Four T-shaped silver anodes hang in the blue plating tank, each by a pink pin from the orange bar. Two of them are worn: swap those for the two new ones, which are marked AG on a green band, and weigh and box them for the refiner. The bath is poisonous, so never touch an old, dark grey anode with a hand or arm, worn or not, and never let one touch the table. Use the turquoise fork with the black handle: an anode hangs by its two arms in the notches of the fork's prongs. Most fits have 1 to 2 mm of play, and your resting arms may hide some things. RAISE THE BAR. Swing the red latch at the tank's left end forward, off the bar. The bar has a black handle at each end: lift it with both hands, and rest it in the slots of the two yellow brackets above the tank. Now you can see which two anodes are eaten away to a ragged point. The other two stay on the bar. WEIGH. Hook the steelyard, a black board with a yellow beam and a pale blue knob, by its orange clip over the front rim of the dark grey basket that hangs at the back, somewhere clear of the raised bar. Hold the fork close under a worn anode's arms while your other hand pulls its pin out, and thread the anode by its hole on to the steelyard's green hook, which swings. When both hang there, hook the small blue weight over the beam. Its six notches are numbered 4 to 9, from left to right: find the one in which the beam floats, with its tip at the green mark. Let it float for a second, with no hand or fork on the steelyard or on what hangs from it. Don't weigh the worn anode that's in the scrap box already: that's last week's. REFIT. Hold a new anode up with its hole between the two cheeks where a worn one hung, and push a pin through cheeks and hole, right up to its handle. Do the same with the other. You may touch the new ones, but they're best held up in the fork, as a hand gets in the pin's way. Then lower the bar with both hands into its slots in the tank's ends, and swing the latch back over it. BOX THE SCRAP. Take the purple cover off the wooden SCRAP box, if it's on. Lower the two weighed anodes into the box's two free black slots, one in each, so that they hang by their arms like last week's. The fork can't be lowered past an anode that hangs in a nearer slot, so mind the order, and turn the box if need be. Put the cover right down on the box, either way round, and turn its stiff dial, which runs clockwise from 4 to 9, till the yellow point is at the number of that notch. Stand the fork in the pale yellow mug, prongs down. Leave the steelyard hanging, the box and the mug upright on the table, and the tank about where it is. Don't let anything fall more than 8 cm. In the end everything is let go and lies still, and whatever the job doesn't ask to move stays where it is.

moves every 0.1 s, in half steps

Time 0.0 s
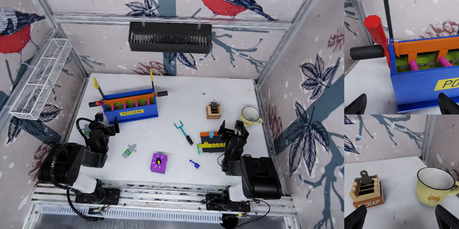C561 R580717360530519594595499470094 L415718368490521597599506509093

R476498507501498510460 L498498502496506506460
R453496517503496520460 L496496504491512513460
R429490526504496532474 L494488504487518521470
R424482532508498538494 L494476508487522525490
R438482530506502538500 L500476508487524525495
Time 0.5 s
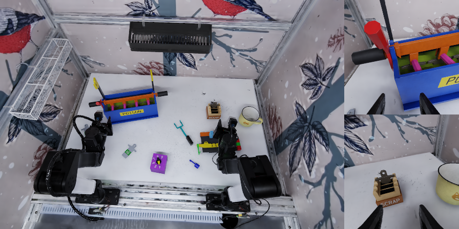C561 R568716363521521595596512476050 L414716368494525597599515503044

R439486528506504540500 L502482504484526527500
R437490528504506542500 L502486500480528529500
R441492525504504538500 L502486500482526527500
R437496528504504540500 L502478498480526527500
R436496530502504542500 L502478494478528529500
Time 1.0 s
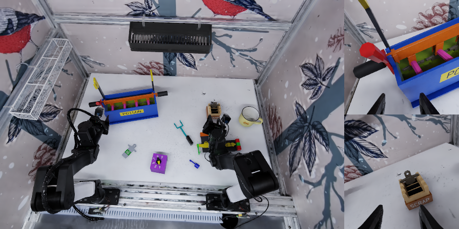C561 R554715368514523596591535479050 L413712369502534594595529488044

R441494527502504538500 L502478492482524527500
R437492528504502540500 L499472488482526529500
R435494528504502542500 L501474484478526529500
R441498525504502538500 L497472486481524525500
R435494528504500540500 L499462486482524527500
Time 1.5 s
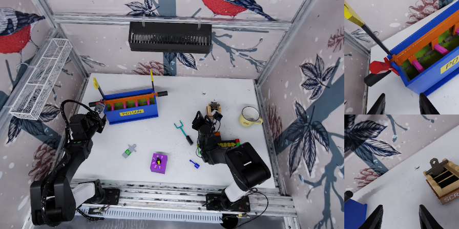C561 R540714373506523597581555482050 L412706368507544589586543473044

R434490532507502544500 L499464482478526529500
R441490527506502538500 L499468484481522525500
R436492530506500542500 L497462482482524529500
R434490530507500544500 L497464478480524531500
R442486529508500538500 L499466480483522525500
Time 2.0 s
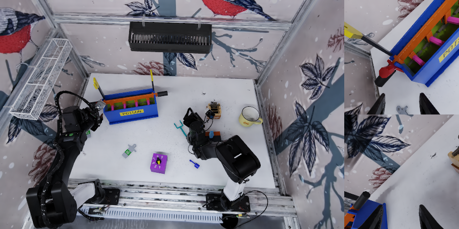C561 R529715377499523597569571483050 L411700367508555583575552458044

R436484530508500542500 L499462482482522527500
R432482532511500547500 L499468480478524529500
R441484527508500540500 L499472484481520525500
R435486528509498544500 L497474486480520527500
R434486530511498547500 L495482484476520531500
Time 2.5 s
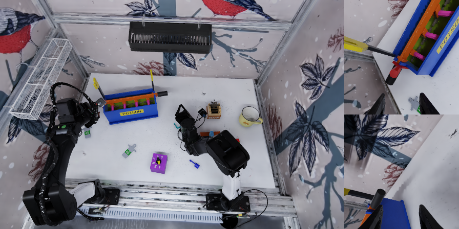C561 R517715382492520598551585487050 L411692366509563577560559445044

R443486527510498539500 L495484488480516527500
R437488528508496542500 L496482492480516531500
R434486530509496546500 L500486494476518533500
R443484527510498539500 L500488496480516527500
R441490523508496538500 L498492500482514527500
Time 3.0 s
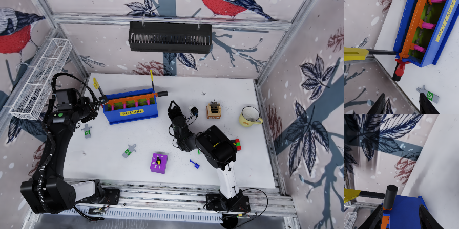C561 R504716389485513598528596491050 L410688367504573568542561432044

R449492521506496536500 L496500498482512527500
R449490525508496538500 L498498504482512527500
R461490518508496530500 L498496502487510521500
R467492512505496524500 L498500506487510521500
R471490510505498520500 L501502510485510523500
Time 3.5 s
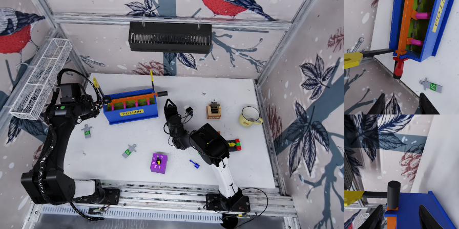C561 R498716392482509598512599493050 L410689369498579561529559424044

R471490510505498518500 L503504516485510523500
R472492508505498516500 L501504514487508521500
R480496505505498512500 L496500504491504515500
R486496503504498508500 L496498506493504512500
R490494503504498506500 L498498508495504512500
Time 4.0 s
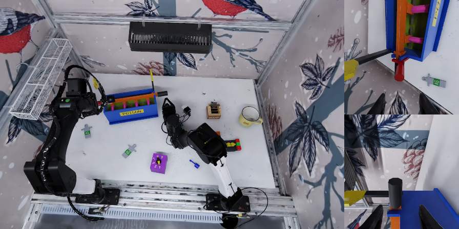C561 R495716393481507598505600494050 L411691372493583555520556419044

R490492501 L503500512493506512500
R490494501 L503500510493506510500
R492494502 L500496506496504508500
R492496500 L500494500
R494496500 L500492498
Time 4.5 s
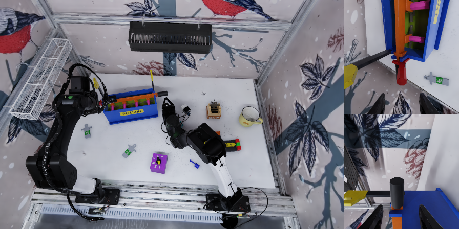C561 R495715394481505598504600496050 L411692374490584553515554417044

R496498500 L502492498
L502492498
L502492498
L502492498
L502494498
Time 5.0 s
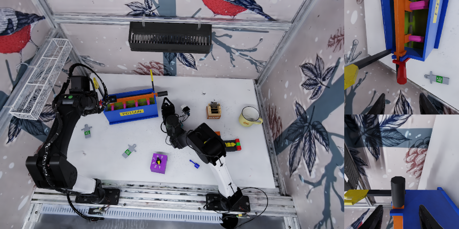C561 R494715394480504598503600496050 L411692374489584553514554417044

L500496498
L500498500
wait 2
L497520512
L495542524500498498500
L494566534
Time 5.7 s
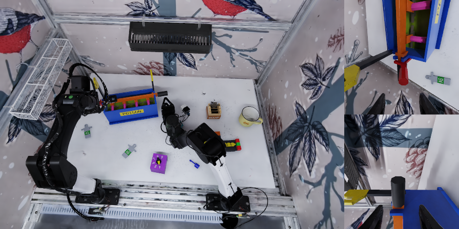C561 R494715394480504598503600496050 L411693375489584554514555418044

L496590538500498500500
L503584514508500502500
L508566492520500503500
L509544475536500504500
L510528467544500503500
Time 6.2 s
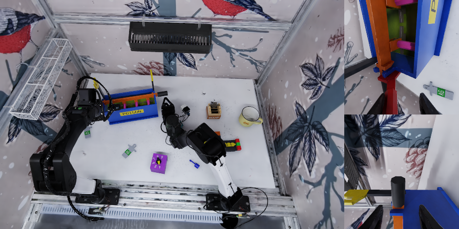C561 R494715394480504598503600496049 L411707374488581558513559420044

L507520478534498502500
L505518490532498502500
L504518496532496502500
L503522490532496502500
L503522490526496500500
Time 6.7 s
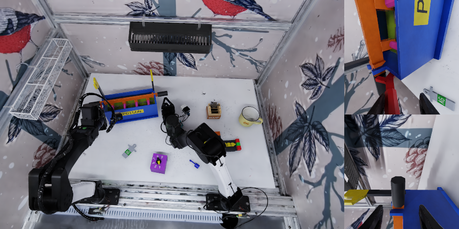C561 R494715394480504598503600496049 L413712369486567573509574434044

L504520492522498501500
L504518494518498499500
L504522492516498499500
L503524490514498499500
L503528486514498499500
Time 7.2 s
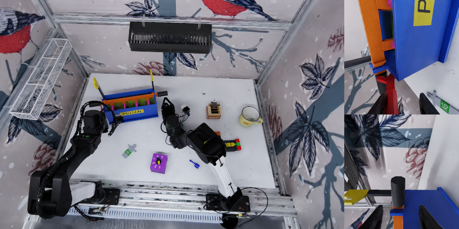C561 R494715394480504598503600496049 L413714368484556581508583445044

L503528486510500499500
L503524488
L501520490
L501518490
L501518490
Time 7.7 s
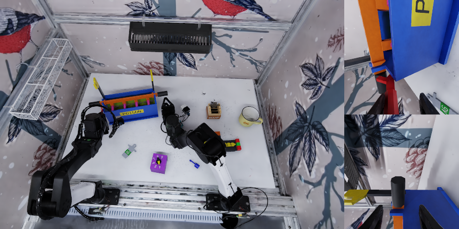C561 R494715394480504598503600496049 L413715367483552584508585448044

L501518490
L501518490
L502516492
L502514494
L502510496
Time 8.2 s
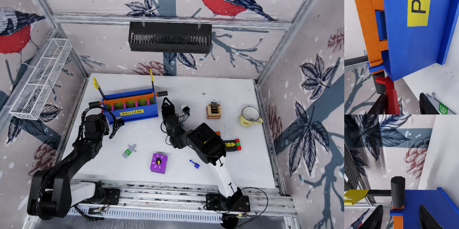C561 R494715394480504598503600496049 L413716367484552584508586449044

L502508496
L500508496
L502508496
L502506496
L500506498
L500504498
hold
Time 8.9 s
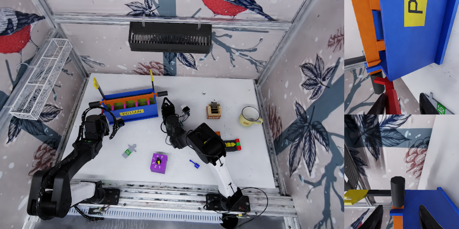C561 R494715394480505598503600496049 L413716366484553583508585448044

hold
hold
L503488482
L508476461
L499464456496500496500
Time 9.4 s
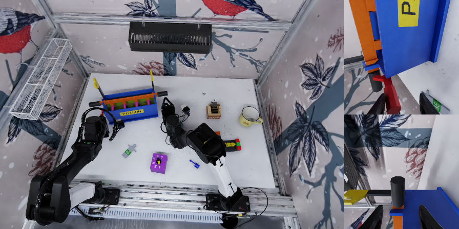C561 R494715394480505598503600496049 L414716362485555582508584446044

L486454463494500496500
L461452486483504491500
L442444509477508487500
R501498514 L440442540479512487500
R502496528 L455458557481518489500
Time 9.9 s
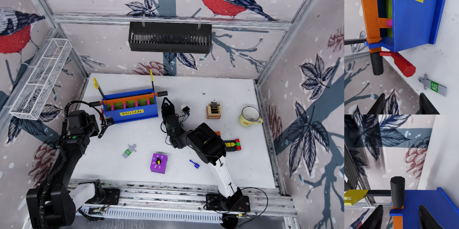C561 R494715394480504598503600496049 L404710361488567573515574435044

R498494534500500502500 L476480571488520493500
R500494534 L483484583498516498500
R500498530 L485478585506512502500
R496502526 L481474589512508503500
R495502524 L477468587516504505500
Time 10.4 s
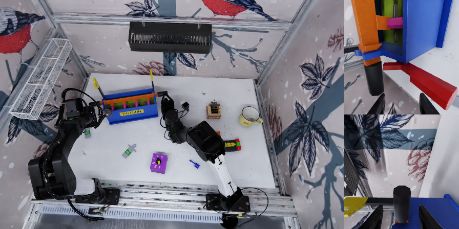C561 R493713400481504598503600497049 L402714372496576565514565426044

R495502522 L477466585518504505500
R497502516 L478462569520502505500
R497500516 L481464561520502507500
R497502516 L485468555520502507500
R497502518 L485474559520502507500
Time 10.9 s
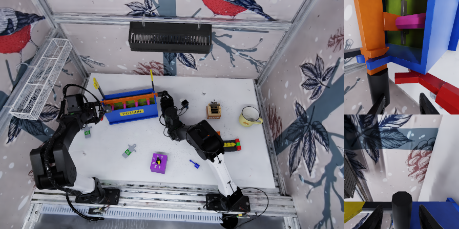C561 R493713404481504598503600496049 L400715378497576565514564425044

R499502516 L486478563520502507500
R499500514 L486482565522502507500
R497500512 L484486569522502507500
R497500512 L484490573522502507500
R497500512 L484494577522502507500
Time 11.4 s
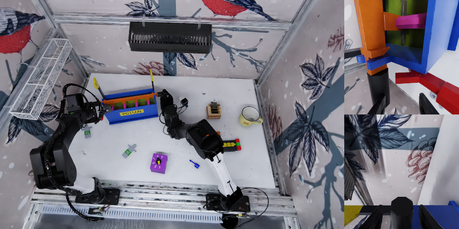C561 R492713406481504598503600496049 L400715378497577564515564424044

R499502510 L485490579524502507500
R500500508 L483490579526502506500
R500500506 L483488579526502506500
R500498504 L483490579527502508500
L485490579527502508500
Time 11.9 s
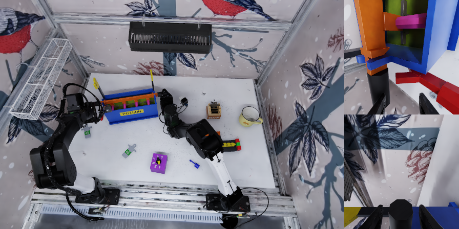C561 R492714407481505598503600496049 L400715378497577564515563424044

L483490579526502506500
L482490577526502506500
L482488577527502508500
L485490579527502508500
L483490579526502506500
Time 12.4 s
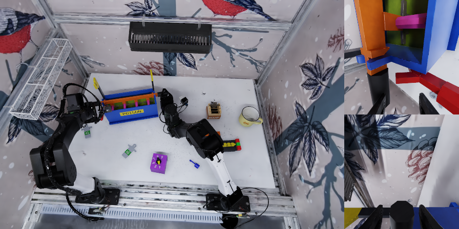C561 R492713407480505598503600496049 L400715378497577564515563424044

L480490577526502506500
L482490577527502508500
L485490579527502508500
L485490579527502508500
L480490577526502506500
L500500500500500500500
hold
L502500496
L498500496
L498490494
L496478492502500500500
L492470504510500503500
L487456525520502505500
L484448539526502506500
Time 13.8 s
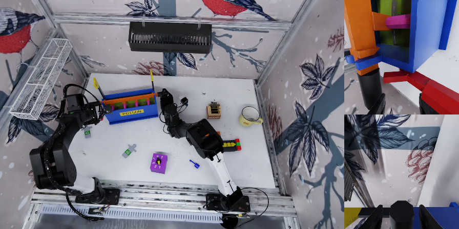C561 R492713407480505598503600496049 L401717376497579561515560422044

L481442549533502508500
L481446545529502508500
L482452537525502509500
L486458529520502507500
L486460527518502507500
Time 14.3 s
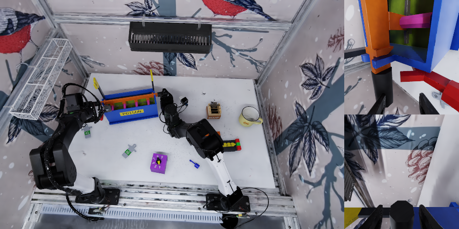C561 R492713407480505598503600496049 L400714378497576565514565425044

L485462525518502507500
L487462525516502505500
L489466523516502505500
L493472516512502503500
L497476512510502501500
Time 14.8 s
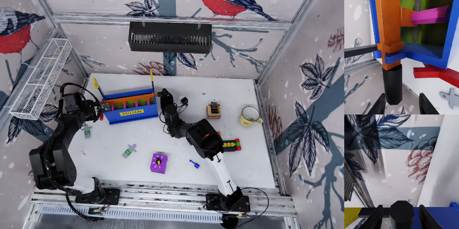C561 R492713407480505598503600496049 L399712381496572569512569429044

L498482508506500502500
L500484504
L500488502
L500494500
hold
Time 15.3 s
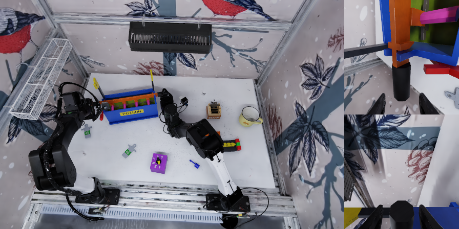C561 R492713407480505598503600496049 L398709382495570571512571431044

hold
L500504498
L500504498
L500504498
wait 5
L502512508
L503520516
L503520516
L501524522
L501522522
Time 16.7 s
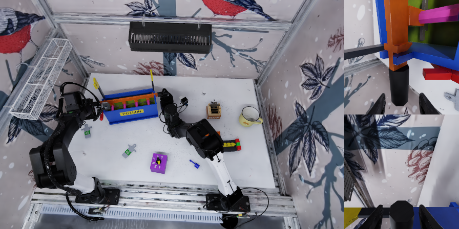C561 R492713407480505598503600496049 L398711383495571570512571430044

L499520524
L499516520
L501516522
L501516522
L501520524
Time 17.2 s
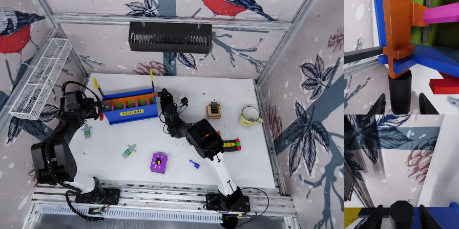C561 R492713407480505598503600496049 L398713385495571571512571430044

L501520520
L501516516
L501510512
L501508512
L501508510
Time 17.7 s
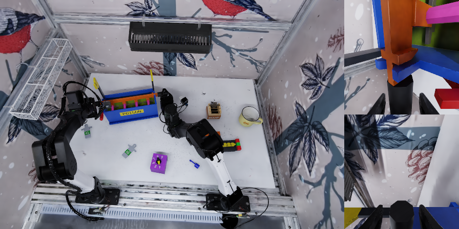C561 R492713407480505598503600496049 L398715387495570571512571430044

L502508508
L502506504
hold
hold
hold
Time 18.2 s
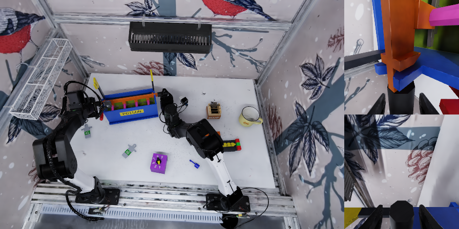C561 R492713407480505598503600496049 L398715388495570571512571431044

hold
R500500500500500500460 L500502498498502500460
R500500500500500500460 L500502498498502500460
R500500500500500500470 L500502498498502500476
R500498500500500500476 L500502498498502498476
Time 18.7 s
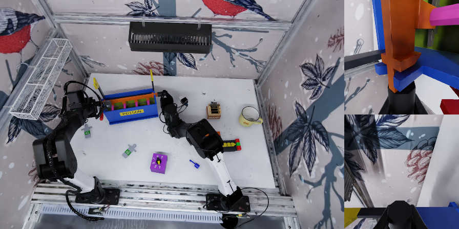C561 R492714407480505598503600495025 L398715388495570571512571431025

R500498500500500500476 L500502498498502498476
R500498500500500500476
L504502498
L504502498
L504502498
L504502498
L504502498
L504502498
L504502498
L504502500
L504502498
L504502500
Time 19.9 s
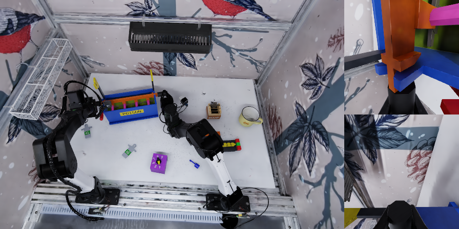C561 R492714407480505598503600495025 L398715388495570571512571430025

L504502500
L504502498
L504502500
R500480500 L504486498
R500464500 L504470498
R500446498 L504452498
R502428498 L504436498
R503400490 L505410490
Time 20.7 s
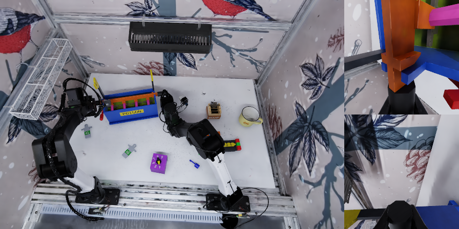C561 R492713407480508598502600492025 L398714388495573568512568428025

R503376480508500500490 L507388482508500500490
R504354472510500499490 L506366472510500501490
R508338467512500501490 L506348464512500503490
R506332472514500501490 L506340470512500503490
R505346480512500501490 L505352480510500503490
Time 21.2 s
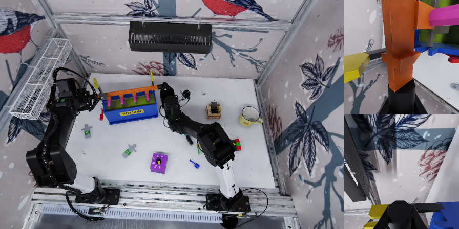C561 R493694405480508598503600492025 L399696385497573568512568428025

R504362492508500500490 L501368486508498504490
R504368498506500500490 L499376488506498502490
R502384508 L498396498
R503402516 L501414512
R500434528 L499450524
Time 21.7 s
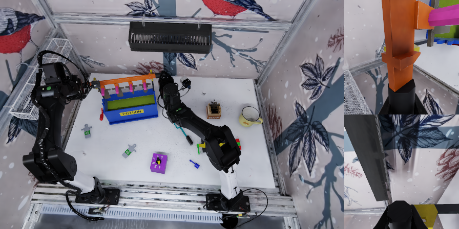C561 R492673406480506598502600494025 L398673386496572570511570429025

R498458532 L498472532
R496476530 L494484528
R494490528 L491490525504496504490
R495492522506498504490 L493490518506496506490
R495486520508498504490 L493486516508496506490
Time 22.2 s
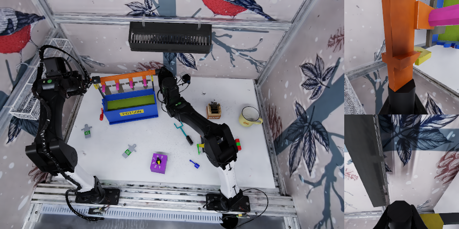C561 R492673411481509598504600491025 L398675392498574567513567427025

R497482516510500503490 L493480514510496507490
R497482512510500503490 L495482512510496507490
R498486508510500503490 L496484508510496507490
R500488506510500503490 L496488506510496507490
R500488506510500503490 L496488506510498507490
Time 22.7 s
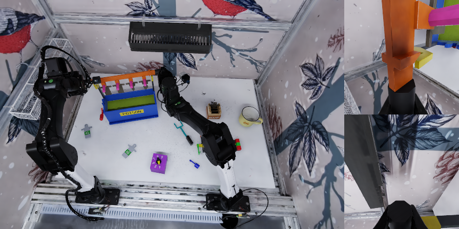C561 R491675413480510597504599491025 L397677392498574567513567427025

R500486504512500503490 L496484506512498507490
R500478502512500505490 L496476506512498507490
R500478502512500505490 L496476504512498507490
R500478500512500505490 L496474504512498507490
R500478500512500505490 L496474504512498507490
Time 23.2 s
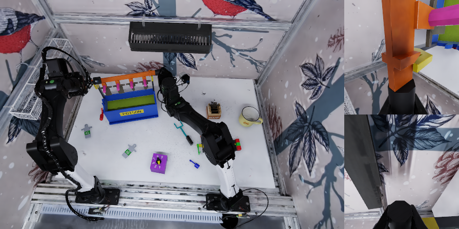C561 R491676413480510598505599491025 L397679393498574567514567427025

R500476500510500505490 L496472502510498507490
R500474500510500505490 L496472500510496507490
R500476500508500504490 L496472500508496508490
R500482500506500504490 L496480498506496506490
R500492500 L496492500
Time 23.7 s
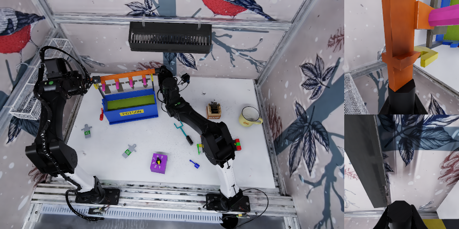C561 R491673413480505598503600496025 L397675393497571571513571430025

hold
L498506502
L496506502
L498506502
L496506500
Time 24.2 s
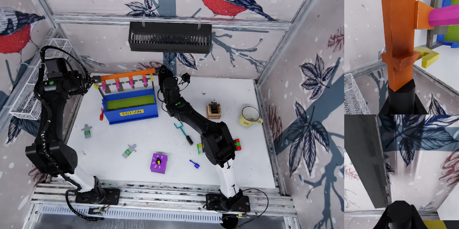C561 R492673414480504598503600496025 L398675393496570571512571431025

L496504500
L496504500
L496504500
L496504500
L496504500
R502508500 L496512500
R502518500 L496520500
R502524500 L496524502
R502524500 L498522500
R502520500 L496516500
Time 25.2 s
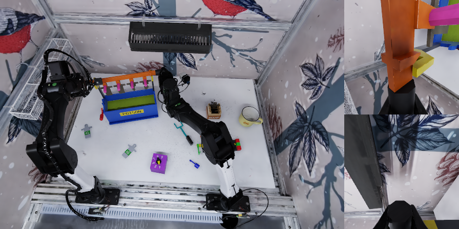C561 R492677414480506598504600494025 L398680393496571570513570430025

R502520500 L496516500
R500516500 L496508498
R500522500 L496510498
R500528502 L496516498
R500532502 L496520498
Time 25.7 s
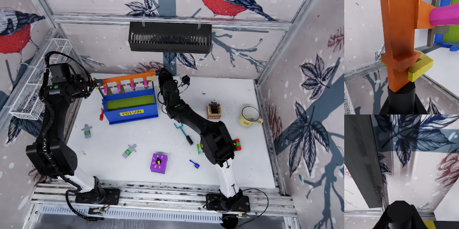C561 R492677413480504598505600497025 L398681394496569572513572431025

R500538502 L496524498
R500544502 L496530496
R500544502494500504490 L498532498494502502490
R498544502494498504490 L498530498492502500490
R498544502492498502490 L498530496492502500490
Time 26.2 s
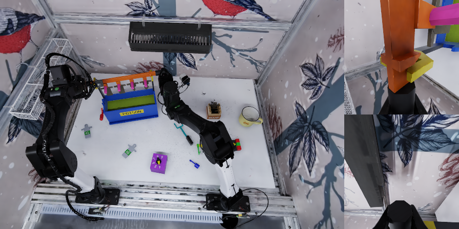C561 R492677413480501598505600499025 L398681394496568573513573433025

R498544502492498502490 L498530496490502501490
R496544500492498502490 L498530498490502501490
R496544500490498503490 L498530496490502501490
R496542500492498502490 L498528496490502501490
R496534502492498502490 L500526498492502498490
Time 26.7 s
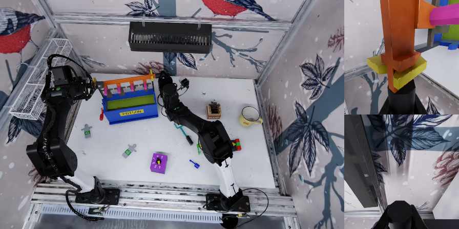C561 R491682413480504598503600497025 L397684393494570571512571431025

R500504500 L502506500
L504506498
L504504498
L506504498
L506504498
L506504498
L504504498
L504504498
L504504500
L504504498
L504504498
L504504498
L504504498
L504504498
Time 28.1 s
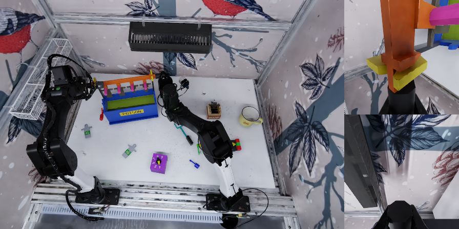C561 R491683413480504598502600496025 L397684393494570571511571431025

R500500500500500498526 L504504498500500498522
R500500500500500498526 L504504498500500498522
R500498500500500498523 L504504498500500498519
R496490498 L492496504502496504500
R492484496 L488492507504494506500
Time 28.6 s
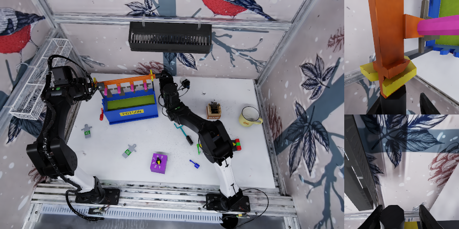C561 R492685414481507598504600493050 L399686392500572569512569428046

R492484496506498502500 L486492507504494508500
R498484470 L487470485504492508500
R503486444 L488450465504494506500
R514486437502496498500 L505440454504490502500
R517478443500494494500 L521430447502488498500
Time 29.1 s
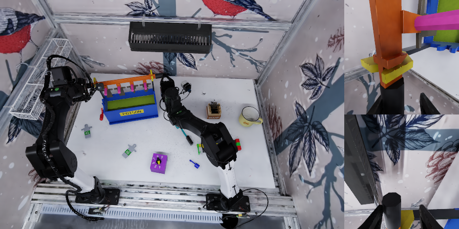C561 R494685407479508597504600492050 L399683389497573569513568428046

R524476473493486486500 L547438451499476490500
R532486492485480477500 L570450460495468484500
R522504501485482479500 L554464471495472486500
R528518506479482475500 L550472469495464484500
R522518505476478471500 L548478467493458480500
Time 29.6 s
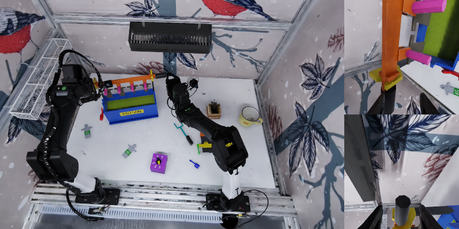C561 R500682406472517595514598486050 L411679384495577564527563427046

R516510501481478475500 L542478472495460484500
R522498495481476475500 L557482473495460482500
R530500494480474473500 L557494473493456480500
R526504493481478475500 L545500475493460482500
R529508490481476475500 L553508475491458482500
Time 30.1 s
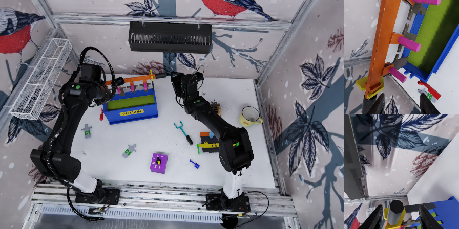C561 R505681407464532588529593478050 L425680380493581558546554430046

R529514484478474473500 L555512475489456481500
R525514483481476475500 L547508479493458484500
R533512480480476473500 L553512477493458482500
R537512476480474473500 L555516475491456482500
R533510476483476475500 L549512479493458484500
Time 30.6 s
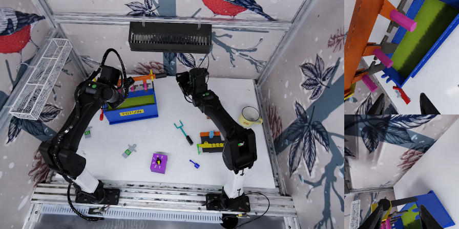C561 R512683406459548578545585472050 L438685377491587549565542437046

R539514474481476475500 L557516481493458484500
R538518468478474473500 L555520477493456484500
R536518468481474475500 L551518479493460484500
R540526466480474473500 L555522479493458484500
R542536462476474473500 L557524481493456484500
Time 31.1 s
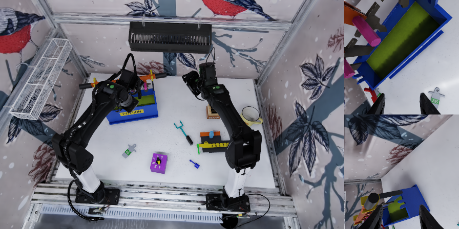C561 R520684403457560567560575471050 L451692373491591540580530449046

R538540464476476473500 L555522481493460484500
R542542462476474473500 L559526479493460484500
R544554459474474471500 L561526478493458484500
R544564459472474474500 L561524480493462484500
R546570457470474474500 L567528480491462482500
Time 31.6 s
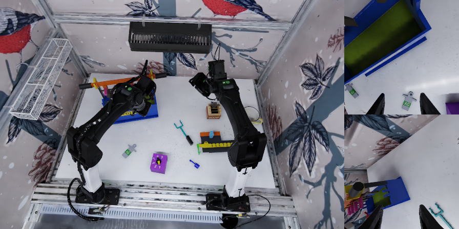C561 R529684397459572556574562474050 L464699370492594533592520465046

R547574451470474472500 L567532478491460482500
R543570453472476474500 L561528480491462482500
R545570447472474474500 L565530478491462482500
R547568445472474472500 L569530478489460481500
R545566447472476474500 L565528480491462482500
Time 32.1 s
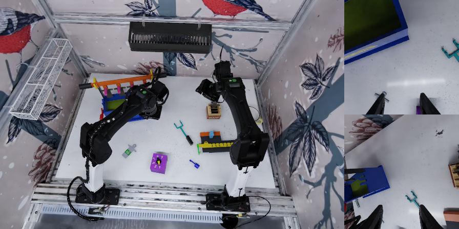C561 R537692388464583542585548478050 L477708366496597525598508484046

R549568443472476472500 L569530480489462483500
R553570439472476470500 L571532480489460483500
R551568441472478472500 L565526484491462484500
R554574431470478470500 L567530482491462484500
R556578421470476468500 L571530482491460482500
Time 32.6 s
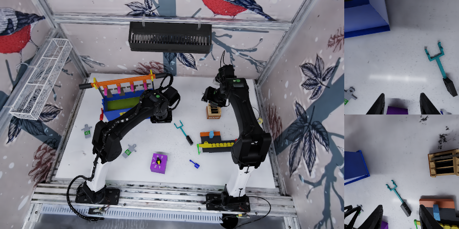C561 R545700380472592528594532486050 L490716363501599517600498505046

R550570423472478472500 L567526486491464482500
R547558419476478469500 L571526486491464482500
R543548417480476469500 L573526486491462482500
R539542420480478471500 L567522486491464482500
R532542424480480471500 L563520486491466484500
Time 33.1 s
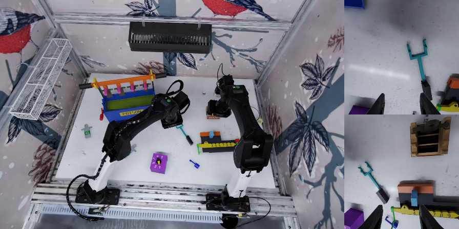C561 R552710367485598514599516495050 L503723360508599512596489525046

R524540432482482473500 L553516489491470486500
R520540435483484475500 L548510493493472488500
R515532445485486479500 L540510492495476490500
R509526455489488481500 L534508492496480492500
R510520465491492484500 L524504493498486496500
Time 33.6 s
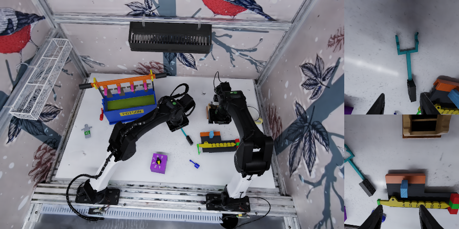C561 R554715359494600507600506502050 L510726358513599509591484538046

R506518468491494486500 L522502497498488496500
R504516472491494488500 L518502497498490498500
R502518470491494488500 L520502497498490498500
R500518468491494488500 L520504493498490498500
R500518468491494488500 L518506491498490498500
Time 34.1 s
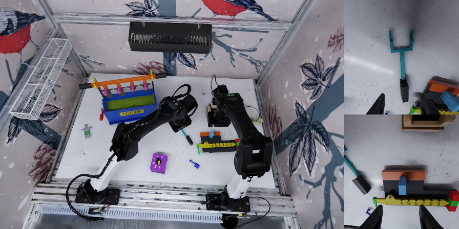C561 R554718355499600505600501505050 L514727358516598509588482545046

R500514472491494488500 L514504491498492500500
R503512478491496490500 L510502495
R505510480494498492500 L506502498
R507510482492498494500 L502502496
R507510482492498494500 L500500494
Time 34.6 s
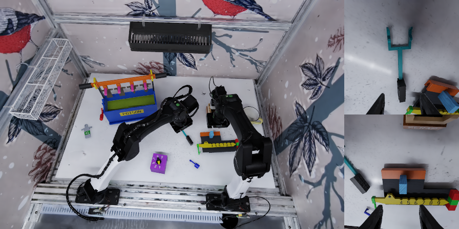C561 R554718355501600504600499506050 L516728358517598509586481547046

R505508482494498494500 L500498494
R505508484494498494500 L500498496
R503506488496500496500
R502500492 L496502498
R502500494 L494504498
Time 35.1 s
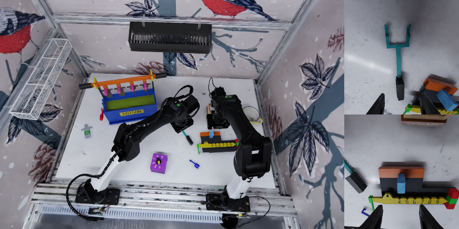C561 R554719353503600503600497507050 L517727358517598509586481547046

R500500494 L494504500
R500500496 L496502500
L496502502
hold
hold
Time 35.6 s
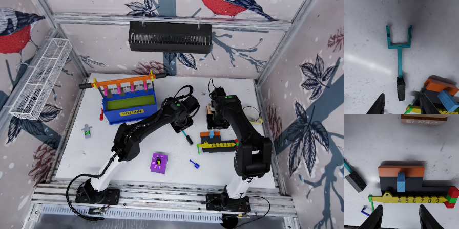C561 R555719353503600502600497507050 L516727358516598509586481547046

hold
hold
R498522498 L502524502500500500484
R500546498 L504544502498500500484
R498566502 L506562504498500500492
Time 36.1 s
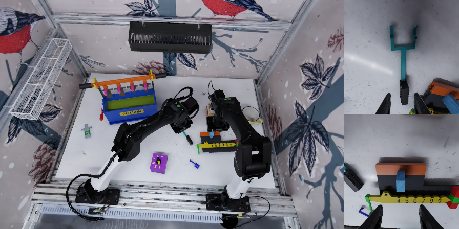C561 R555724350504600500600496507050 L515731357514599508586484548030

R497568512504500500500 L510562507
R497552522506500502500 L513546509502500494500
R497548524506500500500 L515536511504498494500
R497548524 L517526511504498492500
R499548518 L515522511504498494500
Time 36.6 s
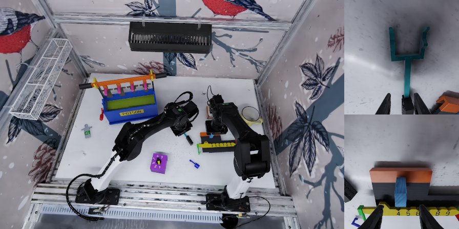C561 R555730350503600502600497507050 L516739357514599508586484548030

R499546516 L512522507
R499542514 L510518505
R499540512 L508516504
R499536512 L506510504
R499528512 L506512504
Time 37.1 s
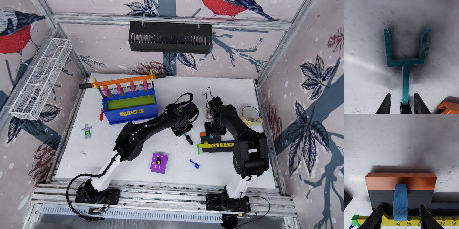C561 R555735351503600502600496507050 L517742358515599509586483548030

R499524510 L506516502
R498522508 L506520502
R500522506 L506522502
R500520506 L506516502
R500518504 L506512502
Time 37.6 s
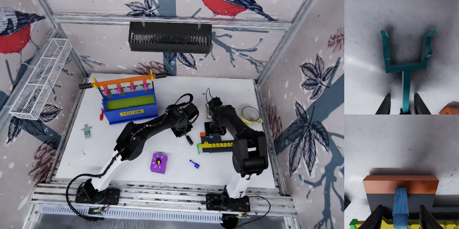C561 R555737352504600501600496507050 L517744358515599509586483548030

R500510504 L504506502
R500504504 L504506502
L504506502
L504506502
L504506502
L504506502
L504506500
L504506502
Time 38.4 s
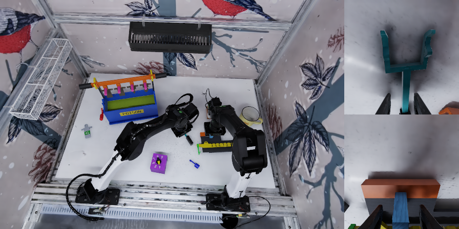C561 R555738352504600502600496507050 L517744359515598509586483548030

L504506500
L504506500
L504506500
R500498500500500500460 L504506500500502498470
R500498500500500502460 L504506500500502498470
R500498500500500502469 L502504498498502498488
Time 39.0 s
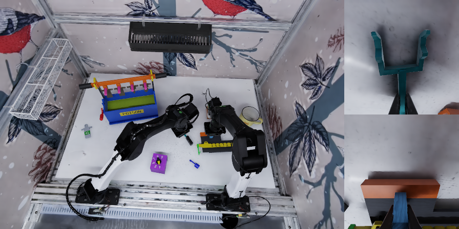C561 R555738352504600501600496507016 L517745359516598509586482548008

R500498500500500502485 L500502498498502500493
R500498500500500502485 L500504498498502500493
R500498500500500500485 L500504498498502500493
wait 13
R500470500 L498478500
R500442500 L496454500
R495410514512500501490 L486424507504510494493
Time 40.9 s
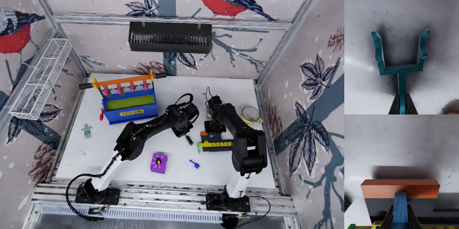C561 R554734353504600501600496507016 L518744359516598510586482548008

R489390523524502501490 L475396511507518490493
R484384533538502502490 L461376514513528483493
R478386543546502501490 L453350527521534477493
R477396551552504499490 L452340535526538470493
R480400561556506499490 L458344538528542468493
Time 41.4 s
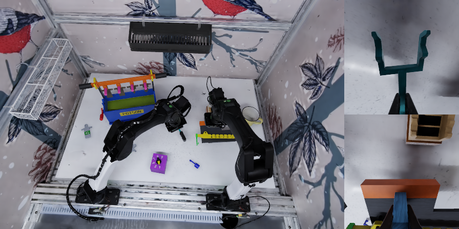C561 R551716358503598521600496507016 L509730361523597512591474534008

R478396571560506499490 L462356532528546468493
R479388581566508500490 L464366528526548470493
R479380587570508502490 L461366524528548470493
R477376589572508502490 L461362524528550470493
R477370591574508502490 L461360520530548470493
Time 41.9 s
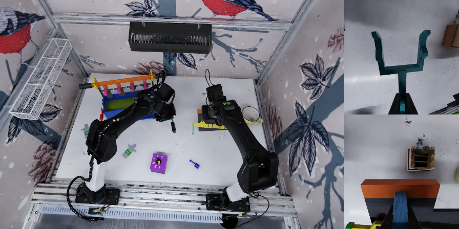C561 R547704367504589545600493505016 L501715367537591516591461511008

R477364591576508504490 L461360518530548470493
R477360589576508506490 L471376510525542475493
R479356587576508506490 L478390501521536477493
R484372573566508506490 L490406495517528481493
R484368571566508506490 L497418490515520483493
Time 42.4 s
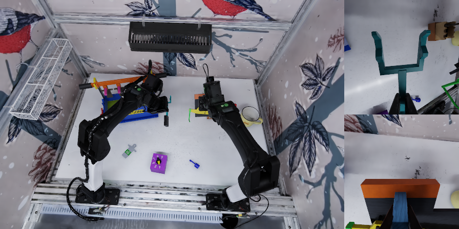C561 R543690379505571570600492501016 L495705372549586515587452489008

R484360571568506506490 L499422490513514485493
R486368563564506506490 L500422494513510485493
R482358565568506506490 L498422494513508487493
R482350567570506506490 L498422496513506487493
R483362559564506506490 L498430498511504487493
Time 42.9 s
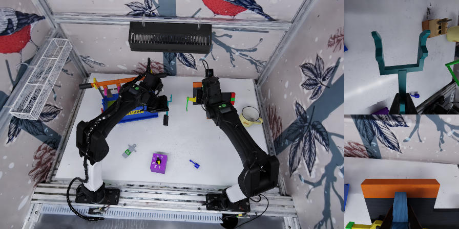C561 R540678387506553585600493498016 L495699371553583515584449484008

R483356561568506506490 L498452500508502492493
R482356563570506506490 L498484500
R483372557562504506490 L500510500
R481366557564504506490 L500518498
R481358557568506506490 L500516502
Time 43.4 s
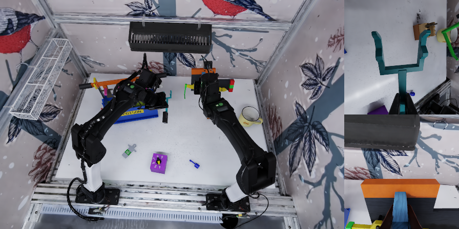C561 R537666396506532594600493496016 L495693371556581518582447481008

R483366549562506506490 L502516502
R479372555559504509490 L502516502
R481380555555504509490 L502514502
R483388553551504509490 L502514502
R485406547541504508490 L502514502
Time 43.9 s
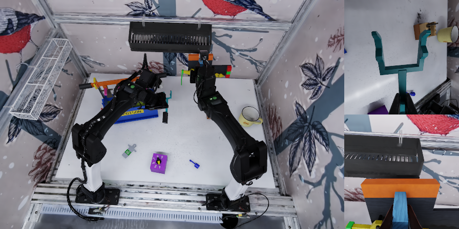C561 R533657406507515599600494494016 L495694371556581517583447482008

R486418539535504508490 L500510502
R486424533531502508490 L500506500
R489430525529502508490
R491434521527502508490
R493436518527502508490
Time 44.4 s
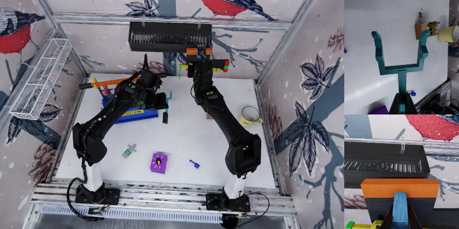C561 R531655413508512599600494493016 L495695371556581516583447482008

R493436516527502508490
R495440516524502507490
R495440518524502507490
R495438514524502507490 L500496502
R498440508524502507490 L500496502
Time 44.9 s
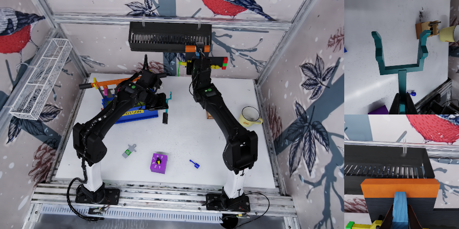C561 R530655416508510599600494493016 L495695371555582516583447482008

R500444504522502507490 L500496502
R500444502522502507490 L500496502
R500444502522502507490
R500444502522502507490
R500444500522502507490
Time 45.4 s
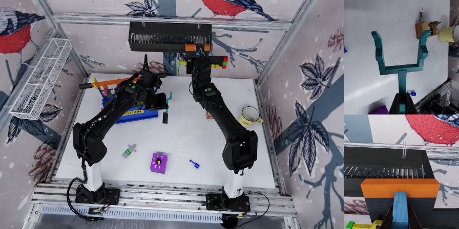C561 R530653416508509599600495492016 L495695371555582516583447482008

R500450500520502507490
R500460500516500507490
R498472498512500505490
R498484498506500504490
R498492498
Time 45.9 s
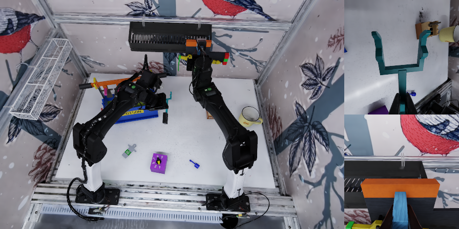C561 R530648416509501600600498491016 L495695371555582516583447482008

hold
hold
hold
hold
hold
hold
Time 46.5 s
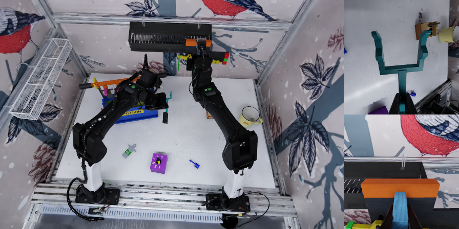C561 R530647416509501600600498491016 L495695371556581517583447482008

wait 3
R499506512
R499510522
R500514532
R500526538
R502538530
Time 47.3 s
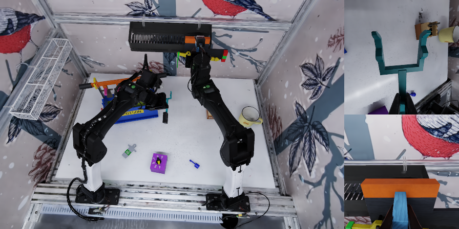C561 R529647420509499600600499491016 L495695371556581517583447482008

R501542520
R505540510
R506538506
R506542506
R506538506
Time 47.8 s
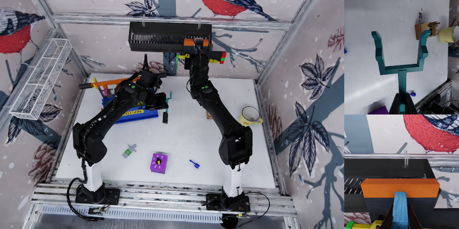C561 R528652421509501600600498491016 L495695371556581517583447482008

R508532504
R506528504
R504530502
R504522502
R504518502
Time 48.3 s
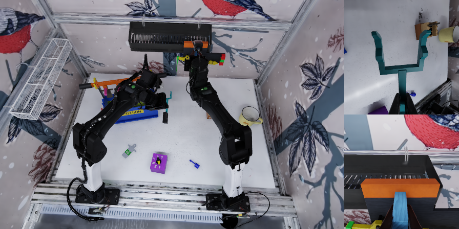C561 R528654421509501600600498491016 L495695371556581517583447482008

R506518502
R506518502
R506518502
R504518502
R504516500
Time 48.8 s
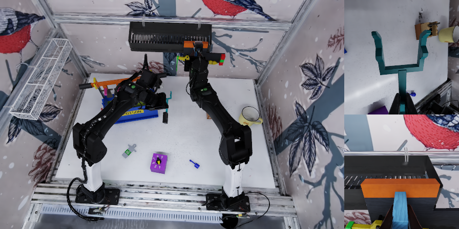C561 R528654421509499600600499491016 L495695371556581517583447482008

R504516500
R502514500
R502514500
R500512500
R500512500
R500510500
R500510500
R500510500
R500510498
R498508498
R498508498
R498508498
R500506500
R502506500
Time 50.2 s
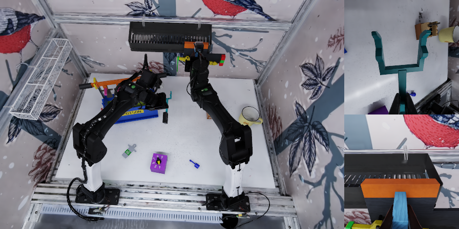C561 R529655422508500600600499492016 L495695371556581517583447482008

R502506500
R500504500
hold
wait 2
R502502500500502498535
R502502500500502498535
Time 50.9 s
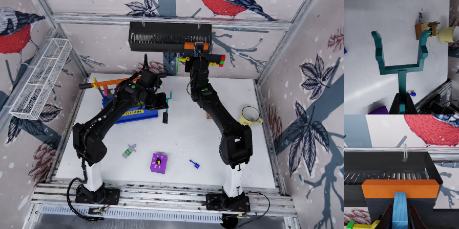C561 R529657422508503600600498492036 L495695371556581517583447482008

R502498500502502498527
R500482500508500502500
R500476500510500503500
R500476500510500503500
R500476500510500503500
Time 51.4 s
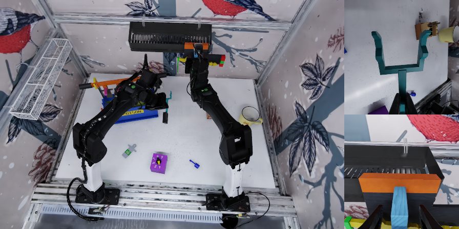C561 R529658422509504600600497491049 L495695371556581517583447482008

R500480500508500504500
R498486474506500504500
R497492448
R494496422
R489482408504498506500
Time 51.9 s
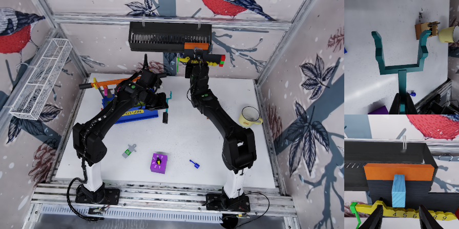C561 R529660414509504600600497491049 L495695371556581517583447482008

R490472432506498506500
R487488443505494516500
R481510449502492526500
R470540436496488534500
R462540428496484540500
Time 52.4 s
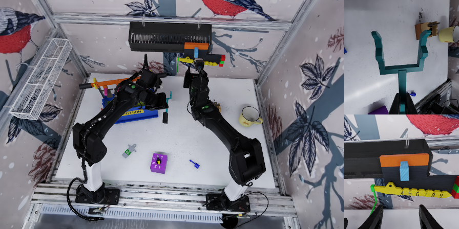C561 R526663401504504600600506496049 L495695371556581517583447482008

R464526434500484540500
R468516432502484540500
R468516430502484542500
R466522428500484540500
R464522426498482540500
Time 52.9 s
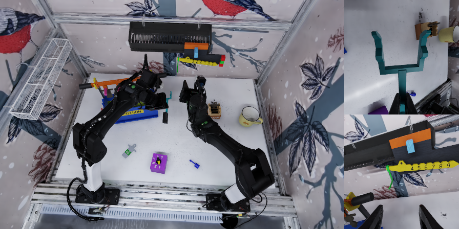C561 R522669388497506600597525502049 L495695371556581517583447482008

R466522424498482540500
R465524422498482540500
R473514445500488532500
R473514445498488532500
R475518441498488532500
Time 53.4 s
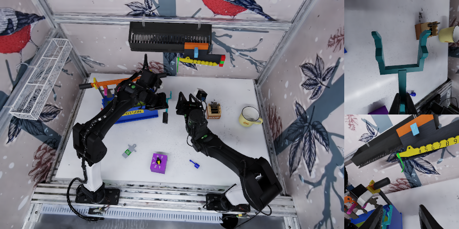C561 R516675374486505599589544510049 L495695371556581517583447482008

R472530424494484534500
R479520441496488528500
R479518443496490530500
R479522441496490530500
R474534427494488532500
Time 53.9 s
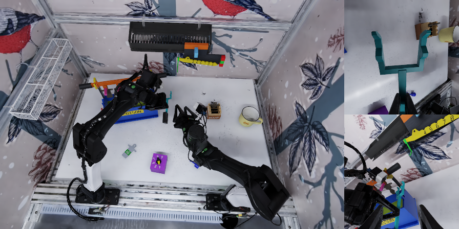C561 R511680360475505597579559517049 L495695371556581517583447482008

R481526447494492526500
R481524449494492530500
R479526445492492533500
R474536435492488535500
R473538447490488535500
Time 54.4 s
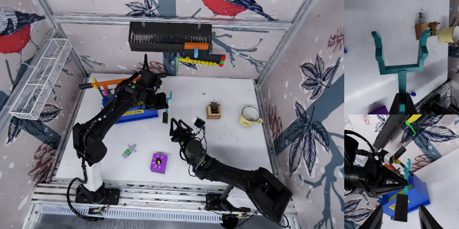C561 R506687347467505594567572520049 L495695371556581517583447482008

R476532467490492533500
R477530479492494529500
R477534485491494523500
R481534487491494519500
R486526495493494514500
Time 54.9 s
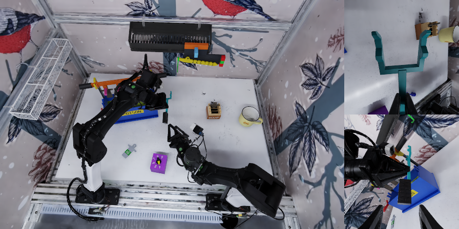C561 R502692343462502592554582520049 L495695371556581517583447482008

R486524499493496512500
R484528503493496510500
R484532505492494506500
R482530505492494506500
R486524505492494504500
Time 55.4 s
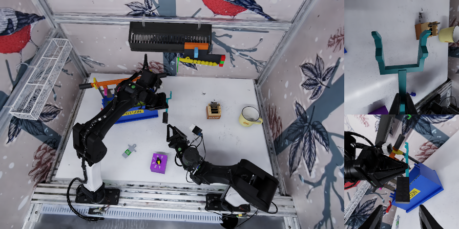C561 R501694344462502592548586518049 L495695371556581517583447482008

R486520501494494502500
R488516501496494500500
R488516501496494500500
R490518501496494498500
R490518499496494496500
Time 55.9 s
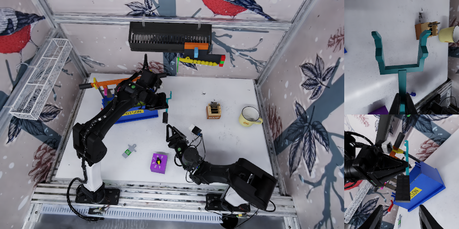C561 R500694344460501592546587518049 L495695371556581517583447482008

R492516500496496496500
R496512500
R498510500
R498506502
R500506502
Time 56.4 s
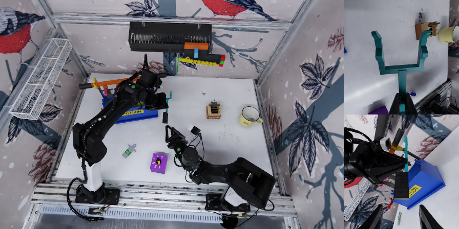C561 R499696344458503591546587518049 L495695371556581517583447482008

R500506502
hold
hold
hold
hold
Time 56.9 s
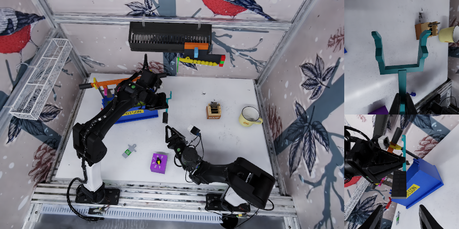C561 R499697344459504591547587518049 L495695371556581517583447482008

hold
R491494521498502498500
R484494535
R480492541498500496500
R480498535
R483502525
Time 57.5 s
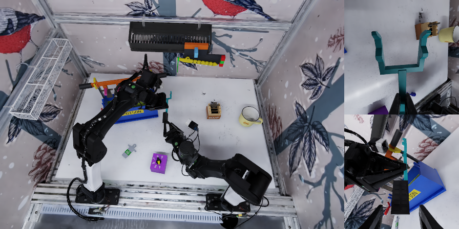C561 R497696351460505592548586516049 L495695371556581517583447482008

R483502521
R485502517
R489500513
R489498513
R489496513
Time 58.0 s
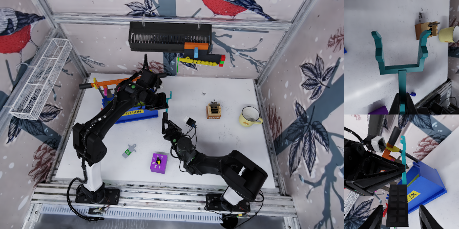C561 R495697354460507591549586515049 L495695371556581517583447482008

R487494515
R489494513
R492496508
R496496504
R496498500
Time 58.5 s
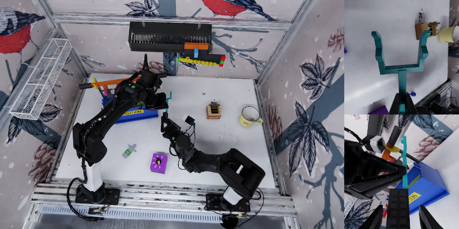C561 R494697356460507591549586516050 L495695371556581517583447482008

R496496500
R496496500
R496496500
R496496500
R498496500
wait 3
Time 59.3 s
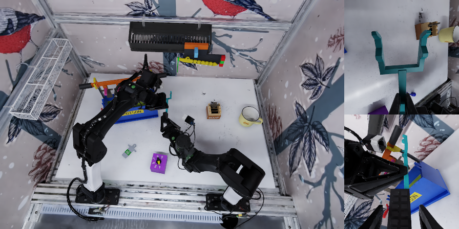C561 R494696356459506591549586516050 L495695371556581517583447482008

R500498500500500500460
R500498500500500500460
R500498500500500500469
R500498500500500500476
R500498500500500500476
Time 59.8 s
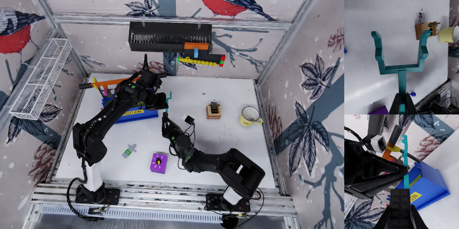C561 R494696356459506591549586516026 L495695371555581517583447482008

R500498500500500500476
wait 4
L502500498500500500521
L502500498500500500521
L500500500500500500517
R500494500
R500494500
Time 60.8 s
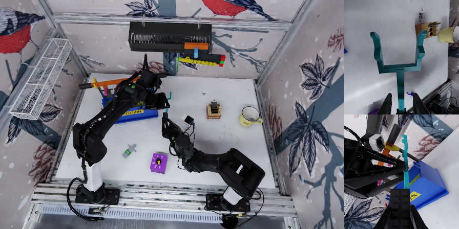C561 R494697356459508591550585515026 L495695371555581517583447482028

R500494500
R500494500 L486478495
R500494500 L469456488
R500494500 L457442490504498502500
R500494500 L448434495508494506500
R500494500 L448446505515488511500
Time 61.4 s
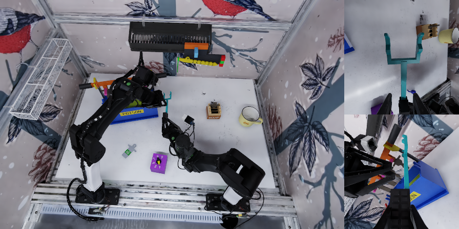C561 R494697356459508591550585515026 L490689371554582519584448484028

R500494500 L451460517523482519500
R490496499496496508490 L448474529527474524500
R480496497493492514490 L444482539532468528500
R466498496487486525490 L443484547534462528500
R456506495482482529490 L443486551536460528500
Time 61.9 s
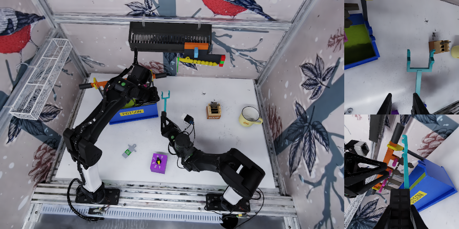C561 R491694357456505589541590515026 L481686377538585538593463490028

R450514495478478531490 L447482553538458526500
R446524495474476532490 L447480553539458524500
R444528495472474534490 L447476553541456522500
R444528493472474534490 L445472553543456522500
R446524501474476534490 L449470553541460518500
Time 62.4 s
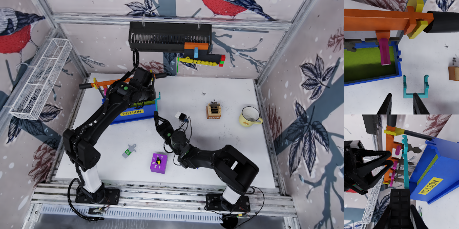C561 R482695357443505582520598507026 L473686385513579559598479506028

R448520509476478533490 L455472549539462514500
R459516520482482527490 L464480544531472508500
R469514524487486519490 L474488538522480505500
R482514527491492511490 L482492533516486503500
R485512525492494506490 L488498529512490501500
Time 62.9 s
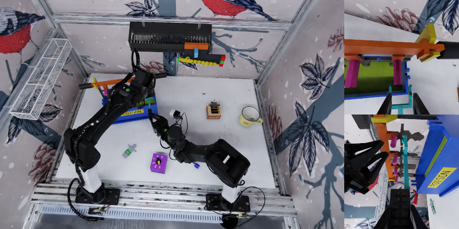C561 R476696361435503576505600500026 L469685391503571570597482514028

R487516519494496502490 L489504521508492502500
R491520519494496500490 L489508517504492502500
R493528518494498498490 L487512513502492504500
R495528520494498496490 L487514511502492504500
R495528518496500496490 L487514511502492504500
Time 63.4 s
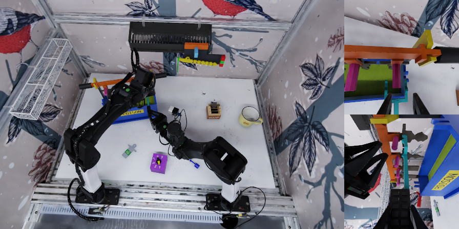C561 R475695365434501575502600500026 L469684392503570572597481514028

R495526512496500496490 L487514511500494504500
R496528506496498494490 L488514509500494504500
R498526504496498494490 L492512506
R498526504496500494490 L498508502
R498526504496500494490 L500502500
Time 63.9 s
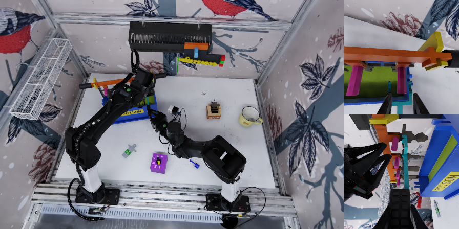C561 R474695365434501575502600500026 L468686393499569572597483517028

R498526504496500494490
R498524502496500496490
R500518502
R500510502
R500504500
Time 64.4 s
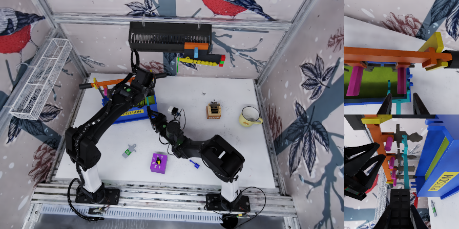C561 R474698366434503575504600499026 L468686393499569572597483518028

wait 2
R498500506 L500508508
R497500512498502500490 L499516516
R495500516 L497520522
R495500518 L495524524498500498500
R495502516 L497520520
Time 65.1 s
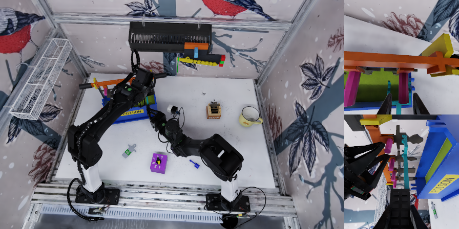C561 R473698368435504576504600498026 L467688396498570572597484519028

R497502514 L501516518
R497502512 L505512516
R497502512 L505510514
R497500514 L505506512
R497500514 L504502508
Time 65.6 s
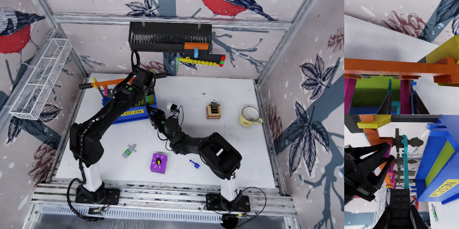C561 R473698371435504576504600498026 L466691398497570572597483520028

R497500512 L506500506
R497502512 L506500504
R497502512 L504500504
R497502512 L504500504
R499498512 L504500502
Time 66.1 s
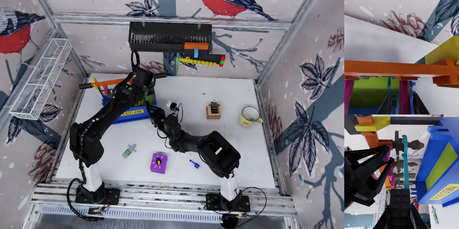C561 R472698374435504576504600498026 L467691398498570572597483519028

R499494510
R498490506
R498486504
R498484500
R500480500
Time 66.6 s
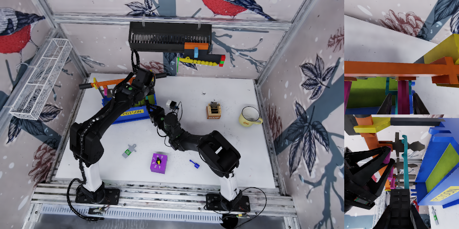C561 R472697375435506576505600497026 L467691398500570571597483518028

R500478500
R500476498
R502474498
R502472498504500504490
R502472498504500506490
R502472498504500506490
R502472498504500506490
R502472498504500504490
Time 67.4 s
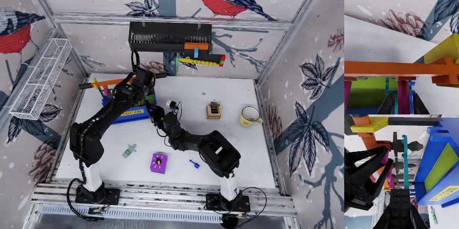C561 R472697375435506576505600496026 L467691398500570571597483518028

R502476498
R502482500
R500494500
hold
hold
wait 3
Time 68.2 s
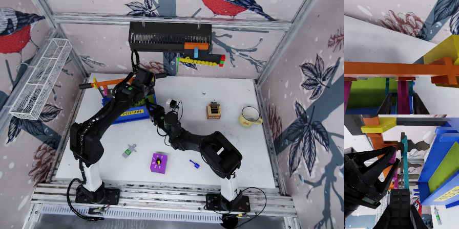C561 R472695375435504576504600498026 L467691398500570571597483518028

L500500500500500500472
L500500500500500500472
L500500500500500500488
L498500500500500500488
L498500500500500500488
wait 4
L502500492
L503500486
L505500486
L505500480
L504500474
L502500474
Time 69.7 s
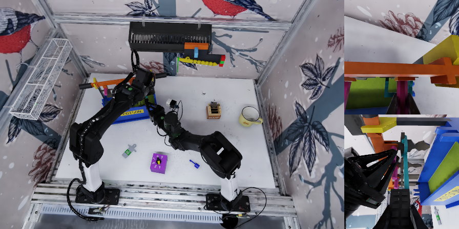C561 R472695375435504576504600498026 L467691398500569572597482517012

L502500470
L502500464
L502500466
L500500468
L500500472
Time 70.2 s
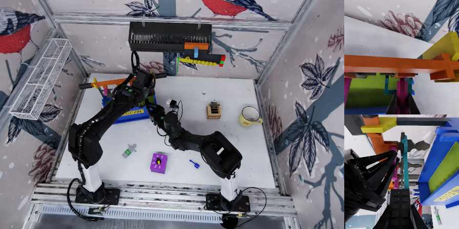C561 R472695375435504576504600498026 L468691397500569573597481518012

L500500472
L500498472
L500498472
L499498476
L497498486
L496500494
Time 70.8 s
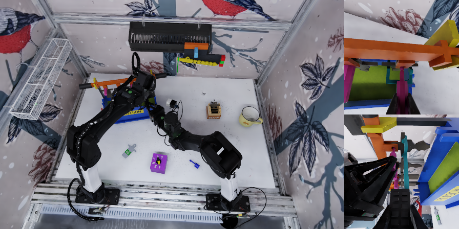C561 R472695375435504576504600498026 L468691394500570571597482518012

hold
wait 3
L500500500
L500500498
hold
hold
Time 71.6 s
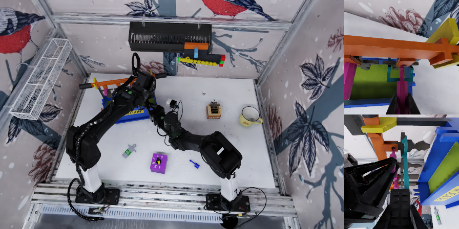C561 R472695375435504576504600498026 L468691393499570571597483518012

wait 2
R500508500
R500516500
R500522500
R500530500
R500534498
R502534498
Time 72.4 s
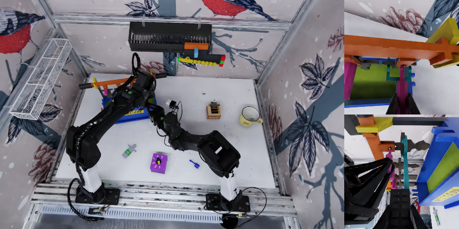C561 R472697375435504576504600498026 L468691393499570571597483518012

R504526496
R504522496
R504520494 L496500508
R504522496 L495500514
R504524496 L495498518
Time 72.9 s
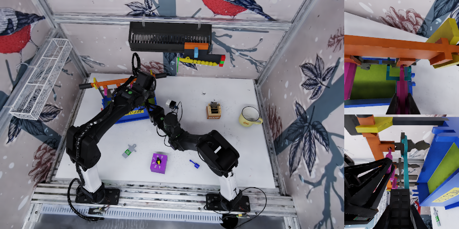C561 R471697375435503576503600499026 L468691393499570571597483518012

R504524496 L497498522
R504524496 L496498526
R504516496 L496500530
R502506498 L494502534
L494502536
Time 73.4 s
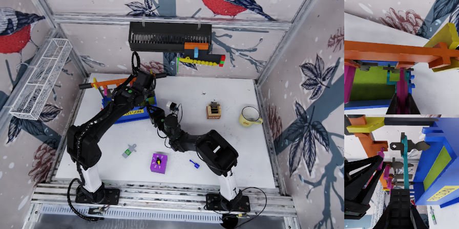C561 R472700375435505576504600497026 L468691394500570571597482518012

R500496500 L494502530
L496502526
L495502522
L497502522
L497502520
L497502520
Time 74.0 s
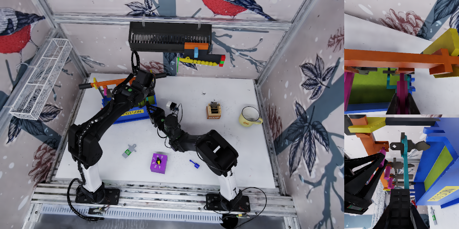C561 R472700375435504576504600498026 L467691396500570571597482518012

L497502518
L499500512
L498500508
L500500504
hold
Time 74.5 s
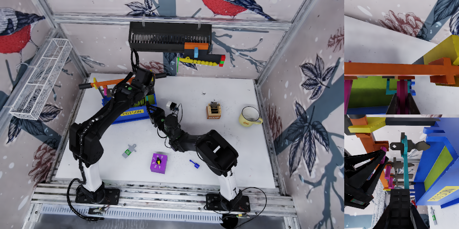C561 R472700375435504576504600498026 L467691398500570571597483517012

hold
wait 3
L500500500500500500539
L500500500500500500539
L500500500500500500528
L506502498
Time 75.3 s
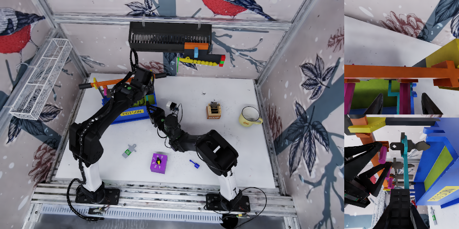C561 R472700375435504576504600498026 L466691399499570572597483518050

L508502496
L506502496
L507484478
L508466459
R501500488 L483448451
R503500476 L459428446
R504500474 L449426453
R504486466 L439442451496502500500
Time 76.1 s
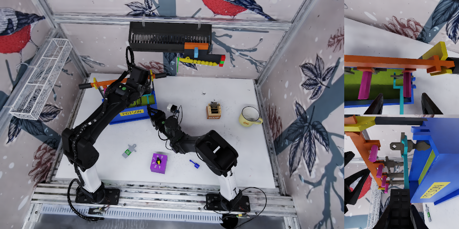C561 R473705372435509575507600495026 L463682393499568573597482518050

R504468460506500508490 L435468450488508505500
R509458451509502510490 L446508435475518511500
R511452447509502510490 L461536422465528514500
R513444445509504510490 L477558409459534516500
R515434443509504510490 L484570405455538517500
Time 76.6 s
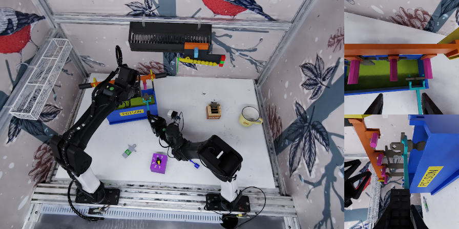C561 R474704363434510574508600494026 L455682387500575566599489513050

R523426455509506510490 L484574403453540517500
R534424466506508508490 L484568403453540515500
R556436495504514506490 L484564405455538515500
R573456516500520502490 L484560405457536513500
R563480522498518498490 L487544419465528510500
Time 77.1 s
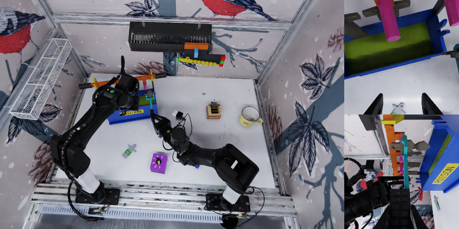C561 R481691358436502577502600499026 L453696373502591542600502492050

R572488532496520496490 L487542419465528510500
R574484532496518498490 L487544417465530510500
R562484524498514498490 L488540425468526508500
R566476524500514500490 L485544419464528508500
R570476524498516500490 L487544417464528508500
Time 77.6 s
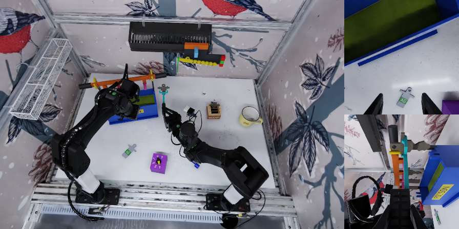C561 R494688364446503584503600498026 L451704365500596527597507477050

R557482519498512498490 L488538425468524508500
R562478526498512500490 L485544417463526510500
R560480533498512500490 L487548413461530510500
R548484541498508498490 L484562401453534513500
R533482546 L482570395449536515500
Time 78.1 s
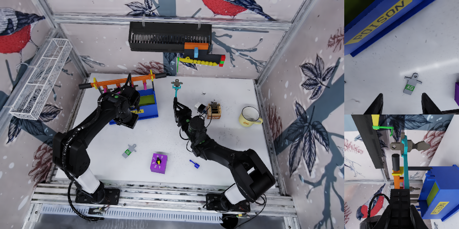C561 R507686371455505589504600496026 L448713355495599511592509461050

R509476544 L486570395447536517500
R496480540 L486568399449534515500
R492496531 L489552412457528513500
R493504518 L487542421463522510500
R495500510 L488532429464520508500
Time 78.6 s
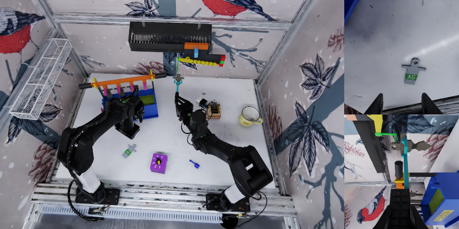C561 R508684377455504589503600497026 L447723346487599495584508446050

R494494506 L488532429466518508500
R496492508 L488530433466516508500
R496492508 L488524435468512508500
R498494506 L491516442472508506500
L489514443474508505500
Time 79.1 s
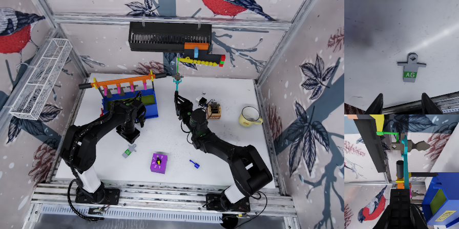C561 R507683378454504589503600497026 L447728341483598487578506438050

L489514443474508507500
L489516441472508508500
L489516441472508508500
L487514443474506507500
L487508447476504505500
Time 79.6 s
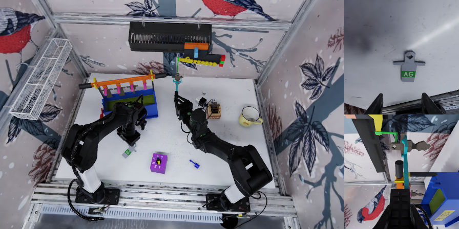C561 R507684378454505588504600497026 L446730339480597484576504435050

L487504453478504505500
L489502455480502505500
L489502455480502505500
L489502455480500505500
L490502461482500505500
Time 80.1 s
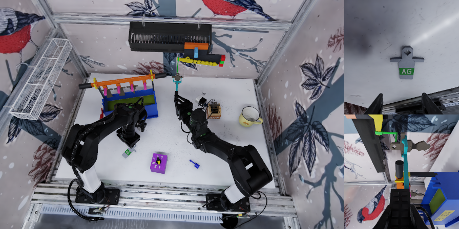C561 R507684378454505588504600497026 L446731336479596480575503434050

L492500470486500503500
L497500482492500500500
L499498490
hold
hold
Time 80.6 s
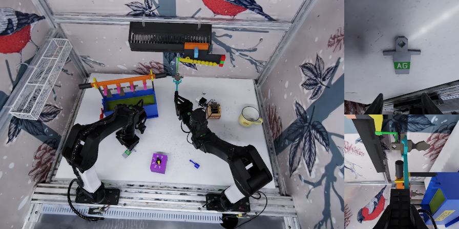C561 R507684378454505588504600497026 L445731333478594475575500434050

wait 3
R498498502
R498498504
R498500506
R498502506
R498504506
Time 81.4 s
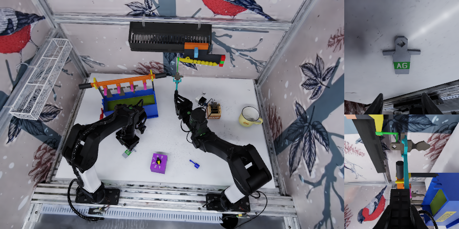C561 R507683379454504589503600497026 L445731333478594475575500434050

R498502506
R498502504
hold
hold
hold
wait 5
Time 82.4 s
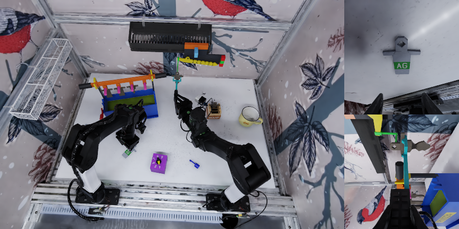C561 R507683379454504589503600497026 L445731333478594475575500434050

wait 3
R500500502
R500500506
R500500508
R500498508
R498498508
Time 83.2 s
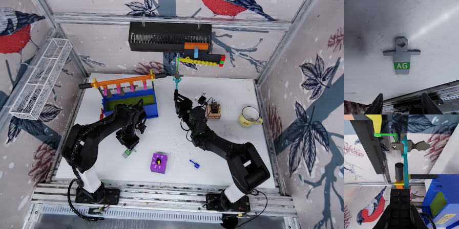C561 R507684380454504589503600497026 L445731333478595476575500434050

R498498508
R498502508
R500504506
R500504506
R500502506
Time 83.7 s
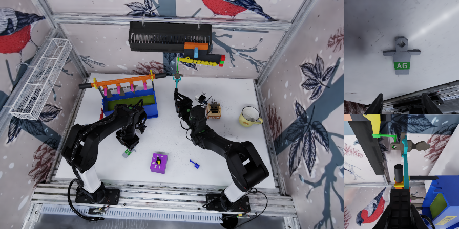C561 R507684382454505589504600497026 L445731333478595476575500434050

R498498504
hold
hold
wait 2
R500500506 L494522494
R501502512 L487544487498498500500
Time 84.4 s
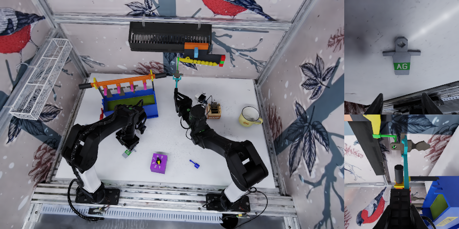C561 R507684383454504589503600497026 L444732332478594475575500434050

R501502518 L483566481
R501502520 L483576485502496498500
R501500520 L490564497504496498500
R501500520 L496550504506496496500
R501502520 L501534512506496496500
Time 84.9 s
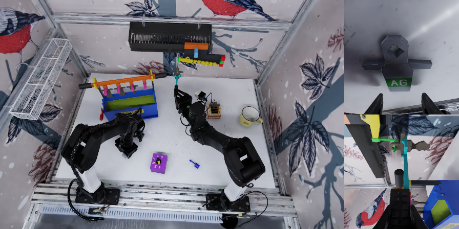C561 R507684387454504589503600497026 L441742327477594474575500434050

R501502522 L498530508
R501508516 L496522506
R503514512 L496516504
R504522504 L496514502
R504524502 L496512498
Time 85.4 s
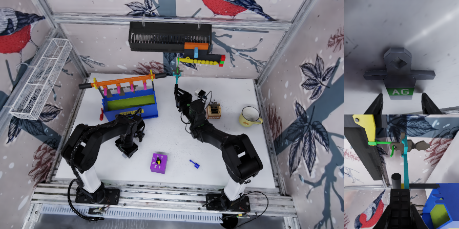C561 R507686390454505589503600497026 L442744328479595477575501434050

R506524500 L494512498
R506528498 L494512496496496502500
R505530490 L496510496
R505534480 L498508496
R504532464 L498504498
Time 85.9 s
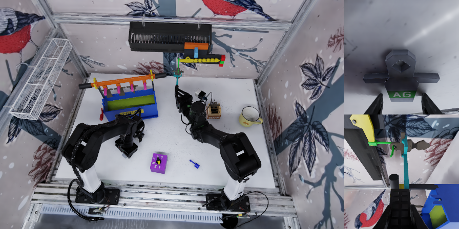C561 R508688390454503589503600498026 L441745328479595476576500434050

R501526452 L498504498
R503516444 L498504498
R499494440 L498504498
R499478446506502504490 L498504498
R504478458506504504490 L498504498
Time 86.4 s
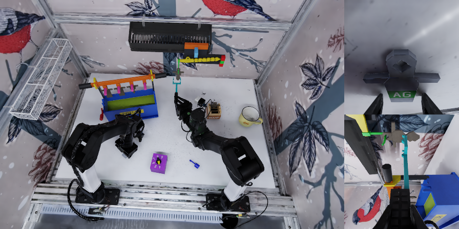C561 R507692382452505588504600496026 L441745328479595476576500435050

R506490464504504502490 L498504498
R508496467 L498504498
R506498468 L498504498
R506494468 L498504498
R504494468 L498504498
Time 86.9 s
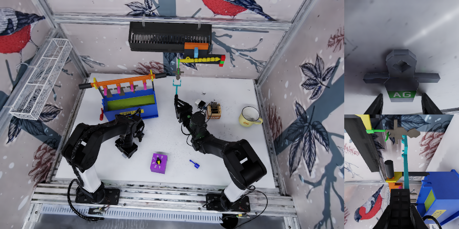C561 R507691378452505588503600497026 L441745328479595476576500435050

R506496466 L498504498
R506496474 L498504498
R507496480 L498504498
R507496486 L498504498
R505496486 L498504498
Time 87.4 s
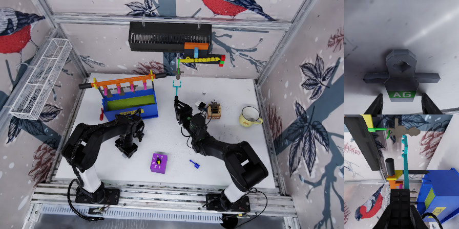C561 R507691376452504588503600497026 L441745328479595476576500435050

R505496486 L498504498
R505496486 L498504498
R505498488 L498504498
R504500492 L498504498
R502502498 L498504498
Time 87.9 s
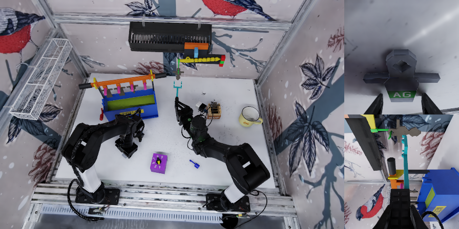C561 R508690374453504588503600497026 L441745328479595476576500435050

L498504498
L498504498
L498504498
L498504498
L498504498498500502460
L498504498498500502460
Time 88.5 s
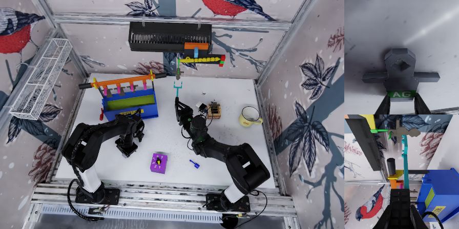C561 R508691374454504589503600497026 L441745328479595475576500435030

L500504500498500502469
L500504500500500502472
L500504500500500500471
L500504500500500500472
L500504500
L500504500
L500504500
L500504500
L500504500
L500504500
L500504500
L500504500
L500504500
L500504500
L500504500
L500504500
L500504500
R499504482500492500490 L500480500
R500506462500482500490 L500454500
R500510434500470500490 L502442498502504494490
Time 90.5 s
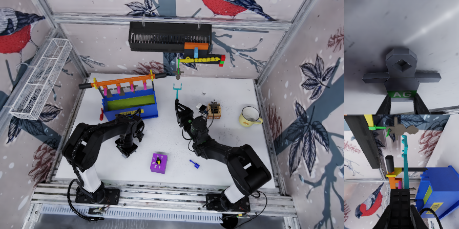C561 R508692371450505587504600496026 L441745328478594474576500435030

R501506418502460502490 L506432500505508488490
R498500436504466502490 L508438500507508488490
R502498434504462504490 L512440499509516477490
R502502426504458502490 L516446497510522469490
R504504436504464502490 L514454497510520471490
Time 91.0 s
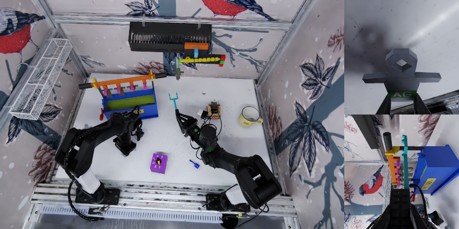C561 R509694357433505574505600497026 L442738327485596478572495430030

R504500430504460502490 L516454493510522469490
R503500422504456504490 L520454493512526465490
R506502434502464502490 L518460495512522469490
R506502426502460502490 L520454495514524463490
R505504418502454502490 L524450497516528459490
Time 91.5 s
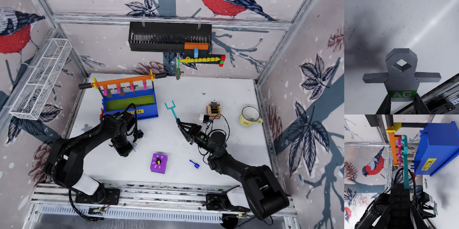C561 R511693345419503558504600501026 L443733325499598482562487423030

R506508432500464502490 L520458497514524467490
R504508424498458502490 L524452497516526463490
R501506416498454502490 L526450493516528459490
R504510404498448502490 L527444490517532455490
R500510396498444500490 L529436488521534451490
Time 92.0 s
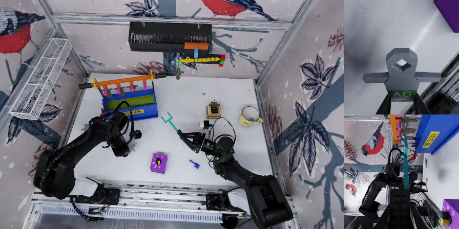C561 R512695331407502536503600503026 L445726324516598487548481414030

R490512394498442500490 L533436486521538449490
R486510393498442500490 L531436482519538449490
R480512395496442500490 L531436478517538449490
R476512397496444500490 L533436476517540449490
R464512398496444500490 L533438474519540449490
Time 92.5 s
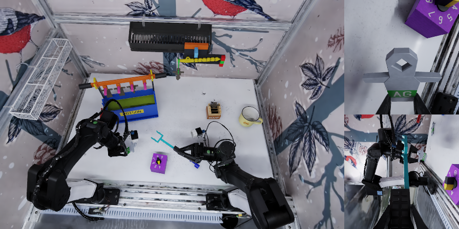C561 R508695313400501503501600506026 L448718322539592490527479406030

R458514402494446498490 L535438474519540447490
R470516436494462498490 L529448478516530459490
R477514455494474498490 L531448480516530457490
R480512469494480498490 L531446478517532455490
R485508477494486498490 L531442478521534449490
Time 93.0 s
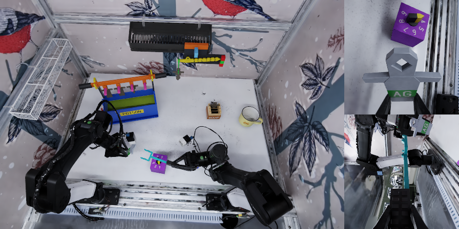C561 R502697300402501479500600505026 L450713319556582487507480402030

R491506490494492498490 L533442478521536447490
R498504502 L535446476521536445490
R498506504494500496490 L537450476521536445490
R498506504494500496490 L535456478519536445490
R498506504494500496490 L535458480519536445490
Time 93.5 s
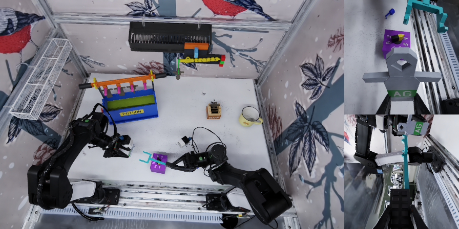C561 R501697299403501478500600505026 L454709317572567480483489402030

R498504502 L539462480517530451490
R498502502 L541466480518524457490
L535466482514516465490
L533470486510510473490
L533472490509506479490
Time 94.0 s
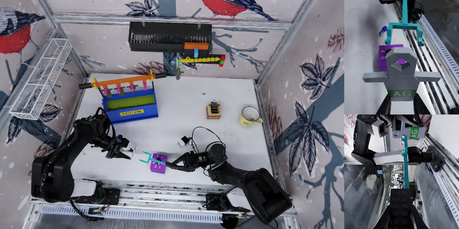C561 R501697300403502478501600502026 L457708314579556474471497404029

L533476490509504483490
L532476492507500486490
L532474492507498486490
L528470494507498488490
L522468497507498488490
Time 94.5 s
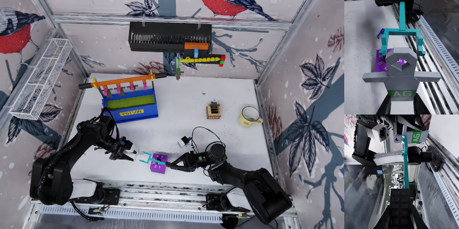C561 R501697300403502477501600502026 L461709313579556474470498405029

L518468499505498488490
L514468497505500486490
L514468495507500486490
L514468495507500486490
L512472495505502488490
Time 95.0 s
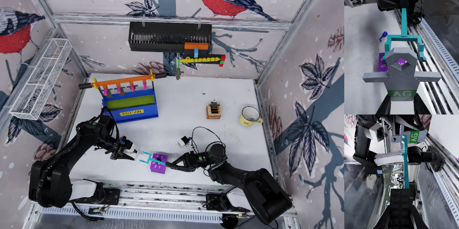C561 R501697300403502477501600503026 L462708313580554475470500404030

L508482496504500492490
L504492498
L502496500
hold
hold
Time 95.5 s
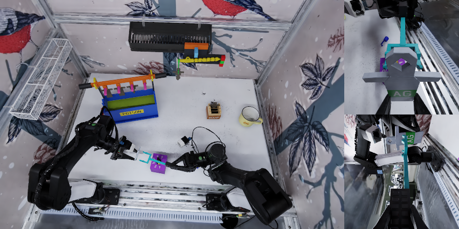C561 R501697300403502477501600503026 L463705313582551476470502404030

hold
L502504500500502500490
L506504498
L510504495
L510506495498502498490
L510506495
L510504497500502496490
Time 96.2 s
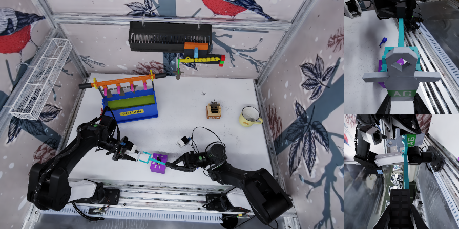C561 R501697300403502477501600503026 L465706312582551474469502405030

L510504497
L508502498
L508502500
L508502500
L510500499
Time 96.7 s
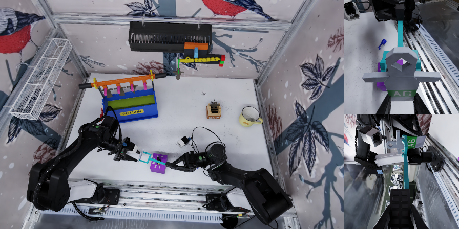C561 R501697300403502477501600503026 L466706311582550473468502405030

L510502497
L512502497
L512502497
L510506499
L506510502
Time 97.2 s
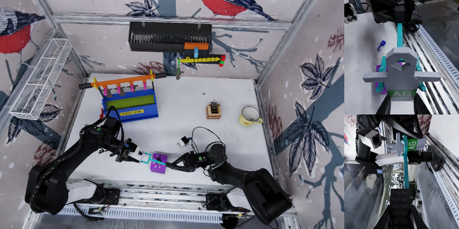C561 R501697299403502477501600503026 L468706310582550473468502405030

L502514504
L500514504
L500510504
L500508504
L500506504
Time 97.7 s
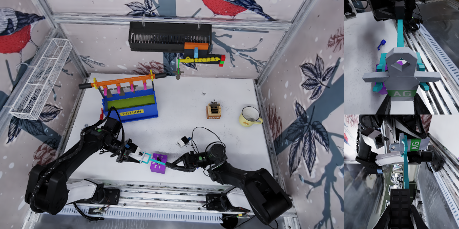C561 R501697299403502477501600503026 L469708310583550473468503405030

L500506504
L500504504
L500504502
L500504502
L500504502
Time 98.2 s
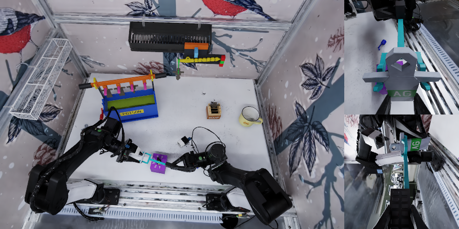C561 R501697299403502477501600503026 L469708310583550474468503405030

hold
hold
hold
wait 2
L500502500498500502515
L500502500500500502515
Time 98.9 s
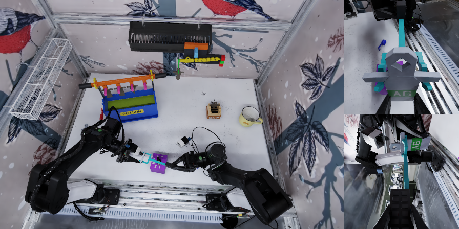C561 R501697299403502477501600503026 L469708311583549473468502405037

L498502500500500502514
hold
hold
hold
hold
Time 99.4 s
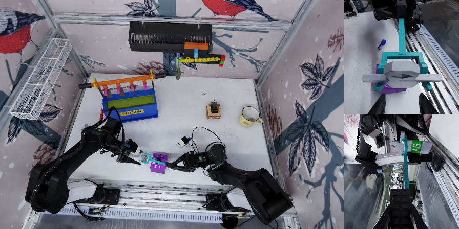C561 R501697299403502477501600503026 L469708311583549473468502405044

hold
L480490507
L461480514
L456470529500490502500
L458464534500484504500
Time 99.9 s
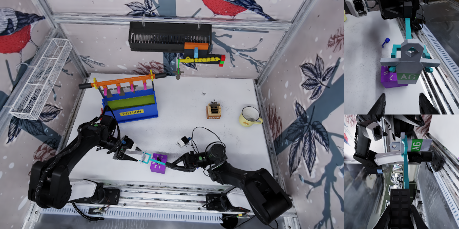C561 R501697299403502477501600503026 L464706314584549477472501404044

L472466538496474506500
L483470547496466506500
L489472557494456508500
L494472568497450510500
L494472576495446510500
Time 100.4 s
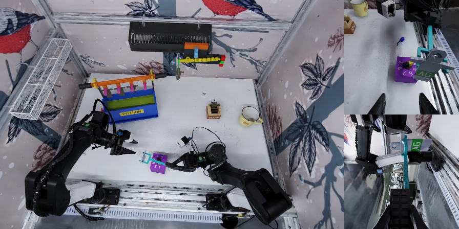C561 R501697299403502477501600503026 L462700322586551493493497400044

L495474582495444510500
L495476584493442510500
L495474586494442508500
R493498518500510500490 L495470588496440508500
R484496537500518500490 L495466590498440508500
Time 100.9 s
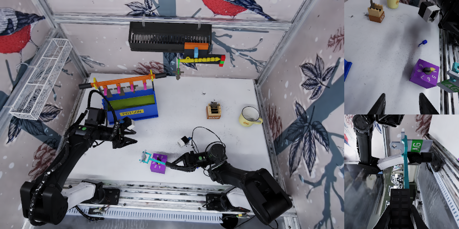C561 R501697300402502479501600503026 L461698334581557515526489404044

R475494556500528500490 L493462593502440508500
R470494566498534500490 L492456597504438508500
R468498568496538498490 L492450599506438508500
R468502570496540498490 L492448599506438508500
R470502568496540498490 L490450601506436508500
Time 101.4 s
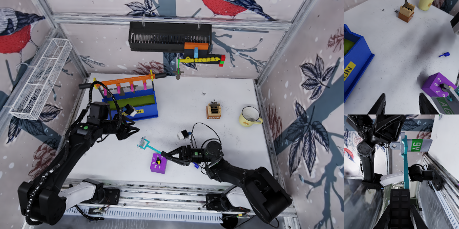C561 R495694311400500498500600503026 L461694346569563536555487417044

R470502570496542496490 L488456599504436508500
R472500568498540496490 L486456599504436508500
R472500566498540498490 L484452599506436508500
R474500564498540498490 L482450597508434508500
R476502562498540498490 L481452595508434508500
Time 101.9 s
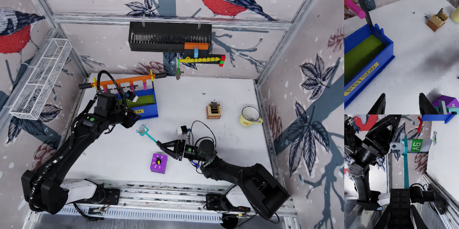C561 R490694321402502520502600500026 L461690359550569553579489440044

R478498561500540498490 L479452591506434508500
R478496561500540498490 L477456589504434508500
R478496561500540498490 L475456586502434508500
R477498559500538498490 L475458582503434510500
R478498561500538498490 L474460578503434510500
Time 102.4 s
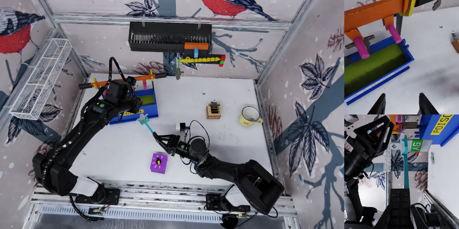C561 R485693330409503541502600499026 L461684374527573563595492469044

R480500561500540498490 L474462576503434510500
R480500561502540498490 L472464572503434510500
R479500559502540498490 L472464572501434510500
R480500561502540498490 L480476565501440510500
R480500563500542498490 L489488561501444512500
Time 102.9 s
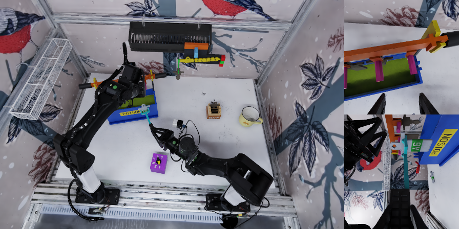C561 R480692340421504561503600498026 L461679388502576565600495501044

R481504561500540498490 L507512544501456510500
R483508559500538498490 L522526531503468510500
R490514567500528498490 L525530521504478508500
R490516573502520498490 L527522522508484506500
R492520571502512498490 L513502523512486503500
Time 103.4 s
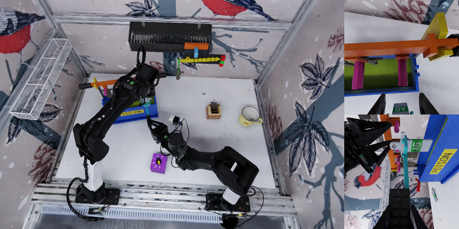C561 R475694352433504574503600497026 L468687391492579561599500513044

R494522566502506498490 L501490522514488503500
R495526550 L493480520514490503500
R492528535 L493478520514490503500
R488524527504496502490 L493478520514492503500
R486514527506494504490 L493478520514492503500
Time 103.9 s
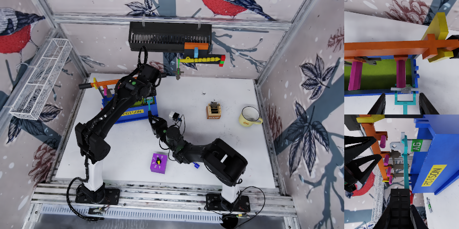C561 R475701361436508577506600494026 L468687392490578562599500515044

R486498533508494506490 L495484518512494501500
R488490537508494506490 L499488514510494501500
R488490537508494506490 L501494510506496500500
R486492535506494504490 L502498506
R487498521504494502490
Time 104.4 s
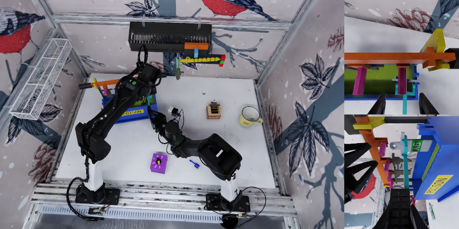C561 R474701368436505577504600496026 L468685394488574566598500518044

R489500517504494502490
R489504517502494500490
R491508517
R493508516
R493510516
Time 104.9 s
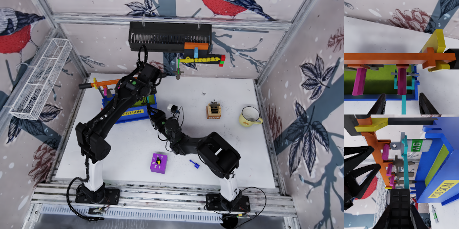C561 R473699371436503577502600498026 L468685394488574566598500519044

R491512517
R491512519
R491514517
R491514515
R492514508
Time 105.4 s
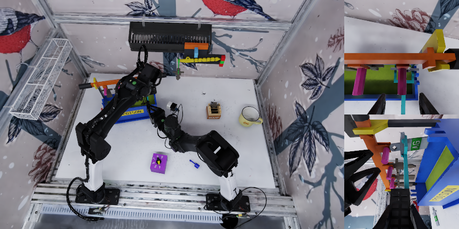C561 R473699374436503577502600498026 L468685394488574566598500519044

R494514504
R494514504
R494512504
R496512504
R496510502
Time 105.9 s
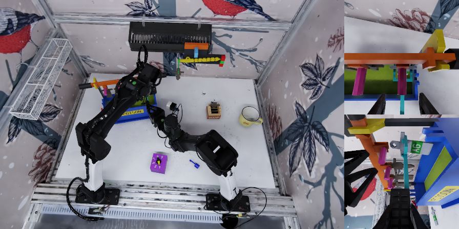C561 R472700375435504576503600497026 L468685394488574566598500519044

R498506500
hold
R498496500
R500496500
R500496500
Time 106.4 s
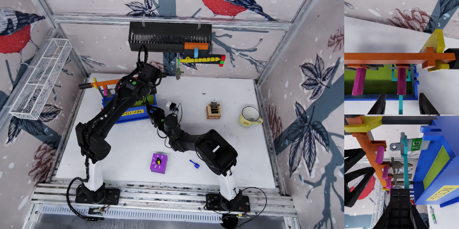C561 R472701375434505575504600497026 L468685394488574566598500518044

hold
hold
hold
hold
hold
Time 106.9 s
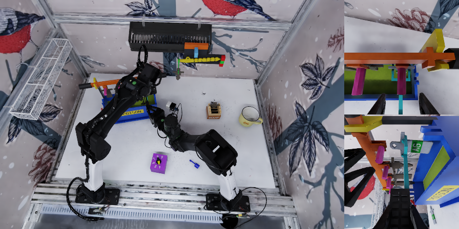C561 R472701375434505575504600497026 L468685394488575566598500518044

hold
hold
hold
hold
hold
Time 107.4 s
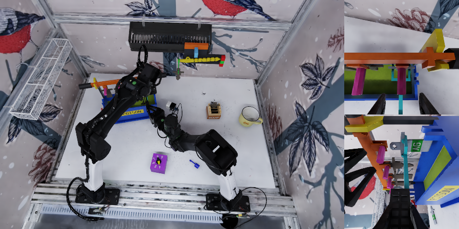C561 R472701375434504575504600497026 L468685394488575566598500518044

hold
hold
hold
hold
hold
hold
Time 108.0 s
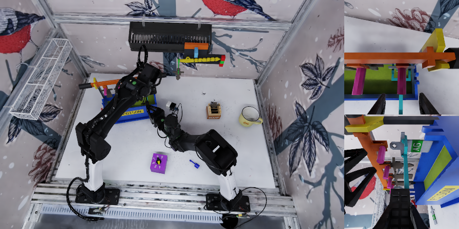C561 R472700375434504575503600497026 L468685394488575565598500518044

hold
hold
hold
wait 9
R500500498 L496508508498500500484
R498500498 L495516514496500500484
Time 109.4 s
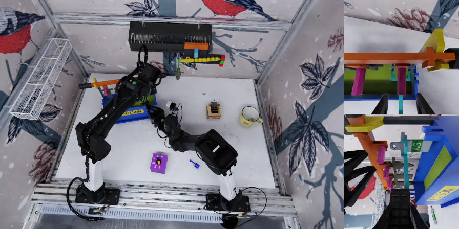C561 R472700375434504575503600497026 L468686394488575565598500518033

R498498498 L493522518494500498491
L493518514
R500498498500502500490 L489514515
L485510515
R500496500 L487510517
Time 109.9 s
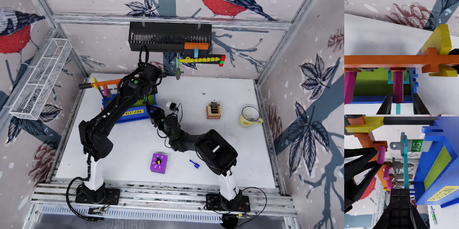C561 R472700375434504575503600497026 L469689396489577563598499518028

R500496498 L489508515
R500496498 L489512517
R500494498500504500490 L489512519
R498494496 L489510519
R498494496 L489512517
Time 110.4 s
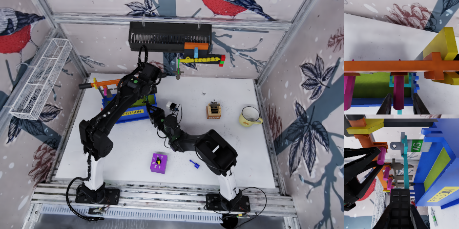C561 R472701375436504576503600497026 L468690397489577563598499518028

R498494498 L491512513
R502494500 L491510511
R502494500 L491510511
R500494500 L491510511
R500494500 L490510509
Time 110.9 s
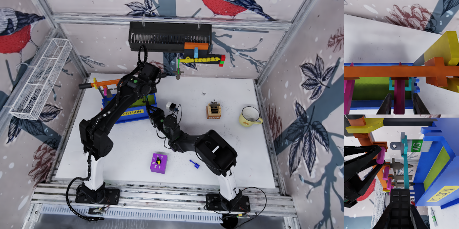C561 R472701375436505577504600497026 L468690398489576564598499518028

R500494500 L494508504
R500492500 L498506500
R500490500
R500492500
R500494500
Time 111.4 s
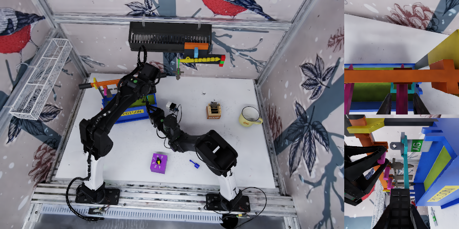C561 R472700375436505577504600497026 L467692399489577563598500518028

hold
hold
hold
L500498498500500500472
L500498498500500500472
L500498498500500500488
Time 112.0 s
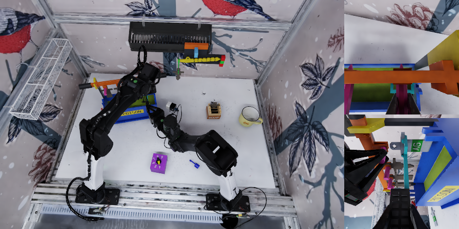C561 R472700375436505577504600497026 L467691399489577563598499518012

L500498498500500500488
L500498498500500500488
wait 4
L504498492
L505498484
L505498478
L502498472
R500494500 L502498470
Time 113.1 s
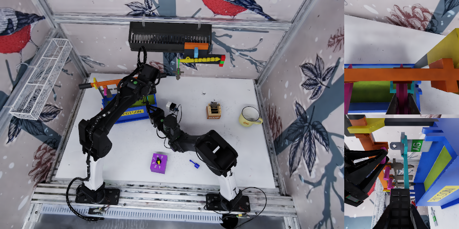C561 R472700375436505577504600497026 L467692398489575565598499518012

R500490500 L502498466
R500486500 L502496468
R500482500 L500496474
R500480500 L499496480
R500480500 L499496482
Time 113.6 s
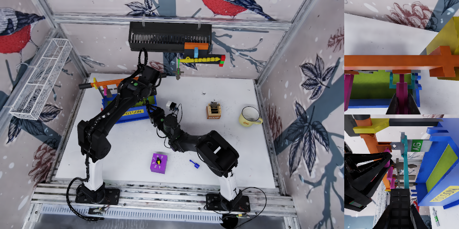C561 R472698374436504577503600498026 L468692396489576564598499518012

R498482500 L497496484
R498482502 L499496484
R498478502 L497496486
R498476500 L497496488
R498480500 L498498492
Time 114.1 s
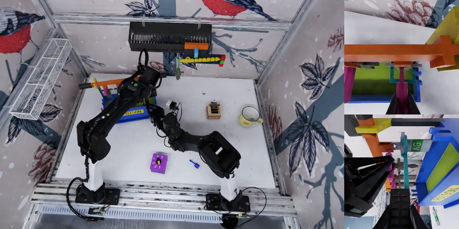C561 R472696374436505577504600497026 L468692394489577563598500518012

R498482500 L498496500
R498488500 L498494504
R498494500 L498494504
R498494500 L498494504
R500496500 L498494504
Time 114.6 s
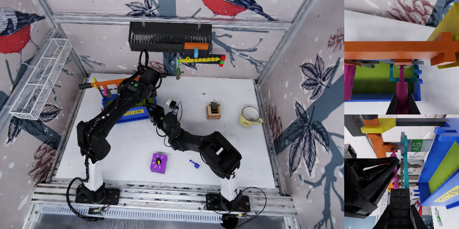C561 R472695375436504577503600498026 L468692394488577563598500518012

L498494504
L500494504
L500494504
L500494504
L500494504
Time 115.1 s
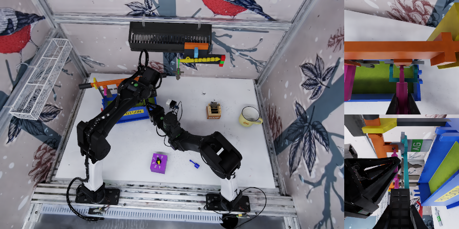C561 R472694374436504577503600497026 L468692394488577563598500518012

L502494502
L502496502
L502496502
R498500500 L500496504
R496498500 L502496504
R496498500 L502498504
L502498504
L502498504
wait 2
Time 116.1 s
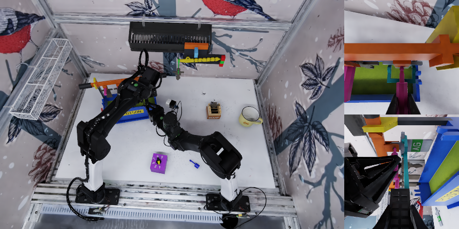C561 R471694374436504577503600497026 L468692394489577563598500518012

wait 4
L496500508
L495500512
L497500514
L495504516
L493506524
L493506524
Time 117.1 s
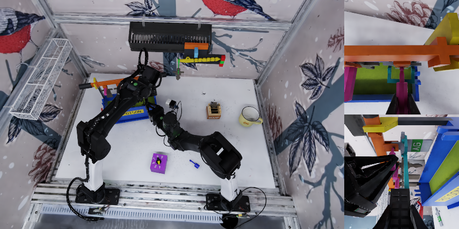C561 R471694374436504577503600497026 L468691394489577563598499518012

L494508530
L492508533
L494508532
L494506528
L495506524
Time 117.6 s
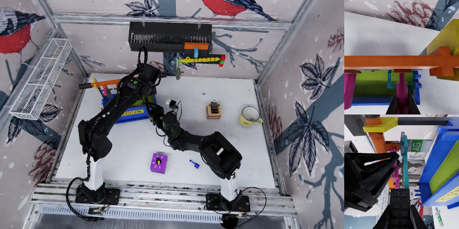C561 R471694375436504577503600498026 L468691396489577562598499518012

L497506520
L497504520
L497504520
L497504518
L499504514
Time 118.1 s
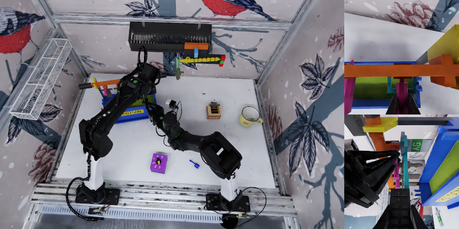C561 R471694374436504577503600497026 L467691398489577563598500518012

L498502508
L500502506
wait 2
L502502496
L502502496
L502502496
L502502496
L502502496
L502502496
hold
R502510500 L502502498498500500516
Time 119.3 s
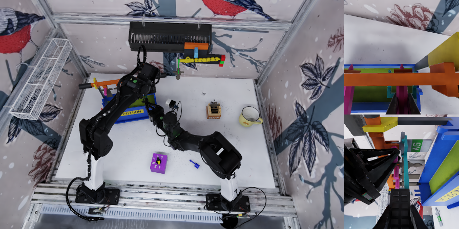C561 R471694374436504577503600497026 L467691399489576564598499518013

R504518502 L502502498498500500516
R505522490 L505482480498502500514
R505528480502498500490 L506470462
R508528461 L483454453
R509524449 L459436448
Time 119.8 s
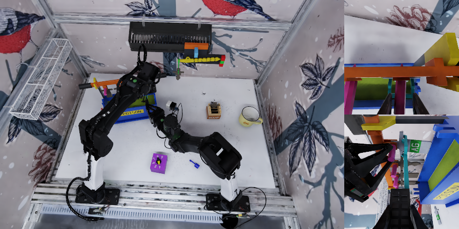C561 R472696372435504576503600498026 L467688397489576564598500517027

R509518453 L453438453
R513502441 L437440452502500502500
R518488431 L423456452502500504500
R492488436 L427498454504500506500
R463492452 L442520463510502505500
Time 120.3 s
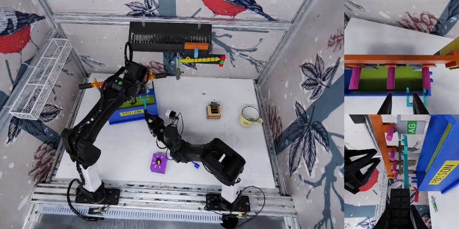C561 R470696359434503575503600499026 L456681389487574566598500519027

R441502479 L467530488510504503500
R438510500496506498490 L485522511510504501500
R445526511494506494490 L492510527512502499500
R465544524491506490490 L493508516506502500500
R482552533489506489490 L492508504
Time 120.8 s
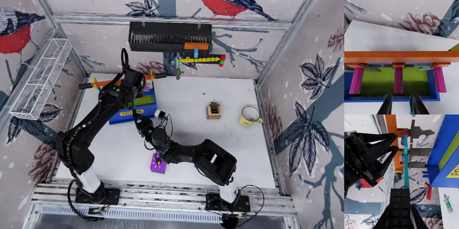C561 R458691358434497575498600503026 L453685390488571570598500518027

R490554537489504489490 L494506498
R494550534489504489490 L494508496
R498548532489502489490 L492508494
R500548532491502488490 L492510494
R502548530491502488490 L494510494
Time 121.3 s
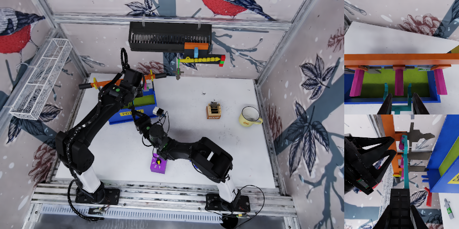C561 R457691362435497576499600502026 L453685391487570570598500518027

R500550528489500489490 L496506494
R497550524489498489490 L500502494
R497548518491498490490 L500498496
R497548512491498490490 L500498496
R498548508491498490490 L502496496
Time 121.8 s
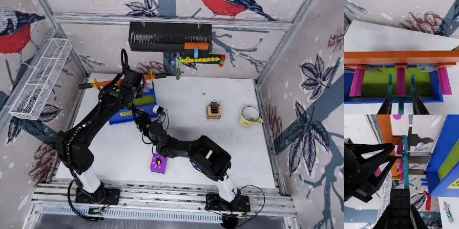C561 R457692365436498577499600502026 L452686390487571569598501517027

R498544508491498490490 L502496496
R498542508491498490490 L502496496
R498542508491498490490 L500496496
R500540506492498492490
R500528504494498494490
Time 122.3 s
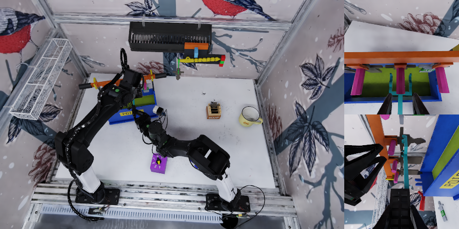C561 R456696366435502576503600499026 L452685390488571570599500517027

R500514500
R500504500
hold
hold
hold
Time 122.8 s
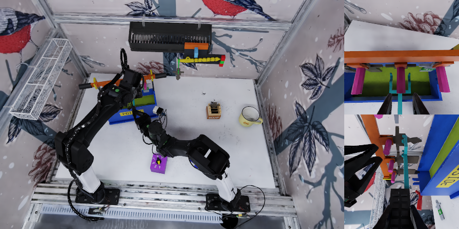C561 R456698366435504576504600498026 L452685390488571569599500517027

R500500504500502500490
R499504510500504500490
R499502510
R498502508
R502496506
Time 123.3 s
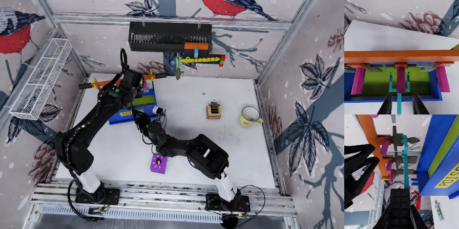C561 R456699366435505576504600497026 L452685390488571569599500517027

R502494506
R502494506
R502494504
R500494504
R500496502
R502498502
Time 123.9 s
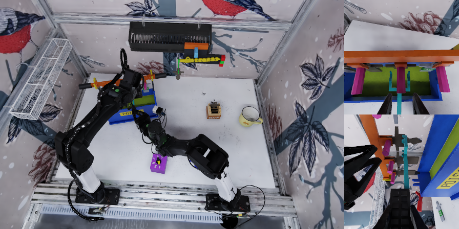C561 R456698367435504576503600498026 L452685390488571569599500517027

hold
hold
hold
hold
hold
hold
R502502500
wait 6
R500502504 L499510510
R498502508 L495516516
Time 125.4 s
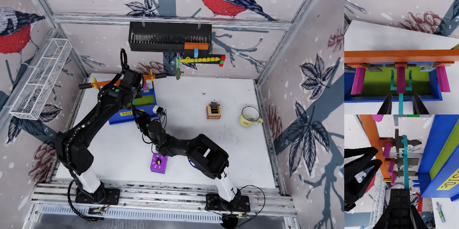C561 R456698367436504577503600498026 L452686390488571569599500517027

R499500512 L495522522
R495500514 L496524528
R493496516 L500526530
R489492515 L504530530
R489488513 L504532528
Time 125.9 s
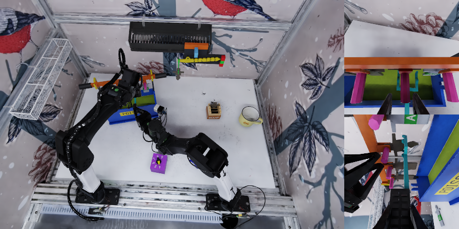C561 R457699370437504578504600497026 L450687392487571570598500518027

R489486511 L505530526
R490480509 L503524522
R490476507 L505520518
R492472506 L505518514
R494466506 L505518514
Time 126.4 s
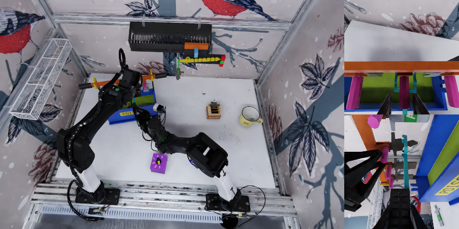C561 R456699371437506577505600496026 L450688394488571570598499518027

R494466504 L505520512
R494466502 L503520512
R494466500 L503518510
R496466500504498504490 L502510508
R494466500504498504490 L502502504
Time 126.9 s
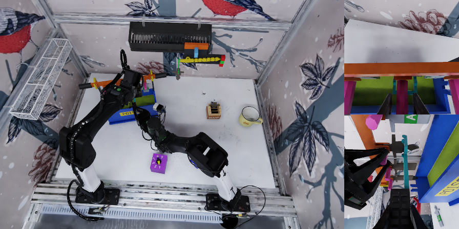C561 R456698372437507577506600496026 L451691395488571569599501517027

R496468500504498504490
R498472498 L500494502
R500478498 L500496500
R502478498 L500496500
R502480498 L500496500
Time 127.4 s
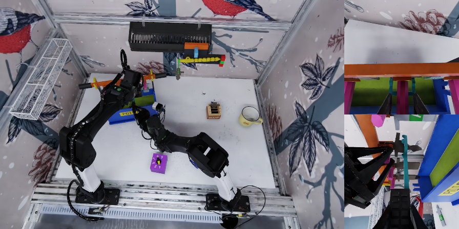C561 R455697371436506577505600496026 L451691395488571569599501517027

R502486500 L500496500
R502486502 L500496500
R502488502 L500496500
R502488502 L500496500
R502488502 L500496500
R502488500
R502490500 L500496500
R502490500
R502492502
R502492502
R502492502
R502492502
R500492500
R500492500
R502492502
R502492502
R500492500
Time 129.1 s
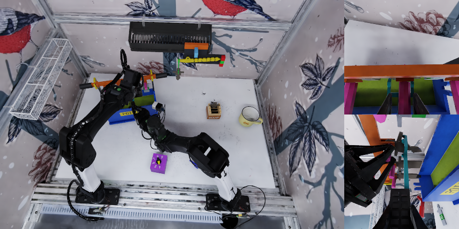C561 R455696371435506576505600497026 L451691395488571569599500517027

R500494500
R502494502
R502496502
R502496502
R502496502
R502496500
R502496500
R502496500
R502496502
R502496502
R500498494
R499500488
R501502484502500502490
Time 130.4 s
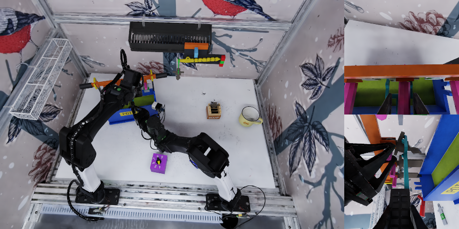C561 R454695370435505576504600498026 L451691395488571569599500517027

R505506484
R509512485
R511512483
R509512481
R509510479
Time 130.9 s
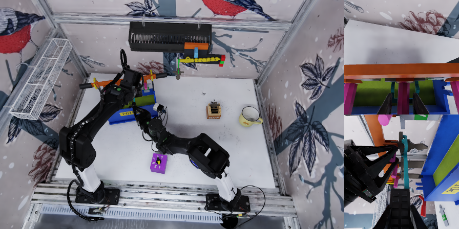C561 R457695370436502577502600499026 L451691395488571569599500517027

R501516480
R497516480
R497516480
R497516480
R497516480
R497516480
R497514480
R495516480
R497516480
R497516480
R497516480498496496490
R495514480
R495514480498496496490
R499518482498496496490
R503522486498496496490
R501522486498496496490
R499518484498496496490
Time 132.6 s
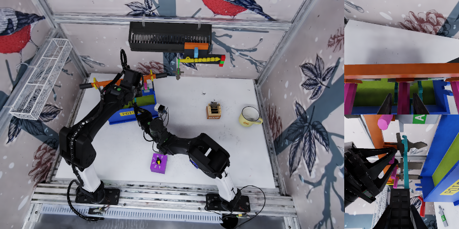C561 R458696370437502578502600500026 L451691395488571569599500517027

R497518484496496496490
R497518484496496496490
R497518484496496496490
R497518484496496496490
R497518484496496496490
R497516484496496496490
R497518484496496496490
R497518484496496496490
R497518484496496496490
R497518484496496496490
R497518484496496496490
R495516486496496496490
R495516486496496496490
R495516486496496496490
R491516482496496496490
R487516479496496496490
R487516479496496496490
R489516481496496496490
R489516481496496496490
R487516479496496496490
R487516479496496496490
R489516481496496496490
R489516481496496496490
R487516481496496496490
R487516481496496496490
R489516479496496496490
R489516481496496496490
R489516481496496496490
R487516479496496496490
R491516482496496496490
R493516486496496496490
R493516486496496496490
R493516484496496496490
R493516484496496496490
R493516484496496496490
R493516484496496496490
R493516484496496496490
R493516484496496496490
R493516484496496496490
R493516484496496496490
R493516484496496496490
R493516484496496496490
R493516484496496496490
R493516484496496496490
R491516490496496496490 L506496498496500498500
R490516497496496496490 L512492493492500498500
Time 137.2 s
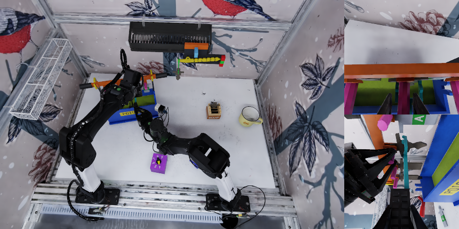C561 R458696370437502578502600500026 L451691395488571569599501517027

R488516501496496496490 L510498497490500499500
R488514505496496496490 L506516500490500499500
R486514507496496496490 L504538498486500501500
R484514509496496496490 L506546498486500503500
R482510509496494496490 L506544500488500503500
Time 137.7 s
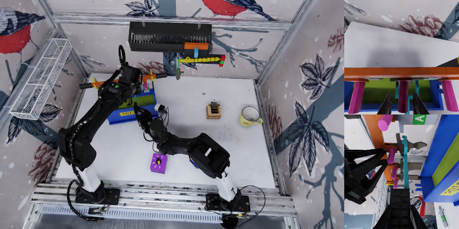C561 R458696370437502578502600500026 L451686395488571569598499518027

R481508511496494496490 L506538502490500501500
R482506509496494496490 L506534504492502500500
R487504511496496496490 L506534504492502500500
R488502509496496496490 L506532502492502500500
R488498509496496496490 L504524502494500500500
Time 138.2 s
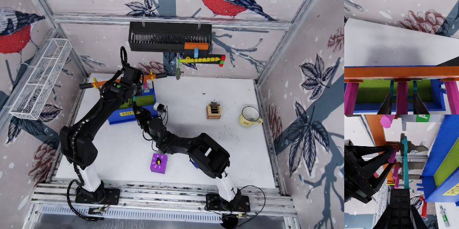C561 R457694370437502577502600500026 L452689395488573567599500517027

R490498509496496496490 L502512500
R490500507 L500504498
R492502506
R492502506
R492502506
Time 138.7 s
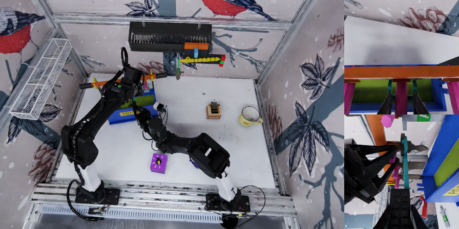C561 R457694370436502577503600499026 L452691395488574566598500518027

R492502506
R492502504
R492504500
R494504498
R496504498
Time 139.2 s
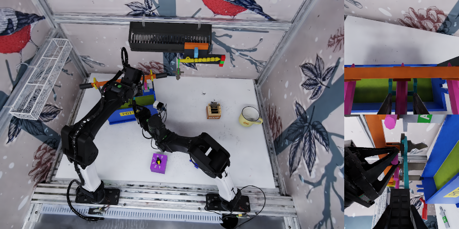C561 R456694372437504577504600499026 L452691395488574566598500518027

R496504496
R496504496
R496504496
R496504496
R496504496
R496504496
R496504496 L500500500500500500472
R498504496 L500500500500500500472
R498504496 L500498500500500500488
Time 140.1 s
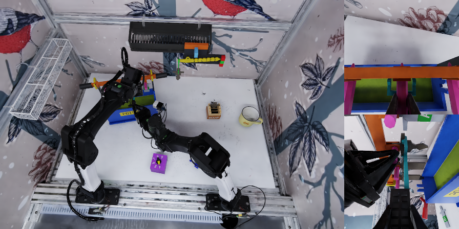C561 R456694372436504577503600498026 L452691395488574566598500518013

R500504498 L500498500500500500488
R500506498 L500498500500500500488
R500504500
R500504500
R500504500
R500504500
R500504500
R500504500
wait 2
R502504502
R502504500
hold
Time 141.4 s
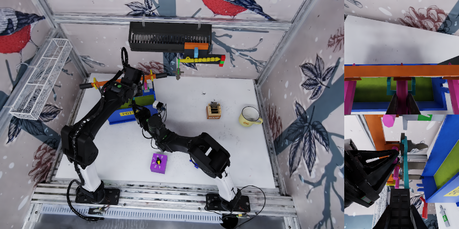C561 R456694372436504576504600498026 L452691395488575565598500518013

R500504500
R502504502
R502504502 L504500494
R502504500 L505500488
R500504500 L505500488
L503500484
R502504500 L503498478
R502504500 L503500476
L502498472
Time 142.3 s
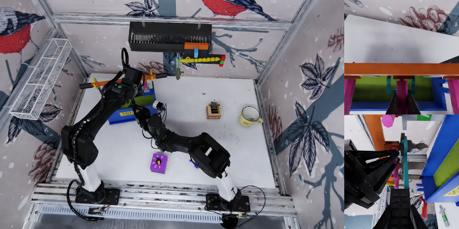C561 R456694372436504576504600498026 L452691394488574566598500519013

L504496468
L502496472
L501496478
L499498482
L499498484
L499498482
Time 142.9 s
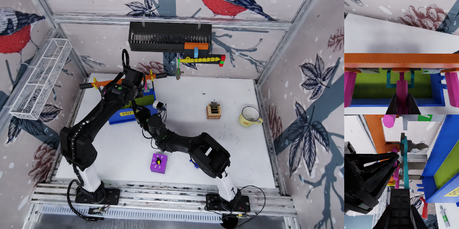C561 R456694372436504577503600498026 L453691393488574566598500518013

L499498484
L497498486
R500504500 L498496494
R500508500 L496498498
R500508500
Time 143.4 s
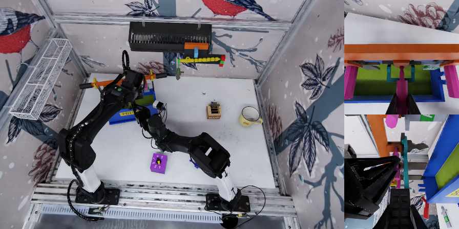C561 R456693372436503577503600499026 L453690391488575566598500518013

R500508500
R500508500
R500508500
R500508500 L498500498
R500508500 L498500496
R500508500
R500506500
R500506500
R500506500
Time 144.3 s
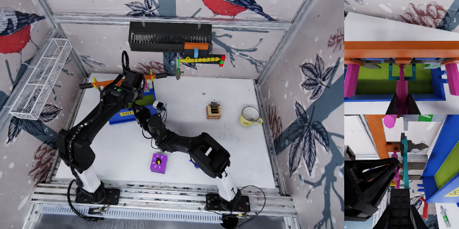C561 R456694372436503577503600498026 L452691390488575565598500518013

hold
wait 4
R500508500
R500516500
R498524496
R496528494
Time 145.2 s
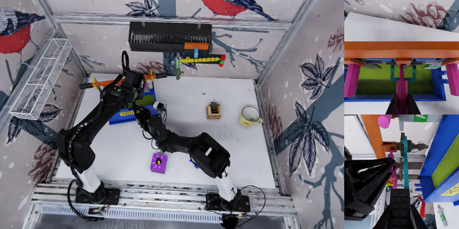C561 R457695371436505577504600497026 L452690390488575565598500518013

R496530496
R496534498
R494534500
R494532500
R494528500 L498500506
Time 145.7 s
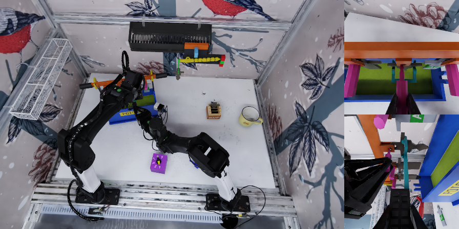C561 R457697371436504577504600498026 L452690390488574566598500518013

R494524500 L497500512
R494524500 L495500516
R494524500 L495500522
R494524500 L498500526
R496514498 L496498530
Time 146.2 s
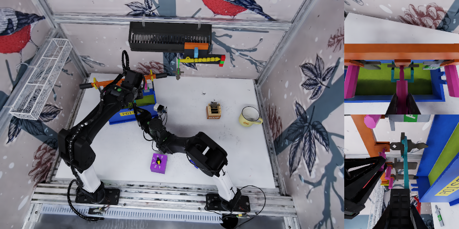C561 R457700371436504577504600498026 L453690391488575566598500518013

R496504498 L494500532
R498496498 L494498534
R498496498 L494498530
L496498526
L495498520
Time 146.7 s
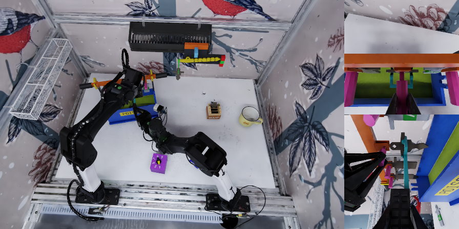C561 R456700371436503577503600498026 L452690393488575565598500518013

L497498520
L497498520
L497498520
L497498516
L499498510
L498496506
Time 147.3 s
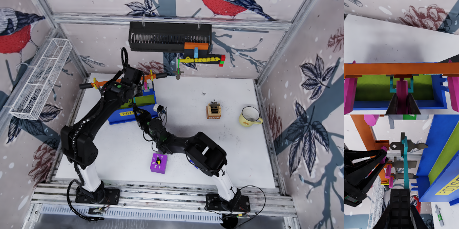C561 R456700371436503576503600498026 L452691395488575565598500517013

L500496506
L500496506
L500498504
hold
hold
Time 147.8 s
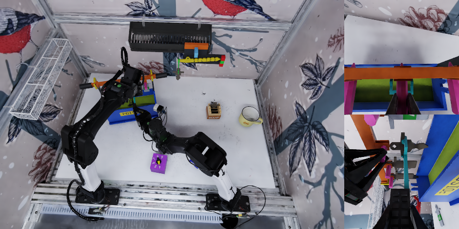C561 R456700371436503576503600498026 L452691395488575565598500517013

hold
L500498500502500500538
L500498500502500500538
L500500498500500502528
L495506490
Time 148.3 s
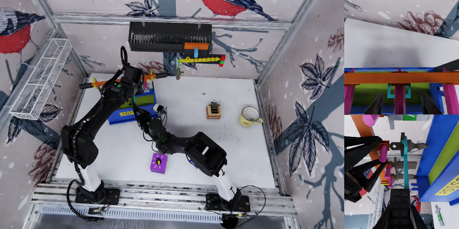C561 R456700371436503577503600498026 L452689397489573568598498518050

L495508488494500504500
L497508488494500502500
L500490470494502502500
L505472456
R503500488 L485450449
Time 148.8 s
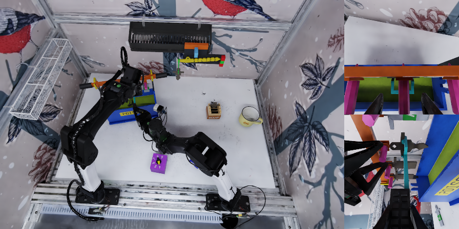C561 R456700371436504577503600498026 L451689394488575565598501518050

R507500476 L465430450
R507500476 L466438462
R508492467 L454444467
R512474463504502504490 L442454471
R514466469504502506490 L456470474
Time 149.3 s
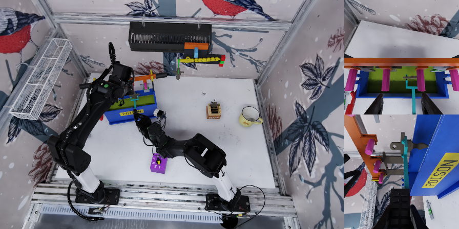C561 R456706366436510576509599494026 L442678388486573567598501520050

R514454463507502510490 L466490468490504497500
R516446459509502512490 L476512459484504495500
R519442455509502512490 L465532448478504493500
R517436455507502510490 L452546439474502494500
R518428459507502512490 L448552433471502492500
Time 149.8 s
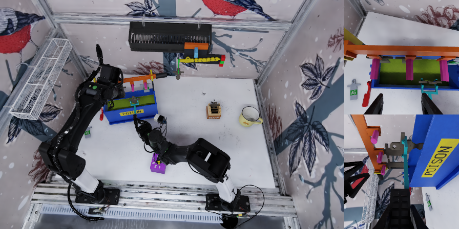C561 R458703357435509576508600495026 L433680382485579560598502521050

R524430469507504510490 L448550435473504490500
R531442474504504508490 L450550435475504489500
R535454478502504504490 L450550437475504489500
R527466484 L473536453481506491500
R538470492 L474536457481506491500
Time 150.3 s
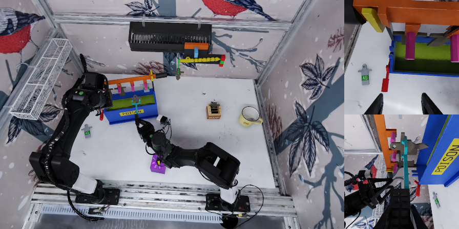C561 R461695353436505577505600497026 L420688372486586549597502524050

R552474499502502502490 L467542454479506491500
R568476504502504502490 L451552445477504489500
R554474507 L467538454481504491500
R555470511502504504490 L472538458481506489500
R554470507 L472542460481506489500
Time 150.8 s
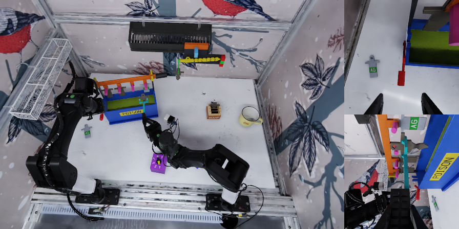C561 R471694354439506579506600497026 L410695366488591540597502525050

R566472506502502502490 L455556451477504487500
R552476505 L470544458481504489500
R550478507502502504490 L476544463481504489500
R551482509502502502490 L474548467481506489500
R563482512502504502490 L460562460477502487500
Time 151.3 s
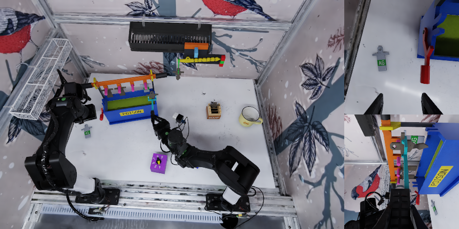C561 R481692357443506582506600496026 L399702360489595530596503527050

R551478511 L472554468481502489500
R549476511502504504490 L477562475479504487500
R549482513502504502490 L477572479477504485500
R559484517500506500490 L465584478473500484500
R549484513 L477570483479500485500
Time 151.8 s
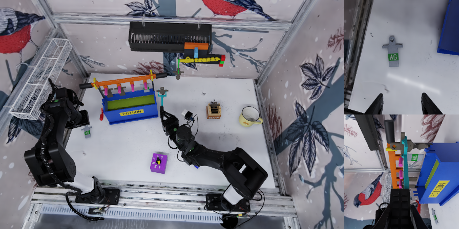C561 R490690361448505585505600497026 L390712356491598519595503530050

R547484513502504502490 L483570491481502487500
R549486515502504502490 L484572497481502487500
R559488523500504500490 L476588495477498485500
R568482532502508502490 L480586497477498485500
R560478531502506502490 L488568501483498487500
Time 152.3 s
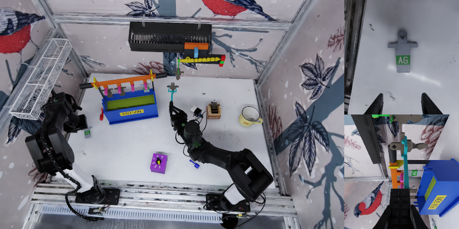C561 R502689367455506589505600496026 L383727355495600504595503531050

R546482525 L496546506489500489500
R527484524 L500526506493500490500
R513480523 L504514506498500492500
R503474524504496504490 L508508502498500492500
R499478522504496504490 L510506499498500492500
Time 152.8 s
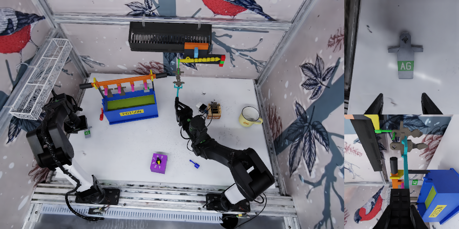C561 R508687372456506590505600496026 L381731355496600502595503531050

R499488522 L510506499498500492500
R501496522 L510506497498500492500
R501494522 L510508497498500492500
R501490522 L508508498498498492500
R501488520 L506504498
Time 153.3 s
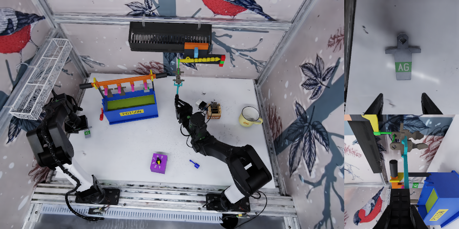C561 R508688376456506590505600496026 L382732356499600502595501531050

R501488514 L504500498
R500490508 L502498496
R498492506 L502500496
R500492506
R500490506
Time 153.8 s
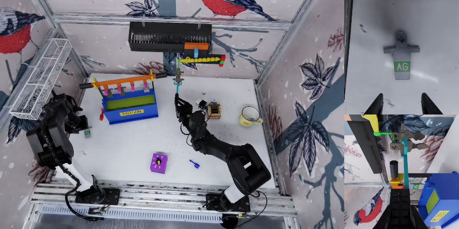C561 R508687377456506590505600496026 L382732356500600501595500531050

R500492504
R500494502
hold
hold
hold
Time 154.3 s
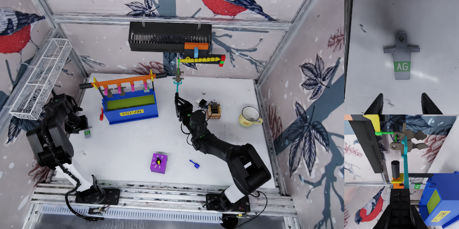C561 R508686378455505589505600497026 L382732356500600501595500531050

hold
R500498504
R500498508
R501498510
R501500510
R501502510
R499502510
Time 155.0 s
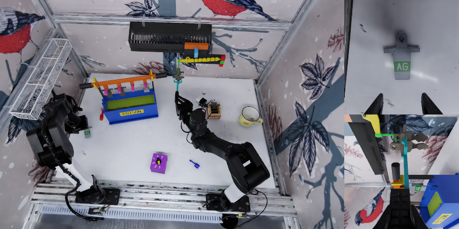C561 R508686380455505589504600497026 L382732356500600501595500532050

R499500510
R498500508
R498500508
R500502508
R500504508
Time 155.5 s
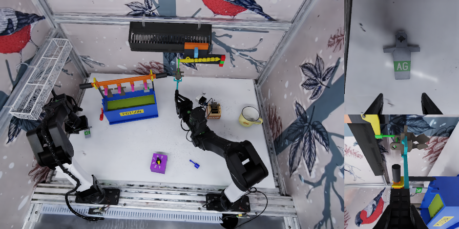C561 R508686382455504589504600497026 L383732356500600501595500532050

R500506508
R498504506
R498504502
hold
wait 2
R500502504 L502520502
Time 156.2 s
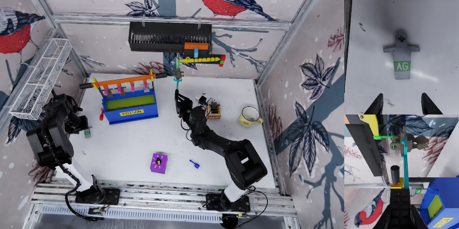C561 R508687382455505589504600497026 L383732355500600501595500532050

R499504510 L504540502
R501506516 L504560502500498502500
R501506518 L502570508
R503510512 L501562514
R502514504 L499550518
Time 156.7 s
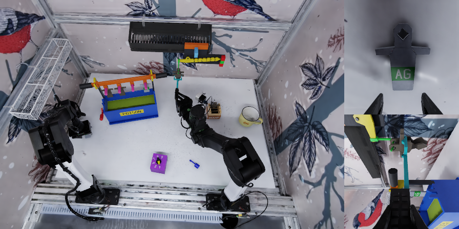C561 R508688385455505589504600496026 L383742353501600499594500533050

R500518494 L497534518
R499518488 L499526516
R498516470 L501522510
R500518458 L502520506
R501516454 L502516504
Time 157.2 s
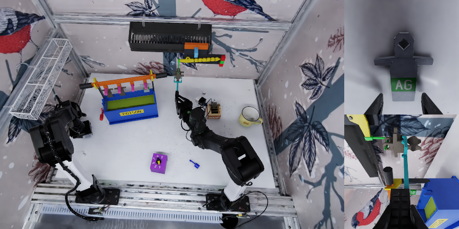C561 R508692383454507589505600495026 L383744355500600502594500534050

R499498456 L504516504
R502480462506502504490 L504516504
R504476468508502506490 L504514504
R506482470506504504490 L504512502
R504488468 L502506502
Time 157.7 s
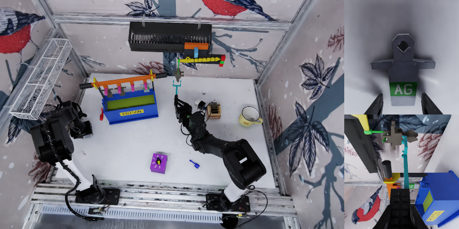C561 R507692379454506588505600495026 L383745355500600501594500533050

R504488468 L502504502
R506486470
R507488478
R507490482
R505490486
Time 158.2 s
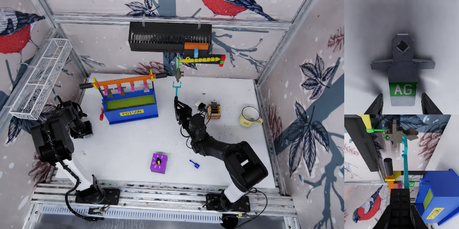C561 R507692376454506589504600496026 L383745355499600500594500533050

R505492486
R505492486
R505492486
R505492488
R504492494
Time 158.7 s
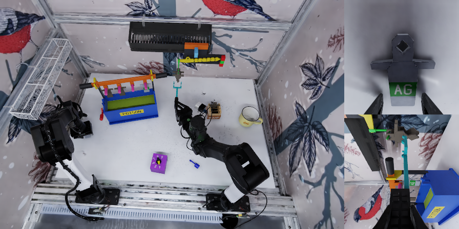C561 R507691374455505589504600497026 L383745355499600500594500533050

R502496498
hold
hold
hold
L500502502500498500460
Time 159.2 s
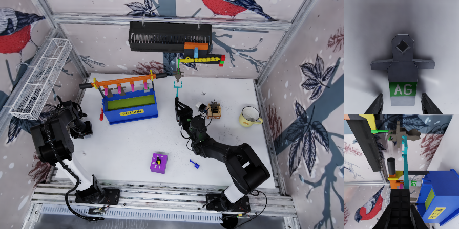C561 R508690374455504589503600497026 L383745355499600500594500533050

L500502502500498500460
L500502500500498498469
L500502496500500498472
L500502496500500498472
L500502496498500498472
L500502496
L500502496
L500502496
L500502496
L500502496
L500502496
L500502496
L500502496
L500502496
hold
L500502496
L500502496
hold
R503502480500490500490 L508478494
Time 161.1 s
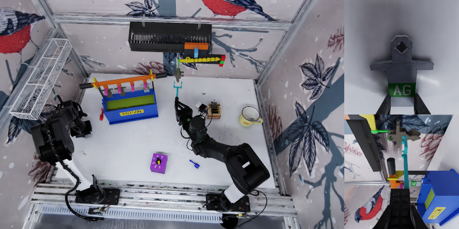C561 R508691374455504589504600497026 L383745355499600501594501533030

R504500462500480500490 L513454489
R506496434500468500490 L523442483504504494490
R503486420502460502490 L531430478508510492490
R502488434502466502490 L527432480512510493490
R498496432500462502490 L534436472515518489490
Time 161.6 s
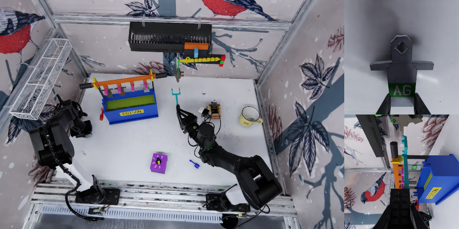C561 R509689362442503581503600499026 L386741354501600502595499531030

R498504426498458500490 L542444464517526485490
R502508432496462500490 L540450466517524483490
R502500424498460500490 L542446470521528483490
R501500418498458500490 L546444471525532481490
R504506426496462500490 L542448472523528483490
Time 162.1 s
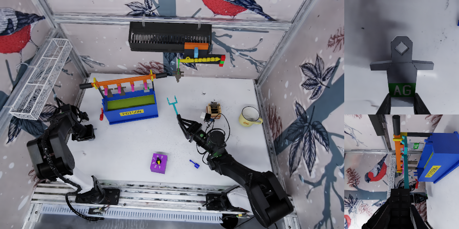C561 R511688347424501565503600502026 L394735347511599510598487515029

R503506422496460500490 L544446471525530481490
R505508418494456500490 L546446471525532481490
R506510424492460498490 L542452472523528481490
R505506418494458500490 L546448469523530481490
R503506410492456498490 L550446467525532479490
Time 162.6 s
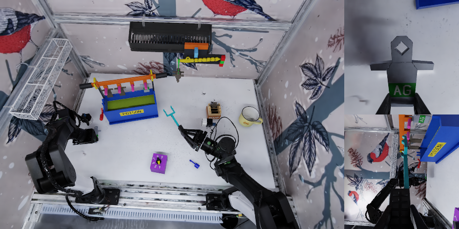C561 R513687333412500547502600505026 L402730342523596517597477497030

R503512420490460499490 L546450469523530481490
R505508416492458498490 L550448467525530479490
R505510414490456499490 L554448467527532476490
R506514426488462499490 L548452469523528479490
R501508420490458499490 L552450467525532477490
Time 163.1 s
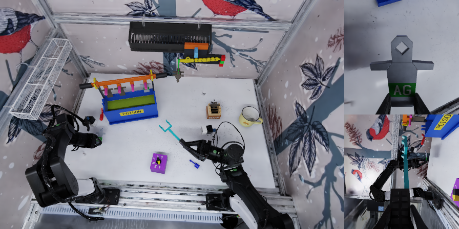C561 R515685317403499526501600507026 L409724336536591522592469477030

R501506414490456499490 L558448467527534476490
R502506428490464499490 L552452469525528479490
R499502422490460499490 L556448467527530476490
R495500420490458497490 L560446464529534474490
R496500434490464497490 L552452469523528477490
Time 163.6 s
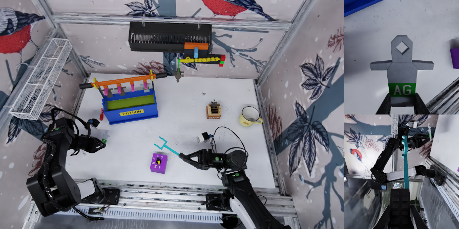C561 R514684303400499502499600507026 L418720331549584524583464458030

R490492428494462498490 L558448465525532475490
R484490423492458498490 L564444462528534472490
R487492441494466498490 L554450469525528477490
R487492457494474498490 L560448464527530474490
R488494469496480498490 L564444462528534470490
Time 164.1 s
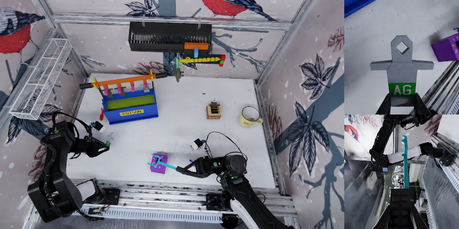C561 R512683290402499480498600506026 L425715327561576523570461441030

R491494477496486498490 L574440456532540468490
R495494490496494500490 L579434453534542466490
R498494502 L579432451534542464490
R498496504 L579432451534542462490
R498498504 L577432451534542462490
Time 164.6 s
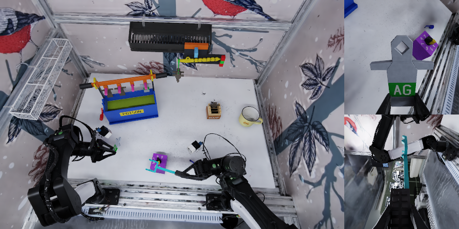C561 R511682287403499475497600506026 L437709320576563515546463419030

R498500506 L577432451534540462490
R498498504 L573430454534538462490
R498498504 L571430454532536462490
R498500504 L567430454532536460490
R498500504 L567430454532536460490
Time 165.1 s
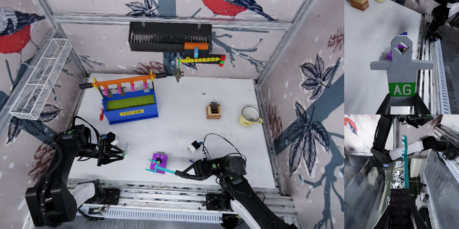C561 R511682288403499475497600505026 L449702313587548500515473405030

R498498504 L564432456530534460490
L564432456530534460490
R500496502 L560432458528532458490
R500496502 L558432461530532458490
R500498502 L552434467530528460490
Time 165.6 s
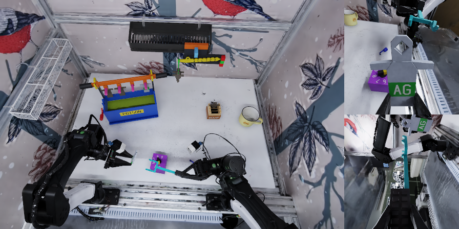C561 R511682288403499475498600505026 L460696304592535481485487402030

L547438473528524462490
L533444484522516469490
L527450488514508473490
L525456491509502477490
L522460491507500480490
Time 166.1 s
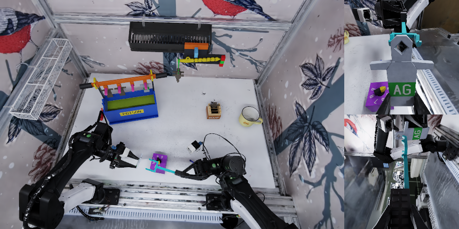C561 R511682288403499475498600505026 L467693301592529474473500404030

L520464491503498482490
L518468495499498484490
L518470493499500486490
L518470493499500486490
L518470493501500486490
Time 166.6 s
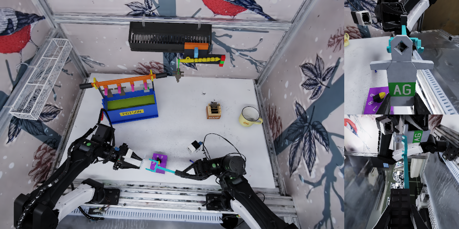C561 R511682288403499475497600505026 L470693301593527474473499404030

L516472491501500488490
L510470493503500488490
L504472498503500490490
L500474498503500490490
L498476494504500492490
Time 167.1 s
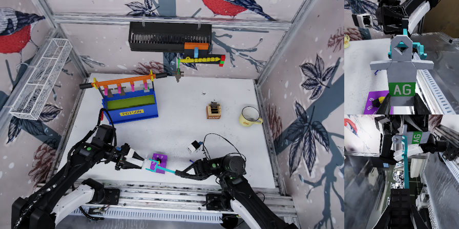C561 R511682288403499475497600505026 L472692301593525475474499403030

L498478492506502492490
L498478492506502492490
L498480492506502492490
L498484494504502492490
L500488494502502494490
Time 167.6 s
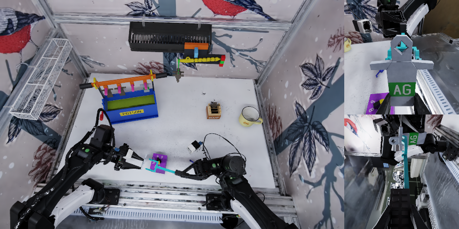C561 R511682288403499475497600505026 L472690300594523475474502404030

L500494496
hold
hold
hold
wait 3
L504500500
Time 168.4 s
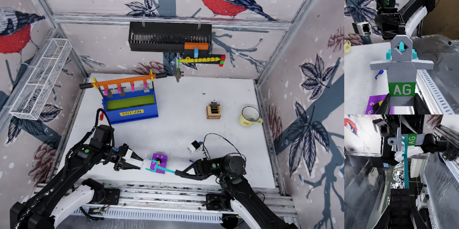C561 R511682288403499475497600505026 L472689299594522474473502404030

L508500498500500502490
L510500497
L512500497502500504490
L512502501502498506490
L512504505502496506490
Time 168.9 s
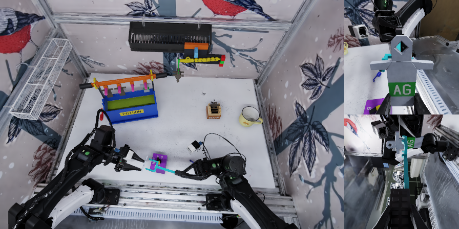C561 R511682288403499475497600505026 L473688298594521472471501404030

L510506507502494506490
L511508509502494506490
L512508507504494506490
L515508509504494504490
L514508507504494504490
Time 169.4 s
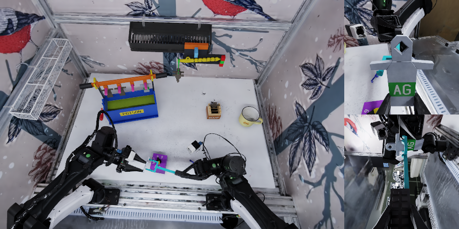C561 R511682288403499475497600505026 L475689297594521471471500404030

L517506511504492504490
L517510513506492506490
R498498504 L515514515506492506490
R496498508 L513520521506490506490
R497498510 L511522523506490506490
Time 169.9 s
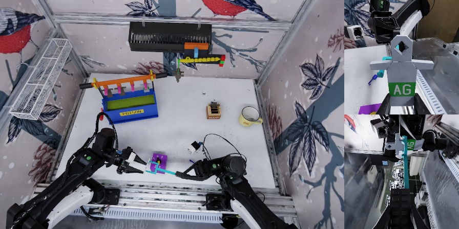C561 R511682287404500473498600506026 L475689295593518469469500405030

R495498510 L509522523506488508490
R495498510 L509520523507488510490
R495498510 L509520523507488510490
R495498510 L509520523507488510490
R495498510 L509518523507488510490
R495498510 L507518522507488510490
R495498510 L507518522507488510490
R495498510 L507518522507488510490
R495498510 L509518523507488510490
R495498510 L509518523507488510490
R495498510 L509518523507488510490
R495498510 L507518522507488510490
R495498510 L507518522507488510490
R495498510 L507518522507488510490
R497498510 L503514524507488510490
R497498510 L499512524507488510490
R495498510 L495510524507488510490
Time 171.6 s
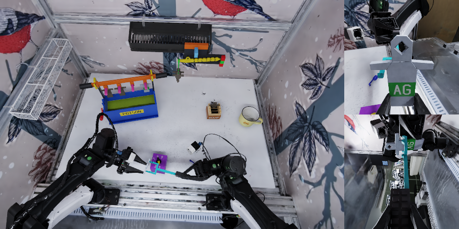C561 R511682287404500473498600505026 L475689295593518469469501405030

R495496510 L491506525507488510490
R496496508 L487502525507490510490
R498494506 L485498521504492508490
L485496515504494506490
L484492507504496504490
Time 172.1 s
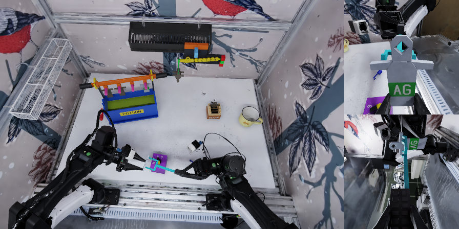C561 R510681289403498477497600504026 L474690299594522474473500404030

R502502494 L488492503
R502504492 L492490504
R502504494 L496490504
R502506494500494496490 L498488504
R502506494500494496490 L498488504
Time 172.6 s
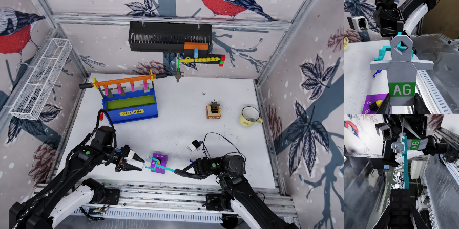C561 R510681289403498477497600505026 L473691298594524474473499404030

R502504494 L498488506
R502504496 L498490504
L498494502
hold
hold
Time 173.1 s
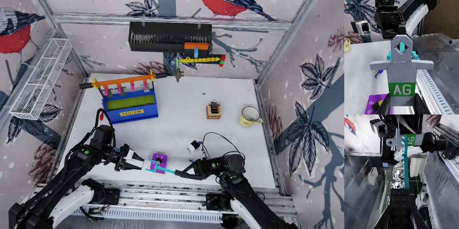C561 R510682288403500474498600504026 L472689299594524475474501403030

hold
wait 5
L504500498
L506502494498502498490
L510504491
L510506491
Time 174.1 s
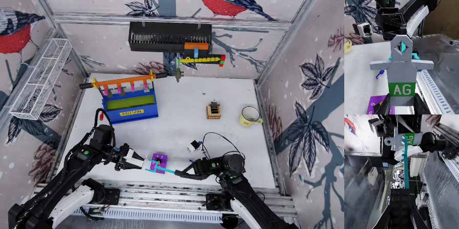C561 R510682288403500474499600504026 L473688299594523475474502403030

L511510489
L510512493
L512514493
L512516495
L514516497
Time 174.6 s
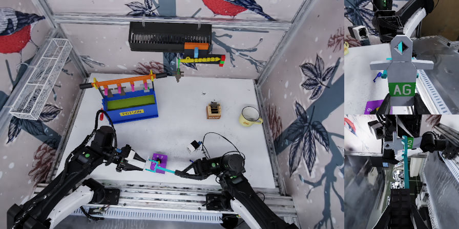C561 R510682288403500474499600504026 L475688297594521473472501404030

L516516499
L514520501
L510526501500496504490
L506528504500494504490
L502528504500494504490
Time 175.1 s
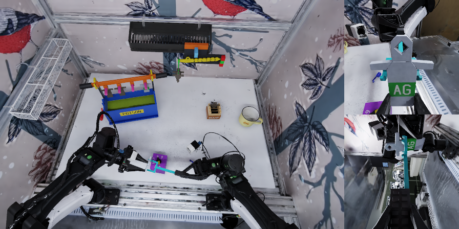C561 R510682288403500474499600504026 L476690297594522473472500404030

L502524504
L502518502
L502516502
L502516502
L502518502
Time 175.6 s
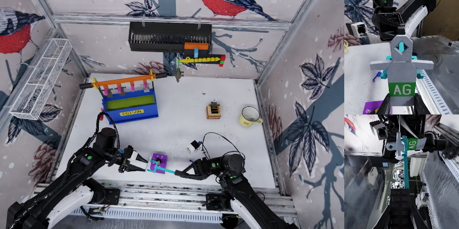C561 R510682288403500474499600504026 L476690298594522474473501404030

L502516502
L502514500
L502506500
L500504500
hold
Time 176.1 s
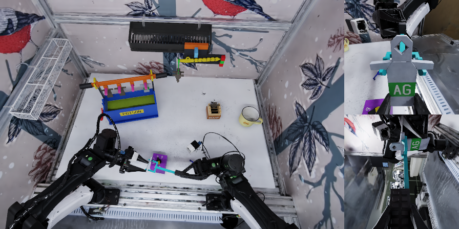C561 R510682288403500474499600504026 L477692298594523475474501403030

hold
hold
L500502500500500500515
L500502500500500500515
L500502500500500500514
hold
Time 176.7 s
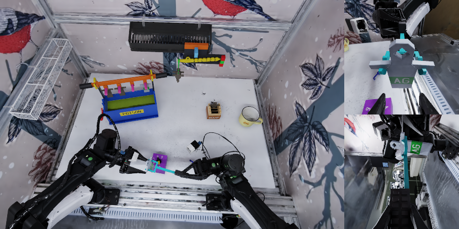C561 R510682288403500474499600504026 L477692298594523475474501403043

hold
hold
hold
hold
L484496503
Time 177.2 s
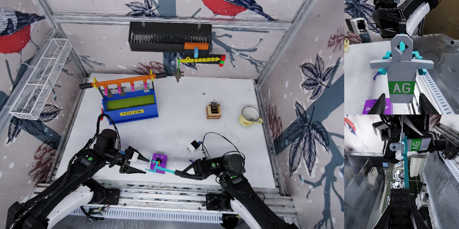C561 R510682288403500474499600504026 L476692298594523475474501403044

L468494508
L457488511
L454478507498504498500
L460476506496500498500
L464480508492492498500
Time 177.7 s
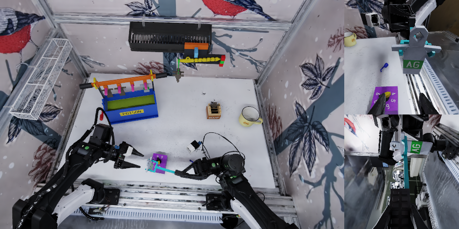C561 R510682288403500474499600504026 L470692303594526480479500402044

L469476522490480501500
L474470542488468503500
R489506521498506500490 L477464557488460505500
R478512539498512500490 L476466570486454509500
R463514560500520500490 L475470580485452511500
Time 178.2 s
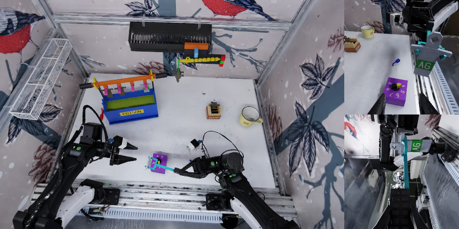C561 R509683291403499477499600503026 L464689312596530500502494400044

R452516569502526500490 L475472586485450511500
R450514567504528500490 L473474588485448513500
R450516565504530500490 L473474588487446513500
R452512563506532500490 L471472590489444513500
R451508561508532502490 L469472592489444513500
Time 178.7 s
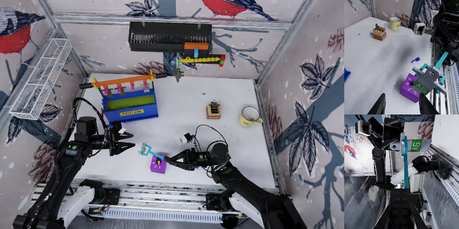C561 R500688302400502491502600497026 L461687324590538522529486405044

R453500559512532501490 L467472594489444513500
R455494557514532503490 L467472596491444513500
R455490555514532503490 L465476594491442513500
R455490555512532505490 L465476592491442513500
R455490555512532505490 L467474592491442513500
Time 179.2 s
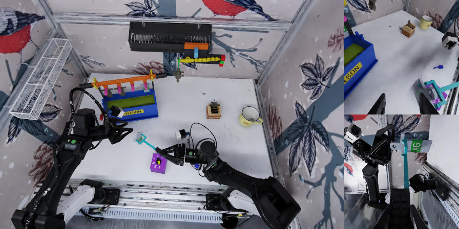C561 R490691312401505509505600496026 L455685340575549545559483421044

R457488555512532505490 L467472592493442512500
R459484554512532505490 L465474592493442512500
R459480552512532507490 L463474592493442512500
R459482552512534507490 L463472592493442514500
R459482550512534505490 L463474590493442514500
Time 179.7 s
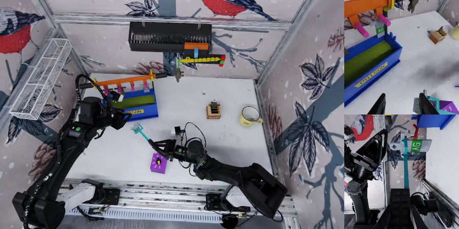C561 R480694322405507530506600496026 L451682357550559563584484448044

R459482552512534505490 L463478584491442515500
R461478554512534505490 L461482580491440515500
R461480554510536505490 L460484578489440515500
R461482552508536506490 L460484576489440515500
R461484552508536506490 L460484576489440517500
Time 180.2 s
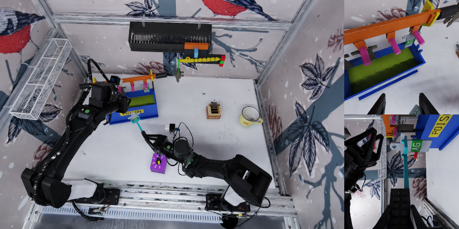C561 R472694332414508550506600496026 L447679373523567571597489478044

R463484552508538506490 L460486572487440517500
R465486554508538506490 L462488566487442517500
R465484552508540504490 L461490560487444517500
R467486552506538504490 L475504546489452515500
R469488550506536502490 L488514535491462513500
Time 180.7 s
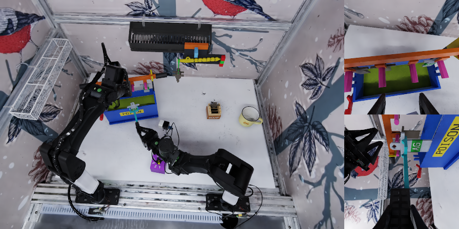C561 R463692342428505569504600497026 L445677387498572569600496508044

R477500559504528500490 L511532521493474510500
R482512567502520498490 L529540518494482508500
R488524567502510496490 L535540518496488506500
R490530563502504496490 L535534518498490504500
R493538547 L517516517502490504500
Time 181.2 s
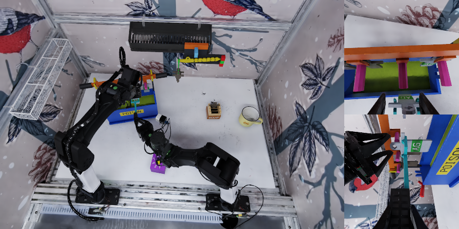C561 R460694355438504578503600497026 L453686389491576565599500514044

R490538529 L503498516506492502500
R485530519502492498490 L495488514506492502500
R483518521504492502490 L493486514506494502500
R482502529506492504490 L493488512506494504500
R484496533506492504490 L493490512504494504500
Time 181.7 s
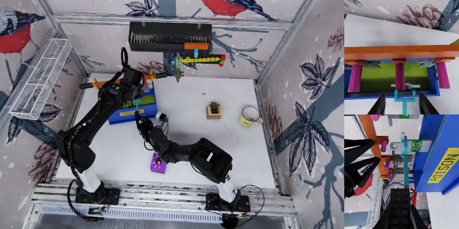C561 R460700361439507579505600495026 L453686390490575565599499516044

R484496531506490504490 L495492510504496504500
R484498529504490502490 L496498506
R485502517504490500490 L496502502
R485504513502490500490 L498504500
R485508511502490498490 L500504500
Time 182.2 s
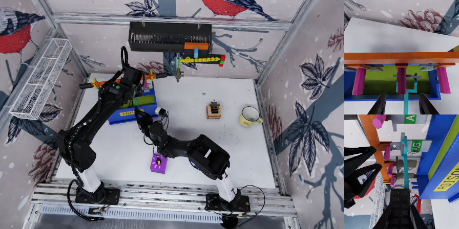C561 R459698367439504579503600497026 L453685391488574567598500518044

R484510509502492498490
R486514509500492496490
R486514509500492496490
R487514511500492496490
R489512513500492496490
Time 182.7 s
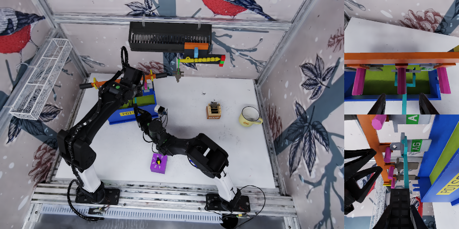C561 R458698370439503579502600498026 L453685391488574567598501518044

R489514515500492496490
R489514511500492496490
R488514505500492496490
R490514501500492496490
R490514499500492496490
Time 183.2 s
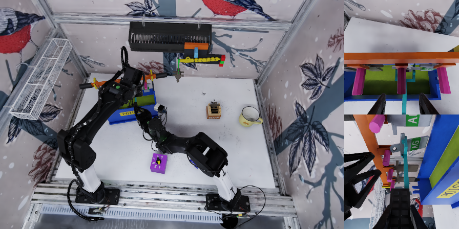C561 R457698372438504579503600497026 L453685391488574567598501518044

R490512499500492498490
R490512499502492498490
R492510498502494498490
R496504496
R498496496
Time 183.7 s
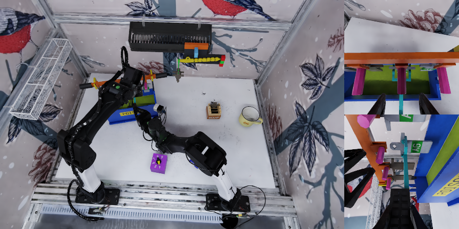C561 R456701372436505577505600497026 L453685391488574567598501518044

R500492498
R500492500
R502492500
R502492500
R502494500
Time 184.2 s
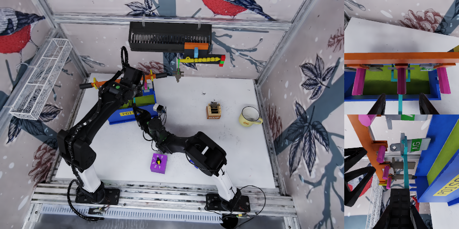C561 R456700371436505576505600498026 L453685391488574567598500518044

R502496500
hold
hold
hold
hold
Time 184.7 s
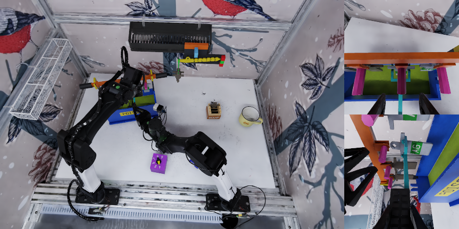C561 R456700371436504576504600498026 L453685391488574567598500518044

hold
hold
hold
hold
hold
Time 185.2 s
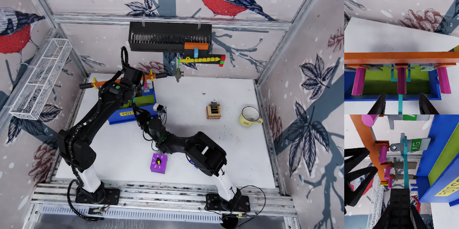C561 R456700371436504576504600498026 L453685391488574566598501518044

hold
hold
hold
hold
hold
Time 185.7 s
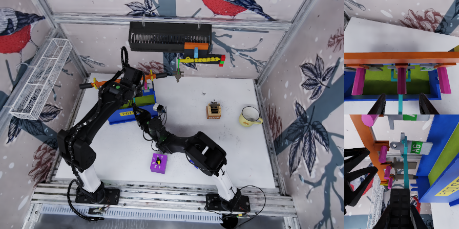C561 R456700371436504576504600498026 L453685391488574566598501518044

hold
hold
hold
hold
hold
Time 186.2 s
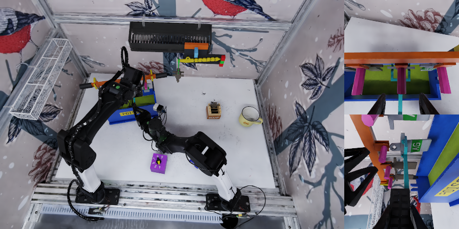C561 R456700371436504576504600498026 L453685391488574566598500517044

hold
hold
hold
hold
hold
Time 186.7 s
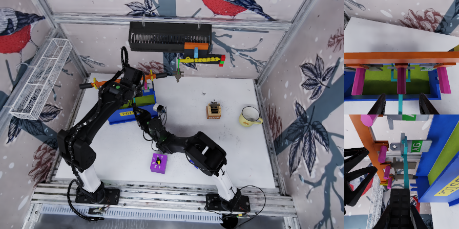C561 R456700371436504576504600498026 L453685391488574566598500517044

hold
hold
hold
hold
hold
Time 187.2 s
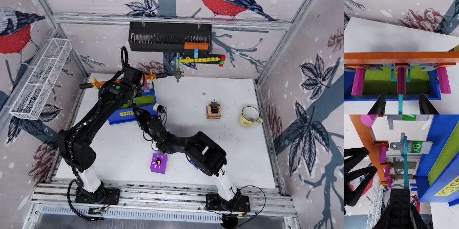C561 R456700371436504576504600498026 L453685391488574566598501517044

hold
hold
hold
hold
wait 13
L496510508496500498484
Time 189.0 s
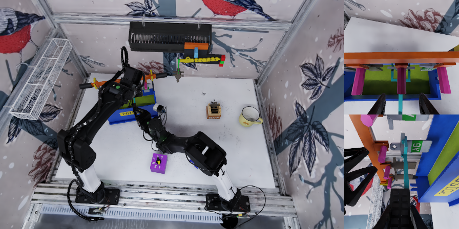C561 R456700371436504576504600498026 L453685391488574566598500517040

R502498502 L495516516494500498484
L495520520492500498491
L493510516
R504498502 L491500515
R504498502 L491494511
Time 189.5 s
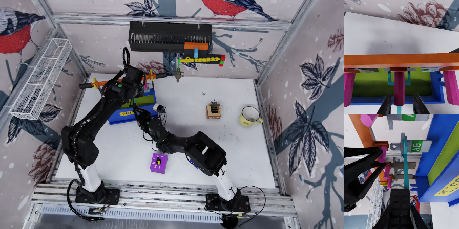C561 R456700371436504576504600498026 L453690393488577563599501517028

R506498502 L491498515
R504496502 L491498515
R504494502 L493500516
R502494500 L493502518
R502492500 L495500518
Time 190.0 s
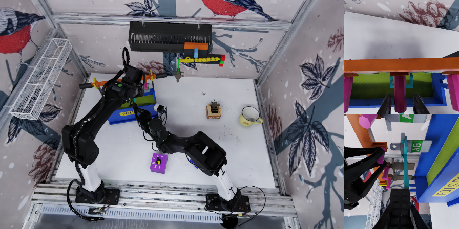C561 R457701372436505577505600498026 L453691394489577563599501516028

R502492500 L493498514
R500492500 L495496510
R500492500 L494492508
R500494500 L494492508
L494492508
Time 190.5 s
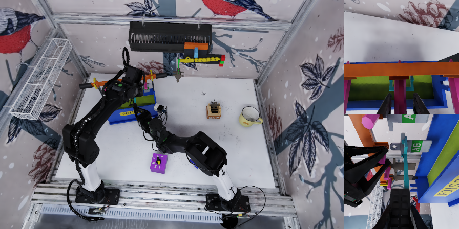C561 R457700372436504577504600498026 L452692395489577563599501517028

L494494508
L496492506
L500492504
L502492502
L502496502
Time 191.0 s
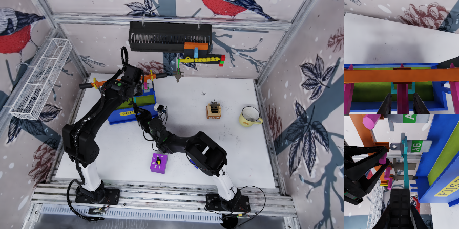C561 R457700372436504577504600498026 L452691396488576563598500517028

hold
hold
hold
hold
L500502498498500500472
L500502498498500500472
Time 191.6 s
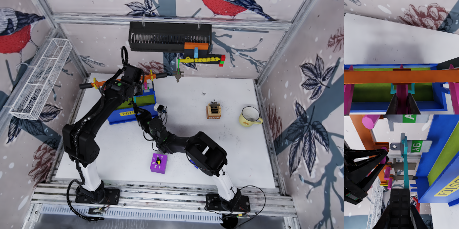C561 R457700372436504577504600498026 L452691396489576564598500517012

L500500498498500500488
L500500498498500500488
L500500498498500500488
hold
hold
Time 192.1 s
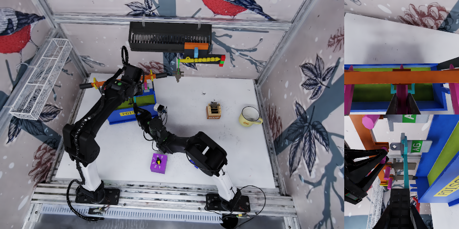C561 R457700372436504577504600498026 L452691396488577563598501517013

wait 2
L502502492
L505502486
L507502480
L506502474
R500496500 L502502468
R500490500 L504502464
R500486500 L502502466
R500482500 L502502468
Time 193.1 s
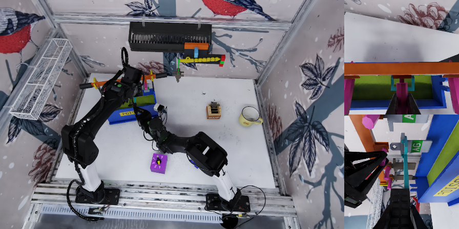C561 R457700371436505577505600498026 L452691395489576564598500518013

R500478502 L500502474
R500478502 L500502474
R498478502 L501502476
R498476502 L501502476
R498476502 L501502480
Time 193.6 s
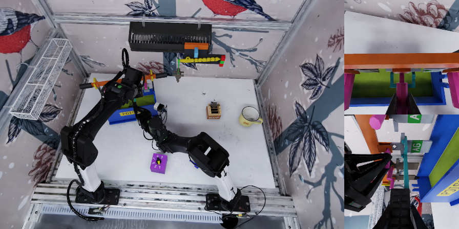C561 R457697371436505577505600497026 L452691393489576563598500517013

R498476502 L497500486
R498480502 L498502492
R498480502 L496500498
R498482502 L496498502
R498486502 L496498502
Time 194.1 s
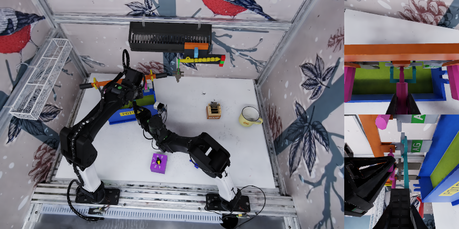C561 R457696371436505577505600497026 L453692391489577563599501517013

R498488502 L496498502
R498488502 L496498502
R500488502
R500492500
R500496500
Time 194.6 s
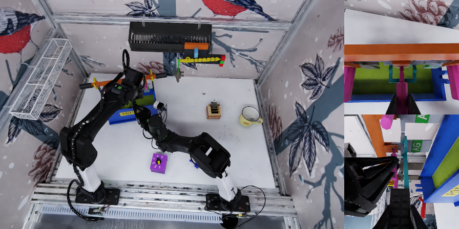C561 R457695372436504577504600498026 L453692391489577563599501517013

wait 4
L498498506
L495498512
L493498518
L493498522
L494498528
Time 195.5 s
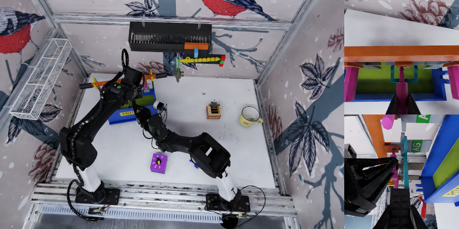C561 R457694372436504577504600498026 L452691391488577562598501518013

L496504532
L496504536
L496504536
L496504534
L496504534
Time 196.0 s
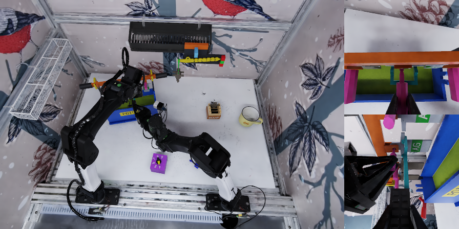C561 R457694372436504577504600498026 L452691392488578561599502517013

L496504534506500498490
L496504534506500498490
L496504534506500498490
L496504532506498500490
L497502524
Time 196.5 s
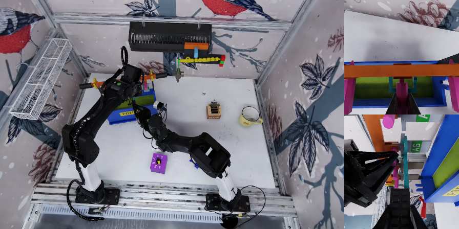C561 R457694372436504576504600498026 L452691395489578562599500517013

L499502514
L498502506
hold
hold
hold
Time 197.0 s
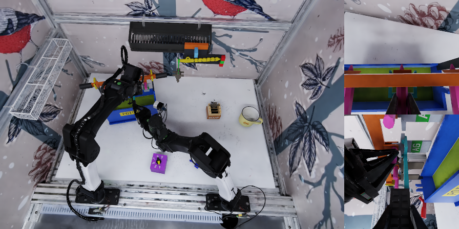C561 R457694372436504576504600498026 L451691396489577563598500518013

R498508498 L500502500500500500532
R496516498 L500502500500500500532
R497520486 L503482484500500500525
R497524476500498500490 L508462463
R502526462 L489444455
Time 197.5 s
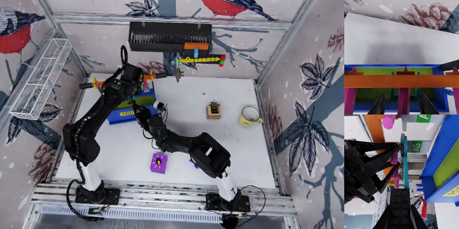C561 R457695371436503576504600498026 L451691396487577562598502518044

R507526446 L467424448
R505520450 L465424452
R512508437 L451420455504506498500
R520502429 L441426457502508502500
R547508439494508500490 L448448461496518508500
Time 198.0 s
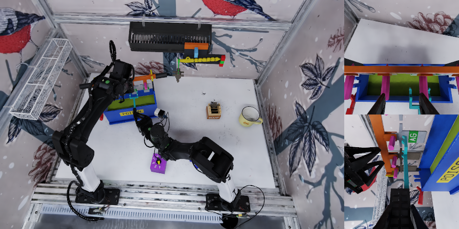C561 R459696360435503576503600499026 L441680392485575564598503519044

R566508460490512501490 L464466466495528514500
R587512487484518503490 L480480469493534518500
R596516498480520503490 L488490471493536520500
R603524508478522501490 L488492471495536520500
R603534510474522500490 L489488475497536518500
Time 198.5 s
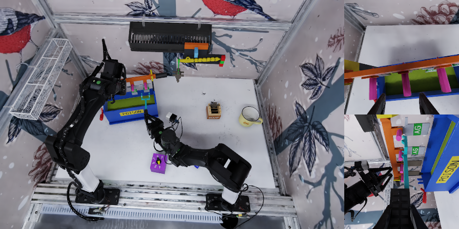C561 R474690357442503581497600494026 L435679390484576563598518504044

R601544506472520498490 L489482479499536518500
R598550504470518496490 L489478481501536518500
R568554500474514494490 L497480482503528510500
R568554500474514494490 L497480482501528510500
R574558498472514494490 L497480482501530512500
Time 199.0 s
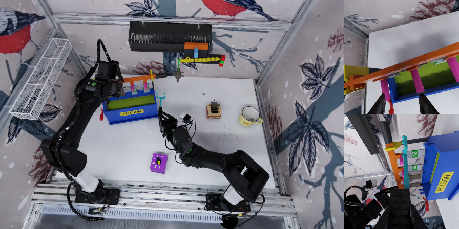C561 R490689358450508586493599486026 L431679389484575564595530488044

R592560499468516494490 L491480480501532514500
R600552502468518496490 L489480479501534516500
R596552500468516498490 L487478479501536516500
R594562497466514496490 L489476479503536518500
R562568492468508494490 L499480482503528510500
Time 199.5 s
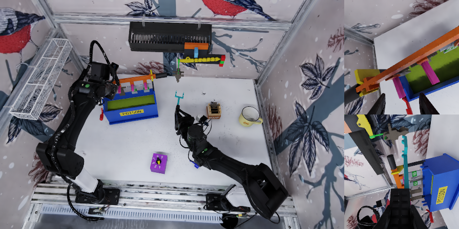C561 R510687361462514591486597479026 L426678388484574565587542473044

R558570491468508494490 L499480482503530510500
R564568490466508494490 L497480484503530512500
R582566491464510496490 L489482481501534514500
R564560492470508496490 L497480482502528508500
R560564491468506496490 L497480482503528510500
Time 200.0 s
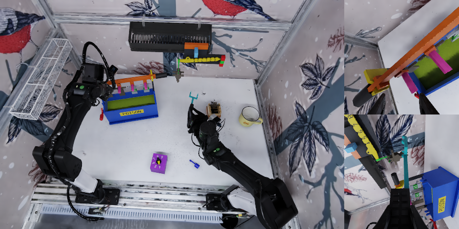C561 R524686362470521593482595473026 L422677387484574566577551462044

R562572490466506496490 L497480482503530510500
R580568491464510498490 L491482482503534514500
R560560491470508498490 L497482484502528508500
R553558487468506500490 L497480484503530510500
R557558489466506500490 L497480484503532510500
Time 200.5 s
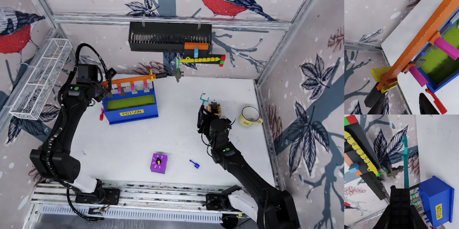C561 R538689362476530592479591465026 L417677386485573566566558451044

R576550494466510502490 L489480485503534514500
R556540495472508502490 L497482484504528508500
R550534493472506504490 L499482486505530510500
R554536493470506506490 L497484486503534510500
R574534494470510506490 L487484487503536512500
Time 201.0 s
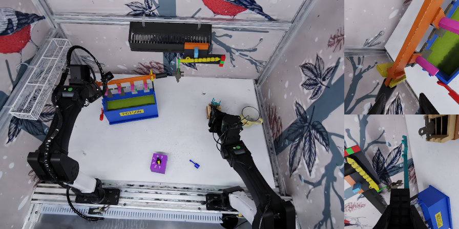C561 R553690363484539591474587458026 L411677386486573567552563442044

R556532493474508505490 L495482486504530508500
R548534491474506505490 L497484486504532508500
R554534493472506508490 L497484488505534510500
R572532496470510508490 L487484491503536514500
R554534495474508505490 L497484490504530508500
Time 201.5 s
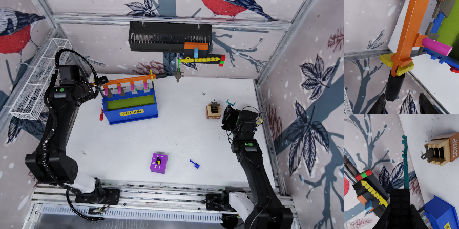C561 R569687363494544589466583456026 L404677385487572568537567436044

R546544495470504506490 L500486492504532508500
R552550495468504508490 L496488494505534510500
R572544498466508508490 L484490495503536512500
R552542495472506506490 L496492494502530508500
R540540494472504508490 L508494496502528504500
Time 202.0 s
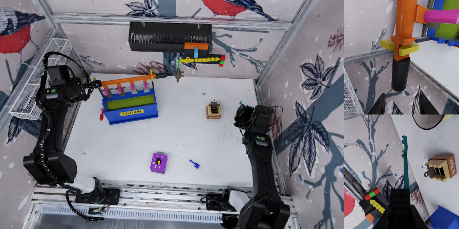C561 R583687364500552586461579452026 L397677385488571569521570431044

R538544494473502510490 L516494499502524502500
R544542495473504510490 L514494499502522500500
R544542495474506507490 L512496501502518498500
R528544494477502509490 L514496501504516496500
R514544493478500509490 L516494503504514494500
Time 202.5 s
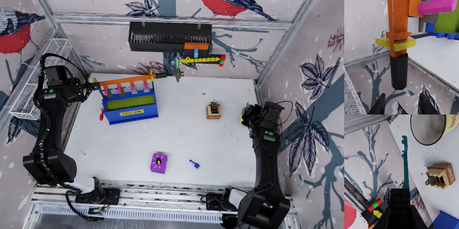C561 R592687365503557582457575449026 L396677385489571569513570430044

R512542493480500509490 L520492501504512494500
R510540493480500507490 L522494501504512492500
R512538495480500507490 L522494501504510492500
R514538495482500507490 L522494501503510490500
R512540495482500509490 L522494501503508490500
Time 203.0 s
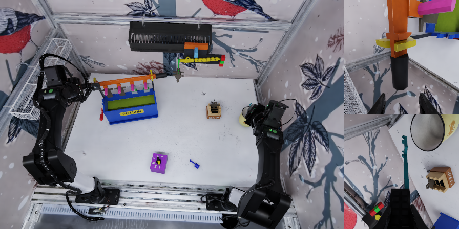C561 R595687364504559580456573448026 L396677385491571570512570430044

R512540493482502509490 L520494499504508492500
R508540496482500509490 L514494499502506494500
R502538496484500507490 L510496497
R498540494484498507490 L506496496
R496540494484498507490 L502496496
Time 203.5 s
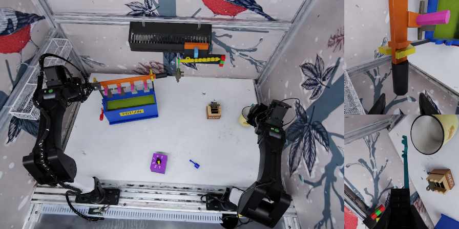C561 R597687365505560579455572448026 L398677385496571571512570430044

R496540494484498507490 L500496496
R496540496484498507490 L500496496
R496534496488498507490 L500496496
R496520496492500504490 L500496496
R498508496 L500496496
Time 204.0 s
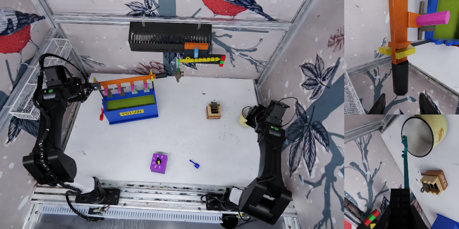C561 R597692364502565576453568443026 L398677385496571571512570430044

R500504498 L500496496
L500496496
L500496498
L498496498
hold
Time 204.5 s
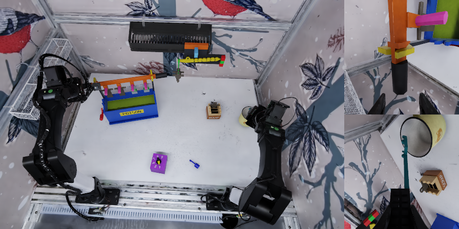C561 R597692364502566575453567443026 L398676385496571570512570430044

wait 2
R502518502
R504536506498500502490
R506554508
R507564510496500504490
R507560512
R507550516502500502490
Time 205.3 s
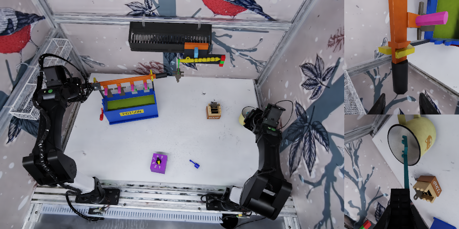C561 R598703364501569572451564440026 L398676385496571571512570430044

R509544518
R511540519504500502490
R511536517
R511532517
R507522512
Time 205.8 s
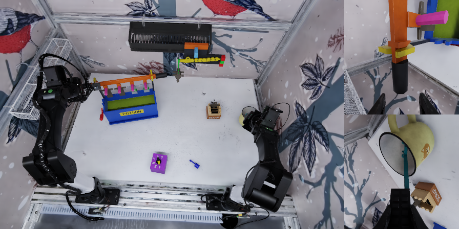C561 R599711367501569572450563440026 L398676385496571570512570430044

R507520510502498500490
R504520508
R504522508
R502522506
R502524504
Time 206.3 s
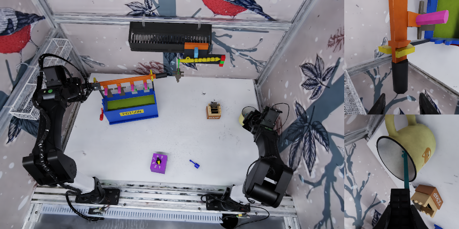C561 R601713369500569572450563440026 L398676385496571570512570430044

R500520502
R500520502
R500518502
R500516502
R500514500
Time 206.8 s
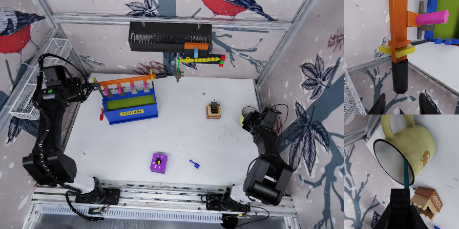C561 R601715369500569573450563441026 L398676385496571570512570430044

R500512500
R500510498
R498510498
R498512498
R498510498
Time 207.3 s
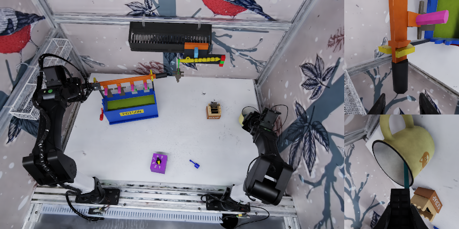C561 R601716369500569573450563440026 L398676385496571570512570430044

R498506500
hold
hold
hold
hold
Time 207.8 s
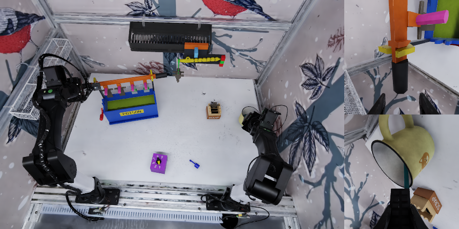C561 R601717369500568573451564440026 L398676385496571570512570430044

hold
R500500498500500500530
R500500500500500500530
R500500500500500500526
hold
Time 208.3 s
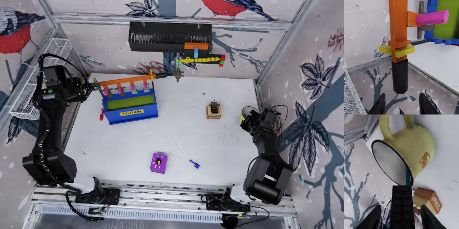C561 R601717369500568573451564441055 L398676385496571570512570430044

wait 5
R499488484
R498476468
R497462452
R493448444
R474450459504498498500
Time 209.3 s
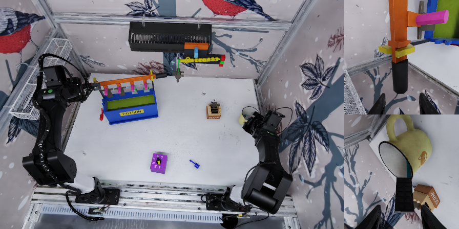C561 R601711364501567574451565442055 L398676385496571571512570430044

R452462475506494498500
R432472494508494496500
R418472509512494493500
R417464519516496491500
R427456526521500489500
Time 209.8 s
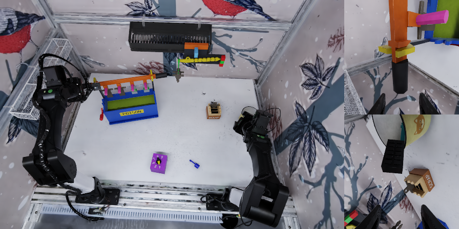C561 R585707364496563577459569441055 L398676385496571571512570430044

R434452532525502487500
R436452534527504486500
R461458526523508491500
R462454528525508491500
R456452531527506488500
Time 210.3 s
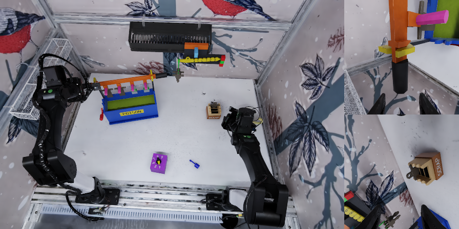C561 R572702369496555583466578447055 L398676385496571571512570430044

R438452536527502488500
R454460531523504491500
R458468532522506493500
R454468537523506491500
R434464542525502491500
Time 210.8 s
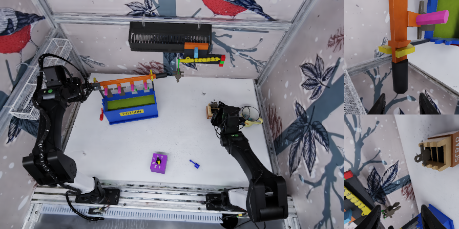C561 R560699373496547588473585454055 L398676385496571571512570430044

R452464535524502493500
R454456539526502493500
R450446543529502490500
R431444548531498488500
R444446539528500492500
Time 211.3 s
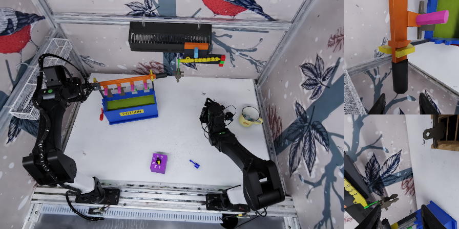C561 R544699380493539592482590460055 L398676385496571571512570430044

R448442541530502492500
R444440543530502492500
R429442548532498492500
R444450537526498495500
R446448535526500495500
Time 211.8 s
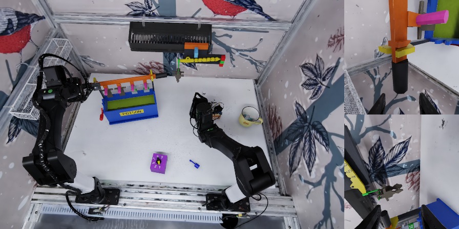C561 R532696386490529595489595470055 L398676385496571571512570430044

R440446538526500493500
R422444543528496492500
R440452532524498495500
R444454529522498495500
R440452532522498495500
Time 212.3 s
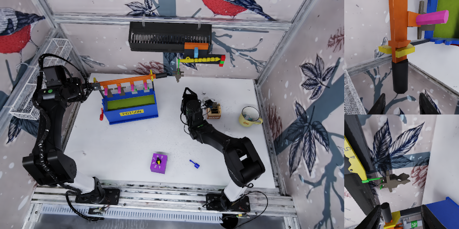C561 R519692392487521597495598479055 L398676385496571571512570430044

R422450539524496495500
R435458528520498497500
R439460524518498495500
R445458523518500497500
R441456525518498497500
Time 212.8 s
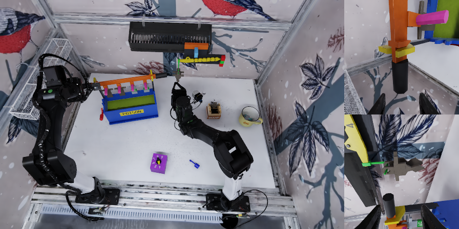C561 R506688397483513598500599487055 L398676385496571571512570430044

R445462519516498497500
R455470515514500497500
R473474512510502499500
R477474509510502499500
R478474509508502502500
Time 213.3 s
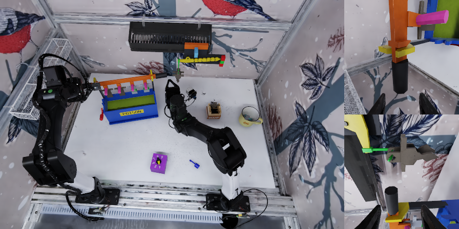C561 R499686400481509598502600491055 L398676385496571571512570430044

R475474509510500501500
R472476508508500502500
R474478505508500502500
R474476507508500502500
R476476505508500502500
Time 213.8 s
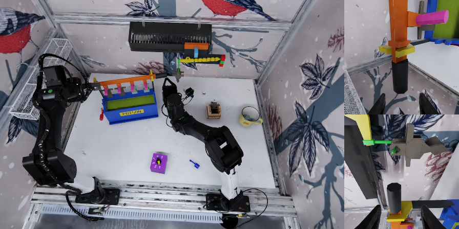C561 R496685401480507598503600494055 L398676385496571571512570430044

R482480505506502502500
R488482503506502502500
R490482503
R492482502
R492482502
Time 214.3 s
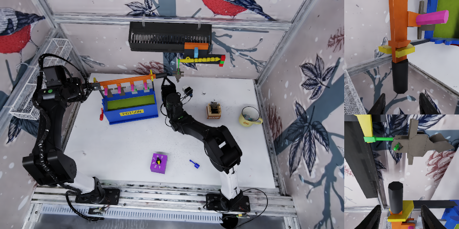C561 R495684401480506598503600495055 L398676385496571571512570430044

R494484500
R496490500
hold
hold
hold
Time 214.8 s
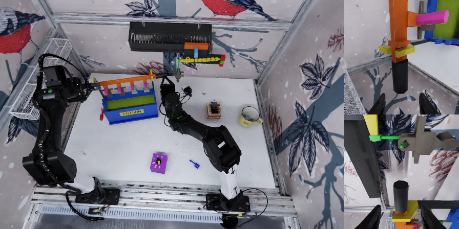C561 R494683402481504598502600497055 L398676385496571571512570430044

hold
R497500516 L499512512
R496500532 L495522524
R498502530 L495522524
R500508530 L498532530
R502514528494502496500 L500538530
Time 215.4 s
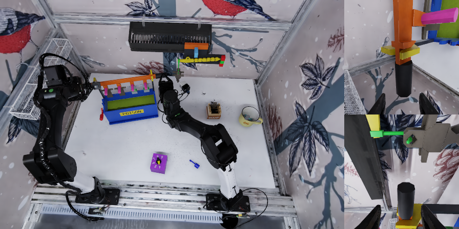C561 R492681405481501598501600499055 L398676387496570572511572431044

R504514528494500496500 L502536528
R506518528492500496500 L502536526
R507520524492500496500 L503536524
R505518526494500496500 L503538522
R503518518494498496500 L505536518
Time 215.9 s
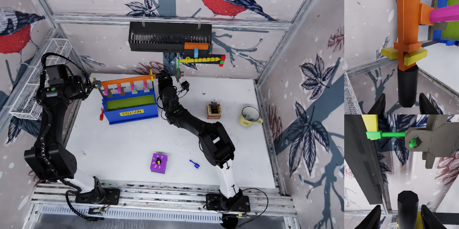C561 R491680409482501598501600499055 L397679390495569572512572432044

R503518518494498496500 L505538518
R503516520494498496500 L505540518494502498500
R503514522494498496500 L503542518494502498500
R503516518494498496500 L505540516494502498500
R505518512494496496500 L507536512494502498500
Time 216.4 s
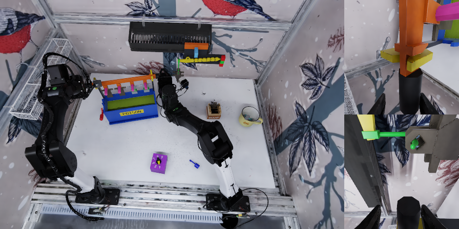C561 R491680412483501598501600499055 L396680393495569573512573432044

R504518506494496496500 L508534508494502498500
R504518506494496496500 L508532508494502498500
R506518506494498496500 L508532508494502498500
R506518506494498496500 L508534508494502498500
R506516506494498498500 L506530506494502498500
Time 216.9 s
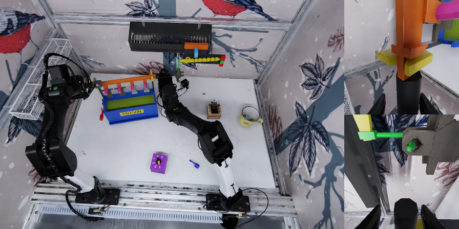C561 R491681413482502598502600498055 L396682393495569572512572431044

R502512502 L506522502
R500508500 L506508502
R498504498 L504500500
hold
hold
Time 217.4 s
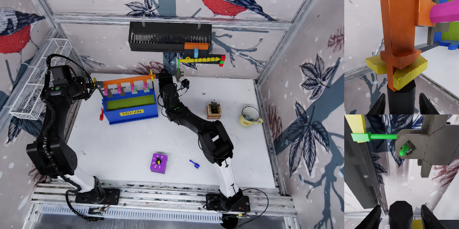C561 R492682413481504598502600496055 L397684394496570571512571430044

hold
R500500498500500500495 L500498498500500500495
R500500498500500500495 L502498498500500500495
R500500498500500500491 L502498498500500500491
R500500498500500500491 L500498498500500500491
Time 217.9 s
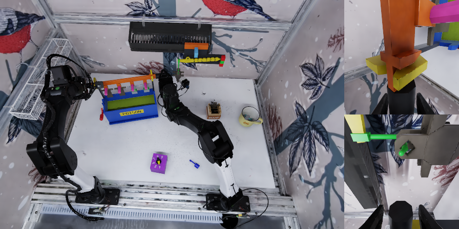C561 R492682413481504598502600496046 L397684394496570571512571430035

R500502500500500500491 L500498498500500500491
R500502500500500500491 L500498498500500500491
R502500500500500500491 L500498498500500500491
R500500500500500500491 L500498498500500500491
R500500500500500500491 L500500498500500500491
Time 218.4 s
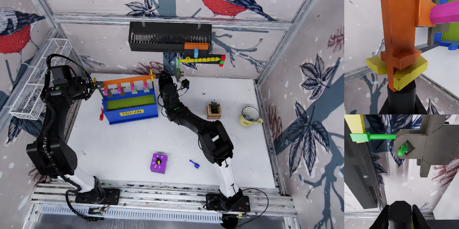C561 R492683413481504598502600496030 L397684394496570571512571430025

R500500498500500500491 L500500498500500500495
R500500500500500500491 L500500498500500500495
R502498500500500500491 L500500498500500500495
R500498500500500500495 L500500498500500500506
R500500500500500500495
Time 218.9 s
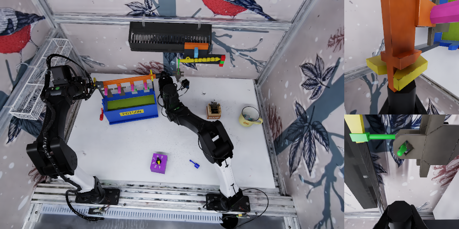C561 R492683413481504598502600496025 L397684394496570571512571430025

R500498500500500500495
R500500500500500500506
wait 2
R500490500502500500500 L500490498
R500482500506500500500 L500482498504500500500
R500472500508500502500 L500474498506500502500
R500464500510500501500 L502464498508500502500
R500456498508500502500 L502456498506500502500
R500448498506500502500 L500448498
R502440500 L500440498504500500500
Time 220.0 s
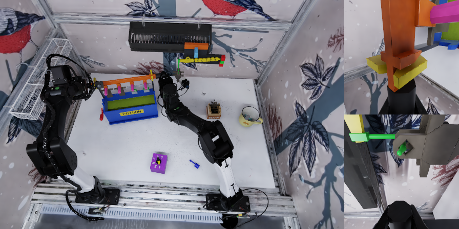C561 R491683413481505598502600495025 L397684394496571570512570430025

R502432500504502500500 L500434500502500500500
R502424500504502500500 L502430500
R502416498506500498500 L504428500504500498500
R504416498508500498500 L504432500508500498500
R504416498512500497500 L504434500510498499500
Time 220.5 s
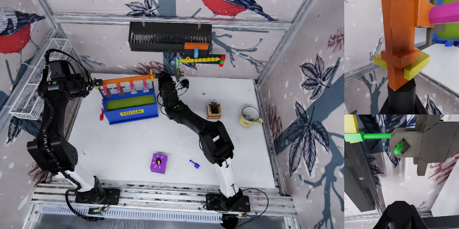C561 R491683413481511598501599489025 L397682393496575566511566426025

R502416496514500497500 L504436500514498499500
R504416496516500497500 L504438500514498499500
R504416496516500499500 L502438500514498499500
R504416498516500499500 L502438500514498499500
R504416496518500497500 L502440500514498499500
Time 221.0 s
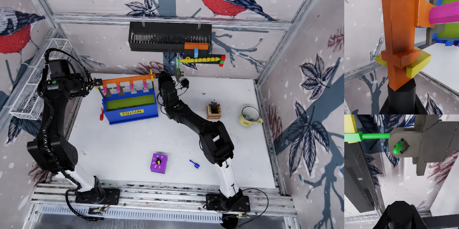C561 R491683414481513597501599488025 L397681393495575566511566426025

R504416496518500497500 L504444502514498497500
R504416496520500499500 L504446502514498497500
R504418496520500499500 L502446502514498497500
R506418496520500501500 L502446502514498497500
R504420496522500503500 L504446502514498497500
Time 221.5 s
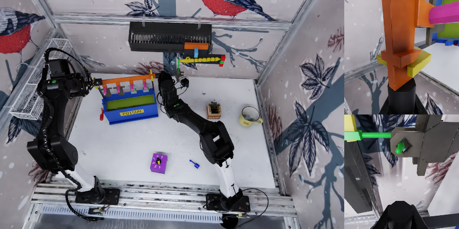C561 R491683414482515597504599486026 L397681393495575566511566425025

R504420496522500503500 L504446502516500497500
R504422496520500505500 L504448502516500497500
R506424496520500507500 L504446504516498497500
R506424496520500507500 L506448504516500497500
R504426496521500509500 L506450506516500497500
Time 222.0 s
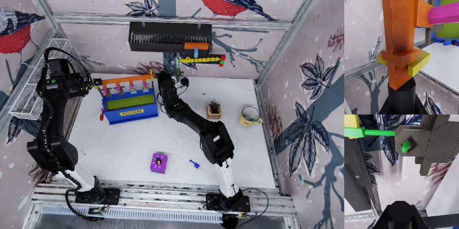C561 R491683414481515597507599486027 L397680392495576564511565424025

R504428496519500511500 L505452510518500499500
R506430496519502511500 L507454510518502499500
R506432496519502511500 L505456510518500499500
R506432496519502511506 L503456510518500499500
R508434498517502511500 L505460512516500499500
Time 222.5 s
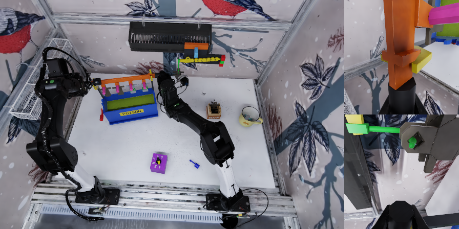C561 R491678413480511597509599490027 L397677392495574567512567427025

R508440500517504513500 L505466514514502497500
R500498500503502514500 L499498514
R482652527468498508506 L482584509477500509500
R459754556444494505500 L469670512448496509500
R455768561440494503500 L467684512444496509500
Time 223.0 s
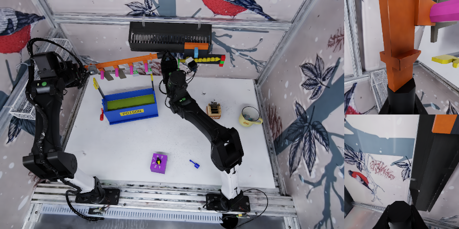C561 R496647408484485597506599516026 L401658394500557582514582444025

R459736550446494505500 L470650502450496509500
R470676536458494508500 L479594491466498508500
R481614523473496512500 L489540487482500507500
R487566515485498513500 L497506488494500504500
R491552511487498511500 L504500492
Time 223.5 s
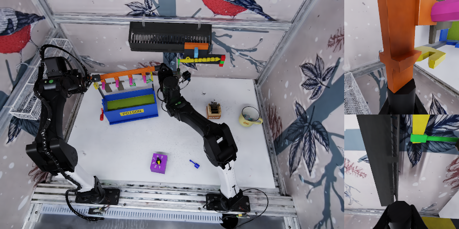C561 R491668412481501598506600500025 L396674394495571571513570430025

R494540508490500509500 L508496496
R500526506492500506500 L510494497
R502512504 L512490501504506498500
R504504502 L514488503506506496500
R504500502 L512486505506506496500
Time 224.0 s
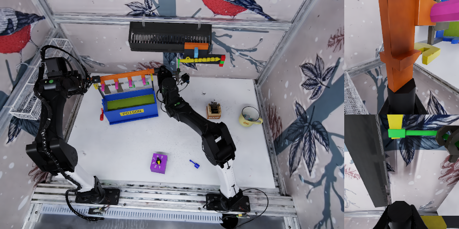C561 R491673413480505598503600496025 L396676393493572569513569429025

L512486505506506496500
L512486505506504498500
L510486505506504498500
L508488504506504498500
L504488504
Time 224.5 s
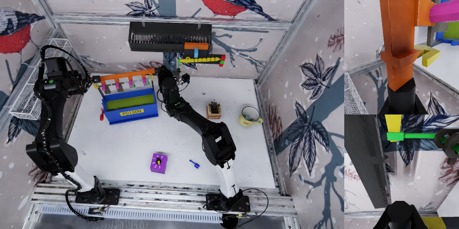C561 R491673413481505598502600495025 L397675393495572569513569429025

L504488502
R496498498 L502492502
R496498498 L500494502
R496498498
R496498498
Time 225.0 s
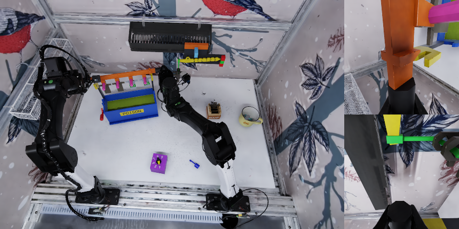C561 R492673413482505598501600495025 L397674393496571570512570430025

R496498498
R496498498
R498498498
hold
hold
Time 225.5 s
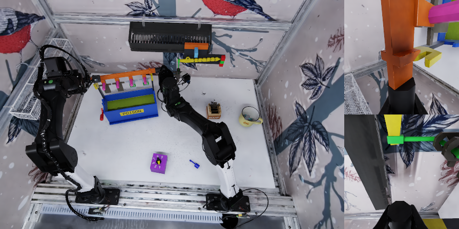C561 R492673413482505598501600495025 L397674394496571571511571430025

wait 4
R498494492 L500494494
R497486484 L501486488
R500486474 L502486474
R504484462 L502486462
R507482450 L505492452
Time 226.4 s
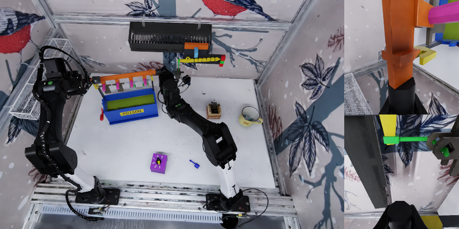C561 R493674411481505598501600495025 L398673391497571571511571430025

R509482445 L507496448
R506504458 L504518462
R502526472 L501542480
R501546486 L498562498
R502558492 L498572508
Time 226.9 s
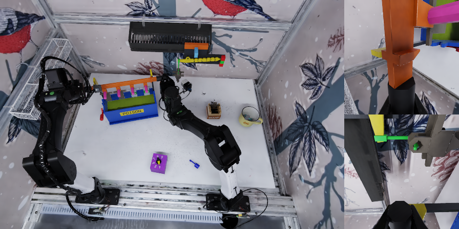C561 R494680405480506598502600494025 L399680384498571570512570429025

R500560500 L495570512
R498564506 L493568514
R497562510506502502500 L489564517502496504500
R497558512506502502500 L491558519502496504500
R499536510 L489536517502496504500
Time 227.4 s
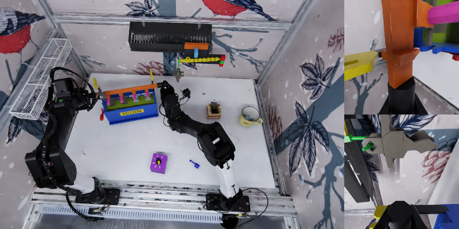C561 R493693406481506598502600495025 L399694385498571570512570430025

R501536510 L489540519
R501536510 L491544519
R499542510 L491550519
R498544506 L491554517496496500500
R498540504 L493550512496496500500
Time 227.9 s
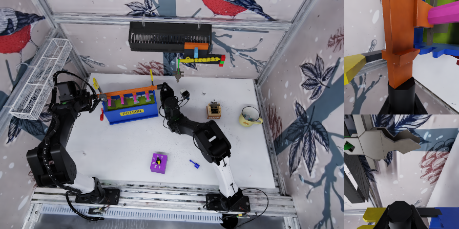C561 R493698407481503598501600497025 L398698387497569572511572431025

R498536502 L493546510496496500500
R498530502 L493540510496496500500
R498530502 L493538510496496500500
R500532500 L492540508496496500500
R500534500 L492542506494496500500
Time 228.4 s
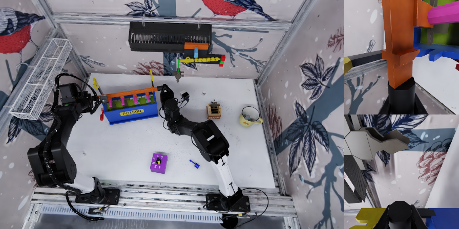C561 R493701407481503598501600497025 L398702387497569572511572432025

R500532500 L492540506494494500500
R500526500 L492534506494496500500
R500522500 L492530506494494500500
R500518500 L492528506494494500500
R500518500 L492526506494494500500
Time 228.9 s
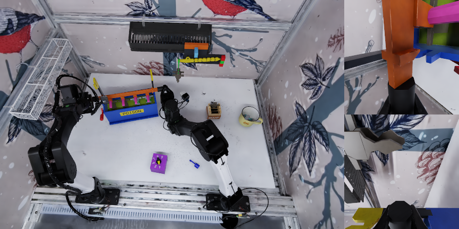C561 R493703407481503598501600497025 L398703387497569572511572432025

R500518500 L492526506494494500500
R500516500 L492524504494496502500
R500510500 L490516503496494502500
L490508499498494502500
L490502499498494502500
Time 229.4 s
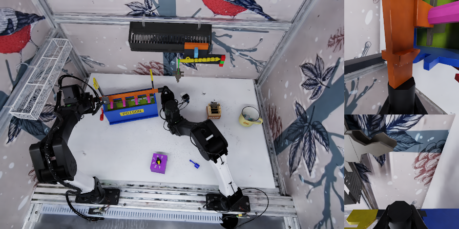C561 R494705408482504598502600496025 L399706388498570571511571430025

L492502498
L492502498
L492502498
L492502498
L496502498
L496500498
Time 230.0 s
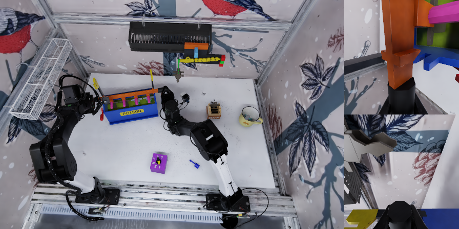C561 R494705408482504598502600496025 L399706388497570571511571430025

L496500498
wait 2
R494502500 L496504496
R488506503 L492506492
R486510503498500500500 L492512492
R486514505 L491516490498500498500
R488512507 L494516494
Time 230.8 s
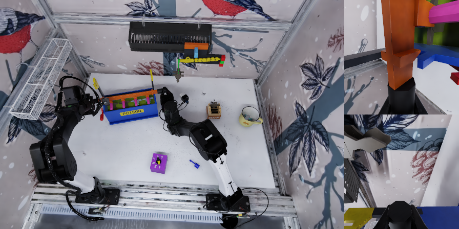C561 R492707407481506598502600495025 L398708387496572570512570429025

R492512506 L496516498
R496514506 L498518500
R496516506 L500518502
R496520504 L500522500
R496524504 L500526498
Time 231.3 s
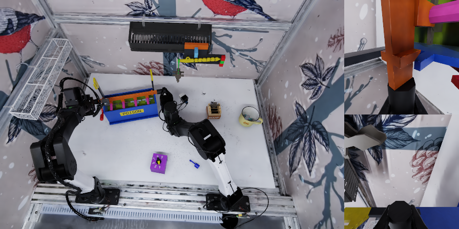C561 R492708408481504598503600496025 L397710387495571570512570430025

R498524504 L502524498
R498528504 L502530498
R498534504 L502536498
R498534504494502500500 L502536498
R496540504494502498500 L502542498
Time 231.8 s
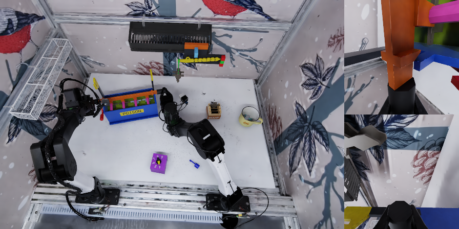C561 R492709408481502598502600499025 L397710387495569572512572431025

R498544504492502498500 L502546498494504498500
R498544504492502498500 L502546498494504498500
R498544504490502499500 L502546498494504496500
R498544504490502499500 L502546498492504496500
R496544504490502499500 L502546498492504496500
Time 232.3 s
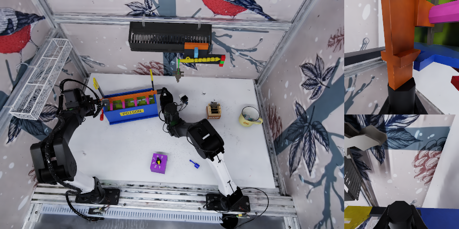C561 R492709408481500598501600500025 L397710387495569572512572432025

R496544504488502497500 L502546498492504496500
R496544504488502497500 L502546498492504496500
R498540502488502497500 L502546498492504496500
R498534500490502495500 L500548498492502496500
R498530500492500494500 L500548498492502496500
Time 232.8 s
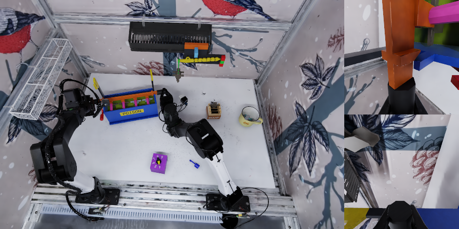C561 R492711408482501598499600499025 L397710387495568573511573432025

R498528500492500492500 L500548498492502494500
R498526500492500492500 L500548498492502494500
R498524500492500492500 L500548498492502494500
R498524500492498492500 L502548498492502494500
R498524500492498492500 L500550498492502494500
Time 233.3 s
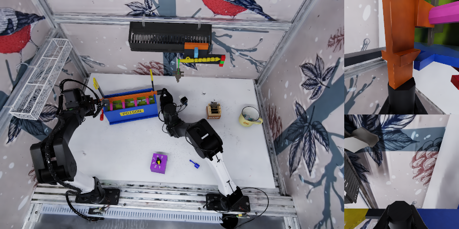C561 R492711408483501598499600499025 L397710387495568573511573432025

R498524500492498492500 L500548498492502494500
R498524500492498492500 L500548498492502494500
R498524500492498492500 L500548498492502494500
R498524500492498492500 L500548498492502494500
R498524500494498492500 L500548498492502494500
R498524500494498492500 L502548498492502494500
R500500500500500500500 L500500500500500500500
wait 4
R500492500 L500496500
R500488500 L500492500
R502482500 L502486500
R502476502 L502482500
R502470502500498496500 L504478502
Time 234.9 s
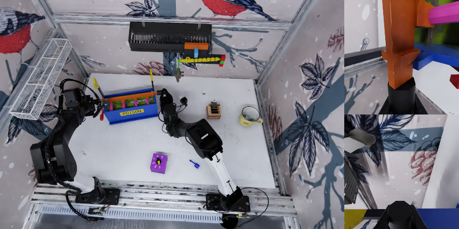C561 R492712408483502599498600497025 L397710387494569572510572432025

R504464500 L506474502500498496500
R504456500500496494500 L506474504
R504448500502494492500 L504474504
R504442500501494490500 L504474504504500496500
R504438500503492490500 L504474504506500496500
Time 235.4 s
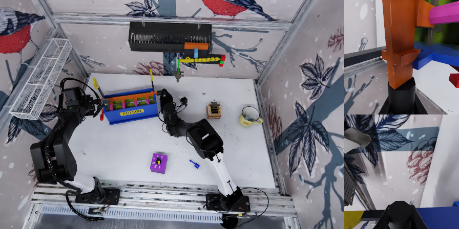C561 R492712408482506598499600494025 L397710387494571571510571430025

R502438498505492490500 L506474504506500496500
R500438498508492492500 L504474504506500496500
R500436496510492491500 L504474504506500496500
R500436496510492493500 L504476504506500496500
R500438496510494493500 L504476504506500496500
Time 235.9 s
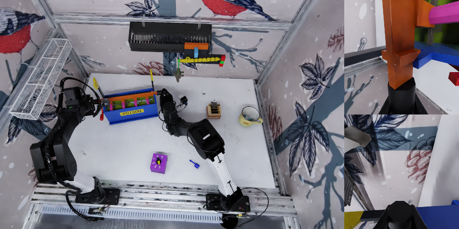C561 R492712408481509598500600491025 L397709387494571570511570429025

R500440496512494493500 L504478504508500498500
R500444496512494493500 L502480506508500498500
R500454496512496497500 L502480508508502500500
R500472496508498500500 L500488508506502502500
R502488498 L498494508504502504500
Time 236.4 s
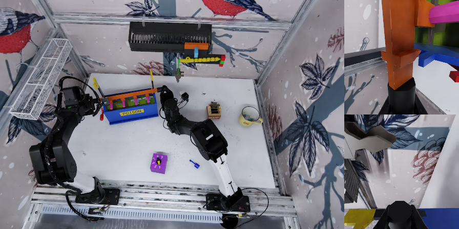C561 R492705409480506598504600495025 L398707386495570571514571431025

R502494498 L498496506504502504500
R502494498 L498496506504502504500
R502496498 L498496506
R502496500 L498498504
hold
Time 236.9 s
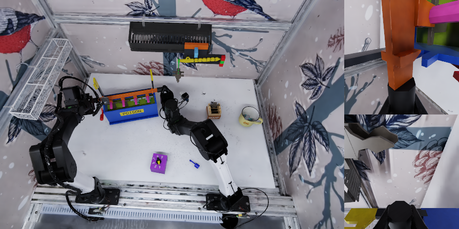C561 R492705408479504598503600496025 L398706387495569572513572432025

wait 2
L500504500
L500504498
L500504498
R498508500494500500500 L498512496494500500500
R494514498492500498500 L496516494490500499500
R494520498492500498500 L496522494490500499500
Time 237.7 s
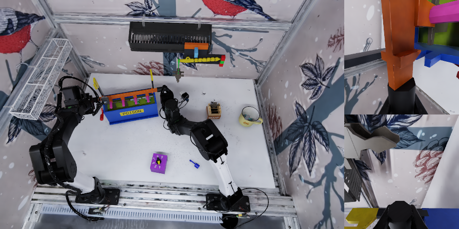C561 R492704408479504598503600496025 L398706387495569573513573432025

R494528498492500498500 L498528494492500498500
R496532498492500498500 L496534496492500498500
R496538498492500498500 L496540496492500498500
R496544498492500498500 L496546496492500498500
R496550500492500498500 L496552496490500499500
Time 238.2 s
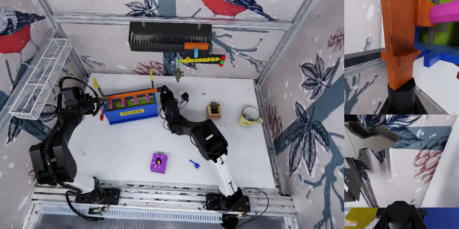C561 R492705408479504598503600496025 L398707387494568573513573433025

R496550500492502500500 L498550494490500499500
R496554500492502500500 L498552494490500499500
R496558500492502500500 L498554492488500499500
R496558500492502500500 L498552492488500499500
R498560500494502502500 L498552494488502499500
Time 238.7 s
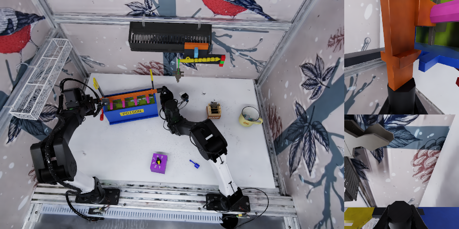C561 R492706408479505598504600495025 L397709388494568573513573433025

R498562500494502502500 L500552494490502499500
R498558500494502502500 L500550492490502499500
R498558500494502500500 L500550492490500499500
R498556500492502500500 L500550494488500499500
R498556500492502500500 L500550492488500499500
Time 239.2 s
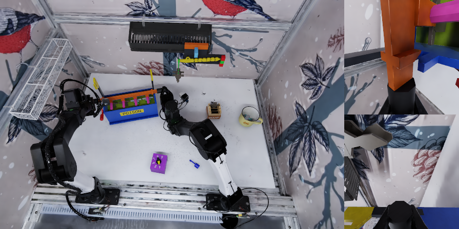C561 R492707408479504598504600497025 L397709388494567574513574434025

R498556500492502500500 L500550492488500499500
R498556500492502500500 L500550492488502499500
R498554500490502501500 L500550494486502499500
R498546500490502497500 L500552494486500497500
R498540500490500495500 L500552492486498497500
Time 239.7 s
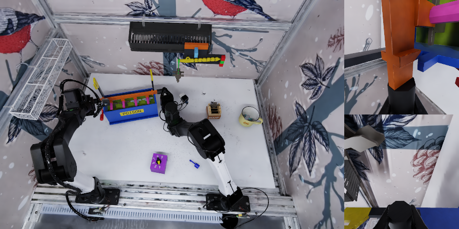C561 R492709408479502598501600498025 L397709388494567574511574434025

R498538500490500495500 L500552492486498497500
R498536500490500495500 L500552492486498495500
R498536500490498495500 L500552494486498495500
R498536500490498495500 L500552494486498495500
R498526500492498492500 L500554492486498495500
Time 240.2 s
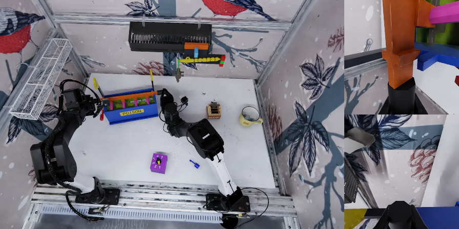C561 R492712408480504598498600496025 L398709388494567574509575434025

R498512500495498490500 L500554494486496493500
R498508500495498490500 L500556494485496491500
R498506500497498490500 L500556492485496491500
R498506500497498490500 L500556492485494491500
R498506500497498490500 L498556492486494493500
R498504500497498490500 L498556492486494493500
R498504500497498490500 L498556492486494493500
R498506500497498490500 L500556494485496491500
R498504500497498490500 L500556494485496491500
R498504500497498490500 L500556494485496491500
R498504500497498490500 L498556494486494493500
R498504500497498490500 L498556492486494493500
R500500500500500500500 L500500500500500500500
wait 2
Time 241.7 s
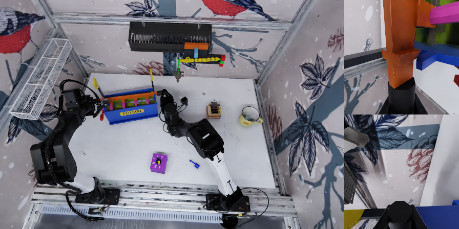C561 R492713408480505598498600494025 L397709387494567574508574434025

hold
R502492500
R502490500
R502490500
R506490502 L504500504
R510490503 L508500506
R510492503508502494500 L506506506
R510494503509500489500 L504514504502498496500
R510494503509500489500 L504520504
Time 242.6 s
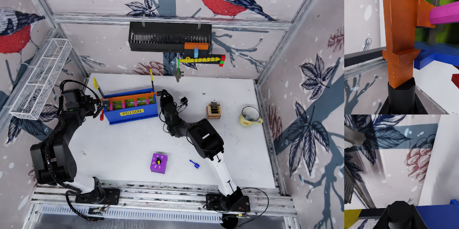C561 R492714408479506598499600493026 L397709387494567574508574433025

R508494502510500491500 L504526504
R506498502508500492500 L504526504
R506500502506500494500 L504530504498498494500
R508502502504500494500 L504536504496498494500
R506502500504500494500 L504538504496498494500
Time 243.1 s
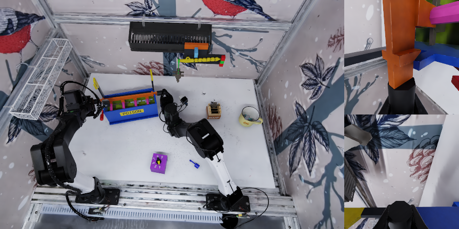C561 R492712408479503598501600497026 L397709387493565575509576435025

R504504500 L504544504496498494500
R502506500 L504548504494498494500
R502510500 L504548504494498494500
R502512500 L504548504492498494500
R502512500 L504548504492498494500
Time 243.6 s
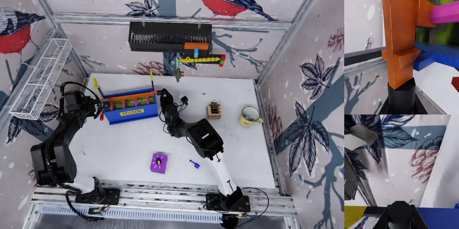C561 R492711408479501598502600499026 L397710387493564576510576436025

R502512500 L504548504492498494500
R502512500 L504548504492498494500
R502510500 L504548504492498494500
R502510500 L504548504492498494500
R502508500 L504548504492498494500
R502508500 L504548504492498494500
R502508500 L504548504492498494500
R502506500 L504548504492498494500
R502506500 L504548504492498494500
R502506500 L504548504492498494500
R502506500 L504548504492498494500
R502506500 L504548504492498494500
R502506500 L504548504490498495500
R502506500 L504548504492498494500
R500500500500500500500 L500500500500500500500
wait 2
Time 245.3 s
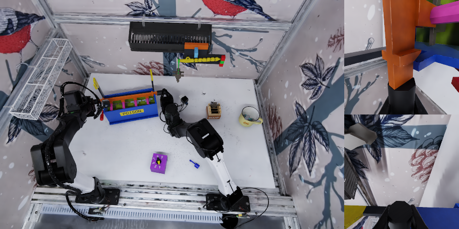C561 R492712408478501598502600499026 L397710387493564576509577436025

hold
R500494500496502502500 L502496500494500500500
R500490498492502506500 L504490502488500503500
R504490500492504506500 L506490502488500503500
R508482502494504506500 L508490504490500501500
R506472502 L508490504
R506468500 L506490504
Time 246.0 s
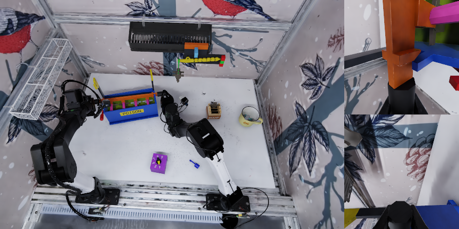C561 R492715408477506597500600494026 L398709387492567574508574433025

R506464500504504502500 L506492504
R506464500504504502500 L506492504
R506464500504504502500 L506492504
R506464500504504502500 L506492504
R506464500504504502500 L504492504
R504464502506504502500 L502492504
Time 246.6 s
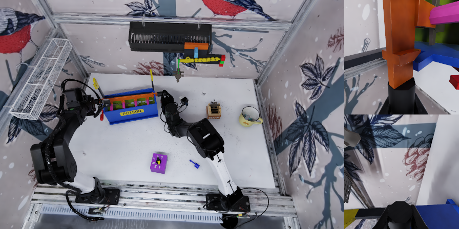C561 R492715408477508597500600492026 L398709387492569572508573432025

R504464500508504502500 L502492504
R504464500508504502500 L502494504
R504464500508504502500 L502496504
R506464500508504502500 L502496504
R504464500508504502500 L502496504
R504464500508504502500 L502496504
R504464500508504502500 L502496504
R504464500508504502500 L502496504
R504464500508504502500 L502496502
R504464500508504502500 L502496502
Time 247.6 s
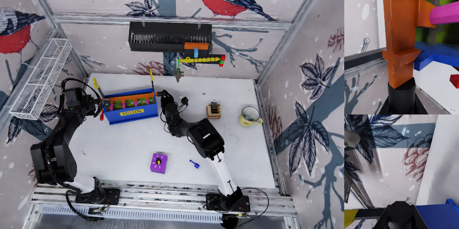C561 R492715408477508597500600492026 L398709387492569572508572431025

R504464500508504504500 L502496504
R502468500508504504500 L502500500
R498474498510504503500 L502504498
R498476498510504501500 L502510498
R500480498510504501500 L500514496502498496500
R502484500510506499500 L500518496
R502486500510506499500 L502524496
R502488500510506497500 L504528498
R504490500510506497500 L504532498502500496500
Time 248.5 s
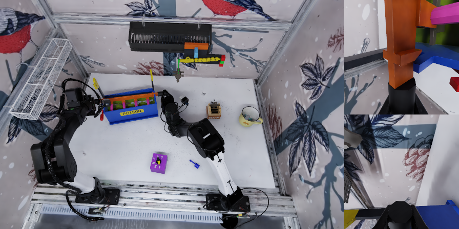C561 R492715408477508597501600492026 L398710387492569572509573432025

R502492500508504498500 L502536496
R500494500508504498500 L500536496502500496500
R500494500508504500500 L502536498
R500494500506504502500 L500536498
R500494500506504502500 L500534498500504498500
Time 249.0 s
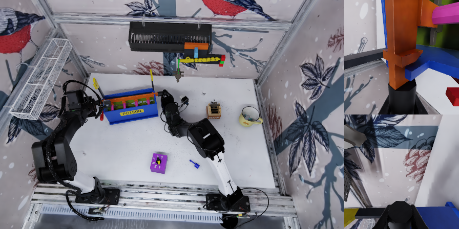C561 R492714408478507597505600494026 L398713387493569572512573432025

R500494500506504504500 L500534498
R500496500504504506500 L500530498
R500496502504504506500 L500530498
R500496502504504506500 L500528498
R500496502502502504500 L500528496
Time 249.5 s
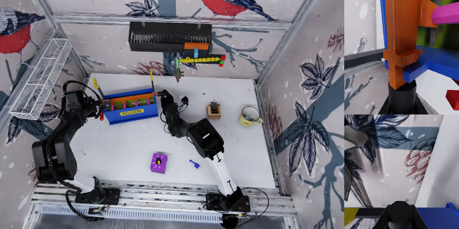C561 R492714408479506598505600495026 L398713387494568573513573433025

R500496502 L500528496
R500496500 L500528496
R500496500 L500528498
R500496502 L500528498
R500496500 L500528496
R500496500 L500528498
L500528496
L500528496
L500528498
R498496500 L500532498
R498496500 L500534498
R498496500 L498536500
L498538500
L498538500
L498538500
L498536500
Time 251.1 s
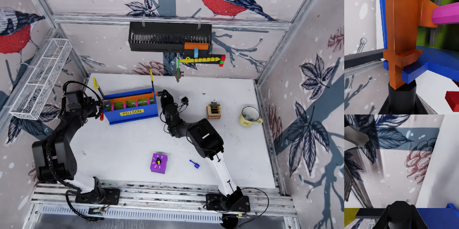C561 R492714408480505598505600496026 L398713387494568573513573433025

L498536500
L498536500
L498534500
L498534500
L498536500
L498536500
L498536500
L498536500
L498534500
L498534500
R498498500502500502521 L498534500500504500519
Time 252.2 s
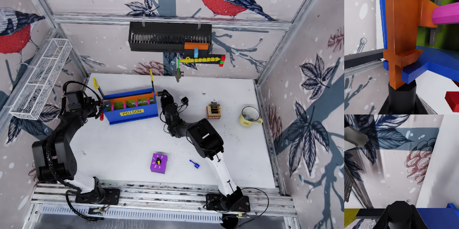C561 R492714408480505598504600495026 L398713387494568573513573433025

R498498500502500502521 L498534500500504500519
R498494500502498502513 L498538496498506504512
R496480500506498504500 L501548490492510508500
R494480500506498504500 L501544488490510509500
R496480500506498504500 L499538484488508509500
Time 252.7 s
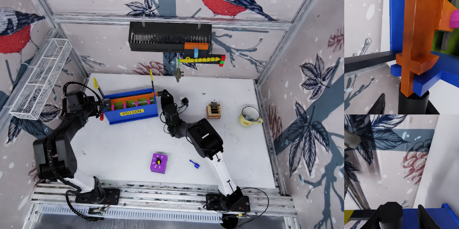C561 R493717408481508598505600493046 L398714390495564577516576437045

R500482474506498504500 L500512464486506509500
R507482446504498504500 L499490448486504507500
R517486421502490494500 L506472426488500505500
R525488410497484484500 L513456407490498505500
R521484441499486486500 L511470421490498503500
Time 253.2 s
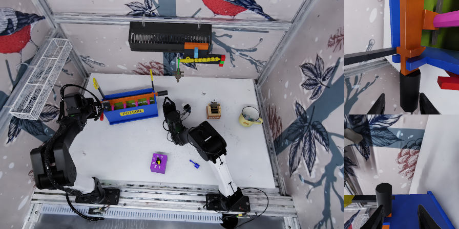C561 R495720398478512597509599490046 L399710385495563578512578438045

R516464457505480486500 L515476421490496505500
R514454461507474484500 L523502409484494503500
R514458463505476486500 L521528411478494501500
R518462463503474482500 L525520404480492501500
R518472459501470476500 L522516403482490503500
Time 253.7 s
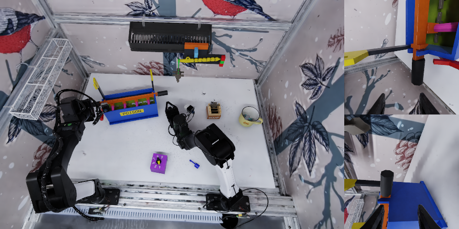C561 R498719389466518592523597490046 L403697375494553584509585447045

R516482463499474478500 L519528411480490501500
R518484459498472474500 L523544417484488503500
R517488453498468470500 L528564422484484503500
R525494440494464464500 L534590428486484505500
R526492438494462464500 L529584442492482506500
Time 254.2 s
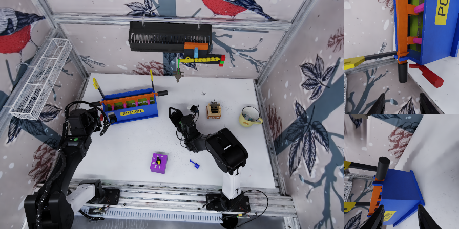C561 R502719380455529585542590492046 L412700364493551586508586450045

R524494436494460462500 L518574457496480506500
R522504433492458462500 L510566465498480506500
R524512429490458461500 L496544472498482506500
R526514426490458461500 L485528477496484506500
R526516424490458459500 L479516481492486504500
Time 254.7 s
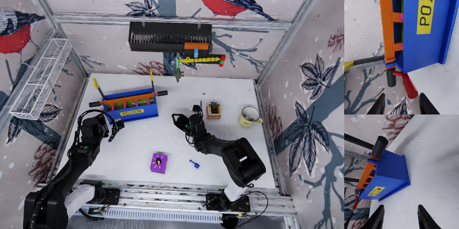C561 R507719370446544572562578499046 L417707361489546588509589454045

R528516424490458459500 L481520481490488505500
R530520422488458459500 L485528477486490505500
R532522422486460459500 L487530477484490505500
R534520422486460461500 L489532477484492505500
R532514424488460461500 L493534478484494503500
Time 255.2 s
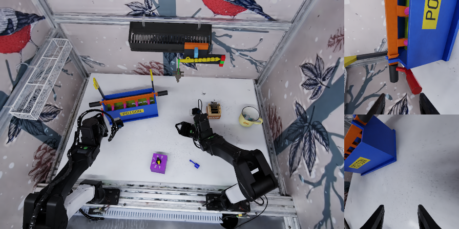C561 R511722358444561556578562509046 L415706361485545588510589456045

R532506428490460463500 L495530482484498503500
R530500430492460462500 L497524486488500501500
R532500428490458463500 L500514492492500500500
R532500426490458463500 L500506496
R534502426488460463500
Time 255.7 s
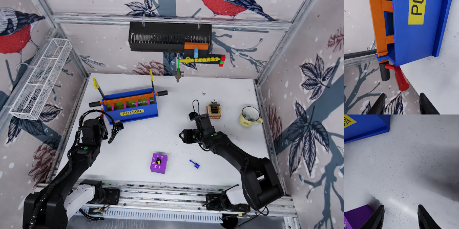C561 R516725345451579537587541527046 L415710358483551584510586450045

R536502424488460463500
R538502426490462463500
R540502426490462461500 L502496502
R538500426490462461500 L502496502
R540498428492462460500 L502496502
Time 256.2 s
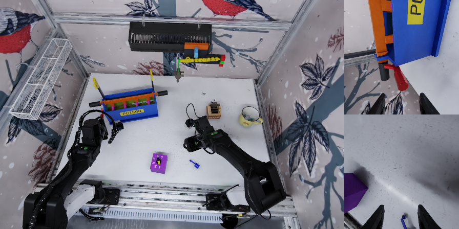C561 R522728333464591521586523545046 L415710358483551584510586450045

R542498427492462460500 L502496502
R544498427492462460500 L502496502
R544498431490464461500 L502498502
R542496435492468462500
R537494450492476470500
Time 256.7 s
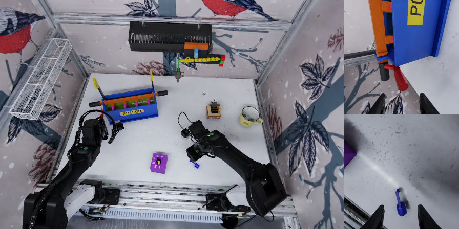C561 R527730321483598509577507563046 L415710358483551584510586450045

R534494456495480474500
R532492464495482478500
R526490466497484480500
R524488469497486484500
R522488473497488486500
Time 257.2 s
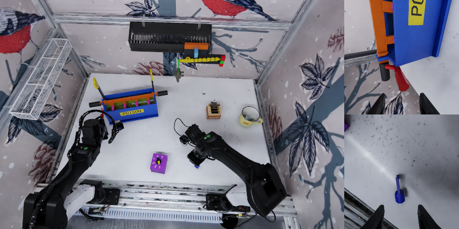C561 R530731316494600505570501572046 L415710359483551585510586450045

R521488475497490488500
R521490475497490486500
R520490473497490486500
R519490477497494490500
R517490483498498494500
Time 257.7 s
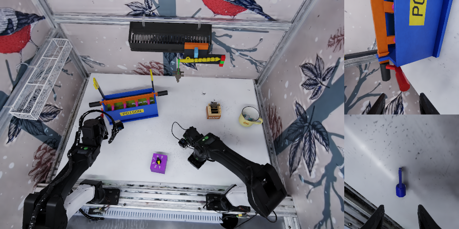C561 R531731313499600504565497576046 L415710359484550585510586450045

R513490487
R513490487
R511490487
R511490487
R509492489
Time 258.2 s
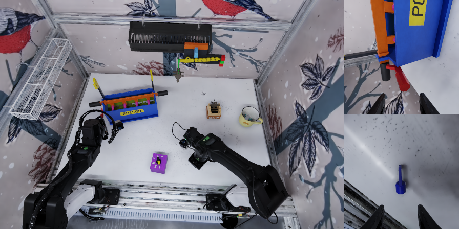C561 R532730312500600504565497576046 L415710359484550585510586450045

R508496494
R506500496
hold
hold
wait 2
R500516500500498500500 L495504518496500500500
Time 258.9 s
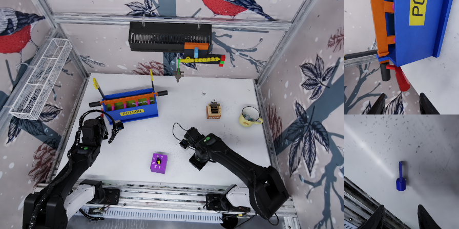C561 R533730311501600503565497576046 L415710359483551585510586450045

R500532500 L492508535494498500500
R500548500500496500500 L491512549
R498556502500494500500 L489498555
R494554506502494500500 L489480555506500500500
R493552510 L491468555504502498500
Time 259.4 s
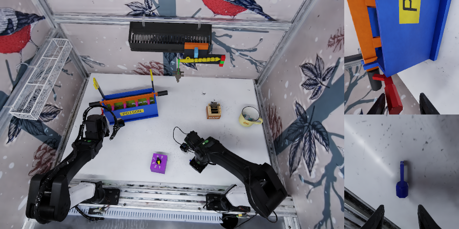C561 R534737310502600502563497578046 L413716365481556580510583444045

R493544512 L495452552500504498500
R493540510 L495446544494504496500
R492534508 L496454534484504497500
R494532508 L494458532482504495500
R494530506 L494462532482504495500
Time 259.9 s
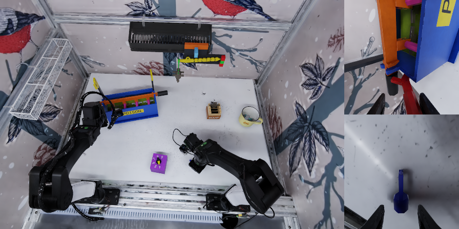C561 R533743310502600503563497578046 L412708373482561577512579440045

R496530504 L494468528480504495500
R496524504 L495476524482504495500
R498518504 L495478524482504497500
R498514504 L495482520484504497500
R500512502 L495480522486504497500
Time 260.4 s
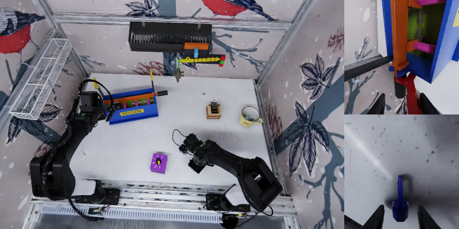C561 R533745311501600504563496578046 L412704378483570570514572432045

R500512500 L495480522490504497500
R500512498 L495480522492504496500
R500512498 L495482518496506496500
R500506500 L495482518496506496500
R500502500 L495480520496504496500
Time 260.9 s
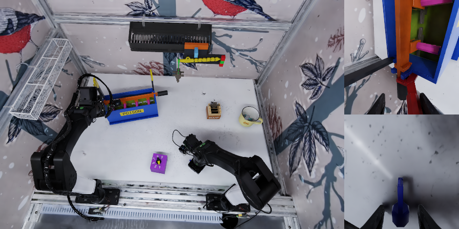C561 R533746311502600503562497578046 L411703380485574565515567427045

L493478524
L493478524496504498500
L495480520
L495482518
L497482514
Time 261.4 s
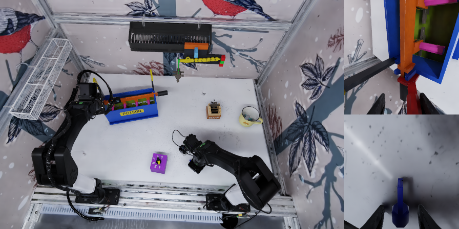C561 R533746311501600503562496578046 L411703382485577562515564425045

L497482514
L495482514
L497482514
L497484512
L497486510
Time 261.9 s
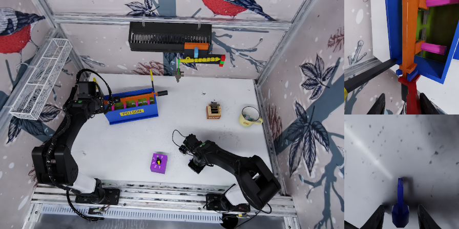C561 R533746311502600503562496578046 L411702383487577562514563424045

L498486508
L498488506
L498490504
L498494504
L498496502
L498496502
L498496502
L498496502
L498496502
L498496502
L498496502
L498496502
L500496502
L498496502
R500500500500500500495 L500496502
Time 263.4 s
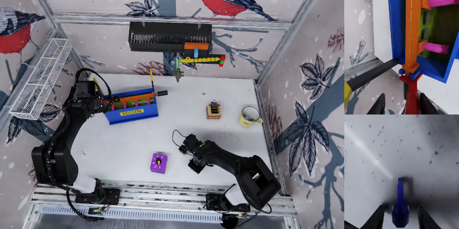C561 R533746311502600503562496578046 L411701383487577563514564424045

R500500500500500500495 L500496502
R500500500500500500490 L498496502
R500500500500500500490
R500500500500500500490
R500500500500500500490
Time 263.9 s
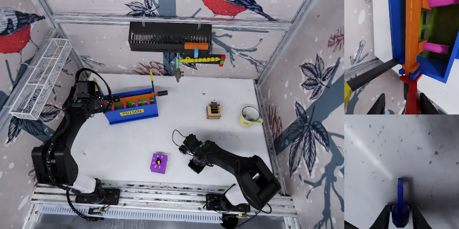C561 R533746311502600503562496578029 L411701383487577563514564424045

R500500500500500500490
R500500500500500500490
R500500500500500500490
R500500500500500500490
R500500500500500500495
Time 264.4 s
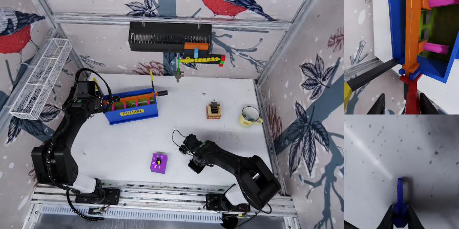C561 R533746311502600503562496578019 L411701383487577563514564424045

R500500500500500500495
R500500500500500500495
R500500500500500500505
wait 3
R500474502 L505484488
R502448504 L510470473
R502428526510506505500 L513458455
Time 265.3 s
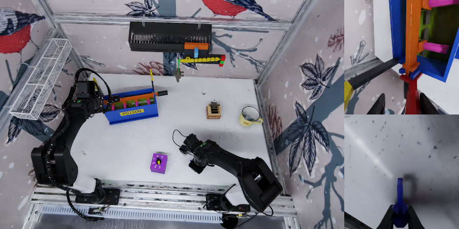C561 R533743311501600503562496578020 L411700382487576563514564425045

R499420552521508509500 L517450439504500500500
R503442546516508507500 L517464445
R505452554520510507500 L516480437500500502500
R504456564525512511500 L523516421492500502500
R502456566527512510500 L525556414478500501500
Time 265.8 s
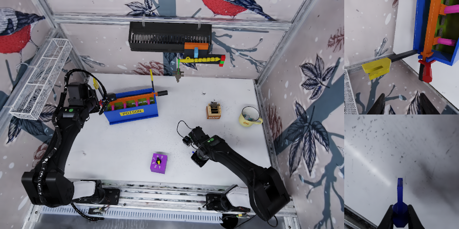C561 R535733319498599514569491572020 L412683375486563576513578438045

R497448582535512514500 L527566406474500502500
R493442593539512516500 L525558404476500501500
R491446589537510516500 L521560411476500499500
R489440595541512518500 L519560413474498500500
R490436601543512520500 L515566419472498502500
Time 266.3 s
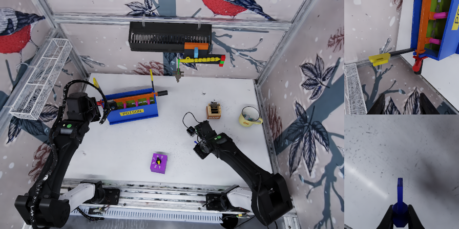C561 R537727330493595530575485564020 L415679365487557581513582445045

R491440595541512518500 L516576425468498502500
R490432601545514517500 L510582437464498502500
R490428605547514519500 L505582452462498502500
R490430599543514518500 L504586458462500502500
R492422607547516519500 L506586460462500502500
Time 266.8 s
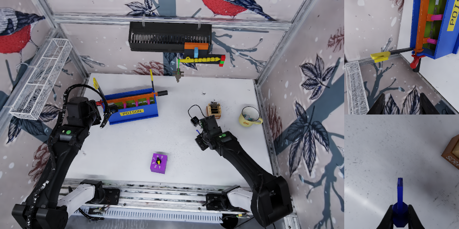C561 R538721341490589545581480556020 L416678361486555582514583447045

R492418611549516521500 L506586460462500502500
R494424601545516519500 L506584462462500502500
R494420605547516519500 L504576464464500504500
R492418611549518521500 L500562468470500504500
R494424603545516519500 L498548472476500503500
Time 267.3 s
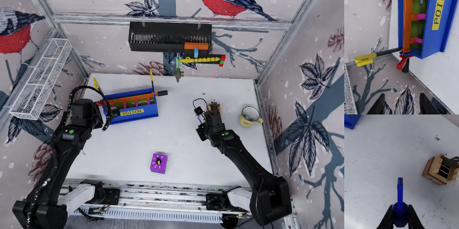C561 R539712355488576564587477543020 L417686359486563576513578438045

R496420606545518521500 L497532478482500501500
R496414610549520521500 L499520484488500501500
R496416604547518521500 L500510492492500500500
R498412606549518521500 L500502496
R500406610551520523500
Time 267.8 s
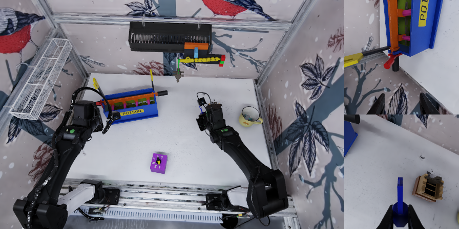C561 R539705368489562577592477531020 L417690356485569571513572432045

R502410602547518521500 L500492502
R502404604551518521500 L500490504
R504400604553520523500 L500490504
R504404596549518521500 L500490504
R506400598551520521500 L500490504
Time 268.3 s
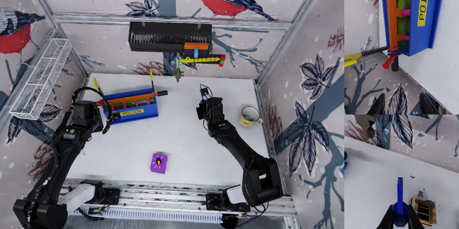C561 R540698382493546588596480519020 L417690356485569571513572432045

R508394600555520523500 L500490504
R507400592551518521500 L502492504
R509400592551518523500 L500496502
R511394593553520523500
R509398586551518521500
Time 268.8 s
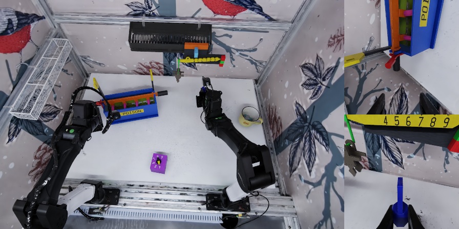C561 R540690394498530595599485507020 L417689356485568571513573433045

R511402584551518521500
R512404575549518521500
R512410571547516521500
R514420563541514518500
R513430555533510514500
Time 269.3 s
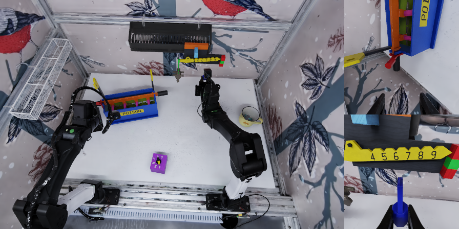C561 R541682408505512599600492496020 L417689356485568571513573433045

R511438549529508512500
R508446542525506511500
R508454534523506509500
R506460530519504509500
R506462530519504509500
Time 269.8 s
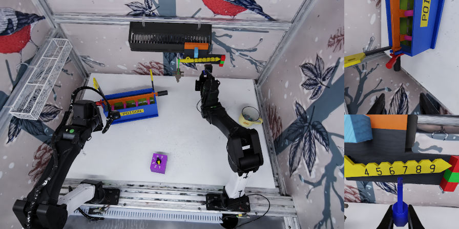C561 R542679413506507600600494494020 L417689356485568572513573433045

R506464532517502509500
R506466534516502507500
R506470530514502507500
R503472524514502505500
R501474518514500505500
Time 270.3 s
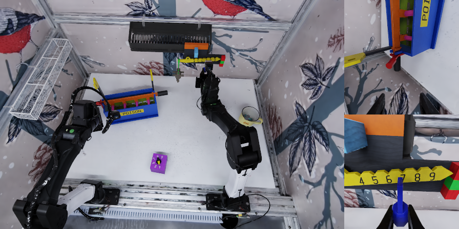C561 R542677416507506600600495493020 L417689356485568572513573433045

R501476516512500505500
R501476514512500505500
R503474514512500505500
R503476512512500505500
R500478508510500505500
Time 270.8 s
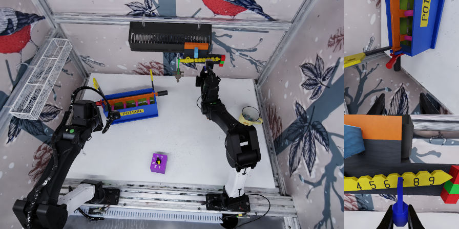C561 R543676417508504600600496492020 L417689356485568572513573433045

R500484504508500504500
R498490500
R498496500
hold
R498504500
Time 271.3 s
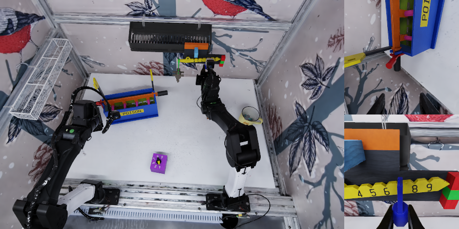C561 R543674418508500600600498492020 L417689356485568572513573433045

R498504500
R498504500
R498504500
R500504500
R500504500
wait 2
R498504502
R494506504498502502500
R496506506
R498506508496504504500
R502504504
R502504502
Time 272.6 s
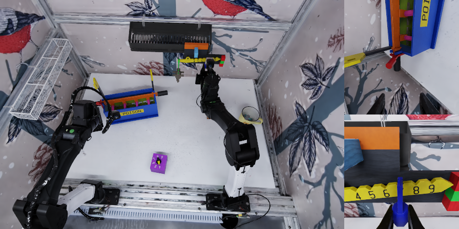C561 R543674419508500600600499492020 L417689356485568572513573433045

R502506500
R502506500
R502506500
R500504500
hold
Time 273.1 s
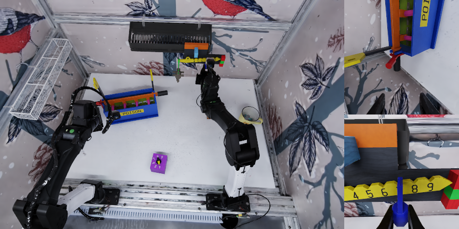C561 R544675419510501600600500490020 L417689356485568572513573433045

hold
hold
hold
R500500502
R502500506
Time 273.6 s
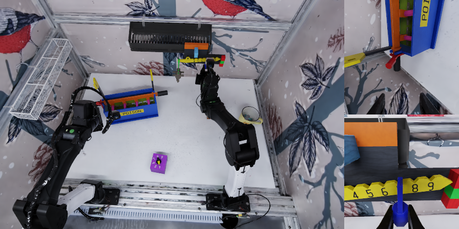C561 R543675419510502599600500490020 L417689356485568572513573433045

R505500510
R503500512
R505500514
R505500514
R507500514
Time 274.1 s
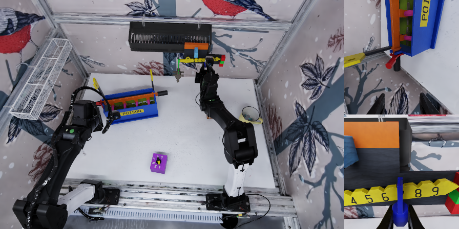C561 R543675421510501599600500490020 L417689356485568572513573433045

R505500512
R507502512
R505500512
R507506510
R506512508
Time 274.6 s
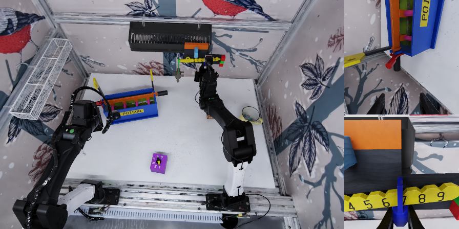C561 R542675423510501599600500490020 L417689356485568572513573433045

R506518504
R506518504
R508512502
R506512500
R504514498
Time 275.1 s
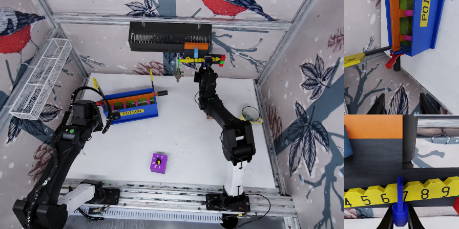C561 R542677424510502599599499490020 L417689356485568572513573433045

R504518498
R504524498
R504526498
R506524496
R506524496
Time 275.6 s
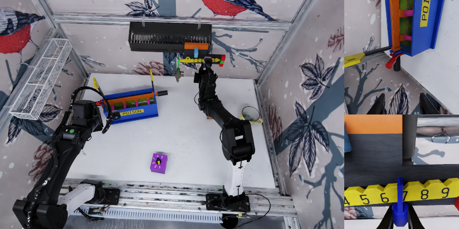C561 R542678424510501599599500490020 L417689356485568572513573433045

R508520498
R508518498
R506516498
R506518498
R504516498
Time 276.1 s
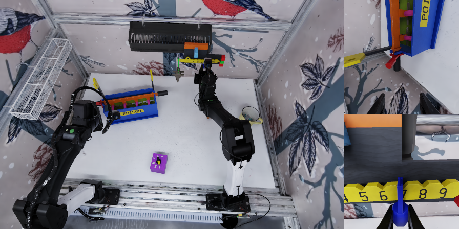C561 R542680424510501599599500490020 L417689356485568572513573433045

R502510498
hold
hold
hold
hold
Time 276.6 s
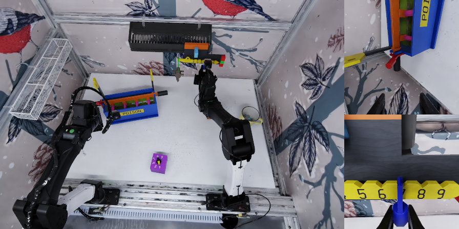C561 R542681423510502600600500490020 L417689356485568572513573433045

hold
hold
hold
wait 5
R502498500500500498514
R502498500500500498511
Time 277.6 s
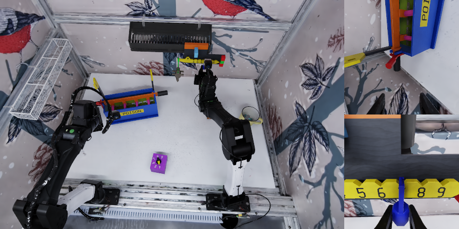C561 R543681423510502600600500490027 L417689356485568572513573433045

R500498500500500500507
hold
hold
hold
R498498496
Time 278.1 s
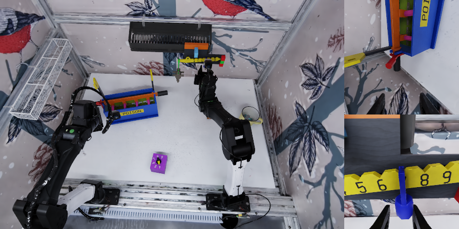C561 R543681424510502600600500490031 L417689356485568572513573433045

R497498490
R499498486
R499492482
R497480480
R497466480508500502500
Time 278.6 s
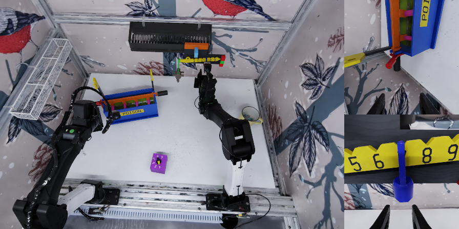C561 R543687422510506599600498490031 L417689356485568572513573433045

R499456482510500501500
R501448486512500501500
R499450490512500501500
R499454490510500501500
R498458492510500501500
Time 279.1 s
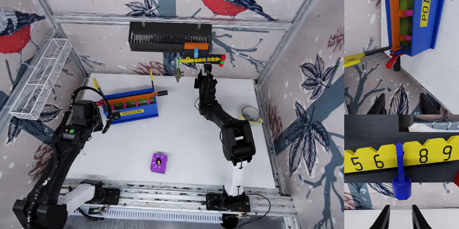C561 R543686421510505599600499490031 L417689356485568572513573433045

R500458492508500502500
R500462492508502502500
R500472494
R500488498
R496502500
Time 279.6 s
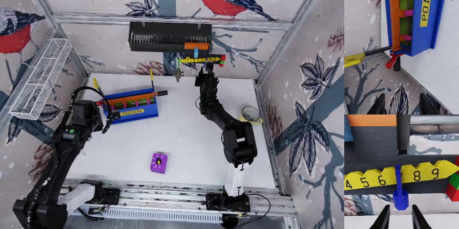C561 R543680420510501600600500490031 L417689356485568572513573433045

R496506500
R496506500
R498506502
R500506502
R502506502
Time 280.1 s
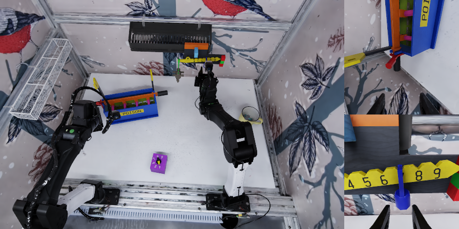C561 R543680420510501600600500490031 L417689356485568572513573433045

R500506502
R500506502
R500506502
R500506502
R502498504498498498504
R504490504
R504486508500496498500
R505480512
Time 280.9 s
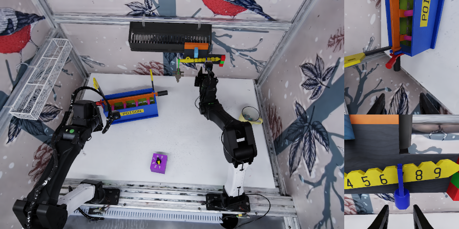C561 R543680420510501599599499490034 L417689356485568572513573433045

R505480514
R503488516
R503498518
R505506520
R505514518
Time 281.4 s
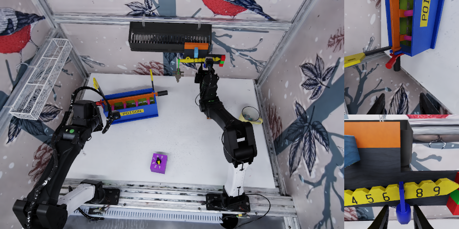C561 R543675422510498600600500490034 L417689356485568572513573433045

R505522516494498496500
R503526512494496496500
R503522512494496496500
R503520512496498498500
R505520512
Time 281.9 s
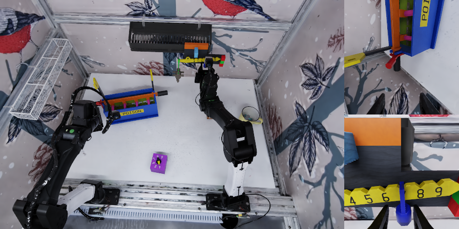C561 R543676422509499600600499491034 L417689356485568572513573433045

R505518510
R502512506
hold
R498496500
R498496500
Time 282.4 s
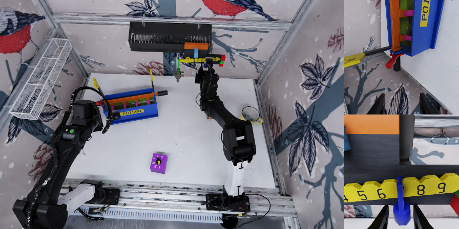C561 R543678423509501600600498491034 L417689356485568572513573433045

hold
hold
R500498498500500500495
R500500498500500500495
R500500498500500500490
R500500498500500500490
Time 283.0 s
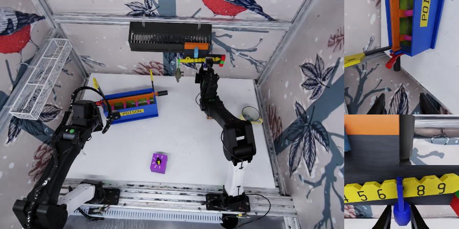C561 R543678423509501600600498491025 L417689356485568572513573433045

R500500498500500500490
R500500498500500500490
R500500498500500500490
R500500500500500500491
R500500500500500500495
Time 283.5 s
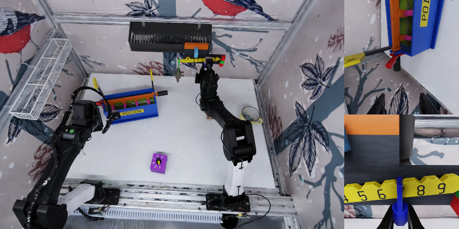C561 R543678423509501600600498491019 L417689356485568572513573433045

R500500500500500500495
R500500500500500500495
R500500500500500500505
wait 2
R500494500
R500488498
R504484498500498500500
R508482500
R514478499500494500500
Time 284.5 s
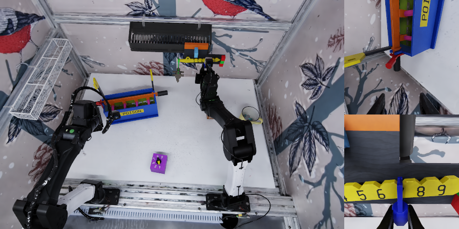C561 R543679424508502600600498492019 L417689356485568572513573433045

R520476499500492500500
R526472497502490502500
R530468496502492502500
R532476494
R534484494500500502500
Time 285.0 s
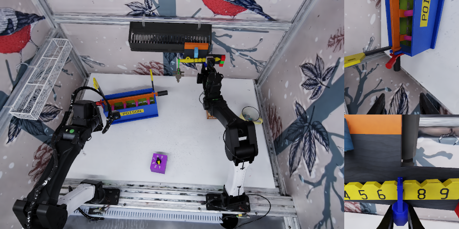C561 R543678424499502600600498502020 L417689356485568572513573433045

R534492496
R534498496500506502500
R532502494500508502500
R530508494500508502500
R530506494502508502500
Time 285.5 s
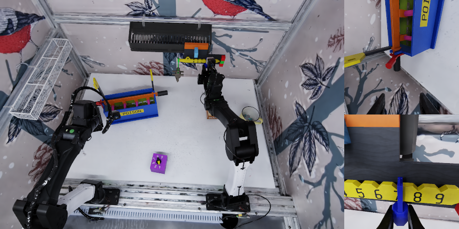C561 R544680424497503600600497503020 L417689356485568572513573433045

R526504495502508502500
R522504497504508502500
R514502495504506502500
R514500497504506502500
R512500497504506502500
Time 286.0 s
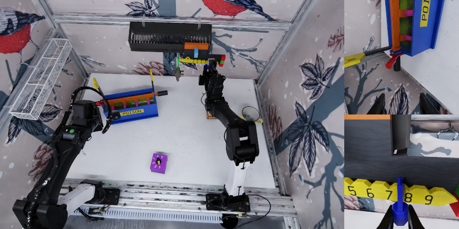C561 R545681423498503600600497502020 L417689356485568572513573433045

R512498497502506502500
R512500497
R512502497
R510502497
R508498498
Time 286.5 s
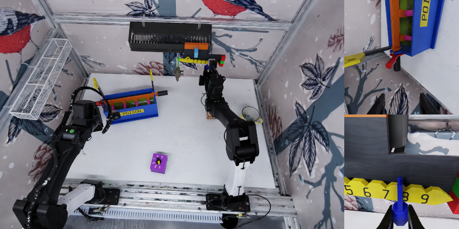C561 R546681423500503600600497500020 L417689356485568572513573433045

R506496500
R504494500
R504496500
hold
hold
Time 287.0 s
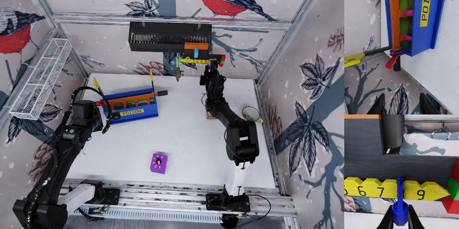C561 R548681423502502600600498498020 L417689356485568572513573433045

R494498498
R494498498
R494498498
R494498498
R496498498
R496498500
R498498500502498500514
R498498500502498500511
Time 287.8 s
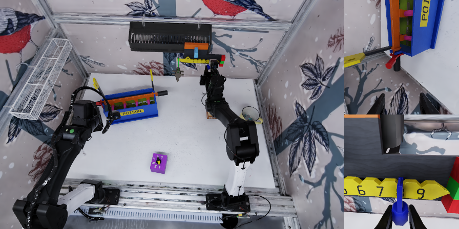C561 R548681423502502600600498498027 L417689356485568572513573433045

R500496500502498500507
hold
hold
hold
R498500494
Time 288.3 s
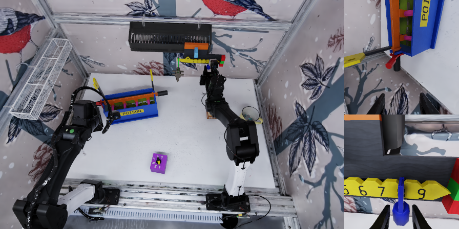C561 R548681423501502600600498499031 L417689356485568572513573433045

R499500490
R499500486
R501490484
R501480482
R503472482
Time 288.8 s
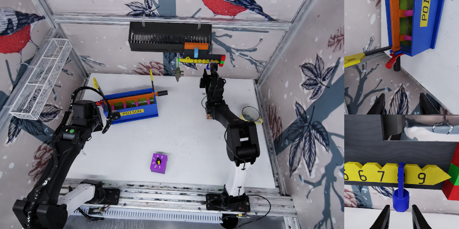C561 R548684421501504600600498499031 L417689356485568572513573433045

R501472488
R502476492
R502482496
R504484496
R502484496
R502484496
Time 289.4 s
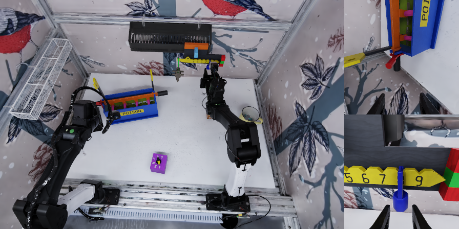C561 R548682420501503600600498499031 L417689356485568572513573433045

R502486496
R502490498
R502496500
hold
hold
hold
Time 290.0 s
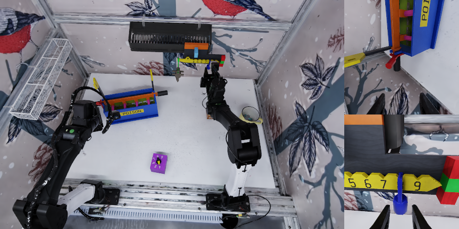C561 R548680420501501600600498499031 L417689356485568572513573433045

R501502480498502500521
R502504460498502500521
R505502440498502502512
R504492432
R517494439503506514500
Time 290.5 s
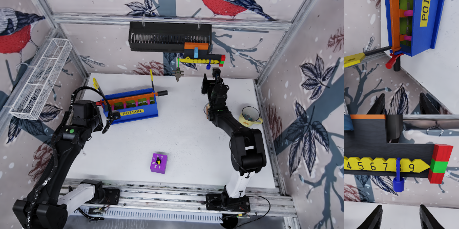C561 R549682410501504600600498499051 L417689356485568572513573433045

R527502448501510522500
R543518451496516536500
R555528447493520545500
R563530440491522551500
R569526440491524555500
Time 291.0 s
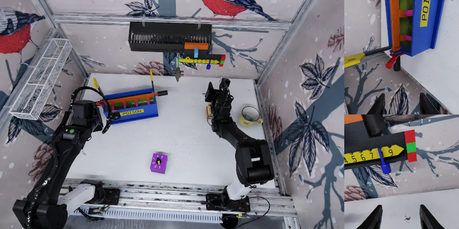C561 R556685398507508599598519491051 L417689356485568572513573433045

R567528440491524555500
R563536440487522557500
R559544441483522555500
R557548441481522555500
R553550443481522555500
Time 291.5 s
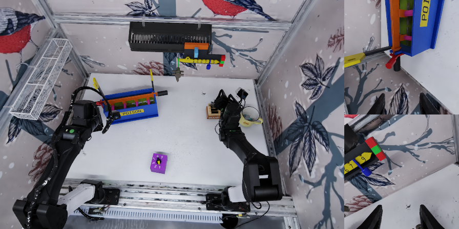C561 R568687385516516597585549478051 L417689356485568572513573433045

R553554443479522557500
R551556445479520557500
R549556445479520557500
R543556447479518555500
R537558450477516555500
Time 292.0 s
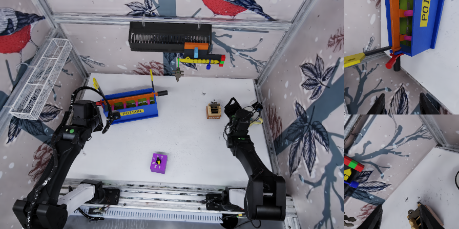C561 R580691375523527594560571465051 L417689356485568572513573433045

R533558452477516557500
R531558454477516557500
R530560456475516558500
R528560456475514558500
R526558460477514559500
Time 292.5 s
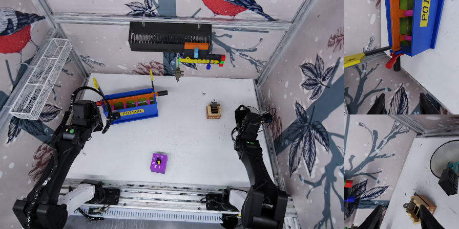C561 R589696367522541588530583453051 L417689356485568572513573433045

R524550465479514559500
R520542471479514559500
R519534475481514559500
R519526481483516557500
R517526485485516557500
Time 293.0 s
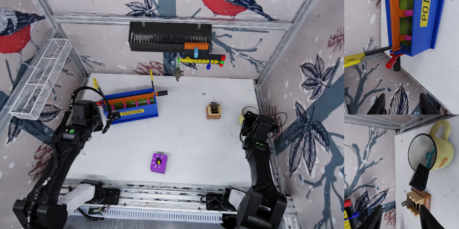C561 R596701361516554583496584446051 L417689356485568572513573433045

R515532489483514557500
R512536493483514555500
R508532496485510545500
R504528498484508541500
R506524500486508539500
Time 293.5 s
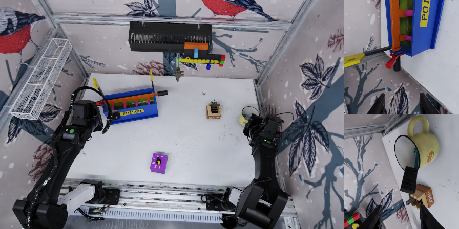C561 R599705360508561579470577443051 L417689356485568572513573433045

R508524502486510539500
R504522500488506531500
R502522500488506529500
R502520500488506529500
R502518502489504523500
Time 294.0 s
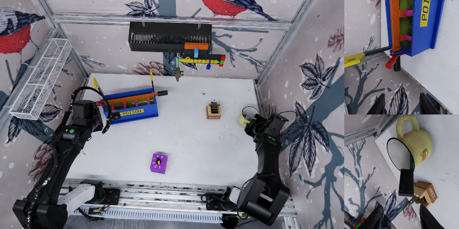C561 R601706360502565576456569443051 L417689356485568572513573433045

R500516500491502517500
R498516500493500512500
R500514500492500508500
R502514500492500506500
R502514500492500506500
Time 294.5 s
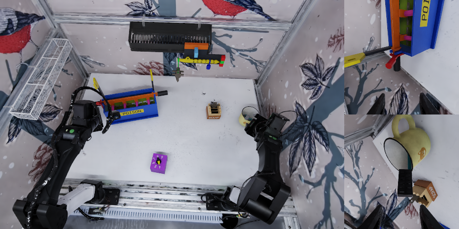C561 R601707360500566575453566442051 L417689356485568572513573433045

R502512500492500506500
R500508498
hold
hold
hold
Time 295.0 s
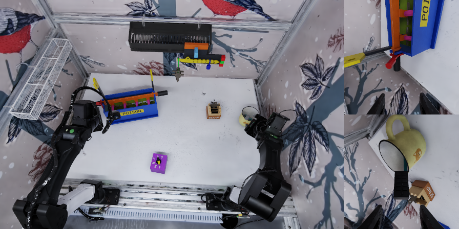C561 R601709359498568573451563440051 L417689356485568572513573433045

hold
hold
R503510512504498502500
R505522524506496504500
R504528532508494506500
R502526534510494503500
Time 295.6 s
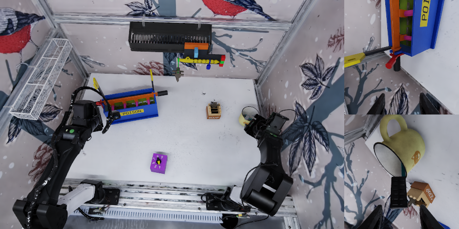C561 R602712361495568573450562439051 L417689356485568572513573433045

R500512526510496501500
R497508524510496499500
R495510522506498500500
R495512516
R497512514
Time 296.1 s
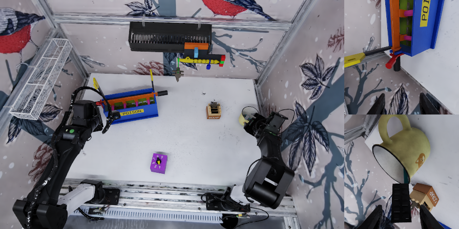C561 R603715365494566575449562441051 L417689356485568572513573433045

R495508516
R493510520
R493510520
R495510522504498496500
R497504520506500496500
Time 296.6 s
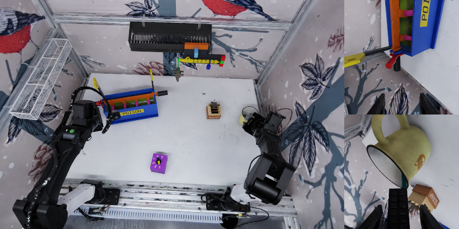C561 R602718368492566575449562440051 L417689356485568572513573433045

R499500516506500496500
R499496512506500494500
R501496510504500494500
R498498508
R498498506
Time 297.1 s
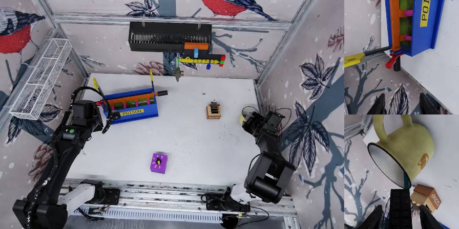C561 R602717369493565576449563441051 L417689356485568572513573433045

R498500506
hold
hold
R500504498
R500504496
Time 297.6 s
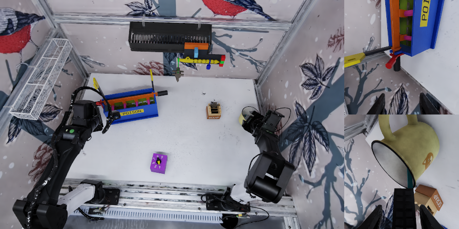C561 R602717370494564577450565442051 L417689356485568572513573433045

R498506496
R498506496
R498504496
R498506496498500502460
R498504496498500502460
R498504498500500502467
R498504498500500502475
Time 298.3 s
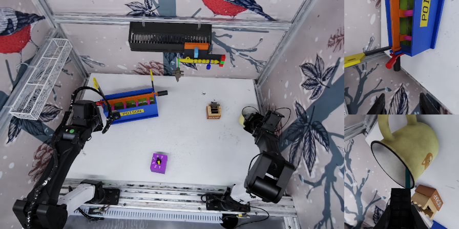C561 R602717370494564577450565442026 L417689356485568572513573433045

R498504498498500500475
R500502498498500500475
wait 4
R495486486
R493470476
R488446467
R486424463
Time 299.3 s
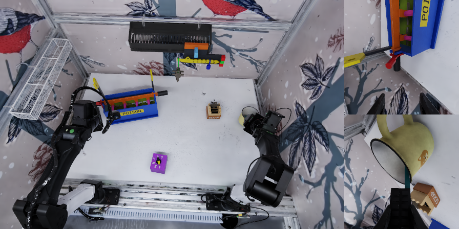C561 R601716367494565575450563441026 L417689356485568572513573433045

R488400469
R491382477
R487380487508498498490
R477386487510496495490
R453418489518488493490
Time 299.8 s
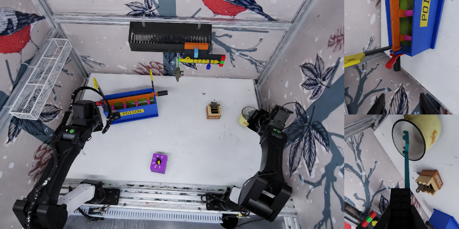C561 R598697363494564576451565441026 L417689356485568572513573433045

R432438496525480489490
R414450501535474484490
R410454507543472481490
R439450514541480484490
R443438519547480481490
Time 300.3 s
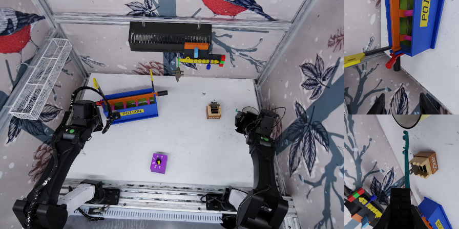C561 R581695361484556581464573442026 L417689356485568572513573433045

R439430522551478481490
R447436519545482483490
R443432517549480481490
R439428518553480481490
R447434515547482483490
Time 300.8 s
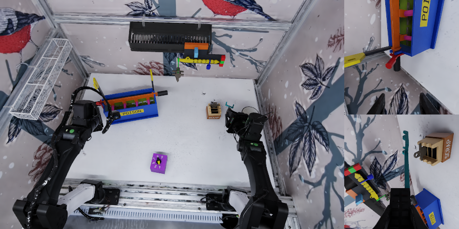C561 R567693363474543587477584451026 L417689356485568572513573433045

R443432513549484483490
R439430516551484483490
R433434512549484483490
R429436512547486485490
R429438514545492487490
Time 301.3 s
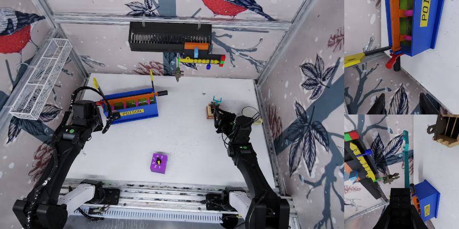C561 R552691364465531589490593464026 L417689356485568572513573433045

R429448514541494490490
R429458516538496492490
R433460518536498494490
R435458516536500496490
R433456514536500498490
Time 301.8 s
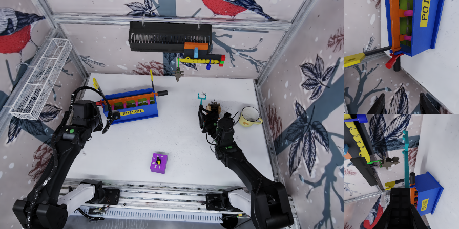C561 R534692365459524588498596473026 L417689356485568572513573433045

R431456514536500498490
R435458514534500498490
R433456514534500500490
R431452516536500502490
R431446516536498502490
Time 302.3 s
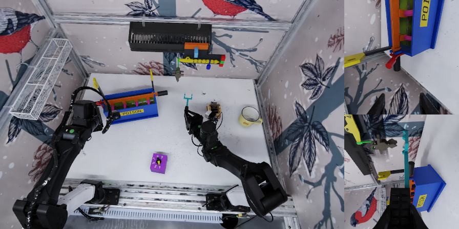C561 R517697365454520587506598480026 L417689356485568572513573433045

R437436528536500504490
R448426535537500508490
R460426536533502510490
R478432537529502508490
R492436537525502509490
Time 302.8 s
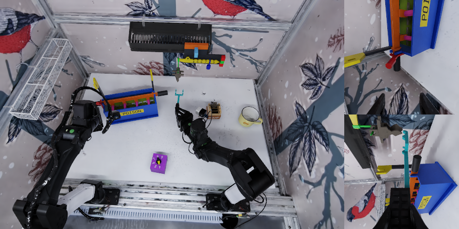C561 R508696369452514587508599488026 L417689356485568572513573433045

R500438536523502509490
R502442532519502509490
R504446530519502509490
R502448528517500509490
R502452528516500507490
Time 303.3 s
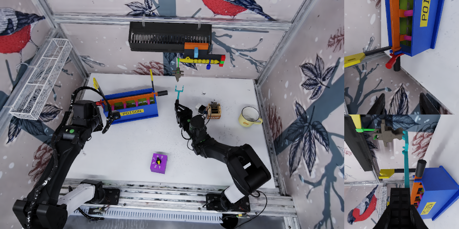C561 R508695374454512588507599490026 L417689356485568572513573433045

R502452528516500507490
R499452524516498507490
R499452518516498507490
R499452512516498507490
R499450510516498507490
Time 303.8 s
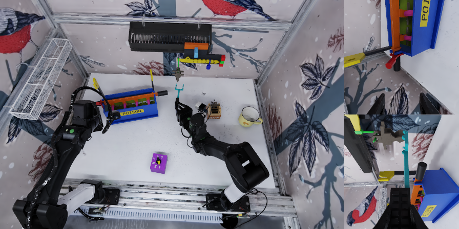C561 R508695376454512588507599490026 L417689356485568572513573433045

R499450510517498509490
R499450510517498509490
R500456508514500507490
R500470504510500505490
R500486502
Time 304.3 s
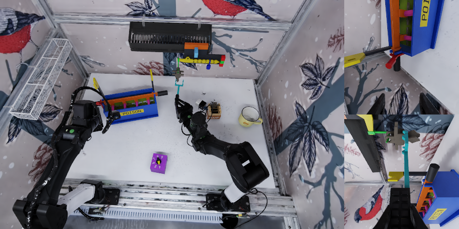C561 R508689377453505588504600497026 L417689356485568572513573433045

R500494500
hold
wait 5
R500502504498498498490
R498502506498496498490
R498504508498494498490
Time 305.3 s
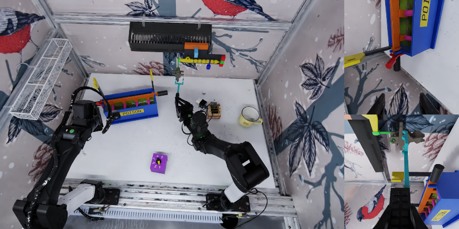C561 R508687378453502588503600499026 L417689356485568572513573433045

R496510508498492498490
R494516508496492498490
R494514508498492498490
R494508504498494498490
R496504502
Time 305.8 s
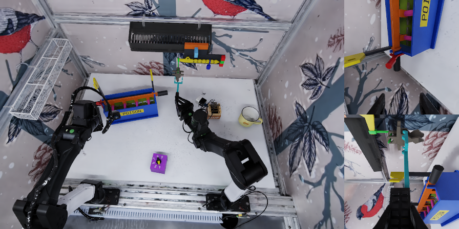C561 R508689380450503586503600498026 L417689356485568572513573433045

R496502498
R498504498
R498506500
R498506500
R500506500
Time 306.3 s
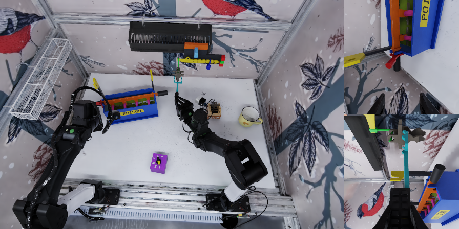C561 R507688380449503586503600499026 L417689356485568572513573433045

R500506500
R500506500
R500504500
hold
hold
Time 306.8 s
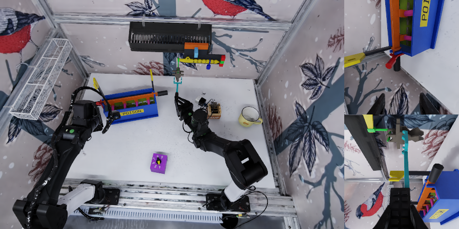C561 R507689380449504586504600498026 L417689356485568572513573433045

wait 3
R500500504
R500500508
R499500512
R499500512
R499502512
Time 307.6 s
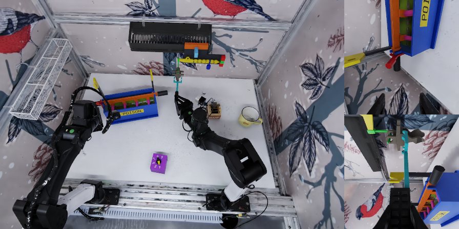C561 R507689381449504586504600498026 L417689356485568572513573433045

R501500512
R501502512
R501502512
R499500510
R499498510
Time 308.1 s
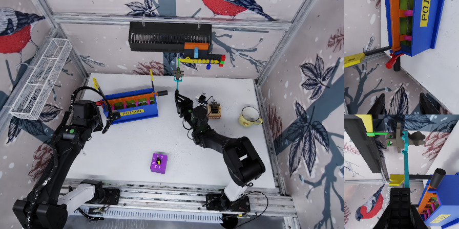C561 R507688384449504586504600498026 L417689356485568572513573433045

R498494506
R500492504
R500492502
R500488500
R498482498
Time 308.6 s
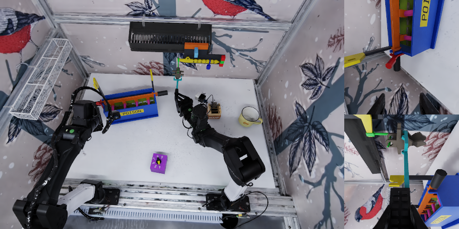C561 R507688385449505586504600497026 L417689356485568572513573433045

R498476496
R498472494
R498466494
R498466492
R500464492506498504490
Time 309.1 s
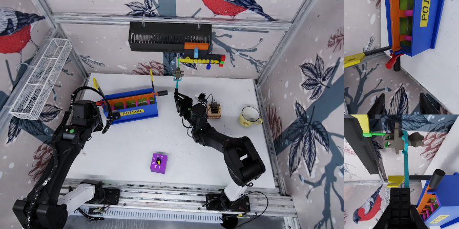C561 R507688385449507586505600495026 L417689356485568572513573433045

R502466492506498504490
R502466492506498504490
R500466492506498504490
R500466492506500504490
R500470494506500504490
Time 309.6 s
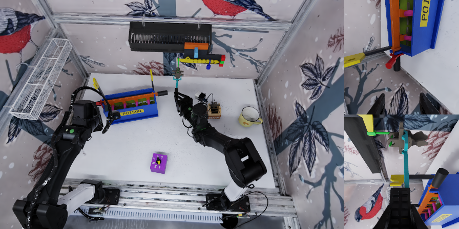C561 R507687384449506586505600496026 L417689356485568572513573433045

R500480496
R500492500
hold
R500496500
R502496502
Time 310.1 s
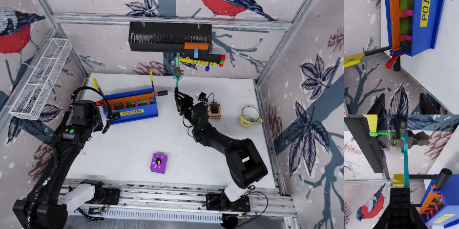C561 R507685384449505586504600497026 L417689356485568572513573433045

R502496502
R500496500
hold
hold
hold
hold
hold
R500496496
R500496496
R500496496
hold
R498502496
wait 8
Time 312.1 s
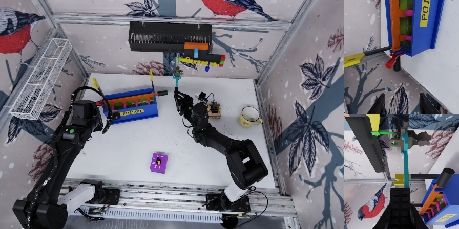C561 R507684384448504586504600498026 L417689356485568572513573433045

R502504500
hold
hold
hold
hold
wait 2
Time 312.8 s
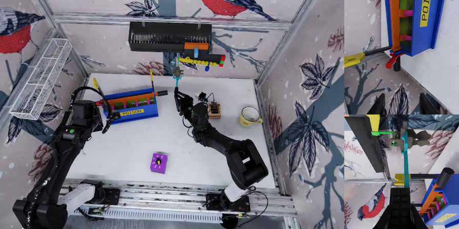C561 R507684384448504586504600497026 L417689356485568572513573433045

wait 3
R500502498
R500502496
R500502494
R500498492
R499494490
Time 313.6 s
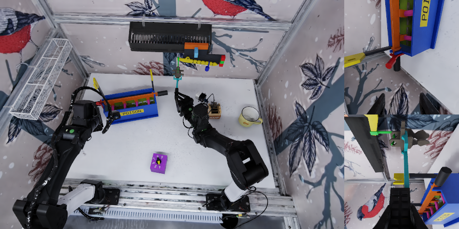C561 R507684383448505586504600497026 L417689356485568572513573433045

R497494490
R495496490
R495498490
R497498490
R497498490
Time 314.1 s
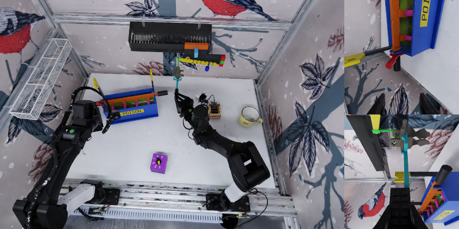C561 R507684381448504586504600498026 L417689356485568572513573433045

R497498488
R497500488
R497500488
R497500488
R498498492
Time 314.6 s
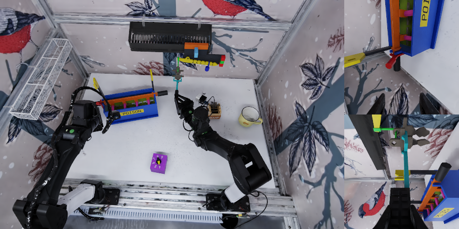C561 R507684379448504586504600497026 L417689356485568572513573433045

R498498494
hold
hold
hold
hold
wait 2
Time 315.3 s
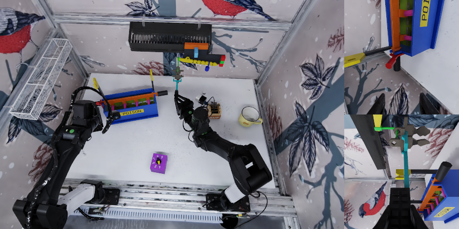C561 R507683378449504586504600498026 L417689356485568572513573433045

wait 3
R501504480
R500504462
R518512459
R536516470
R555528485
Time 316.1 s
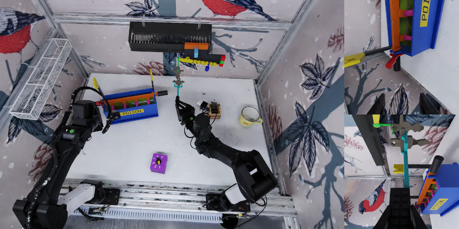C561 R509686371448505586504600496026 L417689356485568572513573433045

R564532490
R568528494
R564518490504494504490
R561510488506492504490
R559506487506490504490
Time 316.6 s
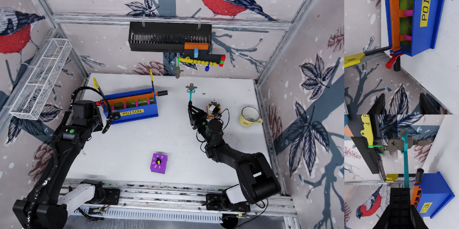C561 R525694370452507587505600494026 L417689356485568572513573433045

R559504487506490504490
R559502487504488504490
R559500483504488502490
R559500481504486502490
R557502475502486502490
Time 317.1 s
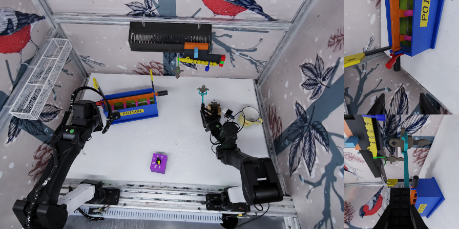C561 R540696368452506587504600496026 L417689356485568572513573433045

R557504473502486502490
R554504469502484502490
R554504467502484502490
R552506463500484502490
R550508459500484502490
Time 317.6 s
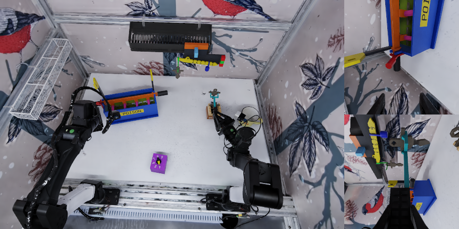C561 R555698363450505587504600496026 L417689356485568572513573433045

R544512459500484502490
R540518464500484502490
R521528475498484502490
R507542488494486502490
R496538494492488504490
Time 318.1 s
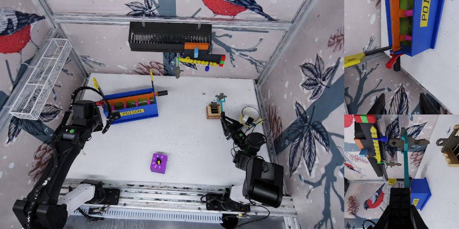C561 R563700359448504585505600498026 L417689356485568572513573433045

R494536498494492502490
R494530500496494502490
R496530502494496502490
R498532502492496502490
R498530502490496503490
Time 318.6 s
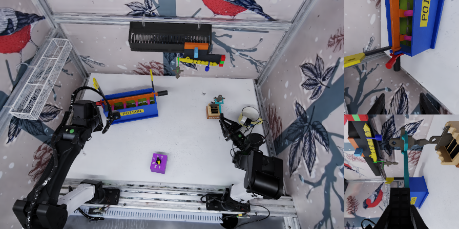C561 R563704359446506584504600496026 L417689356485568572513573433045

R498534504490496501490
R496536504486496501490
R496538504484496501490
R496536506484496503490
R498530506486496503490
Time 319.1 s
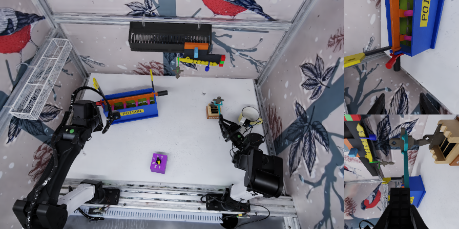C561 R562707359446509584504600492026 L417689356485568572513573433045

R498524506488496503490
R500522506490496503490
R500518506492496502490
R500516506492496502490
R500514504494498502490
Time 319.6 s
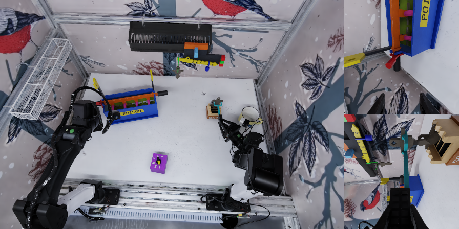C561 R562709360445511583504599489026 L417689356485568572513573433045

R498510502
R498506500
hold
hold
hold
R500504502496498500490
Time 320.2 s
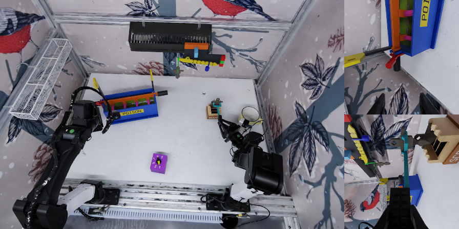C561 R562710360445512582503599488026 L417689356485568572513573433045

R500510504494498500490
R500514504492498500490
R500518504490500501490
R502522500488500501490
R502522498488502499490
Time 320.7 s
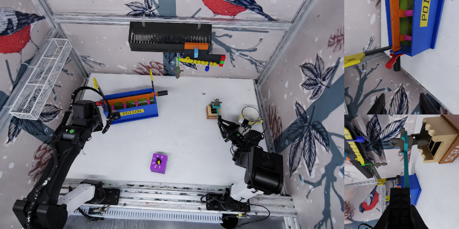C561 R562712361444516581503598483026 L417689356485568572513573433045

R502518496490502499490
R504514496492502498490
R504510496494502498490
R504506498
R504506500496502498490
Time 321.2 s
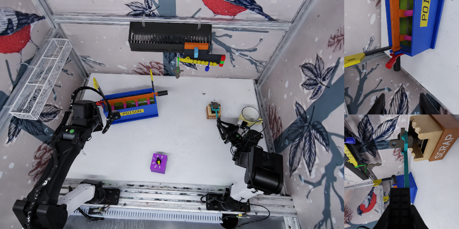C561 R562716360443520580503597477026 L417689356485568572513573433045

R502506500496502498490
R502504502
hold
R502498502
R502496502
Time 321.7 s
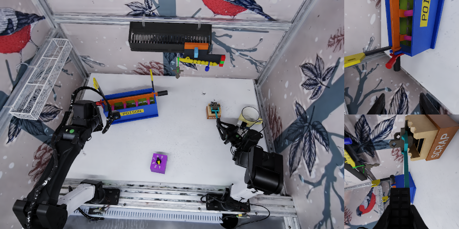C561 R562717360443522579503597475026 L417689356485568572513573433045

R502496502
R502496502
R502496502
R502494502
R502494500
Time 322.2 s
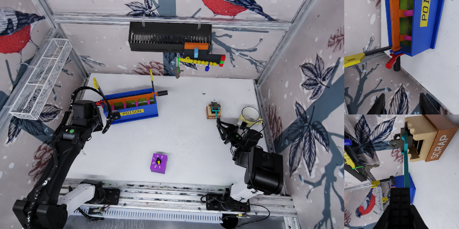C561 R562717360444522580503597475026 L417689356485568572513573433045

R500496500
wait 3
R500504500498500500490
R500506500
R500508500494500500490
R500510500494500500490
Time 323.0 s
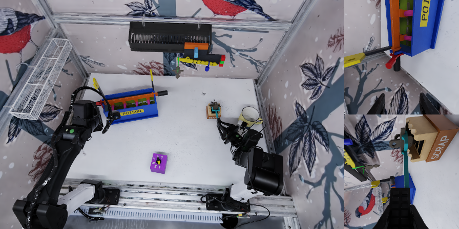C561 R562717360444523580503597474026 L417689356485568572513573433045

R500512502492500500490
R500512502494500500490
R500512504
R500512504494500500490
R500516504
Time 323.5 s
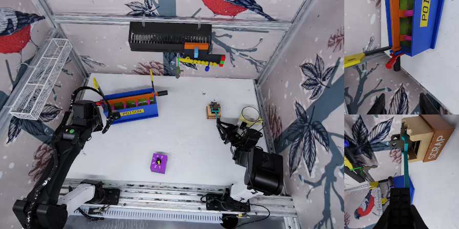C561 R562718361444525579504596472026 L417689356485568572513573433045

R500518504494500500490
R500518502494500500490
R500518500494500500490
R500516500
R500514500
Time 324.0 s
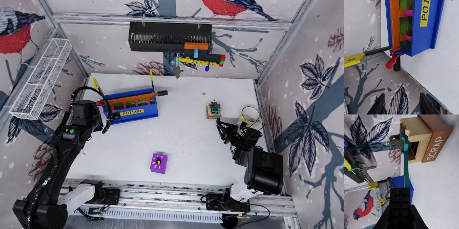C561 R562719361445526579504596472026 L417689356485568572513573433045

R500514500
R500512500
R500508500
R500506500
hold
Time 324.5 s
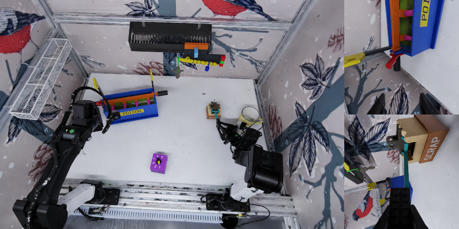C561 R562720361445527579504596471026 L417689356485568572513573433045

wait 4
R500500498
R502502496
R502502494
R502502492
R501502490
R501502488
R499502484
R499502482
R497500480
R499498482
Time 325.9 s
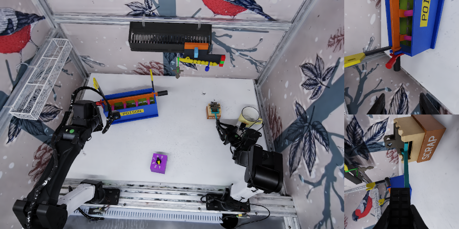C561 R562721360445527579504595470026 L417689356485568572513573433045

R499498480
R499498480
R499498478
R499498476
R498496474
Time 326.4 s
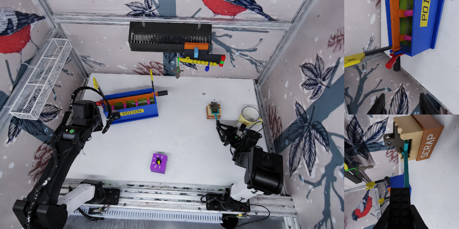C561 R562721359445528579504595470026 L417689356485568572513573433045

R498496474
R496494472
R496494472
R496486472504498502490
R498480472508498502490
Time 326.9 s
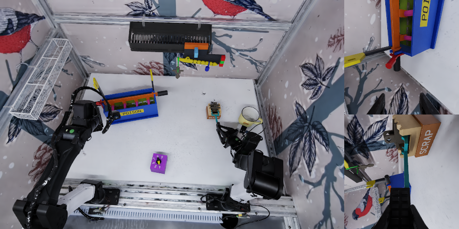C561 R562720356445527579504595470026 L417689356485568572513573433045

R498474472510498501490
R496470472512498501490
R497474480512498501490
R497480486508498502490
R499486490506498502490
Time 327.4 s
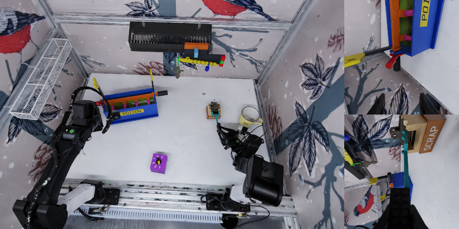C561 R562718353445525580504596473026 L417689356485568572513573433045

R499488490
R499488490
R499488490
R500490492
R498492496
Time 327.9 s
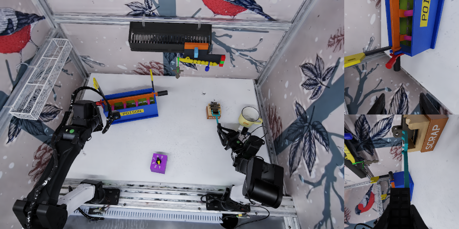C561 R562717352444523580504597475026 L417689356485568572513573433045

R498496498
hold
hold
hold
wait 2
R501482488510500499490
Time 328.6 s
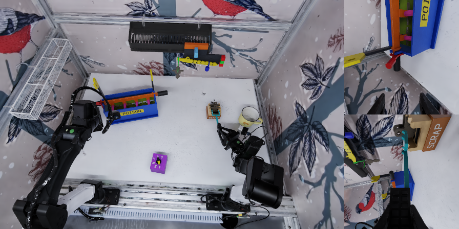C561 R562716352444522580504597476026 L417689356485568572513573433045

R501462476520500499490
R479450485524500499490
R456444503522500499490
R435450524516502499490
R432458534510506501490
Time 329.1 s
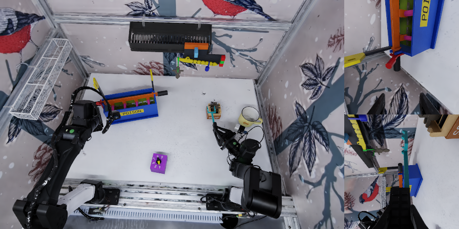C561 R552708349440513579505599488026 L417689356485568572513573433045

R450470539506512502490
R457470547504518502490
R457460555506520500490
R457460553508518500490
R457462553506518500490
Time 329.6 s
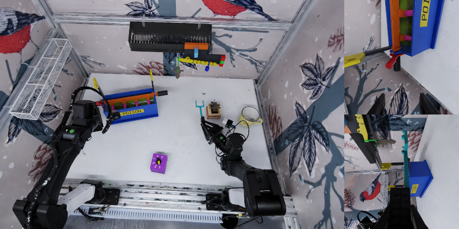C561 R539703354440510579505600492026 L417689356485568572513573433045

R455470553502518502490
R455476551500516500490
R451480553498518500490
R449482553496518500490
R451486551496516500490
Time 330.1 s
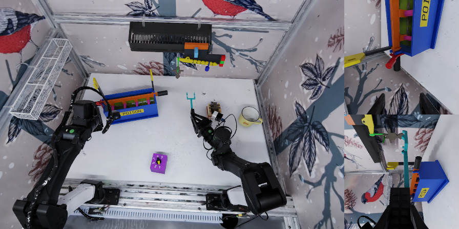C561 R526695360442505581503600496026 L417689356485568572513573433045

R449484551498516498490
R447486551498516498490
R447486547498514498490
R445484551498514498490
R449486553498514496490
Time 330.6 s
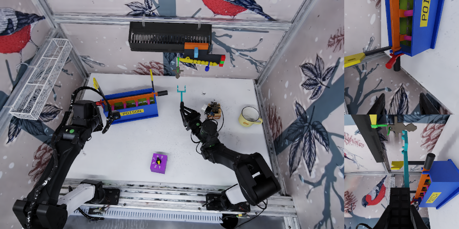C561 R512689367444502583502600498026 L417689356485568572513573433045

R455490551498514496490
R473498554498512494490
R489508555496510494490
R497510554496510494490
R499512548496508494490
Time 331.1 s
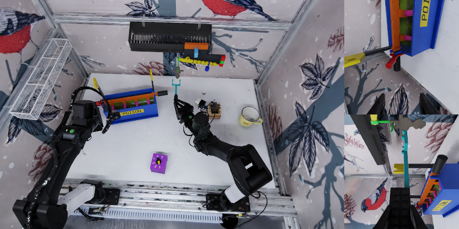C561 R506686375446502584501600499026 L417689356485568572513573433045

R505510544498506494490
R506510540498506494490
R504512536498504494490
R500512528498504494490
R498512528498502494490
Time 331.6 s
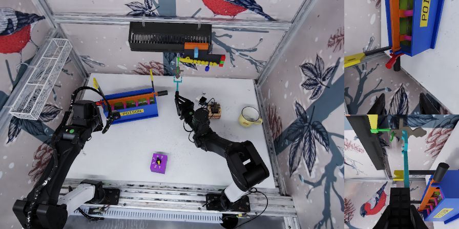C561 R507686379448502585501600499026 L417689356485568572513573433045

R498512528498502494490
R498510528498502494490
R497510524498502494490
R497512518498502494490
R497512516498502494490
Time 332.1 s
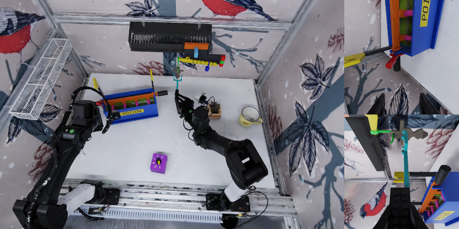C561 R507686381448502585501600499026 L417689356485568572513573433045

R499514514498502494490
R499514516498502494490
R499514514498502494490
R499512512
R498506506
R500502504
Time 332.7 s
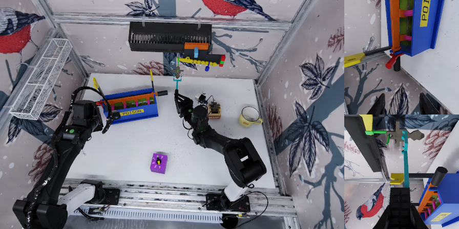C561 R507688383448504585504600497026 L417689356485568572513573433045

hold
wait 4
R500500506
R499500510
R499500514
R501500512
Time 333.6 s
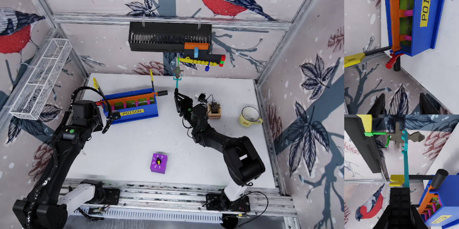C561 R507688385449504586504600498026 L417689356485568572513573433045

R501500512
R501500512
R499500512
R499500510
R498502508
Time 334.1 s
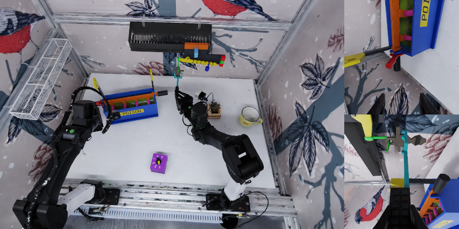C561 R508687388450504586504600498026 L417689356485568572513573433045

R498502508
R496502508
R497500510
R496496508
R496494504
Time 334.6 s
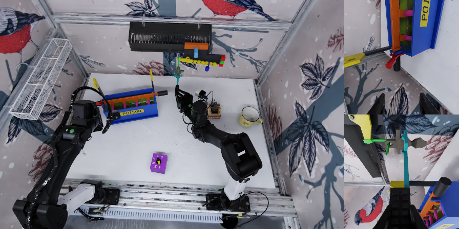C561 R508687390450504586504600498026 L417689356485568572513573433045

R496490500
R496490498
R498488496
R498482496
R498480494
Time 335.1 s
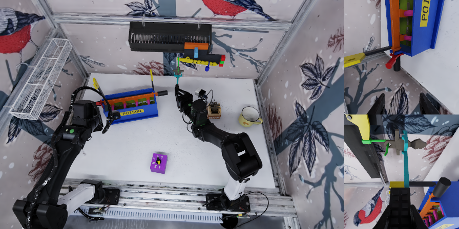C561 R508687391450506586505600496026 L417689356485568572513573433045

R500474494
R500474494
R500472492
R500470492
R500470492
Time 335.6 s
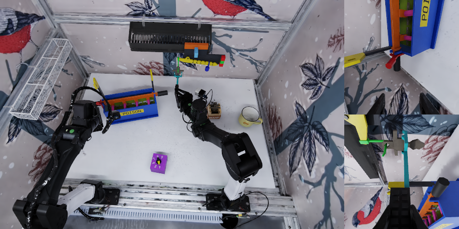C561 R507688391450507586506600495026 L417689356485568572513573433045

R500470492504498504490
R500468492504498504490
R500470492504498504490
R500474494
R500488496
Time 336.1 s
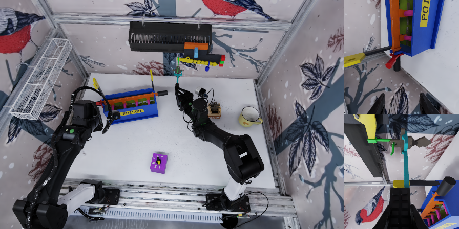C561 R507684390449505586505600497026 L417689356485568572513573433045

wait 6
R498496500
R496496498
R494496498
R494496498
R498496500
R500496500
R498496500
R498496500
R498496500
R498496500
R498496500
R498496500
R498496500
R498496500
hold
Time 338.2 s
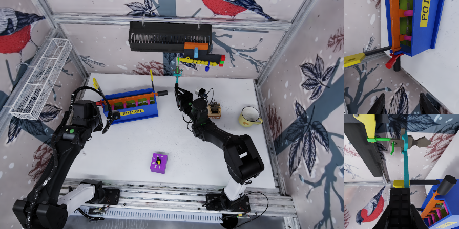C561 R507684390449505586504600496026 L417689356485568572513573433045

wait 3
R500498498502500502490
R500498496
R498500492
R499502490
R499504486
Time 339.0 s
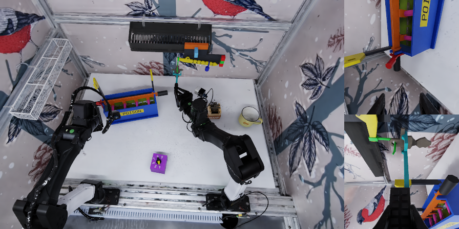C561 R507684390449504586503600497026 L417689356485568572513573433045

R501504484
R503506482
R503508480
R503510482
R503510482
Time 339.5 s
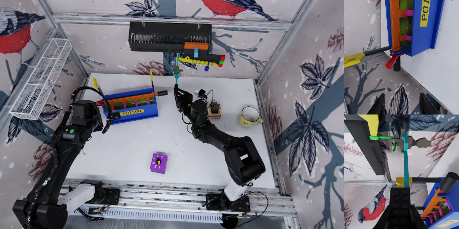C561 R506683388449504586503600497026 L417689356485568572513573433045

R503510482
R503510482
R503510484
R503510488
R504510492
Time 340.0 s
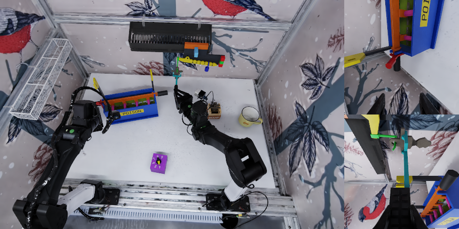C561 R506683386449504586503600498026 L417689356485568572513573433045

R504512492
R504512492
R502510494
R502506496
R500502498
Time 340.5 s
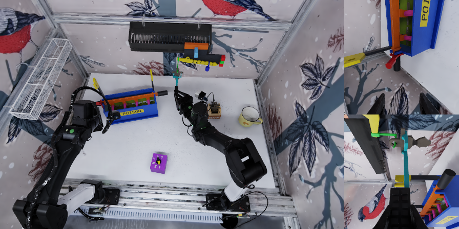C561 R507684385449504586503600497026 L417689356485568572513573433045

hold
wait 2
R500502498
R500504494
R500504492
R499504490
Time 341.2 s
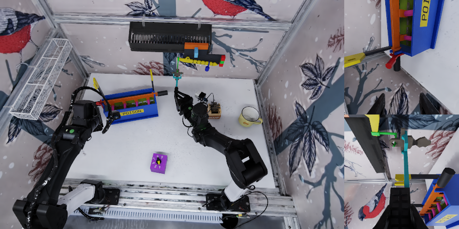C561 R507684384448504586503600498026 L417689356485568572513573433045

R500502492
R500502492
R500502494
R502502492
R502502492
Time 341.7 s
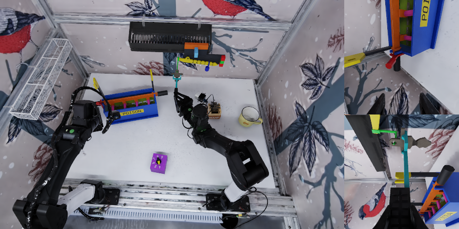C561 R506684382448504586503600498026 L417689356485568572513573433045

R502500492
R502502492
R502504492
R502504492
R499506490
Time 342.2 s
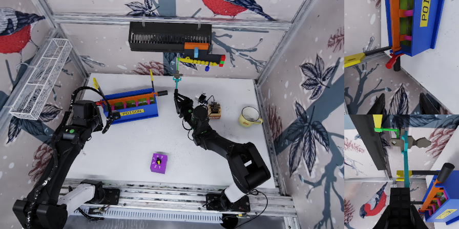C561 R506683380448503586503600498026 L417689356485568572513573433045

R499506490
R499508488
R502508494
R502506498
R502506502
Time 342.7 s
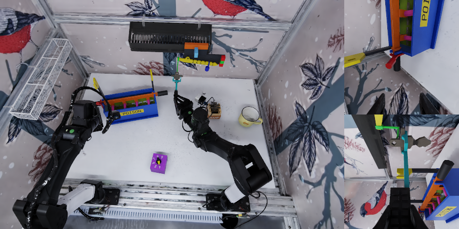C561 R506683378448503586503600498026 L417689356485568572513573433045

R502508502
R502508502
R502508502
R502508502
R500506502
R500506502
R500506502
R500506502
R500506502
R500506502
R500506502
R501506482
R502506462
R517516455
R534512460
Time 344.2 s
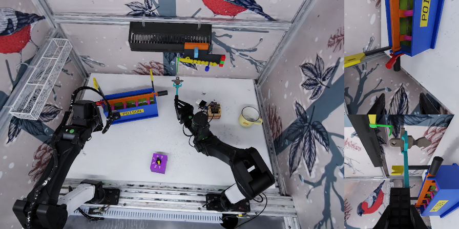C561 R507687373448506585505600495026 L417689356485568572513573433045

R551514473504500502490
R559516479
R565510478506496504490
R563504474508492504490
R558496471508490506490
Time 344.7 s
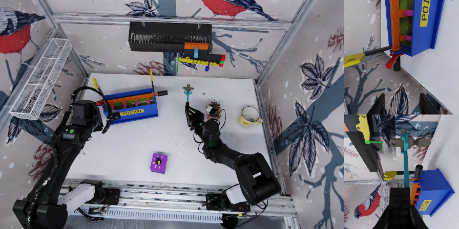C561 R520695369451509587506600492026 L417689356485568572513573433045

R556494469510488505490
R554492467510488503490
R556492467508488504490
R556488467508488504490
R554488465508486504490
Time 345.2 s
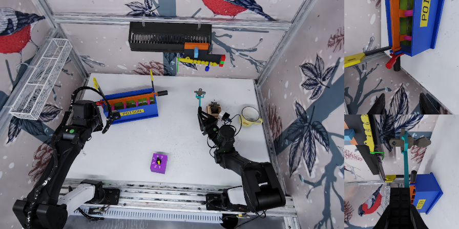C561 R535697364451508587504600493026 L417689356485568572513573433045

R554490465506486502490
R552494463506484502490
R552494463504484502490
R550498463504484502490
R548500463502484502490
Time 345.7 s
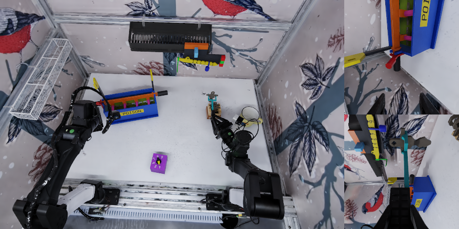C561 R551698360451506587504600495026 L417689356485568572513573433045

R548502463504484502490
R542506466502482502490
R538508468502482500490
R519524479500484502490
R503536488498484502490
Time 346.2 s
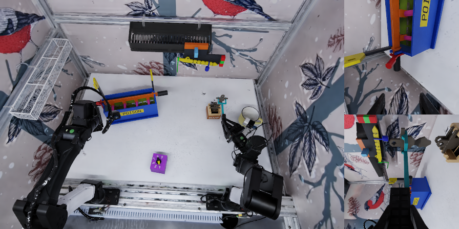C561 R564700355449506586504600496026 L417689356485568572513573433045

R492530492498486502490
R488524495498490500490
R490516497502492500490
R492520498
R494524500494496500490
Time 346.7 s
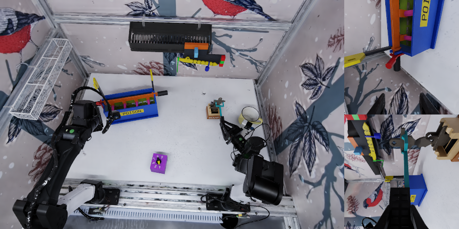C561 R563705355446507584503600494026 L417689356485568572513573433045

R494520498494496500490
R492518500494496500490
R492524502490496501490
R494530502486496501490
R496530504486496503490
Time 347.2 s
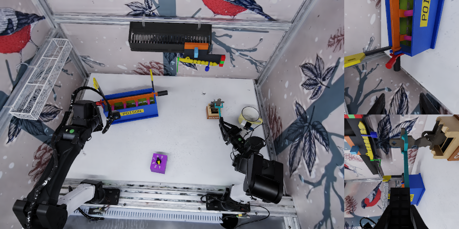C561 R562707355446509583504600492026 L417689356485568572513573433045

R496524504488496503490
R498518504490496503490
R496512504492496502490
R498508504494496502490
R498506504
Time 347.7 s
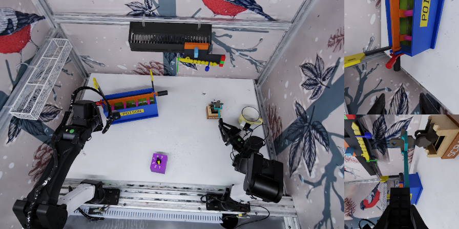C561 R562709355446512583504599489026 L417689356485568572513573433045

R498504506
R496504504
R496506500
R496504498
R496502498
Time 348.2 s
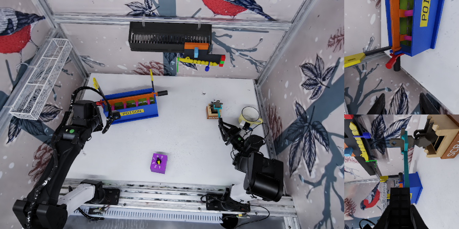C561 R562710356444512582503599487026 L417689356485568572513573433045

hold
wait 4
R502506502498502500490
R502512504496500498490
R502516504492500498490
R502518502490502499490
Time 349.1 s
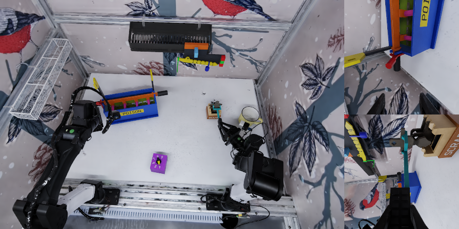C561 R562711356444514582503599486026 L417689356485568572513573433045

R504518500490502499490
R504518498492502500490
R506512496494502498490
R506508496
R506510496494504498490
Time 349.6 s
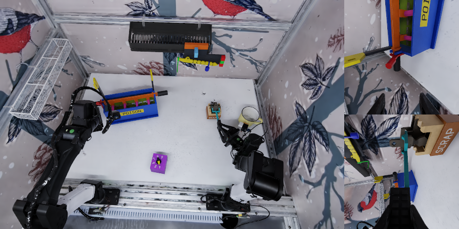C561 R562715356443519580503598480026 L417689356485568572513573433045

R506510498494502498490
R504510500494502498490
R504510502494502498490
R504504502
R506500502
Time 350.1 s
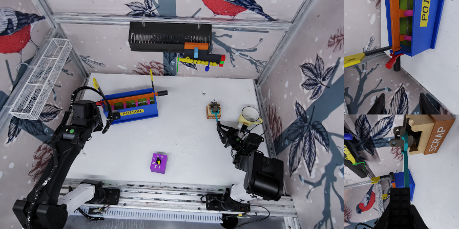C561 R562717355443522579503597475026 L417689356485568572513573433045

R506498502
R506496502
R506496502
R506496502
R506496502
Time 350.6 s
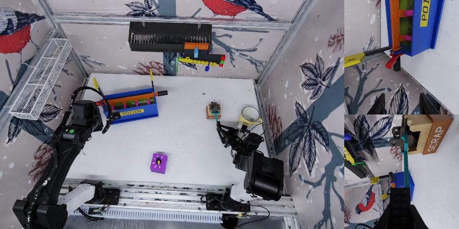C561 R562717355443523579503597475026 L417689356485568572513573433045

R504494502
R504494502
R502496502
hold
hold
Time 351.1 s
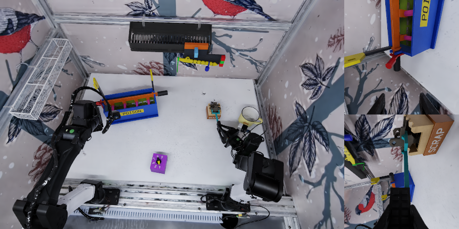C561 R562717356444523579504597475026 L417689356485568572513573433045

hold
hold
hold
R504500500
R506500500500502498490
R504500500
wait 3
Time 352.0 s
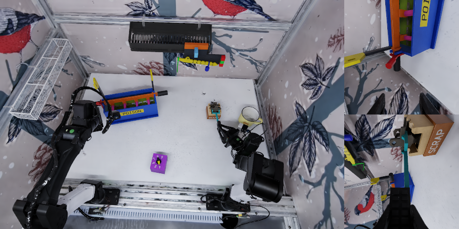C561 R562717356444523580505597475026 L417689356485568572513573433045

hold
hold
hold
hold
hold
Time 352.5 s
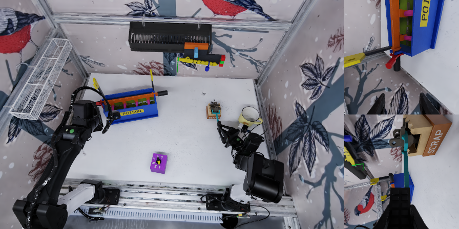C561 R562717356444523580504597475026 L417689356485568572513573433045

hold
R502502502498500500490
R502506502
R500510502496498500490
R496514500494498500490
R496518500492498502490
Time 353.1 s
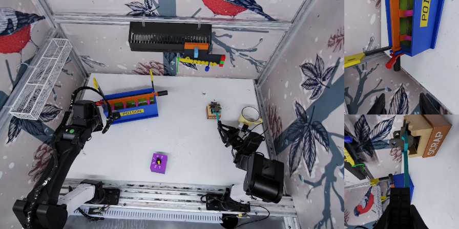C561 R563717356445524580505597474026 L417689356485568572513573433045

R496522500492498502490
R496524500490498503490
R496526500490498503490
R494522500492498502490
R494520498492498502490
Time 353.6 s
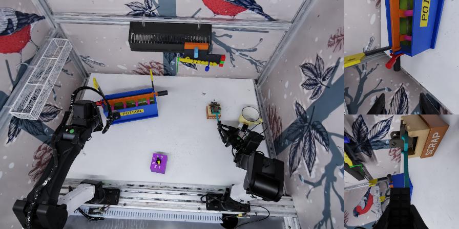C561 R563718357444525579505596473026 L417689356485568572513573433045

R496520498492500502490
R496520498492500502490
R496520498492500502490
R498518498492500502490
R498512498
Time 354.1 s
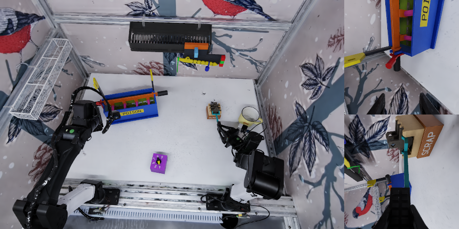C561 R563720356444527579505596471026 L417689356485568572513573433045

R498506498
R498504498
R498504498
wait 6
R498502496
R500504494
R500504494
R499504490
R499504488
R499502488
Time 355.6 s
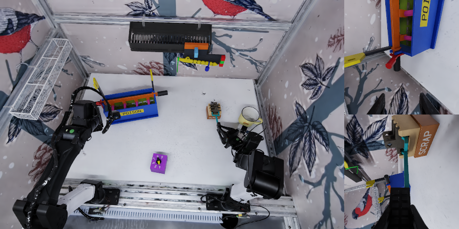C561 R563721356444528578505595469026 L417689356485568572513573433045

R499500488
R499500486
R497500484
R497498482
R497498482
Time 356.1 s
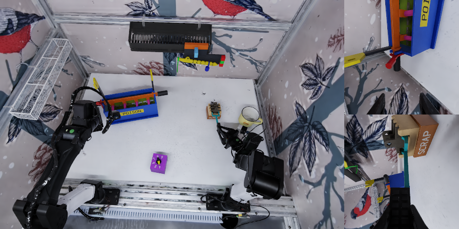C561 R563721355445528578506595470026 L417689356485568572513573433045

R497498480
R497498482
R497496480
R497496480
R497496476
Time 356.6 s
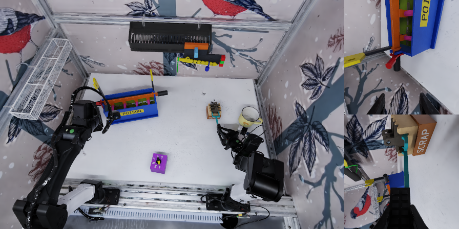C561 R563721354445528579506595470026 L417689356485568572513573433045

R497496476
R497494474
R495494474500498504490
R494486472504498504490
R495478474508498504490
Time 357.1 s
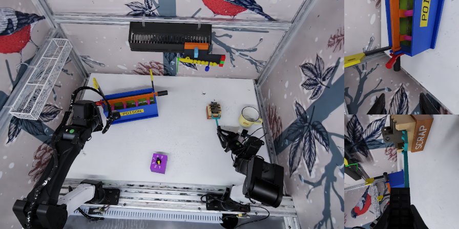C561 R562721350445528579505595470026 L417689356485568572513573433045

R497470476512498503490
R497464480514498501490
R497470486512496501490
R497474490510496501490
R500484492506496502490
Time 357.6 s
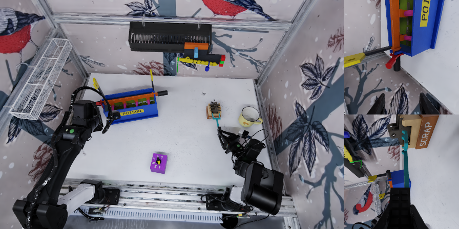C561 R562719348445525580505596473026 L417689356485568572513573433045

R500484494506498502490
R498484494506498502490
R498486494506498502490
R498488494506498502490
R500492496
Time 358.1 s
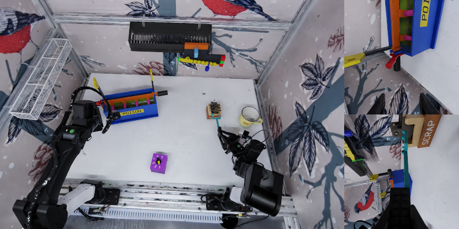C561 R562717348444523580504597475026 L417689356485568572513573433045

R500494498
R500496500
hold
hold
hold
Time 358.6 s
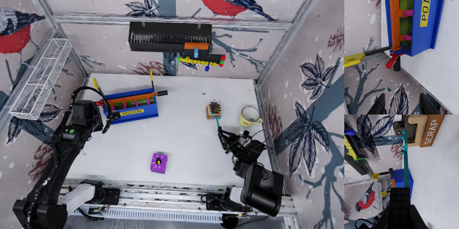C561 R562716347444522580504597476026 L417689356485568572513573433045

hold
R503482490508500500490
R505462478518502501490
R509454481514506503490
R510456493508510506490
R519462513495518510490
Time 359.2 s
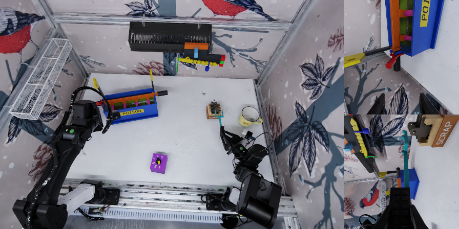C561 R563709344446514583503599485026 L417689356485568572513573433045

R529476524479528515490
R542482536467536520490
R555482543463540520490
R561488543457542523490
R566494540453544525490
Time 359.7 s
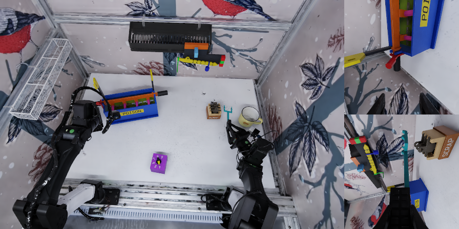C561 R571701350461520590491596475026 L417689356485568572513573433045

R570492538453544525490
R572490536453542523490
R574488534453542521490
R574492532453542521490
R555510519461532516490
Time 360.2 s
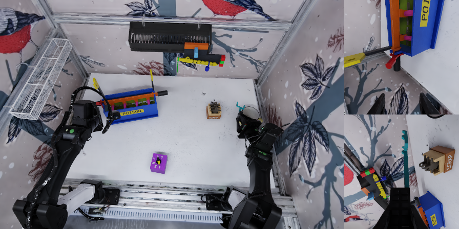C561 R583693358478535591474588460026 L417689356485568572513573433045

R551516515461530514490
R549516513461528512490
R551504517465528510490
R537502510474520507490
R530510506474518505490
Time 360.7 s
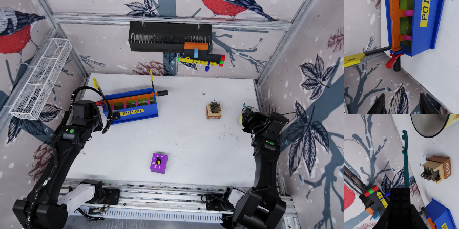C561 R589692361487547587463579451026 L417689356485568572513573433045

R526514506474518505490
R529508512474518505490
R527502510478518503490
R523504509478516503490
R514508505482512503490
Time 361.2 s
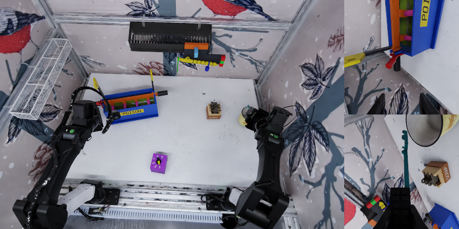C561 R594691363492555583457574448026 L417689356485568572513573433045

R512510507482510503490
R514510507480512503490
R513506509482510501490
R508506506486508501490
R506508502488506499490
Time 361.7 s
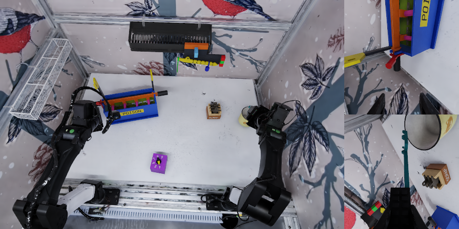C561 R596691365495560580454570445026 L417689356485568572513573433045

R504510500488506501490
R504508502490504499490
R502506502492504498490
R502504502494504498490
R502504502
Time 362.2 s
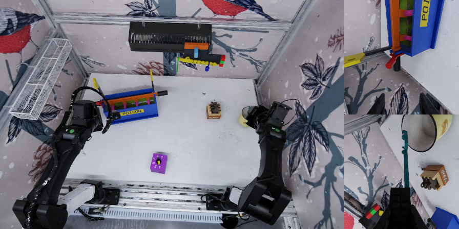C561 R596692365496562578453568444026 L417689356485568572513573433045

R504502500
hold
hold
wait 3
R502516504500500502490
R506534504
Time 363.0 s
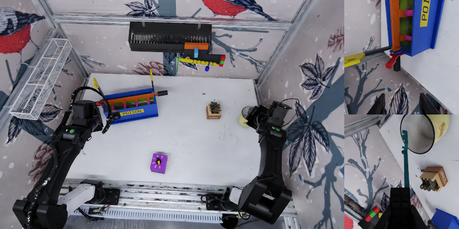C561 R596693365497564577452567443026 L417689356485568572513573433045

R508552506498500502490
R508564506498500502490
R508566508498500502490
R511560509500500502490
R513550511
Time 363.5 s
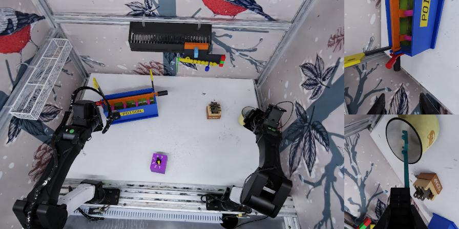C561 R597704366496567574451563440026 L417689356485568572513573433045

R513546511502500502490
R515540511
R513538509
R510528505
R506526504
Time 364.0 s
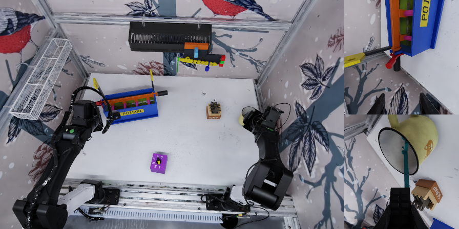C561 R599710368496567574450563440026 L417689356485568572513573433045

R506522504
R506524502
R504528500
R504528498
R502524496
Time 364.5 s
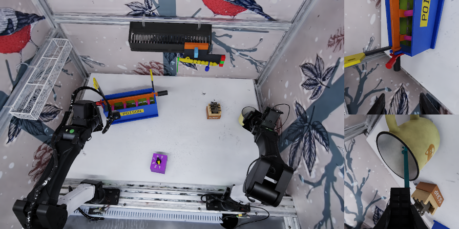C561 R600713369496567574450563441026 L417689356485568572513573433045

R502522496
R502522496
R502520496
R500518494
R500514494
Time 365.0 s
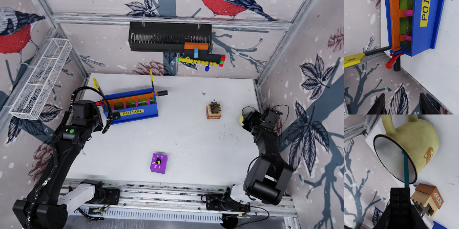C561 R600715370496567575450563441026 L417689356485568572513573433045

R500512494
R500512494
R500512494
R500510496
R500506498
hold
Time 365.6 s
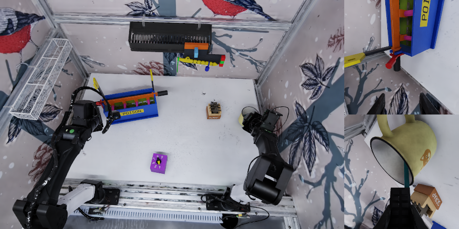C561 R600716369495566575450564441026 L417689356485568572513573433045

hold
hold
hold
hold
R500502498500500500540
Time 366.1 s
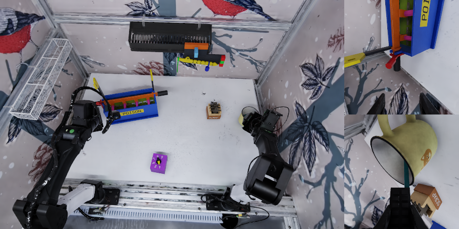C561 R600716369495566575451564441026 L417689356485568572513573433045

R500502498500500500540
R500502498500500500540
R500500498498500500530
R498500498498500500525
R500500498498500500511
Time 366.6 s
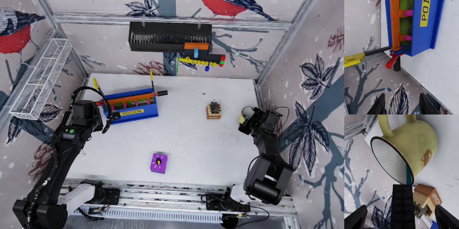C561 R600716369495565576451564441092 L417689356485568572513573433045

R500500498
hold
hold
hold
hold
R501486486
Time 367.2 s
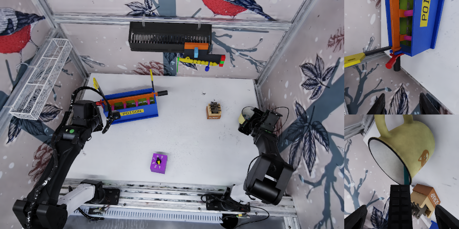C561 R600717369495566575451563440092 L417689356485568572513573433045

R500472472
R502458458
R497446448
R479462451502488496500
R463484456496480492500
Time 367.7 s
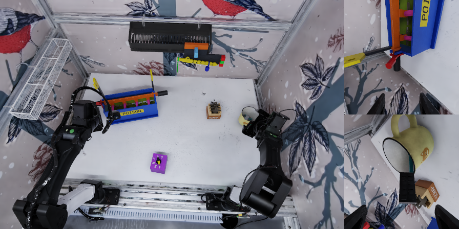C561 R601708362496565576453566441092 L417689356485568572513573433045

R444506461491468486500
R434514462489460481500
R428514462491454477500
R424512464493450474500
R426512464495448474500
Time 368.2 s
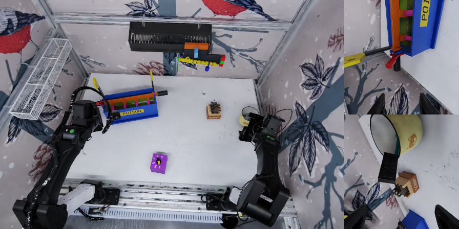C561 R591710356488570570476567429092 L417689356485568572513573433045

R426512464495448474500
R426512464495448474500
R426512464496448472500
R428512464496448472500
R430514462497448474500
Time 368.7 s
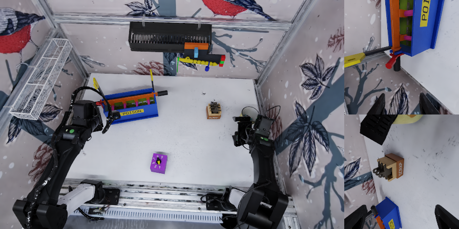C561 R579711352479574564507566426092 L417689356485568572513573433045

R434514464497450474500
R436514462498450472500
R438514462498450472500
R440514461500450472500
R444516463500452472500
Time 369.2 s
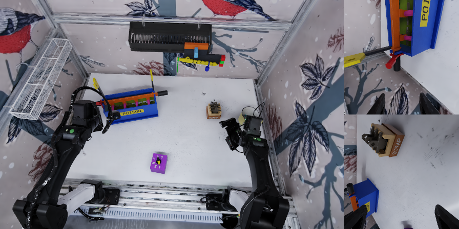C561 R564712347471578555544562435092 L417689356485568572513573433045

R444516463500452472500
R446516463500452474500
R446514463502452474500
R448514463502452474500
R446512463504452474500
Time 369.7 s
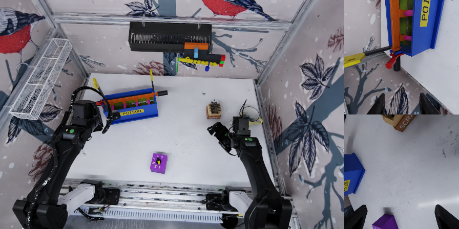C561 R552713341466582546571554455092 L417689356485568572513573433045

R448512465504452474500
R450512465505452476500
R452512467505452476500
R452510469507452476500
R452508471507452476500
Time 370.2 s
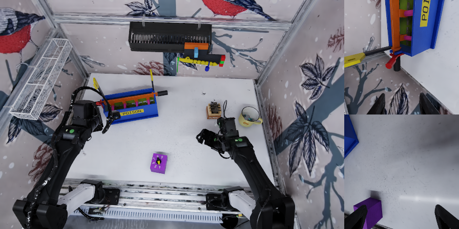C561 R541715335464586537587545479092 L417689356485568572513573433045

R452506473507452478500
R453506477509452477500
R451502479509452479500
R451502479511452479500
R451500481511452479500
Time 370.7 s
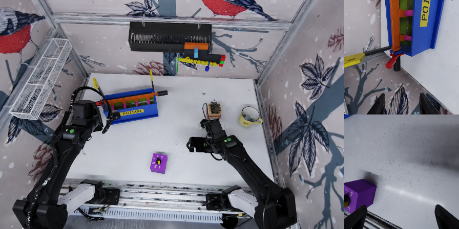C561 R529717329464589528593533515092 L417689356485568572513573433045

R451502481511452481500
R451502481511452481500
R451502481511452481500
R451502479511452481500
R451502481511452483500
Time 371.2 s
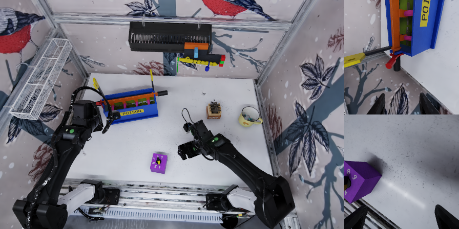C561 R517719324466592521586522546092 L417689356485568572513573433045

R453502479511450483500
R453502479511450483500
R451502479511450483500
R451502479511450485500
R451504479509450485500
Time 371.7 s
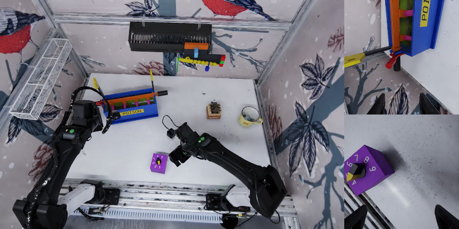C561 R507720319468594515568511573092 L417689356485568572513573433045

R453504477509450485500
R451504477509448485500
R452504475511448485500
R457502476509452487500
R471502482507464490500
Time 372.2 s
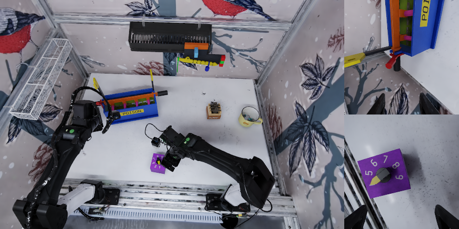C561 R497721314471595510541503591092 L417689356485568572513573433045

R477502485507470490500
R481502487505474490500
R479502487506474492500
R481502489504478492500
R485504489504482494500
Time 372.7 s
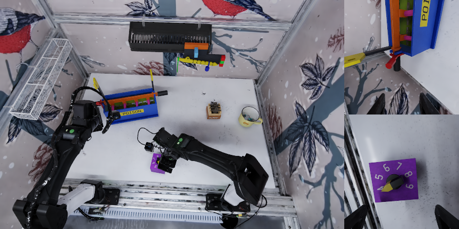C561 R493721312472596509527498596092 L417689356485568572513573433045

R485502489502484494500
R485502489502484494500
R485502489502484494500
R489502491502488494500
R496502492502492494500
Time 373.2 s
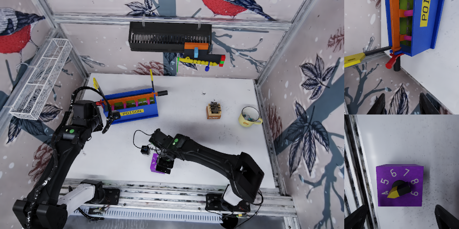C561 R490722311473596508518497598092 L417689356485568572513573433045

R500502494
R500500494
R500500494
R500500494
R500502496
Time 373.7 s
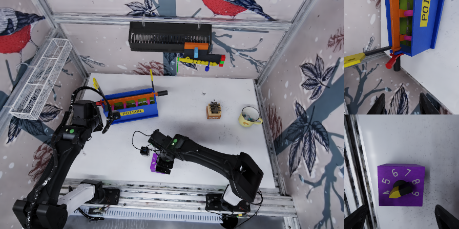C561 R490722311475596508516496599092 L417689356485568572513573433045

hold
hold
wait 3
R494516502
R488532505500504502500
R486544505
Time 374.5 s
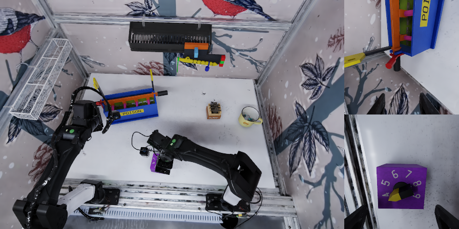C561 R489724311476597508516496599092 L417689356485568572513573433045

R486550505
R488548505
R488542505
R490528503
R492526502
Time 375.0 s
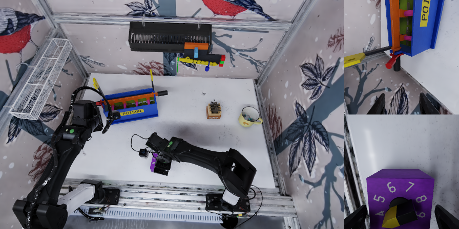C561 R487731311476597508516496599092 L417689356485568572513573433045

R494526502
R496530500
R500526498
R498524498
R498524500
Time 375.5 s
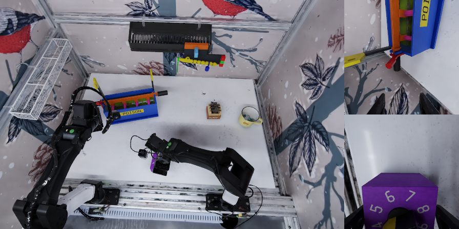C561 R486733311475597508516496599092 L417689356485568572513573433045

R498530500
R502526498
R502518498
R502512498
R504510498
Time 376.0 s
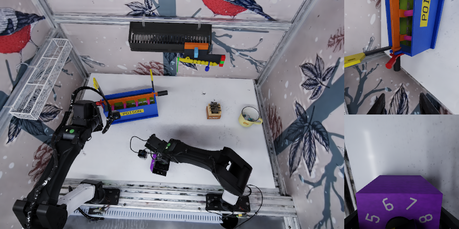C561 R485735312475596509516495599092 L417689356485568572513573433045

R504510498
R504512498
R504508498
R502506500
hold
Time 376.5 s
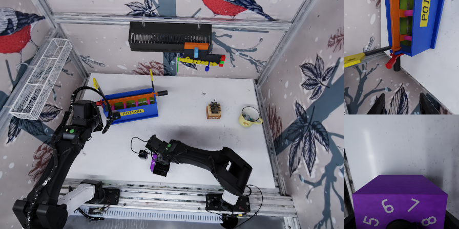C561 R486737311475597508517496598092 L417689356485568572513573433045

hold
R500500500500500500493
R502500500498500500493
R502500500498500500486
R502500500498500500486
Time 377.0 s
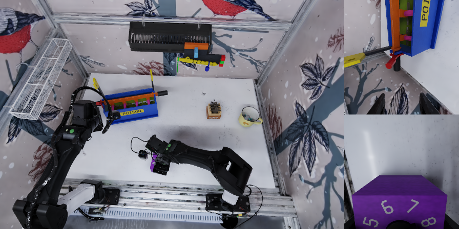C561 R485737311475596509517496598079 L417689356485568572513573433045

R502500500500500500486
R502500500498500500486
R502500500498500500493
R500500498500500500493
R500500496500498500493
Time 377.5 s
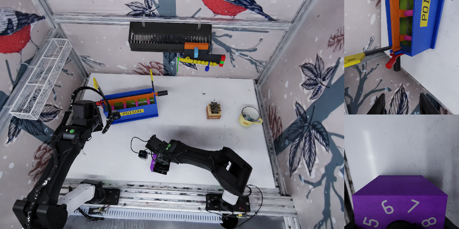C561 R485737311475596509517496598076 L417689356485568572513573433045

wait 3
R502476498
R502452498
R506430506498504500490
R509408516500506502490
R524412535502516506490
R547428549502526504490
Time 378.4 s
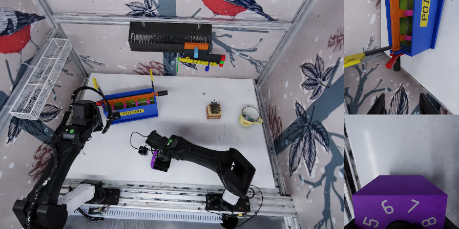C561 R487729313476597508519496598076 L417689356485568572513573433045

R548452541500524502490
R549456545502526502490
R547454547502528502490
R553448557504532504490
R558444567506536504490
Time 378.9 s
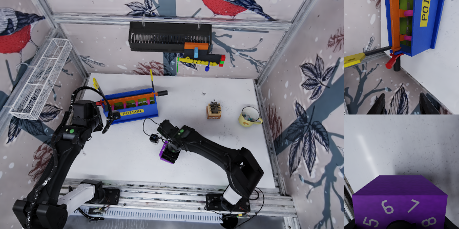C561 R499724323480597511539498592076 L417689356485568572513573433045

R558440569506534504490
R556440565506534504490
R558442567508534504490
R560444565508534502490
R560444565508532502490
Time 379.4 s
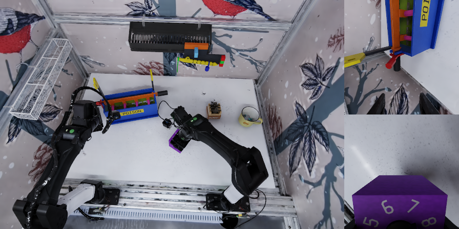C561 R511718336482597516559498581076 L417689356485568572513573433045

R560442567508532502490
R562446567506534502490
R562452565506534500490
R562460565504534498490
R562468565502534496490
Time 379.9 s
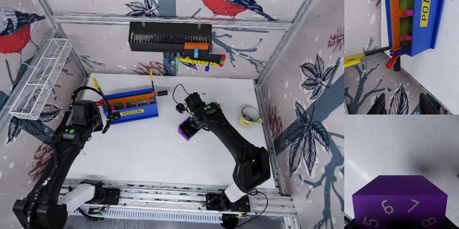C561 R523711350484596522575497566076 L417689356485568572513573433045

R564472564500534496490
R566472566500534496490
R566472566502536498490
R566472566502536496490
R568474564502536496490
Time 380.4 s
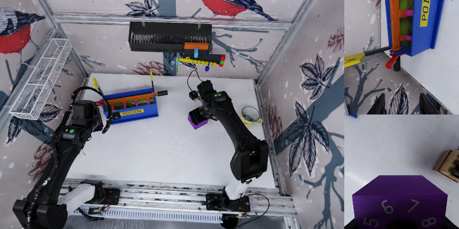C561 R535707363490596525588497548075 L417689356485568572513573433045

R568476566502536496490
R568480564502536496490
R568484564500536498490
R570486564500536498490
R570488564500536498490
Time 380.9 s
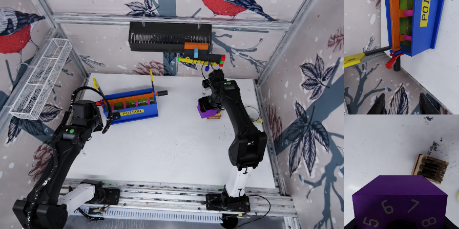C561 R546705376494596526595498530075 L417689356485568572513573433045

R568492560500536496490
R561494555500534496490
R555496545500530496490
R548496535500526496490
R535494522500520496490
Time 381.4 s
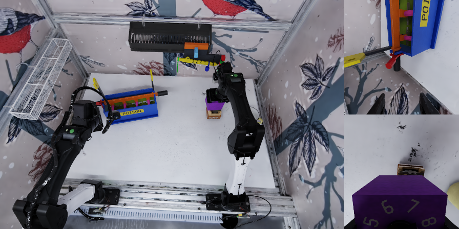C561 R558706387499596527599498510075 L417689356485568572513573433045

R527498518500516496490
R523504515500512496490
R523506517502512496490
R525508517502512496490
R523502517504510496490
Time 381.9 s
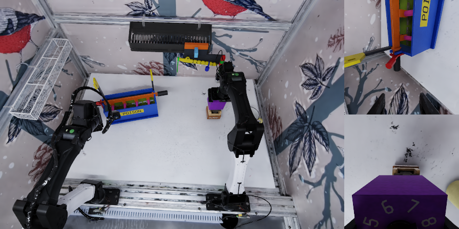C561 R560708389501597525600498504076 L417689356485568572513573433045

R517504517504508496490
R513506515506506496490
R511510515506504496490
R511510513506504496490
R511502513506504496490
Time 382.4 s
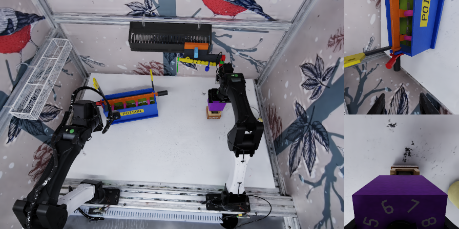C561 R561711389501597524600498503076 L417689356485568572513573433045

R513494513508504496490
R513492513506504496490
R513492511506504496490
R513490509506504496490
R511490509506504496490
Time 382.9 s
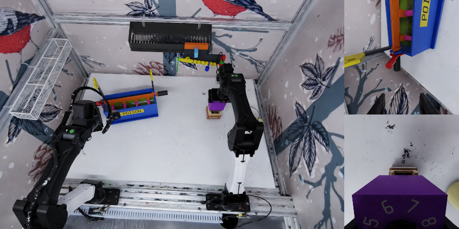C561 R561711390502597525600497502076 L417689356485568572513573433045

R506490508
R504492506
R500492504
R500492504
R498492502
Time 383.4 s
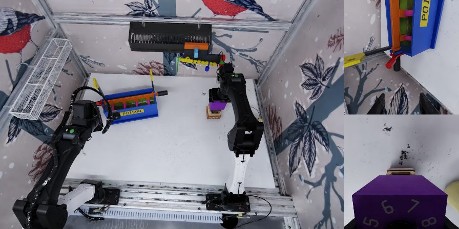C561 R562711391504596526600496501076 L417689356485568572513573433045

R498494502
R498496500
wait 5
R500504498
R500510498500498500490
R500516496
R502522492498496498490
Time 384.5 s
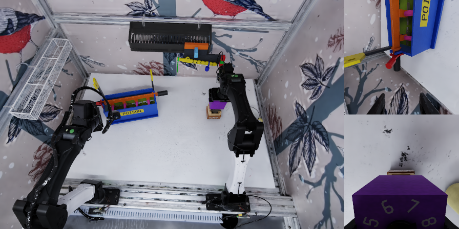C561 R562712391504596527600496501076 L417689356485568572513573433045

R502524492
R502518494
R502508496
R502506496
R502508496
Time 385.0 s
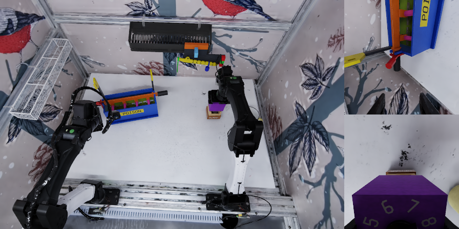C561 R562716391504596526600496501076 L417689356485568572513573433045

R502508492
R502510492
R502510494
R502506494
R502502494
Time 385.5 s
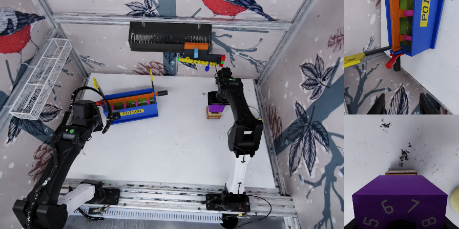C561 R562718391504596526600496501076 L417689356485568572513573433045

R502498494
R502498492
R502496492
R502496496
hold
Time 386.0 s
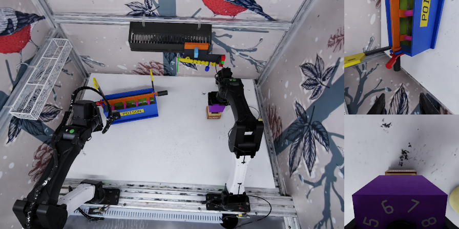C561 R562717390504596527600495502076 L417689356485568572513573433045

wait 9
R500504498
R500506500
R502506500
R502508500
R502510500
R500512500
R498510502
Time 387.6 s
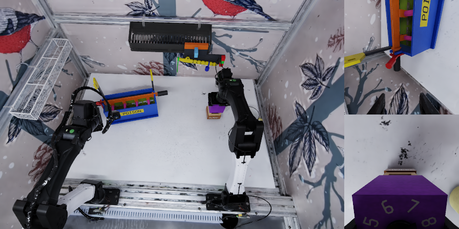C561 R563718390504597526600495502076 L417689356485568572513573433045

R498510504
R498508506
R498510506
R498510506
R498510508
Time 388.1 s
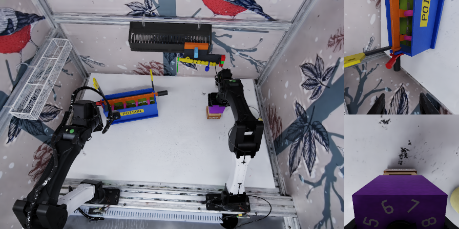C561 R563719390504597526600495502076 L417689356485568572513573433045

R498512506
R498512506
R498514506
R498514506
R498512506
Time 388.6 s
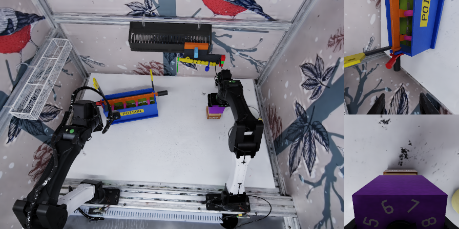C561 R562721390504596526600495502076 L417689356485568572513573433045

R500510504
R500508504
R500508504
R500506504
R500506504
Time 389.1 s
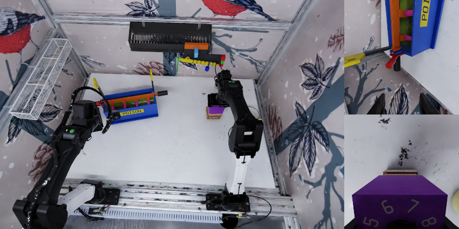C561 R562721390504596526600495502076 L417689356485568572513573433045

R500506504
R500504504
R500504502
R500504502
R500504502
R500504502
R500504502
R500504502
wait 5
R498508504
R498512504
R498518506
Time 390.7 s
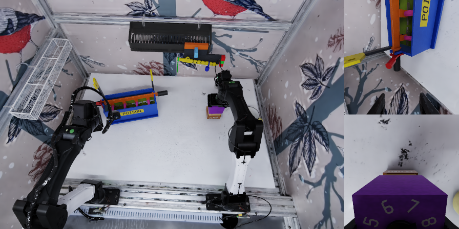C561 R562722390504596526600495502076 L417689356485568572513573433045

R498522504
R498524504
R498526504
R498526504
R498526502
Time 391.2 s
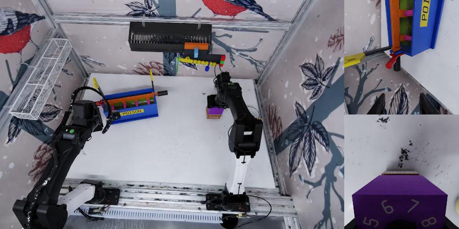C561 R562724391504596527600495502076 L417689356485568572513573433045

R498526500
R498524500
R498520498
R498518496
R498516496
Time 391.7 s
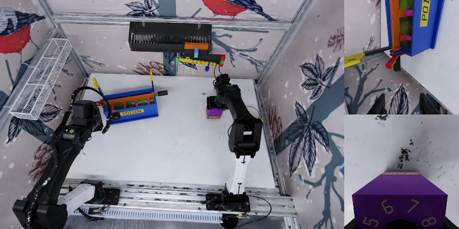C561 R562728391504596527600495502076 L417689356485568572513573433045

R500512496
R500506496
R500506496
R498506496
R500506496
R500506496
R500506496
R498506496
R500506496
R500506496
R500506496
R500506496
R500506496498482498490
R500504498498464494490
R500504496499430488490
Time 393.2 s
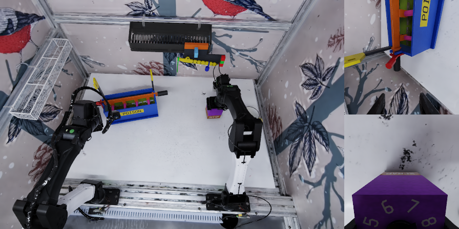C561 R562728391502596529599494511076 L417689356485568572513573433045

R502506496499402482490
R504506494499382476490
R509508489498372470490
R513510487498370468490
R521510485498368464490
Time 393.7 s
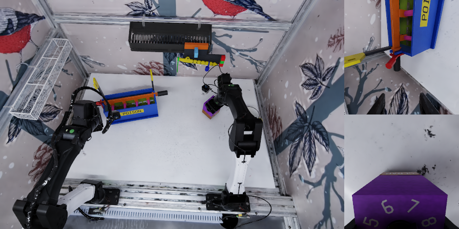C561 R558727392491595531569483571076 L417689356485568572513573433045

R525512485498368462490
R525514483496366462490
R525514481496366462490
R526516472494366462490
R528520466490386465490
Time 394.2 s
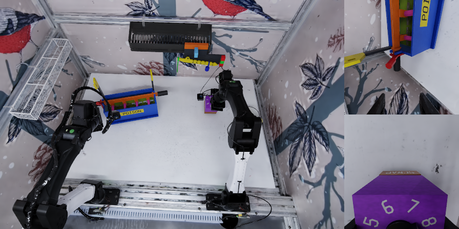C561 R558726394483594531496468595076 L417689356485568572513573433045

R532524460486404467490
R534526458484438473490
R536528458481464477490
R538530458479482479490
R540530458479492481490
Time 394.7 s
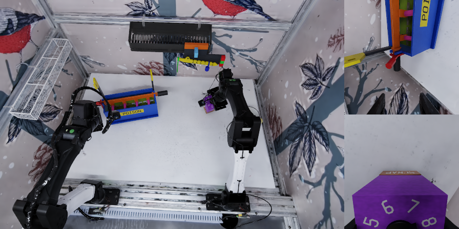C561 R558725394480594529463465586076 L417689356485568572513573433045

R538530458479498481490
R538530458477500483490
R538530458477502483490
R538530458477502483490
R538530460477502483490
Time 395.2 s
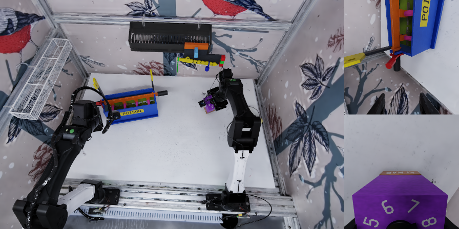C561 R558725394480594528461466585076 L417689356485568572513573433045

R536528460479504483490
R532528460479504483490
R530528462479504485490
R530528462479504485490
R530528462479504485490
R528528462479504485490
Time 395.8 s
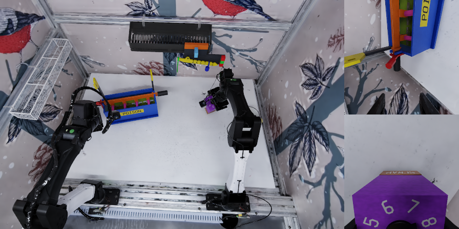C561 R559725393481594528461467586076 L417689356485568572513573433045

R528528462481504485490
R528528464481502487490
R526528464481502487490
R526528464481502487490
R526528464481504487490
R526528464481504487490
R528528464481504487490
R526528464481504487490
R526528464481504487490
R500500500500500500490
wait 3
R504500498498508502490
R504500498496516506490
R506498496493530510490
R506498494491540517490
R504498494489548519490
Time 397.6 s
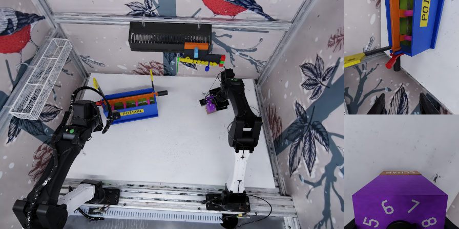C561 R561726393481594528472468590076 L417689356485568572513573433045

R500498492487552523490
R496500492487554523490
R489500491487554523490
R485500491487554523490
R481500491487554523490
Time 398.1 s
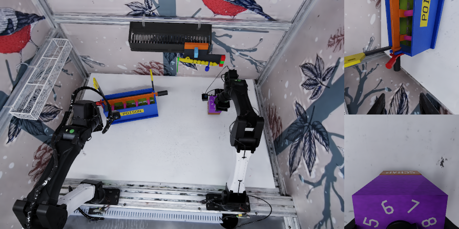C561 R564727393482595527505474596076 L417689356485568572513573433045

R477500491487554523490
R473498492487554523490
R472498494487554523490
R470498494487556523490
R468498494487556521490
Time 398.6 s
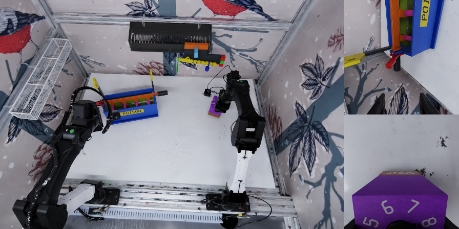C561 R566727392484596525538483591076 L417689356485568572513573433045

R464496496489554521490
R462498498489554519490
R460498500489554519490
R458498500493554518490
R458496500497554516490
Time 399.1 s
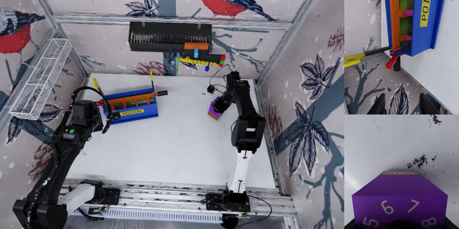C561 R567728390488597521564491576076 L417689356485568572513573433045

R456496499501552514490
R454496499505552512490
R454496501507552510490
R456496503507552510490
R456496505507552510490
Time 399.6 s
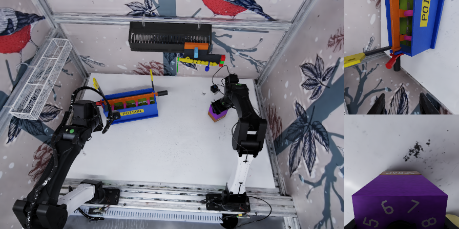C561 R567728387494597523587494549076 L417689356485568572513573433045

R458496504507552510490
R460496502507552510490
R462496502509554510490
R464498504509552510490
R466498506508550508490
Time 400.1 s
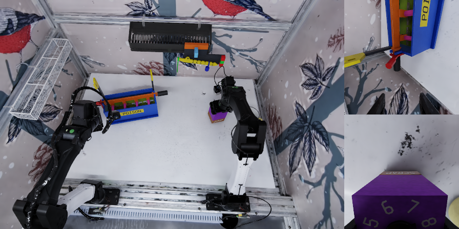C561 R566728385501597523597494524076 L417689356485568572513573433045

R469498510508542508490
R471498512510534507490
R473498514510524507490
R475498517510516507490
R475498519510510505490
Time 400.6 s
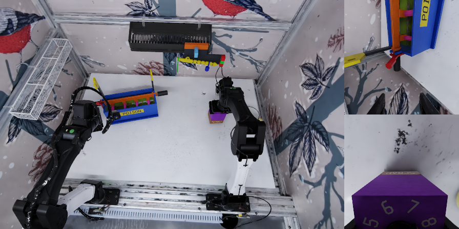C561 R565728383504597522600495506076 L417689356485568572513573433045

R475496519510506505490
R475496519510504505490
R475496519510504505490
R475496519510504505490
R475496519510504505490
R475496519510504505490
R475496519510504505490
R475496519510504505490
R475496519510504505490
R475496519510504505490
R475494519510504505490
R475492519510504505490
R475492519510502505490
R477488519510502505490
R475488519510502505490
R475486519510502505490
R475486519510502505490
R475486519510502505490
R475486519510502505490
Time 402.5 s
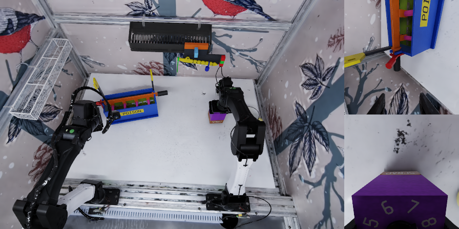C561 R565728383504597522600494505076 L417689356485568572513573433045

R475486519510502505490
R477486519510502505490
R477486519510502505490
R477486519510502505490
R477486519510502505490
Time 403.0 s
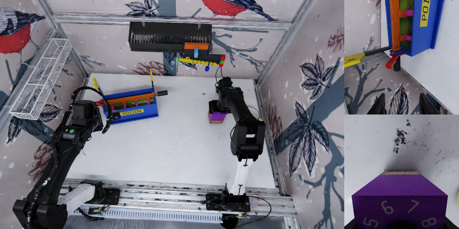C561 R565728383505597522600494504076 L417689356485568572513573433045

R477486519510500505490
R477486519510500505490
R477486519510500505490
R477486519510500505490
R477486519510500505490
R483488515510500505490
R489490513510500507490
R492492508510500507490
R494492504510498507490
R494494500510498507490
R498496498508496506490
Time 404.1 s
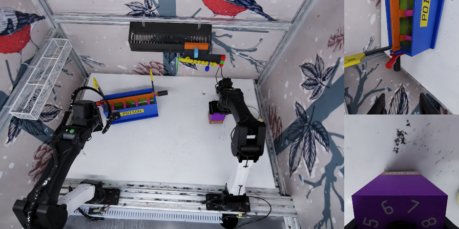C561 R565728383505597524600494504076 L417689356485568572513573433045

R498494498506496506490
R500490498506496506490
R500486498506498506490
R500484498504500506490
R498478500504500504490
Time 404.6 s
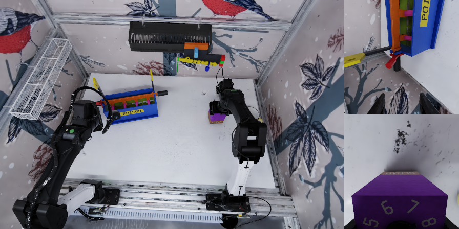C561 R565728383504597525600495505076 L417689356485568572513573433045

R498476500504500504490
R498472500504500504490
R498468500504500504490
R498468498504500504490
R498470500504500504490
R498470500506500504490
R498470500506500504490
R498470500506500504490
R498470500506500504490
R496470500506500504490
R494472504506498504490
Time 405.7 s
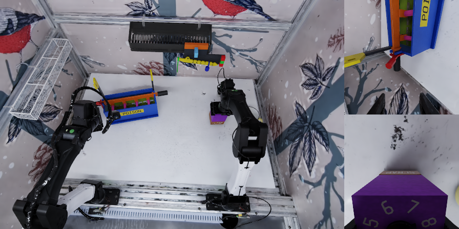C561 R566728381504597523600495504076 L417689356485568572513573433045

R489474511508498506490
R487478515510498505490
R487482517508498506490
R489488515506498504490
R491494513506498504490
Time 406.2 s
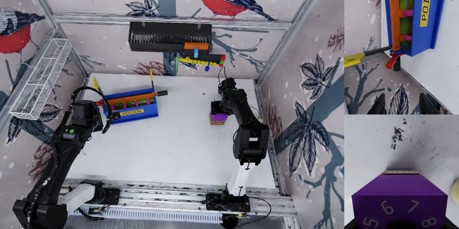C561 R567725381504597524600495504076 L417689356485568572513573433045

R493498510504498504490
R493498510
R493498510
R495498510
R497500510
R498500508
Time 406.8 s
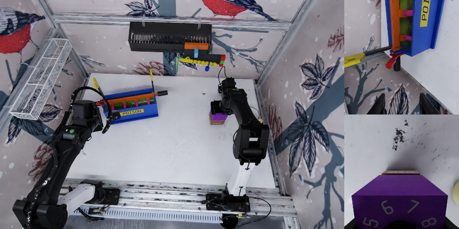C561 R566725381503597525600496504076 L417689356485568572513573433045

R498500508
R498500506
hold
hold
R504504500
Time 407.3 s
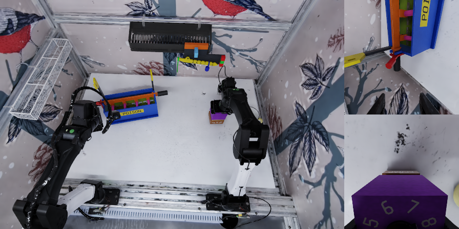C561 R566724382502596526600497505076 L417689356485568572513573433045

R504504500
R502504500
R502504500
R502504498
R502504500
R502504500
R502498498
R502494496
R502488496
R502484494
R504480492
R503480488
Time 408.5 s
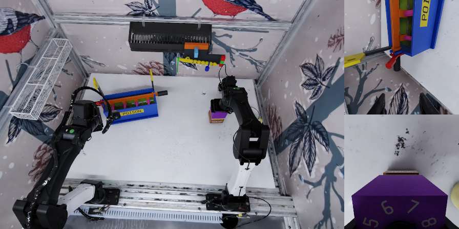C561 R566722383502596528600497505076 L417689356485568572513573433045

R501480486
R501478486
R501476486
R503474484
R501474484494500498490
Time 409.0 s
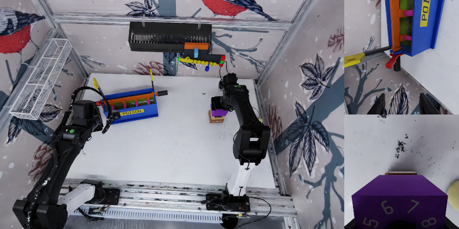C561 R566718385502596529600497505076 L417689356485568572513573433045

R501474480492500498490
R501474478490500499490
R503480476488500499490
R502494472486500499490
R502506470486500499490
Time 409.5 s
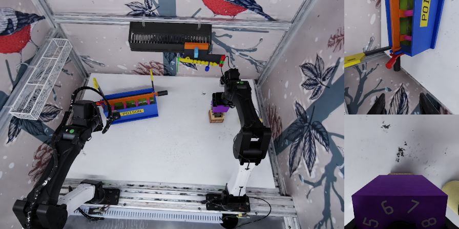C561 R566711386502595532600496505076 L417689356485568572513573433045

R502516470486500499490
R502516472486500499490
R500516474486500499490
R500516474486500499490
R501514478488500499490
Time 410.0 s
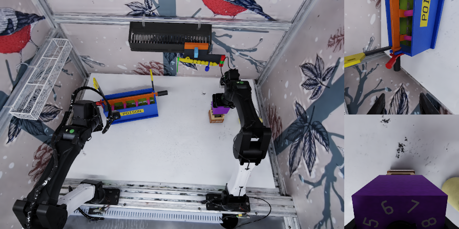C561 R566712384502596528600497505076 L417689356485568572513573433045

R503512484492502498490
R501510490
R502510496
R500508496
R500508498
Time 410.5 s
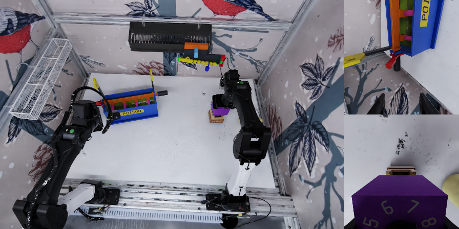C561 R566712382502596526600497505076 L417689356485568572513573433045

R500506498
hold
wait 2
R502502506
R505504510
R509504514
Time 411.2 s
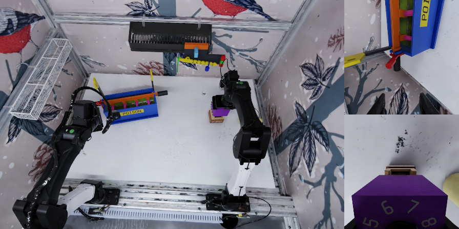C561 R566714382502597524600496505076 L417689356485568572513573433045

R511502515
R511498517
R511492517
R515492515
R515492515506498500490
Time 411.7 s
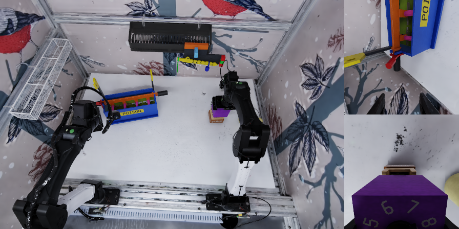C561 R567716382503597522600496504076 L417689356485568572513573433045

R515496517506498500490
R515498515506498502490
R515500515506498502490
R515500515506498502490
R511500513506498500490
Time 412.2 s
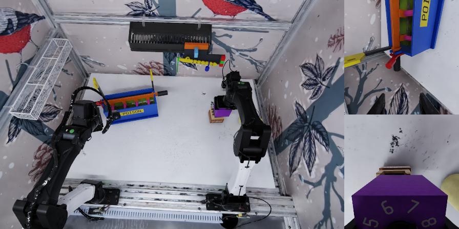C561 R569717383503597523600496504076 L417689356485568572513573433045

R507500510
R504500508
R504500508
R502498508
R502496508
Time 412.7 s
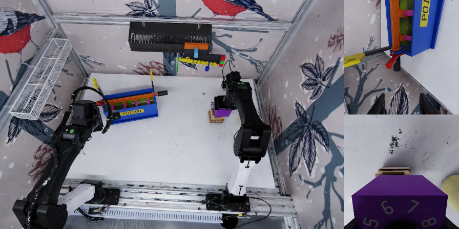C561 R569717383503597524600496504076 L417689356485568572513573433045

R502498508
R504498506
R502498504
hold
hold
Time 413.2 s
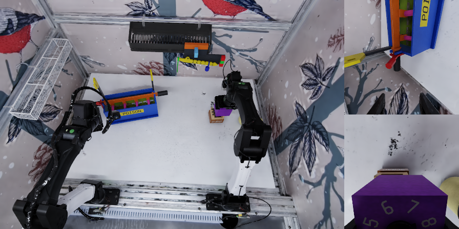C561 R570717384503597525600495504076 L417689356485568572513573433045

hold
R500498500
R502498500
R504500500
R504500500
R506498500
R504498500
R504498500
R506498500
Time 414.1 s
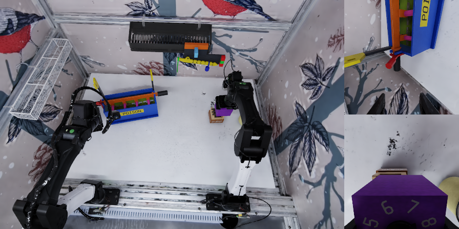C561 R571717384503597525600496505076 L417689356485568572513573433045

R506500500
R504498500
R504498500
R504498500
R504498500
R504498500
R504500500
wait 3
R504500500
R506498502
R506500502
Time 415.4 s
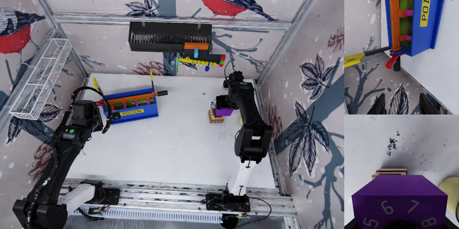C561 R572717384502597525600497505076 L417689356485568572513573433045

R506500502
R502500502
hold
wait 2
R490500501
R482498501
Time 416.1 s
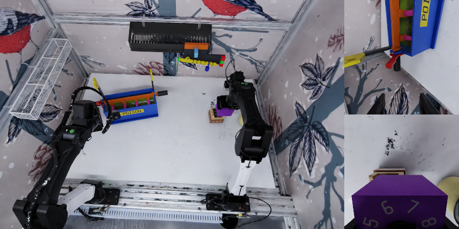C561 R573717384502597525600496504076 L417689356485568572513573433045

R476498501
R474498500
R470498500
R468498500
R476498499
R478498499
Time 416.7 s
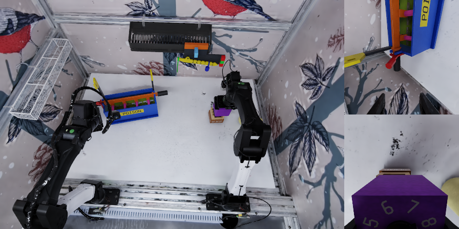C561 R569717384502597525600496505076 L417689356485568572513573433045

R478500497
R480500497
R478502497
R480502497
R484504497
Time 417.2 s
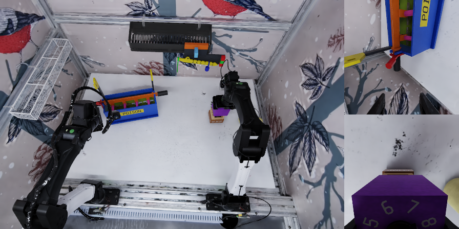C561 R567717384502597525600496505076 L417689356485568572513573433045

R486504495
R488504495
R488502495
R488502495
R490500497
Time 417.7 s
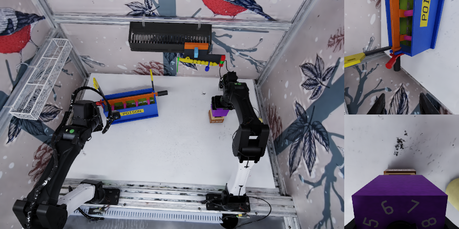C561 R566718384502597524600496505076 L417689356485568572513573433045

R494496498
R500492500
R502492500
R500492500
R500492500
R500492500
R500492500
R500492500
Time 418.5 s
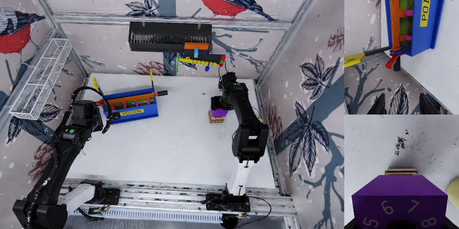C561 R565719384502597524600496504076 L417689356485568572513573433045

R500492500
R500494500
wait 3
R504502500
R506502502
R506504502
R504506502
R504508502
R504510502
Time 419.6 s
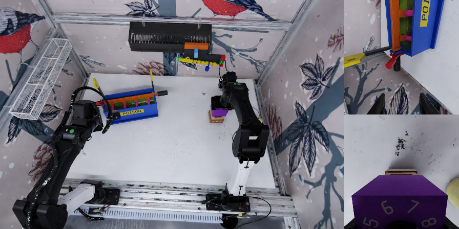C561 R565718384502597525600496504076 L417689356485568572513573433045

R506512502
R504512502
R504512502
R504514502
R504516502
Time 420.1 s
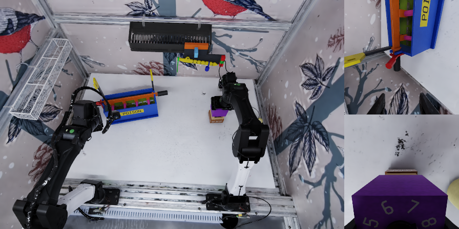C561 R565719384502597525600496504076 L417689356485568572513573433045

R504516502
R504516502
R504518502
R504520502
R504518502
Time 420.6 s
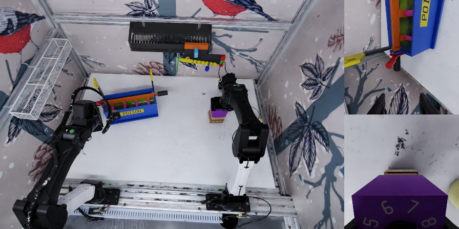C561 R566720384503597525600496504076 L417689356485568572513573433045

R504516502
R504514502
R504510504
R502508502
R502508502
R502508502
R502508502
R500508502
R500508502
R500506502
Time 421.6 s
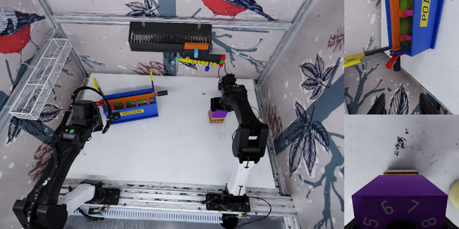C561 R566721384503597525600496504076 L417689356485568572513573433045

R502506502
R502506502
R502506502
R502506502
R502504502
R502504502
R502504502
R502504502
R500504502
R500504502
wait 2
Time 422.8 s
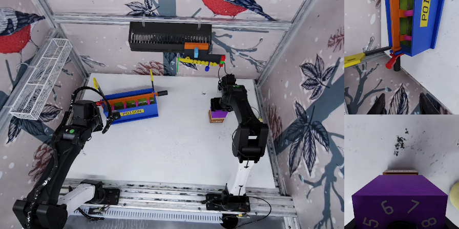C561 R566722384503597525600496505076 L417689356485568572513573433045

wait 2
R500504502
R500508502
R500514502
R500518502
R500522502
R500522500
R500522500
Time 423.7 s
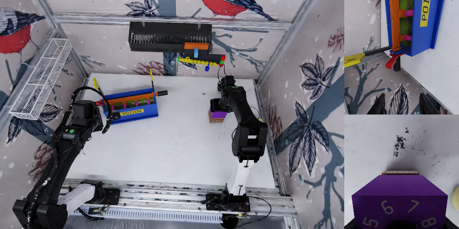C561 R566725385503597525600496505076 L417689356485568572513573433045

R500520498
R500520498
R500518496
R500516496
R500516494
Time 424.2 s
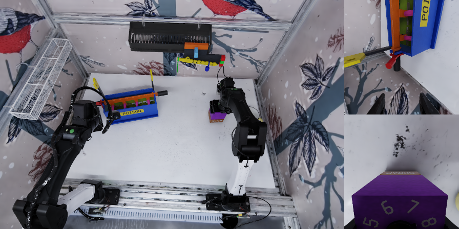C561 R566728385503597526600496505076 L417689356485568572513573433045

R500512494
R500508494
R500504494
R500504494
R500504494
R500504494
R500504494
R500504494
R500504494
R500504494
R500504494
R500504494
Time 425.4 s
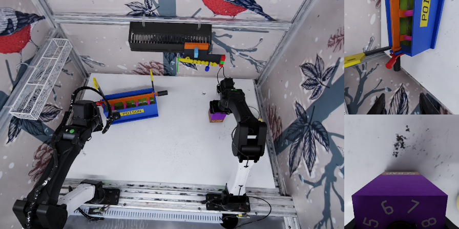C561 R566728385503596526600496505076 L417689356485568572513573433045

R500504494
R500504494
R500504494
R500504494496500500518
R500504494496500500518
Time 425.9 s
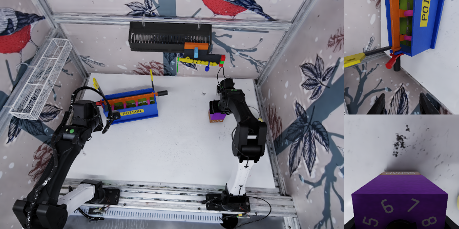C561 R566729384503597526600496505086 L417689356485568572513573433045

R500502496496500500514
R500496502
R500494504
R500492506
R500474506
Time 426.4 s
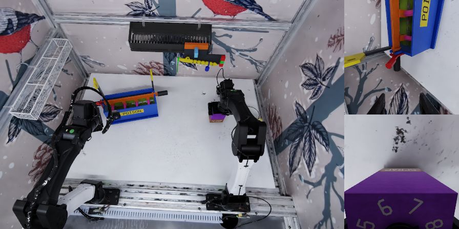C561 R566730383503597523600496505092 L417689356485568572513573433045

R500458504
R500450500
R500444494
R500442494
R498440494498500500500
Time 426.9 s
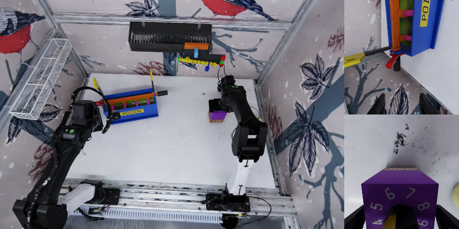C561 R566725384503597523600496505092 L417689356485568572513573433045

R498442496496502500500
R498448498494504500500
R498468494488504501500
R497484490482504501500
R497490488482504501500
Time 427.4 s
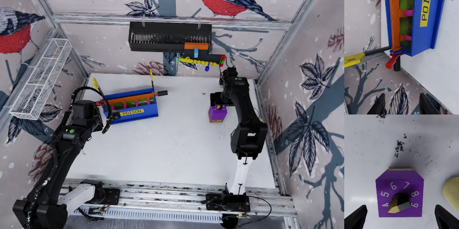C561 R566714386503598521600496503092 L417689356485568572513573433045

R497486488482504501500
R497488486486504501500
R497494486490504501500
R495502484492502500500
R495502488
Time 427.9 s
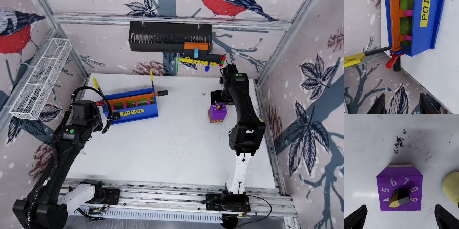C561 R566712385503599516600497502092 L417689356485568572513573433045

R496502494
R498500496
R498500498
hold
R498500500500482496493
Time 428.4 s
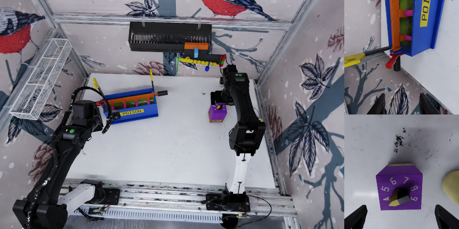C561 R566712385503599515600497502091 L417689356485568572513573433045

R500500500502462494493
R500500502501426488486
R500500502501398484486
R500500500501378480486
R500500500503368478486
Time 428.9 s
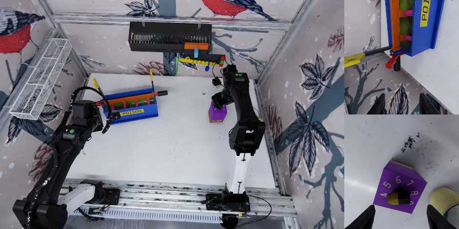C561 R566713384503599517588490546068 L417689356485568572513573433045

R500500500503362478486
R500500500503360478486
R500500498501358476486
R500500498501358476486
R500500500501358476486
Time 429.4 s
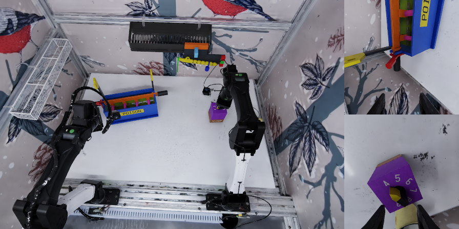C561 R566713383501598519526482595042 L417689356485568572513573433045

R498500500501358478486
R498498500501376480491
R498500500501394484500
R498500500501430490500
R498500500502456494500
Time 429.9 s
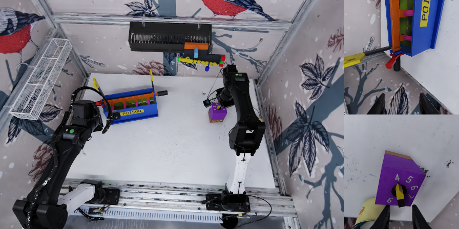C561 R567713383499598519467482593031 L417689356485568572513573433045

R498500500500476496500
R498500500500486498500
R498500498500490498500
R498500498500492500500
hold
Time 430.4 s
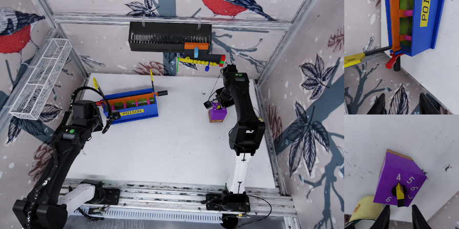C561 R567713383498598519458482589031 L417689356485568572513573433045

hold
hold
hold
R498504498498500500500
R498510500496500500500
R498514500492500500500
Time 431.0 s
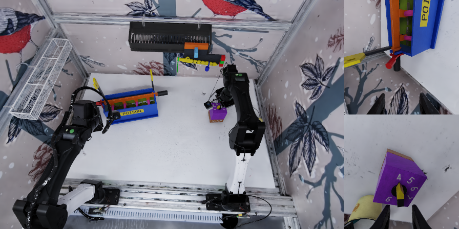C561 R567713383498598519456482588031 L417689356485568572513573433045

R498518500490498501500
R498518498490498501500
R498518492488498501500
R498514492488498501500
R498514494488498501500
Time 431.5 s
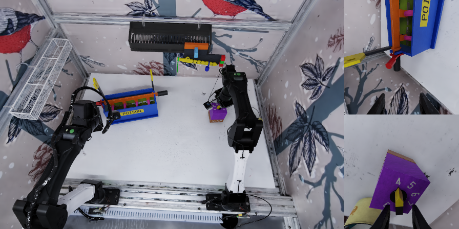C561 R567716384498599515455486588031 L417689356485568572513573433045

R498516492488498501500
R497516490488498501500
R497512490490498501500
R498506492492500500500
R498502492494500500500
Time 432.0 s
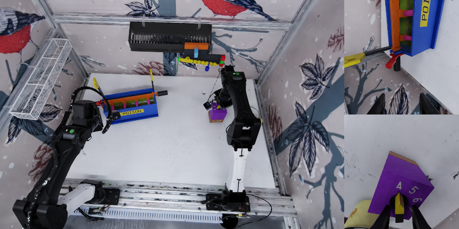C561 R567718384498599511454489588031 L417689356485568572513573433045

R498502492
R498502492
R498502492
R498502492
R498502494
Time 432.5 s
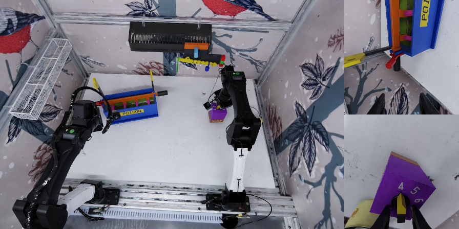C561 R567718383498600510454491589031 L417689356485568572513573433045

R498502496
hold
hold
hold
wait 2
R498502500500500500470
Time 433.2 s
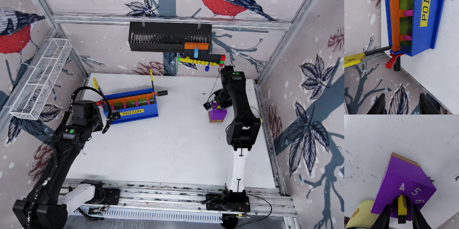C561 R567718383498600509454491588031 L417689356485568572513573433045

R498502500500500500470
R500502500500500500488
R500502502500500500492
R500502502500500500492
R500502502500500500492
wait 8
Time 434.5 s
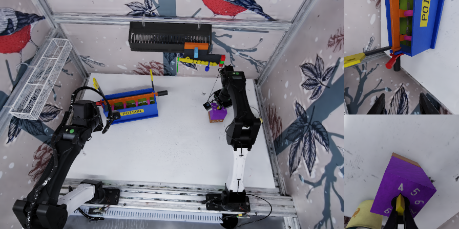C561 R567718383498600509454492588009 L417689356485568572513573433045

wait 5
R500506502
R500512502
R500516502
R500520500
R500520498
R500518500
R500518500498516502492
R500518500498530502492
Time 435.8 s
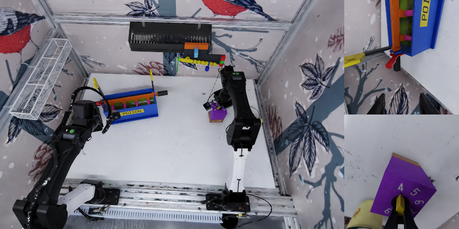C561 R567718383499600509456491589009 L417689356485568572513573433045

R500518500498560504492
R500518500496582506492
R498520500496598506492
R498518500496606508492
R498518500498610508492
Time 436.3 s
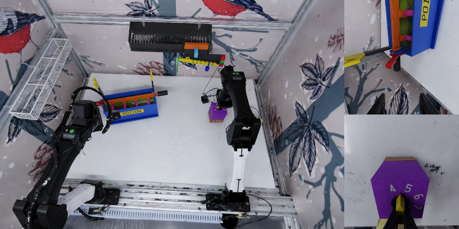C561 R566718383501600509502491600009 L417689356485568572513573433045

R498518502498614508492
R498520502498614508492
R498518504498616508492
R498518504498614508492
R498520504499614510492
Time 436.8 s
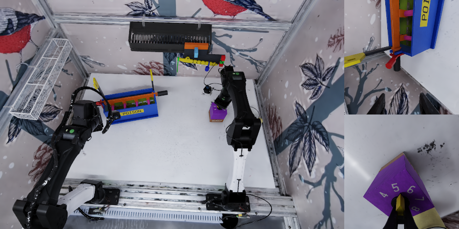C561 R566718383503600508558492581009 L417689356485568572513573433045

R498520504499614510492
R496520504499616510492
R496518504499616510492
R496520504499616510492
R498520504499616510492
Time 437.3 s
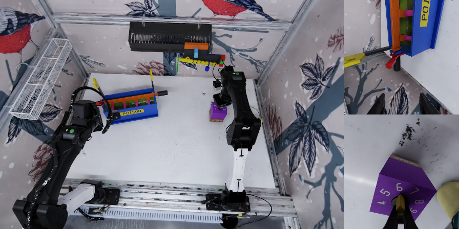C561 R566718384505600506596494529009 L417689356485568572513573433045

R498518502499616510492
R498520502499616510492
R498520502499614510492
R498520504498614508492
R500520504498616508492
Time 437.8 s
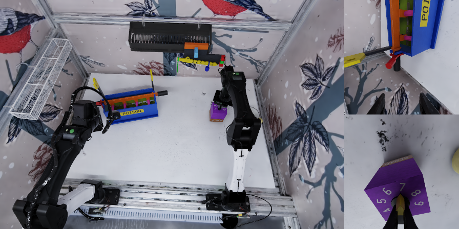C561 R567718385503600503591498458009 L417689356485568572513573433045

R500520502498616508492
R500518502498616508492
R502520502498600506492
R502520502498584506492
R502520502498556504492
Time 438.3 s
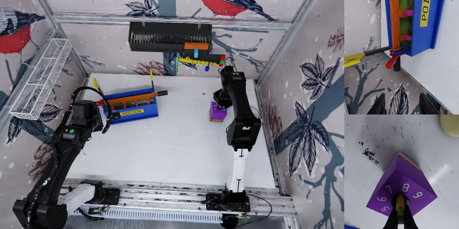C561 R567718385501600502553501415009 L417689356485568572513573433045

R502520502498536502492
R502520500498520500492
R502520500498512500492
R504520500498508500492
R502520500
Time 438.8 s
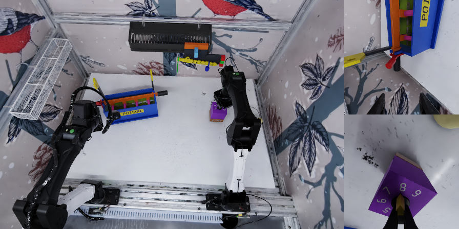C561 R567718385501600502544502410009 L417689356485568572513573433045

R502520500
R504520500
R504520500
R502520500
R502520500
R504520500
R504520500
R504520500498510500492
R502520500498516500492
R504520500498522500492
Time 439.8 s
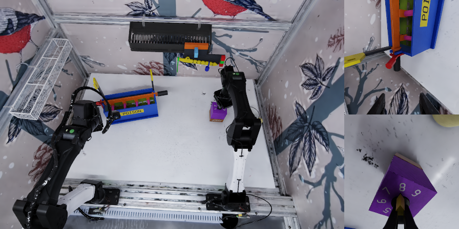C561 R567718385501600502540502409009 L417689356485568572513573433045

R504520500498524500492
R504520500498520500492
R504520500498514500492
R504520500498508500492
R504520500498506500492
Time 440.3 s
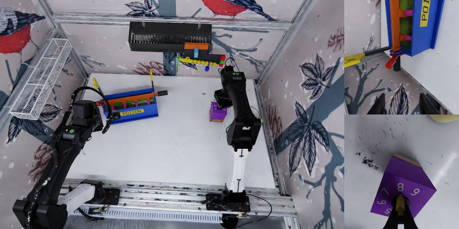C561 R567718385500600502533502406009 L417689356485568572513573433045

R504520500
R504520500
R504520500
R504520500
R504520500
R504520500
R504520500
R504520500
R502520500
R504512500498504500536
R504504500498504500536
R504490498504504500526
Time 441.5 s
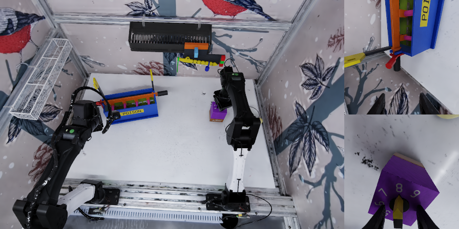C561 R567720386499600502533502406043 L417689356485568572513573433045

R506466496512504497500
R506456494516504497500
R506446494520502497500
R507434486522502497500
R505420482526502497500
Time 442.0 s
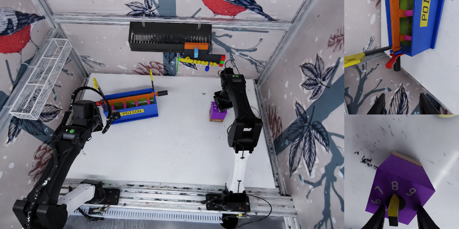C561 R567719384499600504532504405044 L417689356485568572513573433045

R504408472526502498500
R504400466526502497500
R504404460522502497500
R503412454518502497500
R503420456516502497500
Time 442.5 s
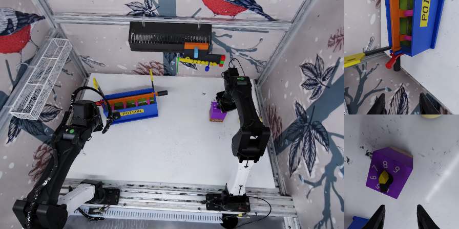C561 R566708377498599511532511406044 L417689356485568572513573433045

R505426454514502497500
R506440466512502497500
R505452476510502497500
R505462484508502498500
R505466484508502498500
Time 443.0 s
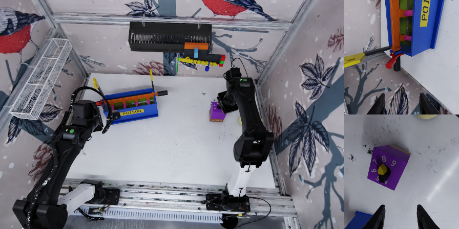C561 R566704374498599514532514406044 L417689356485568572513573433045

R505466486508502498500
R505466486508502498500
R505466490508502498500
R506474492506502496500
R506488494
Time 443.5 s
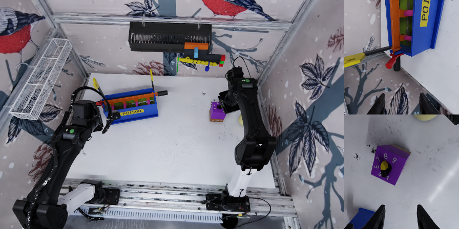C561 R566699372498598518532517407044 L417689356485568572513573433045

R504500498
R504504500
R502504502
R502504502
R500504502
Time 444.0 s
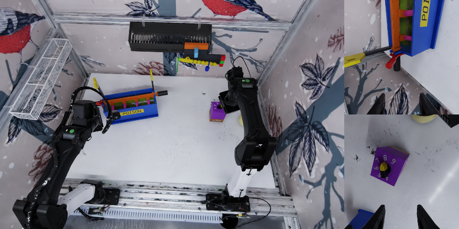C561 R567699372500598518531517407044 L417689356485568572513573433045

R500504502
hold
R500504502
hold
hold
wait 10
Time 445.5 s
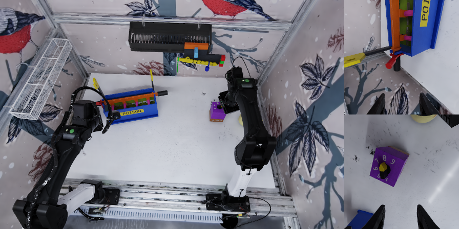C561 R567700372500599517531516406044 L417689356485568572513573433045

done
